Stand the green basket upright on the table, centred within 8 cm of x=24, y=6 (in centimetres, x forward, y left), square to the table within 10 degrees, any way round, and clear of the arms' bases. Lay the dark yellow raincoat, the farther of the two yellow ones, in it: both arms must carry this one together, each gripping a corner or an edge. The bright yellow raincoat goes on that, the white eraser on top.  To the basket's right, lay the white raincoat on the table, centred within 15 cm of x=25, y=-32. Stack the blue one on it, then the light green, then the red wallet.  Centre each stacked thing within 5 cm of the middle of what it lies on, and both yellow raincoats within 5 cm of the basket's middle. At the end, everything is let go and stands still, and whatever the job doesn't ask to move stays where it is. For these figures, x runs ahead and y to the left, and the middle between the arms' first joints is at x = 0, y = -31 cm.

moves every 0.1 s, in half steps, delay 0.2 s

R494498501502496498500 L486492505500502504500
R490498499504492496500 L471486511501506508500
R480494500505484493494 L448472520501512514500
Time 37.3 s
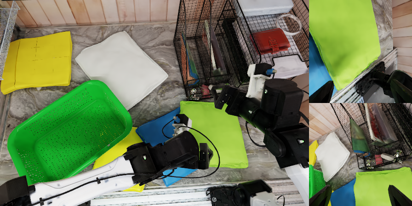C569 R558640316470563571589545498087 L540662274568571517573433486087

R472492501507476491494 L431454527504516516500
R470490501509474489500 L430438523505518514500
R464486502511470489494 L430434520505522514500
R460480504515468488494 L425444512504526518500
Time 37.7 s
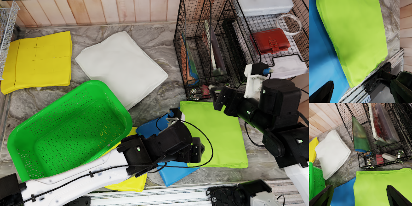C569 R556640315468564570591542503082 L532661279563576517578439485087

R458474504515468488500 L417450513502526522500
R467472508515474490500 L430462503500524520500
R467466510517472492494 L430460501500524520500
R465468508517470492494 L426458502500526520500
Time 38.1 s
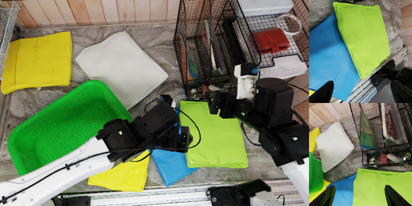C569 R551641314463565567592536516076 L522653285558580515581445478087

R459468508517468490500 L416452507500526520500
R463468508517472492500 L428460504500522516500
R463468508517472492500 L423466498498522518500
R463468508517470492500 L419472494498524518500
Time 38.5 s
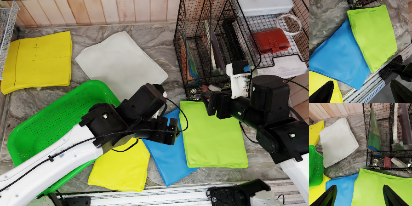C569 R547640314458564564591531528071 L512648290551585512584453471087

R457468509519466492500 L409468500498526520500
R465470508515472494500 L427474498499520514500
R465470508515472494493 L427480494499522514495
R461470508517470494493 L421490490498522516495
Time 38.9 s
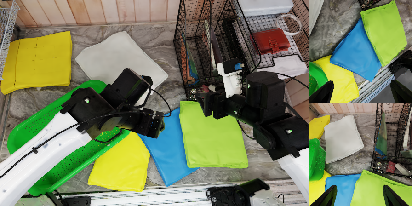C569 R543639315454564561588525540071 L501645294544589509585461465087

R457470509517466492500 L409486496500524516500
R462474506515472494500 L427482496499520512500
R465472508515472494500 L427484492501520512500
R462474506515470492500 L423488492501522514500
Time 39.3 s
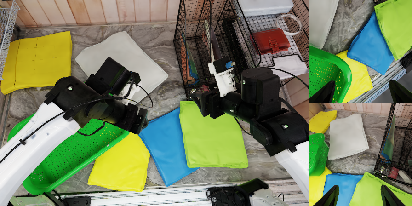C569 R539638315450564558584520551064 L489646296537593506586468460083

R457474509517466492500 L411494495502522516500
R462478506514472495500 L421494496501518514500
R464480504513472493500 L421496492501520514492
R462478504513470493500 L417498493502522516492
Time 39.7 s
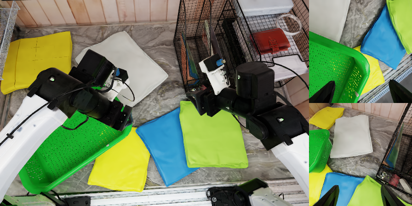C569 R534637316446564555578514561064 L478646299532595505585474454083

R458478504515466492500 L407502494500522518495
R464482502512472495500 L421502490500518516500
R466486500511470493500 L422504488498520516500
R462484500511470493500 L418506487498522518500
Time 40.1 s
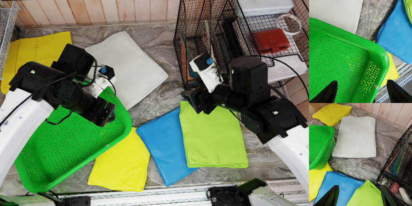C569 R530636318442564551571507571064 L466646302526596506583480448075

R458484502511466491500 L406508490496522519500
R464486500509472493500 L422508486496518517500
R466490500509470493500 L424508486496520517492
R466490498509470493500 L422510488494520517492
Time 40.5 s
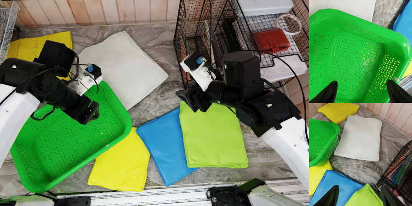C569 R526636318440564547563502578064 L456647304520598506581487443075

R460490500511466491500 L411512491494522519500
R466488500509470493500 L425512490492518517500
R466490498509470493500 L428514489492520517500
R466490498509470493500 L425516492492520517500
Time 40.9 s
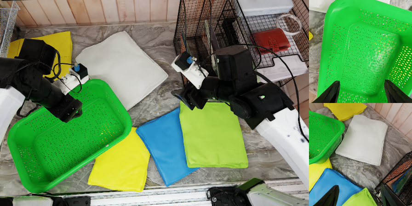C569 R522636320438566542552495585064 L441648306512599508579495438068

R460490498509468491500 L417518495492520517500
R466492498507470493500 L427516496492516515500
R475494495504478496500 L439516496491518513492
R487494491502486498500 L451514497493518511492
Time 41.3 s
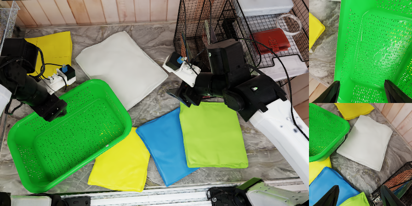C569 R517635321436567537541489590064 L429650307505600507575501434068

R489494489500490500500 L456510499493516509500
R489492491500492502500 L460508498495512509500
R489490493500492502500 L468508497495510507500
R489492495500494502500 L474504497495510507500
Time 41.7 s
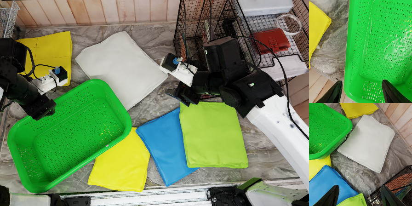C569 R516636320436569535536487592064 L421652308499600507571505430061

R494494497 L477504496494508505500
R496500498 L479504494494506505500
L479504496494506503500
L479504496494506503500
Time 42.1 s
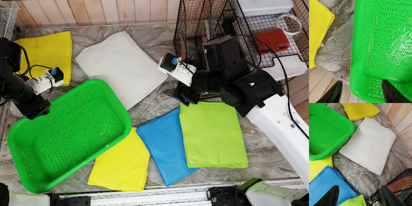C569 R515634320435568534534487593064 L417653309496600507568507427061

L485504496494504503500
L491500495494504501500
L497498492494504501500
L499498492494502499500
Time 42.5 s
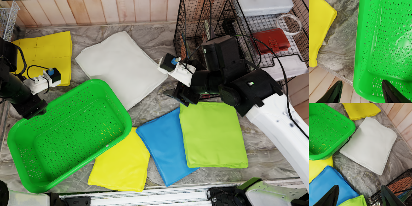C569 R515635320435568533534487593064 L414653310495600507567509426061

L499498492
L499498492
L499500490
L501500490
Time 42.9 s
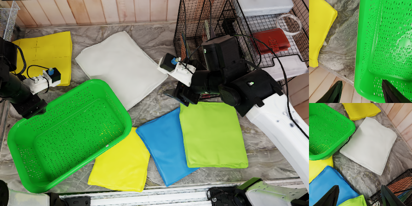C569 R515634320435568533534487593064 L414653310495600507566509426061

L503500492
L501500494
hold
hold
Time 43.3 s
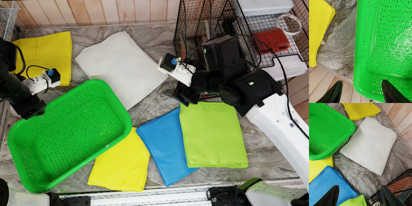C569 R515634320435568533534487593064 L414653309495600505566507425061

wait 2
L511508511502504500500
L522516520502508500500
L538534536502514500500
L549550549502520500500
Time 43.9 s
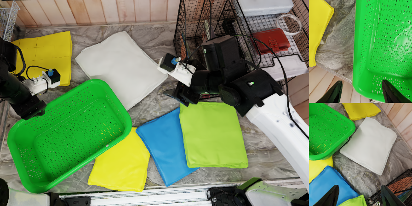C569 R515634320435568533534487593064 L414653309495600504566506425061

L540544540502516500500
L523546526502510500500
L509548513
L507558507
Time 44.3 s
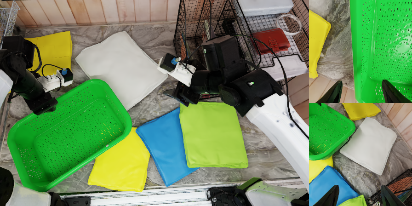C569 R515634320435568533534487593064 L420659314495600504560506420061

L507564507
L507564509
L507562511
L505542514506502499460
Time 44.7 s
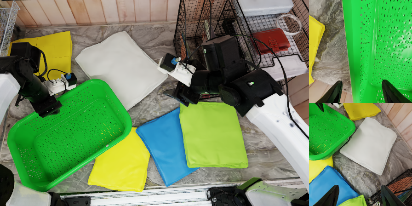C569 R515634320435568533534487593064 L420666314495600503559505420061

L507526511506502499460
L507512509506502499460
L510512497500502498478
L510512497500502498481
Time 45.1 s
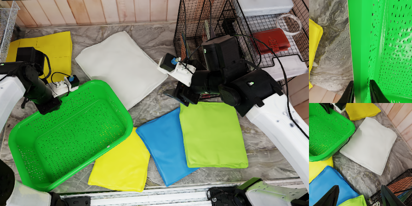C569 R515634320435568533534487593064 L419671316495600505559507420021

L510512497500502498481
L510512495500502498481
L510506495496502496490
L510500495491500493490
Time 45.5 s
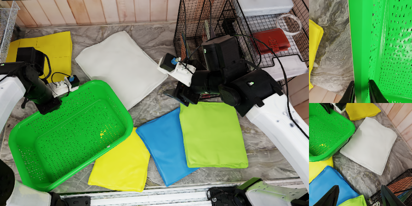C569 R515634320435568533534487593064 L420672316495600506559508419020

L510488495480500486490
L511476493472500481490
L505466489469506477490
L496460484469510477490
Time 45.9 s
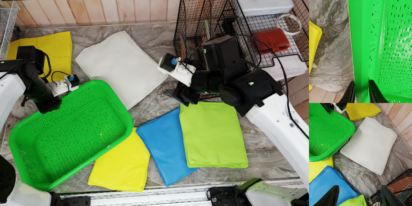C569 R515634320435568533534487593064 L420671316497600501558503419019

L477466476476522482483
L463474472483532488484
L455482456483544490484
L453486453483550492490
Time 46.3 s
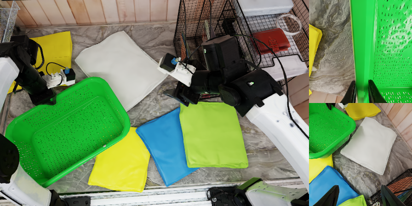C569 R515634320435568533534487593064 L417668318504600491553491416016

L447488457487554493490
L443490458488558497490
L443490460488556499490
L446492462488552499490
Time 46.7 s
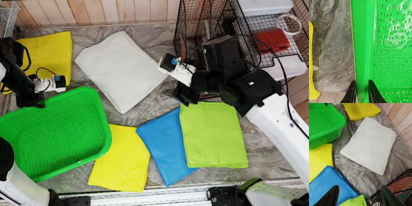C569 R515634320435568533534487593064 L409668315504599488534487407016

L462498466488540499490
L475504469488530499490
L489512473488518499490
L495518474488510499490
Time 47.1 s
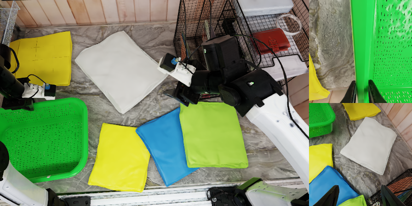C569 R515634320435568533534487593064 L401668312501599487514487402016

L497512476488506501534
L497506476490504501535
L498500478490502501528
L498500480490502501500
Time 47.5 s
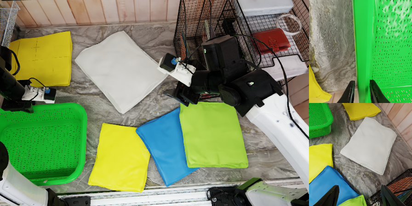C569 R515634320435568533534487593064 L401670311501599486508486401035

L496496484492502501500
L496498484492502501500
L497498486494500501500
R483504506503496506500 L497482490
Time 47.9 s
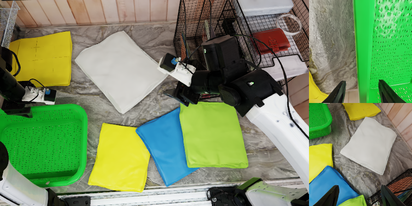C569 R515634320435568533534487593064 L401670310501599484507484401050

R465506510503490510500 L497468494
R444514518506484515500 L498440498
R430522520504480518500 L498418502
R437518515504482518500 L500426498
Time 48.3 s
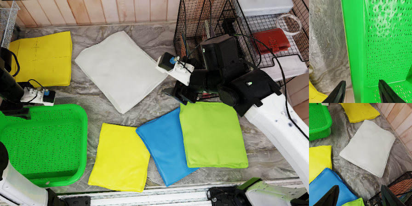C569 R512634321433566534532485593064 L400668309500598482507482402050

R431516515504480520500 L504432500502498500500
R423514516507478523500 L508438501504498500500
R414520521507474525500 L512456519516496500500
R408522522507472527500 L519476526524494499500
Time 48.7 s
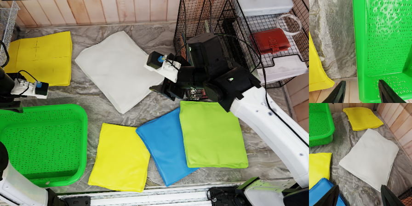C569 R503636325426560530526484595064 L400657312498599487507487401050

R408514524509472529500 L524494536532492499500
R406502524511472531500 L527492562549492503500
R404494524512472533500 L525488586563490503500
R406492524512472533500 L520492598569490505500
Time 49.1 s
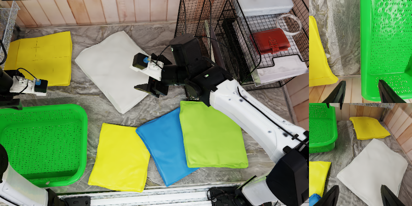C569 R490642328417551522516484597064 L400656313497600493509493401050

R412496521511474531500 L511504605569488505500
R423500516509476527500 L505510606565490503500
R437498511507478523500 L503506602559490504500
R448496507504482520500 L502496592555492502500
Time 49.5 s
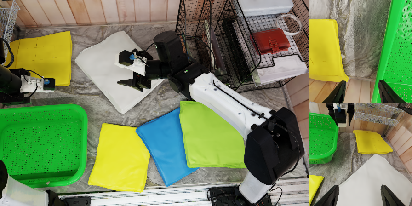C569 R475644333409539514507479598064 L403660321494599514512514402050

R460496504504484516500 L503488582548494501500
R468500501501486514500 L501480570544496501500
R474504501499488510500 L503478564540496500500
R478508498497490508500 L504476556536498500500
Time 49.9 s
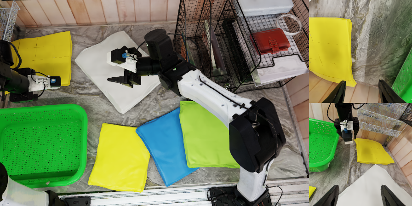C569 R468643336405530509501475597064 L402666328491596527515528405050

R480510498497492506500 L505474552534498498500
R480512498497492506500 L507474550532498499500
R480512500497492506500 L507474548532498499500
R484512500496492504500 L509474545530498499500
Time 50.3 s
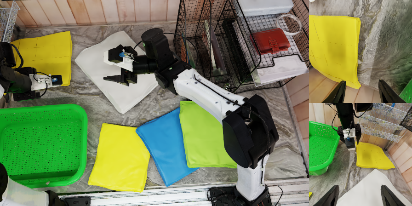C569 R464643336404526506499474596064 L401669332490594534516535408050

R490512497496494502500 L508470539526500497500
R494512497496494500500 L510464537524500497500
R495512494496496500500 L510464533522500498500
R495514494496496500500 L509464531522500498500
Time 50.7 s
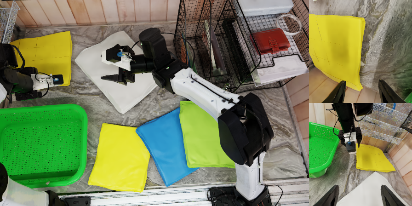C569 R462643337403525505498473596064 L401670334489592537516539409050

R497516494494496501500 L509464529522500498500
R498516496494496501500 L509466529520500498500
R500514496 L509470525518500496500
R502508498 L506478517512500497500
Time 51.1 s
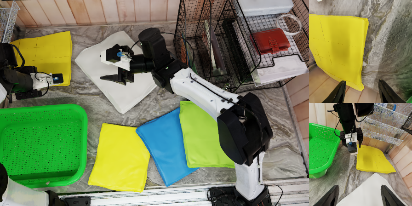C569 R462643337403524504497473596064 L401669335489591540516541410050

L503488510506500499500
L500494504
hold
R502504500
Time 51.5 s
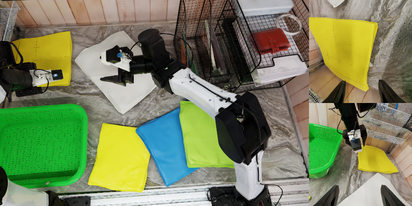C569 R462644336403524502496475597064 L402666337490589545517546413050

R502504500
R502504500
R502504500
hold
hold
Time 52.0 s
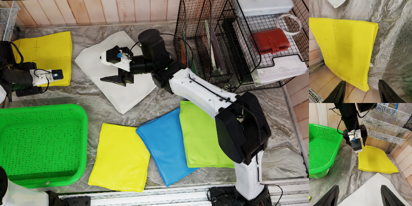C569 R462644336403524502496475597064 L402666338490588546517547413050

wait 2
L493516507504500500500
L488532515506498501500
L480552524510496501500
L479572526510496501500
L475586531510496501500
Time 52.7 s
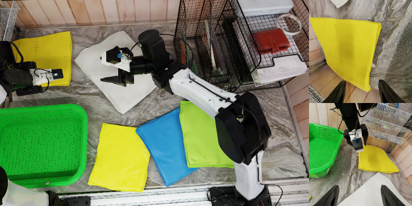C569 R462645336403524502496475597064 L402666339489587548516549415050

L469596533510494499500
L473588529508494499500
L478578524508496499500
L488568515506496497500
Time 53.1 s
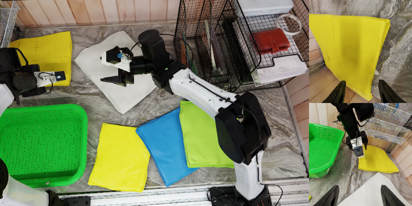C569 R462645336403524502496475597064 L399675343488584552517554417050

L491566509
L494566501
L496568496
L495560494496498496487
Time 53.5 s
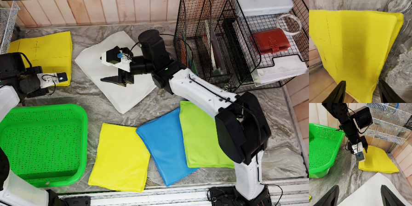C569 R462645336403524502496475597064 L398681346486582556517557420050

L495552494496498496487
L495546494496498496480
L495542494498498496487
R488508503 L495542494498498496480
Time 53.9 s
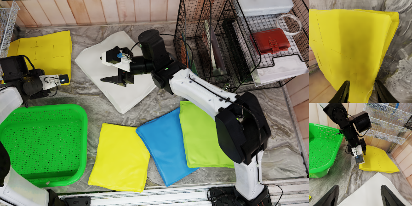C569 R462645336403524502496475597064 L398685346486582556517557420035

R476518505 L495544494496498496487
R463530508 L495544494496498496480
R450540507 L495542494496498496487
R445542510 L495538494498498496491
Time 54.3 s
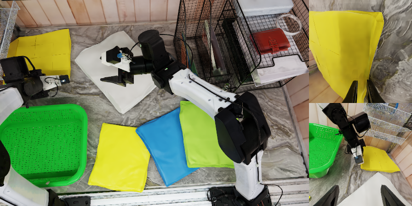C569 R461646336403524502496475597064 L398686346486582556517558420011

R443536510 L495536494498498496491
R445530512 L494526501504498498491
R445530514 L495512507510498499491
R445532512 L494484519520498500491
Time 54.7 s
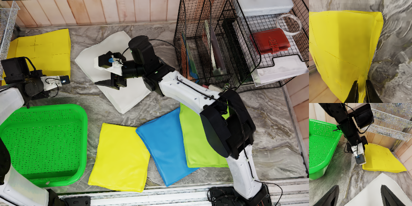C569 R454654337403525501495476597064 L398687346487582556517558420009

R445534512 L493464529528500501492
R461522508 L492440541528500501492
R474510505 L494418553528500501492
R486498503 L493394551534500502492
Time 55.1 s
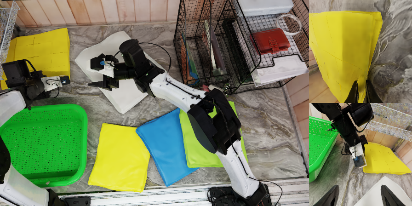C569 R447659338403525502495476597064 L397688347486578561518562424009

R488494505 L495372547541500504492
R488494505 L502372522541502504492
R490496503 L508378503539502504492
R492504499 L521406470530502503492
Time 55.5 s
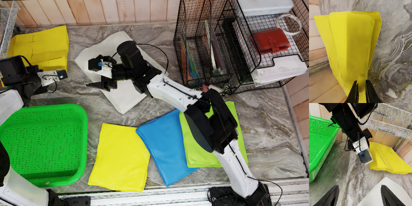C569 R445660339403525502496475597064 L396679352485571568518570431009

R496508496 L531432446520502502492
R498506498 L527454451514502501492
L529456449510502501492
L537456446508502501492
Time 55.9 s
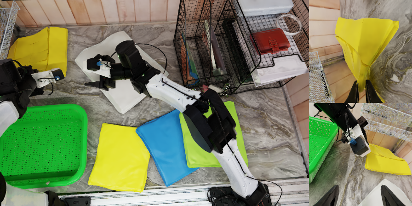C569 R444660339403524502496475597064 L399669346484563576517577439009

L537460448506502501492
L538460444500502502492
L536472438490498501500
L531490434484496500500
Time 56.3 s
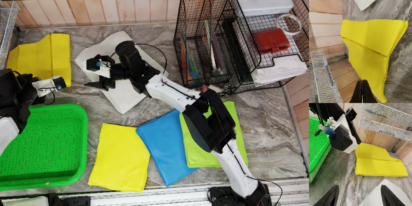C569 R444660339403524502496475597064 L404663337485561578516579442000

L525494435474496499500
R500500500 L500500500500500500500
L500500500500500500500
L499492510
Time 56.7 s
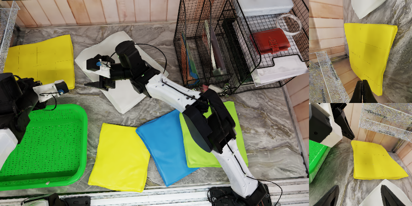C569 R444660339403524502496475597064 L409659331486563577516578439000

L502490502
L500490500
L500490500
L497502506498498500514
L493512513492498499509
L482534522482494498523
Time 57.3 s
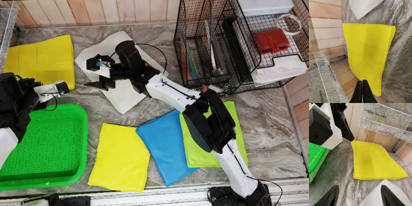C569 R444660339403524502496475597064 L409660331487564576516577438001

L473550531474490497515
L467564534466488498529
L461570528462484498519
L464572520466486498518
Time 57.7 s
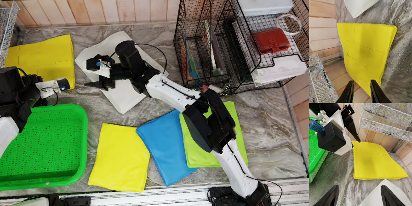C569 R444660339403524502496475597064 L407665335487570570518572432029

L471572511472486499509
L480572500480490500505
L486568499488494501500
L488554499494496503500
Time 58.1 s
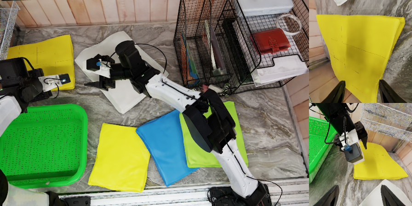C569 R444660339403524502496475597064 L403676340485580559523560424051

L490546501
L490540497498496504500
L490538497496496504500
L490530497496496502484
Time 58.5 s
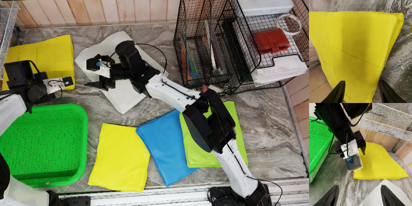C569 R444660339403524502496475597064 L403683341485581556524558422051

L492524497496496502484
L492520497498496502479
L490516499498496502487
L490518499498496502481
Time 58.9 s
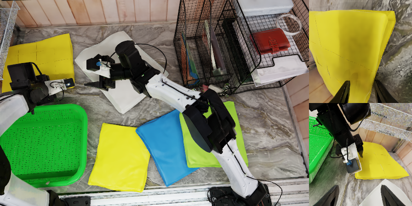C569 R444660339403524502496475597064 L403686341485582556524558422034

L490518501498496502487
L490516501498496504481
L490514501498496504486
L490512499498496504491
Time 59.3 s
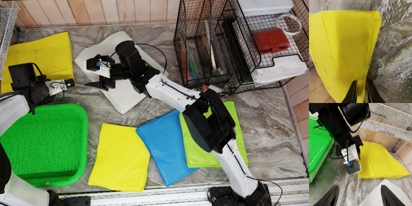C569 R444660339403524502496475597064 L403688341485582556524558422012

L492512497498496502492
L490504503502496504492
L489496507507496505492
L488480515517496506492
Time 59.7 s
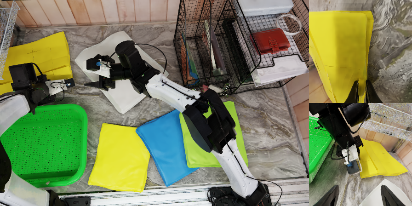C569 R444660339403524502496475597064 L403688342485581556524558422009

L488468523523496508492
L485448532527496507492
L484428542529496507492
L483412550529496507492
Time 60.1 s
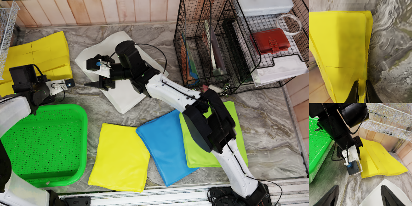C569 R444660339403524502496475597064 L402688343484579559523562425009

L482400554527498507492
L483410548523498508492
L487428534519498506492
L494450517513498505492
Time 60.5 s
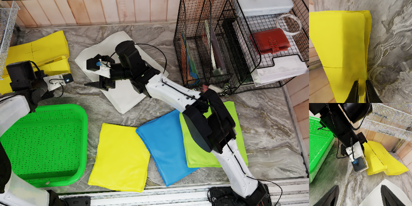C569 R444660339403524502496475597064 L401682348482573566523568430009

L495458511510498503492
L495458511510498503492
L493458511510500503492
L495462511508500503492
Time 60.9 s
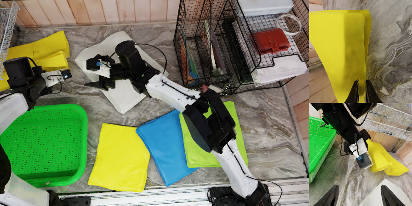C569 R444660339403524502496475597064 L400679349482572567523570432009

L495470511506500503492
L497482508
L498494502
hold
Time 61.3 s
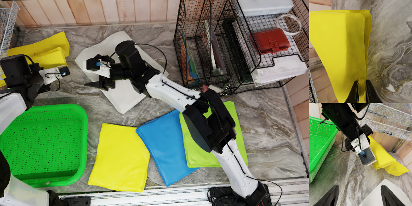C569 R444660339403524502496475597064 L400675351481569570522573435009

hold
hold
hold
hold
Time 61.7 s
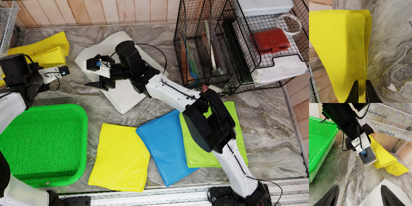C569 R444660339403524502496475597064 L400674351480569570522573435009

hold
L503490490496502500492
L508480479492502501492
L518472460488504499492
L526470445486504499492
L533478430484504498492
L540494419479506496492
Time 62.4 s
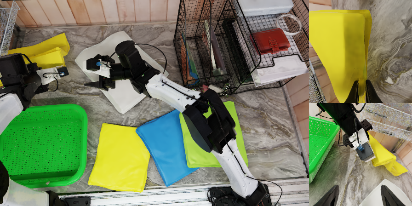C569 R444660339403524502496475597064 L400670347481570568522571433009

L543512409477508494492
L542520407475508495492
L540518407477506496492
L539514413479506496492
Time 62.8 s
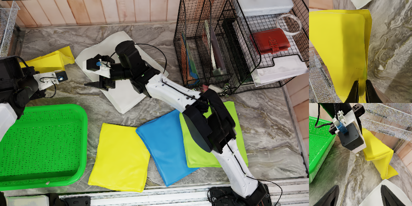C569 R444660339403524502496475597064 L405663337482573566520568430009

L529522433481506496492
L522522439477504496492
L520512444475504495492
L520494446475504495492
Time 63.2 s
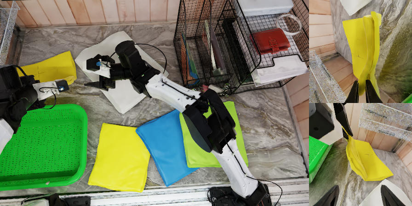C569 R444660339403524502496475597064 L409658328484575565519567428009

L519472452477504496492
L515480468483504496492
L513502474483502496492
L512526479483502496492
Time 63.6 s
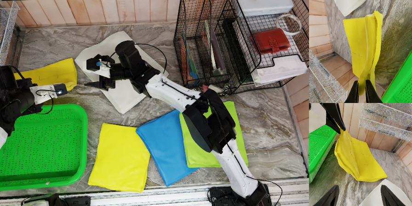C569 R444660339403524502496475597064 L411653322485578560518562424009

L510528483486502497492
L509524491490502497492
L507522493492502497492
L508520495492502497492
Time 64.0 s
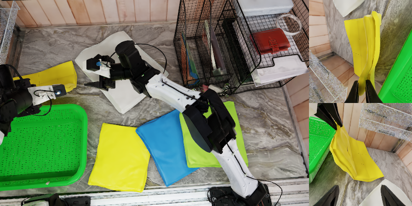C569 R444660339403524502496475597064 L411652320485580558518560422009

L506518495494502497492
L506516497494502499492
L504512500
L504508500
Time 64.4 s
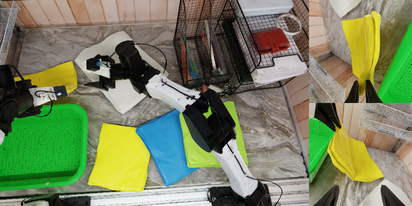C569 R444660339403524502496475597064 L412654319486582556518558420009

L502504500
hold
hold
L500490504
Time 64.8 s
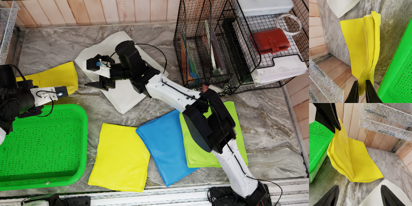C569 R444660339403524502496475597064 L412655319486583555518556419009

L501480508
L500458516
L501438524
L499426526
L501426524
L499452512
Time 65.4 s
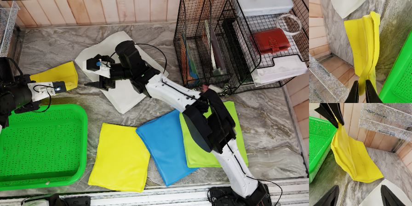C569 R444660339403524502496475597064 L412651321486583554518556419009

L500476502
L499496494
L500496496
L498494500
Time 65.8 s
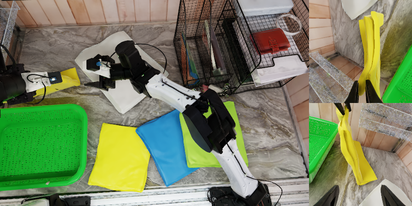C569 R444660339403524502496475597064 L412642324487583555517556419009

L498492502
L496492504
L496492504
L496492504
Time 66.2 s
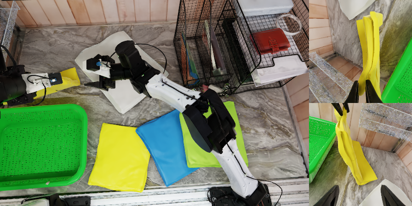C569 R444660339403524502496475597064 L412642324487583554518555419009

L498494504
L498496502
hold
hold
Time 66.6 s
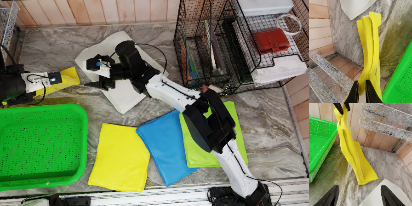C569 R444660339403524502496475597064 L412642324487583554518556419009

hold
R485504494
R471508489
R454512481500498502500
R443520476
R443524478
R446520486498498500500
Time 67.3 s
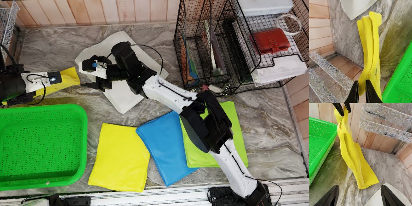C569 R440660337403523502496474596064 L412642324487583554518556419009

R467512495
R472510501
R476512503
R476512503
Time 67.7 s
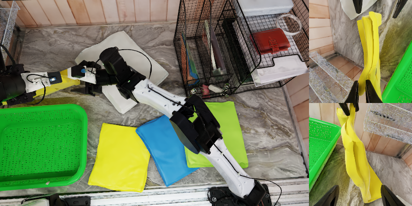C569 R432662334403522500494474596064 L412642324487583554518556419009

R476518497
R477520494
R479518496
R482518498
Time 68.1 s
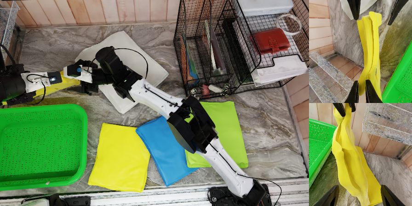C569 R428662335402522500494473596064 L412642324487583554518556419009

R488516497
R486514497
R484516498
R486514497
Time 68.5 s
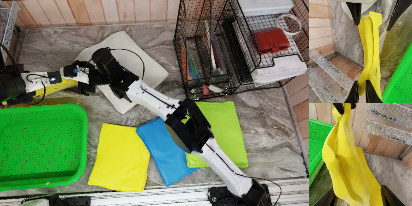C569 R426663335403522500494474596064 L412642324487583555518556419009

R489514495
R496514496
R498510498498502498460
R498510498500502498460
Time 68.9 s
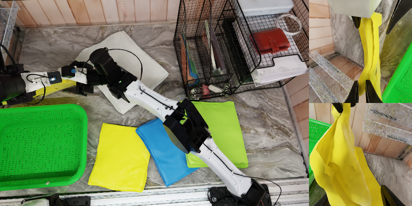C569 R424664335403522500494474596064 L412642324487583555518556419009

R498510496498500498460
R498510496498500498475
R498508496500500500485
R498504500500500500491 L502504496
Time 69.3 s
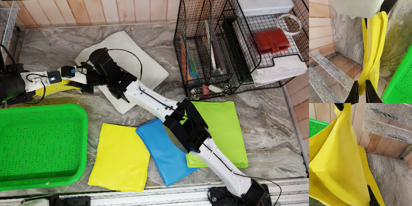C569 R424664335403523500494475597013 L412641325486582555518557420009

R498504500500500500492 L502504496
R500504500500502500492 L504504496
L504504496
L504504496
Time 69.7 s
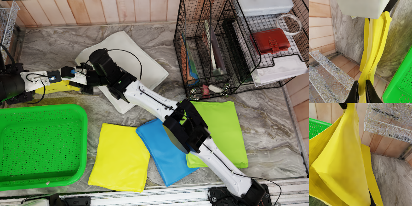C569 R424665334403523500494475597009 L411641325486582555518557420009

R500504500 L502504496
L502504496
L504504496
L504502498
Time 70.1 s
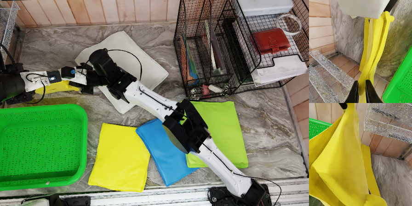C569 R424665334403523500494475597008 L411641325486582555518557420009

L504502498
L504502498
L504502500
L504502500
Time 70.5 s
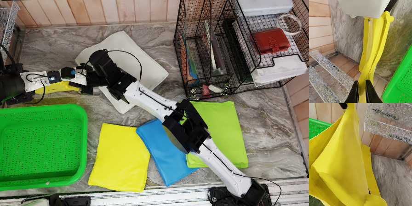C569 R424665334402522500494474596008 L411641324486582555518557420009

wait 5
R504484498 L505484493
R507466491 L509466489502502498492
R512438483500504498492 L512438483506504499492
R516414480500506498492 L516414480510506499492
R520388480502508500492 L522388478518508500492
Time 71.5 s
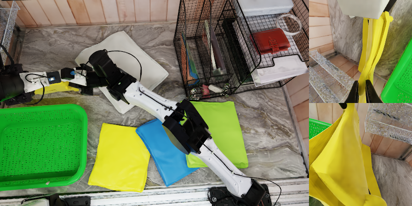C569 R424664333403523499494475597008 L412640323486583553518555419009

R520372478504508502492 L523370473523508504492
R523362471504508504492 L527360467527508505492
R523360467504506502492 L528360463527510505492
R522364461502506502492 L528364459524510503492
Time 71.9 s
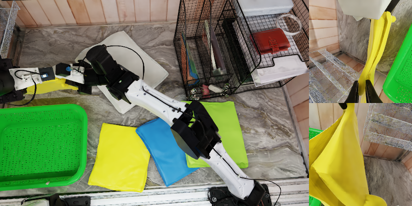C569 R427650329403524503497476597008 L414627321488581558517559421009

R522366461 L528364459524510503492
R517382448 L523382447523508504492
R511400436 L517400436521506504492
R500432422 L507434419514502503492
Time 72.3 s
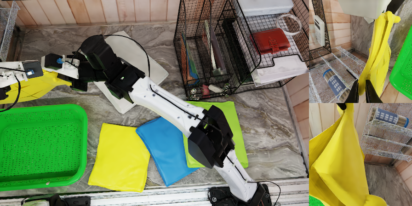C569 R430630324403523507501475597008 L417607315488574566513567427009

R491456412500494500492 L500456407510498501492
R488474421502494500492 L499474416506498499492
R484490423502492502492 L495490418504498500492
R484506427502494502492 L496506422500500500492
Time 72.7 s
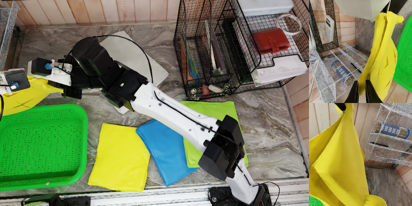C569 R430621314403524506500475597008 L417598305487570570513571431009

R488508445 L498510440
R490524463 L500524458500504498492
R494540481504500504492 L503540476500506498492
R497564490 L505564487496508496492
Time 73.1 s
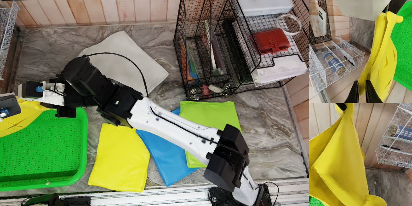C569 R427623300403524501495476597008 L414599290483572567517569430009

R496568498504504504492 L504570496494508499492
R497546506507504505492 L506548503500508500492
R495544507507506507492 L504546502500508500492
R490552505507506507492 L502554500500506500492
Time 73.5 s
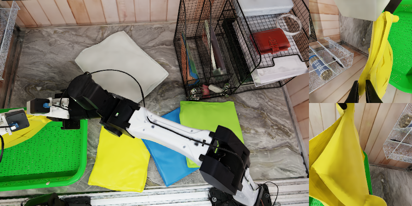C569 R427635295404526498492478597008 L414611286485579560519562424009

R490544505507506507492 L500546498
R491536491507504507492 L503538486494504501492
R492526481507504509492 L503528474490506499492
R495534470505504508492 L506536461488504497492
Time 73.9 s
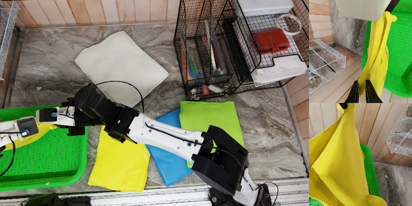C569 R428644293404527499493477597008 L414621284486582556519558421009

R498542460505502506492 L507544453486504497492
R500546466 L511550457490504497492
R501550472 L510552463492504497492
R503562470 L508566463487504495492
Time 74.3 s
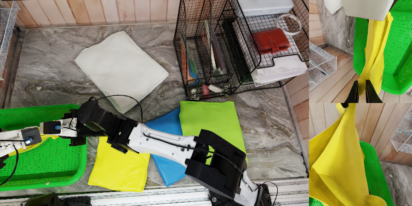C569 R427650288403524501495475597008 L414626279487586549519551416009

R505576467 L508574463483504494492
R504570477497498492527 L509556473485504494492
R503562486495496490527 L508546483485504494492
R499556492495494488520 L507536491487504495492
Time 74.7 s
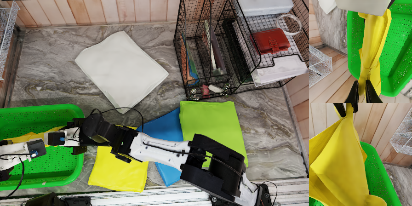C569 R428653283402518505499472596011 L415632273486586549518551416009

R497526492498492496500 L502524498492502497492
R496500496500494504500 L500516500
R496496496502494504500 L498508502
R508492497502494504500 L498508502
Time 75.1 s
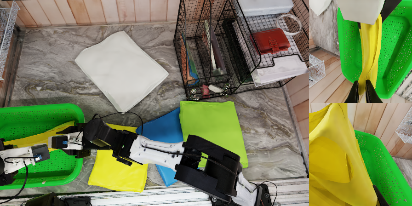C569 R429661282403525505498475597034 L416636271489589545518546413009

R522488498502494504500 L498504504
R550480497502494504500 L500516500498500500492
R574472494500494504500 L498526496496500500492
R564470497 L495526494
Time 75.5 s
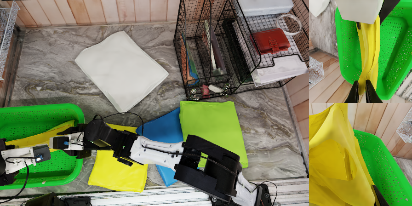C569 R430662282403524504498475597034 L417637271491590544518545412009

R563452507499496506500 L491526493496500502492
R564434511495494511500 L489526493496500504492
R572424515493494513500 L487532491493500507492
R575410520488494517500 L489532489493502507492
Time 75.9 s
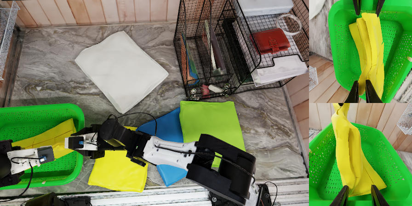C569 R441665282404529503496479598034 L418643270495592540518540410009

R572410518484492518500 L487532491495502507492
R570418511482490516500 L487530491495502509492
R551432503485490514500 L487522493497500508492
R544440497487488511500 L489518493497500506492
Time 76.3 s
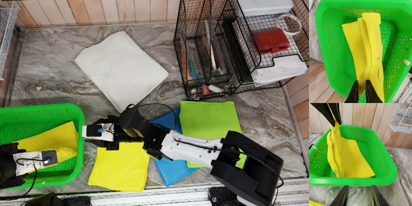C569 R451659286404526503498484599034 L418648269496593536517536408009

R540446494489488511500 L489516491495500507492
R540448494489490509500 L489518491495500507492
R536448496493490511500 L491516491495500507492
R530448497495492511500 L491514491495498507492
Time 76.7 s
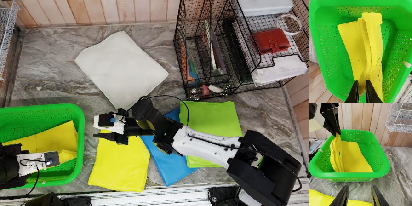C569 R460654289403524499498494600034 L418652268496594534515534407009

R526454495497492510500 L491512491495498507492
R523456492497492508500 L489510489497498506492
R523456493497492508500 L489510489495498507492
R523456493497494508500 L491510489495498507492
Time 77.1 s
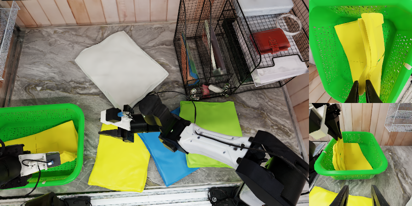C569 R463651291403523497497498600034 L418654268497594533515533407009

R524456495499494510500 L491510489494498505492
R517460492501494508500 L491510489494498505492
R511462493503494508500 L491506489497498506492
R507462491503494508500 L491504491497498506492
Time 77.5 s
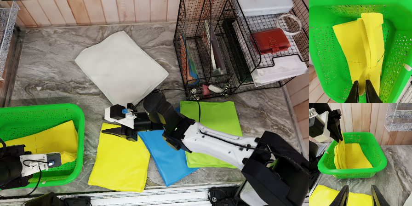C569 R466650291403522496497501600034 L418655268497595532515532406009

R507462491503494510500 L491502491497498506492
R507462491505494510500 L491502493497498506492
R507460493505496510500 L491502493497498506492
R505466493505496508500 L491502493496498504492
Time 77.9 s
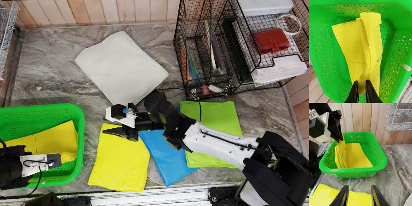C569 R466650291403522495496502600034 L418656268497595532514532406009

R504476496503498506500 L491502493496496504492
R500492498 L493502493496498504492
L493502493
L495502494
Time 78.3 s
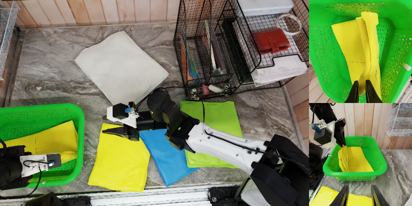C569 R467645290402519494494500600034 L417656267496595532514532406009

L496502496
hold
hold
hold
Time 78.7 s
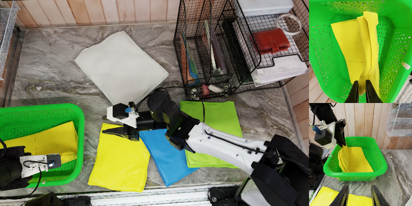C569 R467645290402518494494501600034 L417656267495595531514531406009

R500504502
R500504502
R500506502
R500504502
R502506496506502497500 L499502508498498500492
R503506492509504493500 L497506514494498499492
R508508483519512488500 L491514531488494497492
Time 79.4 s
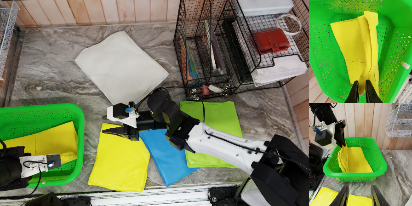C569 R467645290402518494494500600034 L417656267495595530515531406009

R514504476528518483500 L487516546484492498492
R516500464538520480506 L484520562481488496492
R519502466544524475506 L482516576486488497492
R521512472545528473506 L481520583486488497492
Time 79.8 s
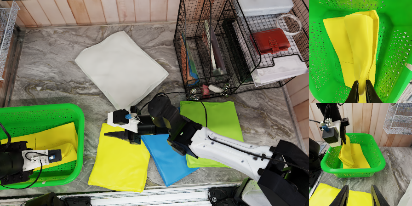C569 R469646287403523500499493600035 L415660269496598519517519403009

R524520475547530469500 L480526581486488497492
R526524479547532467505 L484532574488490497492
R528520481547534467500 L485538570488494497492
R533518484549534469500 L487540566486496497492
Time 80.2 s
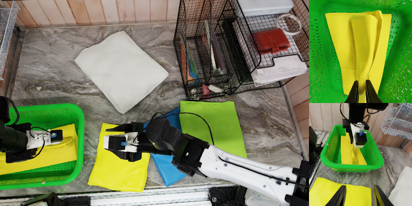C569 R470646279406531514506473596043 L412667280499600504521504402009

R535516486549536469500 L488552562484498498492
R535514488549536469505 L490552543484498498492
R535510488549536469505 L496546521482498498492
R535510486549536469505 L502524502486498497526
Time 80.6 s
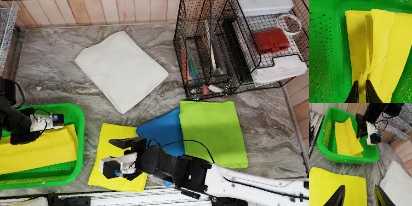C569 R473649273413538532511452587046 L410672291500600498522498402009

R537510486549538469500 L504506502492496497526
R532516483547538467500 L506500499496498496520
R526524481544540463500 L508498497496498496500
R518532478540540462500 L510498497496498496500
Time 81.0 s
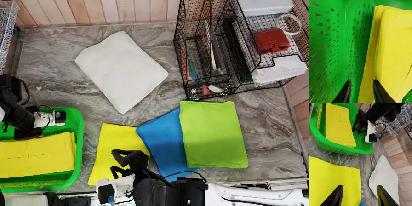C569 R476650266423539550513433573052 L408677293499600493522493403033

R511524475536542462500 L510498497496498496500
R507524473531542467500 L506478503500498496500
R507528473529542467500 L505458508504498498500
R511532475525538467500 L503432514510498499500
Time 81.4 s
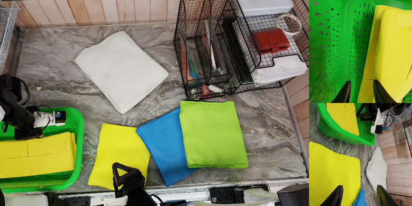C569 R475657259439542567508419558052 L408677293499600492523493403033

R516534476523534467500 L504418516516498500500
R523518490518526476500 L505432510514500501500
R525512493518522478500 L504426498518498502500
R523508493518520478500 L503422486523494504500
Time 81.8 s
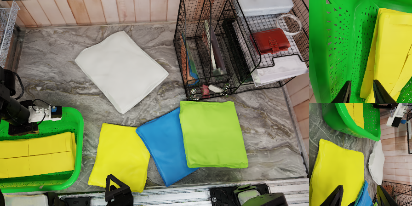C569 R472664252455545578504414552052 L407669296498600496524497403033

R512510485518518478500 L498412484527492505500
R512514481518516478500 L496402482533492507500
R516514482518516476500 L492402481535490506500
R516510484520516476500 L492404479535490506500
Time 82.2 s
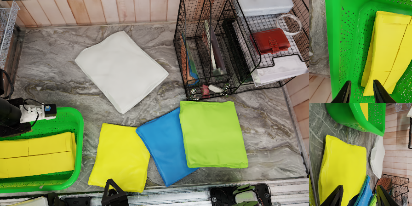C569 R472668250466546582502413549052 L407657294495600506525507403033

R517500490518512480500 L497430486526492503500
R519500490518510478500 L497428490526492503500
R519500490518510476500 L497426488528492503500
R510504483518510476500 L493410487535490506500
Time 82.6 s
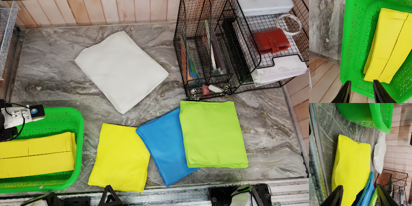C569 R471672246475546585500412548052 L406644291490597520529522407033

R515502486516506478500 L497426490531494505500
R522496496514502480500 L499424490531494505500
R524488501512500483500 L499424490530494503500
R518486502510500485500 L497414490535492504500
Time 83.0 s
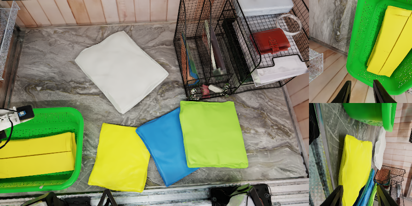C569 R470675243482545588498411545052 L404633288484594531532535412033

R514486503511498487500 L499424494533494505500
R510488501511498487500 L502432496528496503500
R510492501509498489500 L502444498524498501500
R508492499509498491500 L500446500524498501500
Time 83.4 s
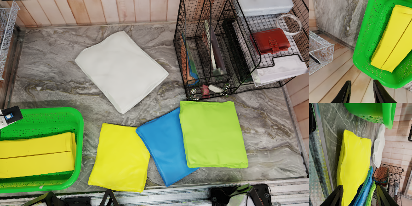C569 R472674244484544588497410544052 L403623285479589541534546418033

R506494501507498493500 L502450500524498503500
R502494502506498495500 L504454502523500504500
R498494504 L504458504520500502500
R498496502 L503462506520500502500
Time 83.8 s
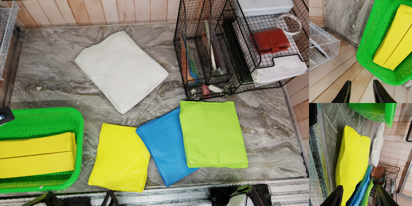C569 R473673243485542590492409541052 L402617283477586546536551422033

L501464506520500502500
L503464506520500502500
L503460506520502502500
L503466508518502502500
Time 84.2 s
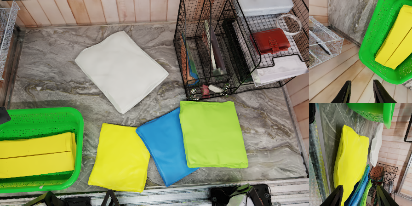C569 R473673244485541590492409540052 L402614282475584548536554424033

L505472510516504502500
L505478510514504503500
L505480510514504503500
L505480510514504503500
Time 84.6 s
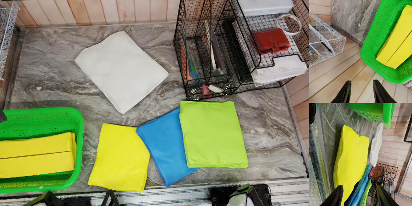C569 R473673244485541590492409540052 L401612282475583550537556426033

L505480512514504503500
L503482512512504501500
L499488512508502501500
L497492510
L497494506
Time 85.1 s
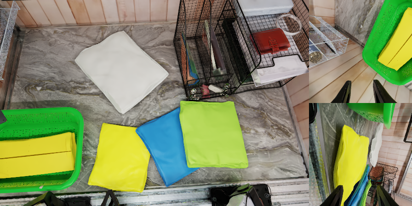C569 R473673244485541590491409540052 L402610282475580554536559428033

L498498504
hold
hold
hold
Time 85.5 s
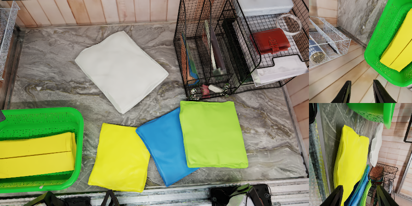C569 R473673244485541590491409540052 L402610283475579556535561429033

hold
R502520504
R503540506
R507558507
R509568509
R507562507
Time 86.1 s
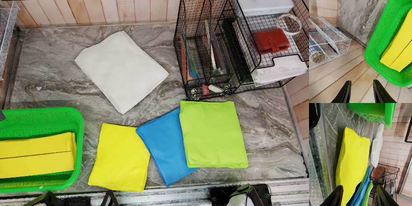C569 R473675243484541590493409541052 L402610283475579556535561429033

R505552506
R503536514
R506528521
R508522539
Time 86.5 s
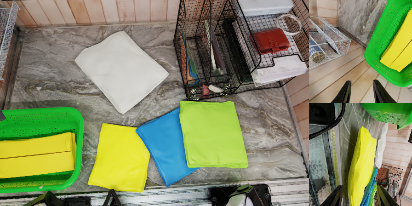C569 R473682244484542590493409541052 L402610283475579556535561429033

R507514550
R503498544506500501491
R499488532504500504491
R500482534513502505479
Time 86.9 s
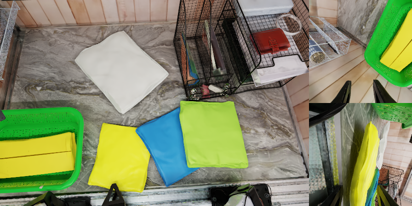C569 R474686248484541590490409540050 L402610283475579556535561429033

R502472538517504506484
R502468534521504506476
R504470518521500506484
R503468514524500503479
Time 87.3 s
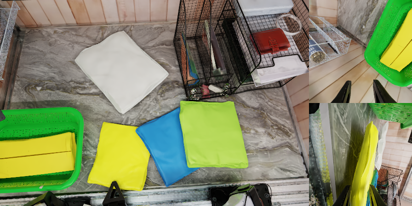C569 R473686251484539591491408538028 L402610283475579555535561429033

R503470514526500501481
R507470505528496499483
R512464497530492499484
R517462474526486497484
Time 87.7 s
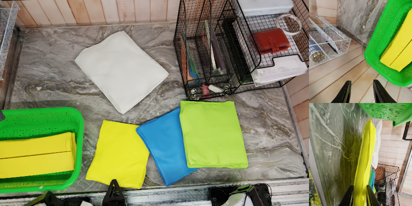C569 R473683253485532594497405532017 L402610283475579555536561429033

R519462454522482496490
R523456451519480494490
R524448461519478494490
R527422485521476494490
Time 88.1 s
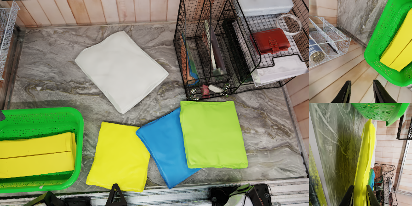C569 R474681248481527595499404527016 L402610283475579555536561429033

R526392503524474497490
R518372514520472502490
R508370517521472504490
R500388516523474504490
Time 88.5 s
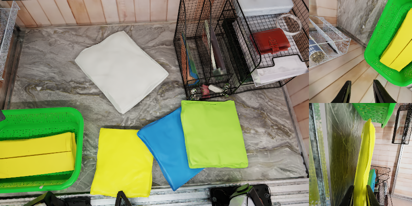C569 R479678245474524594494403523016 L402610283475579555536561429033

R492408515524478503490
R492422515524484501490
R494426521524488503490
R496420523523492506490
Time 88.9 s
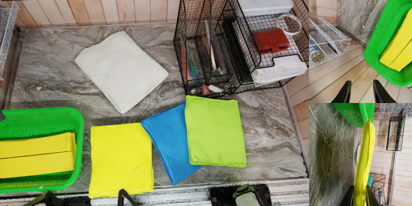C569 R481665246460524589492403522016 L402610283475579555536561429033

R501418524519494510490
R500414522515496512490
R505414524513496513490
R509412527511494513490
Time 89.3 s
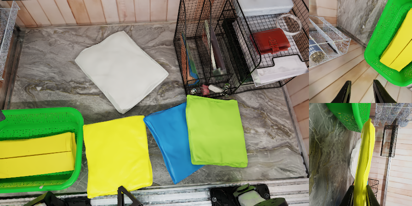C569 R481659249453519586487402515016 L402610283475579555536561429033

R511408531509492513490
R506426521504494516490
R499446508500494516490
R494468499497494512490
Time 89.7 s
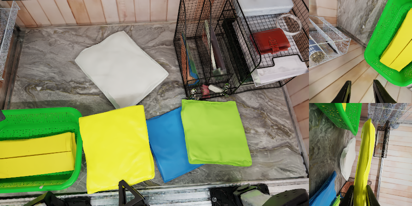C569 R483650253450514586486401508016 L402610283475579555536561429033

R496480498497494510490
R498484498495494511490
R500484498495496513490
R500484498495496513490
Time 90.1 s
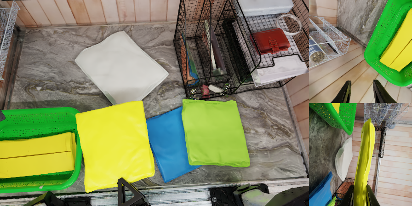C569 R483647254449512585487401506016 L402610283475579555536561429033

R498484498495498511490
R498490498497498508490
R498496500
hold
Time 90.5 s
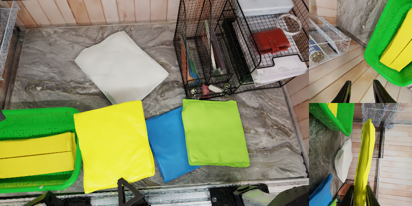C569 R483645254448511584491401507016 L402610283475579555536561429033

hold
hold
hold
R498502504500498498490
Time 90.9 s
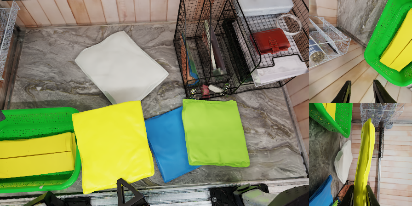C569 R482644254447511584493401508016 L402610283475579555536561429033

R495500509500496498490
R486500516500488498490
R478496522498482498490
R461492534498468498490
R446486542496456498490
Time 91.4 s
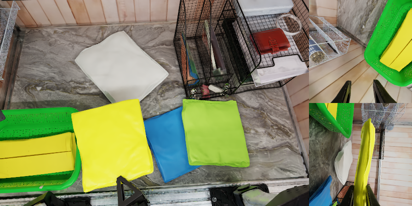C569 R482645256445512583491401508016 L402610283475579555536561429033

R434484545496444498490
R426484540496438498490
R421484529496432498490
R418484521496430498490
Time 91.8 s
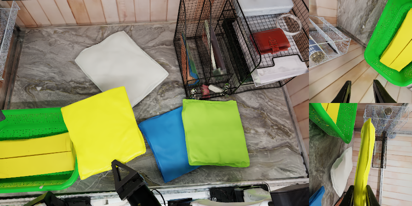C569 R477645267434516574486401509016 L402610283475579555536561429033

R413478515496428498490
R407472512496426500490
R402474504496426500490
R401488496496424496490
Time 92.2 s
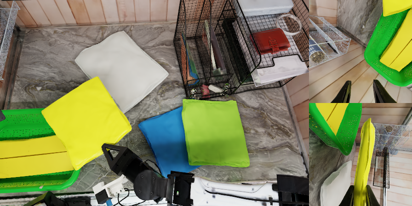C569 R468645277418520554481402508016 L402610283475579555536561429033

R402496486495424494490
R406494482495426494490
R407492478495428494490
R409492473495428494490
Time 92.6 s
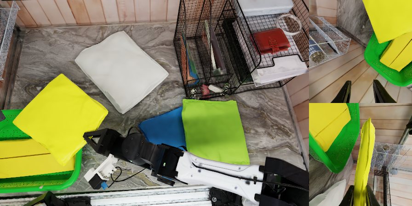C569 R455643282407523528478403504016 L402610283475579555536561429033

R413494473495430494490
R421500472495434492490
R449508471495450492490
R459516472493456493490
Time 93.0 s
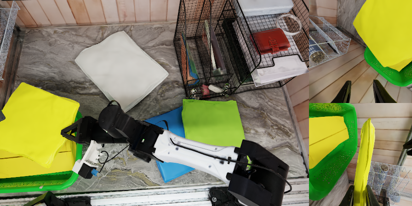C569 R440640283403524499476403498016 L402610283475579555536561429033

R463522474493460493490
R464518482493466495490
R472526487496476496490
R484532486496484496490
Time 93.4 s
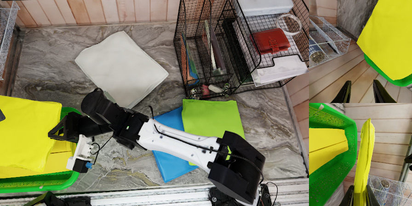C569 R433640281405526481474403495016 L402610283475579555536561429033

R487532487496488498490
R485528490498490498490
R483524490498490500490
R483520492498490502490
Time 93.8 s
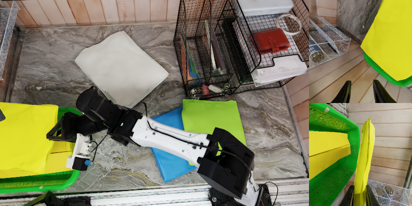C569 R431644280407528476472404495016 L402610283475579555536561429033

R483516492498490502490
R483510494498492504490
R483502492501492506490
R485496494501492506490
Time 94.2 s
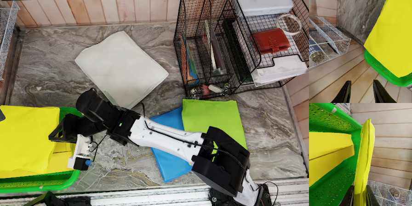C569 R431649280408530475470405496016 L402610283475579555536561429033

R485494494501492506490
R487496493501492506490
R487498493499492506490
R487500493498492504490
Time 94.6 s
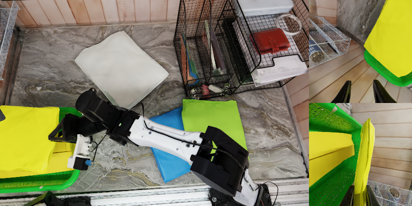C569 R430649281408530475471405495016 L402610283475579555536561429033

R489498495498494504490
R495496494
R498494496
R500496498
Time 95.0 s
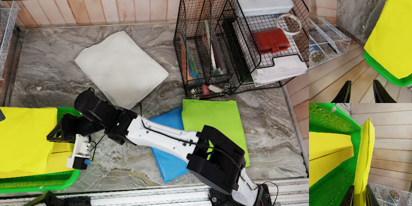C569 R429649280408528472472404495016 L402610283475579555536561429033

hold
hold
hold
hold
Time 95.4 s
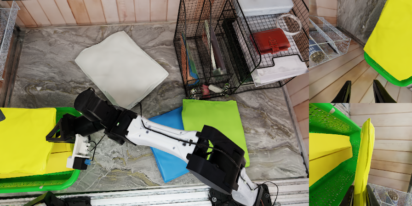C569 R429648280408527471474404494016 L402610283475579555536561429033

R498502500500498496490
R496502500501496492490
R490502499501490486490
R489512495502484480490
R491526493501480472490
R497544488500480466490
R504564485498482464490
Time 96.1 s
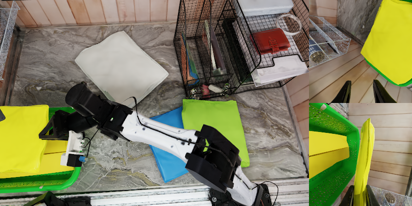C569 R425644281410529468473404491016 L402610283475579555536561429033

R510578485496486464490
R514586484497490468490
R514586484497494472490
R510574483495498470514
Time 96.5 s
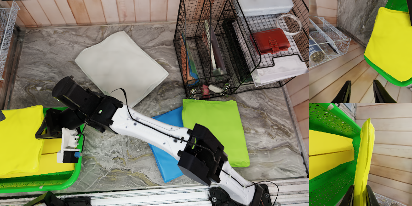C569 R423648281415539463463408488016 L402610283475579555536561429033

R504560483497502470507
R498554484497504468525
R502560484496508464517
R506574485494510458529
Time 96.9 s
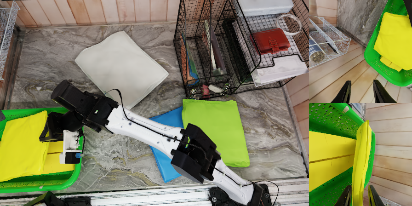C569 R422655280419545462455411489028 L402610283475579555536561429033

R511586487493512454519
R515586490497520456519
R519580492502526458510
R524570495510536461506
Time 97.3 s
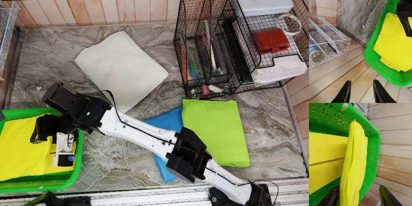C569 R420658279422552465447416490062 L402610283475579555536561429033

R524560501516542464500
R527540507523546469500
R524504518528550479500
R534490520522550478500
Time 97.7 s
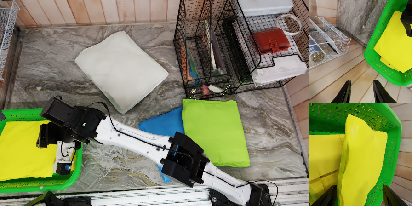C569 R420669278427565478434425495069 L402610283475579555536561429033

R541478524516550476500
R545444523509540487500
R552416519506530495500
R556394516502524504500
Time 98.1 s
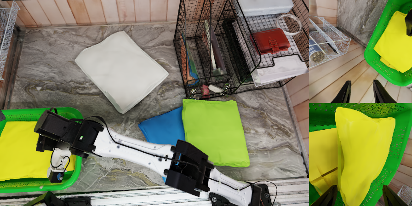C569 R422668279430571499429430502069 L402610283475579555536561429033

R560394512498520504500
R568426517490526499500
R575462522483532492500
R588496529474542485500
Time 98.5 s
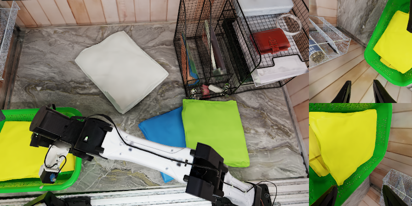C569 R425650281425566507435424507070 L402610283475579555536561429033

R594508536468548483500
R598508536464550484500
R598502534464550486500
R596498530465550488500
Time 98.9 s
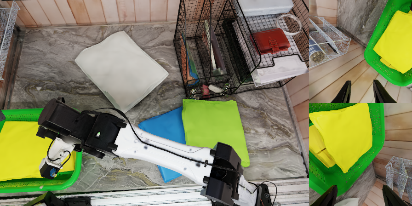C569 R434645285426567512438426527070 L402610283475579555536561429033

R597500524465550488500
R599506520462550486500
R598510516462550486500
R598514514462552486500
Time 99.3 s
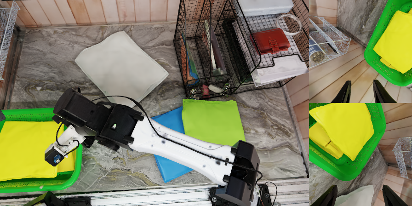C569 R444642290429569516446433551070 L402610283475579555536561429033

R600516510463552488500
R599518506461552488500
R601516503461552490500
R599516504463552490500
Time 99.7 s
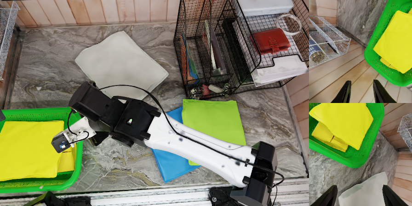C569 R454641293434572519460444573070 L402610283475579555536561429033

R599518500463550490500
R594520498465548490500
R586522497467544489500
R578522496471538489500
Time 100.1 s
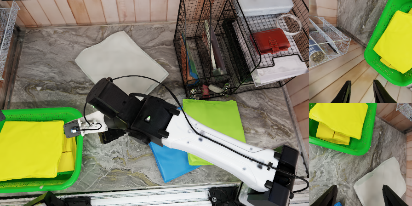C569 R465640294437575521480458588070 L402610283475579555536561429033

R562522493479526488500
R557524492483522488500
R555524490483520488500
R557524490485518488500
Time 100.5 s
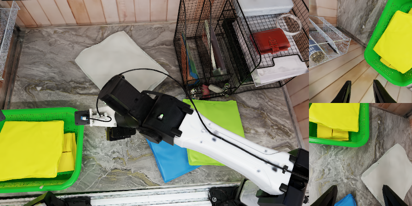C569 R471640295439577522495468595070 L402610283475579555536561429033

R555520490485518490500
R555518490485518490500
R553518488485516490500
R549520489487514487500
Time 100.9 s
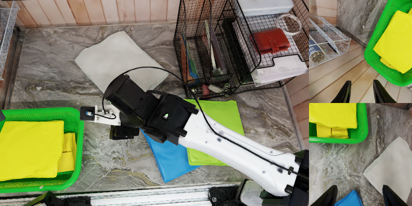C569 R474640296441578522502474596070 L402610283475579555536561429033

R543522487489510487500
R539522486491506487500
R537522486493504487500
R537522488495502488500
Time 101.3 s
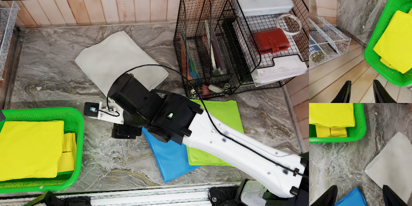C569 R476640296442578523507477597070 L402610283475579555536561429033

R535520488495502488500
R529516491495502490500
R517508494497502492500
R510506497
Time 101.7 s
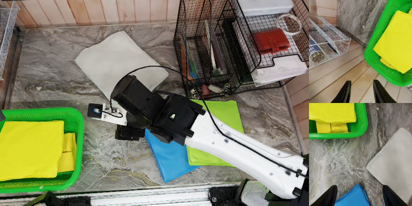C569 R479642295444580521508479598070 L402610283475579555536561429033

R506506499
hold
hold
hold
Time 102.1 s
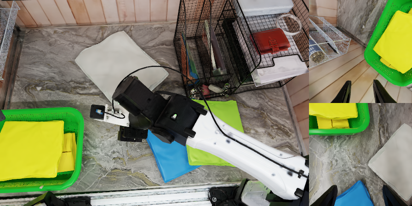C569 R481642294446582520507481598070 L402610283475579555536561429033

hold
hold
hold
R508500499498504502500
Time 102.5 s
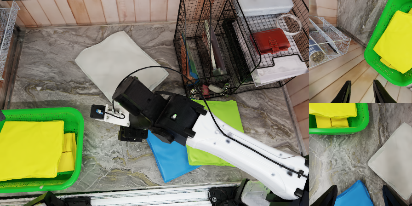C569 R481643294447582521508480598070 L402610283475579555536561429033

R518500500496510500500
R540502500492522501500
R557502502490534501500
R576508500486544499500
R583508501484550500500
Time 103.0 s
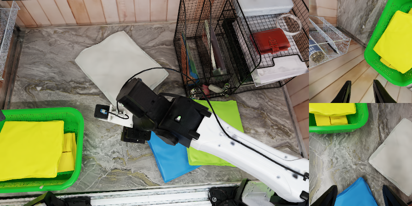C569 R485643293448583522513483598070 L402610283475579555536561429033

R587512501482552498500
R589516503482554498500
R591518500479554496500
R590518498479556496500
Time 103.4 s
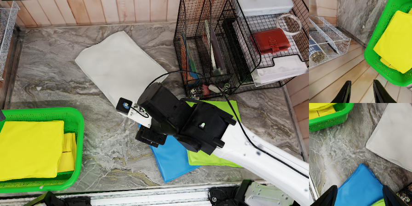C569 R497644293453584527533489594070 L402610283475579555536561429033

R590518498479556496505
R592518496479556496505
R594520496479554496500 L508504501
R594520494479554496500 L516508502498502496500
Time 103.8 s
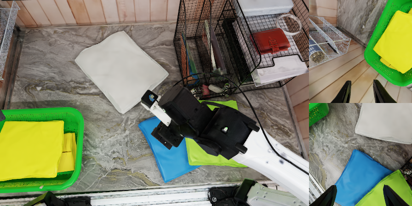C569 R512645293462587531560498580073 L402610283475579555536561429033

R594522494477554494500 L532516503497502494505
R594522492477554494500 L540524500495500490505
R594522492477552494500 L558536500491498487508
R593522488477550494500 L566540499488496485506
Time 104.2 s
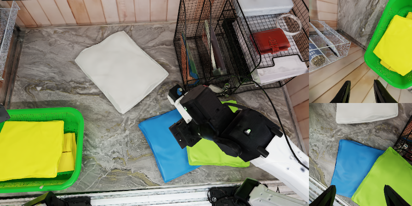C569 R527647293471590532580504560074 L406610284478580556534560428036

R565516489483536494500 L548534495489494489500
R559518490483534496505 L544536493489490489506
R563520489481536496505 L550538495489488487505
R555518490483530496500 L546536495489492489500
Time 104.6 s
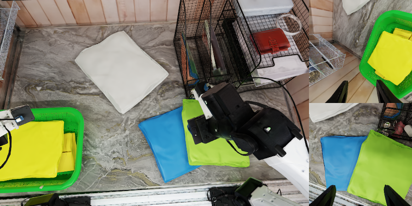C569 R540649293479593531592508538075 L417614286486583554534555424044

R553516490484532498500 L548538495489490489507
R549516491484530498500 L552540497489490487507
R545518491484530498500 L556542500489494489500
R545518491484530500500 L557542504489492487507
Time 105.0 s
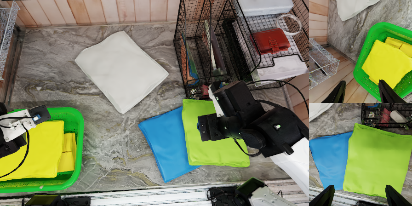C569 R548650293485594530597508523078 L424618286491585552537551422050

R541518492484528500500 L559542508489490487507
R544518493484530502500 L570544511490492485505
R529514493486522501500 L549534511493492489500
R525516491486522501500 L549534509495492488506
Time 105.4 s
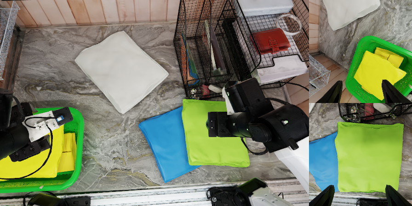C569 R557652293491596526600509503078 L437625286500589546538542418060

R523516493486522501500 L555538508495492486506
R532520495484528502500 L573548504492498485500
R526518495486522501500 L555540506493496489500
R524520495486522501500 L557540504493496487500
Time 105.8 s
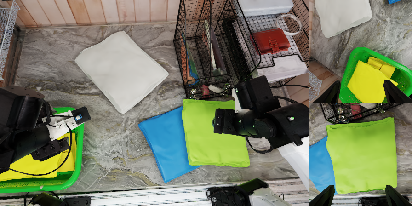C569 R562653294493597525599510489078 L447630286505590542540537416066

R524522495484524502500 L562544499492496483500
R530524499484530502500 L576556492490500481500
R522522498484522502500 L558546494492498485500
R520522496484522502500 L557544492492498485500
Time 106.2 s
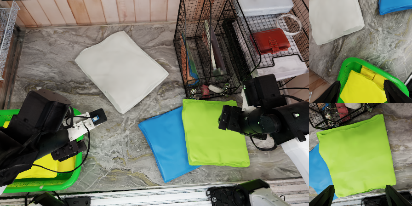C569 R567654294495597523596511475078 L456636286511592539541531414066

R522520498484524502500 L561548489492498483500
R528522499484530502500 L571560482490500481500
R522520498486524501500 L557550488492500485500
R522518498486524501500 L559548488492500483500
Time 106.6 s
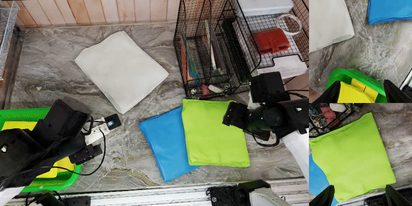C569 R571656295497598519592510462078 L465643283518592534542525413066

R524520497486524501500 L563548487494500481500
R528522499484530504500 L572560480492502481500
R522518498486522503500 L559548486492500485500
R520518500486524503500 L561546488492500483500
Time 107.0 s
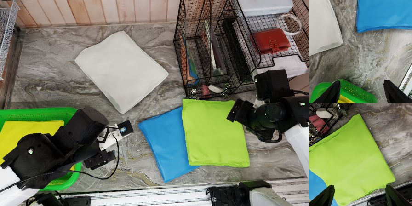C569 R575658296499599517586509449078 L474651280525592530542518411066

R522518500486524503500 L565548487494498481500
R526520501486530503500 L572560480492502481500
R520516502488524503500 L559548484492500485500
R521514504488524503500 L561544488492500483500
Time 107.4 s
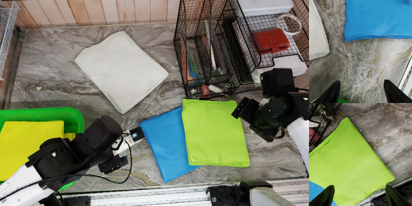C569 R580660296500599512578508437078 L482659277532591526541511410066

R523514506488526503500 L567544487494500481500
R529516507488530503500 L574558480492502479500
R521510508492524503500 L559548484492502483500
R527510511492530503500 L540526494497500486500
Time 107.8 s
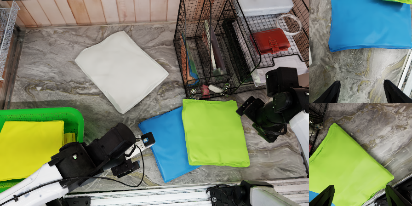C569 R584663296501600508568505427078 L491667274538590522540505409066

R534512517490538503500 L524504501499498490500
R540522518490548503500 L514502501499500494500
R536528520490550503500 L506506497
R526532517494550503500 L504508496
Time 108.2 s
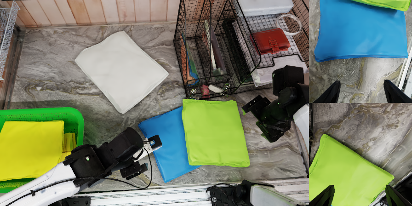C569 R589665297501600503554502416078 L497670273544588520540501409066

R520534516494546503500 L504508496
R514534515496540502500 L502508496
R507528505494526503500 L500508496
R502528502494522503500 L498506496
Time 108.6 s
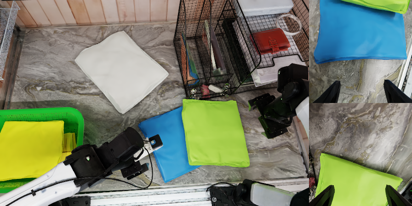C569 R594669300501600503532502405078 L497670273545587520540500408066

R502526500494520503500 L498504498
R502530500492520503500
R504532498492520503500
R504532500492520503500
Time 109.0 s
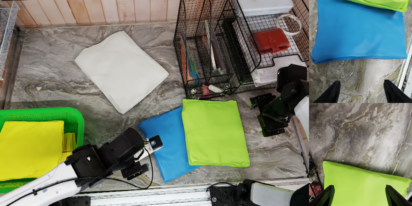C569 R594671301502600504521503402078 L497671273544588519540500408066

R504528498492518503500
R502522498492512503500
R499518494492508503500
R499516492492504503500
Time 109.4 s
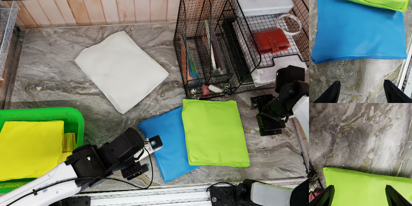C569 R595674302502600504512503401078 L497671273544588519540500408066

R497514490490502503500
R497514490490502503500
R497512490490500503500
R497510490492500503500
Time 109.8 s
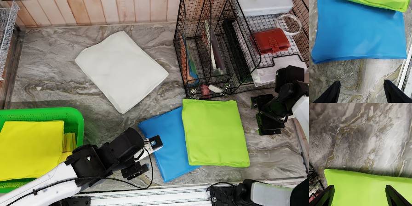C569 R595675303502600504509504401078 L497671273544588519540500408067

R497506492494500503500
R499502494
R499502494
hold
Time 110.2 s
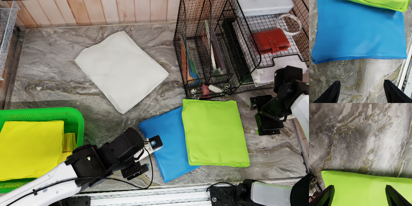C569 R595676302501600501509501400078 L497671273544588519540500408067

hold
hold
hold
hold
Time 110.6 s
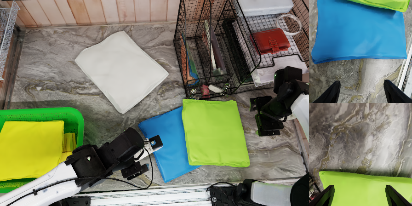C569 R595676301500600500509500400078 L497671273544588519540500408067

R501502494504500500500 L500512496500498500500
R503506486506500501500 L501522492
R505514475510500501500 L501540492502496500500
R509512471518500500500 L504548498
R510520479520498498500 L507554505504494498500
R509530489522498498500 L509552513506494495500
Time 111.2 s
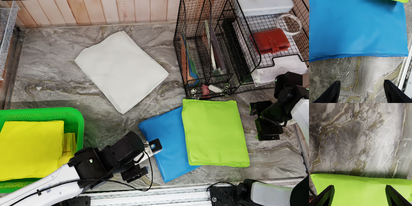C569 R595679297499600499507499400078 L496676270543589517539498408067

R505546506518496496500 L512550515507496493500
R501558514514496497500 L512548517509496493500
R490540523514496497500 L514526517509496493500
R476524525514496497500 L514506519509496493500
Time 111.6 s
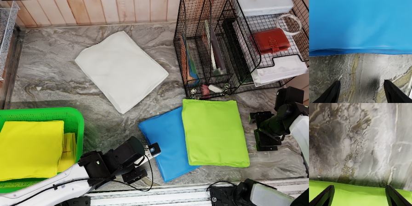C569 R596685291498600503506503400078 L496687269542589516540497408067

R454506525512492497500 L512494517507496493500
R436498523508488497500 L505496512506496497500
R424492522506484497500 L501498510
R417490517504482498500 L499500508
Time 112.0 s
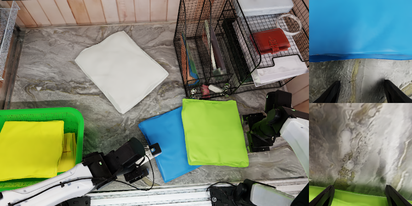C569 R591690292499600505510505401079 L497689270544588518540498408067

R413488515502480500500 L499500508
R411488515502480500500 L498500504
R409486516500480500500
R409488516498480500500
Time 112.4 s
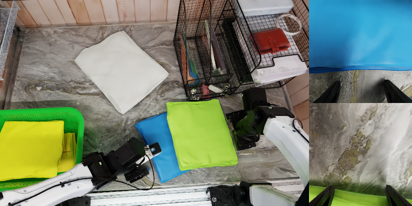C569 R580690294500600505522505403079 L497689271545587519541499409067

R411490511496480502500
R411488511496480502500
R424486502498486504500
R433486493499492506500
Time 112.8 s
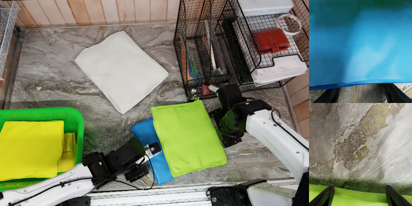C569 R565688296502600504536503407079 L497689271544587520542500409067

R432486487499496512500 L504496500
R426484482498498516500 L504496502
R430486483496502521500 L506496501
R434488487495504525500 L508494501
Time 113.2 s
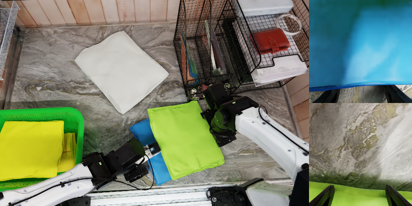C569 R561687297510599506542501409079 L496690271543588520542500409067

R463486496495502525500 L502480502
R486480505496500523500 L496466500
R489474509501494526500 L488438499
R489466513509486525500 L480412500
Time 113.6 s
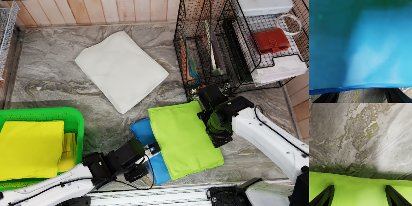C569 R557685296507600504541501409079 L496689271543588520542500409067

R489466513512484521500 L476416499
R488464515519478524500 L461426508494498501500
R486464516523472526500 L447438512488496501500
R485470514523476524500 L450458507488496503500
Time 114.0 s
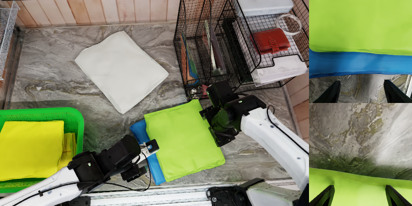C569 R557681296495600505543507410079 L496677272547585523542501409067

R481470514525472526500 L450466519486494497500
R480468516527470527500 L449474532483492494500
R482472516522474522500 L455480529485492494500
R480466518527472525500 L459476532487494489500
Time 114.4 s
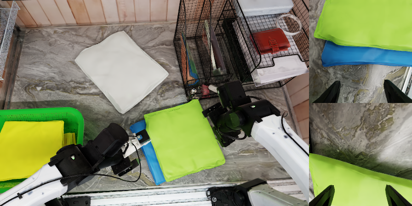C569 R556677297483598511550519415079 L489670277547585522548497412067

R478464518527470527500 L461476534484494486500
R482468516527474523500 L465478534485494488500
R478466518529472525500 L464480538484494486500
R476464519529470527500 L464482536482494484500
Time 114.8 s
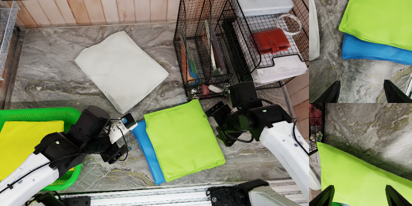C569 R555674298471594517555531423079 L481668286549584522556489418067

R480466518527474525500 L462482538482492484500
R478464518529474525500 L460478542482492482500
R476462517531472525500 L462476542482492480500
R478462516531472527500 L459476547482490478500
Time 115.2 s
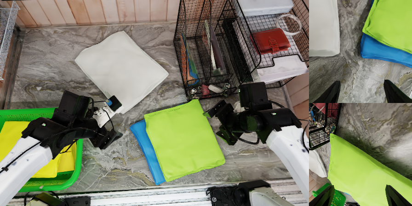C569 R554670299459589521558543431079 L473666296553582522562481424067

R482468516526478519500 L455476551480488478500
R483474514522482514500 L457474549480488478500
R485480512517488508500 L457474549479488476500
R487482511515490506500 L473478527484494482500
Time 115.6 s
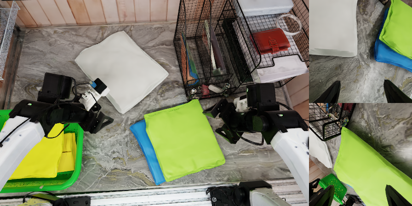C569 R552667300449583523559553440079 L465663307557579522567471432067

R489484511515494504500 L473480527482494480500
R491486513515494504500 L469478531480490478500
R493488511512496503500 L462476542479488476500
R497492508508498503500 L467480530482488480500
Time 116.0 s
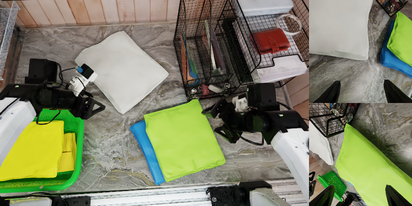C569 R551666300447581524560556443079 L458661316561576522569462439067

R496496504 L478482518484492482500
L483482512484494482500
L483484514484494484500
L483486512484494484500
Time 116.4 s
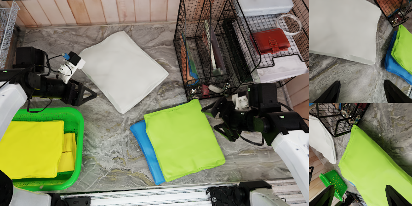C569 R550665301445579527560560446079 L452659324564573523571455446067

L487488507486494485500
L492488501486496485500
L494488501487496487500
L494488501487496487500
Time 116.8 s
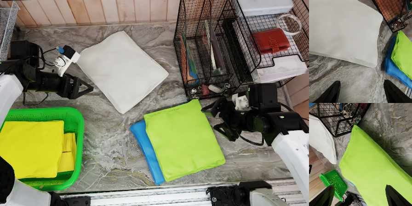C569 R550665301445579527560560447079 L449657329566571524571451450067

L492488501489496487500
L492490499487494487500
L496492496489496489500
L499492492489498489500
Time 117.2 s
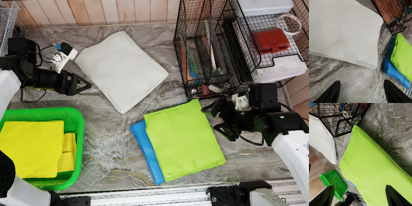C569 R550665301445579527560560447079 L447657331567570524571448451067

L503494490489498491500
L503494490491498491500
L501494490491498491500
L501494490491498491500
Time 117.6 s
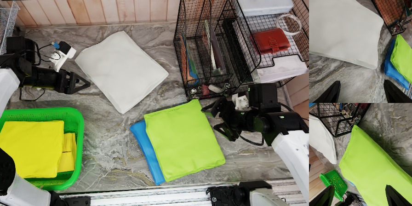C569 R550665301445579527560560447079 L446656332568570524571447453067

L501494490491498493500
L501496494493500495500
L502498496
hold
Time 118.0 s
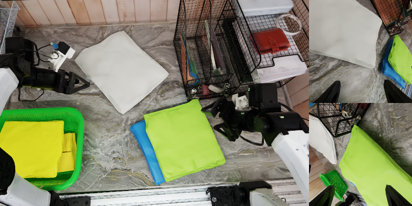C569 R550665301445579527559560446079 L446656331569568522569444455067

hold
hold
hold
hold
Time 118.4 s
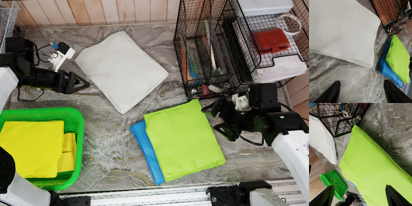C569 R550665301445579527559560446079 L447656330571568521569442456067

R504504498496504496500 L509502489504504504500
R508506497493508493500 L520504476507508507500
R514510495491514487500 L537506452511512511500
R517512494486518483500 L551502434518518516500
R517512494486520481500 L552492436522518520500
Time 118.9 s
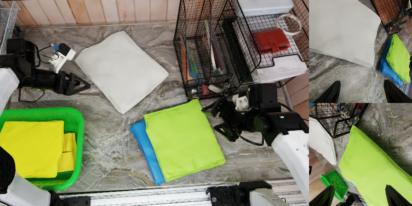C569 R551665301446580527559558444079 L448657329571568519568442456067

R522512496486522479500 L546492443527518523500
R522510498486524477500 L542502445525518524500
R524508499486526477500 L546510437523518526500
R521502504490520481500 L531508454520514522500
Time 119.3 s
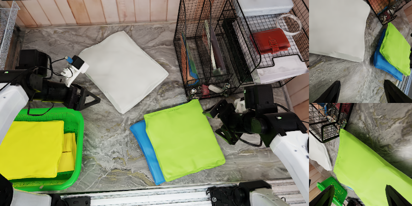C569 R553668299455586525558549435079 L457657317569570516566448445067

R523502506490522481500 L530506457520512522500
R523504504488522479500 L532508456522512522500
R524508501486524477500 L540512441523514524500
R521506504488520481500 L531508454520510520500
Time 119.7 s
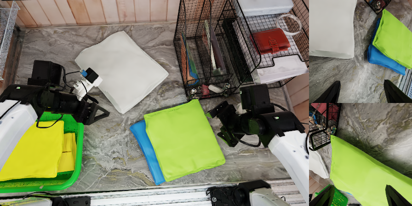C569 R555669298463590523554541427079 L465658307565574514563457435067

R523506504488522479500 L528512461520506520500
R524506501488524477500 L528520461520506520500
R526506501485526475500 L537528446520510522500
R528508499483528474500 L538530446524510522500
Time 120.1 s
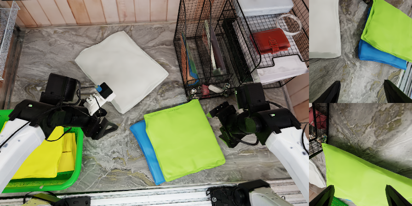C569 R557671297473594520550531419079 L472659297561578513558467426067

R530510499483530474500 L535534452526508521500
R530510497483528474500 L530536463526506519500
R528518497485524475500 L529540467526504517500
R526524499488522477500 L529540469526504515500
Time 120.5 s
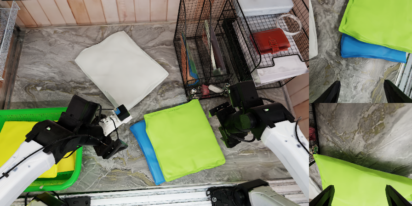C569 R560673296484598514542520412079 L481665284555583510551476417067

R522526500490518479500 L527534473526502513500
R518542502494512485500 L530534475527502511500
R514560501497508488500 L533536474527502511500
R512562501497504490500 L528530483525500509500
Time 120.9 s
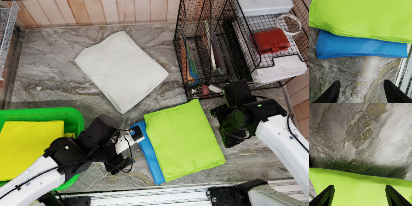C569 R562677295492599509535511407079 L486673274549587510544485411067

R502552502499502492500 L522536500523496506500
R491540507503502492500 L518550514520492502500
R474526505503500494500 L514568519516490502500
R460518502502498496500 L516572522514492499500
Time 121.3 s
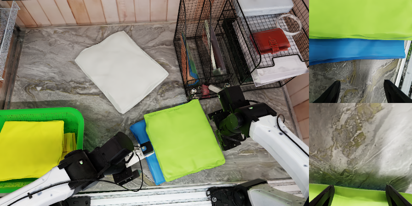C569 R563685294495600506533507406079 L491679268545588513539493408067

R456510501498496496500 L517542528515492494500
R456508499494496497500 L515512527517492492500
R454504501492494497500 L513494525515492492500
R452502503492492499500 L504498518512492497500
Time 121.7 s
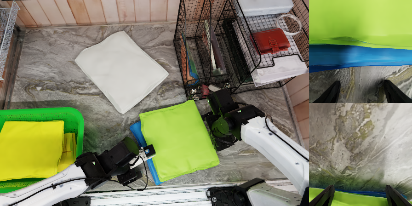C569 R558687294498600508536509407079 L492689268543589514539495408067

R452500501492492499500 L499502512510494499500
R453500497492492499500 L497502512510494499500
R467500495492494499500 L497502508508494499500
R479502494492496499500 L499498506506496499500
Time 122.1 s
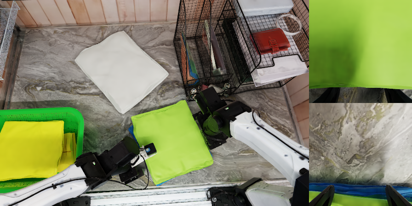C569 R551688295499600507540507409079 L493689270544588517540497409067

R504492502494500499500 L496482504
R521482508494500499500 L492468503
R523472512498494504500 L484440500
R519466512503488510500 L476420499
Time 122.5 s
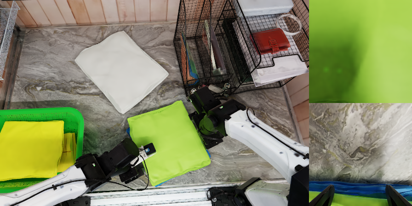C569 R549687295498600506541506409079 L493689270544588520542499409067

R511466507507484509500 L478422500
R501462506514476515500 L467424510496498500500
R494464505516472518500 L453434513490498503500
R496474502512476517500 L459452508488500503500
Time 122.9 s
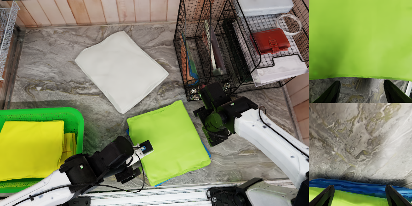C569 R551683297492599508543511410079 L491678271547585523544501410067

R492474503514472519500 L460458518485498496500
R488472505518470522500 L457470531483496490500
R490478505516474518500 L466476524485498490500
R487472507518474520500 L473472531486498485500
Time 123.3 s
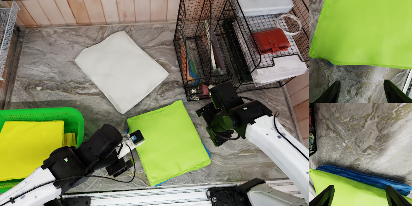C569 R550678298481597514551522417079 L484671277545586524550498413067

R485470512520470522500 L478470535484500482500
R487476509518474520500 L480474534486498483500
R487472509520474520500 L478474539486498481500
R483470510520472522500 L478474539484498480500
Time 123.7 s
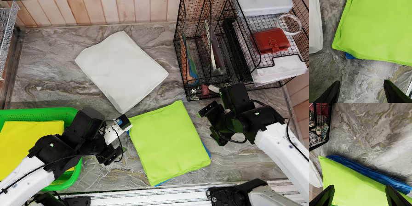C569 R550674298470593520556534424079 L477669285547585523558490419067

R485472510520474522500 L476472543484496480500
R483472510520474522500 L473470549484494478500
R483470510522472522500 L475470547483496476500
R481468510523472524500 L469468554483494474500
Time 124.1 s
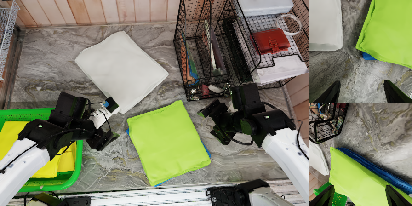C569 R549670299458588524558546433079 L470667295550584522564482425067

R485474510518478518500 L481474532488498479500
R487484507513484511500 L485472530488498477500
R488490505509488505500 L482470536485496475500
R492494505508492503500 L470466555483490472500
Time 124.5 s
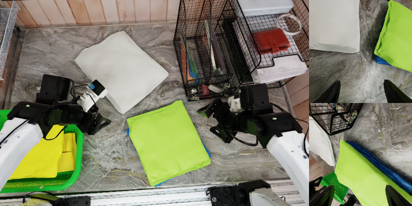C569 R547666300448581526559556442079 L464664304554581522568473432067

R495494507506494501500 L476472541486494477500
R497496506506496501500 L481472534486494477500
R497496506504496502500 L480470538485494475500
R499496506 L473470549483490474500
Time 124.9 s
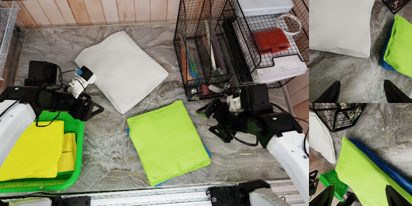C569 R546666300446580525560558445079 L457662314558578522571464439067

R498498504 L474474539485490475500
L485476526486494477500
L492476517486496477500
L492474521488496477500
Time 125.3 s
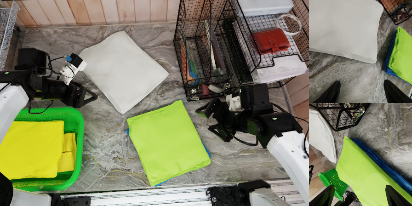C569 R546665300445579526561559447079 L451660323562575523573457446067

L492478517488494479500
L493480511490496481500
L499480506490496483500
L499482506490498483500
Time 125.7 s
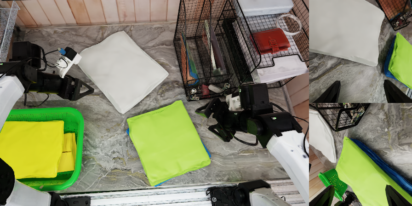C569 R546665300445579525561559447079 L449658328564573523572452450067

L499482508490498483500
L497482508490498483500
L499484506492496483500
L502484500492498485500
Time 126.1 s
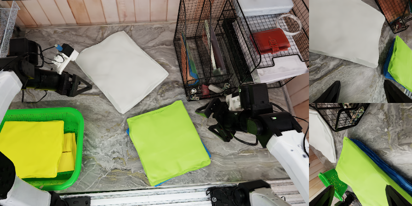C569 R546666301445579525561559447079 L447658330566572523572449453067

L506484497495500486500
L506486497495500486500
L506486495495500486500
L506488495495500486500
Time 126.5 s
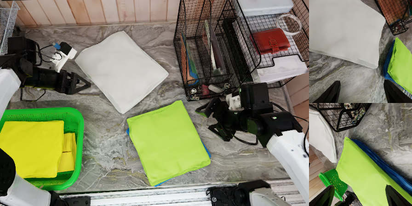C569 R546665301445579526561559447079 L446657331566571523572448454067

L506488495495502488500
L506490495495502490500
L506492497497502492500
L504494496
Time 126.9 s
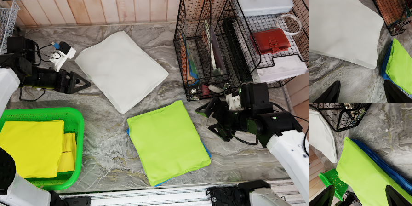C569 R546665301445579526561559447079 L446657331568570523571446455067

hold
hold
hold
hold
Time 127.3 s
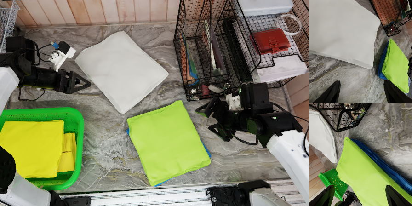C569 R546665301445579526561559447079 L447656331571568521569442456067

hold
R500502498502498504500 L500506502498498498500
R500504498505494506500 L502512504493494495500
R498508498511488513500 L507522505484490486500
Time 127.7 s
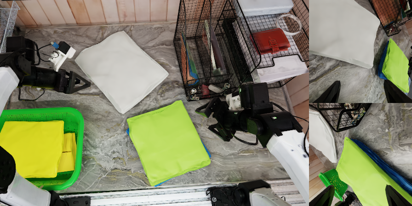C569 R546665301445579526560559447079 L447655331571568521568442456067

R496516496518480518500 L511530507476484478500
R493522493523472526500 L513540507469480473500
R489520493527466529500 L517544506465476470500
R483518496530462533505 L519546504460474466500
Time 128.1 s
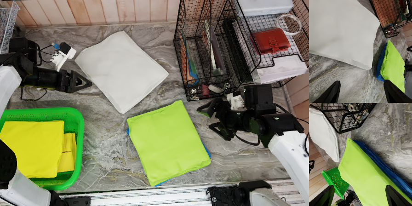C569 R547666302439575528558565451079 L448658332574564519566435462067

R481516494534460535505 L519546504460474464500
R481514492534460537500 L519544506460474464500
R481510492536460536500 L519542508460474464500
R479514490536464534500 L519542508462474466500
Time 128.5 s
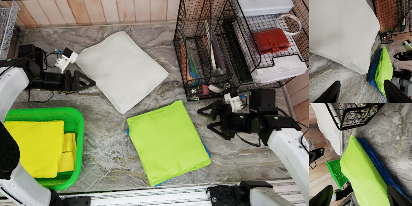C569 R547670302426562526553577466083 L450665333581556517558421483067

R479522488533468531500 L519544508464476468500
R478528484525476524500 L517546506475482476500
R480528486518484516500 L513544509484488484500
R485524488513490511500 L513540507491494491500
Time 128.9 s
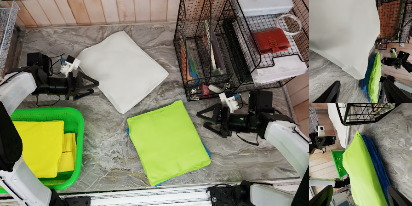C569 R545674302415548521545588482083 L452673334587546518546411504067

R487520489511494507500 L511534505495496492500
R489514489507494505500 L510526499496498496500
R491514487505496506500 L510524495
R490516485501496506500 L509524493
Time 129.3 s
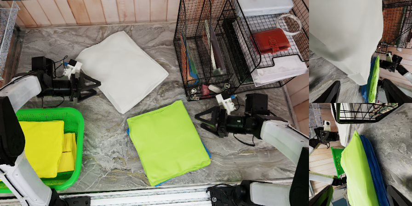C569 R544677303412544521542590489083 L452678336588543520542410509067

R490518483499496506500 L509526491
R490520483498496504500 L509530489
R490520483498496504500 L509530489
R490520481498496504500 L509528489
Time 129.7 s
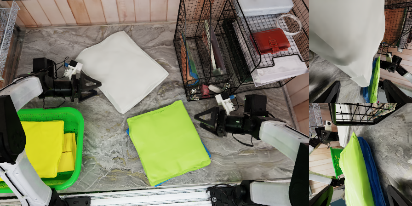C569 R544679303412543521542590491083 L452680336588542520541409509067

R490516481496496504500 L509522489
R490510481496496504500 L509516487
R490506481496496504500 L511512487
R490506479494496505500 L511512487
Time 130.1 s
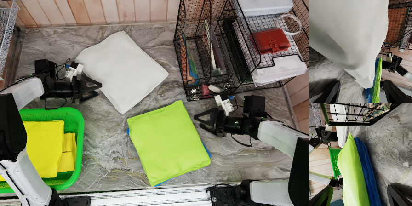C569 R544681303412543522542590492083 L452682336588542520541409510067

R490506479494496505500 L509510487
R492506479494496505500 L509510489
R492506481496496504500 L509508491
R495502486 L507506493
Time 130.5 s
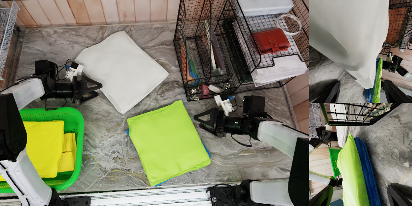C569 R544682303412543521542590492083 L453683336588542520541409510067

R497500492 L503506494
R498502496 L500506496
L500506496
L498506498
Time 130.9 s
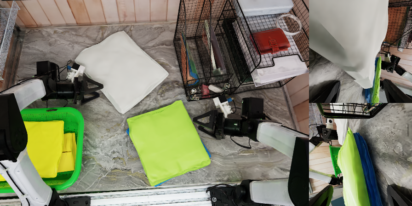C569 R543682301411541520540591491083 L454683335589541519539409510067

L498506498
L498506498
L498506498
L498506498
L498506498
L500506498
L498506498
R492502499 L513506505
R482502498 L528506513
R466502498 L543504522
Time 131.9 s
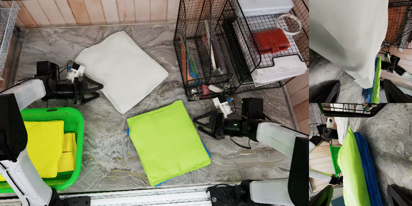C569 R543682301411541519540591492083 L454683335589541519539409510067

R458502498 L551504527
R456502503498506496500 L548504531
R457502509497510494500 L542504534504496500500
R471496513498512496481 L529498529505496493482
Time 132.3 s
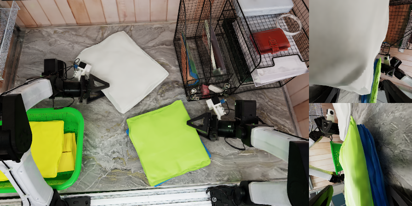C569 R536682298409539516538592494083 L460683337589542517540409511066

R484490516498512500481 L516492522505496487482
R494476521500512504465 L508480517508498481469
R495462527507508507475 L506466517510498477478
R495458525509506509462 L505458514509500473467
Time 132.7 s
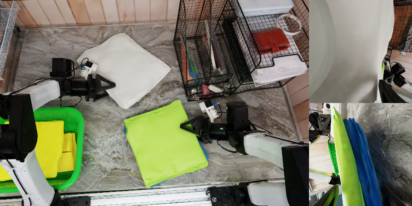C569 R531683297410540516539592490060 L465685339589543518541410513047

R498476516500508504472 L507456507505500471473
R500472516500510502460 L501440510505500467466
R498460516502510504460 L497422512506498465468
R498430518504514504460 L490396515508496461469
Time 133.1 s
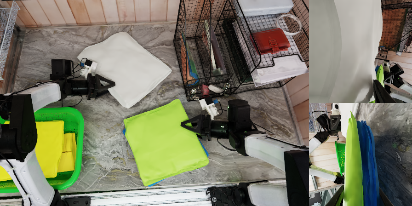C569 R530678298408535517534594493041 L466684341590537522536407509032

R498406518505516506490 L484374520512494459470
R494378517505518508490 L476360525516494460470
R494366517503518510490 L473354527520494464490
R495366525501520510490 L474364525523496469490
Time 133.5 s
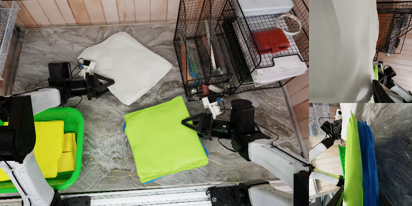C569 R530671299409535523534594492041 L466678341593525526523403513030

R497370530501520510490 L480370518525498473490
R497378530501520510490 L483376514528502477490
R497378530503522512490 L487390507531506485490
R499372530505524514490 L490404503533508490490
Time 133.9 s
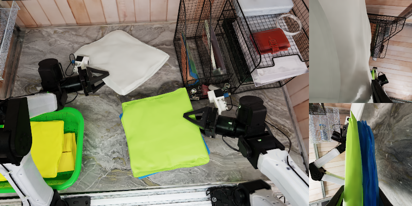C569 R529656300410533530531594490041 L463670345593514533508402518027

R500364534509524513490 L494418497534510496490
R501380530511520513490 L495424492534512498490
R505376530516520516490 L495428492536512498490
R507372527518522518490 L497428492536512498490
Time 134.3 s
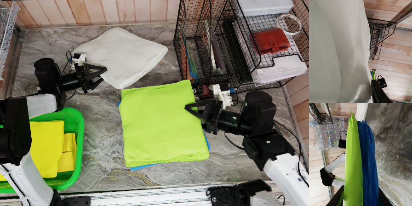C569 R529644303413532537528595484041 L462666347593510535503402519027

R507358527522524520490 L497432492534510500490
R507360525526520519490 L499442494530510501490
R508364521528520521490 L500460498522506502490
R510376517526518521490 L500482502516504500490
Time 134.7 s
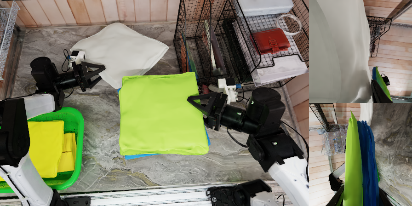C569 R529635305415529544523596482041 L461661346594507533502401513026

R510378517528518521490 L499496506508500501490
R510374517530516521490 L499502508
R508372515534514520490 L497506508
R507372513536512518490 L499510506
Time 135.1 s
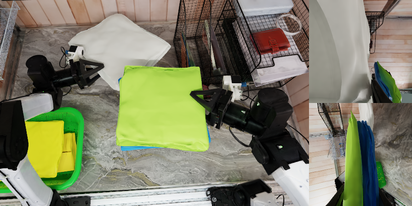C569 R530630307418526550518596479040 L462656345595504530503400503026

R507374511536512518490 L498512504
R507376511536512518490 L498512504
R507376509536512518490 L498512504
R507374509536510518490 L498512504
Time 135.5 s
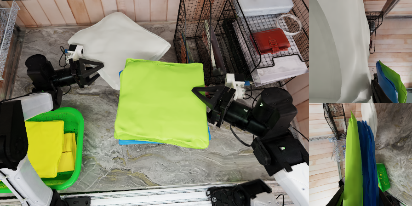C569 R530627308419524553515597479040 L462655345595504531503400502026

R507378507536508518490 L498512504
R507382507538508516490 L498510504
R507390505536506516490 L500508502
R507392505536506514490 L500504502
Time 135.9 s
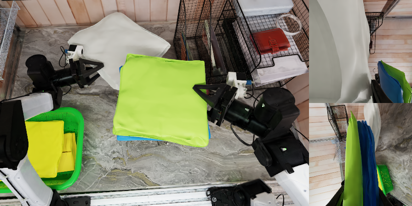C569 R531625309420522555513597480040 L461656345595504531503400502026

R506392503536506514490
R506394503536506514490
R506400503534504515490
R504424504527504511490
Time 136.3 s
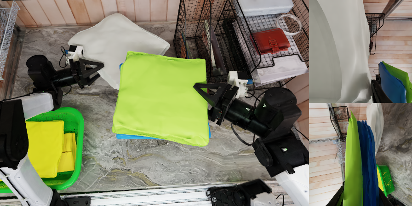C569 R531624309420521556512597481040 L461657346595504532503400503026

R502456504517502506490
R503484506508502503490
R502496504
R500500504
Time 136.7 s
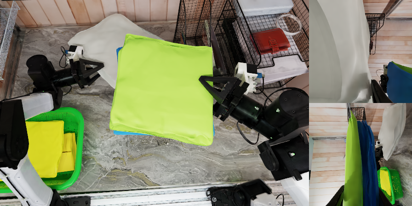C569 R531611309420509559506600494040 L461657346595504532503400504026

R500504502
R500508502
R500508502
R500508502
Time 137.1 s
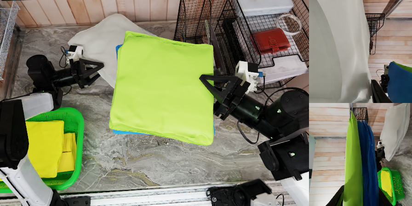C569 R531610309420507560506600496040 L461657346595504532503400504026

R500508502
R500508502
R498508500
R498508500
R500506500
R500506502
R500506500 L507488489
R500506500 L514478478500496500490
R502504500 L524458459500492500490
R502504500 L534438442500490500490
R500504500 L535428446504492500490
R500504498 L540432445508488499490
L542452443504484500490
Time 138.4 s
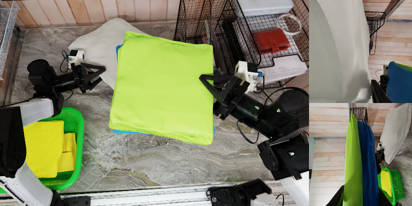C569 R531610309420507560506600496040 L463656342594505534503400507026

L544466439500482500490
L548466439502480500490
L548468439504476500490
L550476436504472498490
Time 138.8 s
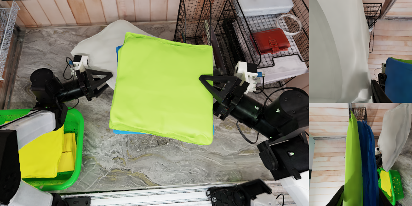C569 R531611309420507559506600495040 L472648331592506538504400506026

L530480459504478498490
L526476463508476497490
L528472461510472497490
L535472448510472497490
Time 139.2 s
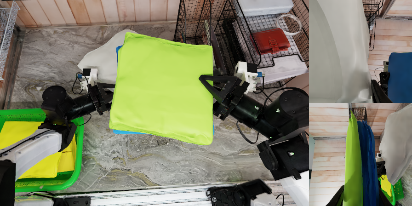C569 R531611309420507560506600495040 L481647321589508544504400508026

L544472437510474497490
L536474442510470497490
L520482460508470495490
L516494460506468495490
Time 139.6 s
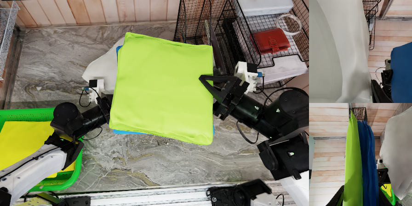C569 R531611309420507560506600495040 L490646311586507551505400506026

L515502456504466496490
L505496467506472495490
L504488463509474491490
L500486466511468489490
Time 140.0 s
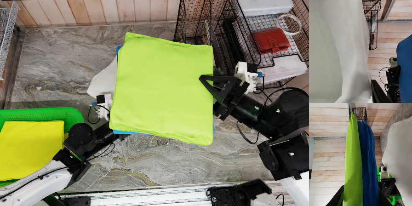C569 R531611309420508559506600495040 L497649301581510558507401508026

L509498449511468489490
L514502438509470489490
L505504449509466487490
L499510454509462487490
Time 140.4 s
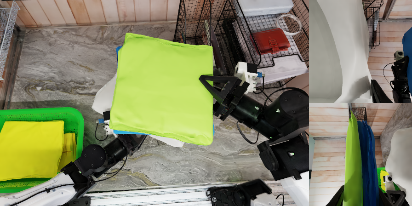C569 R531611309420508559506600495040 L502652291577511563508401507026

L497512454506462485490
L497510454506460483490
L485494473506466481490
L485492475506466481490
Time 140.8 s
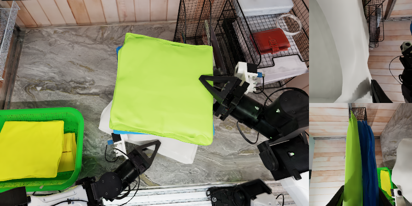C569 R531611309420508559506600495040 L509659279572511569510401505026

L493492471506466481490
L498500464504468483490
L504514459501472486490
L496524466499468486490
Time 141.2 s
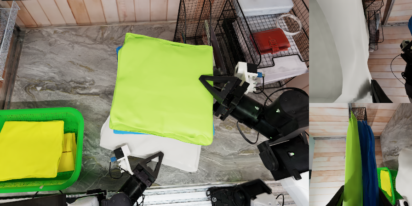C569 R531611309420508559506600495040 L511663270565507576508400502026

L488520481497472488490
L485532490495476492490
L480538502495478494490
L484556500494480499490
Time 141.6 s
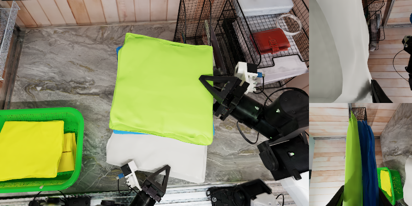C569 R531611309420508559506600495040 L515667263559505581505400502026

L487566493494484501490
L487542495492488501490
L484522502492492501490
L483510508489494507514
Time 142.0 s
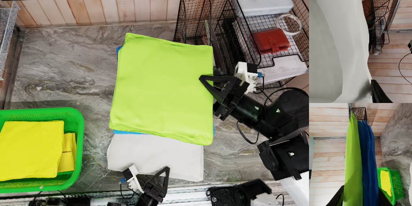C569 R531611309420508559506600495040 L515675262554507584505400505026

L483508510487498513500
L485508510486502518518
L485518510484504520506
L485530508482506524521
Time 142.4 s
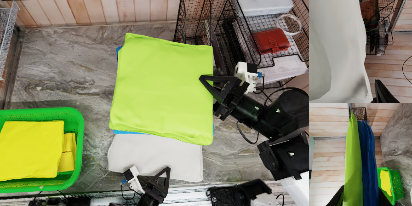C569 R531611309420508559506600495040 L516677262553512584507401510040

L485532508481506526519
L484530500482508524524
L481528494482510524514
L473526469484520524508
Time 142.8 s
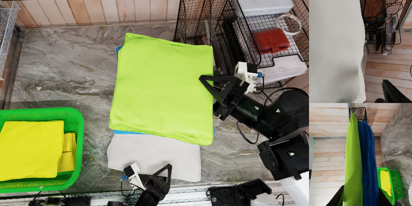C569 R531611309420508559506600495040 L516678263554522581514402517065

L464522447486526522500
R498514502500496498490 L455506438490528517500
R496528502500490498490 L453496435494528517500
R494558503498482496490 L454478445499522512500
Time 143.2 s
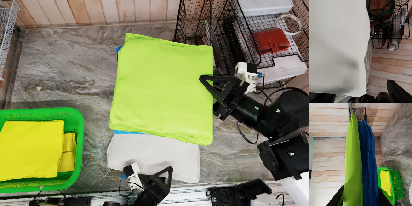C569 R531611309420508559506600495040 L515678259561530574522405521076

R490576505497472494490 L453470455503516512500
R488572501499470494490 L452482467506512515500
R485556496504470496490 L452494479508506519500
R485538490510470497490 L453504489510502521500
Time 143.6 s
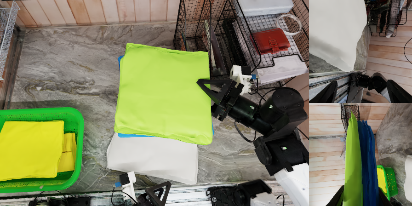C569 R532621311417513555508599490040 L513669248571530564522404520076

R487528489512472499490 L455510493510500521500
R489528491510476499490 L458510498510500517500
R489526491506478499490 L462508502510498515500
R491522491504480500490 L466508504509498513500
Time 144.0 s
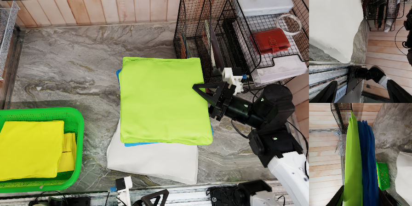C569 R531629311413514546511599491040 L511664244574530560525405518076

R491520491504482500490 L466510504509498513500
R493522491504484498490 L468510503509498513500
R493524491502486498490 L470508503509498511500
R495526492500486498490 L470508503507496511500
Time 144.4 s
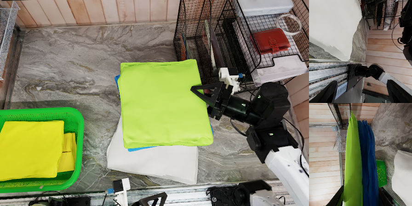C569 R530631311410514541512599493040 L509662242575530559526405516076

R495522492498488500490 L473510507507496511500
R495518492498490500490 L475512509507494509500
R495512490498490500490 L477510510505494508500
R495510490498490500490 L479510510505494508500
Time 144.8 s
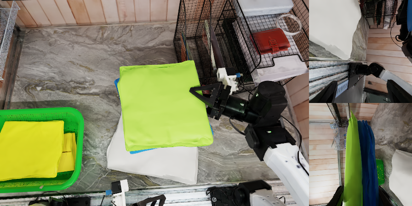C569 R530634311409515539513599494040 L508662241575531558528405514076

R495510490498492500490 L479510510505494508500
R497510492498492500490 L481510510505494506500
R497508492498494500490 L483508508505496506500
R497506494 L487510507
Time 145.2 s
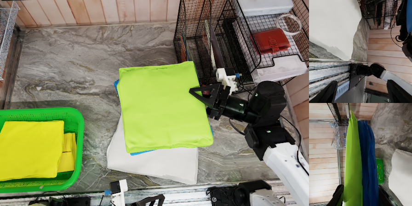C569 R529634311408515538514599495040 L507662242574531559529405513076

R500504496 L490510505
R500504498 L492510503
R500504500 L496508502
R500504500 L498506500
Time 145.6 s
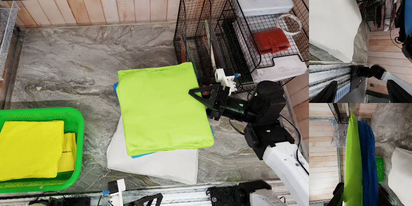C569 R529634310408514535514599495040 L506662243573531561530405512076

hold
hold
hold
hold
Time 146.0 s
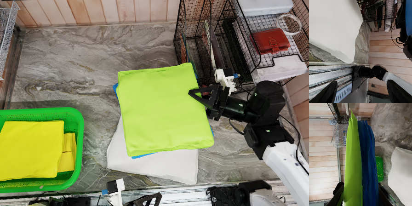C569 R529635310407514535514599495040 L505663243572532561531406512076

R500516496
R499532492498498500490
R496558484500496500490
R494568483502494502490
R492560483506492501490
R490556483510492501490
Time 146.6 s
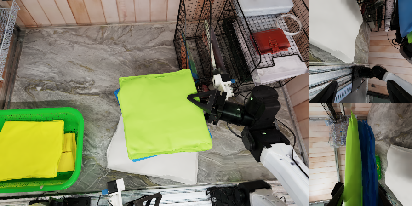C569 R529643308407517534514599491040 L505663243572532561531406512076

R490552483516492500490
R488548483516492502490
R486554483514492501490
R484552486516494498490
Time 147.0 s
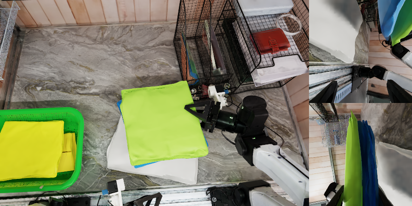C569 R529656305407519532515598487040 L506663243573531561531406512076

R487546491518496496490
R489540495516498496490
R494530505515500494490
R497526508515500494490
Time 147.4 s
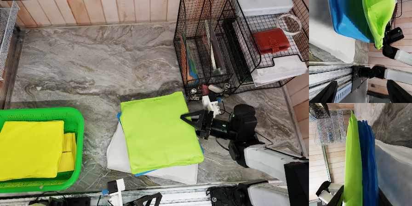C569 R527668301407521529517598486040 L506663243573531561531406512076

R495516509513500493490
R495508507509500493490
R494502505507500491508
R494502503503500492500
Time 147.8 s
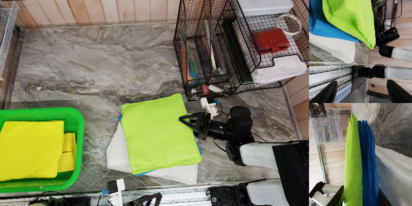C569 R527673302407523530520597489040 L506663243573531561531406512076

R494500505501500492516
R492504505499500490515
R494506505497502488528
R496510504497502488519
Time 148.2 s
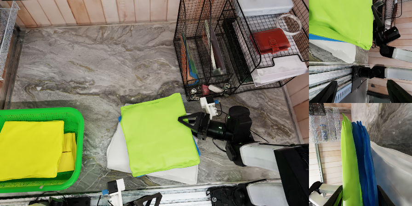C569 R526673301407524529523597492050 L506663243573531561531406512076

R514512503497502488512
R532514503495502488500
R550512501495502488500
R558510498495500488500
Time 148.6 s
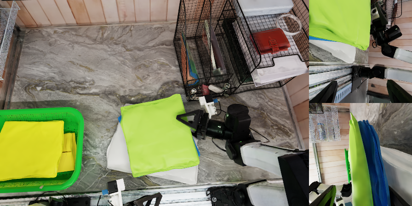C569 R526673301408527529526596492074 L506663243573531561531406512076

R549502491493496489500
R538496482491494489500
R524474477489492487500
R514456476486494485500
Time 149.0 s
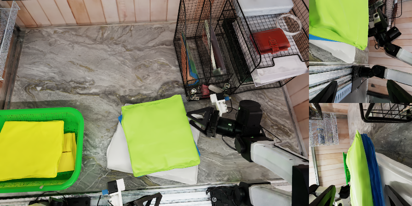C569 R536672304411530533530595492075 L506663243573531561531406512076

R508438477482494484500
R509432475478498480500
R509466475476500482500
R509502471474500487500
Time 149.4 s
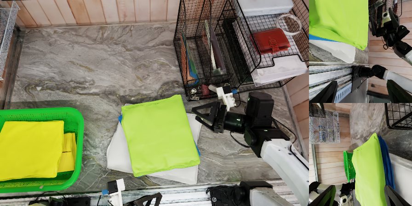C569 R538659305411534531534594497075 L506663243573531561531406512076

R507532471475502491500
R506532477479502492500
R504526485485502492500
R505524487487502491500
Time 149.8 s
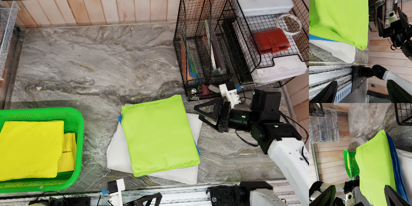C569 R538654303412538529538592492075 L506663243573532561531406512076

R503518492489502493500
R504512496494500497500
R502506498
hold
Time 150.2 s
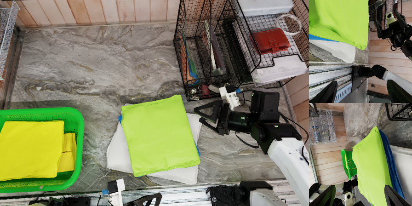C569 R539657302414542528540591487075 L506663243573532561531406512076

hold
R498496502
R498496502
R498496502
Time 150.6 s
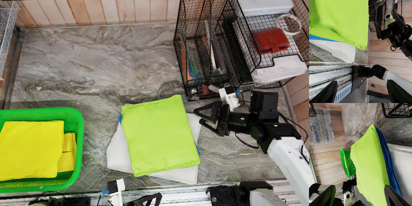C569 R539658301414543527541590486075 L506663243573532561531406512076

R500496504
R500496504
R500496504
R498496502
R504488504506502497495
R510482503509502493495
R522464502517506486484
R532452501524508477486
R544444497527512471477
R550442495529512467483
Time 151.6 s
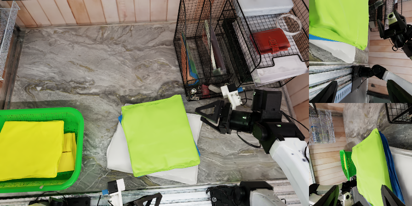C569 R541654302416544531543590491061 L506663243573532561531406512076

R553448492526512463475
R553450490526512461483
R555454492526512461477
R560454494526512461486
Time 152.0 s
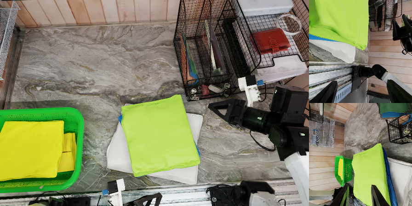C569 R548642304425548545556583505030 L506663243573532561531406512076

R569458505524512459488
R574460512521510455494
R575468522515506456492
R575476528511504457500
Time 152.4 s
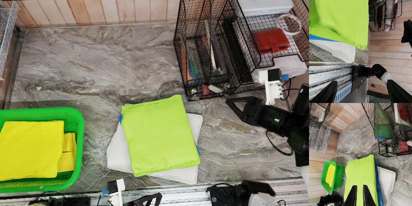C569 R557631306438552559571569514006 L506663243573532561531406512076

R563490526506502463500
R563496527502500464500
R565494529502500464500
R565484529506500463500
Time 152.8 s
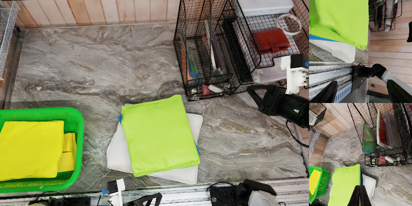C569 R569625312451557566583553517000 L506663243573532561531406512076

R568482533506500463500
R570486533504500463500
R568486533504502465500
R570486535504502463500
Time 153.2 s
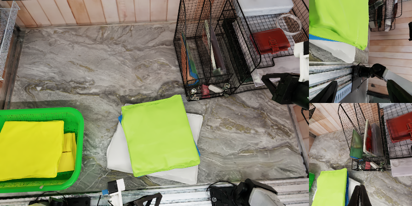C569 R579621319461561569591537518000 L506663243573532561531406512076

R570486537504502463500
R568486537504502465500
R563492546503502468500
R558496556501502468500
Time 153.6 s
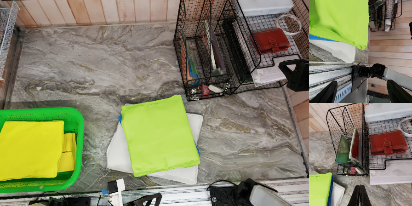C569 R590616326473563572596520519000 L506663243573532561531406512076

R548498551501502474500
R535508561498504480500
R521516566496504484500
R512516575497502486500
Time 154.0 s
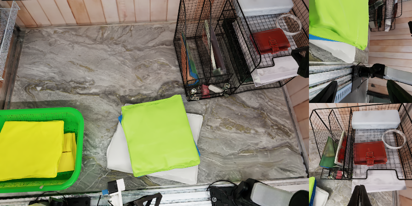C569 R599615335482566573598506518000 L506663243573532561531406512076

R505520570497502490500
R504518558497504494500
R503512546498504496500
R502508538
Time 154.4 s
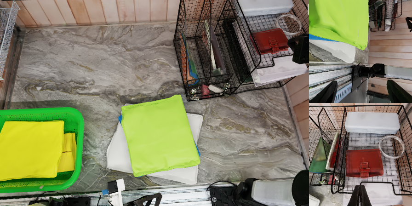C569 R600619345485569571598501519000 L506663243573532561531406512076

R501506532
R501508526
R501508524498506500500
R501508524
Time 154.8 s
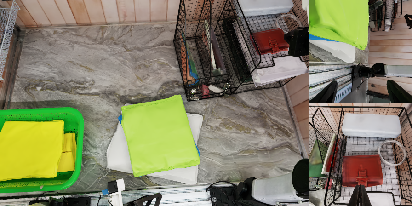C569 R600620351486569571598500520000 L506663243573532561531406512076

R499508524
R498508522
R500506518
R501504512
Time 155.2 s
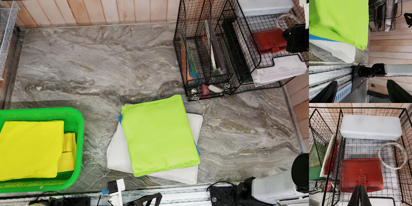C569 R599621354487570570598499519000 L506663243573532561531406512076

R501502508
R501502506
R501502506
R501502506
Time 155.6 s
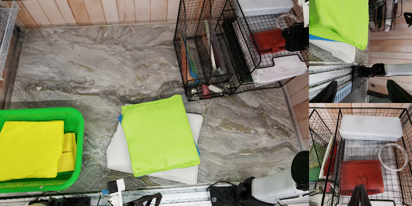C569 R599621355487570570598499519000 L506663243573532561531406512076

R501502506
R500504504
hold
hold
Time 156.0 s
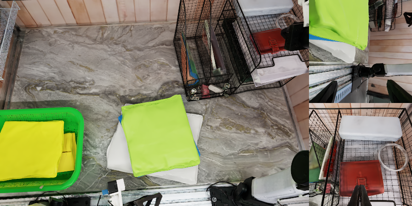C569 R599621356488570570598500518000 L506663243573532561531406512076

hold
hold
R497510514494500499500
R493518531490500499500
R489532551486500497500
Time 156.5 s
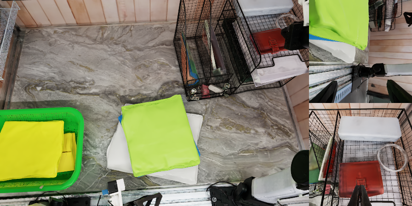C569 R600621356488570571599500517000 L506663243573532561531406512076

R488544558480500498500
R490550555478502498500
R492548553476504499500
R493544533478504498500
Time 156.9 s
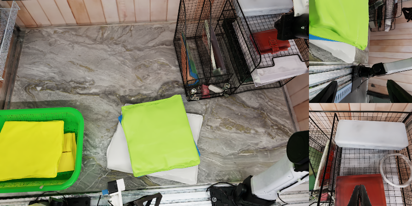C569 R598625367488573568598499518000 L506663243573532561531406512076

R496540521482504500500
R496540500484504502500
R500538498488502501500
R498536500492502501500
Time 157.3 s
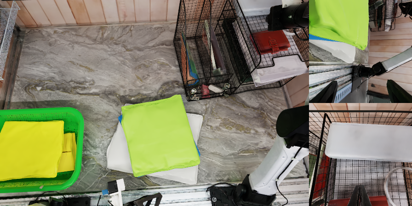C569 R596631376490577563598499518000 L506663243573532561531406512076

R498540502492500501500
R496544504492500501500
R499538506
R502532496494500499500
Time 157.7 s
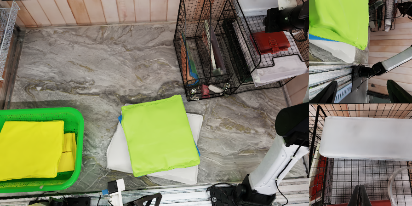C569 R596634376490579561599499517000 L506663243573532561531406512076

R504526481490500499500
R505516471488500499500
R506506463490500499500
R507504451486500499500
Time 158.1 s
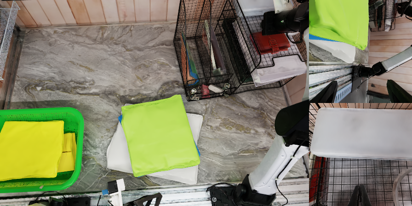C569 R596638376490580559599500517000 L506663243573532561531406512076

R510500441486500497500
R509498431484500498500
R510498423481498496500
R514498420479498496500
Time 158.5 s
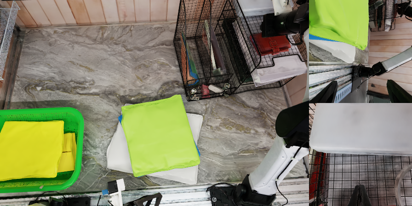C569 R596639374490581557599500517000 L506663243573532561531406512076

R516498420479500496500
R511500434482500498500
R508500447486500499500
R506486463494498501500
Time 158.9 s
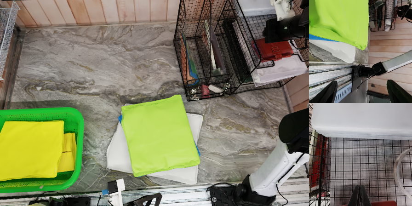C569 R597639367491584553599500517000 L506663243573532561531406512076

R503472472500498500500
R503454474510500503500
R503436476517502506500
R503416472529506511514
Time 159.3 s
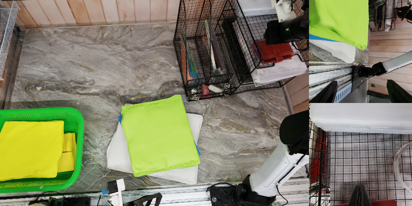C569 R597638365492585552599500517000 L506663243573532561531406512076

R501406474538510516506
R502422462535514522510
R504434459531516525505
R504454465522514522506
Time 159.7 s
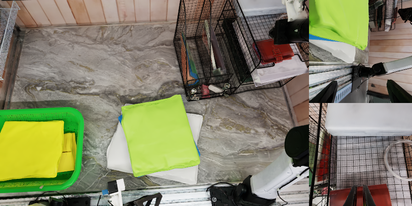C569 R598630362491579561599502513008 L506663243573532561531406512076

R503468470516512520518
R499474474514510519517
R499480472512508517509
R501478472512508515500
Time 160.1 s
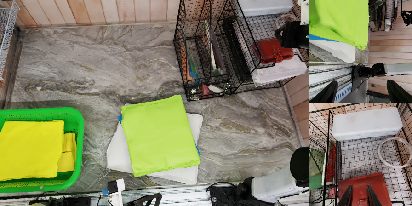C569 R599624357490572569599509506021 L506663243573532561531406512076

R501476474511506513500
R501476474511506511500
R499478474509506511500
R499482474509504509500
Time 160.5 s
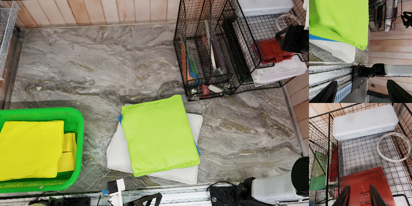C569 R600624354489569572599516500029 L506663243573532561531406512076

R498482480507502507500
R498484484507500505500
R499486488504500504500
R499488488
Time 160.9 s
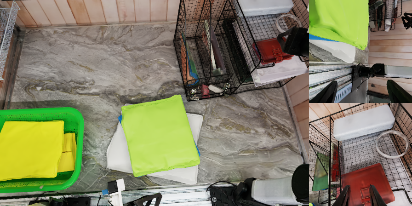C569 R600623352489567573598519498029 L506663243573532561531406512076

R499488486
R499488486
R499490488
R497492492
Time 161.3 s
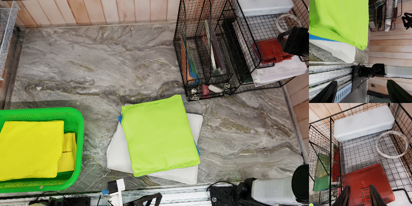C569 R600622351488566574598520498029 L506663243573532561531406512076

R498498498
hold
R500504500
R500504500
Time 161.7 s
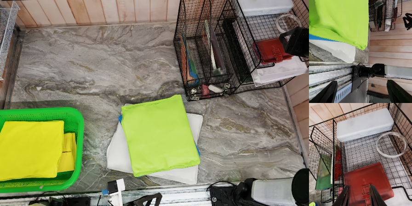C569 R600620350488565575598520498029 L506663243573532561531406512076

R500504500
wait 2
R499506508498496496500
R497512514493494495500
R495522533487488487488
R495532547480482480488
R490544557475476472484
R488554556468474467490
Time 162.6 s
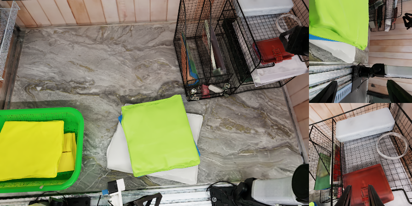C569 R600621353487567573598519500021 L506663243573532561531406512076

R491554545469476469493
R494552535471478471500
R497552514476486478496
R499548506482490484500
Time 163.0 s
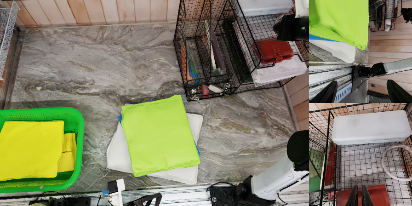C569 R598627364487575565599507511003 L506663243573532561531406512076

R498544502487494489500
R499542508491496493500
R497550510491498495500
R496554515491498495500
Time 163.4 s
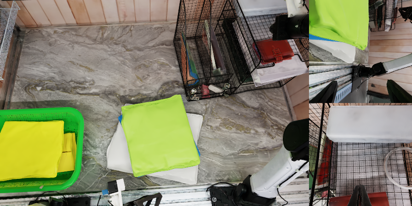C569 R598630366489579560599502515000 L506663243573532561531406512076

R497546510493498495500
R501534506493498495500
R504528496491498495500
R504518485489498493500
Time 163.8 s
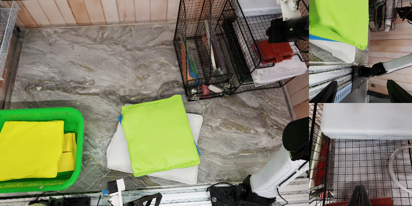C569 R597636366489581558599502516000 L506663243573532561531406512076

R505518475487498493500
R506516465485498494500
R507514455481500494500
R508508447479500492500
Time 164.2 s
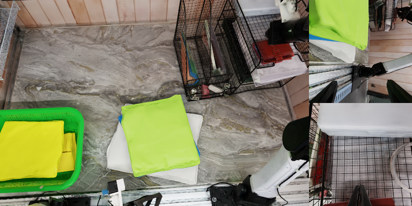C569 R597637365489582556599502516000 L506663243573532561531406512076

R505504451481500494500
R506504457483500494500
R505490471492500497500
R504476479500500498500
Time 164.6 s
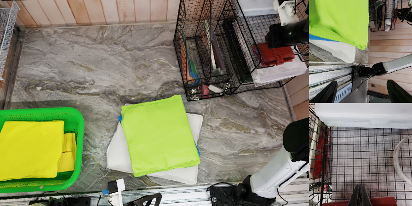C569 R597638362490584553599501517000 L506663243573532561531406512076

R504460483508502499500
R503442486514502503500
R500426484525506507514
R498418484534510513505
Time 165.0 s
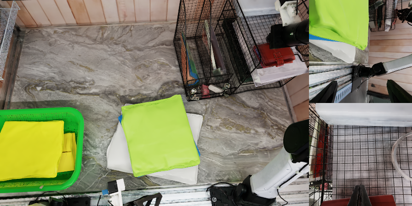C569 R598636361491584553599501516000 L506663243573532561531406512076

R499432476532514519510
R504444477528518521506
R504460481522516522507
R503472488516514518518
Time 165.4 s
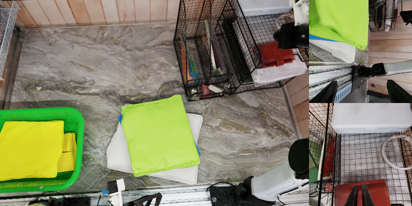C569 R598627357489576564599505511009 L506663243573532561531406512076

R501480490514512517517
R501482488512510515509
R501482486511510513500
R503478488511510511500
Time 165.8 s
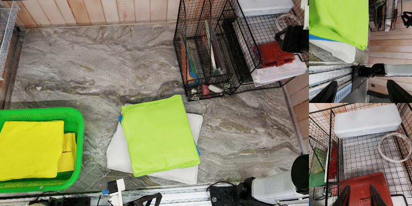C569 R599624353488571570599513504029 L506663243573532561531406512076

R501478488509508511500
R501480490509508509500
R501486494507504505500
R500490498504502504500
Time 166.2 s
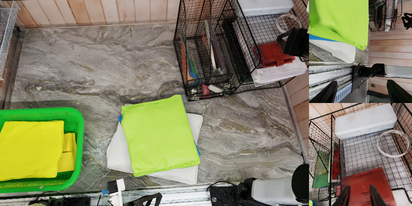C569 R600623351487567573598519500029 L506663243573532561531406512076

R500490502
R500492502
R500492500
R500492500
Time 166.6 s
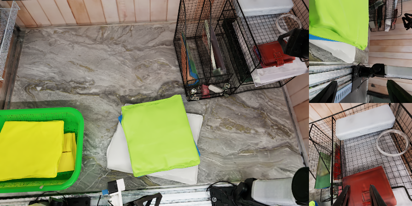C569 R600622350487566574598521499029 L506663243573532561531406512076

R500494500
R500494500
R500494500
R500494500
R500496500
R500496500
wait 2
R502498496500504504500
R503498492501508510500
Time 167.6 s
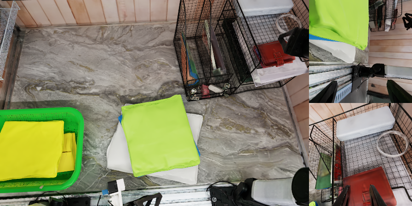C569 R600621350487566574598521499029 L506663243573532561531406512076

R506500481502514520505
R507508473501520528505
R507516467500524538506
R506516465501528544500
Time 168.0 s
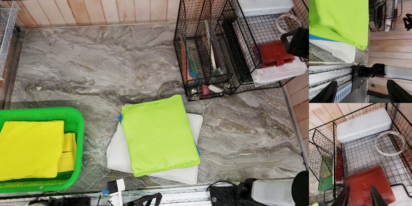C569 R601620348487564576597526495032 L506663243573532561531406512076

R506514465501528548506
R507512467501530548505
R507510469503530550506
R505512469503530550500
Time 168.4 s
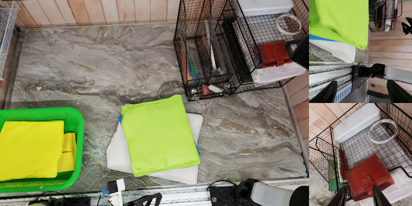C569 R603621342486560579588544481040 L506663243573532561531406512076

R507512469503530550506
R507512471503530550500
R507516475503528550505
R508522481503526552500
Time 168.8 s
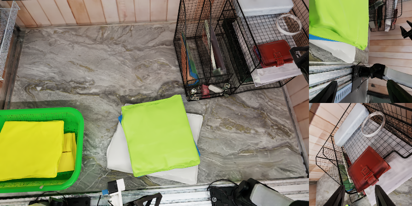C569 R605621335486555582571564469047 L506663243573532561531406512076

R507530489505524552500
R508534497507524552500
R509538505509522551500
R511538513511522551500
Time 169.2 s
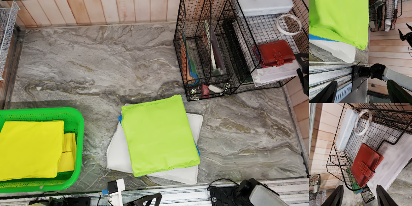C569 R606624331486550586548579462050 L506663243573532561531406512076

R512536519513522551500
R512536521515520549500
R507528531514516537500
R504522542513512525500
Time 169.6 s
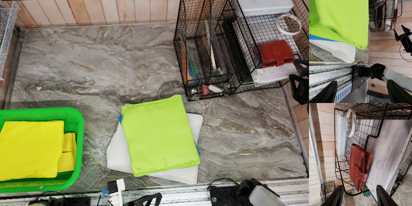C569 R607632331484543589521590461050 L506663243573532561531406512076

R504512538509506513500
R502518540505504508500
R500520538
R499522532
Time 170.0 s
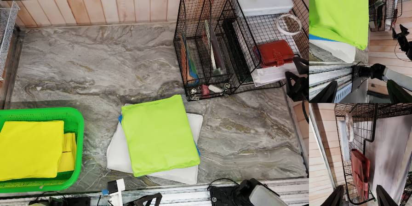C569 R608633335484535592507594466050 L506663243573532561531406512076

R501522530
R505516528
R503514530
R505512526
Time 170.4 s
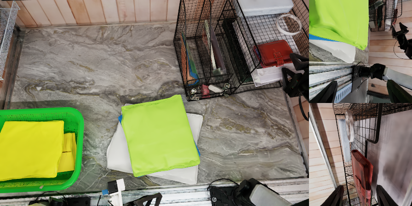C569 R607634339483534593505594467050 L506663243573532561531406512076

R508504521502504496488
R510500517506504497488
R510498515510504497480
R507500513512504499487
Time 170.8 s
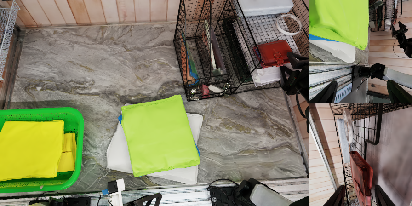C569 R607635341483533593504594467042 L506663243573532561531406512076

R507506509512502501480
R505508508510502501486
R503504508512500501480
R501502508512500501486
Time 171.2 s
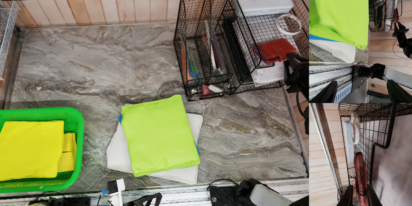C569 R607633342484528595504596473017 L506663243573532561531406512076

R501506506508500501500
R500510504
R502514504
R502518504
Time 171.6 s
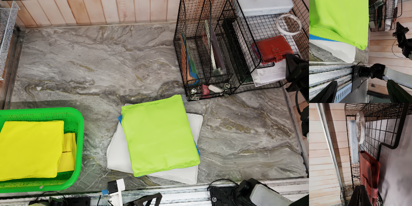C569 R607631343484522596504597478000 L506663243573532561531406512076

R502520502
R502522502
R502522502
R502518504
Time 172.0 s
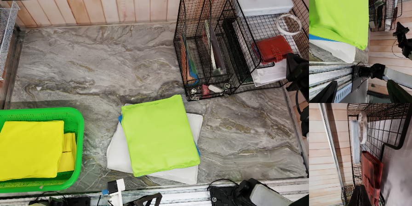C569 R607630343484521596503598480000 L506663243573532561531406512076

R502512504
R502504502
hold
hold
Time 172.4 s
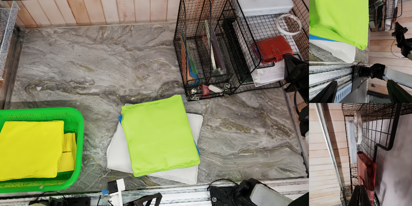C569 R607633343484522596503598478000 L506663243573532561531406512076

R500498502498500498500
R500496504494500497500
R499490506485500496500
R499482510477502494500
R496472515469502493500
R491476513459500494500
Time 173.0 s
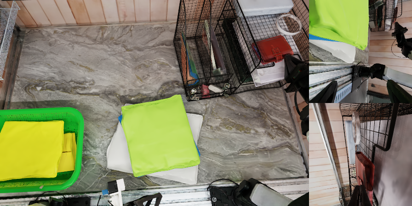C569 R607632343484525595504597475000 L506663243573532561531406512076

R488494515449500495500
R488510517443502496500
R482530524441502496500
R479540530441502496500
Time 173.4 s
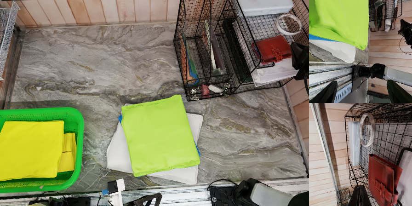C569 R607624349485538591509593463000 L506663243573532561531406512076

R481542532443504496500
R483538530447504496500
R484532524451504495500
R486528520455504495500
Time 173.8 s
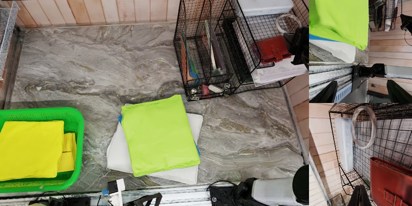C569 R604626358486558580511581443000 L506663243573532561531406512076

R486528516457504494500
R485530512461502496500
R488540503468502497500
R492548497474502499500
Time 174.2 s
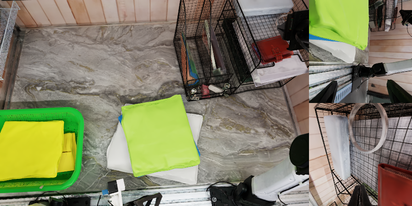C569 R602628366488571570513570430000 L506663243573532561531406512076

R493550495480502500500
R494546501488502499500
R495534490486502499500
R496528480484502498500
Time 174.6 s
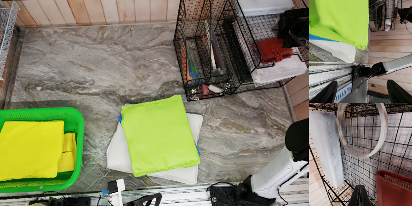C569 R601634368489577562514563424000 L506663243573532561531406512076

R499516470480502498500
R500512460476502497500
R501508454474500497500
R503508449474500497500
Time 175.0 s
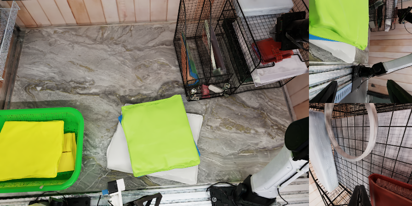C569 R601637366490580559513559421000 L506663243573532561531406512076

R501512456478500498500
R500514466482500498500
R498496480494500501500
R499478486500500502500
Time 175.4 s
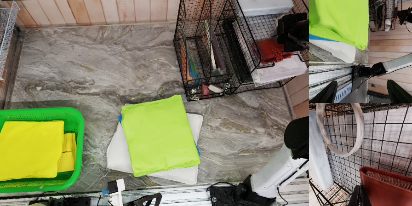C569 R601636363491584553515554417000 L506663243573532561531406512076

R500468480508502503514
R499458474517500504508
R504454457523500506513
R508456443527500507506
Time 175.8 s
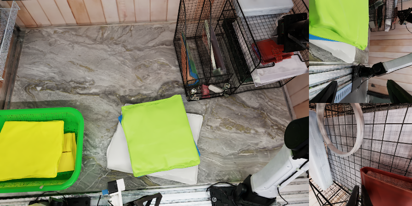C569 R601636362491583554515555418006 L506663243573532561531406512076

R510452441533500507518
R510452441539498506513
R510452443543496506520
R510452443547496505513
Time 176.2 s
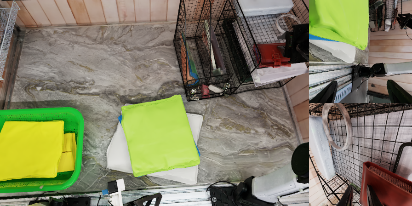C569 R604633353490577564511564424024 L506663243573532561531406512076

R509460449549494505514
R507470451549494505507
R504482459549492505507
R502488464547492503500
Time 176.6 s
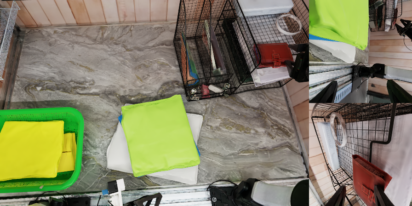C569 R607631342489563577507578437045 L506663243573532561531406512076

R498482478538492502500
R497476486536492502500
R495474490534494500500
R497482486530494501500
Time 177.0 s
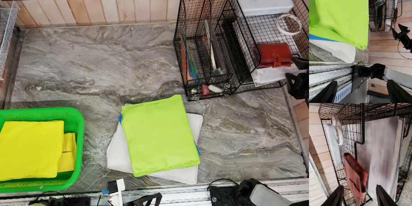C569 R609635335487550586505587451050 L506663243573532561531406512076

R495480488524496501500
R494476501518496500500
R491478509514496501500
R491484511510496501500
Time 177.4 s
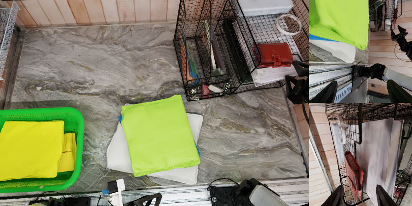C569 R610636333486540591505592460050 L506663243573532561531406512076

R491496511506496501500
R491504511504496504500
R489508511
R489506507
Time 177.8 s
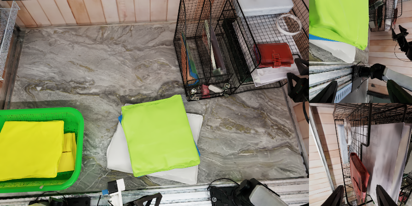C569 R610634335487536592507593464050 L506663243573532561531406512076

R488500505
R490496503
R490498501
R490500501
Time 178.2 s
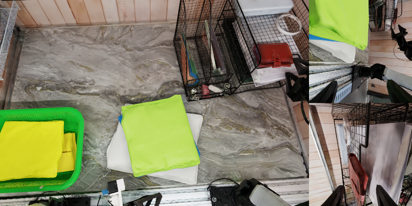C569 R610635336487536593506593465050 L506663243573532561531406512076

R490500501
R492500501
R494500501
hold
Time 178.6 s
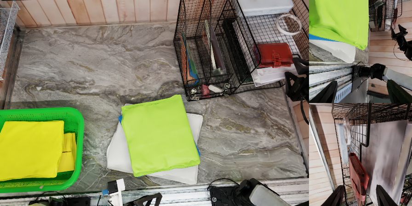C569 R609635336486535593506594465050 L506663243573532561531406512076

hold
hold
hold
hold
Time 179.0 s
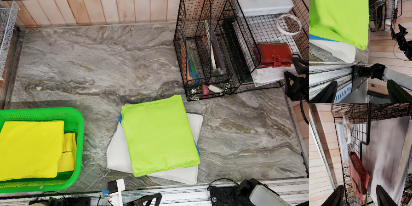C569 R609635336485535592505594465050 L506663243573532561531406512076

R497500508
R494500517
R490500523
R497496526
R504490520502506496500
R508486519504508496500
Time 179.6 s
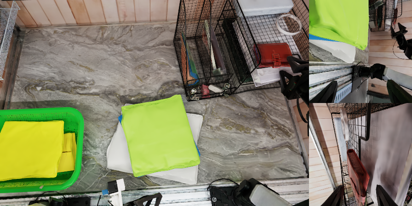C569 R606636338482535592505593465050 L506663243573532561531406512076

R510482521504508496500
R508482523504506496500
R512482519504506496500
R514476515505506493500
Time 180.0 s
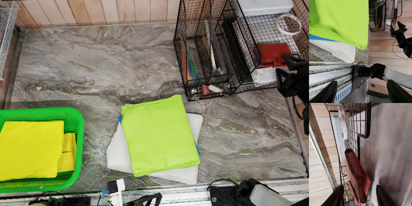C569 R604638340482536591504593464050 L506663243573532561531406512076

R515472510505506493500
R515474508505506493500
R515474508506506495500
R513474509508506495492
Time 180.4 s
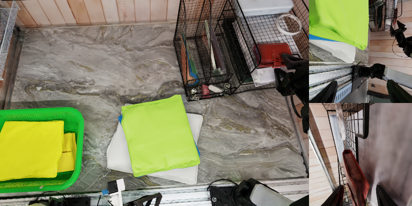C569 R604638341482537591504593464050 L506663243573532561531406512076

R511476507510504497492
R509482505512504499484
R506486501512502499489
R504492500512502501484
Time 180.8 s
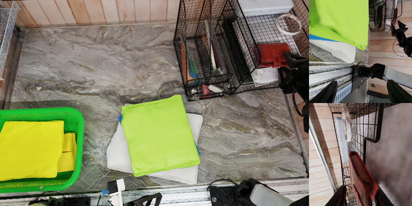C569 R605636342484534593505594466040 L506663243573532561531406512076

R504498496510502501489
R502498496510502503483
R500494496512500503489
R500492496514500503483
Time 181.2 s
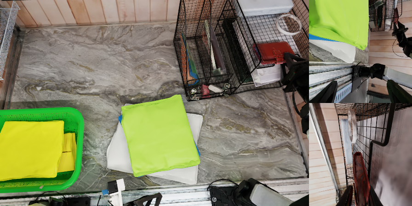C569 R606634343485529594504596471019 L506663243573532561531406512076

R499494494512498503487
R497496494510498501489
R497494494506498501488
R499496494504498500488
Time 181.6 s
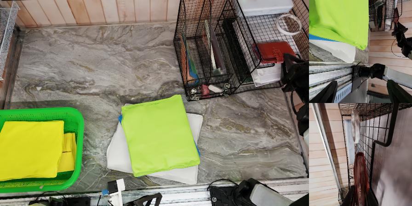C569 R605634343485524596503597476012 L506663243573532561531406512076

R499496494
R499498494
R499498494
R499498494
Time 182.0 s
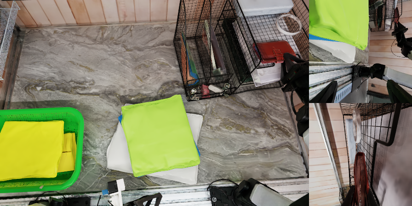C569 R605633343484523596503597477012 L506663243573532561531406512076

R500496496
R500496498
R500496498
R498496498
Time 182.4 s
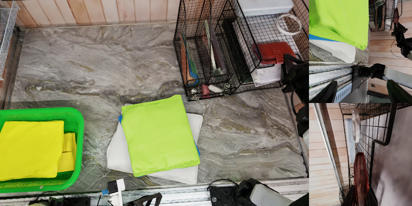C569 R605634343484523596503597477012 L506663243573532561531406512076

hold
hold
hold
hold
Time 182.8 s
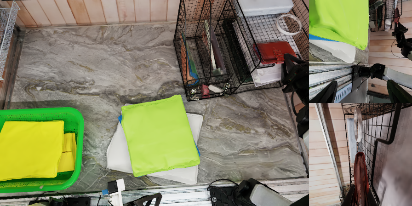C569 R605633343484522596503598478012 L506663243573532561531406512076

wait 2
R503488492
R504472483
R496458464498498500490
R488446447498492500490
R473446434496484498490
R460454430494476499490
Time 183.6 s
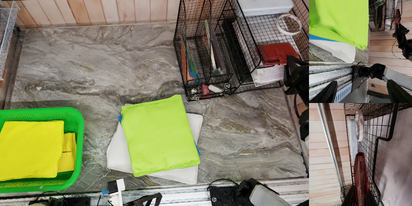C569 R606630339484522596503598478012 L506663243573532561531406512076

R455470434490474499490
R437488440486464501490
R424498444486456501490
R435502459488462501490
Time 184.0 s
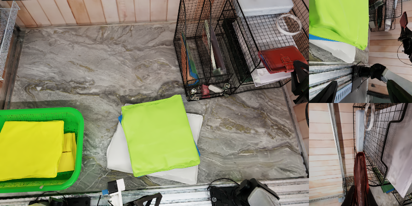C569 R601622329478522595508597479012 L506663243573532561531406512076

R429504457488458501490
R423502456490454499490
R436498465492462501490
R428504463492460501490
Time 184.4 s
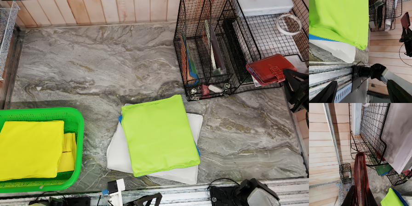C569 R592622322461528588513596475012 L506663243573532561531406512076

R415512461492454501490
R428510467492460503490
R424514468494458503490
R420520470492456503490
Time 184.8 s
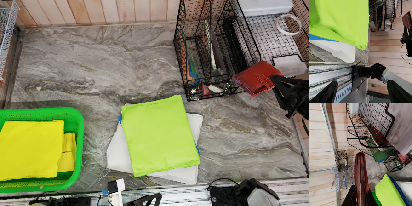C569 R583623317447531579520595476012 L506663243573532561531406512076

R427518474494462503490
R425520474494460503490
R423522474494460503490
R427524478492462505490
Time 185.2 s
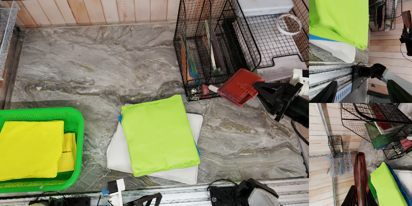C569 R573627314435534568526594477012 L506663243573532561531406512076

R425528476492460505490
R423532474490460505490
R429532475490464505490
R427536472488464505490
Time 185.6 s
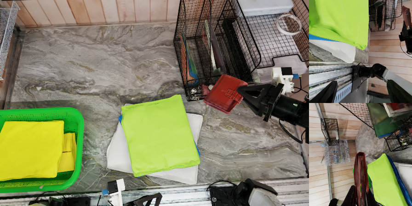C569 R561630312423536553533593484012 L506663243573532561531406512076

R424538470488464505490
R427536472490466505490
R425536474490470505490
R425536476492472505490
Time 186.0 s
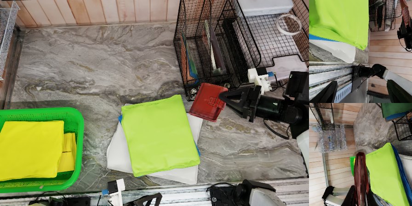C569 R549635308415538537536592489012 L506663243573532561531406512076

R423536476492472505490
R423538478492476505490
R423540480492478505490
R421542480492480505490
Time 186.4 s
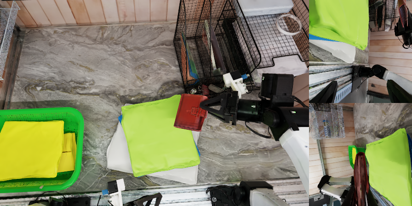C569 R537640303410537521537593495012 L506663243573532561531406512076

R443530492492488505490
R443530494492488505490
R437530493494486503490
R424540484494482503490
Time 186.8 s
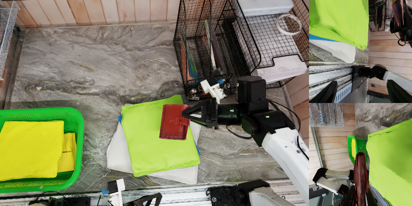C569 R525646299407535510535594499012 L506663243573532561531406512076

R444532488494488503490
R461538496494494501490
R472542503496496500490
R476544501
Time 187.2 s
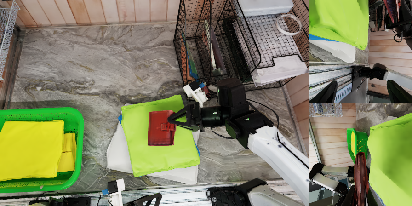C569 R515651295406533500533594501012 L506663243573532561531406512076

R484548498494498499490
R492540501
R494536503
R496534500
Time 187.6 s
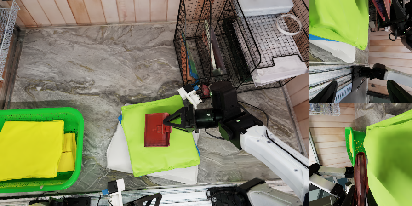C569 R512656295406533499533594502012 L506663243573532561531406512076

R496532500
R496530498
R496530498494500499490
R498532496494500499490
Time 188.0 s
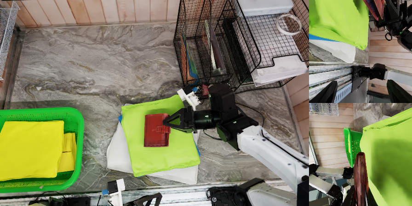C569 R512660296405533499533595503012 L506663243573532561531406512076

R498530498494500499490
R498522498492498499490
R498516498492498497490
R498512496492498497490
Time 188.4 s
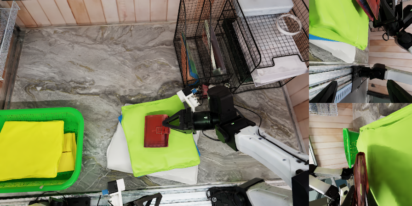C569 R512663296405532500532595503012 L506663243573532561531406512076

R498510496494498499490
R498510496494498499490
R498508496494498499490
R498504496
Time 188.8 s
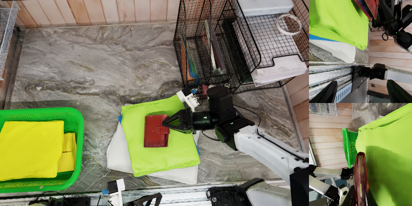C569 R512664296405533499533595502012 L506663243573532561531406512076

hold
hold
hold
hold
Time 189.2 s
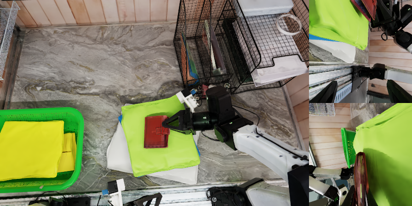C569 R512665295406533499533594501012 L506663243573532561531406512076

hold
hold
hold
hold
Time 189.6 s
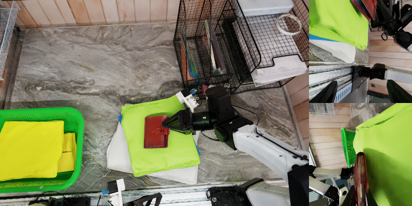C569 R512665295406533498533594500012 L506663243573532561531406512076

hold
R500500500500500500525
R500500500500500500525
R500500500500500500519
hold
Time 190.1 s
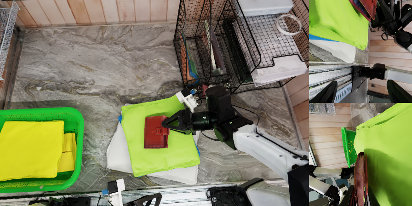C569 R512664295406533498533594500026 L506663243573532561531406512076

hold
hold
R516502500
R530502501
R546502501
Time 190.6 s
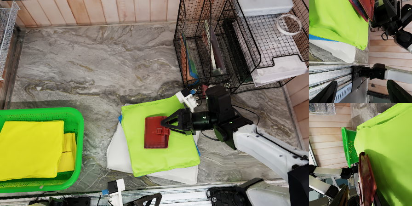C569 R512664295406533498533594500035 L506663243573532561531406512076

R557498502
R554482498
R548470493
R541444488
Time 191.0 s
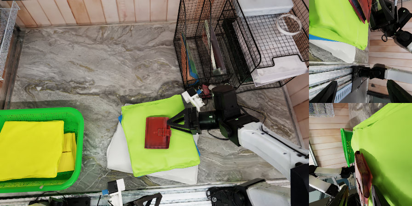C569 R518665297406534499534594498035 L506663243573532561531406512076

R539428484502496500500
R543434491505496489500
R546450495506498481500
R553480502509498467500
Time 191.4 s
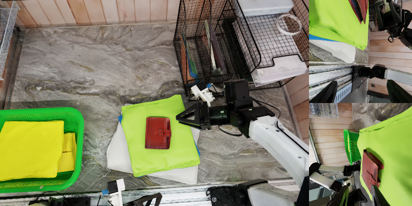C569 R524656299406534500534594502035 L506663243573532561531406512076

R557506508510500457500
R560520514513500448500
R564528519514500446500
R567530521514500444500
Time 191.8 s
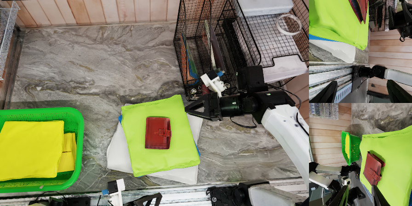C569 R530648303410544503544589511035 L506663243573532561531406512076

R569528525516502442500
R569530529514500442500
R570530531514500442500
R572534535512500440500
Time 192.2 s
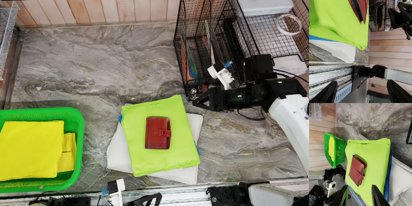C569 R538649309423563510563575521035 L506663243573532561531406512076

R572534535512500440500
R572536537512498438500
R572536539510496439500
R572538539508496439506
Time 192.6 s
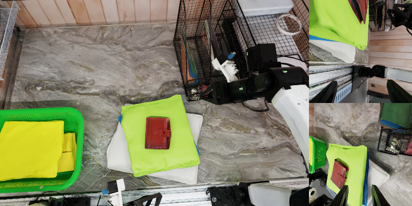C569 R546651316440578517579555527035 L506663243573532561531406512076

R570538539507494437506
R566538535506494441505
R561532530504496445500
R557528524503496451500
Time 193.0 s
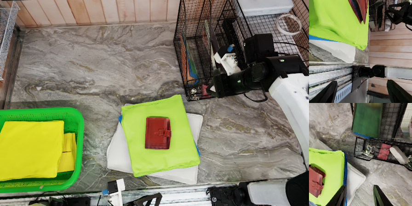C569 R554655324462590521590531532041 L506663243573532561531406512076

R544520515502498464500
R539516512503498470500
R535512512503498474500
R532512515503498474500
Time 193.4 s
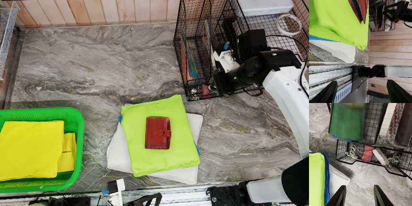C569 R559659328478595522593513534042 L506663243573532561531406512076

R530512517503498476500
R528512515501498476500
R530510515502500478500
R528508515502500478500
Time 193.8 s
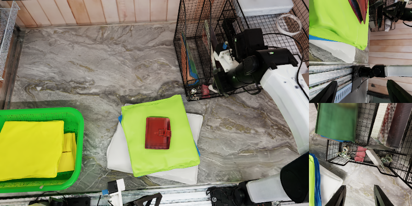C569 R562660330486596523593505536042 L506663243573532561531406512076

R523506510502500482500
R521506506503500486500
R516504502501500490500
R516504500501500490500
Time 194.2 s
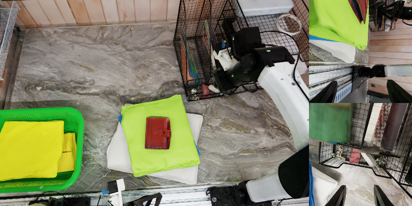C569 R563661332491597524593499536042 L506663243573532561531406512076

R516504498499502490500
R516504498499502492500
R512504497499502494500
R508504497
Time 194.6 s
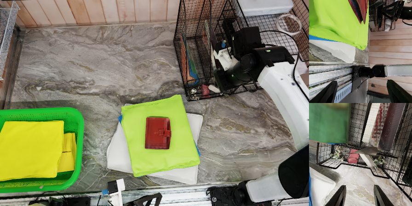C569 R564661332493597525593497537042 L506663243573532561531406512076

R506504497
R504504496
R502504496
R502504496
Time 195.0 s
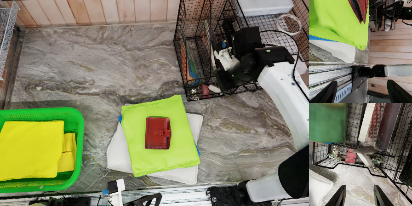C569 R565661333495597525593495536042 L506663243573532561531406512076

R502504496
R502504496
R500502498
hold
hold
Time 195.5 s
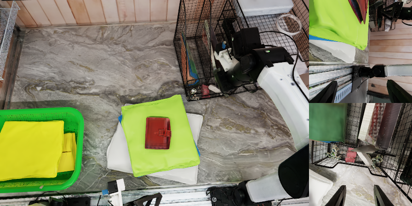C569 R565661332496597525593495536042 L506663243573532561531406512076

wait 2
R500498500500494498500
R500498500500490498500
R500498498502478496500
R500500498504468496500
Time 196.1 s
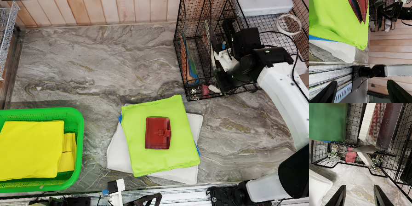C569 R565662332496597525593495537042 L506663243573532561531406512076

R500500496503458494500
R498500496505452493500
R496494496507448493505
R496494496508446495505
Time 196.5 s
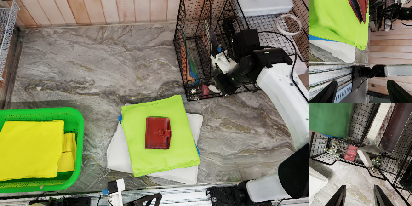C569 R566663332496597524586491551042 L506663243573532561531406512076

R494492497508444495500
R496490496508444495500
R496492496508444495500
R495494494507444493500
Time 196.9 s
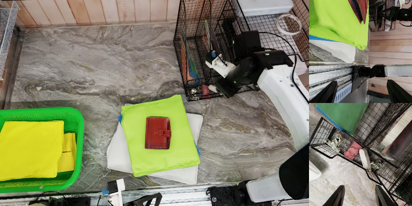C569 R566664331494597524570487570047 L506663243573532561531406512076

R496494496507444493500
R496496496507444493500
R498496498507444491500
R500498498507444491500
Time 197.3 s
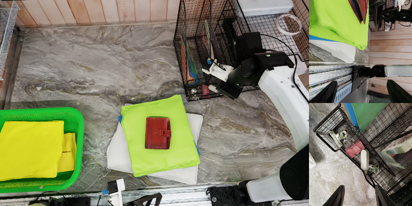C569 R566664331492597524549483586047 L506663243573532561531406512076

R500500498507444489506
R502502498505444489506
R504504500505444487500
R506506501505446487500
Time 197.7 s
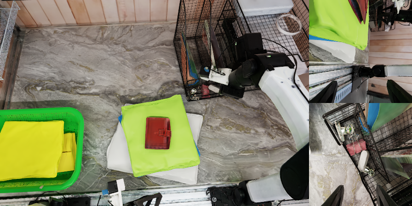C569 R567665331492597524523478595051 L506663243573532561531406512076

R506510501504446485500
R508514501504446483500
R506512499503462488500
R510514501503462486500
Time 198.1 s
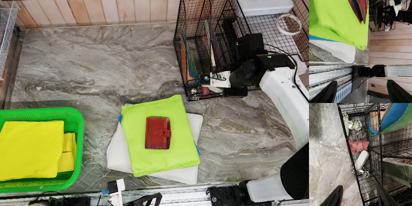C569 R568666332492596525496474597052 L506663243573532561531406512076

R512514501502460484500
R510512501501468488500
R512514501501466486506
R512516501500462484506
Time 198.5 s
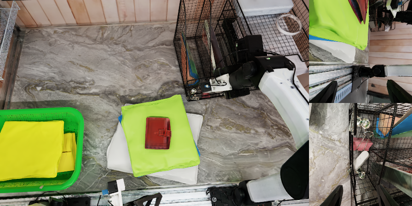C569 R568667332493596527476473593052 L506663243573532561531406512076

R512518499499470486500
R508516497497480490500
R506512495495490494500
R506512495496496496500
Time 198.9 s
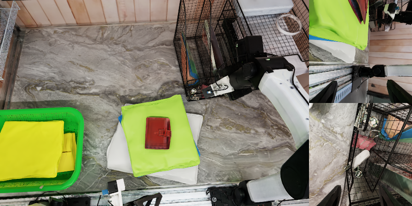C569 R569668333495596528460472587058 L506663243573532561531406512076

R505512493494498499500
R503512494494500499500
R503512494
R501508494
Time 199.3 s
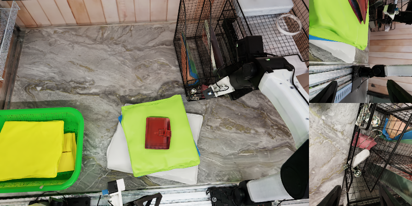C569 R570668334495596528457473586058 L506663243573532561531406512076

R501504494
R501502494
R500500496
R500500496
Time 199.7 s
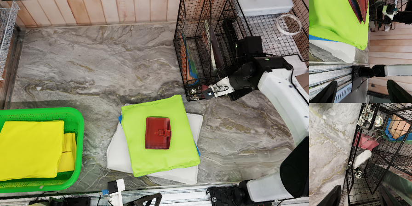C569 R570670333496596527457474586058 L506663243573532561531406512076

hold
hold
R502518504502500500500
R503536508502498498500
R505554514504498498500
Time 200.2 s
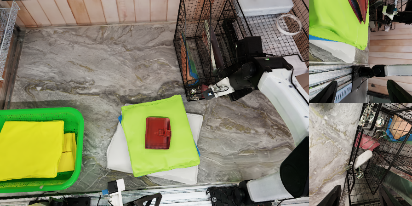C569 R570670333496596526457475587058 L506663243573532561531406512076

R505558524508496497500
R505538526510498499500
R503528530512498499500
R501522532512498499500
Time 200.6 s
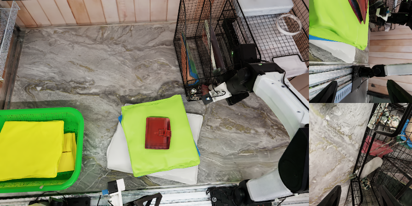C569 R571679332497597523456478587058 L506663243573532561531406512076

R501520526510498499500
R500524520506498499500
R500520520506498499500
R502518520506498499500
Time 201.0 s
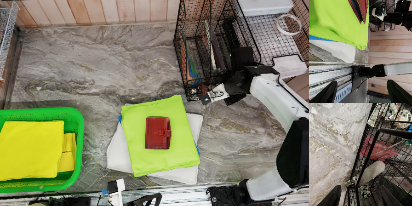C569 R571683334497597525455476586058 L506663243573532561531406512076

R502518516
R501518512
R499512510
R499512510
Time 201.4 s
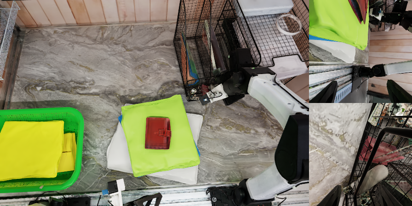C569 R571687335497597526455476586058 L506663243573532561531406512076

R499514512
R499514510
R499512508
R500508504
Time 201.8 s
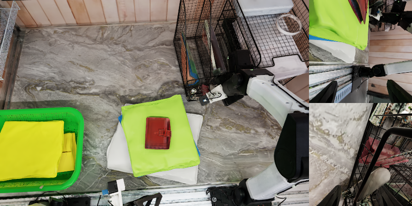C569 R572688336498596527455475586058 L506663243573532561531406512076

R500506502
R500506500
R500506500
R498506500
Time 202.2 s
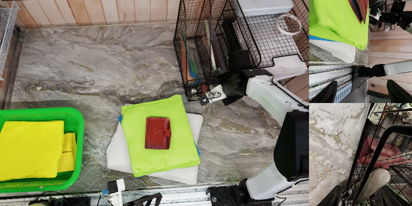C569 R572689336498596528455474586058 L506663243573532561531406512076

R498504500
hold
hold
hold
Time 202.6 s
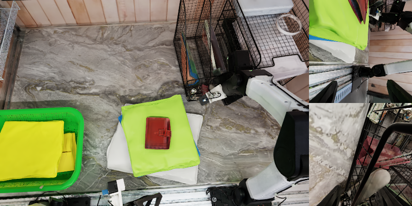C569 R572689337498596528455474585058 L506663243573532561531406512076

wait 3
R497500494496500500496
R495500492492500501500
R493498491488500501492
R492498485484500502494
R492498483482500502491
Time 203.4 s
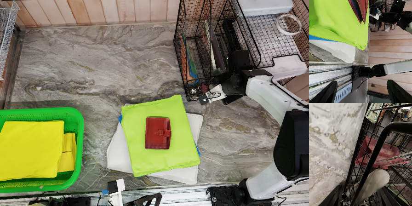C569 R572689337497596528455474585054 L506663243573532561531406512076

R490498481480498502492
R488498477480496502489
R485498475478496502491
R487498473476496503488
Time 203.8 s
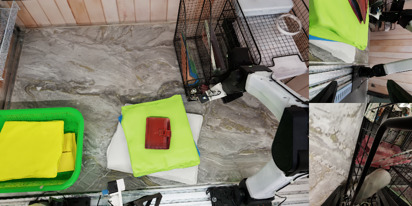C569 R572689337498597523457478588050 L506663243573532561531406512076

R487498469474496503489
R488498467472494501486
R488498463472494501487
R492500461474494499488
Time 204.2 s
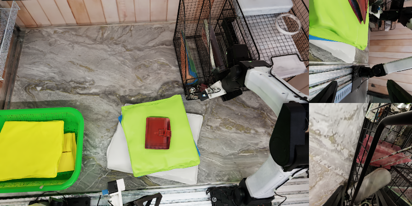C569 R571689337496598519458481589047 L506663243573532561531406512076

R494500458478492498489
R494500458480492498489
R494500458480492498489
R494500458480492498490
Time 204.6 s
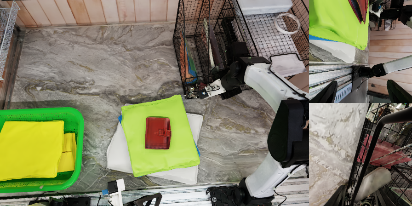C569 R570689338495599516459483589045 L506663243573532561531406512076

R494500458480492498490
R496500458480492498490
R496500458480492498490
R496502458482494498490
R496504458482494498490
R496504460484494498490
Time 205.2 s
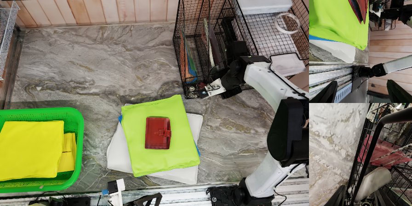C569 R570689338495599515458484590044 L506663243573532561531406512076

R496504460484494498490
R498504462484494498490
R498504464484494498490
R500504464486496497490
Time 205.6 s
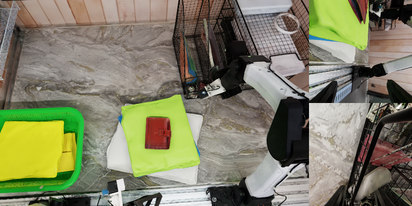C569 R570689338495599514458485590043 L506663243573532561531406512076

R501504470488496499492
R504506481492500501493
R504506481492500501493
R504506481494500501490
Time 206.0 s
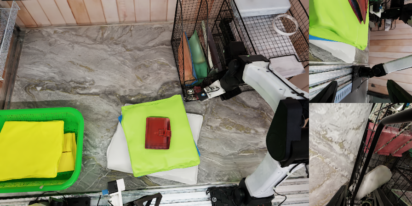C569 R569688335496599510456489589041 L506663243573532561531406512076

R504504481494500501490
R504504483494500501490
R503504486494502501490
R503504488494502501490
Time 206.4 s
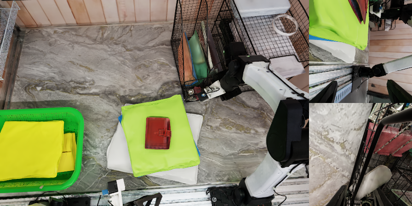C569 R569688335496599510455489589040 L506663243573532561531406512076

R503504488494502501490
R503504488494502501490
R503504488494502501504
R503504488494502499500
R503504490494502499490
R503504490
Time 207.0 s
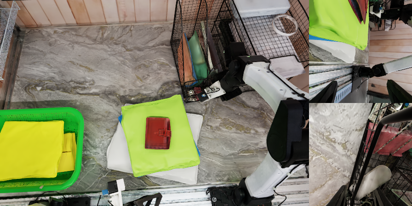C569 R569688334495599510455489589040 L506663243573532561531406512076

R503504490494502499504
R503504490
R503504490
R501502490500502498514
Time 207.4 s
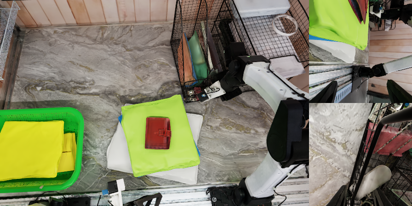C569 R569688334495599510455489589040 L506663243573532561531406512076

R501500490504502496508
R499502492
R494502501504506498500
R492502503502510500500
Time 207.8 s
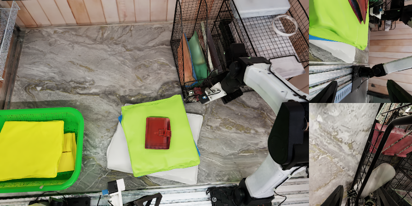C569 R570688333497599509453490587050 L506663243573532561531406512076

R488502503502510500500
R484502502502512502500
R478502500500512504500
R474502497499512506494
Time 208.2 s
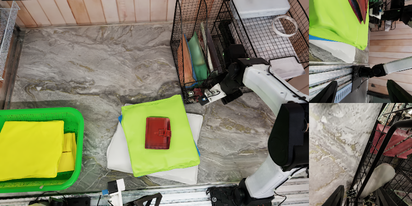C569 R570688332498600510451491586049 L506663243573532561531406512076

R469502493497512508494
R467504491495514511493
R474500501497516510500
R478500504499518510500
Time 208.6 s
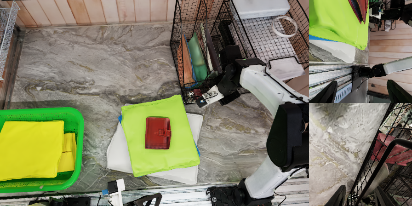C569 R567689330498600507448493585043 L506663243573532561531406512076

R479500508501518510500
R481500510501518510500
R481500510501518510500
R481500510501516510500
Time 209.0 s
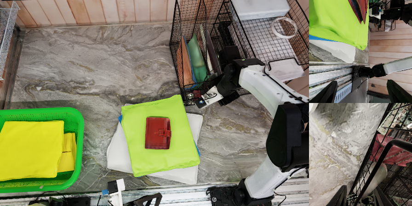C569 R567689329498600506449494586040 L506663243573532561531406512076

R481500510501516510500
R481500510503514510500
R483500512503512510500
R483500512503508508500
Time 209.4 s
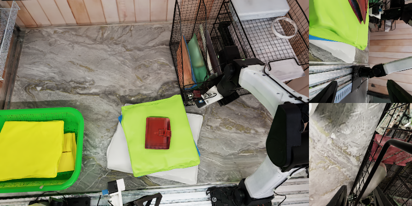C569 R567689329498600505451494587040 L506663243573532561531406512076

R487498511505504506500
R491498511504502504500
R495496511506500501500
R497496510506500501500
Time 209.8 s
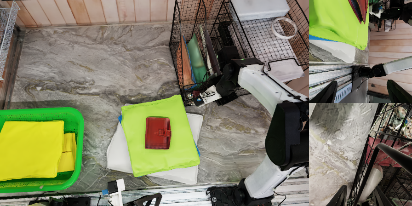C569 R565689329495600504455494589040 L506663243573532561531406512076

R497496512506498501500
R499496512506498501500
R501496512506498499500
R501496512506498499500
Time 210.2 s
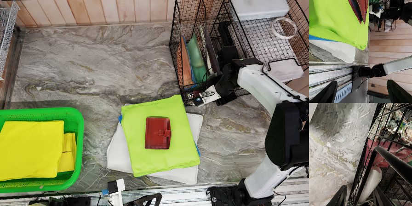C569 R564689329494600504456494590040 L506663243573532561531406512076

R503496512506500499500
R505496512
R505496512
R505496512
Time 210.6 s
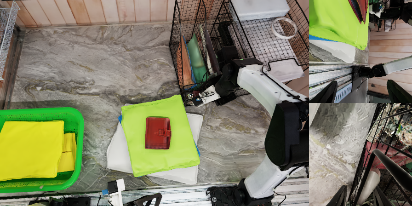C569 R564689329493600504456493589040 L506663243573532561531406512076

R505496510
R507496509508500497495
R507496509508500499500
R509496507510500499495
R509496505510502497500
R511494509508502497495
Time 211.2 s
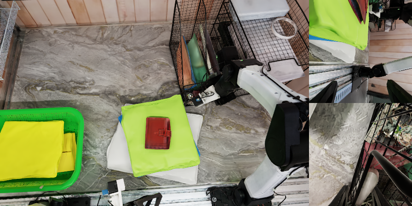C569 R563690329492600506455491589036 L506663243573532561531406512076

R515494512506502497495
R518494516504502498509
R520494520
R520494522
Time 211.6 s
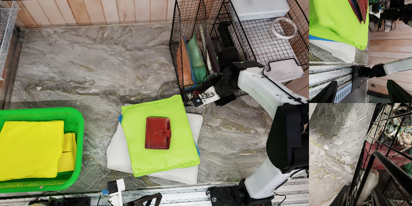C569 R563690329492599508455490589034 L506663243573532561531406512076

R521494526
R525494530504500496500
R528496533506500495500
R530496537507500493500
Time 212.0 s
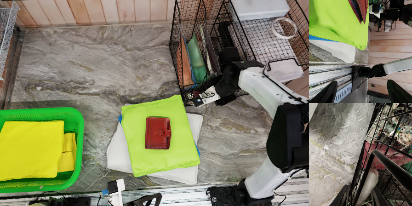C569 R563690329491599507455490589034 L506663243573532561531406512076

R532496541509500491500
R537496542511500491500
R539496546511500491500
R535496545513500489500
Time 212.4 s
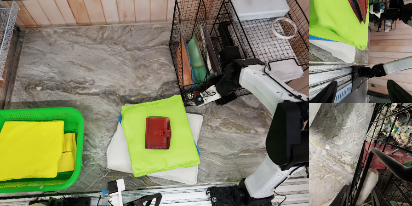C569 R563690329489599504455491589034 L506663243573532561531406512076

R532496541513500489500
R530496537515500486500
R528496535515500486500
R530496535515500486500
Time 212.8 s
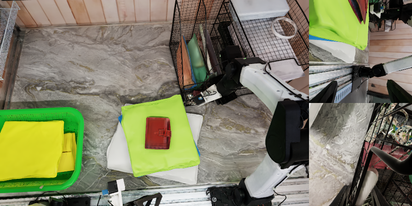C569 R563689329487599503456492589034 L506663243573532561531406512076

R530496535515500486500
R530496535515500486500
R530496535515500486500
R530496535515500486500
R528496533513500489500
R528496533513500489500
R526496533513500489500
R523496530511502489500
R519496526511502491500
R515496525509504493500
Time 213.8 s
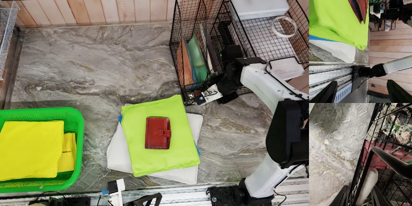C569 R565690330489599504454491588034 L506663243573532561531406512076

R512496523508504495500
R508494519508504497500
R504496516506504499500
R499496512504504502500
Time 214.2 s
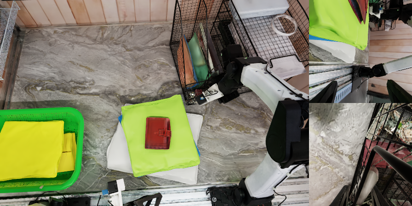C569 R567690332493600506453491588034 L506663243573532561531406512076

R495496509
R495496509
R495496507
R494498505
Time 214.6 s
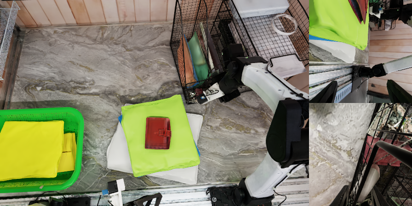C569 R568689333494600507453491588034 L506663243573532561531406512076

R492498503
R492498499
R492500499
R494500497
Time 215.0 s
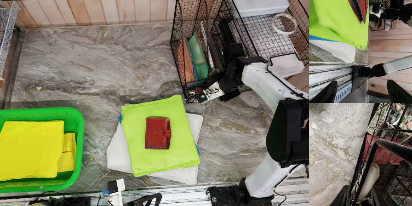C569 R568689334494599509454490588034 L506663243573532561531406512076

R494500497
R494500497
R494500497
R496500496
R496500498
R496500498
R496500498
R496500498
R496500498
R496500498
R496500498
R496500498
R500500498500502500500
R506500499
R510500501500504496500
R514500501500504496500
R518500502499504494500
R520500502501506492500
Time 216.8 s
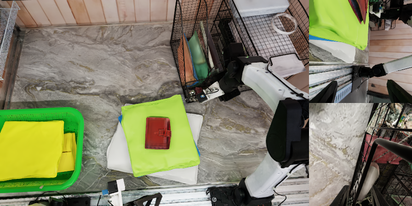C569 R568689334494599509455489589034 L506663243573532561531406512076

R518500502501506492500
R514500501501504492500
R514500501501504492500
R514500501501504492500
R514500501501504492500
R514500501501504492500
R514500501501504492500
R514500501499504492500
R512500501499504492500
R512500501499504492500
R512502499499502494500
R510502497
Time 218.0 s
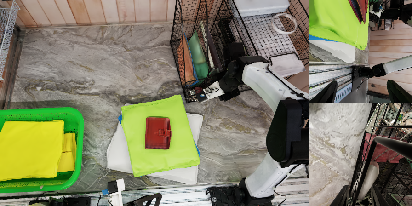C569 R568689334494599510456489589034 L506663243573532561531406512076

R510504495
R510504495
R510504495
R508504495
R508502495
R508502495
R506504495
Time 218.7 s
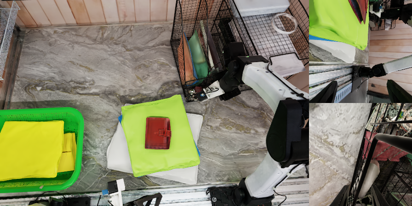C569 R568689335495599510457489589034 L506663243573532561531406512076

R506504495
R506502495
R506502495
R506502495
R506502495
R506502495
R506502495
R504502496
R502504496
R502502496
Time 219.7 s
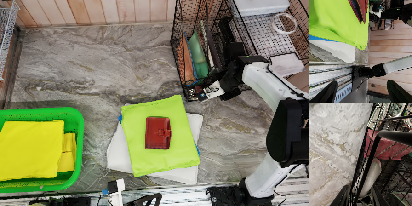C569 R569689335496599510457489590034 L506663243573532561531406512076

R502502496
R502502496
R502502496
R502502496
R500502496
R500502496
R500502496
R500502496
R498502496498500500514
R498502496498500500506
R496502496
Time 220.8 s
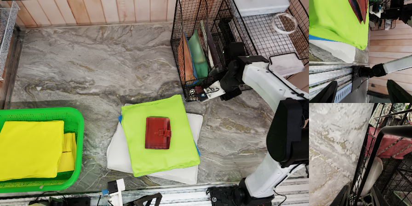C569 R570689335497599510457490590037 L506663243573532561531406512076

R498502496
R498502496
R498502496
R498502496
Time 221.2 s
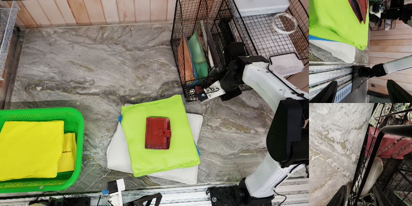C569 R570689335497599510457490590040 L506663243573532561531406512076

R492502497498500502500
R488500499498498502500
R484502498
R482502498498498504500
R482504498499498506500
R478506498499498506500
R476508499499498506500
R472510497497496508500
R472510497497496508500
R472510497497496508500
R474508497499496508500
R474508497497496508500
R478508498499498506500
R484506498499498506500
R492502501
R496500500
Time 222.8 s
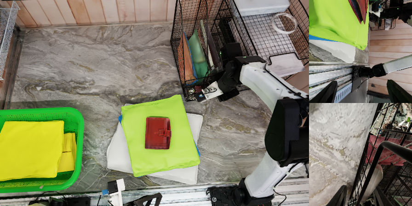C569 R567690334496600509456490589040 L506663243573532561531406512076

hold
hold
hold
hold
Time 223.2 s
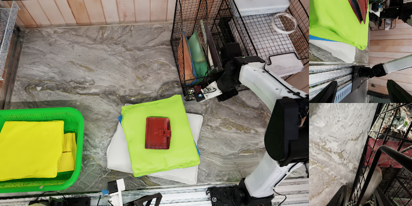C569 R566690334494599509456489589040 L506663243573532561531406512076

hold
R502500498500500500495
R502500498500500500495
R502500498498500500495
R504500496
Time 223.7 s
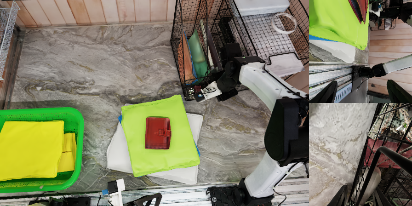C569 R566690335494599510456488589037 L506663243573532561531406512076

R503500494
R503500494
R503500494
R503500494
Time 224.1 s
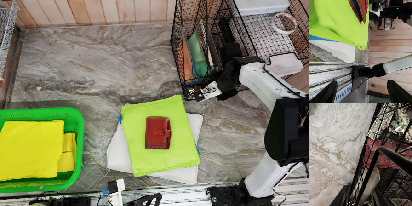C569 R566690335493599510455488589034 L506663243573532561531406512076

R503496494496502498495
R502492496496502498495
R502488496494502499495
R504486496494502499495
R503482494492502499495
R503480494494500499509
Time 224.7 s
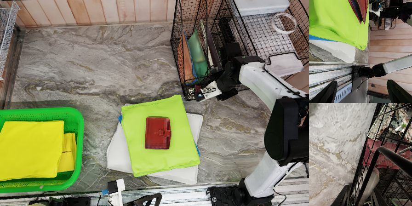C569 R566690335493599509456489589031 L506663243573532561531406512076

R503476492494500499495
R503476492494498499495
R503474490494498499495
R503470490492498499509
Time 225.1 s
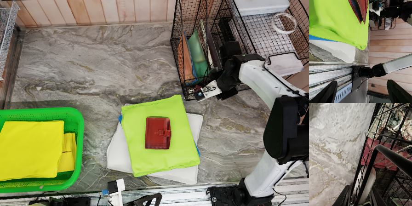C569 R566690335494600507457491590028 L506663243573532561531406512076

R503470490494498499500
R503470490494498499500
R501472490
R501472490
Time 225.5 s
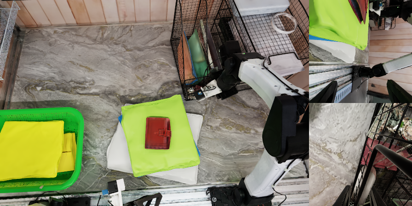C569 R566690335494600505458493590028 L506663243573532561531406512076

R503472490
R503472490
R503474490
R501480490498494498500
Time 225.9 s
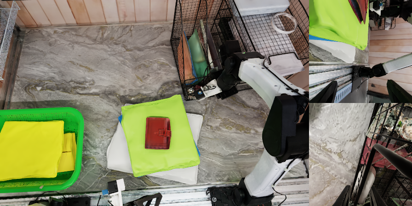C569 R566689335494600505459493591028 L506663243573532561531406512076

R503486490498492498500
R503492490500494498500
R502498496
R500506502
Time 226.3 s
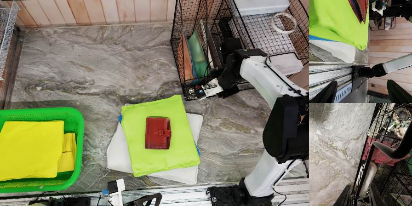C569 R566686333494600502458495591027 L506663243573532561531406512076

R499510506
R499510506
R499508506
R499508506
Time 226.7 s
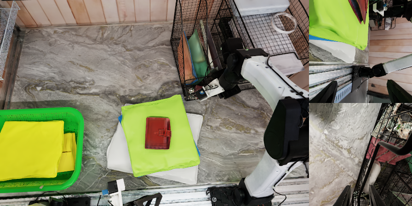C569 R567685332495600502457496590027 L506663243573532561531406512076

R498506504
R498504502
hold
hold
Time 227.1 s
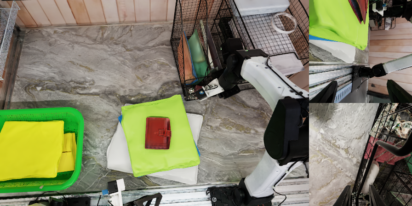C569 R567686333495600504457494590027 L506663243573532561531406512076

hold
R500498498498502500514
R498494498498506500506
R498492498496508500505
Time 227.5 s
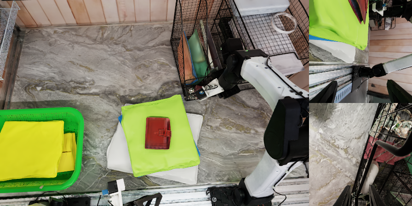C569 R567686333495600504457494590030 L506663243573532561531406512076

R496488498496510500500
R496488496496510502510
R496488496496510502508
R493490493494510503514
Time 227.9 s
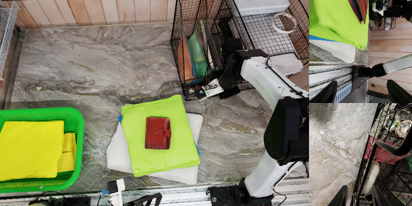C569 R567685333495600503459495591039 L506663243573532561531406512076

R493490491494512505510
R493488489494512505514
R491490489495512507509
R491490487495512507514
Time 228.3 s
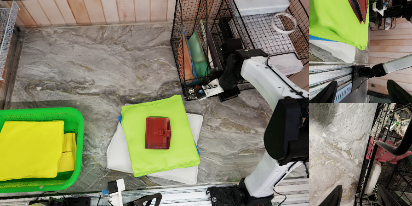C569 R567685332495600501463497593056 L506663243573532561531406512076

R490490485495512509510
R490490483495512509514
R490490481493514509510
R490490481495512509510
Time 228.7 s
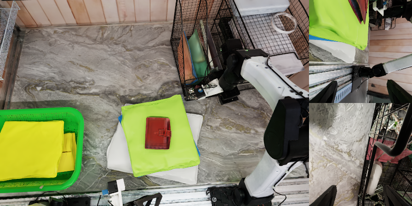C569 R567685331494600500467498595072 L506663243573532561531406512076

R490492483495512509506
R489496487495510509500
R487500493497510510500
R489504495497508508500
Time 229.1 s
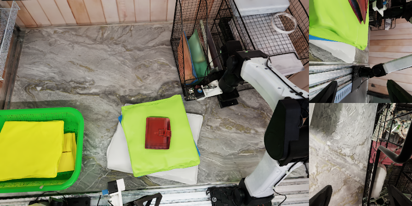C569 R566686329493600498472500596086 L506663243573532561531406512076

R489508495499506508500
R492510499499504506500
R492514501499502506500
R492514503501502506500
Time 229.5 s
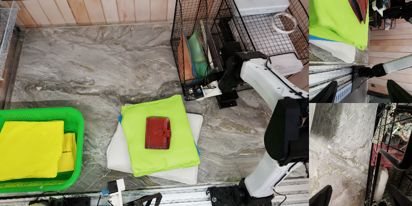C569 R565687328491600497475501597086 L506663243573532561531406512076

R492518501499502506500
R494516499499502506500
R494510499499502506500
R494510499497502506500
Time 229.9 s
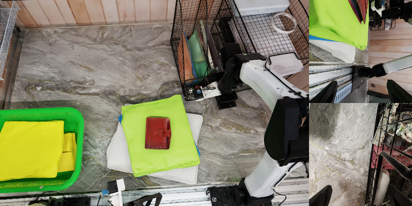C569 R565688328491600498475499597086 L506663243573532561531406512076

R492506499496502504500
R492506499496502504500
R494506499496502504500
R496506498
R496504500
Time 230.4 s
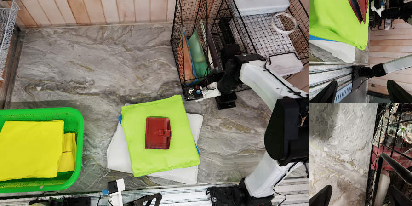C569 R565689328490600498475499597086 L506663243573532561531406512076

R496502500
hold
hold
R500496502
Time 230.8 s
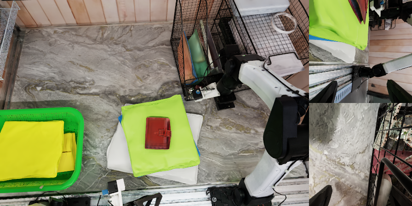C569 R564690328489599497476500597086 L506663243573532561531406512076

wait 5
R502498498498500500500
R502498498496500498500
R500496496
R500498496494502499495
R502498496492502499495
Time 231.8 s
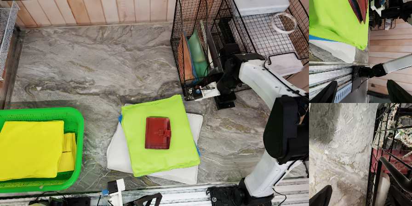C569 R564689328489599496476501597086 L506663243573532561531406512076

R501498494490502497494
R501498492488502497500
R503496490488502497500
R503496488488502497500
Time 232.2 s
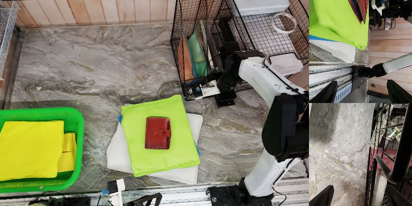C569 R564688329489599494477503597080 L506663243573532561531406512076

R503498488488502497500
R503498490488502497500
R501500490488502497495
R501502490488502497495
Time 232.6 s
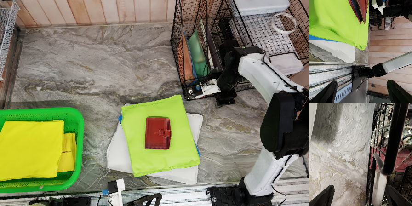C569 R564687328489599490478508597079 L506663243573532561531406512076

R501502488490500497494
R503502486488500497500
R503504486488500497500
R503506486488500497500
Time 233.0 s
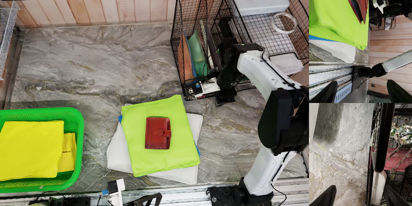C569 R564687329490599486478511597072 L506663243573532561531406512076

R502506484490500497500
R503508486490500497500
R503510486490498497500
R502512484487498495500
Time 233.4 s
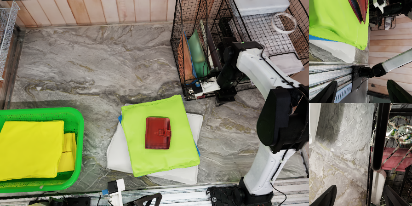C569 R564686328490598484479514597072 L506663243573532561531406512076

R501512486490498497500
R503512488492498497500
R503512488494498497500
R501514488494498497500
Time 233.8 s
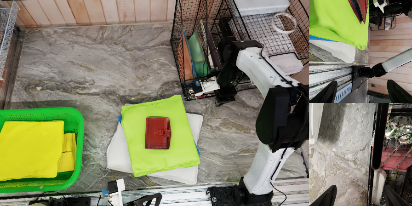C569 R564686328490598482479516597071 L506663243573532561531406512076

R501514488494498497500
R503512488494498497500
R501512488494498497500
R501510490
R501510490
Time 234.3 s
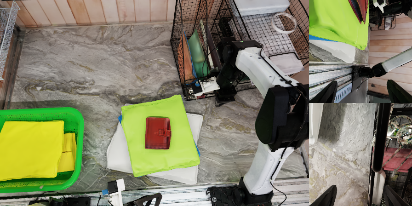C569 R564686328491598481480517596071 L506663243573532561531406512076

R501510490
R501510492
R501510492
R501510492
R501510492
R501510492
R501510492
R501510492
R501508492498498500500
R499506494500498502500
R500506496502498502500
R498506498504498502500
R498506498508498503500
R498504500508500503500
R498502500510498503505
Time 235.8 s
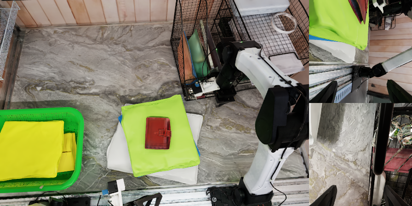C569 R564687328491598482480516597071 L506663243573532561531406512076

R498494500511498505505
R498494502513498505505
R498492504513500505500
R499488506510500503500
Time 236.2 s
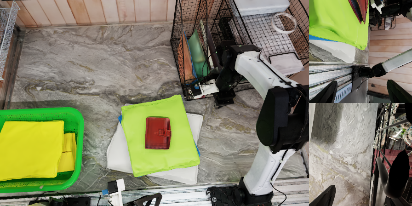C569 R564689327491598484480514597076 L506663243573532561531406512076

R501490506510500503500
R501492506508498501500
R501492506508498501500
R503492506508500501495
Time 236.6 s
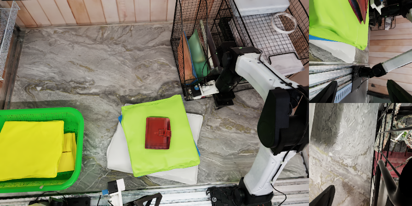C569 R564690327490598485480513597077 L506663243573532561531406512076

R503492506508500501495
R503492506508500501495
R502492504
R504490502
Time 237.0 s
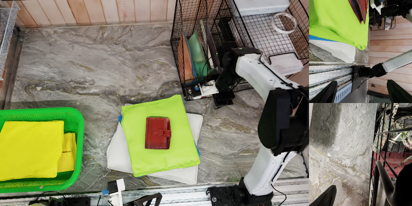C569 R563690327489598487479511597073 L506663243573532561531406512076

R504490502
R502490502
R502490502
R502488502
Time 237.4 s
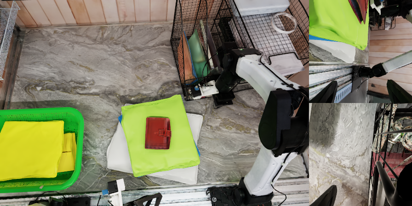C569 R563690328488599488479509597071 L506663243573532561531406512076

R502486502
R502484502502500500495
R502482502502500500495
R502480500500500500495
R502478498500500500495
R502476498500500500495
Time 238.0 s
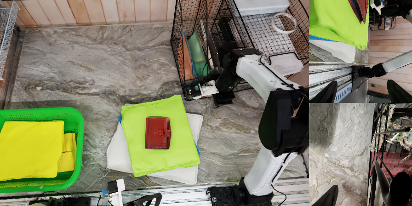C569 R563690328488599489479509597067 L506663243573532561531406512076

R502474496
R502472496498500500495
R502472496
R500470496498500500495
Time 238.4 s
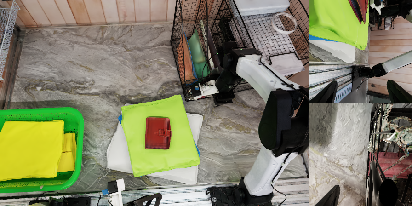C569 R563690328489599489479508597061 L506663243573532561531406512076

R501470494
R501470492
R501472490
R501474490
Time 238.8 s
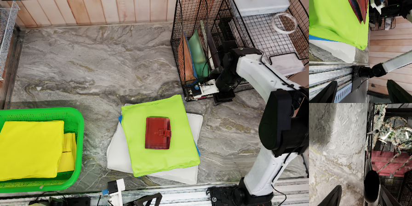C569 R564690329489599490479507598056 L506663243573532561531406512076

R501474490
R499476490
R499478490
R499488490
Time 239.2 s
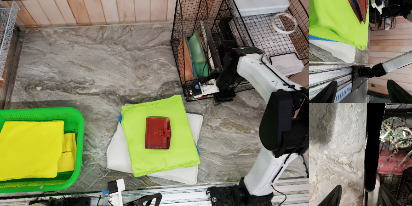C569 R564688329489599490479507598056 L506663243573532561531406512076

R499498494
R498506496
R498508498
R498508498
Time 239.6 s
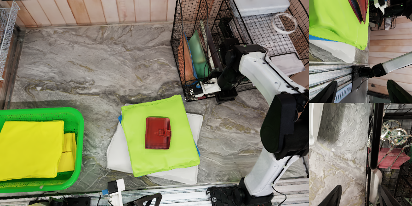C569 R564685328490599490479508597056 L506663243573532561531406512076

R498508498
R498508498
R498508498
R498508498
R498506498
R498506500
R498506498
R498504498
R498502498498500500495
R498500498498500500495
R500498498498500500495
R500498496
R499498494496500500495
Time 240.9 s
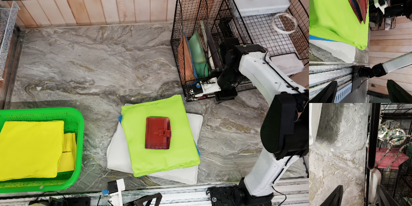C569 R564685329489599490479507598051 L506663243573532561531406512076

R499496494
R499496494496500500495
R499496492
R501498492496500500495
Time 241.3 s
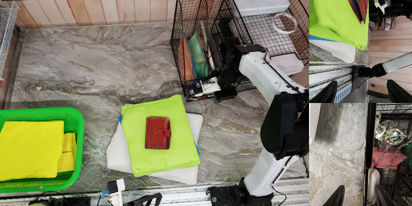C569 R564685329489599491479507598046 L506663243573532561531406512076

hold
R498498520510500501500
R498498520510500501500
R498498518510500501500
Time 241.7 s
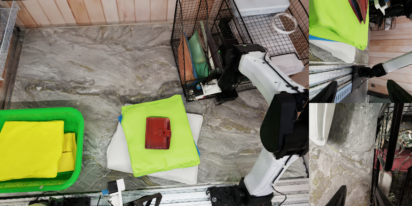C569 R564685325489598485479513597041 L506663243573532561531406512076

R498498518508500501500
R498498518508500501500
R500500516508500501500
R499500514506500501495
R499498510504500500495
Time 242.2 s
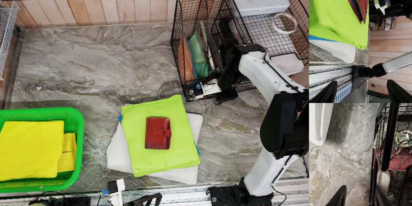C569 R564685326489598486479512597041 L506663243573532561531406512076

R500498504
hold
hold
hold
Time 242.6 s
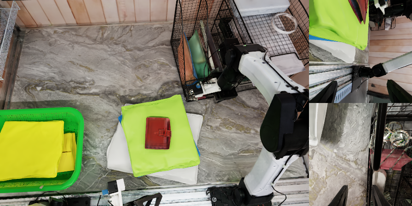C569 R564685327489599488479510597037 L506663243573532561531406512076

R500496502
R502494502502500500500
R502492502504498500505
R502492502504498500505
R502492500506498499511
R502492500508498499508
R504492498508498499514
R506492495510498501510
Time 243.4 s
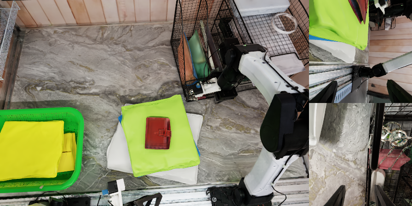C569 R564685328489599489479509597047 L506663243573532561531406512076

R506490495512498501515
R504492496512498501510
R502496500512498501515
R502498500510498501510
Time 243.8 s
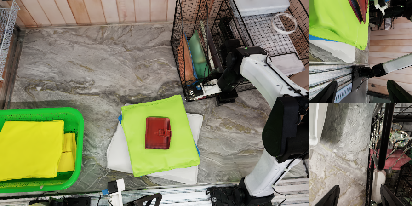C569 R564685327489599491478506597062 L506663243573532561531406512076

R504500500510500501513
R504498502510500501508
R502502502510500501506
R503506506510500501500
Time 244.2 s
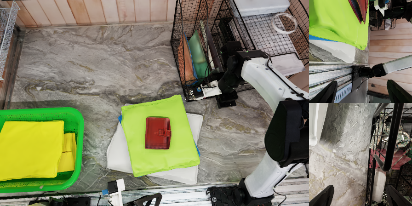C569 R564685327488599496477501597082 L506663243573532561531406512076

R503512506508500501500
R503516506508500499500
R502516504506500499500
R502516502
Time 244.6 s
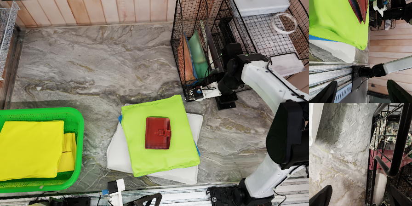C569 R564687327488599499477498597086 L506663243573532561531406512076

R502516502
R502518502
R502516500
R502514498
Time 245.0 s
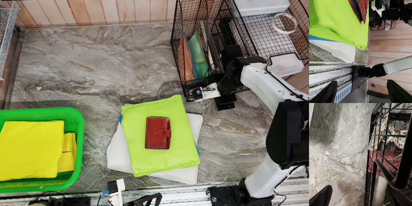C569 R564688328487599501477496597086 L506663243573532561531406512076

R503512494496500498500
R503510492490500499500
R503508490486500497496
R503506490484502498500
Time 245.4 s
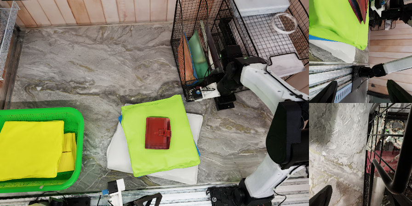C569 R564689329487599502477495597086 L506663243573532561531406512076

R503504490482502498495
R505504487481502496500
R503506488481502496500
R503506486481502496500
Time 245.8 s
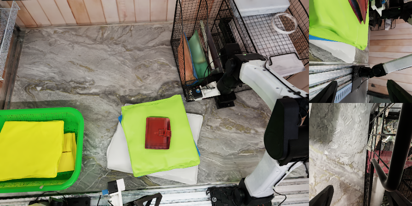C569 R564688328488599497476500597081 L506663243573532561531406512076

R503508488483502496500
R505508489483502496500
R505508491483502496495
R505510491483502496495
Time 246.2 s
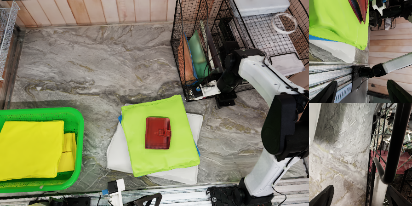C569 R564688327489599491477507597080 L506663243573532561531406512076

R505510491488502497500
R505512489490502497500
R503514492492502497500
R503514492492502497500
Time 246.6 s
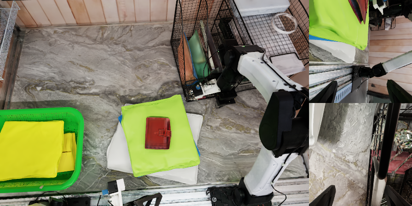C569 R564687327489599487477510597075 L506663243573532561531406512076

R503514492492502497500
R503514492494502497500
R504512496
hold
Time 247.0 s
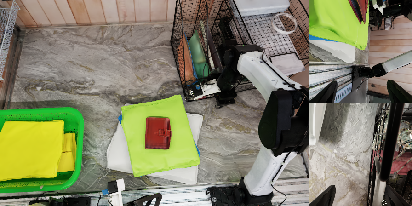C569 R564688327489598484477513596075 L506663243573532561531406512076

hold
hold
R502500498500500500495
R502500498500500500495
hold
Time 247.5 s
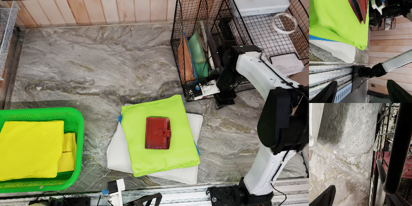C569 R564689326490598483478514596074 L506663243573532561531406512076

R501500494
R501500494
R501500494
R499500494
R499500494
R499496494
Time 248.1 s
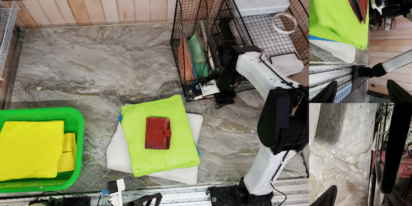C569 R564689327490598484478513597071 L506663243573532561531406512076

R499494494
R499490494
R497488494
R497486494
R497484494
R500482496
R500480496
R500476496
R500474496
R500472496
R499472494
R499474494
R499474494
R499474494
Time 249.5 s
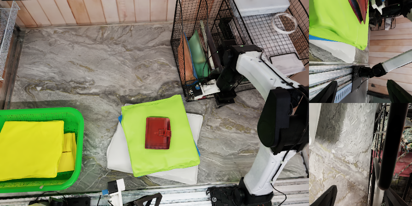C569 R564688327490598484478514597071 L506663243573532561531406512076

R497474494
R497474494
R499478494
R499484494
R499488494
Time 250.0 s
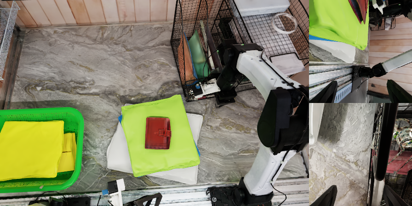C569 R564687327490598484478514596071 L506663243573532561531406512076

R499492494
R500496496
hold
R498504498
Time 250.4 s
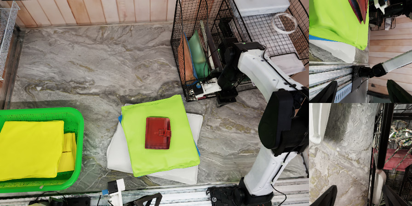C569 R564685327490598484478514597071 L506663243573532561531406512076

R498506498
R500506500
R500506500
R500504500
R498506498
R498504498
R498504500
R500504500500500500495
R500504500500500500495
R500506498500500500495
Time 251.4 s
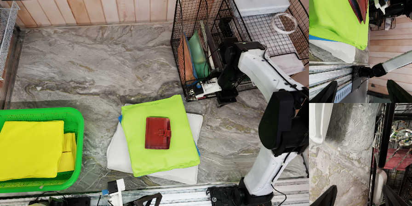C569 R564685327490598484478514597070 L506663243573532561531406512076

R500504496498500500495
R500504496498500500495
R501504494498500500495
R501504492496500498495
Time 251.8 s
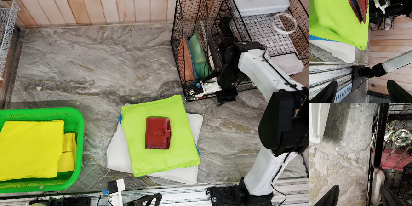C569 R564685327490598485478513597063 L506663243573532561531406512076

R501504492496500498495
R501504490496500498495
R503504490496500498495
R503504490496500498495
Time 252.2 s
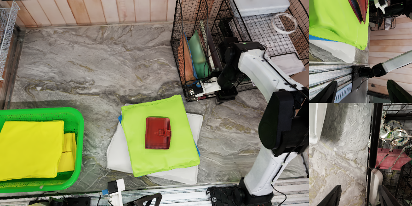C569 R564685328490598486478512597057 L506663243573532561531406512076

R503502490
R501500492496500500495
R502498496498500500495
R500498496
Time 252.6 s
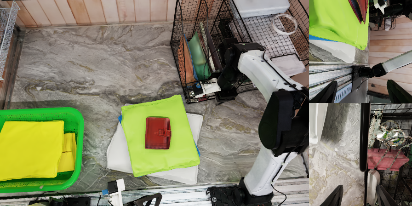C569 R564686327490598485478513597051 L506663243573532561531406512076

R500498496
R500498496
R500498496
hold
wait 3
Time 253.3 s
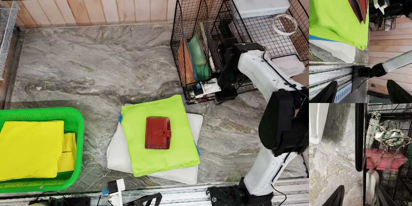C569 R564686327490598484478513597048 L506663243573532561531406512076

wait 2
R500502500
R500504500
R500508502
R500510502
R500512502
R498512502
R500512504506498499510
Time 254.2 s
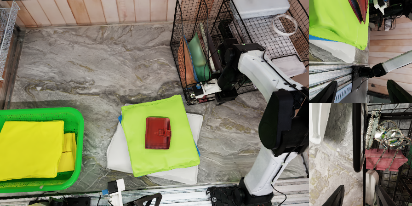C569 R564686326490598483478514597048 L506663243573532561531406512076

R501510506510496501510
R501510508514494501514
R501506514518492502509
R502502518522492502512
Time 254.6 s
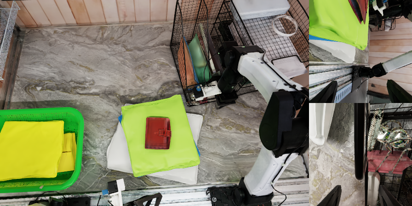C569 R565687324490598482478515596059 L506663243573532561531406512076

R501500524524490501508
R501500528524490501509
R499500532524492501505
R498500536522492502506
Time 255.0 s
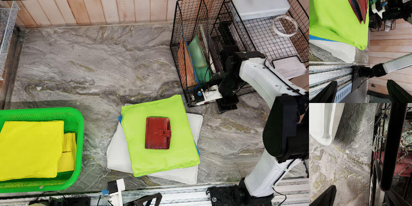C569 R565688321490598485476513596075 L506663243573532561531406512076

R498500540520494502500
R496500543520494502500
R497500545520494502500
R495500547522494502500
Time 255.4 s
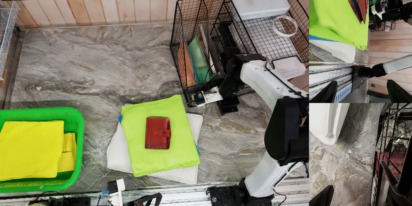C569 R566688321490599486474511596081 L506663243573532561531406512076

R495502549522494502500
R495502549522494502505
R495504549522494502505
R497506547522494502500
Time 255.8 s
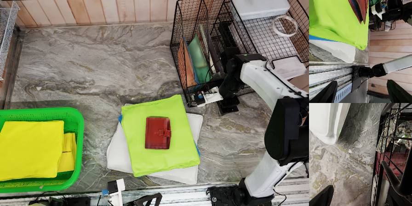C569 R566688321490599486473511596082 L506663243573532561531406512076

R497508549524496501500
R497510549524496501500
R497508549522496502500
R495506549522496502500
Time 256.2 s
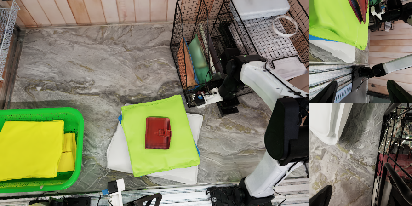C569 R566689320490599486473511596086 L506663243573532561531406512076

R497506549522496502500
R497506549522498502500
R497506549522498502500
R495504547522498502500
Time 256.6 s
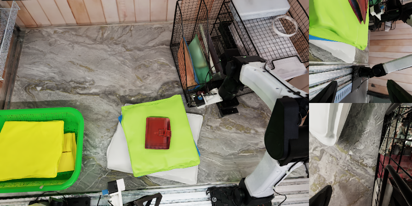C569 R566690320490599486472511595086 L506663243573532561531406512076

R495504547522498502500
R495504549522498502500
R497504549520498502500
R497504549520498502500
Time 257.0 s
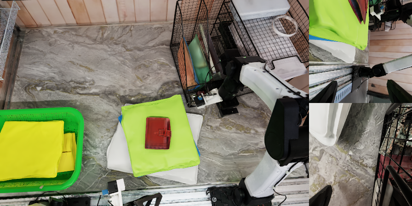C569 R566690320490599487472510596086 L506663243573532561531406512076

R497504547520498502500
R495504547520498502500
R495504545520498502500
R496502543518500500500
R496502539516500500500
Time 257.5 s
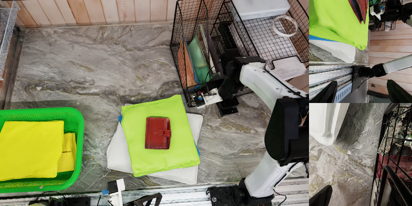C569 R566690321490599488471509595086 L506663243573532561531406512076

R496502539516500500500
R498502538516500500500
R498502538516500500500
R496502539516500500500
R498502538516500500500
R496502539516500500500
R498502538516500500500
R498502538516500500500
R498502538516500500500
R497502532514498501500
R499500528512498501500
R500500522510496499500
R502500518508496499500
R501498512506494499500
R503498508504494500500
R504498502502494498500
R504496500500494498500
R504496500500494498500
R504496500
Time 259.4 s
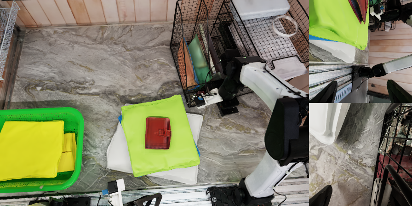C569 R566690321490599487470509595086 L506663243573532561531406512076

R502496500
R502496502
R502496502
hold
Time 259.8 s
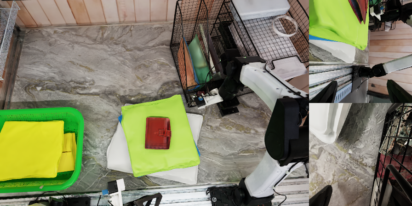C569 R566690321491599487469509595086 L506663243573532561531406512076

hold
hold
hold
hold
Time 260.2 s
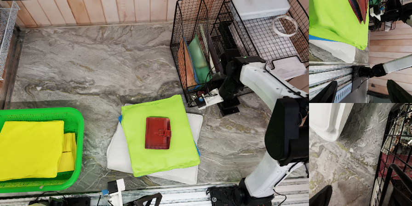C569 R566690320492599487468509594086 L506663243573532561531406512076

hold
hold
hold
hold
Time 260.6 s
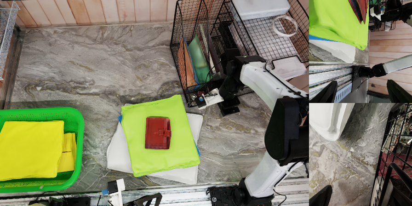C569 R566690320492599487468510594086 L506663243573532561531406512076

R498498502
R498496504
R497496506
R497496510
R497496512
R498498516
R496498519504502502500
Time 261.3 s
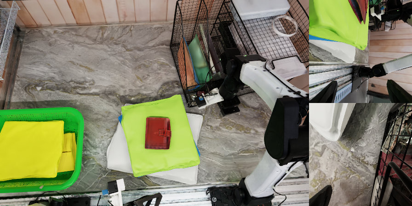C569 R566689320492599486468511594086 L506663243573532561531406512076

R496498519
R496498521
R496498523506500501500
R496498523506500501500
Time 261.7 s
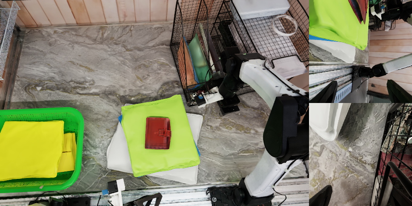C569 R566689321492599485469512594086 L506663243573532561531406512076

R496498523506500501500
R496498521506500501500
R496500519506500501500
R498500516506500501500
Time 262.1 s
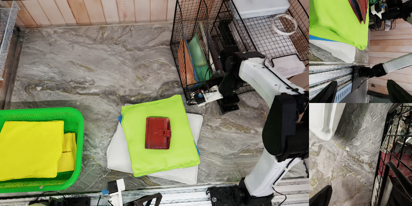C569 R566689322492598485470512595086 L506663243573532561531406512076

R498500516508500501500
R498500516508500501500
R498500516506498501500
R498500516506500501500
R497500514506500501500
R497500512506498501500
R497500510
R497500510
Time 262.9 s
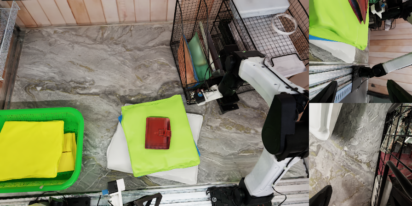C569 R566689323492599485471512595086 L506663243573532561531406512076

R499500508
R499500506
R498498504
hold
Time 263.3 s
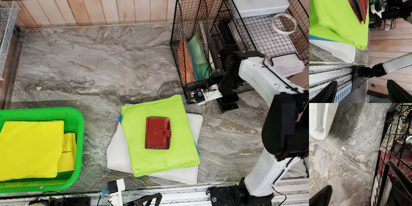C569 R566689324492599486470511595086 L506663243573532561531406512076

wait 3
R500500498
hold
R500502496
R500502496
R500504496
R501504494
R501506494
R501506492
R501506492
R501506492
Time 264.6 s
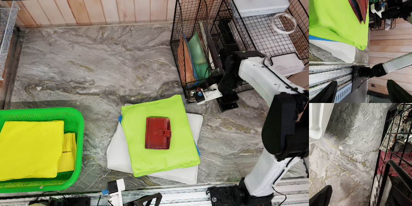C569 R566689325492599488470509595086 L506663243573532561531406512076

R501506490
R501506490
R501504490
R501500490
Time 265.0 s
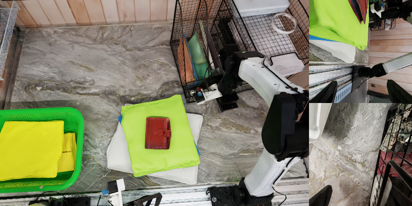C569 R566690325492599488469509595086 L506663243573532561531406512076

R501498490
R501498490
R501498490
R501496492
R501498492
R501498492
R501498492
R501498492
R501498492
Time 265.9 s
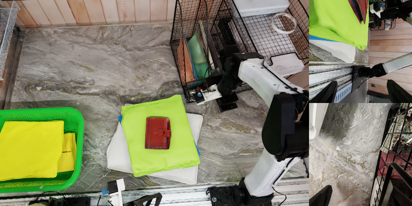C569 R566690325492599489469508595086 L506663243573532561531406512076

R501498492
R501498492
R501500492
R501500492
R501500494
R502500496
hold
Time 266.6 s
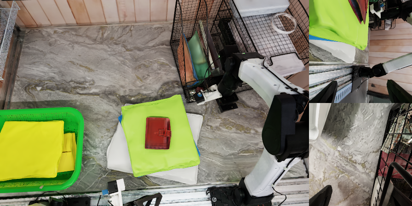C569 R566690325491599489469508595086 L506663243573532561531406512076

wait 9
R500500496
R500500496498500500495
R500498496498500500495
R499496494
R499492492
R499490494
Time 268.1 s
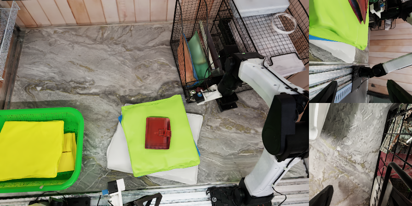C569 R566690325491599489469508595082 L506663243573532561531406512076

R501488494
R501484494
R501482494
R499480494
R499480492
R499480492
R501480492
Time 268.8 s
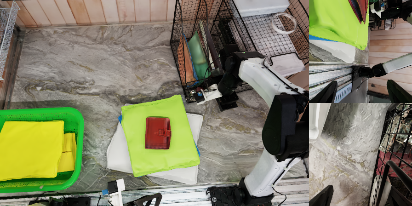C569 R566689325491599489469508595082 L506663243573532561531406512076

R501482490496500500494
R501482490496500500494
R501484488496500498494
R501486486494498499500
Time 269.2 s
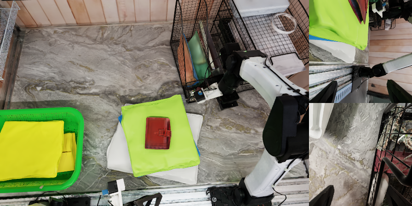C569 R565687326491599490469507595078 L506663243573532561531406512076

R501488486494498499495
R503488486494500499500
R503488486494500499494
R503490486494500499500
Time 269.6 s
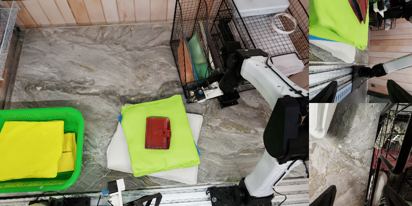C569 R565686326490599491469506595073 L506663243573532561531406512076

R503492486492500499500
R500496500
R499498514
R498498520508500499500
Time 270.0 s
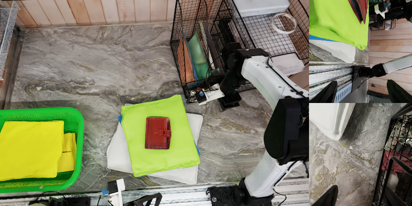C569 R566684322491598485469512594068 L506663243573532561531406512076

R498498520508500499500
R498498518508500499500
R500500518508498499500
R499502514506500499500
R499502514
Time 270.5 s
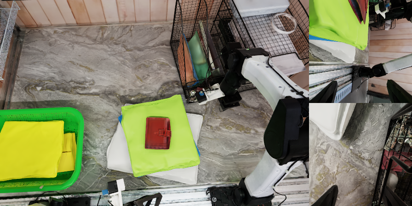C569 R566684322491598485469511594068 L506663243573532561531406512076

R499502512
R499502510
R500502504
hold
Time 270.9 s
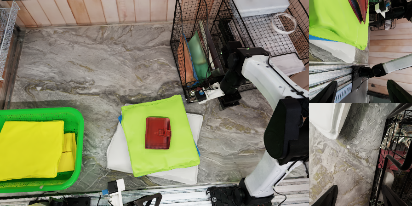C569 R565684323491599487469509595068 L506663243573532561531406512076

hold
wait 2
R500498502504500500509
R501494508508500501509
R501496514512500501514
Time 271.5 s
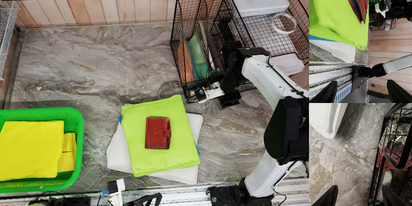C569 R566684324491599488469508595069 L506663243573532561531406512076

R500498516516500502509
R501504512514500501507
R503508506510500501500
R502512502506500501500
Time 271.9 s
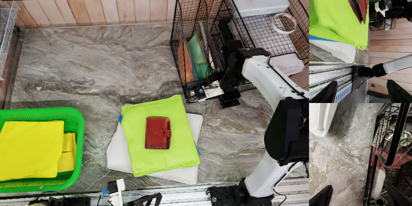C569 R565684327491599493469503595085 L506663243573532561531406512076

R502514498
R504516496
R503516494
R503516494
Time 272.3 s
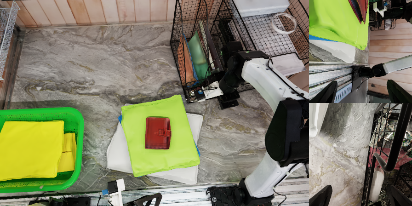C569 R565686327490599496469501595086 L506663243573532561531406512076

R503516494
R504516496
R504518496
R504516496502498500500
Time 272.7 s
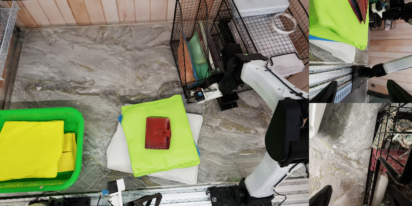C569 R565688327490599496470501595086 L506663243573532561531406512076

R506516495500498500500
R505512493498498498500
R505508493494498499500
R505508491492498497500
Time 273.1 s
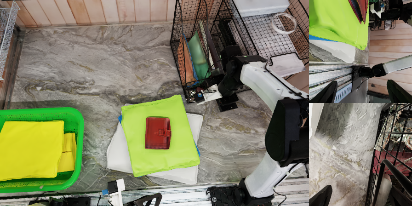C569 R565689326491599496470501595086 L506663243573532561531406512076

R505508489488498497500
R505508487485498496500
R504508485485498496500
R504508485485498496500
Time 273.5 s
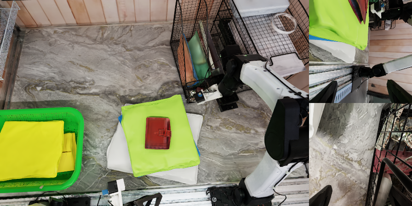C569 R566689326491599494470503595086 L506663243573532561531406512076

R504510485485498496500
R504510485483498496500
R504510485483498496500
R504510485483500496500
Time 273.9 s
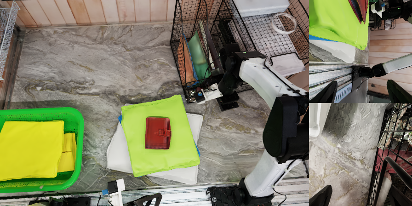C569 R566688325493599490469507595086 L506663243573532561531406512076

R503510486483500494500
R503512488485500496500
R503514488488498497500
R503516490490498499500
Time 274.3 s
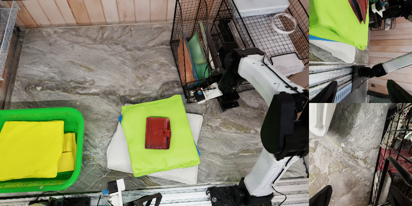C569 R566687325495599485470513595086 L506663243573532561531406512076

R501516490492496501500
R501516490492498501500
R501516490492498501500
R501516490492498501500
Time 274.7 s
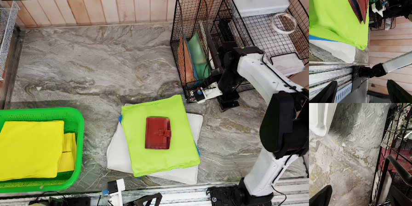C569 R567687324496599484471514595086 L506663243573532561531406512076

R501516490494498501500
R501516490494498501500
R501516490494498501500
R501516490494498501500
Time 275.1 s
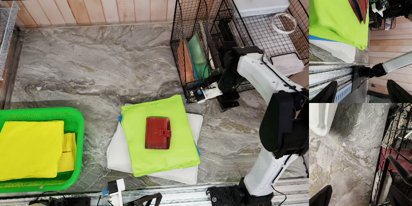C569 R567687324496599484471515594086 L506663243573532561531406512076

R501516490494498501500
R501516492494498501500
R501512492498498502500
R499508494500498502500
R500504496504498504500
R500500498509498505500
R500502500511498505500
R500502502513498505500
R498502504513498507500
R499502506513500507500
R499498506511500507500
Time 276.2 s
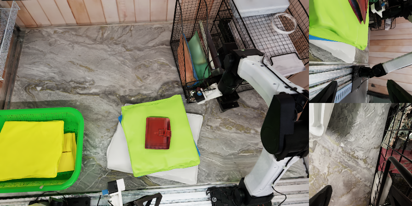C569 R567688325496599487470511595086 L506663243573532561531406512076

R499492506511502505500
R498494504511502505500
R498496504509502505500
R498500504509502505500
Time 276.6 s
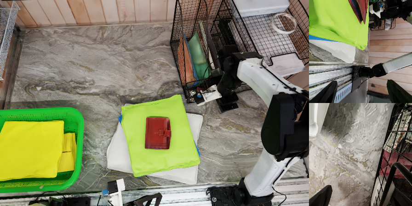C569 R567690325495599489468509594086 L506663243573532561531406512076

R500502504507502505500
R500502504507502505500
R498502504506502503500
R498502504506502503500
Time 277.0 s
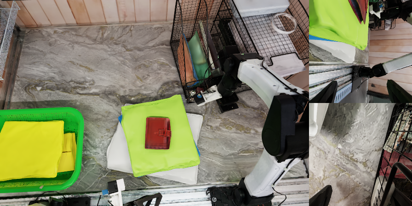C569 R567690325495599490468508594086 L506663243573532561531406512076

R498502504506504503500
R500502504506504503500
R498502504506504503500
R498502504506504503500
R498502504506504503500
R498502504506504503500
R498502504506504503500
R498502504506504503500
R498502504506504503500
R498502504506504503500
R500500502504504502500
R500498498502504502500
R502496496500502502500
R501496494498502500500
R503494492496502500500
R503492488494502501500
R503490488492504501500
R503488488492502499500
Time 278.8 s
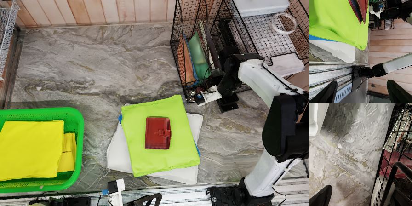C569 R567690325494599490468508594086 L506663243573532561531406512076

R503486486492502499500
R503484486494502499500
R505482487494504501500
R505478487494504499500
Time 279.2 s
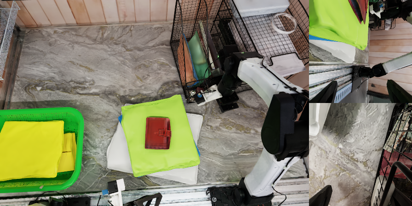C569 R567690324495599488468510594086 L506663243573532561531406512076

R505476487492504499500
R503474488494502499500
R505472487494502499500
R505470487494502501500
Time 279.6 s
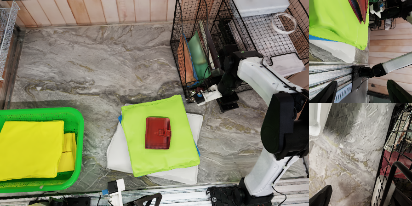C569 R567690324495599486468511594086 L506663243573532561531406512076

R507466487494502499500
R504464485494500501500
R502462484494500501500
R504460483494500501500
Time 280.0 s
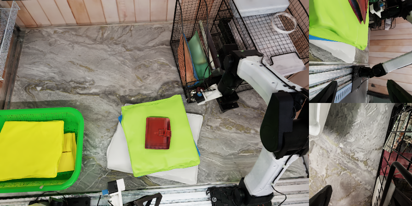C569 R567690324495599485469513594086 L506663243573532561531406512076

R502458482492500501500
R504458481492500501500
R504460481494498501500
R504462481
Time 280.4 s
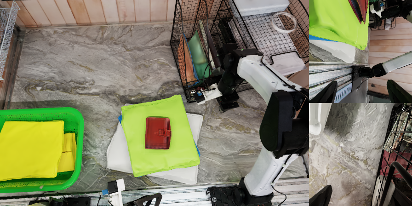C569 R567689324496599484470514594086 L506663243573532561531406512076

R502464482
R502464482
R504464481
R504464481
R502468482
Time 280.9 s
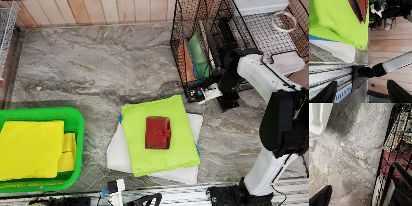C569 R567688324496599484470514594086 L506663243573532561531406512076

R500472482
R499476486
R497480486
R495490488
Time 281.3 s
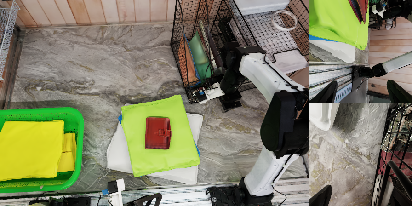C569 R568686324496598483470515594087 L506663243573532561531406512076

R494504497
R496526517
R497532524506506499500
R500500500500500500500
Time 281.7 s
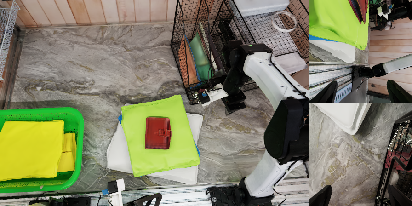C569 R568680319496598479467519593087 L506663243573532561531406512076

R500500500
hold
R500498504
R499498506
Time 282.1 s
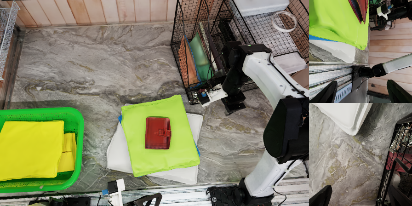C569 R568681318496597478467520592087 L506663243573532561531406512076

R499498508
R499498508
R500502516510500501500
R500504522516500502500
R499508530524500503500
R499510532528500503500
R502510534530500503500
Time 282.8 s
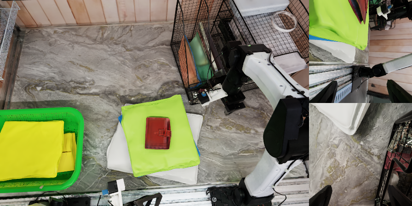C569 R568681320496598480467518593087 L506663243573532561531406512076

R502512538532500503500
R504516538530500503500
R504516538530500503500
R504510534524502501500
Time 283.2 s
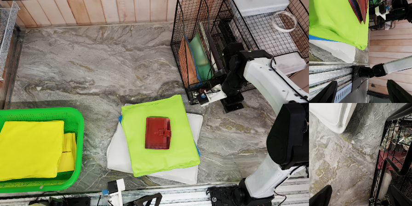C569 R568683322494599491466507594087 L506663243573532561531406512076

R503502528518502502500
R504502522514502501500
R506506515510502501500
R505510510508502501500
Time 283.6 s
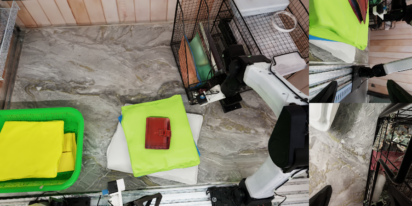C569 R567685325494600498466499594087 L506663243573532561531406512076

R507512507506502499500
R505516508
R505518508
R507516507
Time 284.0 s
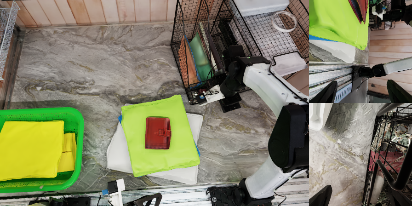C569 R567687326493600500466498594087 L506663243573532561531406512076

R507514505
R507510505504502500494
R506510503502502500494
R506510503502502500490
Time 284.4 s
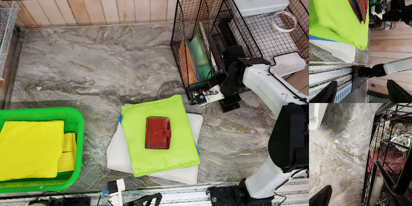C569 R567687326493600501466497594086 L506663243573532561531406512076

R504510502502502500494
R504510502502500500491
R504506502502500500493
R502498504
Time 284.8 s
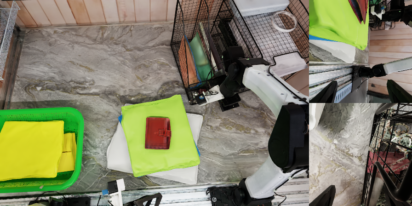C569 R567688326493600502466496594074 L506663243573532561531406512076

R502492502
R500488500
R500484500
R500480500
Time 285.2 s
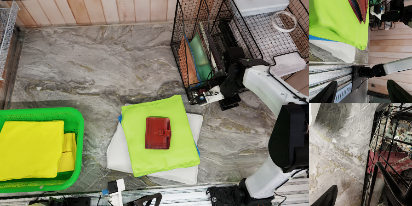C569 R568688327493600502466495594069 L506663243573532561531406512076

R502478500
R500476500500500500495
R500476500500500500495
R498478502500500500489
R498480500502500500491
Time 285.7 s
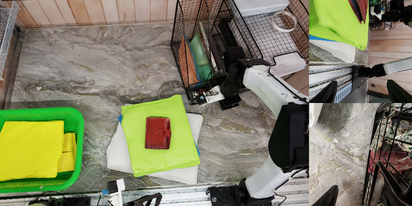C569 R568688326493600502466496594066 L506663243573532561531406512076

R500482500500500500495
R500484498
R500484498
R500484498
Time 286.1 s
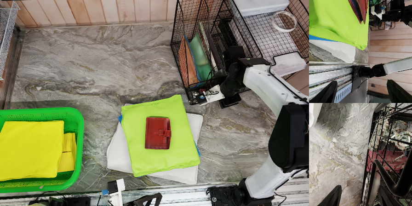C569 R567688327493600502466496594056 L506663243573532561531406512076

R500488498
R500490500
R498494502
R499498506
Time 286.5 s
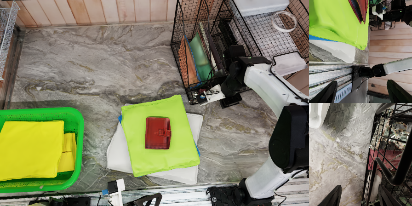C569 R568686326493600501466497594056 L506663243573532561531406512076

R498500504
R499500506
R498500504
R500500504
R500500504
R500500504
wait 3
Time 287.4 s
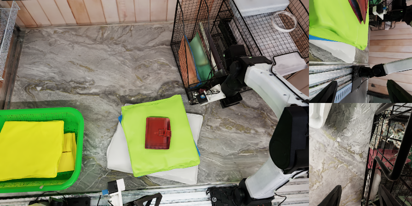C569 R568686326493600501466496594056 L506663243573532561531406512076

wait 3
R500502500502500500500
R500506500504500502500
R500508498
R501514494502498502500
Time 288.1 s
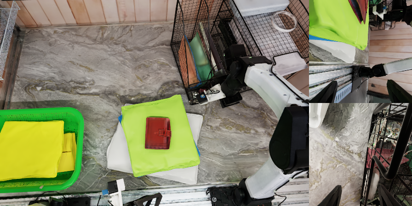C569 R567685327493600503466495594056 L506663243573532561531406512076

R501518492
R499520492
R499518492
R499518492
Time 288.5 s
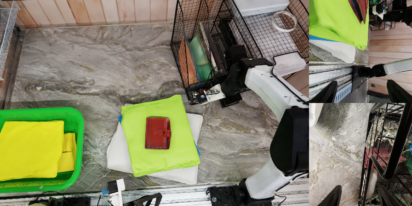C569 R567686328493600506466492594056 L506663243573532561531406512076

R501518490
R501516490
R501516488494498503505
R501516488494498503505
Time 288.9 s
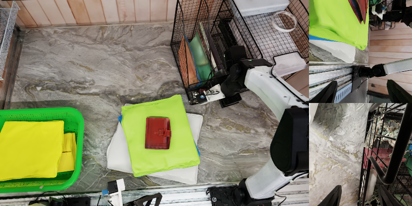C569 R567686328493600507466491594056 L506663243573532561531406512076

R501516488494500503510
R501516488494500501507
R501516490494498501510
R501512494496498500506
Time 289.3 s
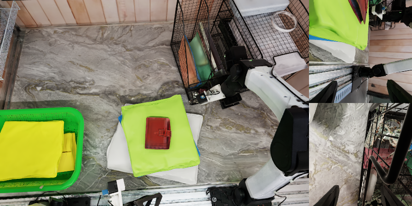C569 R568687328492599507466491594064 L506663243573532561531406512076

R502512496496500500509
R502514496496500500507
R500514498496500500509
R500514498498500500505
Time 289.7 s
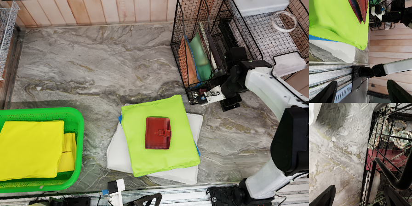C569 R568687327492599506465492593077 L506663243573532561531406512076

R500514500498500500505
R500512500
R500512504
R500512504
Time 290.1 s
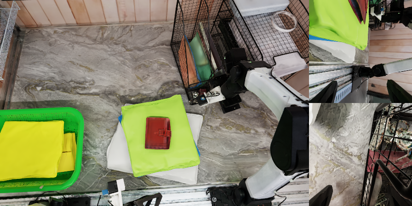C569 R568688327491599505465492593085 L506663243573532561531406512076

R500512502
R500508502
R500506502
R500506502
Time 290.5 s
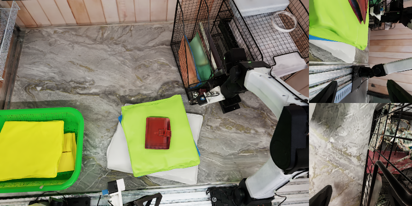C569 R568689327491599505465492593086 L506663243573532561531406512076

R500506502
R500506502
R500504504
R500500504
R499498506
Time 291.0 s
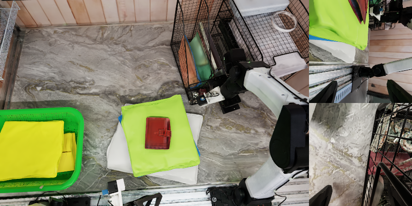C569 R568690327491600504465493594086 L506663243573532561531406512076

R499498506
R499498506
R499498506
R499498506
R500496502
R502494500
R502494498500500500495
R500494498500500500495
R500492498500500500488
R500492496500500500491
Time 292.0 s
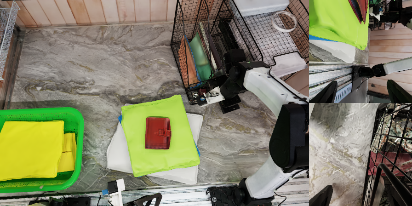C569 R568690327491600504465493594083 L506663243573532561531406512076

R499492494500500498490
R499490494498500498494
R501484494
R503480494
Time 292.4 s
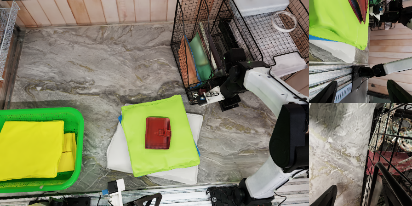C569 R568690327491600505465493594069 L506663243573532561531406512076

R503478490498502498508
R503476486496502498508
R504478485496502498505
R505480487
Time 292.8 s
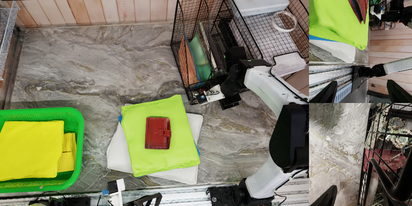C569 R568689328491599505465492594073 L506663243573532561531406512076

R503482488498500498494
R501484486498500498494
R501484488500500500488
R501484490500502500488
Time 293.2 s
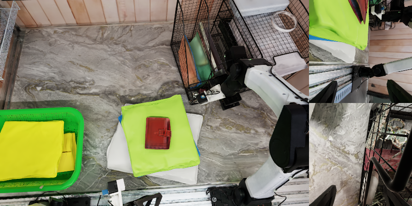C569 R568688328491600504465493594073 L506663243573532561531406512076

R501488490500502500488
R501490490500500500491
R501494490500500500495
R501498490
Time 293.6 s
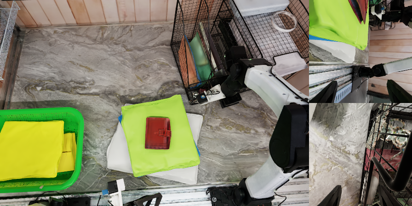C569 R568688328491600504465493594055 L506663243573532561531406512076

R501500490
R501504490
R501504490
R501504488
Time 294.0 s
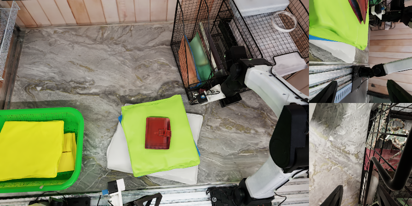C569 R568688328491600504465493594052 L506663243573532561531406512076

R501502488
R501502488
R501500488
R501500488
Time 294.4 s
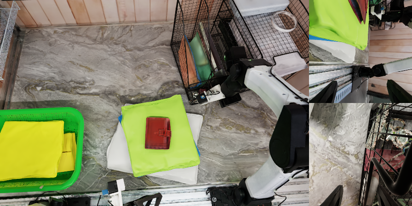C569 R568688328491600505465493594052 L506663243573532561531406512076

R501498488
R501498490
R501500492
R501500492
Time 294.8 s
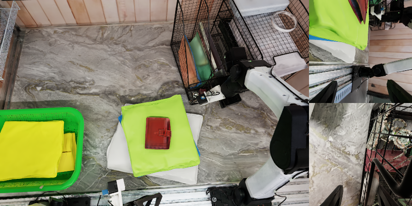C569 R568688328491599506465492593052 L506663243573532561531406512076

R501500492
R501500492
R501500492
R501500492
R501500492
R501502492
R501502494
R501502494
R501502494
R501502494496500498513
R501502494496500498513
R502498498498500498517
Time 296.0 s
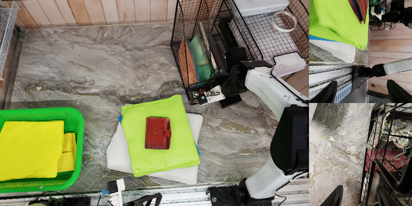C569 R568688327491599505465492593055 L506663243573532561531406512076

R503496506502500500510
R503490510504500500505
R501484514
R499480514
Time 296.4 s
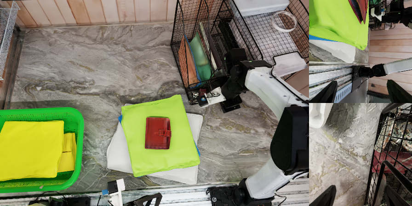C569 R568688325491600502465495594074 L506663243573532561531406512076

R499474514
R499476514
R500480516506502499500
R500486518506502499500
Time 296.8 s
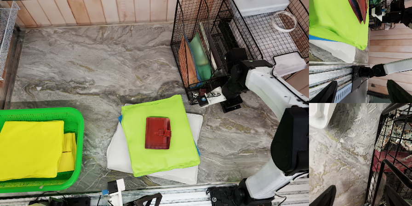C569 R568687325492600501465496594074 L506663243573532561531406512076

R500488520508500499500
R500488522508500499500
R500490522508500499500
R500490522510500499494
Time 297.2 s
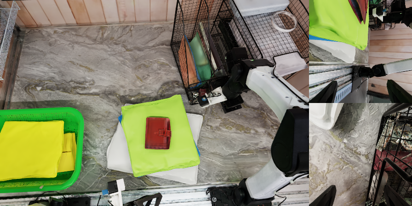C569 R568686324492600500465497594074 L506663243573532561531406512076

R499492524510500501494
R498494522510500501488
R498494520508500499488
R498500516508500499488
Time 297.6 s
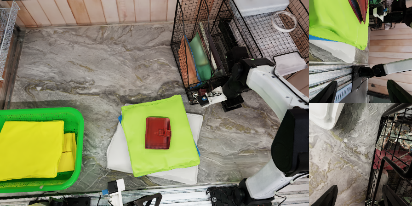C569 R568685324492600500465497594067 L506663243573532561531406512076

R499504510504500500492
R498508504502500500495
R498512500
R500512498
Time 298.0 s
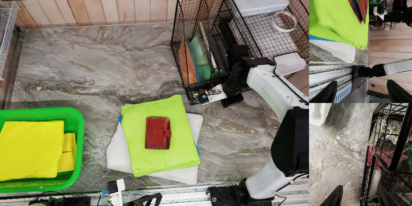C569 R568685327492600504465493594052 L506663243573532561531406512076

R499512494
R499512492
R499512492
R499512490
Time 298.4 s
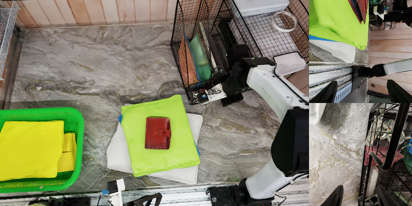C569 R568685328492599506466492594051 L506663243573532561531406512076

R499512490
R499512490
R499510490
R499508494
R500506496
R500504498
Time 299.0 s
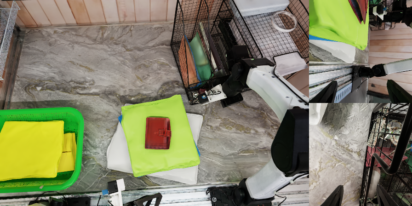C569 R568685327492600505465492594051 L506663243573532561531406512076

R500504498
R500504498
R500504498
R500504498
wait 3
R500504500500500500506
R500506500500500500506
R500508500500500500509
R500508502500500500506
R500508502
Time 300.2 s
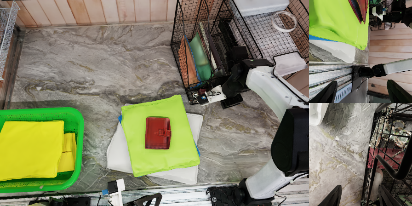C569 R568686326492600504466493594057 L506663243573532561531406512076

R500508502
R500510502
R500512502
R502514500
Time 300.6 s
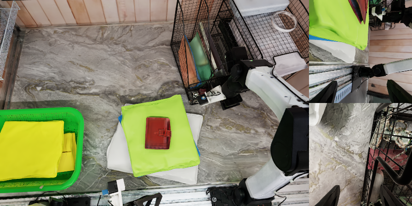C569 R568687327492600504465493594061 L506663243573532561531406512076

R502516500
R502516498
R502514498
R504514496
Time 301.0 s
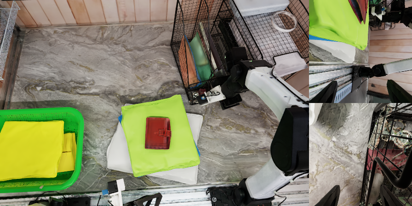C569 R568687327491599506465492593061 L506663243573532561531406512076

R503512494
R503512492
R503512492
R503510492
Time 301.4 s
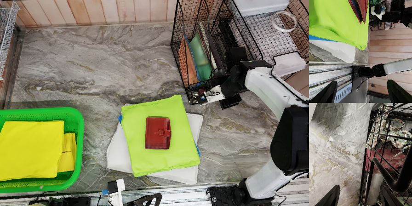C569 R568688328491599506465491593061 L506663243573532561531406512076

R505510489
R505508489
R505508487494502499500
R503508488494500499500
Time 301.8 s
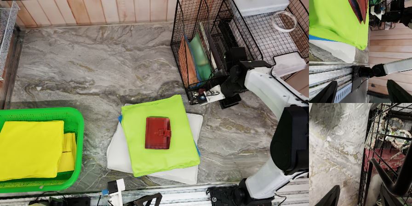C569 R567688328491599507465490593062 L506663243573532561531406512076

R503506488
R503506488
R503508488494500501506
R501508488494500501506
R501508488494500501508
R500500496498500500505
R499484508504500500508
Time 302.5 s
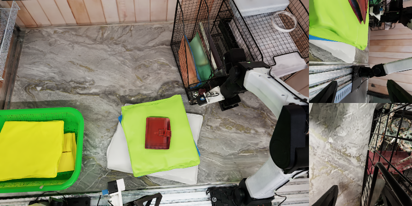C569 R568691327492600504465494594068 L506663243573532561531406512076

R499486510506500501505
R499486512506500501507
R500488516506500501505
R498488516506500501507
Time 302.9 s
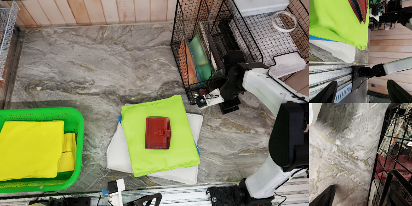C569 R568692325492600501465497594077 L506663243573532561531406512076

R498490518506500501505
R498490520508500501500
R496490523508500501500
R496490523508500503500
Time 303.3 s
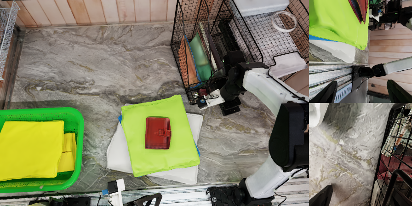C569 R568691324493600499465498594085 L506663243573532561531406512076

R496490523508500503500
R496490523508500503500
R496490523508500503500
R496490521508500501500
R496490519508500501500
R496490515508500501500
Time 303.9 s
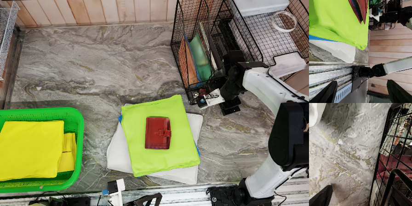C569 R568691325493600499465498594085 L506663243573532561531406512076

R497492512506500501500
R499492508
R498492504
R498492504
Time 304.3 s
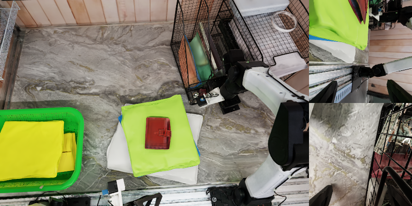C569 R568691326493600501465496594085 L506663243573532561531406512076

R498492504
R498492504
R498492504
R498494504
R498494504
R498494504
R498494504
R498494504
R498496504
R500498504
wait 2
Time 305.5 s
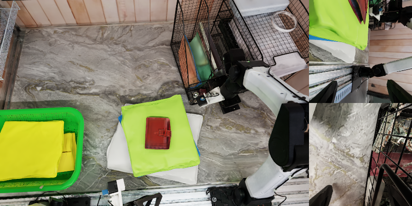C569 R568690326492600502466495594085 L506663243573532561531406512076

hold
R500498498
R500492498
R500486498
R500480500
R500478500
R502478496
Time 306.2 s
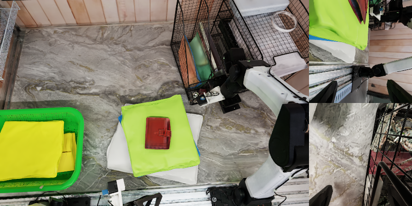C569 R568689327492600503466495594085 L506663243573532561531406512076

R501488492
R503494490
R503500488
R503502486
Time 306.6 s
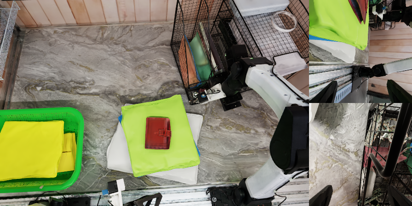C569 R568686328492600505466493594085 L506663243573532561531406512076

R501500486494500499494
R499500486494500499494
R499500486494500499488
R501500486496500500488
R501502488496500500488
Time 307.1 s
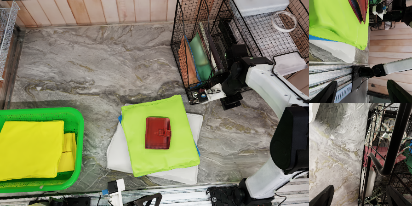C569 R568686328492600505466493594078 L506663243573532561531406512076

R501506488496500500488
R501510488494500499488
R501512488494500499488
R501512488496500498490
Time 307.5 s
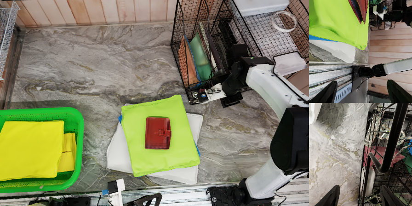C569 R568685328492600505466492594059 L506663243573532561531406512076

R501512488494500499495
R501512488
R501512488
R501512488
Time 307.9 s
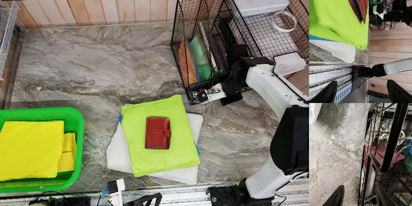C569 R568685328492600505466492594048 L506663243573532561531406512076

R501512488
R501512488
R501512488
R501510490
R499508494
R500506498
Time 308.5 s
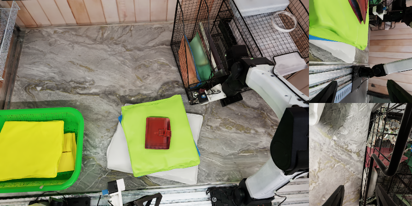C569 R568686327492600504466494594048 L506663243573532561531406512076

R500506498
R500506498
hold
hold
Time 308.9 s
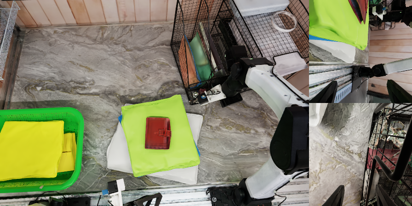C569 R568686327492600503466494594048 L506663243573532561531406512076

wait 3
R502502502
R502504502
R502508502
R502508502
R500508504
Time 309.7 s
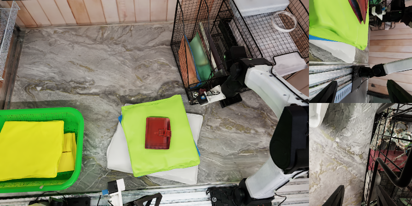C569 R568687326492600502466496594048 L506663243573532561531406512076

R501508508
R501508508
R501506506
R501506506
R501506506
R501506506
R501506506
R500506504502500500505
R502506504502500500505
R503506506502500500507
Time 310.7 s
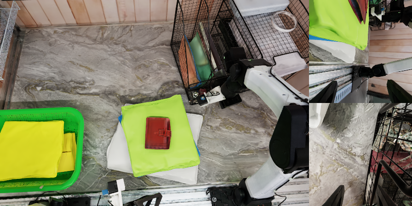C569 R568688326492600501466496594049 L506663243573532561531406512076

R501506508504500502505
R501506510504500502508
R501506512504500502505
R499506514506500501507
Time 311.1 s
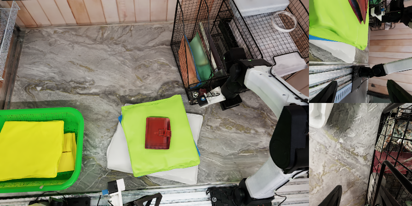C569 R568688325493600500466497594057 L506663243573532561531406512076

R500506516506500501505
R500506516506500501508
R498508518508500503506
R498508520508500503500
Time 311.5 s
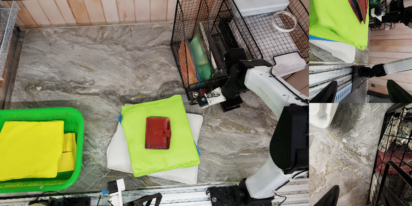C569 R568688324493600499466499594065 L506663243573532561531406512076

R496508523508500503500
R496508523508500503500
R497508524508500503500
R497508524508500503500
R496508523508500503500
R497508524508500503500
R497508524508500503500
R497508524508500503500
R496508523508500503500
R497508524508500503500
R496508523508500503500
R497508524508500503500
R496506523508500503500
R499504524508500503500
R499502524508500503505
R499502524508500503505
R497502524510500503506
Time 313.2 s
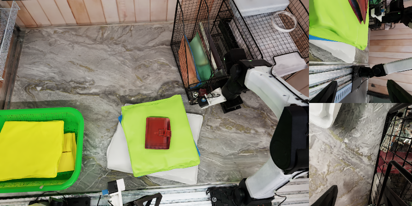C569 R569688323493600498466499594070 L506663243573532561531406512076

R497502526510500503500
R497502528510500503506
R497504528510500503500
R497504530513500505505
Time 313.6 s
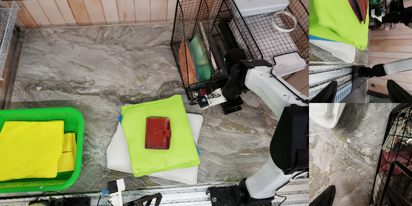C569 R569688322494600497466501594076 L506663243573532561531406512076

R495504533513500505500
R495504533513500505505
R496506535513500505500
R496506535515500504505
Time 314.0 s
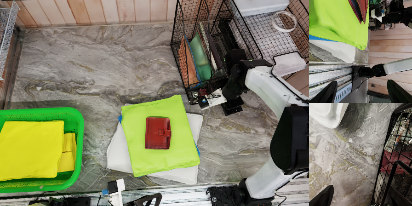C569 R569688322494600496466501594081 L506663243573532561531406512076

R496506537515500504500
R494508537515500504500
R494508537515500504500
R496508537515500504500
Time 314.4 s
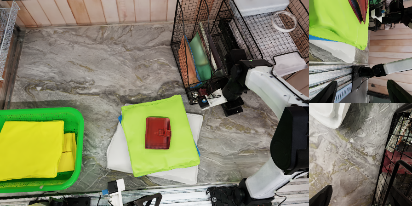C569 R569688322494600496466502594085 L506663243573532561531406512076

R496508539515500504500
R496508537515500504500
R494508537515500504500
R494506537515500504500
R496508537515500504500
R496508537515500504500
R494508537515500504500
R496508537515500504500
R496508537515500504500
R494508537515500504500
R494506537515500504500
R496506537515500504500
R496504537515500504500
R494504537515500504500
R494502537515500504500
R494502537515500504500
R496500537515500504500
R494500537515500504500
R494500537515500504500
R494500537515500504500
R494500537515500504500
R494500537515500504500
R494500537515500504500
R496500537515500504500
R496500537515500504500
R494500537515500504500
R494500537515500504500
R494500537515500504500
R494500537515500504500
R496500537515500504500
R494500537515500504500
R494500537515500504500
R496500537515500504500
R496500537515500504500
R494500537515500504500
R494500537515500504500
R494498537515500504500
R494498537515500504500
R494498537515500504500
R494496539515500504500
R494496539515500504500
R496494539515500504500
R494494539515500504500
R494494539515500504500
R494492539515500504500
R494492539515500504500
R494492539515500504500
R494492539515500504500
R494492539515500504500
R494492539515500504500
R494492539515500504500
R496492539515500504500
R494492539515500504500
R494492539515500504500
R494492539515500504500
R496492539515500504500
R496492539515500504500
R494492539515500504500
R494492539515500504500
R494492539515500504500
R496492539515500504500
R494492539515500504500
R496496537515500504500
R496500537515500504500
R496502537512500503500
R496504535512500503500
R496502535508500503500
R496502535506500501500
R496500535502500502500
R495500533500502500500
R495500533500502500500
R495502531500502500500
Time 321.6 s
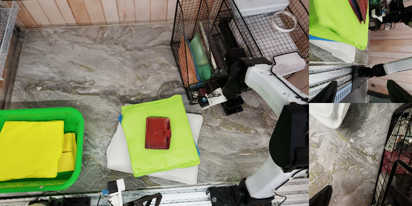C569 R569687322494600493466504594086 L506663243573532561531406512076

R497502524498502498500
R499492512494502499500
R497476512496500498500
R497474514496500498500
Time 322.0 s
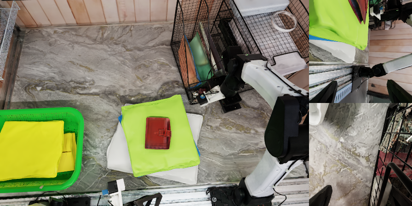C569 R569690324494599490467508594086 L506663243573532561531406512076

R498476516
R498478516
R497480514
R497480514
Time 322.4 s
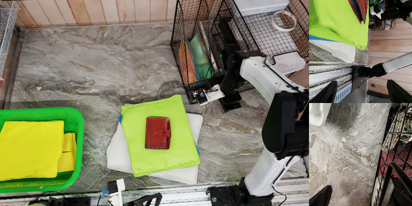C569 R569689324495599486468512594086 L506663243573532561531406512076

R497480514
R497482512
R497482508
R499484506
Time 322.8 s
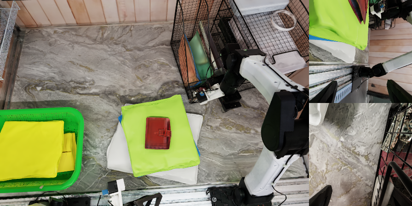C569 R569689325496599485468513594086 L506663243573532561531406512076

R498486504
R498488504
R498490502
R498490502
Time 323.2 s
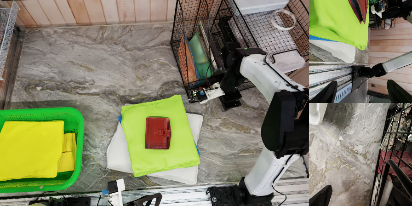C569 R569688326496599486468512594086 L506663243573532561531406512076

R498490502
R498492502
R498492502
R498492502
R498492502
R498492502
R498494502
hold
R504522485492506499500
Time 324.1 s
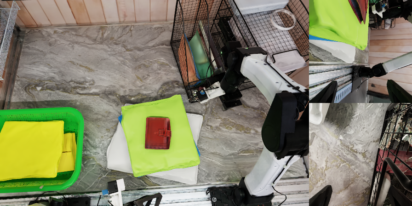C569 R568686327495599489466509594086 L506663243573532561531406512076

R506538479486508497500
R500500500500500500500
R500500500
R500496502
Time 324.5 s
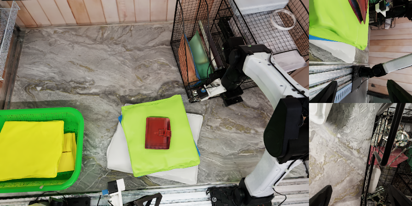C569 R568683328495600493464505593086 L506663243573532561531406512076

hold
R504498498506504497500
R507500493509508493500
R513502487513514489500
R517500490518518484500
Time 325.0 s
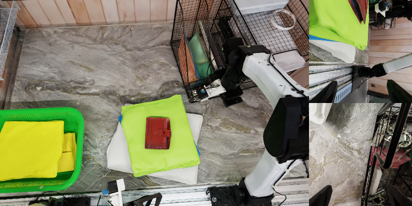C569 R568684328495600493464505593086 L506663243573532561531406512076

R524498497520518482500
R529500505520518480500
R533500509518518480500
R533502507516516480500
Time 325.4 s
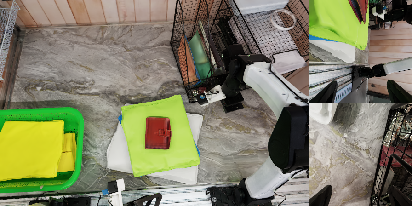C569 R570685324501600498469502595086 L506663243573532561531406512076

R533500507514514484500
R531498509513512487500
R525496511511510491500
R523496512509508493500
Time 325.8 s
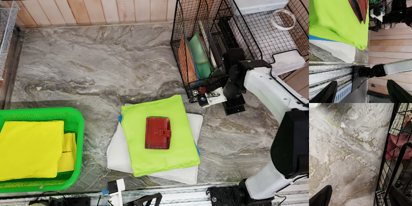C569 R574686323508600502474500597086 L506663243573532561531406512076

R525496507508508495500
R525496505506506495500
R527496505506506495500
R527498505506506495500
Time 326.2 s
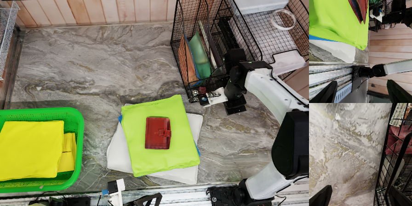C569 R576686324510599504476498597086 L506663243573532561531406512076

R525498505506504495500
R519498504506502495500
R513496505506502497500
R510494503
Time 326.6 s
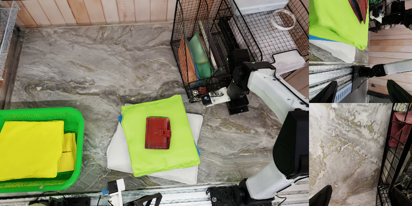C569 R578686325511599504478498598086 L506663243573532561531406512076

R511494505
R510494503
R508496503
R504498502
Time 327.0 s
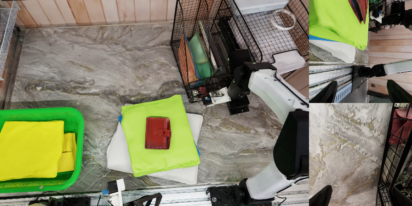C569 R579686325511599505478498598086 L506663243573532561531406512076

hold
hold
hold
hold
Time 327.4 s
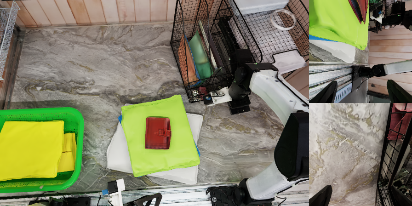C569 R580686325512599507479496598086 L506663243573532561531406512076

R504502502
R506504503500500498500
R509508505
R507514505
R504520504
R502526502
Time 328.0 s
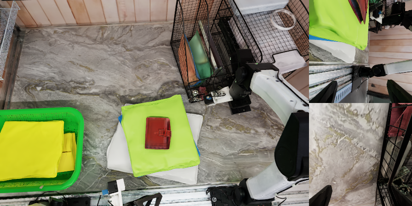C569 R581686326513599508479495598086 L506663243573532561531406512076

R500526500
R498526500
R494524499
R491524495494500499500
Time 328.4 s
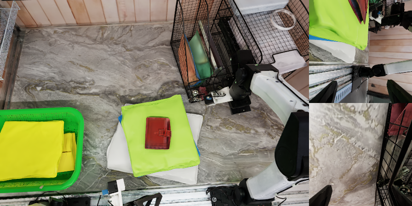C569 R581687326513599509479494598086 L506663243573532561531406512076

R487522493494500499500
R485520494494500499500
R481520492494500501500
R481520492494500501500
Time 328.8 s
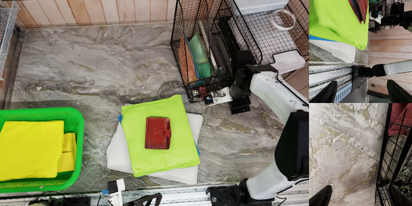C569 R581687326514599509479493598086 L506663243573532561531406512076

R483518492494502501500
R483516494494502501500
R487516495494502501500
R489516495494502501500
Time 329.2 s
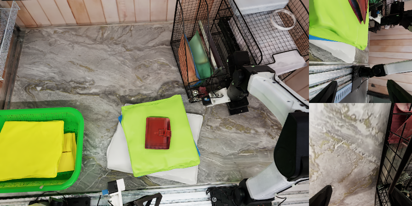C569 R579688326514599509478494597086 L506663243573532561531406512076

R491512495494502501500
R493510495494502501500
R493506495494500501500
R491504495494500501500
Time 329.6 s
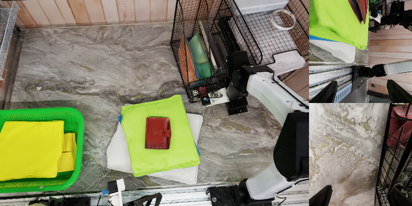C569 R579688326513599509479494598086 L506663243573532561531406512076

R491500495494500501500
R491494495
R490490497
R488484499
R486480503
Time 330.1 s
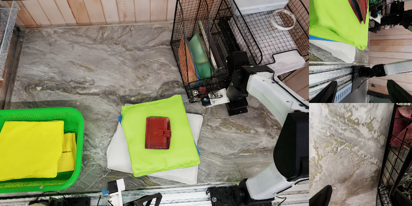C569 R579688325514599508479495598086 L506663243573532561531406512076

R486478503
R486476503
R486474501
R484474502
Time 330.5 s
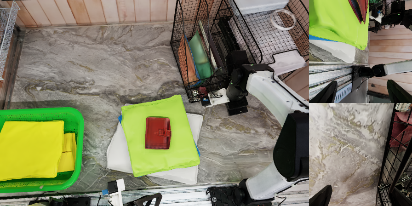C569 R578686324514599507478497598086 L506663243573532561531406512076

R484474502
R484474502
R484476502
R482476502
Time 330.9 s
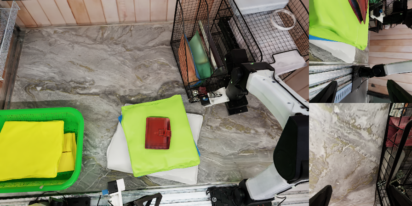C569 R577684324514599507478497598086 L506663243573532561531406512076

R482478500
R482478500
R484478500
R484480502
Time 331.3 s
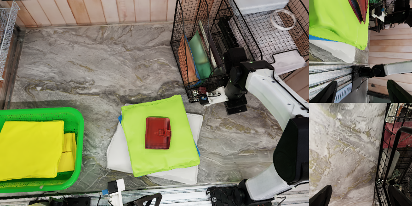C569 R575682324513599506478497598086 L506663243573532561531406512076

R486480503
R488484503
R490486503
R490488503
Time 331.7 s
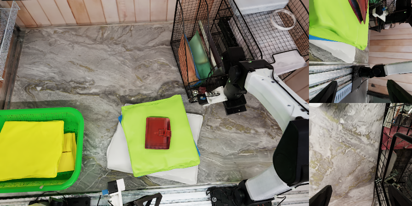C569 R574681323513599506478497598086 L506663243573532561531406512076

R492488505
R492488505
R494490505
R496494502
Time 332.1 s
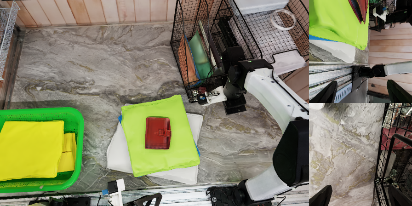C569 R573680323513599506479497598086 L506663243573532561531406512076

hold
hold
hold
hold
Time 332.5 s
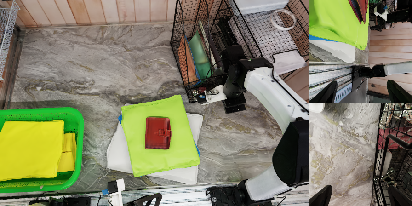C569 R573679324513599507479496598086 L506663243573532561531406512076

R506504503
R513510505
R523518508
R529524509
R535532508
R535540506
R530548503
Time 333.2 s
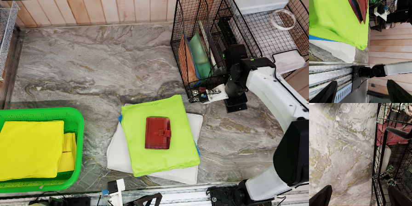C569 R575679325513599508480495598086 L506663243573532561531406512076

R528552501494496499500
R520554498494496499500
R514554497494496499500
R510552495494496501500
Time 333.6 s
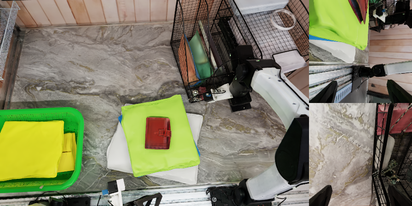C569 R579682327514599509480493598086 L506663243573532561531406512076

R508550495494498501500
R507546493494498501500
R503542492494498501500
R499538490492498501500
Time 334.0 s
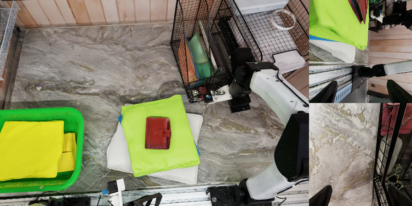C569 R580685327514599510480493598086 L506663243573532561531406512076

R495536488492498501500
R491534487492498499500
R488532485492500499500
R484532484492500499500
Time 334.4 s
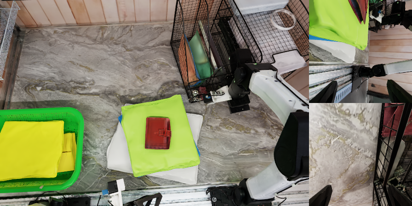C569 R580686327514599510479493598086 L506663243573532561531406512076

R484532484492500501500
R488532483492502501500
R492532483492502499500
R494530485492502499500
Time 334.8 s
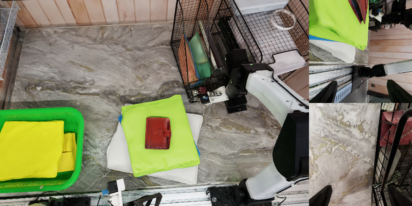C569 R577686327513599510479493597086 L506663243573532561531406512076

R496528484492500499500
R501528486492500499500
R501528486492500499500
R503524486492500499500
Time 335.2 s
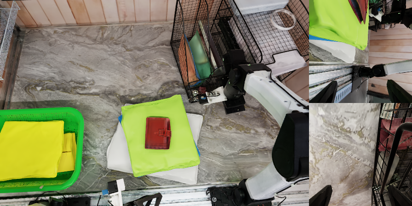C569 R576687326513599510479493598086 L506663243573532561531406512076

R503520486492500499500
R501516486494500499500
R501512488494500499500
R501508488494500499500
R501504488494500499500
R501500488494500501500
R499498490
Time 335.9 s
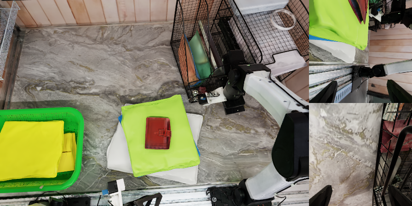C569 R576687326513599509479494598086 L506663243573532561531406512076

R497494494
R498492496
R496492500
R496492502
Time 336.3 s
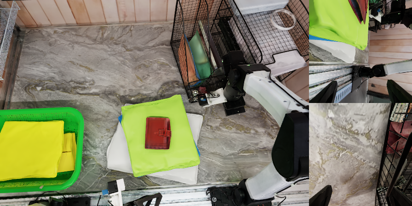C569 R576687324514599507479496598086 L506663243573532561531406512076

R498492502
R498494502
R498496502
R498496502
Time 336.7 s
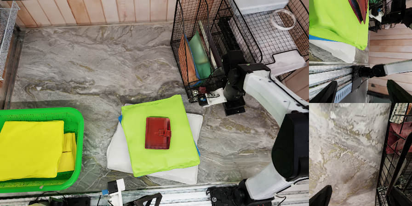C569 R576686324514599506479497598086 L506663243573532561531406512076

R498496502
R500496502
hold
R508498503
R515498504
R523500506
R529500507
R531504507
R527508507
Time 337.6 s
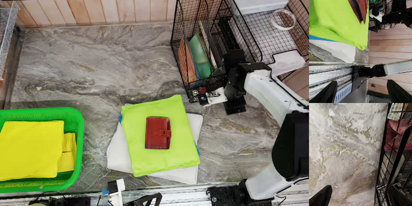C569 R577686325514599506479496598086 L506663243573532561531406512076

R517514508
R511520509
R507526507
R506532503
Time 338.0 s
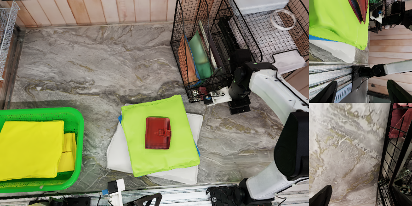C569 R580686325514599507480496598086 L506663243573532561531406512076

R506534499
R505536493
R499534488494498499500
R495534486492498499500
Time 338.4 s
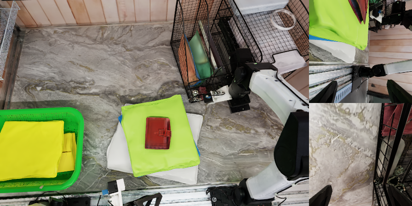C569 R580686327514599510479493598086 L506663243573532561531406512076

R490532485492500499500
R486530485492500499500
R484530484492500499500
R488530483492500499500
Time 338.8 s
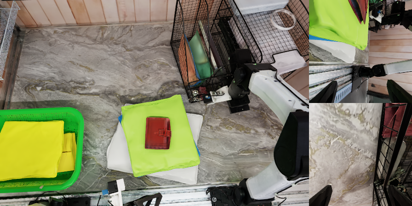C569 R580686327514599510479493598086 L506663243573532561531406512076

R492530483492502499500
R494530483492502501500
R498530484492502501500
R500528484492500499500
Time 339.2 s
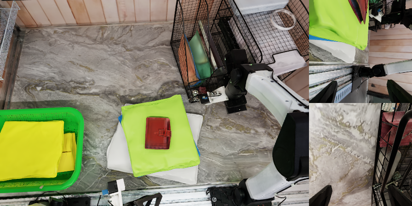C569 R577687327513599510479493597086 L506663243573532561531406512076

R501528486492500499500
R501528486492500499500
R501528486492500499500
R501524490494500499500
R501516494
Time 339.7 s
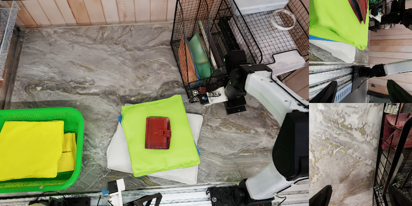C569 R577688326514599509479494598086 L506663243573532561531406512076

R501516494
R501516494
R499514494
R501514494
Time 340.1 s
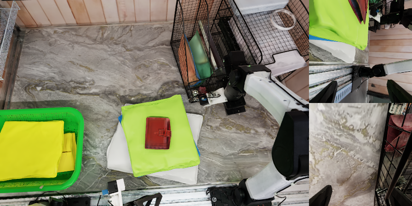C569 R577688326514599509479494598086 L506663243573532561531406512076

R501514494
R501514494
R501514494
R501514494
R501514494
R501514494
R501504494
R503496494
R508492495
R514488497
R520490498
R522490500
R524492499
R526494499
R526500499
R524506497
R524506497
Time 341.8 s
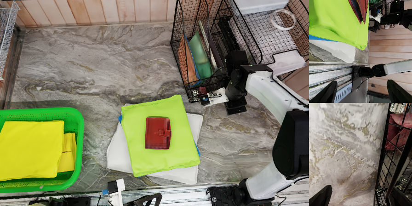C569 R577688326512599508478495597086 L506663243573532561531406512076

R524510497498504496500
R524516497498504496500
R524516497498504496500
R524516497497504494500
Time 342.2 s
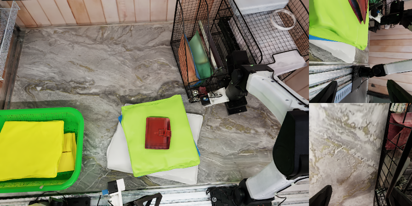C569 R578688326511599508477495597086 L506663243573532561531406512076

R524516495495504494500
R524516495495504494500
R524516495495504494500
R524516495495504494500
R524516495495504494500
R524516495497504494500
R524516495495504494500
R524516495495504494500
R524516495495504494500
R524516495495504494500
R524516495495504494500
R524516495495504494500
R524516495495504494500
R516508498497504494500
R508500499497504494500
R502490498497504494500
R496482498497504494500
R500478498497504494500
R500474498
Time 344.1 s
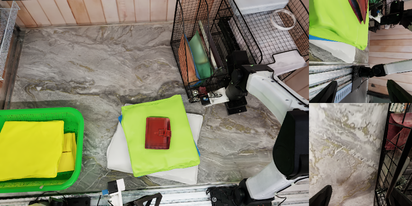C569 R577688326511599508478495597086 L506663243573532561531406512076

R502476496
R502478498
R504478502
R506478501
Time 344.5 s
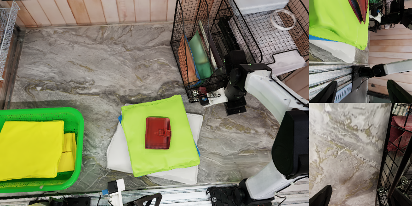C569 R577688325513599506479497598086 L506663243573532561531406512076

R510480503
R514480503
R518482502
R519482504
R521484504
R521484506
R521484506
R521486506
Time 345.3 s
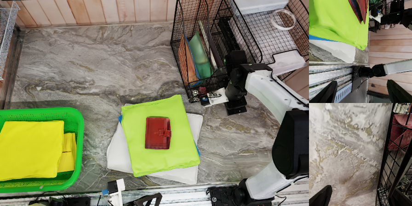C569 R577688325513599506479497598086 L506663243573532561531406512076

R521490506
R521494506
R521500506
R521506506
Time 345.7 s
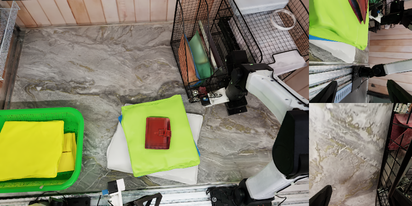C569 R578688325512599506478497597086 L506663243573532561531406512076

R521510506
R521514504
R520516502
R520518502
R521518504
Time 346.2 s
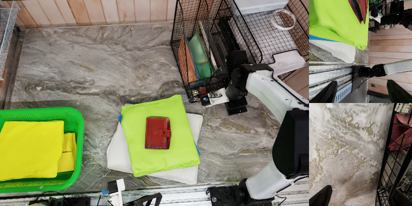C569 R578688325512599506478497597086 L506663243573532561531406512076

R520518502
R520518502
R520516502
R520516502
R520518502
R520516502
R520516502
R520516502
R520516502
R520516502
R520516502
R520516502
R516508502
R514500503
R510492503
R508484503
R509480505
R509476505
R513478505
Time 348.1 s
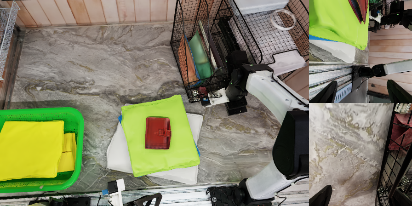C569 R578688325512599506478496597086 L506663243573532561531406512076

R517480504
R517482506
R517482508
R519484508
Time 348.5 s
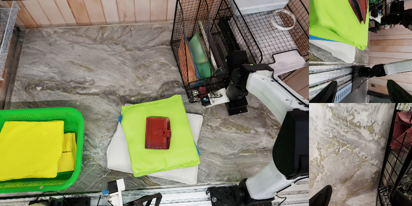C569 R578688325513599506478497598086 L506663243573532561531406512076

R519486508
R519488508
R517488508
R515488508
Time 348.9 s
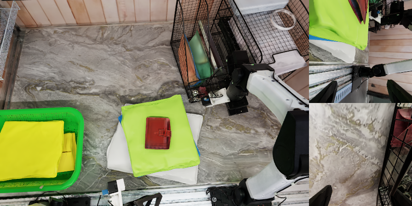C569 R579688325513599506479497598086 L506663243573532561531406512076

R511488509
R509486509
R509486509
R505486510
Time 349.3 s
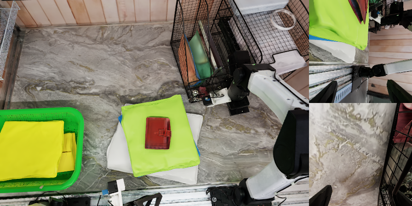C569 R580688325513599505479498598086 L506663243573532561531406512076

R503488508
R500492504
R500494500
R500496498
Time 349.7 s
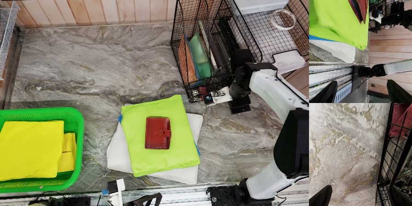C569 R581687326514599507479496598086 L506663243573532561531406512076

hold
hold
hold
hold
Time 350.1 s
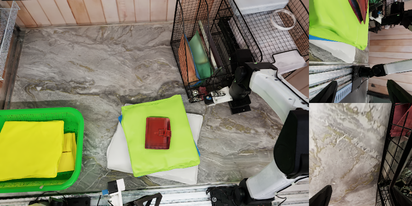C569 R581687326514599506479497598086 L506663243573532561531406512076

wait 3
R500502500
R500508500
R500514500
R500522500
R500526500
R500528496
R499528494
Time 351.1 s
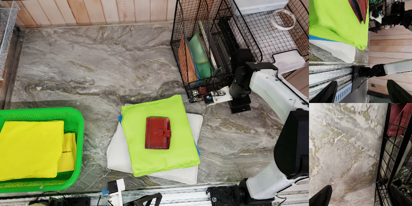C569 R581687326514599508479495598086 L506663243573532561531406512076

R501528494
R501526492
R501524492
R501524490
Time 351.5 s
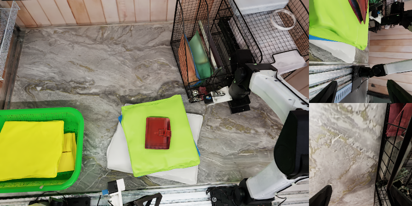C569 R581687327514599509479494598086 L506663243573532561531406512076

R499524492
R499524492
R499520492
R499516494
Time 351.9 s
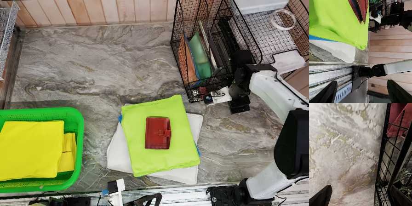C569 R581688327514599509479494598086 L506663243573532561531406512076

R500510496
R500510496
R500510496
R500510496
R500508496
R500508496
R500508496
R500508496
R500508496
R500508496
R500508496
R500500496
R502490496498500496500
R504484498497500494500
R506478497497500492500
R512478497497500492500
R516480496497500492500
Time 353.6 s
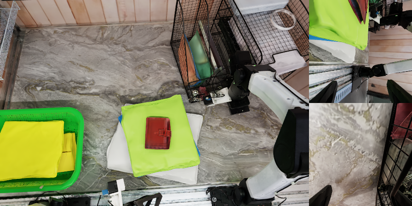C569 R581689326514599508479495598086 L506663243573532561531406512076

R516482498497500492500
R514482499497500494500
R512484499499500494500
R512484499499500494500
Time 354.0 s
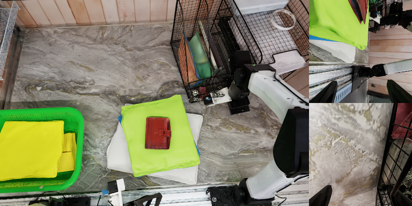C569 R581689326514599507479496598086 L506663243573532561531406512076

R510486497499500494500
R510486497499500494500
R510488497499500494500
R510488497499500494500
R510492497499500494500
R510496497499500494500
R512502497499500494500
R512506497499500494500
R510508495499500494500
R510510495499500494500
R511510493497500494500
R511508493497500494500
R511508493497500494500
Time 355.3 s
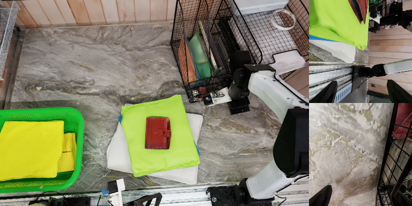C569 R581689326514599508479496598086 L506663243573532561531406512076

R511508493497500494500
R509508493497500494500
R511508493497500494500
R511508493497500494500
R511508493497500494500
R511508493497500494500
R511508493497500494500
R511508493497500494500
R511508493497500494500
R511508493497500494500
R508498495497500494500
R504486498497500494500
R504478498497500494500
R504472500
R508472499
R510474499
R506476501
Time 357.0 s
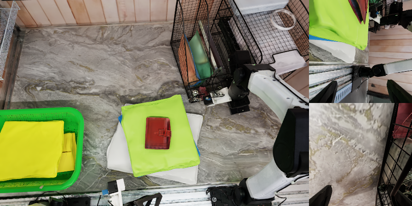C569 R581689326515599507478497598086 L506663243573532561531406512076

R506480503
R506482501
R506484501
R506484501
R506484501
R506484501
R506484501
R504484502
R504484502
R504484502
R504486502
R500486504
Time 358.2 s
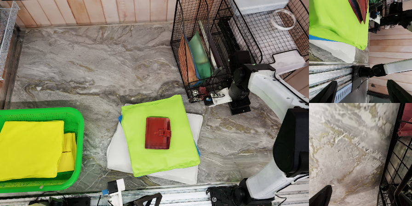C569 R582689325516598506478498598086 L506663243573532561531406512076

R497486508
R493490511
R493494509
R495498507
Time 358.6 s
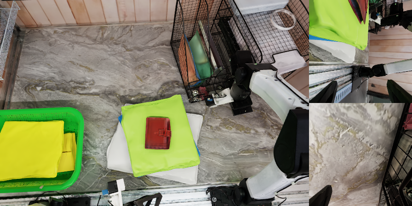C569 R583687325518598505479499598086 L506663243573532561531406512076

R496500504
R498500504
R496500504
R498500504
R498500504
R500500504
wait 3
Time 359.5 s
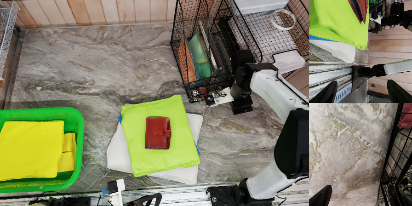C569 R583687325517598506479498598086 L506663243573532561531406512076

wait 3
R500504500
R498508500
R498514498
R498518498
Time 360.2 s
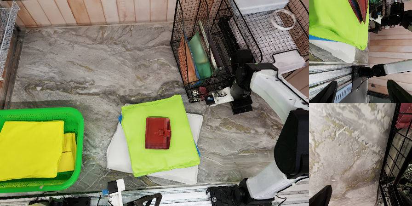C569 R583687326517598507479497598086 L506663243573532561531406512076

R499522494
R499526490
R501528488
R501526486494502499500
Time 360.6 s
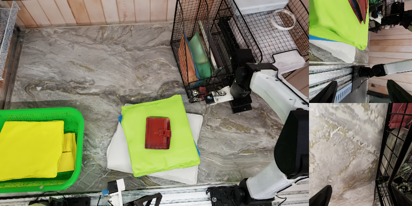C569 R583687327517598509479495598086 L506663243573532561531406512076

R500526484492502499500
R500524482492502499500
R502524482492502499500
R502524482492502499500
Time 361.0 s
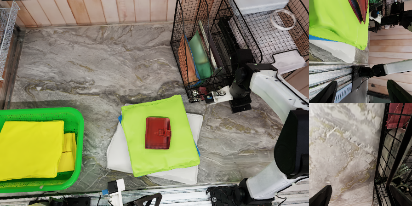C569 R582687328516598510478493597086 L506663243573532561531406512076

R502524482490502499500
R502522482492502499500
R501518486492500499500
R501514488494500499500
R501512490494500499500
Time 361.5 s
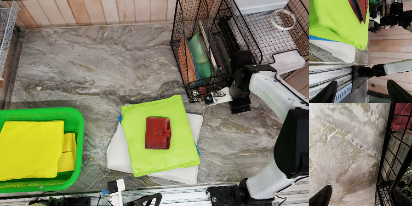C569 R582688327516598509479494598086 L506663243573532561531406512076

R501510490494500499500
R501510490494500499500
R501510490
R501510490
R501510490
R501510490
R501510490
R501510490
R501510490
R501498494492500501500
R500486496490500501500
R500480496490500501500
R499474494494500501500
R499476494
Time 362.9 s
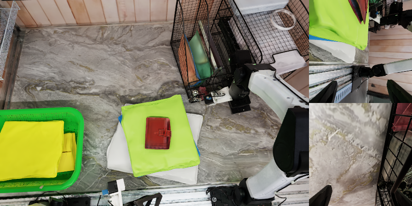C569 R582688327517598507480497598086 L506663243573532561531406512076

R499478494
R500480498500500502495
R500484498500500502495
R498486502500500502491
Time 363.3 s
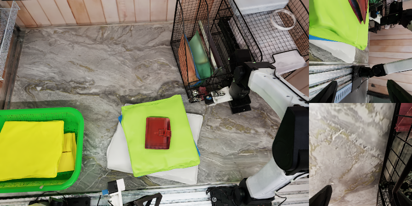C569 R582688326517598505480499598086 L506663243573532561531406512076

R499488508504498502494
R499488510
R499486510
R499486510
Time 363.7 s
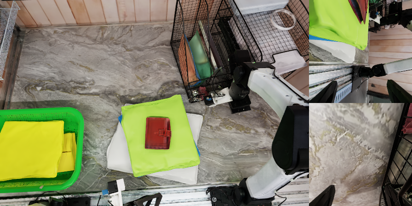C569 R583689325517598502480501598077 L506663243573532561531406512076

R499486510
R499486510
R499486510
R499486510
R497486510
R497486510
R497488510
R499488510
R499488510
R499488508
R499490506
R501494506
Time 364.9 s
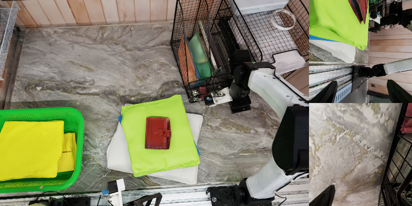C569 R583688325517598503479500598077 L506663243573532561531406512076

hold
hold
hold
hold
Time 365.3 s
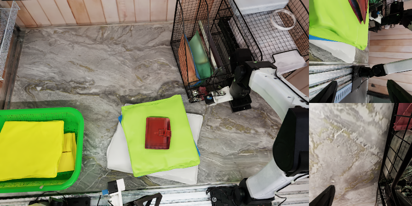C569 R582687326517598505479499598077 L506663243573532561531406512076

hold
R498504498498500500494
R498506498498502500494
R498508498
R500510498
R500514498
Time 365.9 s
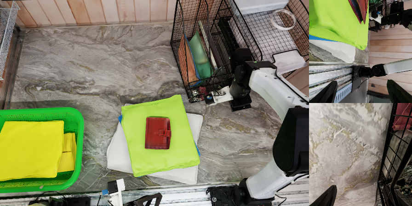C569 R582687326517598505479498598071 L506663243573532561531406512076

R500516498
R500518496
R499520494
R499522492
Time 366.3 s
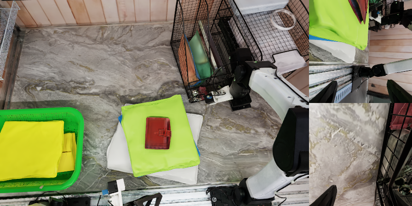C569 R582687327517598506479497598071 L506663243573532561531406512076

R499524490
R501524488494502499500
R501524486494502499500
R501524486492502499500
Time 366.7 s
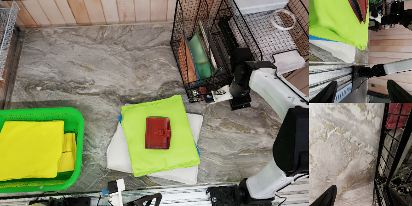C569 R582687328517598508479496598071 L506663243573532561531406512076

R500524484492502499500
R500524484492502501500
R500524484492500501500
R499518488494500501500
R499508494
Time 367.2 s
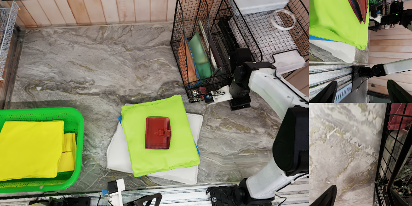C569 R582688327517598507479497598071 L506663243573532561531406512076

hold
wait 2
R498498500500500500508
R498496498500500500508
R496496498500500500513
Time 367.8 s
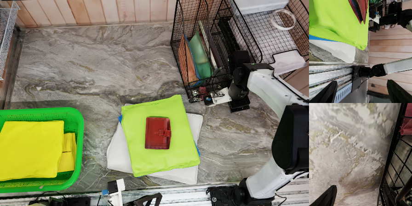C569 R582690326517598505479499598073 L506663243573532561531406512076

R496494500500500500508
R494494503502500500505
R492494505
R488494503
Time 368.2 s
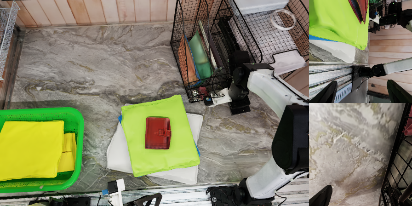C569 R582690325517598504479500598086 L506663243573532561531406512076

R486494503
R486494503
R488494503
R494494503
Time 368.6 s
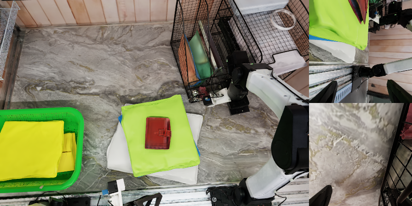C569 R581690325517598504480500598086 L506663243573532561531406512076

R494496503
R496494502
R496496502
R496496502
R496496502
R496496502
R496496502
R496496502
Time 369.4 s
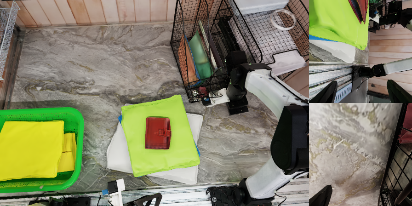C569 R581690325518598504480500598086 L506663243573532561531406512076

R498496502
R498496502
R498496502
R498496502
R498496502
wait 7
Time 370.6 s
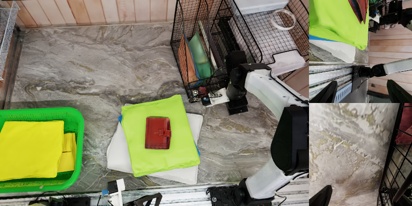C569 R580689325517598505480499598086 L506663243573532561531406512076

R498500500
R496500500
R494500499
R492500499
R492500499
R492500499
R492498501
R492496503
R492494503
R492492503
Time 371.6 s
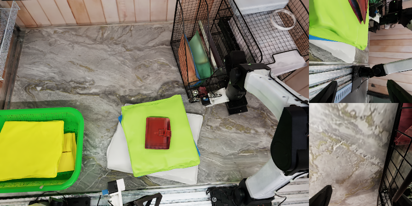C569 R580689325518598505480499598086 L506663243573532561531406512076

R492488503
R492486503
R490484501
R492486497
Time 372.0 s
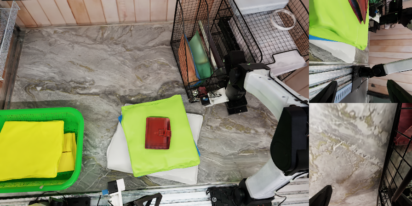C569 R580689326518598505480498598086 L506663243573532561531406512076

R495486494
R495488492
R495488492494500501500
R495488492
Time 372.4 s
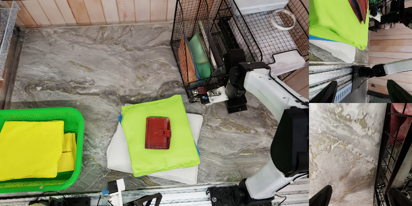C569 R579687327518598507480497598086 L506663243573532561531406512076

R495486492
R495488490
R495488488
R495488488
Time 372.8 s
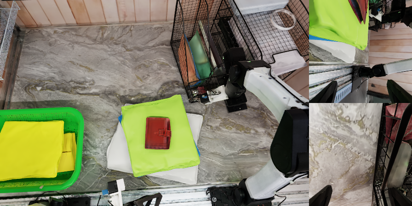C569 R578686327518598507480497598086 L506663243573532561531406512076

R495488488
R495488490494500501500
R495490488494500501500
R495490488494500501500
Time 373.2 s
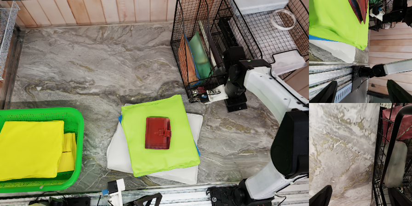C569 R578684327518598507480497598086 L506663243573532561531406512076

R495490488494500501500
R495490488494500501500
R493490489494500501500
R493490489494500501500
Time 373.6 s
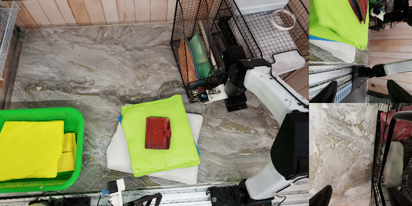C569 R577683327518598507480496598086 L506663243573532561531406512076

R493490487492500501500
R495490486492500501500
R495492486492500501500
R495492486492502501500
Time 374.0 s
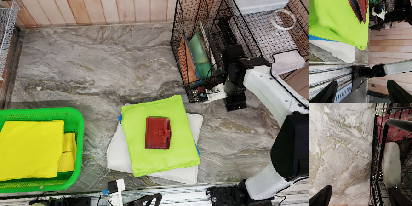C569 R576681327518598508479496598086 L506663243573532561531406512076

R495492486492502501500
R495492486492500501500
R494494485492500501500
R497496486494500501500
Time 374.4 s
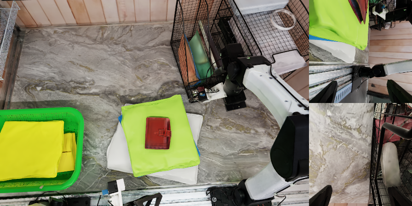C569 R575680327518598508479496598086 L506663243573532561531406512076

R499498486494502501500
R499500486492502501500
R501502486492502501500
R503502486492502501500
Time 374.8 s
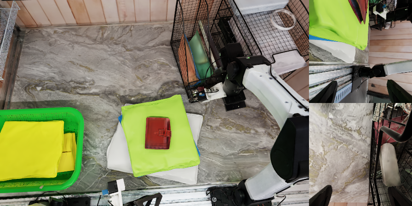C569 R574679327517598508479496598086 L506663243573532561531406512076

R501502490494500501500
R501502492
R499504494
R500504498
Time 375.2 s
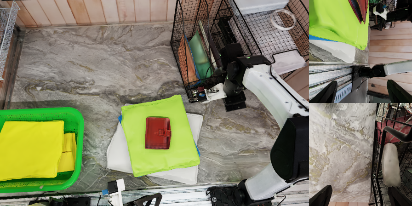C569 R574679326518598506480497598086 L506663243573532561531406512076

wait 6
R496500498
R494498499
R492498499
R488496499
R486494499
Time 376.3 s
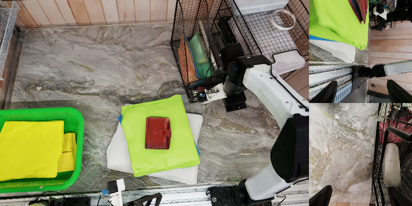C569 R574679325517598505480498598086 L506663243573532561531406512076

R484494500
R484494498
R486496497
R486496497
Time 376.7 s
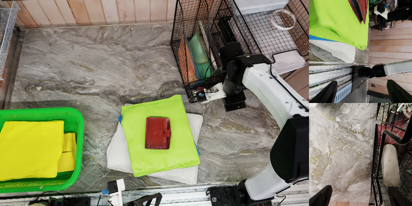C569 R573678325517598505479498598086 L506663243573532561531406512076

R483496496
R483496496
R483496496
R483496494
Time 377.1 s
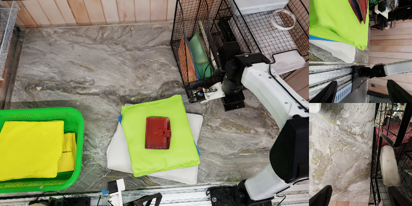C569 R572677325517598506480498598086 L506663243573532561531406512076

R483498494
R485498494
R483498492
R483500492
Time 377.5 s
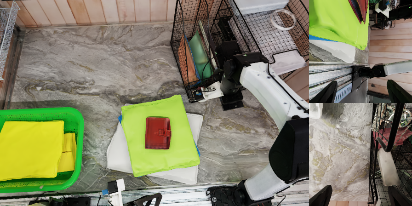C569 R571676325517598506480497598086 L506663243573532561531406512076

R483500492
R485502490
R485502488
R487504487494500499500
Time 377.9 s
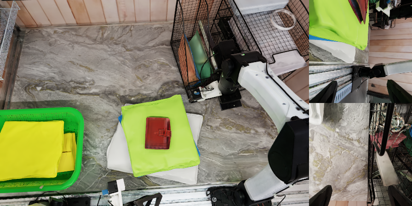C569 R569675326516598507480496598086 L506663243573532561531406512076

R486504485494500497500
R486504485494502497500
R489506487494502497500
R491508487494502497500
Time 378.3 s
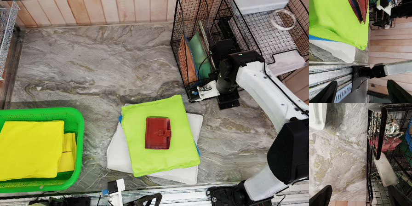C569 R567674326516598508479496598086 L506663243573532561531406512076

R493510489494502497500
R497510488494504497500
R499512490496504496500
R503512490495504494500
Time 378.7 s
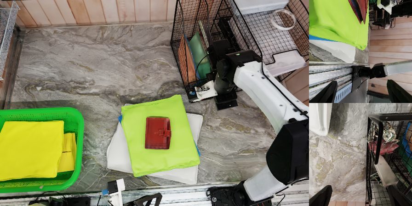C569 R564674325515599507478496597086 L506663243573532561531406512076

R505512491495502494500
R505512491495502494500
R505512491495502494500
R505512491495502494500
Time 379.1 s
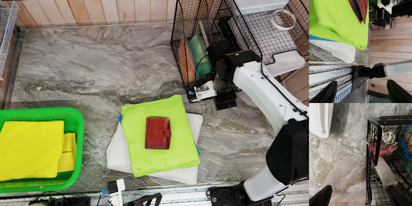C569 R564674325515599507478496598086 L506663243573532561531406512076

R507512491495502494500
R507510491495502494500
R507510491495500494500
R507510491496500496500
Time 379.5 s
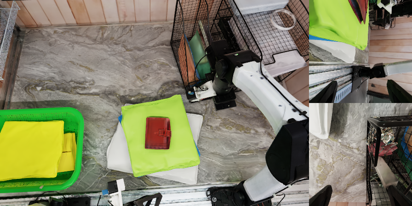C569 R564674325515599507479496598086 L506663243573532561531406512076

R505510491494500497500
R503508492
R501508492
R497508490494498503500
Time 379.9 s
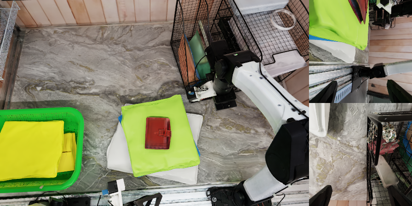C569 R565674325518598508480496598086 L506663243573532561531406512076

R495506490494498505500
R495506490494498505500
R495506490494498505500
R495506490494498505500
R495506490494498505500
R493506493494498505500
R493506495496498504500
R492506499496498504500
R492504501496498504500
R490504503497498506500
R490504505499498506500
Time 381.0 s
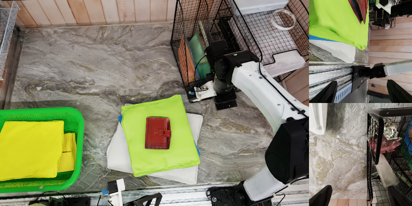C569 R565674326519598508481496598086 L506663243573532561531406512076

R488504505499498506500
R489504507499498506500
R489504509499498506500
R487504509501498508500
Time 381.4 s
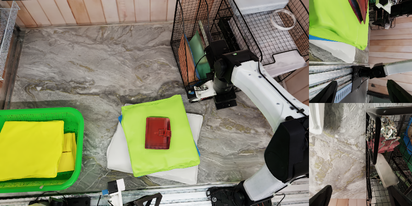C569 R565674326520598508481496598086 L506663243573532561531406512076

R487504507501498508500
R486504505501496508500
R487504507501496508500
R487504509501496508500
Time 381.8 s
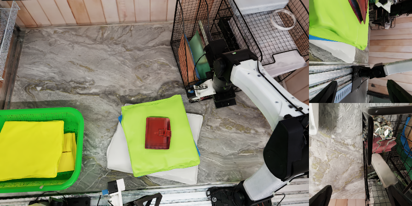C569 R565675327520598509481495598086 L506663243573532561531406512076

R487504509501496508500
R487504509501496508500
R487502507499496508500
R489502507499496506500
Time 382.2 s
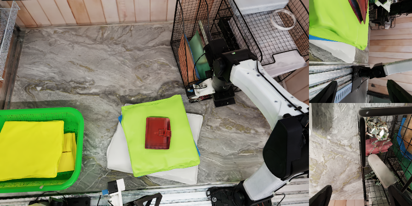C569 R565675329519598511481493598086 L506663243573532561531406512076

R488500505499496506500
R488500505499496508500
R488500505499496508500
R488500505499496508500
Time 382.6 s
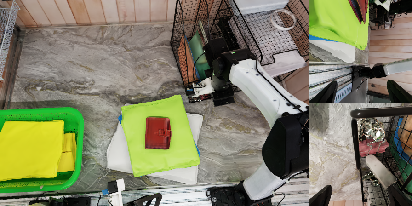C569 R564676330519597511481493598086 L506663243573532561531406512076

R488500505499496506500
R488500505499496508500
R488500505499496508500
R488500505499496508500
R488500505499496508500
R488500505501496508500
R488500505501496508500
R488500505501496508500
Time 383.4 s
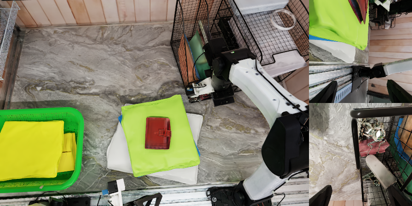C569 R564676330519598511480493598086 L506663243573532561531406512076

R488500505501496508500
R488500505501496508500
R488500505501496508500
R488498505501498506500
R491494507501498506500
R493494507501498506500
R493492507
R495492507
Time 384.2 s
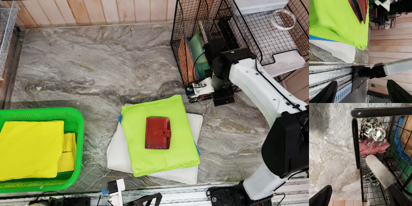C569 R564676330519598511480493598086 L506663243573532561531406512076

R495492507502498504500
R495492507
R497490508
R495490507
R495490507
R497490506
R497490506
R495490507
R497488506
R497488506
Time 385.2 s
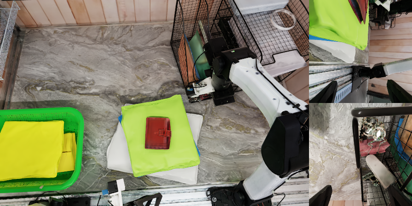C569 R564676330519598510480494598086 L506663243573532561531406512076

R497488506
R501486508
R503484510
R505478510506502495500
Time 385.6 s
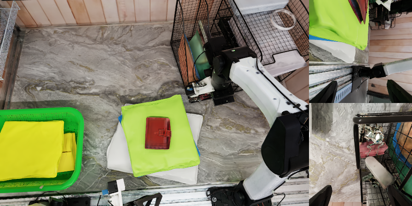C569 R563675330516598509479494598086 L506663243573532561531406512076

R507474509506502495500
R509468509508502495500
R511464511509502493500
R512468515511504493500
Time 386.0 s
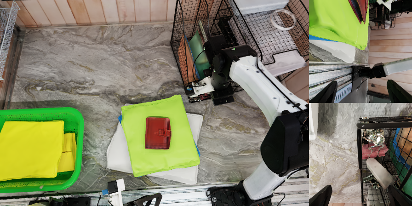C569 R562675329515599507478496598086 L506663243573532561531406512076

R512470519513504493500
R512474519513504493500
R512476521515504492500
R510476523515504494500
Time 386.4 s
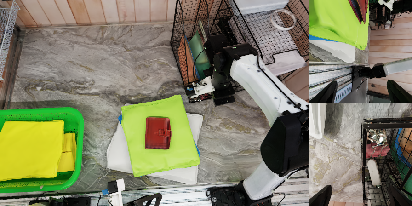C569 R562673328515599505478499597086 L506663243573532561531406512076

R510476523515504494500
R510476523515504494500
R508478519514504495500
R508482515512502497500
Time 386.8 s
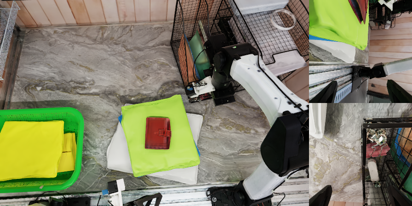C569 R563673329515599505478498597086 L506663243573532561531406512076

R505484510510502497500
R503488506506502499500
R500496502
R500502498
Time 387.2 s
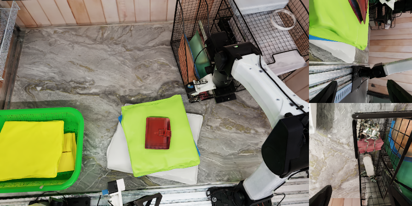C569 R564671331517598510479494597086 L506663243573532561531406512076

hold
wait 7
R514508499500496500500
R530514499502494500500
R544520497504492500500
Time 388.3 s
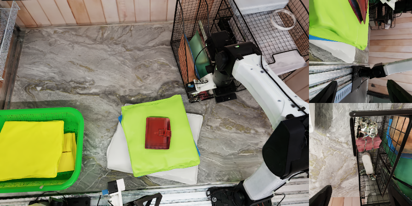C569 R564670331517598511479492597086 L506663243573532561531406512076

R554520498506490501500
R551518505508488501500
R545518507508486501500
R539522508508486501500
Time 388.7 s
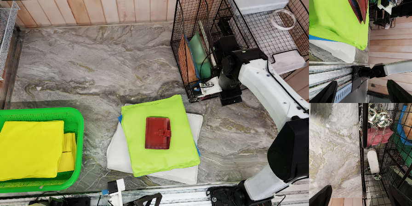C569 R570673330518598512478492597086 L506663243573532561531406512076

R537526508506486501500
R525518507504490502500
R521516508504490502500
R519514506504490502500
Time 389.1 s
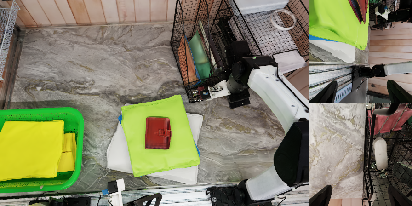C569 R578677330518597515474490596086 L506663243573532561531406512076

R518518500502492502500
R516518500500494502500
R510516501500494502500
R504516502500494502500
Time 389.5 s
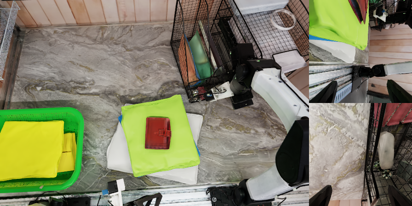C569 R581679330518597516472489595086 L506663243573532561531406512076

R504520500
R504524498
R504526498
R502522496
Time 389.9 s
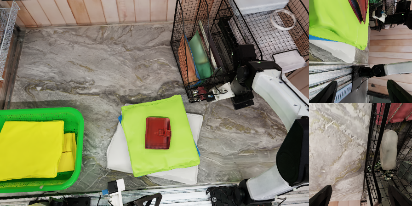C569 R582681331517597518471488595086 L506663243573532561531406512076

R502518496
R502516496
R502516496
R501516494
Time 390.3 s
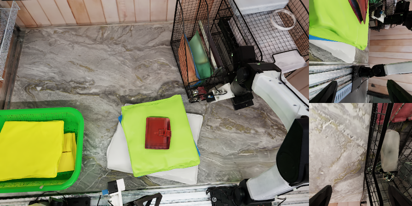C569 R582682331517597519470487595086 L506663243573532561531406512076

R501516494
R501514494
R500512496
R500510496
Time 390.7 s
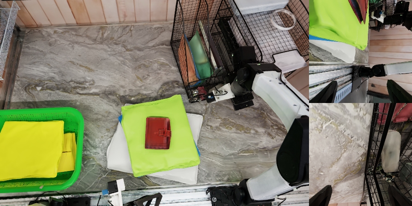C569 R582682331517597518470487595086 L506663243573532561531406512076

R500506498
hold
hold
hold
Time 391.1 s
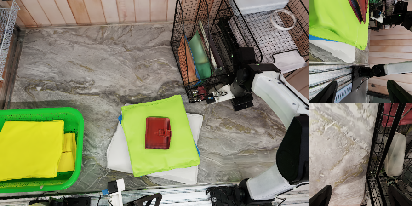C569 R582684330516597517469489594086 L506663243573532561531406512076

hold
R500502502
R500506502
R498510502
R498514502
R498514500
R498514500
R498512500
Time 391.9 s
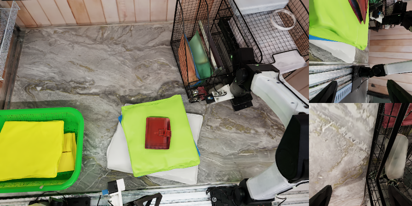C569 R582685331516597517469489595086 L506663243573532561531406512076

R498512500
R498510500
R498510500
R498506500
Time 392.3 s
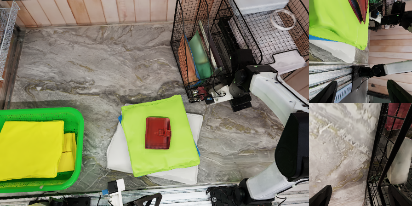C569 R582687331516597517469489595086 L506663243573532561531406512076

R498504498
R498502498
R498502498
hold
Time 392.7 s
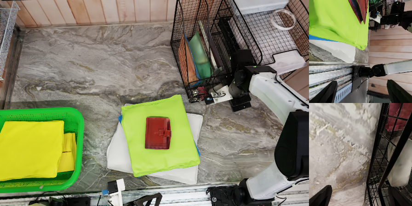C569 R582687331516597517469489594086 L506663243573532561531406512076

hold
R498500504504502502500
R499498512506502501500
R499498512506500501500
R499496510
R497496506
R494498503
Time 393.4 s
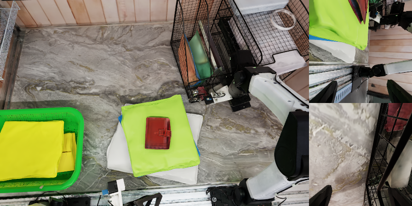C569 R582688331516597518469487594086 L506663243573532561531406512076

R492498501
R492498499
R490498499
R486498497
R484496498
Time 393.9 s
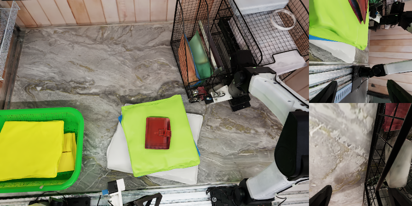C569 R582688332516597519470487594086 L506663243573532561531406512076

R483496496
R485496496
R485496494
R485496494
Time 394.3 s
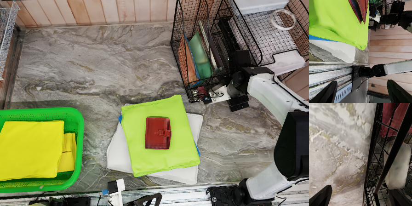C569 R581688332516597519470486594086 L506663243573532561531406512076

R485496496
R487496495
R487494495
R487494495
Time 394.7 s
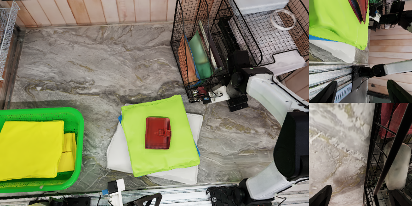C569 R580688332517597519471486595086 L506663243573532561531406512076

R487494495
R490494497
R494494499
R498492500
R498492500
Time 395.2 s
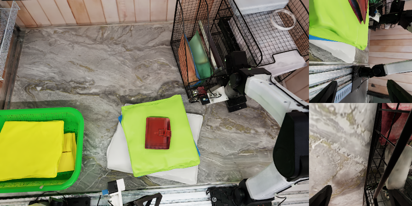C569 R579689331516597519470486594086 L506663243573532561531406512076

R498494500
hold
hold
hold
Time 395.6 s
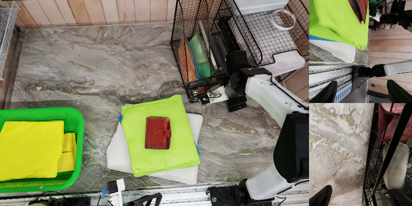C569 R579688331516597520470485594086 L506663243573532561531406512076

R498500498
R496500496
R492500497
R489500495
R491500495
R491502495
R491502495
R493502495
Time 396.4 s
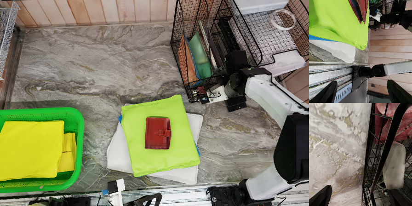C569 R578687332516596521471484594086 L506663243573532561531406512076

R491498495
R491496495
R489492495
R489490495
R488490497
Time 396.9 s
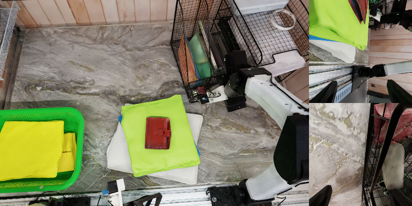C569 R578687331516596521471484594086 L506663243573532561531406512076

R488488497
R488488497
R487488495
R487490495
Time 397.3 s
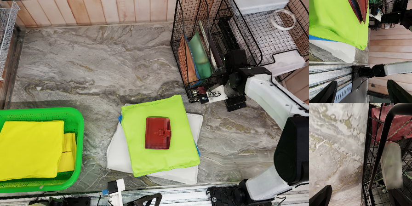C569 R577685331516596521471484594086 L506663243573532561531406512076

R487490495
R487490495
R487490495
R489490495
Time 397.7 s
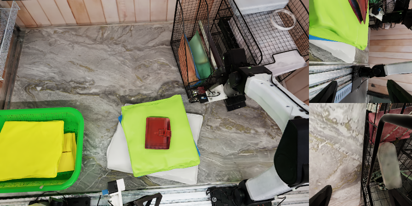C569 R576684331516596522471484594086 L506663243573532561531406512076

R489492493
R489492493
R489492493
R487492493
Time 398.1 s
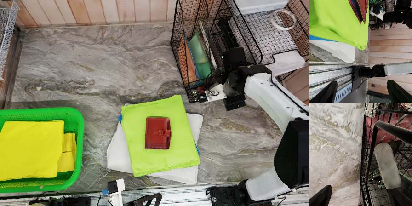C569 R575682331516596522471484594086 L506663243573532561531406512076

R489492493
R489492493
R489494491
R489494491
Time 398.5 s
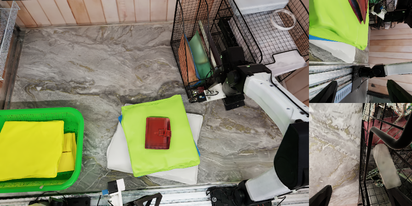C569 R574681331516596522470483594086 L506663243573532561531406512076

R489494491
R491494491
R491496491
R491496491
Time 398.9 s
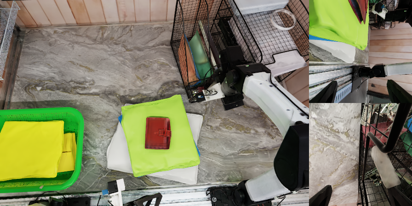C569 R572680331515596522470483594086 L506663243573532561531406512076

R491496491
R491496493
R491496493
R491498493
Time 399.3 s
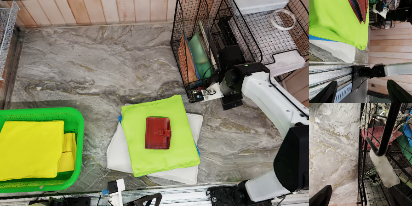C569 R571678331515596522470483594086 L506663243573532561531406512076

R491498493
R493498491
R493498491
R493500491496502496500
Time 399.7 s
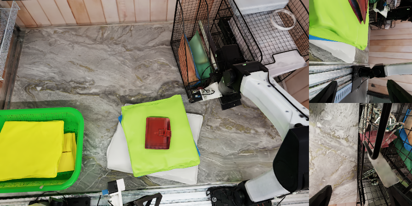C569 R569678331515596522470483594086 L506663243573532561531406512076

R493500491496502496500
R493500491494502497500
R493500489494502497500
R497502490494502497500
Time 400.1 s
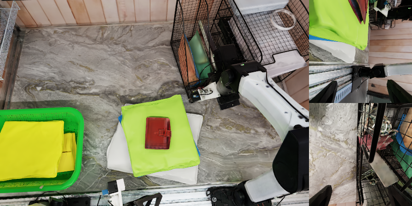C569 R567677330515596523470482594086 L506663243573532561531406512076

R501504492494502497500
R505506491494502497500
R505506491494502497500
R505506493494502497500
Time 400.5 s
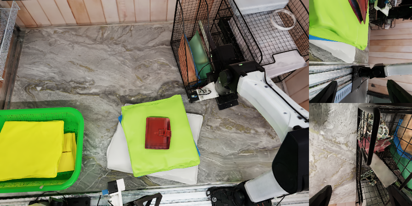C569 R566676330514596523470482594086 L506663243573532561531406512076

R505506493494502497500
R505506493496502496500
R504508496
R504508498
R504508498
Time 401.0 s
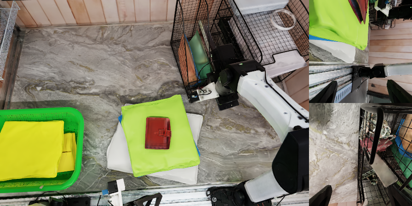C569 R566676329515597522470484594086 L506663243573532561531406512076

R502508500
R502506500
R500506500
R498506500
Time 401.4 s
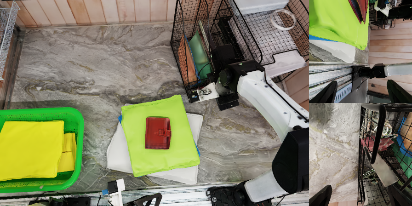C569 R567676329516596521471484594086 L506663243573532561531406512076

R498506498
R498504498
R498504498
R498504498
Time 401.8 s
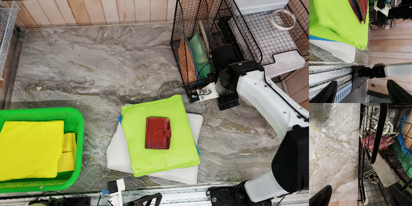C569 R567676329517596521471484594086 L506663243573532561531406512076

R498504498
R498502496
R498502496
R498502496
R496502496
R494502497
R492502497
R490500497
R488500499
R486500499
R484500498
R484498498
R486500497
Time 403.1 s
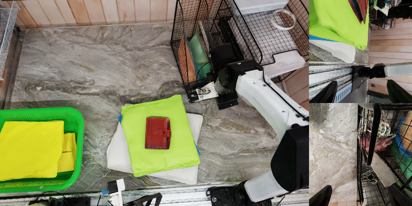C569 R566676330517596522471484594087 L506663243573532561531406512076

R488500497
R489500495
R488502497
R486502499
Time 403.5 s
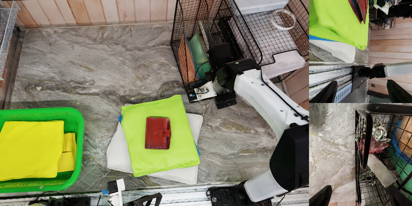C569 R565676331517596522471483594087 L506663243573532561531406512076

R486502499
R484502502
R484502504
R484502504
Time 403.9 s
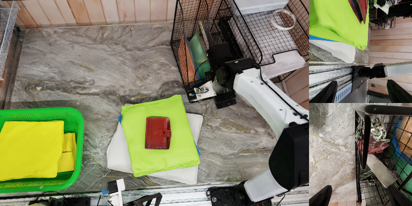C569 R565676331517596521472484595087 L506663243573532561531406512076

R484502504
R484502504
R484502504
R486502503
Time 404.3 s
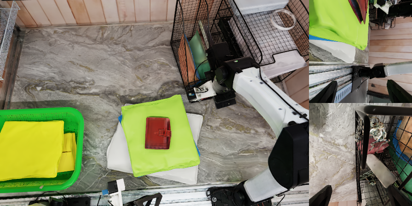C569 R565676330517596520472485595087 L506663243573532561531406512076

R488504501
R488504501
R488502501
R488502501
R490502501
R492502501
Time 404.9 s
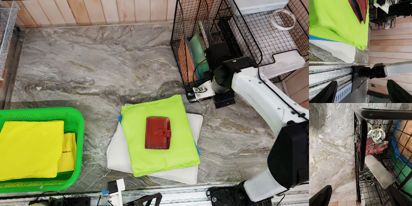C569 R564676331518596521472485595087 L506663243573532561531406512076

R494502499
R494502499
R494502499
R496502498
hold
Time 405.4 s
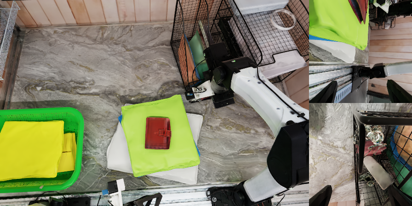C569 R564676331518596521471484595087 L506663243573532561531406512076

hold
R504502498
R516496500
R525484509507506493500
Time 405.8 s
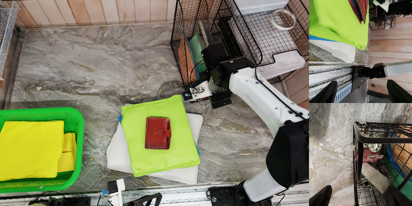C569 R560678330513597519469485594087 L506663243573532561531406512076

R524478518511506493500
R520480518511504493500
R518480516510504495500
R514480515510504495500
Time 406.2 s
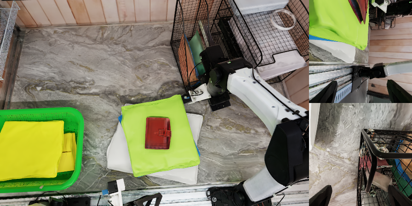C569 R560679328513598516468489594087 L506663243573532561531406512076

R507482513508502497500
R499484512508500499500
R497488510
R495492509
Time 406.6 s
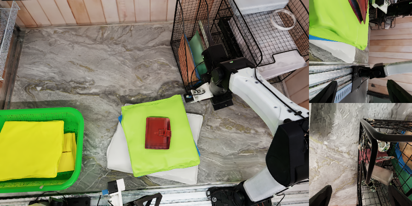C569 R562678329516597518470488594087 L506663243573532561531406512076

R495496507
R494498505
R496500502
hold
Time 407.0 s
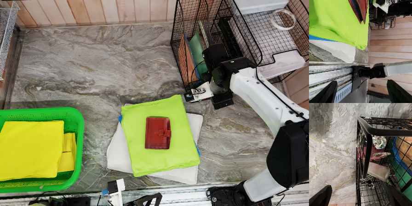C569 R562677330516597519470486594087 L506663243573532561531406512076

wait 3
R500484498
R500468498
R500452496
R501444492498502502500
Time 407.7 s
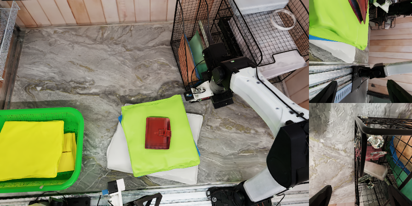C569 R562676331516597521470485594087 L506663243573532561531406512076

R503456488496512504500
R503472486497520508500
R501490486497532512494
R499498486500542516494
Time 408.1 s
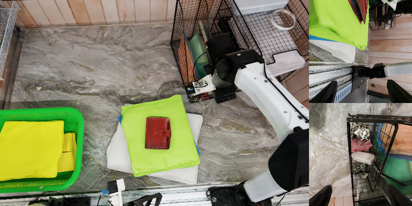C569 R562667333515596524471481594087 L506663243573532561531406512076

R497498492502548520490
R496496496507550523493
R494494501509552525492
R494496501509552525495
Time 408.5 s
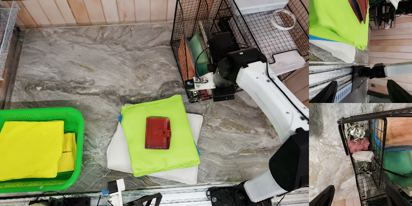C569 R562667332513597523490479597077 L506663243573532561531406512076

R492502501507552525493
R490506501507554525500
R492510501507554525494
R492510501507554525500
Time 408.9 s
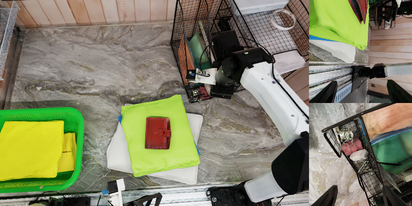C569 R561664333509596525515474595068 L506663243573532561531406512076

R492510501509554525494
R492510503509554525495
R490512505509554525493
R491510507509554525500
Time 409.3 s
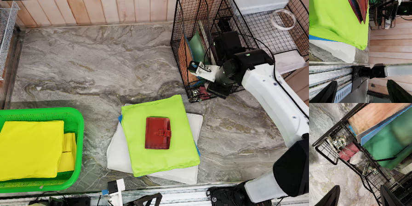C569 R561665334506596527537472589061 L506663243573532561531406512076

R491512507511554525494
R493512507511554525500
R493512507511554527495
R491510511511554527500
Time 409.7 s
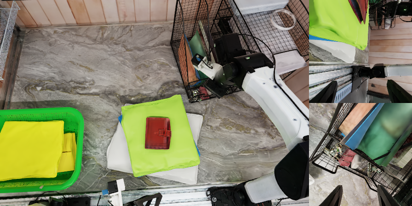C569 R560665334504595531563474573052 L506663243573532561531406512076

R489512511513552527494
R489512513513552525500
R489516511511550525500
R492516515510548523500
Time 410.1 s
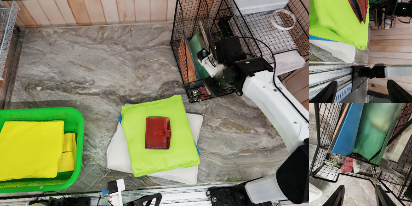C569 R560666335502594535581478554046 L506663243573532561531406512076

R494522515510540519500
R494524515510532515500
R493524513507526513500
R493524513507520511500
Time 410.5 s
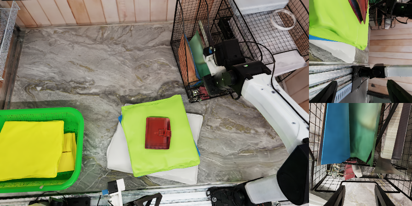C569 R559668336501592538592484535045 L506663243573532561531406512076

R493524513505518510500
R493530511505516508500
R493530509503514506500
R495530507500510504500
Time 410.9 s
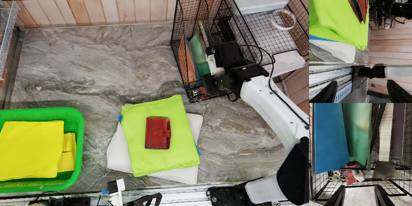C569 R559670338501591541596488525045 L506663243573532561531406512076

R494526505500506502500
R496526502
R496528500
R496528500
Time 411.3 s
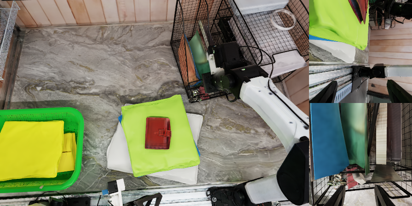C569 R558670339500590543597490521045 L506663243573532561531406512076

R496526500
R498522500
R500514500
R500506500
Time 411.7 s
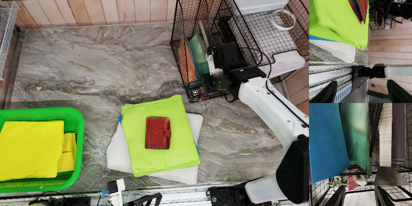C569 R558672339500590543597490521045 L506663243573532561531406512076

hold
hold
hold
hold
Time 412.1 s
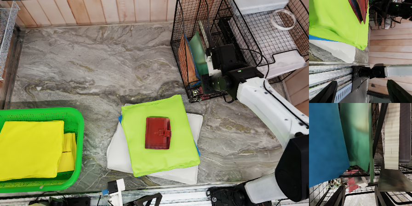C569 R558674339500590543597490520045 L506663243573532561531406512076

R500510500498496496495
R500518500497492494495
R500524502497488494495
R498526502497486492500
R499520506497486494500
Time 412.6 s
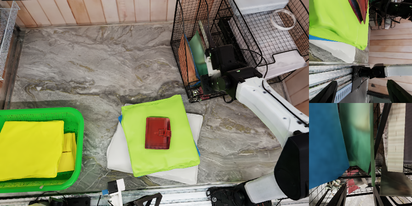C569 R558675339501591542597489521040 L506663243573532561531406512076

R499518508499488494500
R499514506500488496500
R499514506500490496500
R499514506500490496500
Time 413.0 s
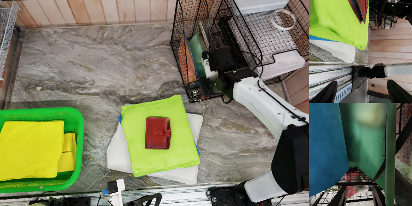C569 R558679339502592540596487526038 L506663243573532561531406512076

R499516506500490496500
R498512504500492498500
R500506502500494498500
hold
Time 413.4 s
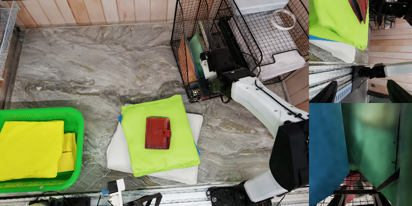C569 R558681340502592540595486529038 L506663243573532561531406512076

hold
hold
R500502498498496500494
R500502498498498500494
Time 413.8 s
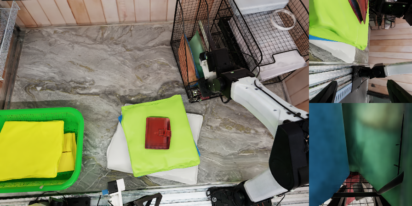C569 R558682340502591540594485529038 L506663243573532561531406512076

R500502498498498500488
R500502498498498500488
R500502498498500500488
R500500498500500500488
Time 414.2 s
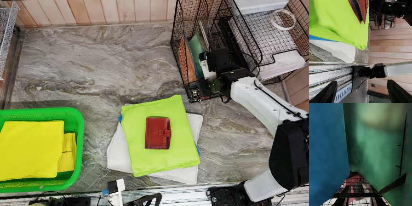C569 R558682340502592540594485531026 L506663243573532561531406512076

R500500500500500500489
R500500498500502502490
R500500498500502502491
R500500498500502502494
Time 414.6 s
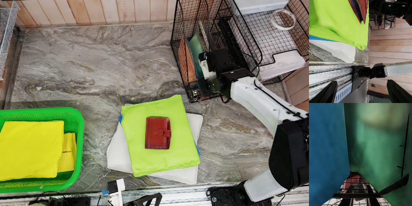C569 R558682340502592540594484531017 L506663243573532561531406512076

R500500498500502500494
R500500498500502500504
hold
hold
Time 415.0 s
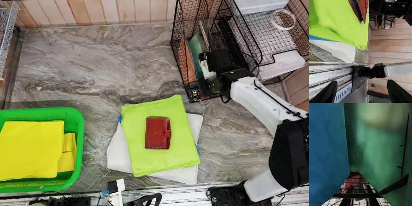C569 R558682340502592540594484531016 L506663243573532561531406512076

hold
R500490500
R500482500
R500470500508498503500
R500458500516496502500
R502444498524494503500
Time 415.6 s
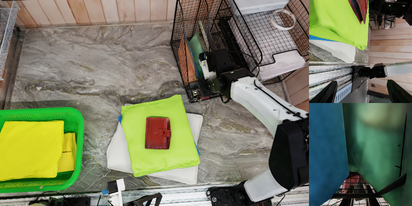C569 R558682340502591540594484531016 L506663243573532561531406512076

R500432504533492505500
R499422506533490505500
R497416506533488505504
R496408502526486503500
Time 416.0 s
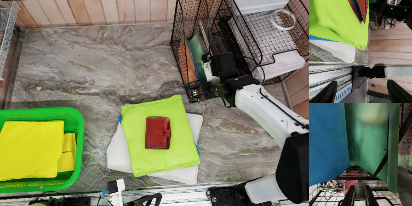C569 R558678338500588547594484530014 L506663243573532561531406512076

R493404495520484502500
R493400487514482501500
R494398479510480499500
R495414490508484499500
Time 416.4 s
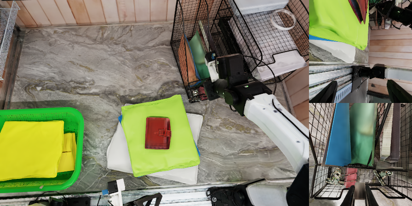C569 R558668336496583555593482533013 L506663243573532561531406512076

R496436498508488499500
R496460504508492499500
R496470504506494499500
R495468509508494499500
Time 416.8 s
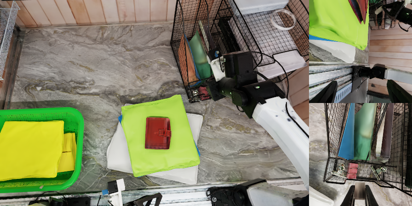C569 R558660333494583556591482537013 L506663243573532561531406512076

R495468511510494499500
R495466513510496501500
R497472512510498501500
R499480508506498501500
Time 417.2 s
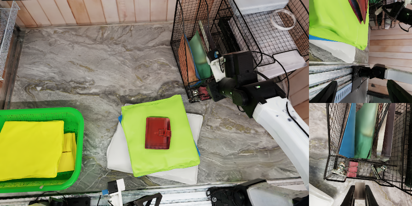C569 R558659333493583555590481539013 L506663243573532561531406512076

R498492504
hold
hold
hold
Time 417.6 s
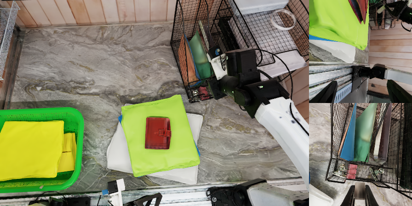C569 R557656334492581558590480539013 L506663243573532561531406512076

R487496493498502504500
R476490484499502508500
R454482469496502515500
R439476452492502521500
R441478452490504521500
R440478448488506523500
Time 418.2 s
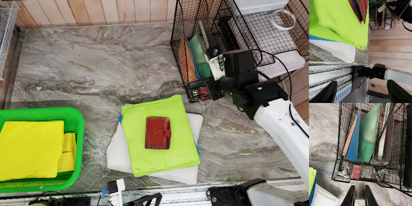C569 R553654332489581558590483540013 L506663243573532561531406512076

R440482444486506524500
R433482439487506526500
R453488453488506519500
R451488457486508520500
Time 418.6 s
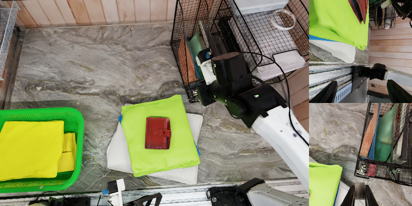C569 R542649325479581556591494542013 L506663243573532561531406512076

R445488458486510522500
R430486449485508526500
R449492459486506520500
R450494465486508522500
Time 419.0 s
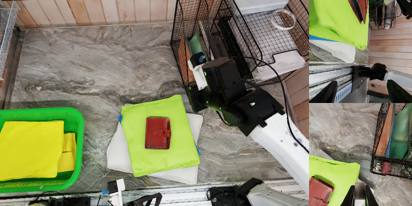C569 R533646318471580552591506541013 L506663243573532561531406512076

R442494466486510524500
R423494458485508528500
R441494470488506523500
R437494478489508525500
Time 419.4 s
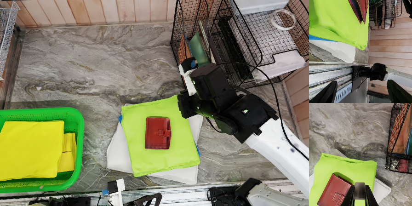C569 R523645312463580548590517540013 L506663243573532561531406512076

R430494481487510528500
R413496475485508530500
R428500483486506524500
R430504485486508524500
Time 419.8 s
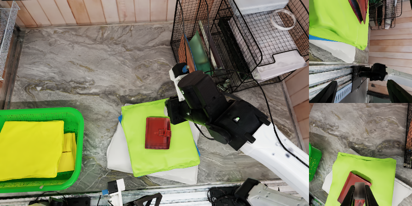C569 R514643307454577544588530538013 L506663243573532561531406512076

R424502484487510526500
R407502478485508530500
R428502485488508523500
R427502490488508521500
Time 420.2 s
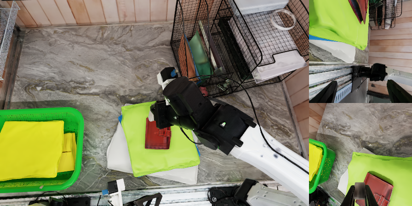C569 R503643302446574540584542535013 L506663243573532561531406512076

R422500488488508521500
R406502482486508524500
R428504487490506519500
R428506489490508517500
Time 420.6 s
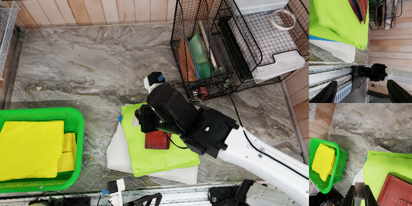C569 R491643298439571536579553531013 L506663243573532561531406512076

R423504490492508515500
R406506484490506515500
R427508492493508511500
R431510495493510511500
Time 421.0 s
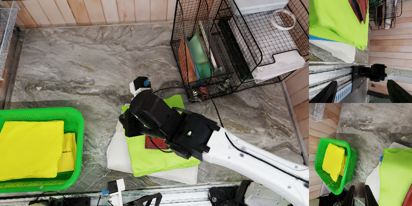C569 R480643295434568532575560527013 L506663243573532561531406512076

R427510496493510511500
R411510491491510511500
R431514493493508507500
R433516493493508507500
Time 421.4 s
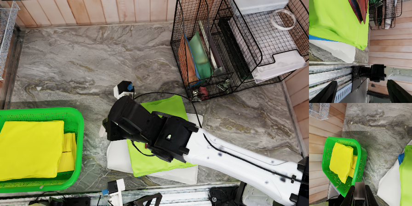C569 R468644291430566529572565524013 L506663243573532561531406512076

R429516493493510507500
R412514489493510509500
R430518489495508507500
R432522489493508507500
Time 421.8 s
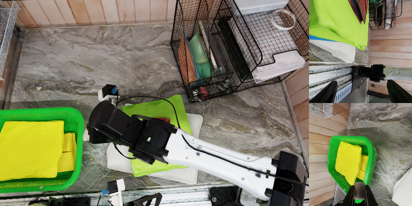C569 R457644289428564526569569521013 L506663243573532561531406512076

R429520491493510507500
R412518489493510509500
R433520491495508507500
R435528491492508505500
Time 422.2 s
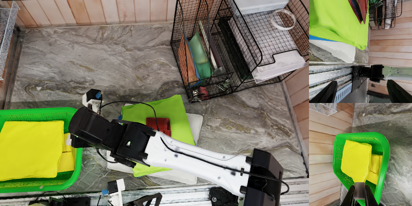C569 R445645286425562524566573517013 L506663243573532561531406512076

R429532495492508505500
R423532496492508505500
R421548492492506503500
R423560492492506501500
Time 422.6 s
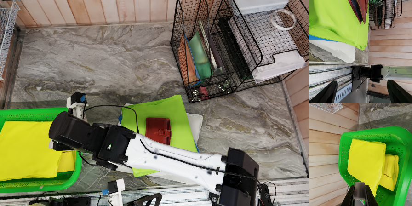C569 R434645284423559523563577514013 L506663243573532561531406512076

R443554498494506499500
R448562501496506496500
R448564503496504496500
R456554505496504496500
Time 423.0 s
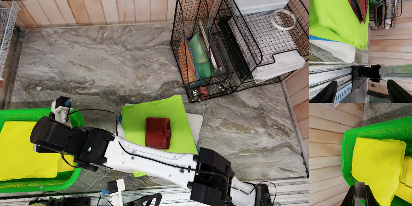C569 R423649282421558521561579511013 L506663243573532561531406512076

R458564500495504494500
R464566498495502492500
R461562496495502494500
R469562495495502492500
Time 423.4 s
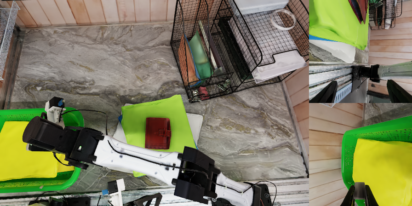C569 R415653284420556521559580510013 L506663243573532561531406512076

R477562492495502492500
R481558494495502492500
R483554494495502492500
R483554494495502492500
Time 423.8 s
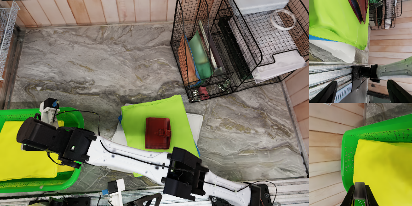C569 R410656284420556521558581509013 L506663243573532561531406512076

R483554492495500492500
R485556492495500492500
R485556492497500492500
R491554491497500490500
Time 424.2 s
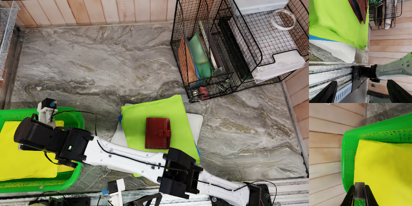C569 R407657285419555521558581509013 L506663243573532561531406512076

R495550490497500490500
R499548490497500490500
R499546490497500492500
R499546490497500492500
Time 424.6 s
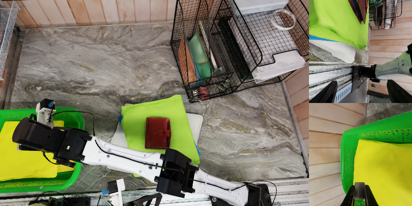C569 R406659285419555520558581509013 L506663243573532561531406512076

R499542492497502492500
R500536496497502494500
R500524500
R502506504
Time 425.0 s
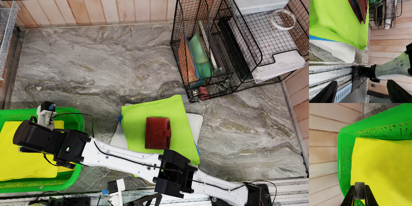C569 R406663283420557519560580508013 L506663243573532561531406512076

R503496506
R503496506
R501492506
R501492506
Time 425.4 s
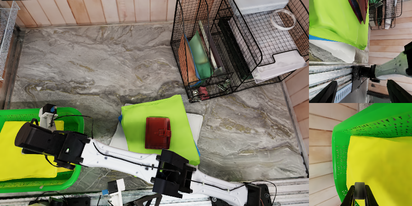C569 R406665283422559519561579507013 L506663243573532561531406512076

R500492504
R500492504
R500492504
R500492502
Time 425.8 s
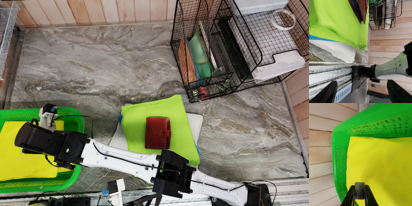C569 R406665283422559519561579507013 L506663243573532561531406512076

R500492502
R500492502
R498490502
R498486502
R498484500
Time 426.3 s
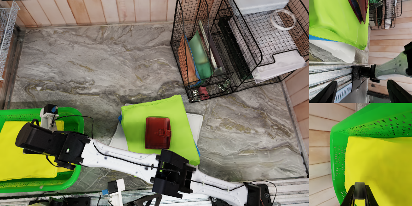C569 R406667283422560519562578507013 L506663243573532561531406512076

R498484500
R498486500
R498488500
R498488500
R496494500
R494502501
R492510501
R490516501
R490524503
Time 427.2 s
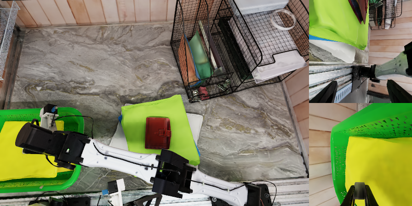C569 R406666283422559520561579507013 L506663243573532561531406512076

R490532503
R490538503
R490546501
R490558501
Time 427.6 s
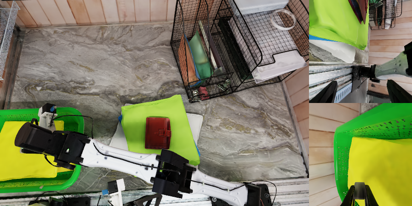C569 R405664283420557520559580507013 L506663243573532561531406512076

R490566501499500492500
R494566501499500492500
R496560500499500492500
R502556500497500490540
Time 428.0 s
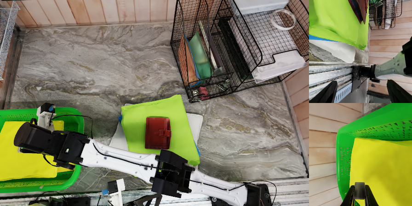C569 R404664284419555520558581508013 L506663243573532561531406512076

R502556498497500490540
R502556498497500490525
R502556498497500490500
R502554500497500490500
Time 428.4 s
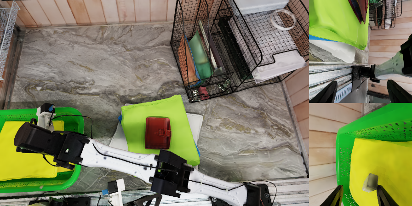C569 R403665284419555521557581508052 L506663243573532561531406512076

R502544500499500492500
R502522500
R502506496
R502504496
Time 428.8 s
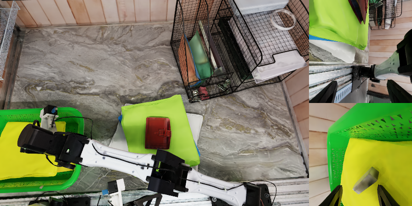C569 R403671284421558521560580507054 L506663243573532561531406512076

R502504496
R502504496
R502504496
R502504496
R502504498
R502504498
R502504498
R502504498
R502504498
R502504498
R502504498
R506500497
R508498497502496498500
R518492496506494497500
R527480493508492497500
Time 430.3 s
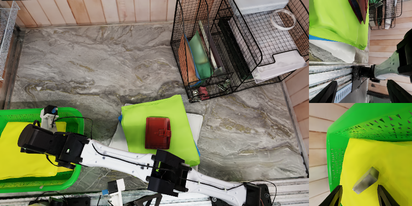C569 R403672284421558521560579507054 L506663243573532561531406512076

R539468492513488493500
R546460493519484490500
R546446497527478487500
R544434499533472486500
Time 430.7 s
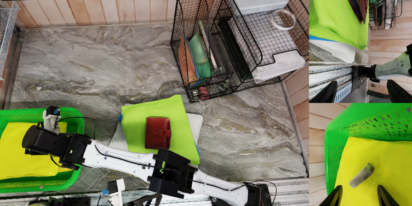C569 R407672283422559521562577513054 L506663243573532561531406512076

R543422504535470488500
R543412506537468488500
R543402506539468490500
R543396506539466492500
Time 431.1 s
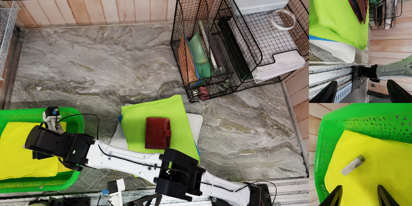C569 R414671282427566519568566531054 L506663243573532561531406512076

R545396509539466490500
R550400513537466486500
R550402517537468484494
R550398519534468482494
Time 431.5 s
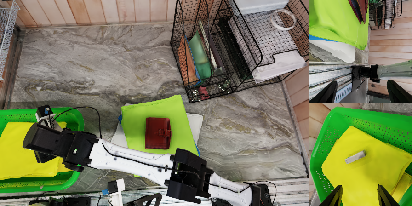C569 R420663280430569518566553553054 L506663243573532561531406512076

R552390519535468484493
R556388518535468484500
R560402518534468480495
R564410517534470478500
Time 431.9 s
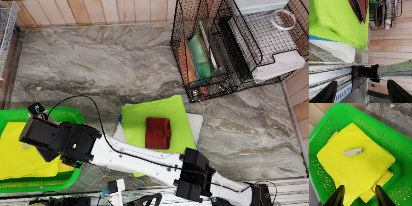C569 R425656282436575518561535571046 L506663243573532561531406512076

R556420518530474481500
R550456517526478477500
R538496514516486478500
R530520513506494479500
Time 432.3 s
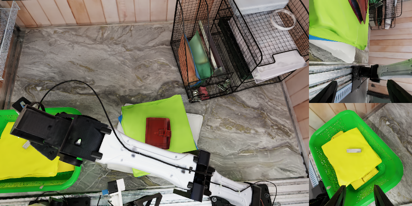C569 R432639283437575521551519584042 L506663243573532561531406512076

R519518512503498486500
R510500515
R504486516
R500480516501502506500
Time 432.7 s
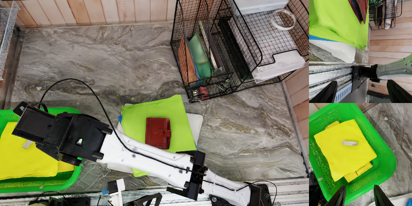C569 R436643282444580520547511587042 L506663243573532561531406512076

R497482514501504506500
R497488510
R496492502
R496492498
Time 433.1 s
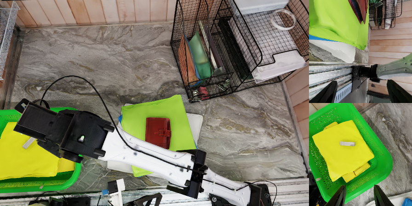C569 R437641284444580522548510587042 L506663243573532561531406512076

R496492498
R496492498
R496494500
R496494500
R498494500
R498496500
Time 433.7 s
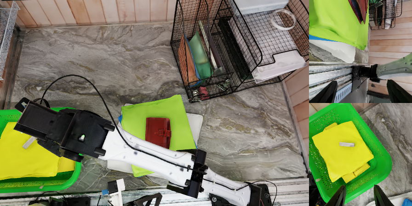C569 R436641285444580522548510587042 L506663243573532561531406512076

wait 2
R504498502
R508498503
R510498503500502498500
R515498504
R519498506
R521498508500504498500
R540492514500508498500
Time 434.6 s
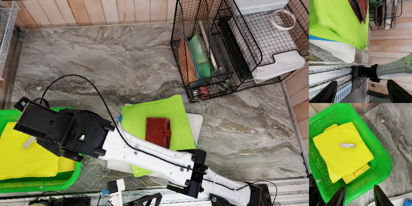C569 R436641285443580522549511587042 L506663243573532561531406512076

R549468523502512504500
R564458535504518504495
R575458542504520502495
R581472542504520496500
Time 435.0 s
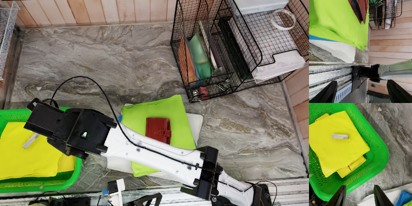C569 R443645286449583522552510585041 L506663243573532561531406512076

R587482539503520492500
R590488537501522490500
R594492534501522490500
R573490524501516492500
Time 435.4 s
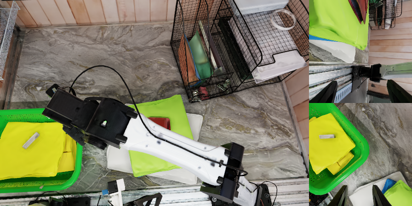C569 R454641293454584528561508579038 L506663243573532561531406512076

R575490526501516492500
R579490526501516490500
R595498528499520486500
R581494522501516488500
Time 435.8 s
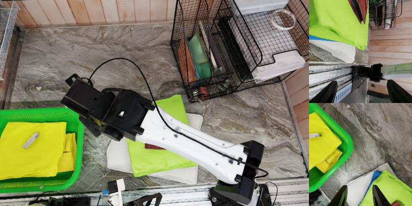C569 R464640298458585532568506573038 L506663243573532561531406512076

R585494521499516486495
R591498521498516484495
R603502523496518482500
R588504515496516484500
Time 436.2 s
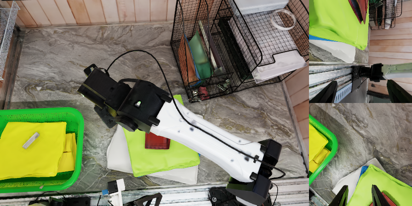C569 R475639304465586536575503566035 L506663243573532561531406512076

R588500517498516484500
R590502517498516484500
R603506519496518482500
R586504513496514484500
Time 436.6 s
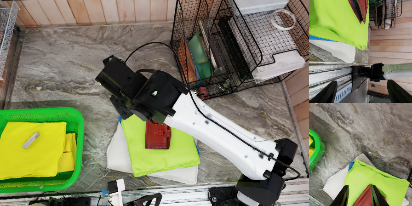C569 R486639310472588538580500559034 L506663243573532561531406512076

R588504517496514484500
R590508517496514482500
R601512520496514480500
R582510511496510482500
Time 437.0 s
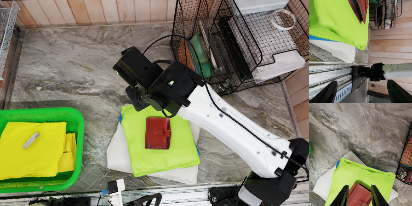C569 R497639315479589540586497552034 L506663243573532561531406512076

R584510515496510484495
R584512517496510484495
R595516522496512482500
R578512516496508484500
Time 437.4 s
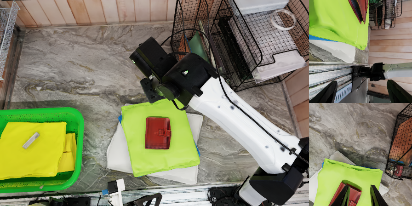C569 R508640320487590541590494544030 L506663243573532561531406512076

R578512516496508484500
R580514518496508484500
R589516523496510482500
R574512514496506484500
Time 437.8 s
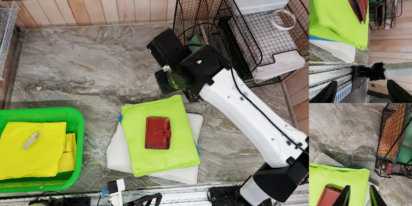C569 R519642326494591541592490537029 L506663243573532561531406512076

R574510516497506486500
R576514518496506484500
R585518525494510485500
R570516519497508486500
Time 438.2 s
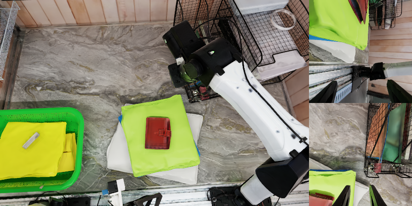C569 R529644332500591540594486531029 L506663243573532561531406512076

R570520519495508486500
R571526523494508485500
R579530528492508483500
R565532521490506485500
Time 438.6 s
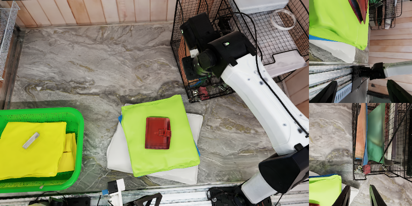C569 R540644337506591541596483523029 L506663243573532561531406512076

R559540522490506485495
R547540523493504487495
R538536520493502489500
R528544517493500491500
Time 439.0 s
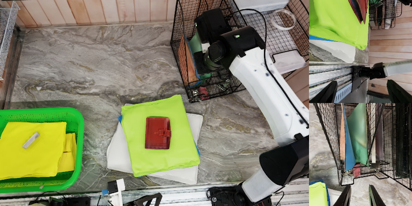C569 R550647343513591539596479517026 L506663243573532561531406512076

R520546514493498491500
R511548509493496493500
R508544501491496493500
R510544499491498493500
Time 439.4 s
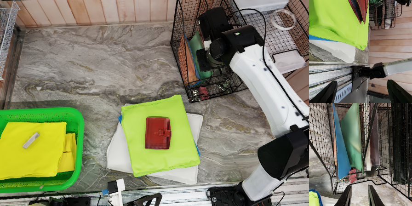C569 R553650347515591540596478515025 L506663243573532561531406512076

R512540497491498493500
R512542497491498493500
R512544497489498493500
R512544497489498493500
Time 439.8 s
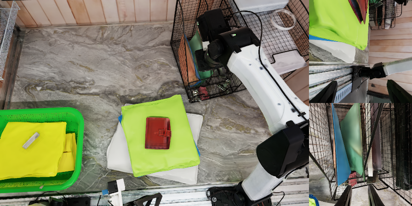C569 R553653349515590541596477516025 L506663243573532561531406512076

R512544497489498493500
R511538493489498493500
R509534489489498493500
R509530487489498493500
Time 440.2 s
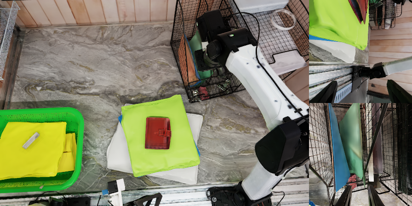C569 R553656350515590540596477515025 L506663243573532561531406512076

R510528485489498493500
R510528485489498493500
R510528485489498493500
R508524485491498495500
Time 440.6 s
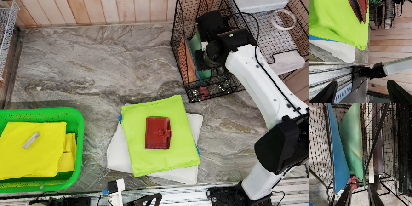C569 R553656351515590540596477516025 L506663243573532561531406512076

R507516489494498497500
R505506493
hold
hold
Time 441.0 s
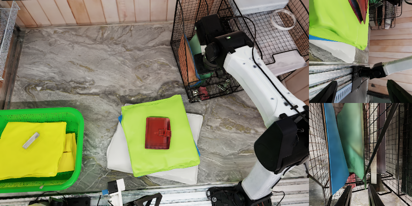C569 R554660349517591537595476517025 L506663243573532561531406512076

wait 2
R500504498
R500510498
R500514498500500500505
R498514502502500500505
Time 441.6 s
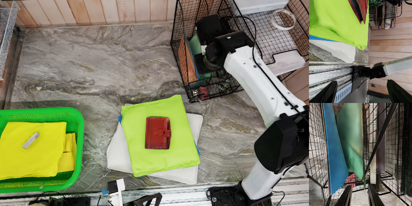C569 R555660349517592536595475518025 L506663243573532561531406512076

R497512506
R497510508
R497510508
R497510508
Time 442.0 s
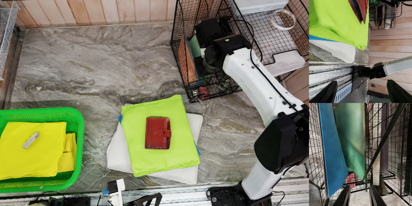C569 R555663348518592535595475518029 L506663243573532561531406512076

R497510506
R497512506
R496508504
R496504502
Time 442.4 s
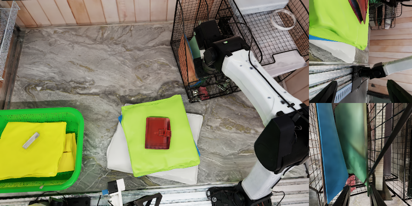C569 R555665348517592536595475518029 L506663243573532561531406512076

R498502502
hold
R492500499500500504500
R486498497499500508500
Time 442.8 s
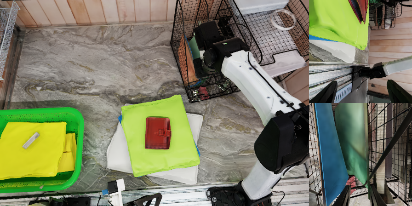C569 R555666349517591536595475518029 L506663243573532561531406512076

R479496496496498519500
R476494497495496527500
R473492495494494535500
R473488495494494537500
R469482493494492541500
R465478494494490541500
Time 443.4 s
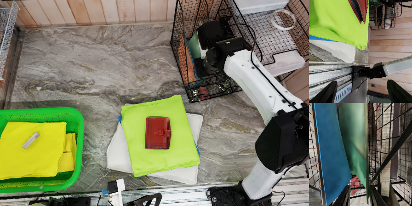C569 R554667348509594534597484519029 L506663243573532561531406512076

R465476492494490543500
R463472492496490543500
R459470492498490540500
R457468490498488538500
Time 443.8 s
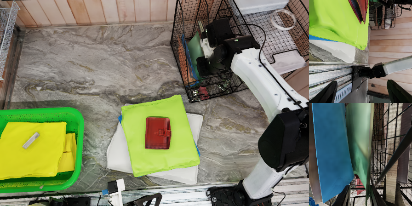C569 R552668348494595529598500520029 L506663243573532561531406512076

R451468489500488536507
R444466488501490532507
R436468487503490526510
R434468485502492520507
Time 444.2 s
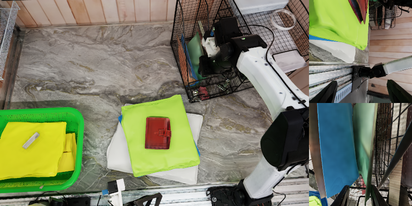C569 R551667347482595527597513521034 L506663243573532561531406512076

R440472486502494518500
R442474486502494516500
R442478486502496516500
R446480486499496514500
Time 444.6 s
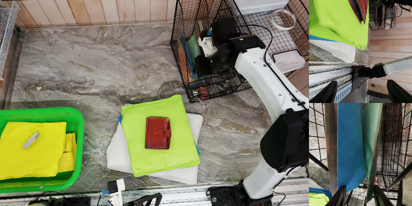C569 R547666347478594527596516523042 L506663243573532561531406512076

R446482486499496514500
R444484484499494514500
R442484484499494514500
R442484484499494514500
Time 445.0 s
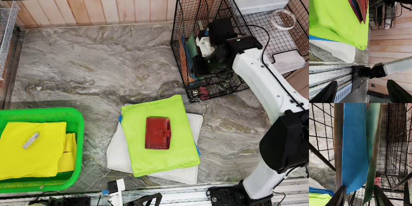C569 R545665346478594528596516522042 L506663243573532561531406512076

R448484485499494514500
R450484487499494514500
R452484487501492514500
R455484489501492514500
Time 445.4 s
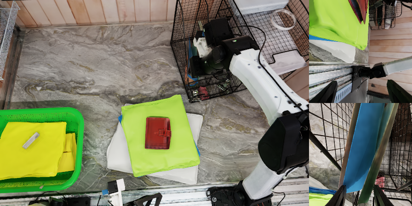C569 R542665346478594527596516521042 L506663243573532561531406512076

R457484489501492514500
R457484489499492514500
R459484488499492514500
R467486491501494512500
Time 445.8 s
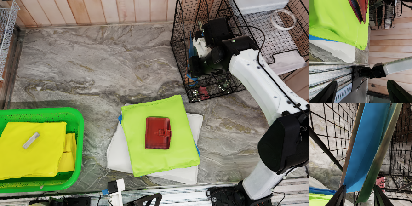C569 R541665345478594527596517522042 L506663243573532561531406512076

R490488501503500508500
R502488504
R502488504
R502490504
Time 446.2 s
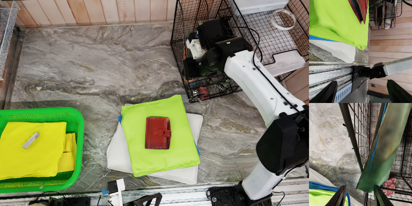C569 R536665343473593525595521525042 L506663243573532561531406512076

R502492504
R504496504
R504500504
R504502504
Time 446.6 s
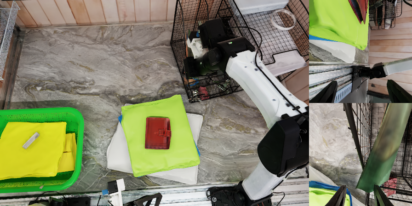C569 R535663344471592526594523525042 L506663243573532561531406512076

R504502502
R504502502
R504502502
R504502500
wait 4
R508502501
R512500503
R516498502500500496508
R521494504499500494508
R523492504499500492508
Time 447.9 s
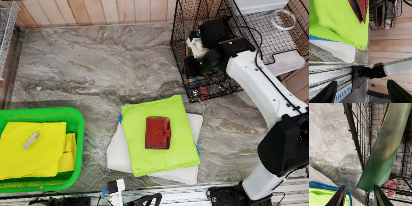C569 R536663344471592527594523525044 L506663243573532561531406512076

R523490504499498492500
R517488504501498494500
R515488504501498494505
R517488504501498492505
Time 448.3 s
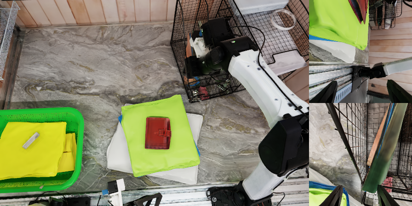C569 R538663344472592527595521524053 L506663243573532561531406512076

R515486504501498494500
R515484506501500494505
R517484504501500492500
R512486503501500494500
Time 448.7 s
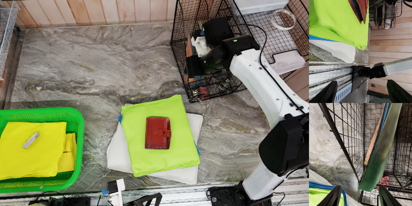C569 R540662345474593527595519524058 L506663243573532561531406512076

R510488503
R506490501
R506490501
R504490502
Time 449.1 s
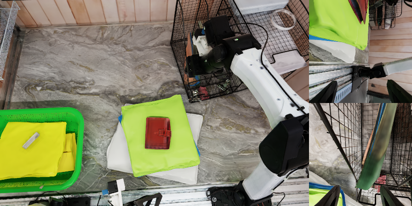C569 R541662345476593528596517524062 L506663243573532561531406512076

R504490502
R504492502
R504494502
hold
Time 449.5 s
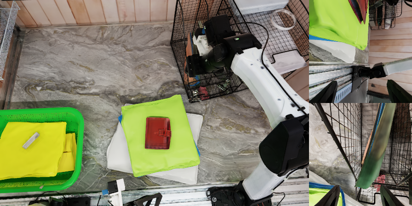C569 R541661345477593528596517524062 L506663243573532561531406512076

hold
hold
hold
R500490504506500497495
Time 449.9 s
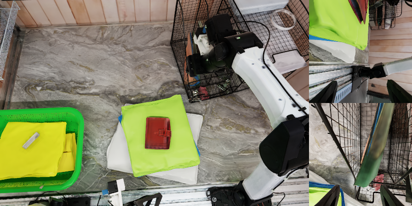C569 R542661345477593528596516524062 L506663243573532561531406512076

R501478506512502495495
R503466512521504490488
R508454517531506487488
R509464529540508482488
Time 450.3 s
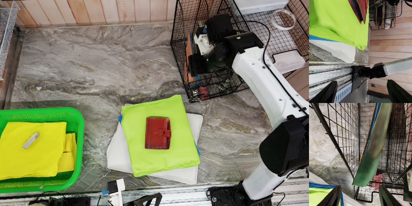C569 R543660345479593530596514524056 L506663243573532561531406512076

R510484535544508479488
R515504545546510477488
R516508553550512477488
R514502559548510479488
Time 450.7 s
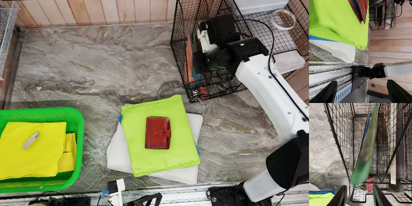C569 R545654348488588546597501523037 L506663243573532561531406512076

R510494559548510481488
R506492558541506488488
R503500550533506490488
R499504544525504493491
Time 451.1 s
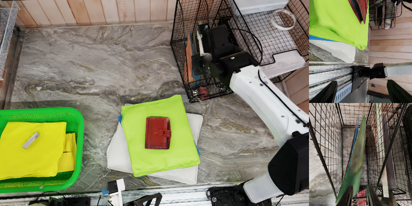C569 R548657354500579561597487518019 L506663243573532561531406512076

R498510538520504496495
R495522531514502497500
R496532521508502497500
R496540517504502496496
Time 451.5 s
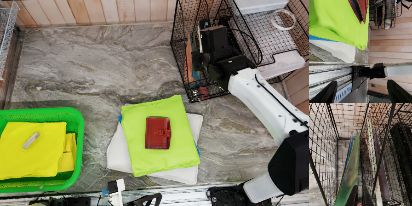C569 R549654360503571571597482514005 L506663243573532561531406512076

R496540517
R496540519504502496500
R496540519504502496500
R497534514
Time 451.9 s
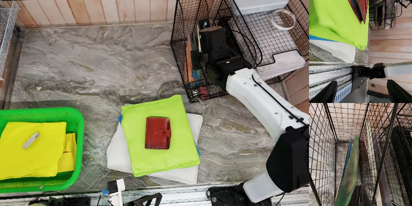C569 R549656362504569573597480513000 L506663243573532561531406512076

R497530510504500498504
R497530506
R496530504
R498528504
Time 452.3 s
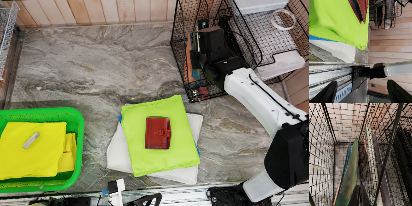C569 R549657364505567574597479513000 L506663243573532561531406512076

R498528504
R498526502
R498518502
R498506500
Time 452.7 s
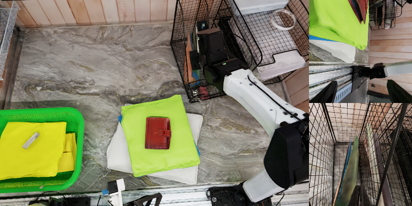C569 R549659364505567574597479513000 L506663243573532561531406512076

hold
hold
hold
hold
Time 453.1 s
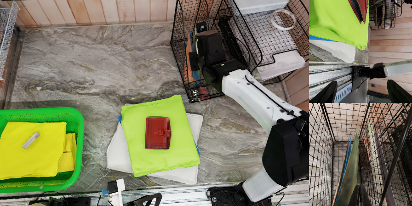C569 R549661364506567574597478512000 L506663243573532561531406512076

R499506506
R499512512
R500518520
R499520526
R501514530
R500506534
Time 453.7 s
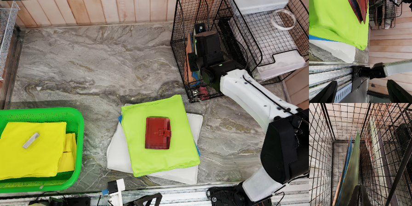C569 R548664365506568573597478513000 L506663243573532561531406512076

R496494535505500506500
R493492533505498508500
R486490524501496514500
R484490516500494518500
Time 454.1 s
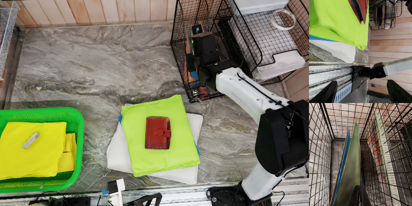C569 R547668367506569573597477513000 L506663243573532561531406512076

R483488512500494518500
R481488510500494518500
R481486508500494520500
R479486508498494522500
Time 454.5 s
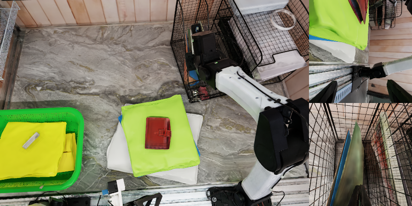C569 R545668368501569572597482516000 L506663243573532561531406512076

R479484508498492522500
R483484508500494518500
R487484509501496514500
R489482509501498512500
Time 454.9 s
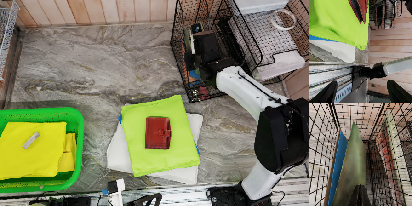C569 R544669368496570571598488518000 L506663243573532561531406512076

R491482509501498510500
R491482509501498510500
R493482509501498510500
R495486507501498508500
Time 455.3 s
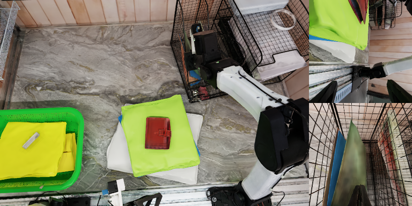C569 R543669368494570571598490519000 L506663243573532561531406512076

R500494504
R504498500
hold
hold
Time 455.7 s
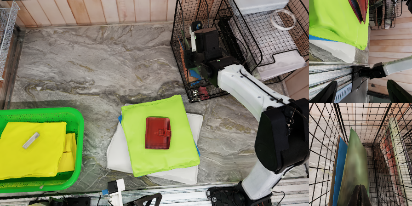C569 R542667369490569571598494520000 L506663243573532561531406512076

hold
hold
hold
R506494501502502498490
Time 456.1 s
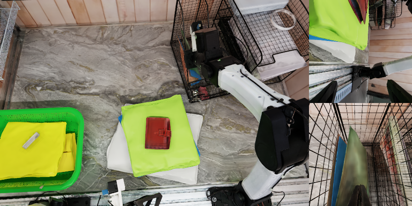C569 R542667369490570571598494520000 L506663243573532561531406512076

R510492499502502496500
R514488499503502494500
R518486496503504492500
R521476490503504492500
R524466481503504492500
R523456473505502493500
R525450467505502493500
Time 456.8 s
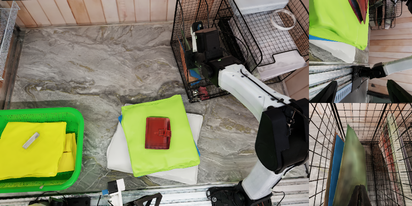C569 R543667368491571570598493519000 L506663243573532561531406512076

R525446449500500496514
R525446433492500497507
R524442419486498499506
R521440411484496502500
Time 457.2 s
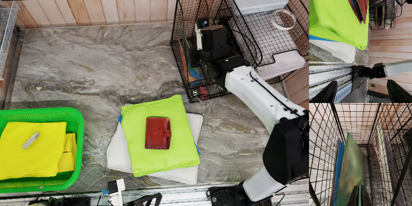C569 R545658365492569572598493518006 L506663243573532561531406512076

R522444401480494500516
R521446395478492500515
R521452395476492499532
R522458401476490497525
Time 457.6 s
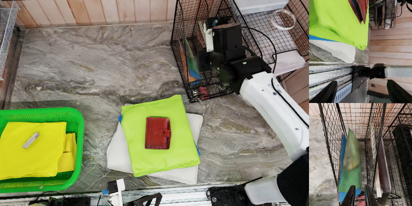C569 R549647353491572568598494520018 L506663243573532561531406512076

R521470409477490494513
R515488430481492494500
R514494438483492494524
R510492447485492496524
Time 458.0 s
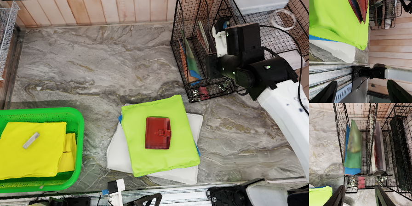C569 R551638341489578562597496523046 L506663243573532561531406512076

R509486451487492495513
R510480457492492497500
R508482463494492497500
R507486467494494497500
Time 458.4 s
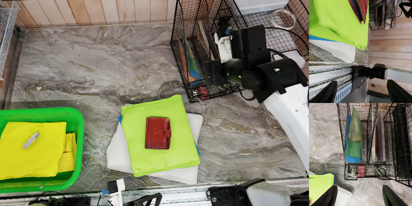C569 R553638334489582556597496525069 L506663243573532561531406512076

R507490469496494498500
R505490471496494498500
R505488471496494498500
R505490473496494498500
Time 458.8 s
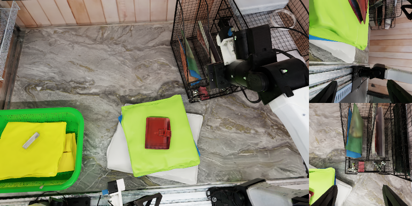C569 R554636330489584553596496526069 L506663243573532561531406512076

R504492481498494498500
R503494486
R501494488
R501494490
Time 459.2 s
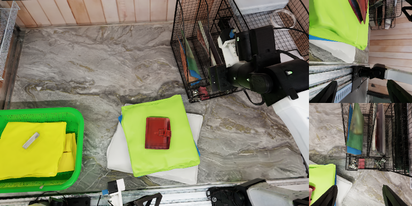C569 R554635328489585551596496528069 L506663243573532561531406512076

R501494492
R501494492
R500498496
R500502498
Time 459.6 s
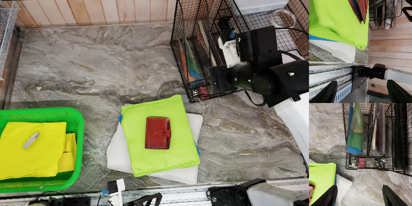C569 R554634327488585552596496529069 L506663243573532561531406512076

hold
hold
hold
hold
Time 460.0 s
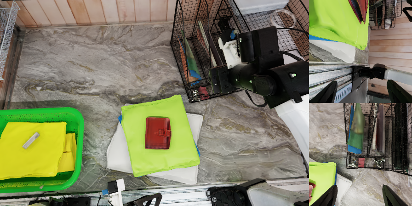C569 R555634327488585552595495530069 L506663243573532561531406512076

hold
hold
hold
hold
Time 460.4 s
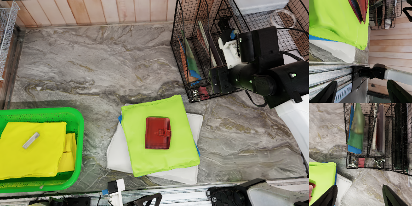C569 R555634327488585552595495530069 L506663243573532561531406512076

hold
hold
hold
hold
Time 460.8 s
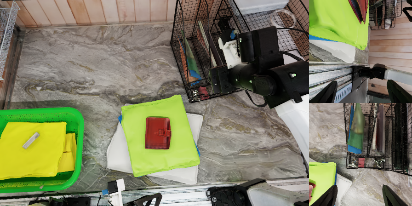C569 R555634327488585552595495530069 L506663243573532561531406512076

hold
hold
hold
hold
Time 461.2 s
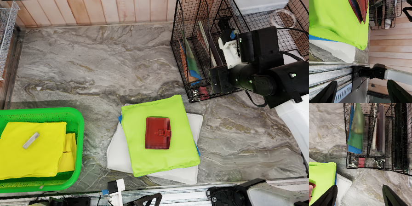C569 R555634327488585552595495530069 L506663243573532561531406512076

done
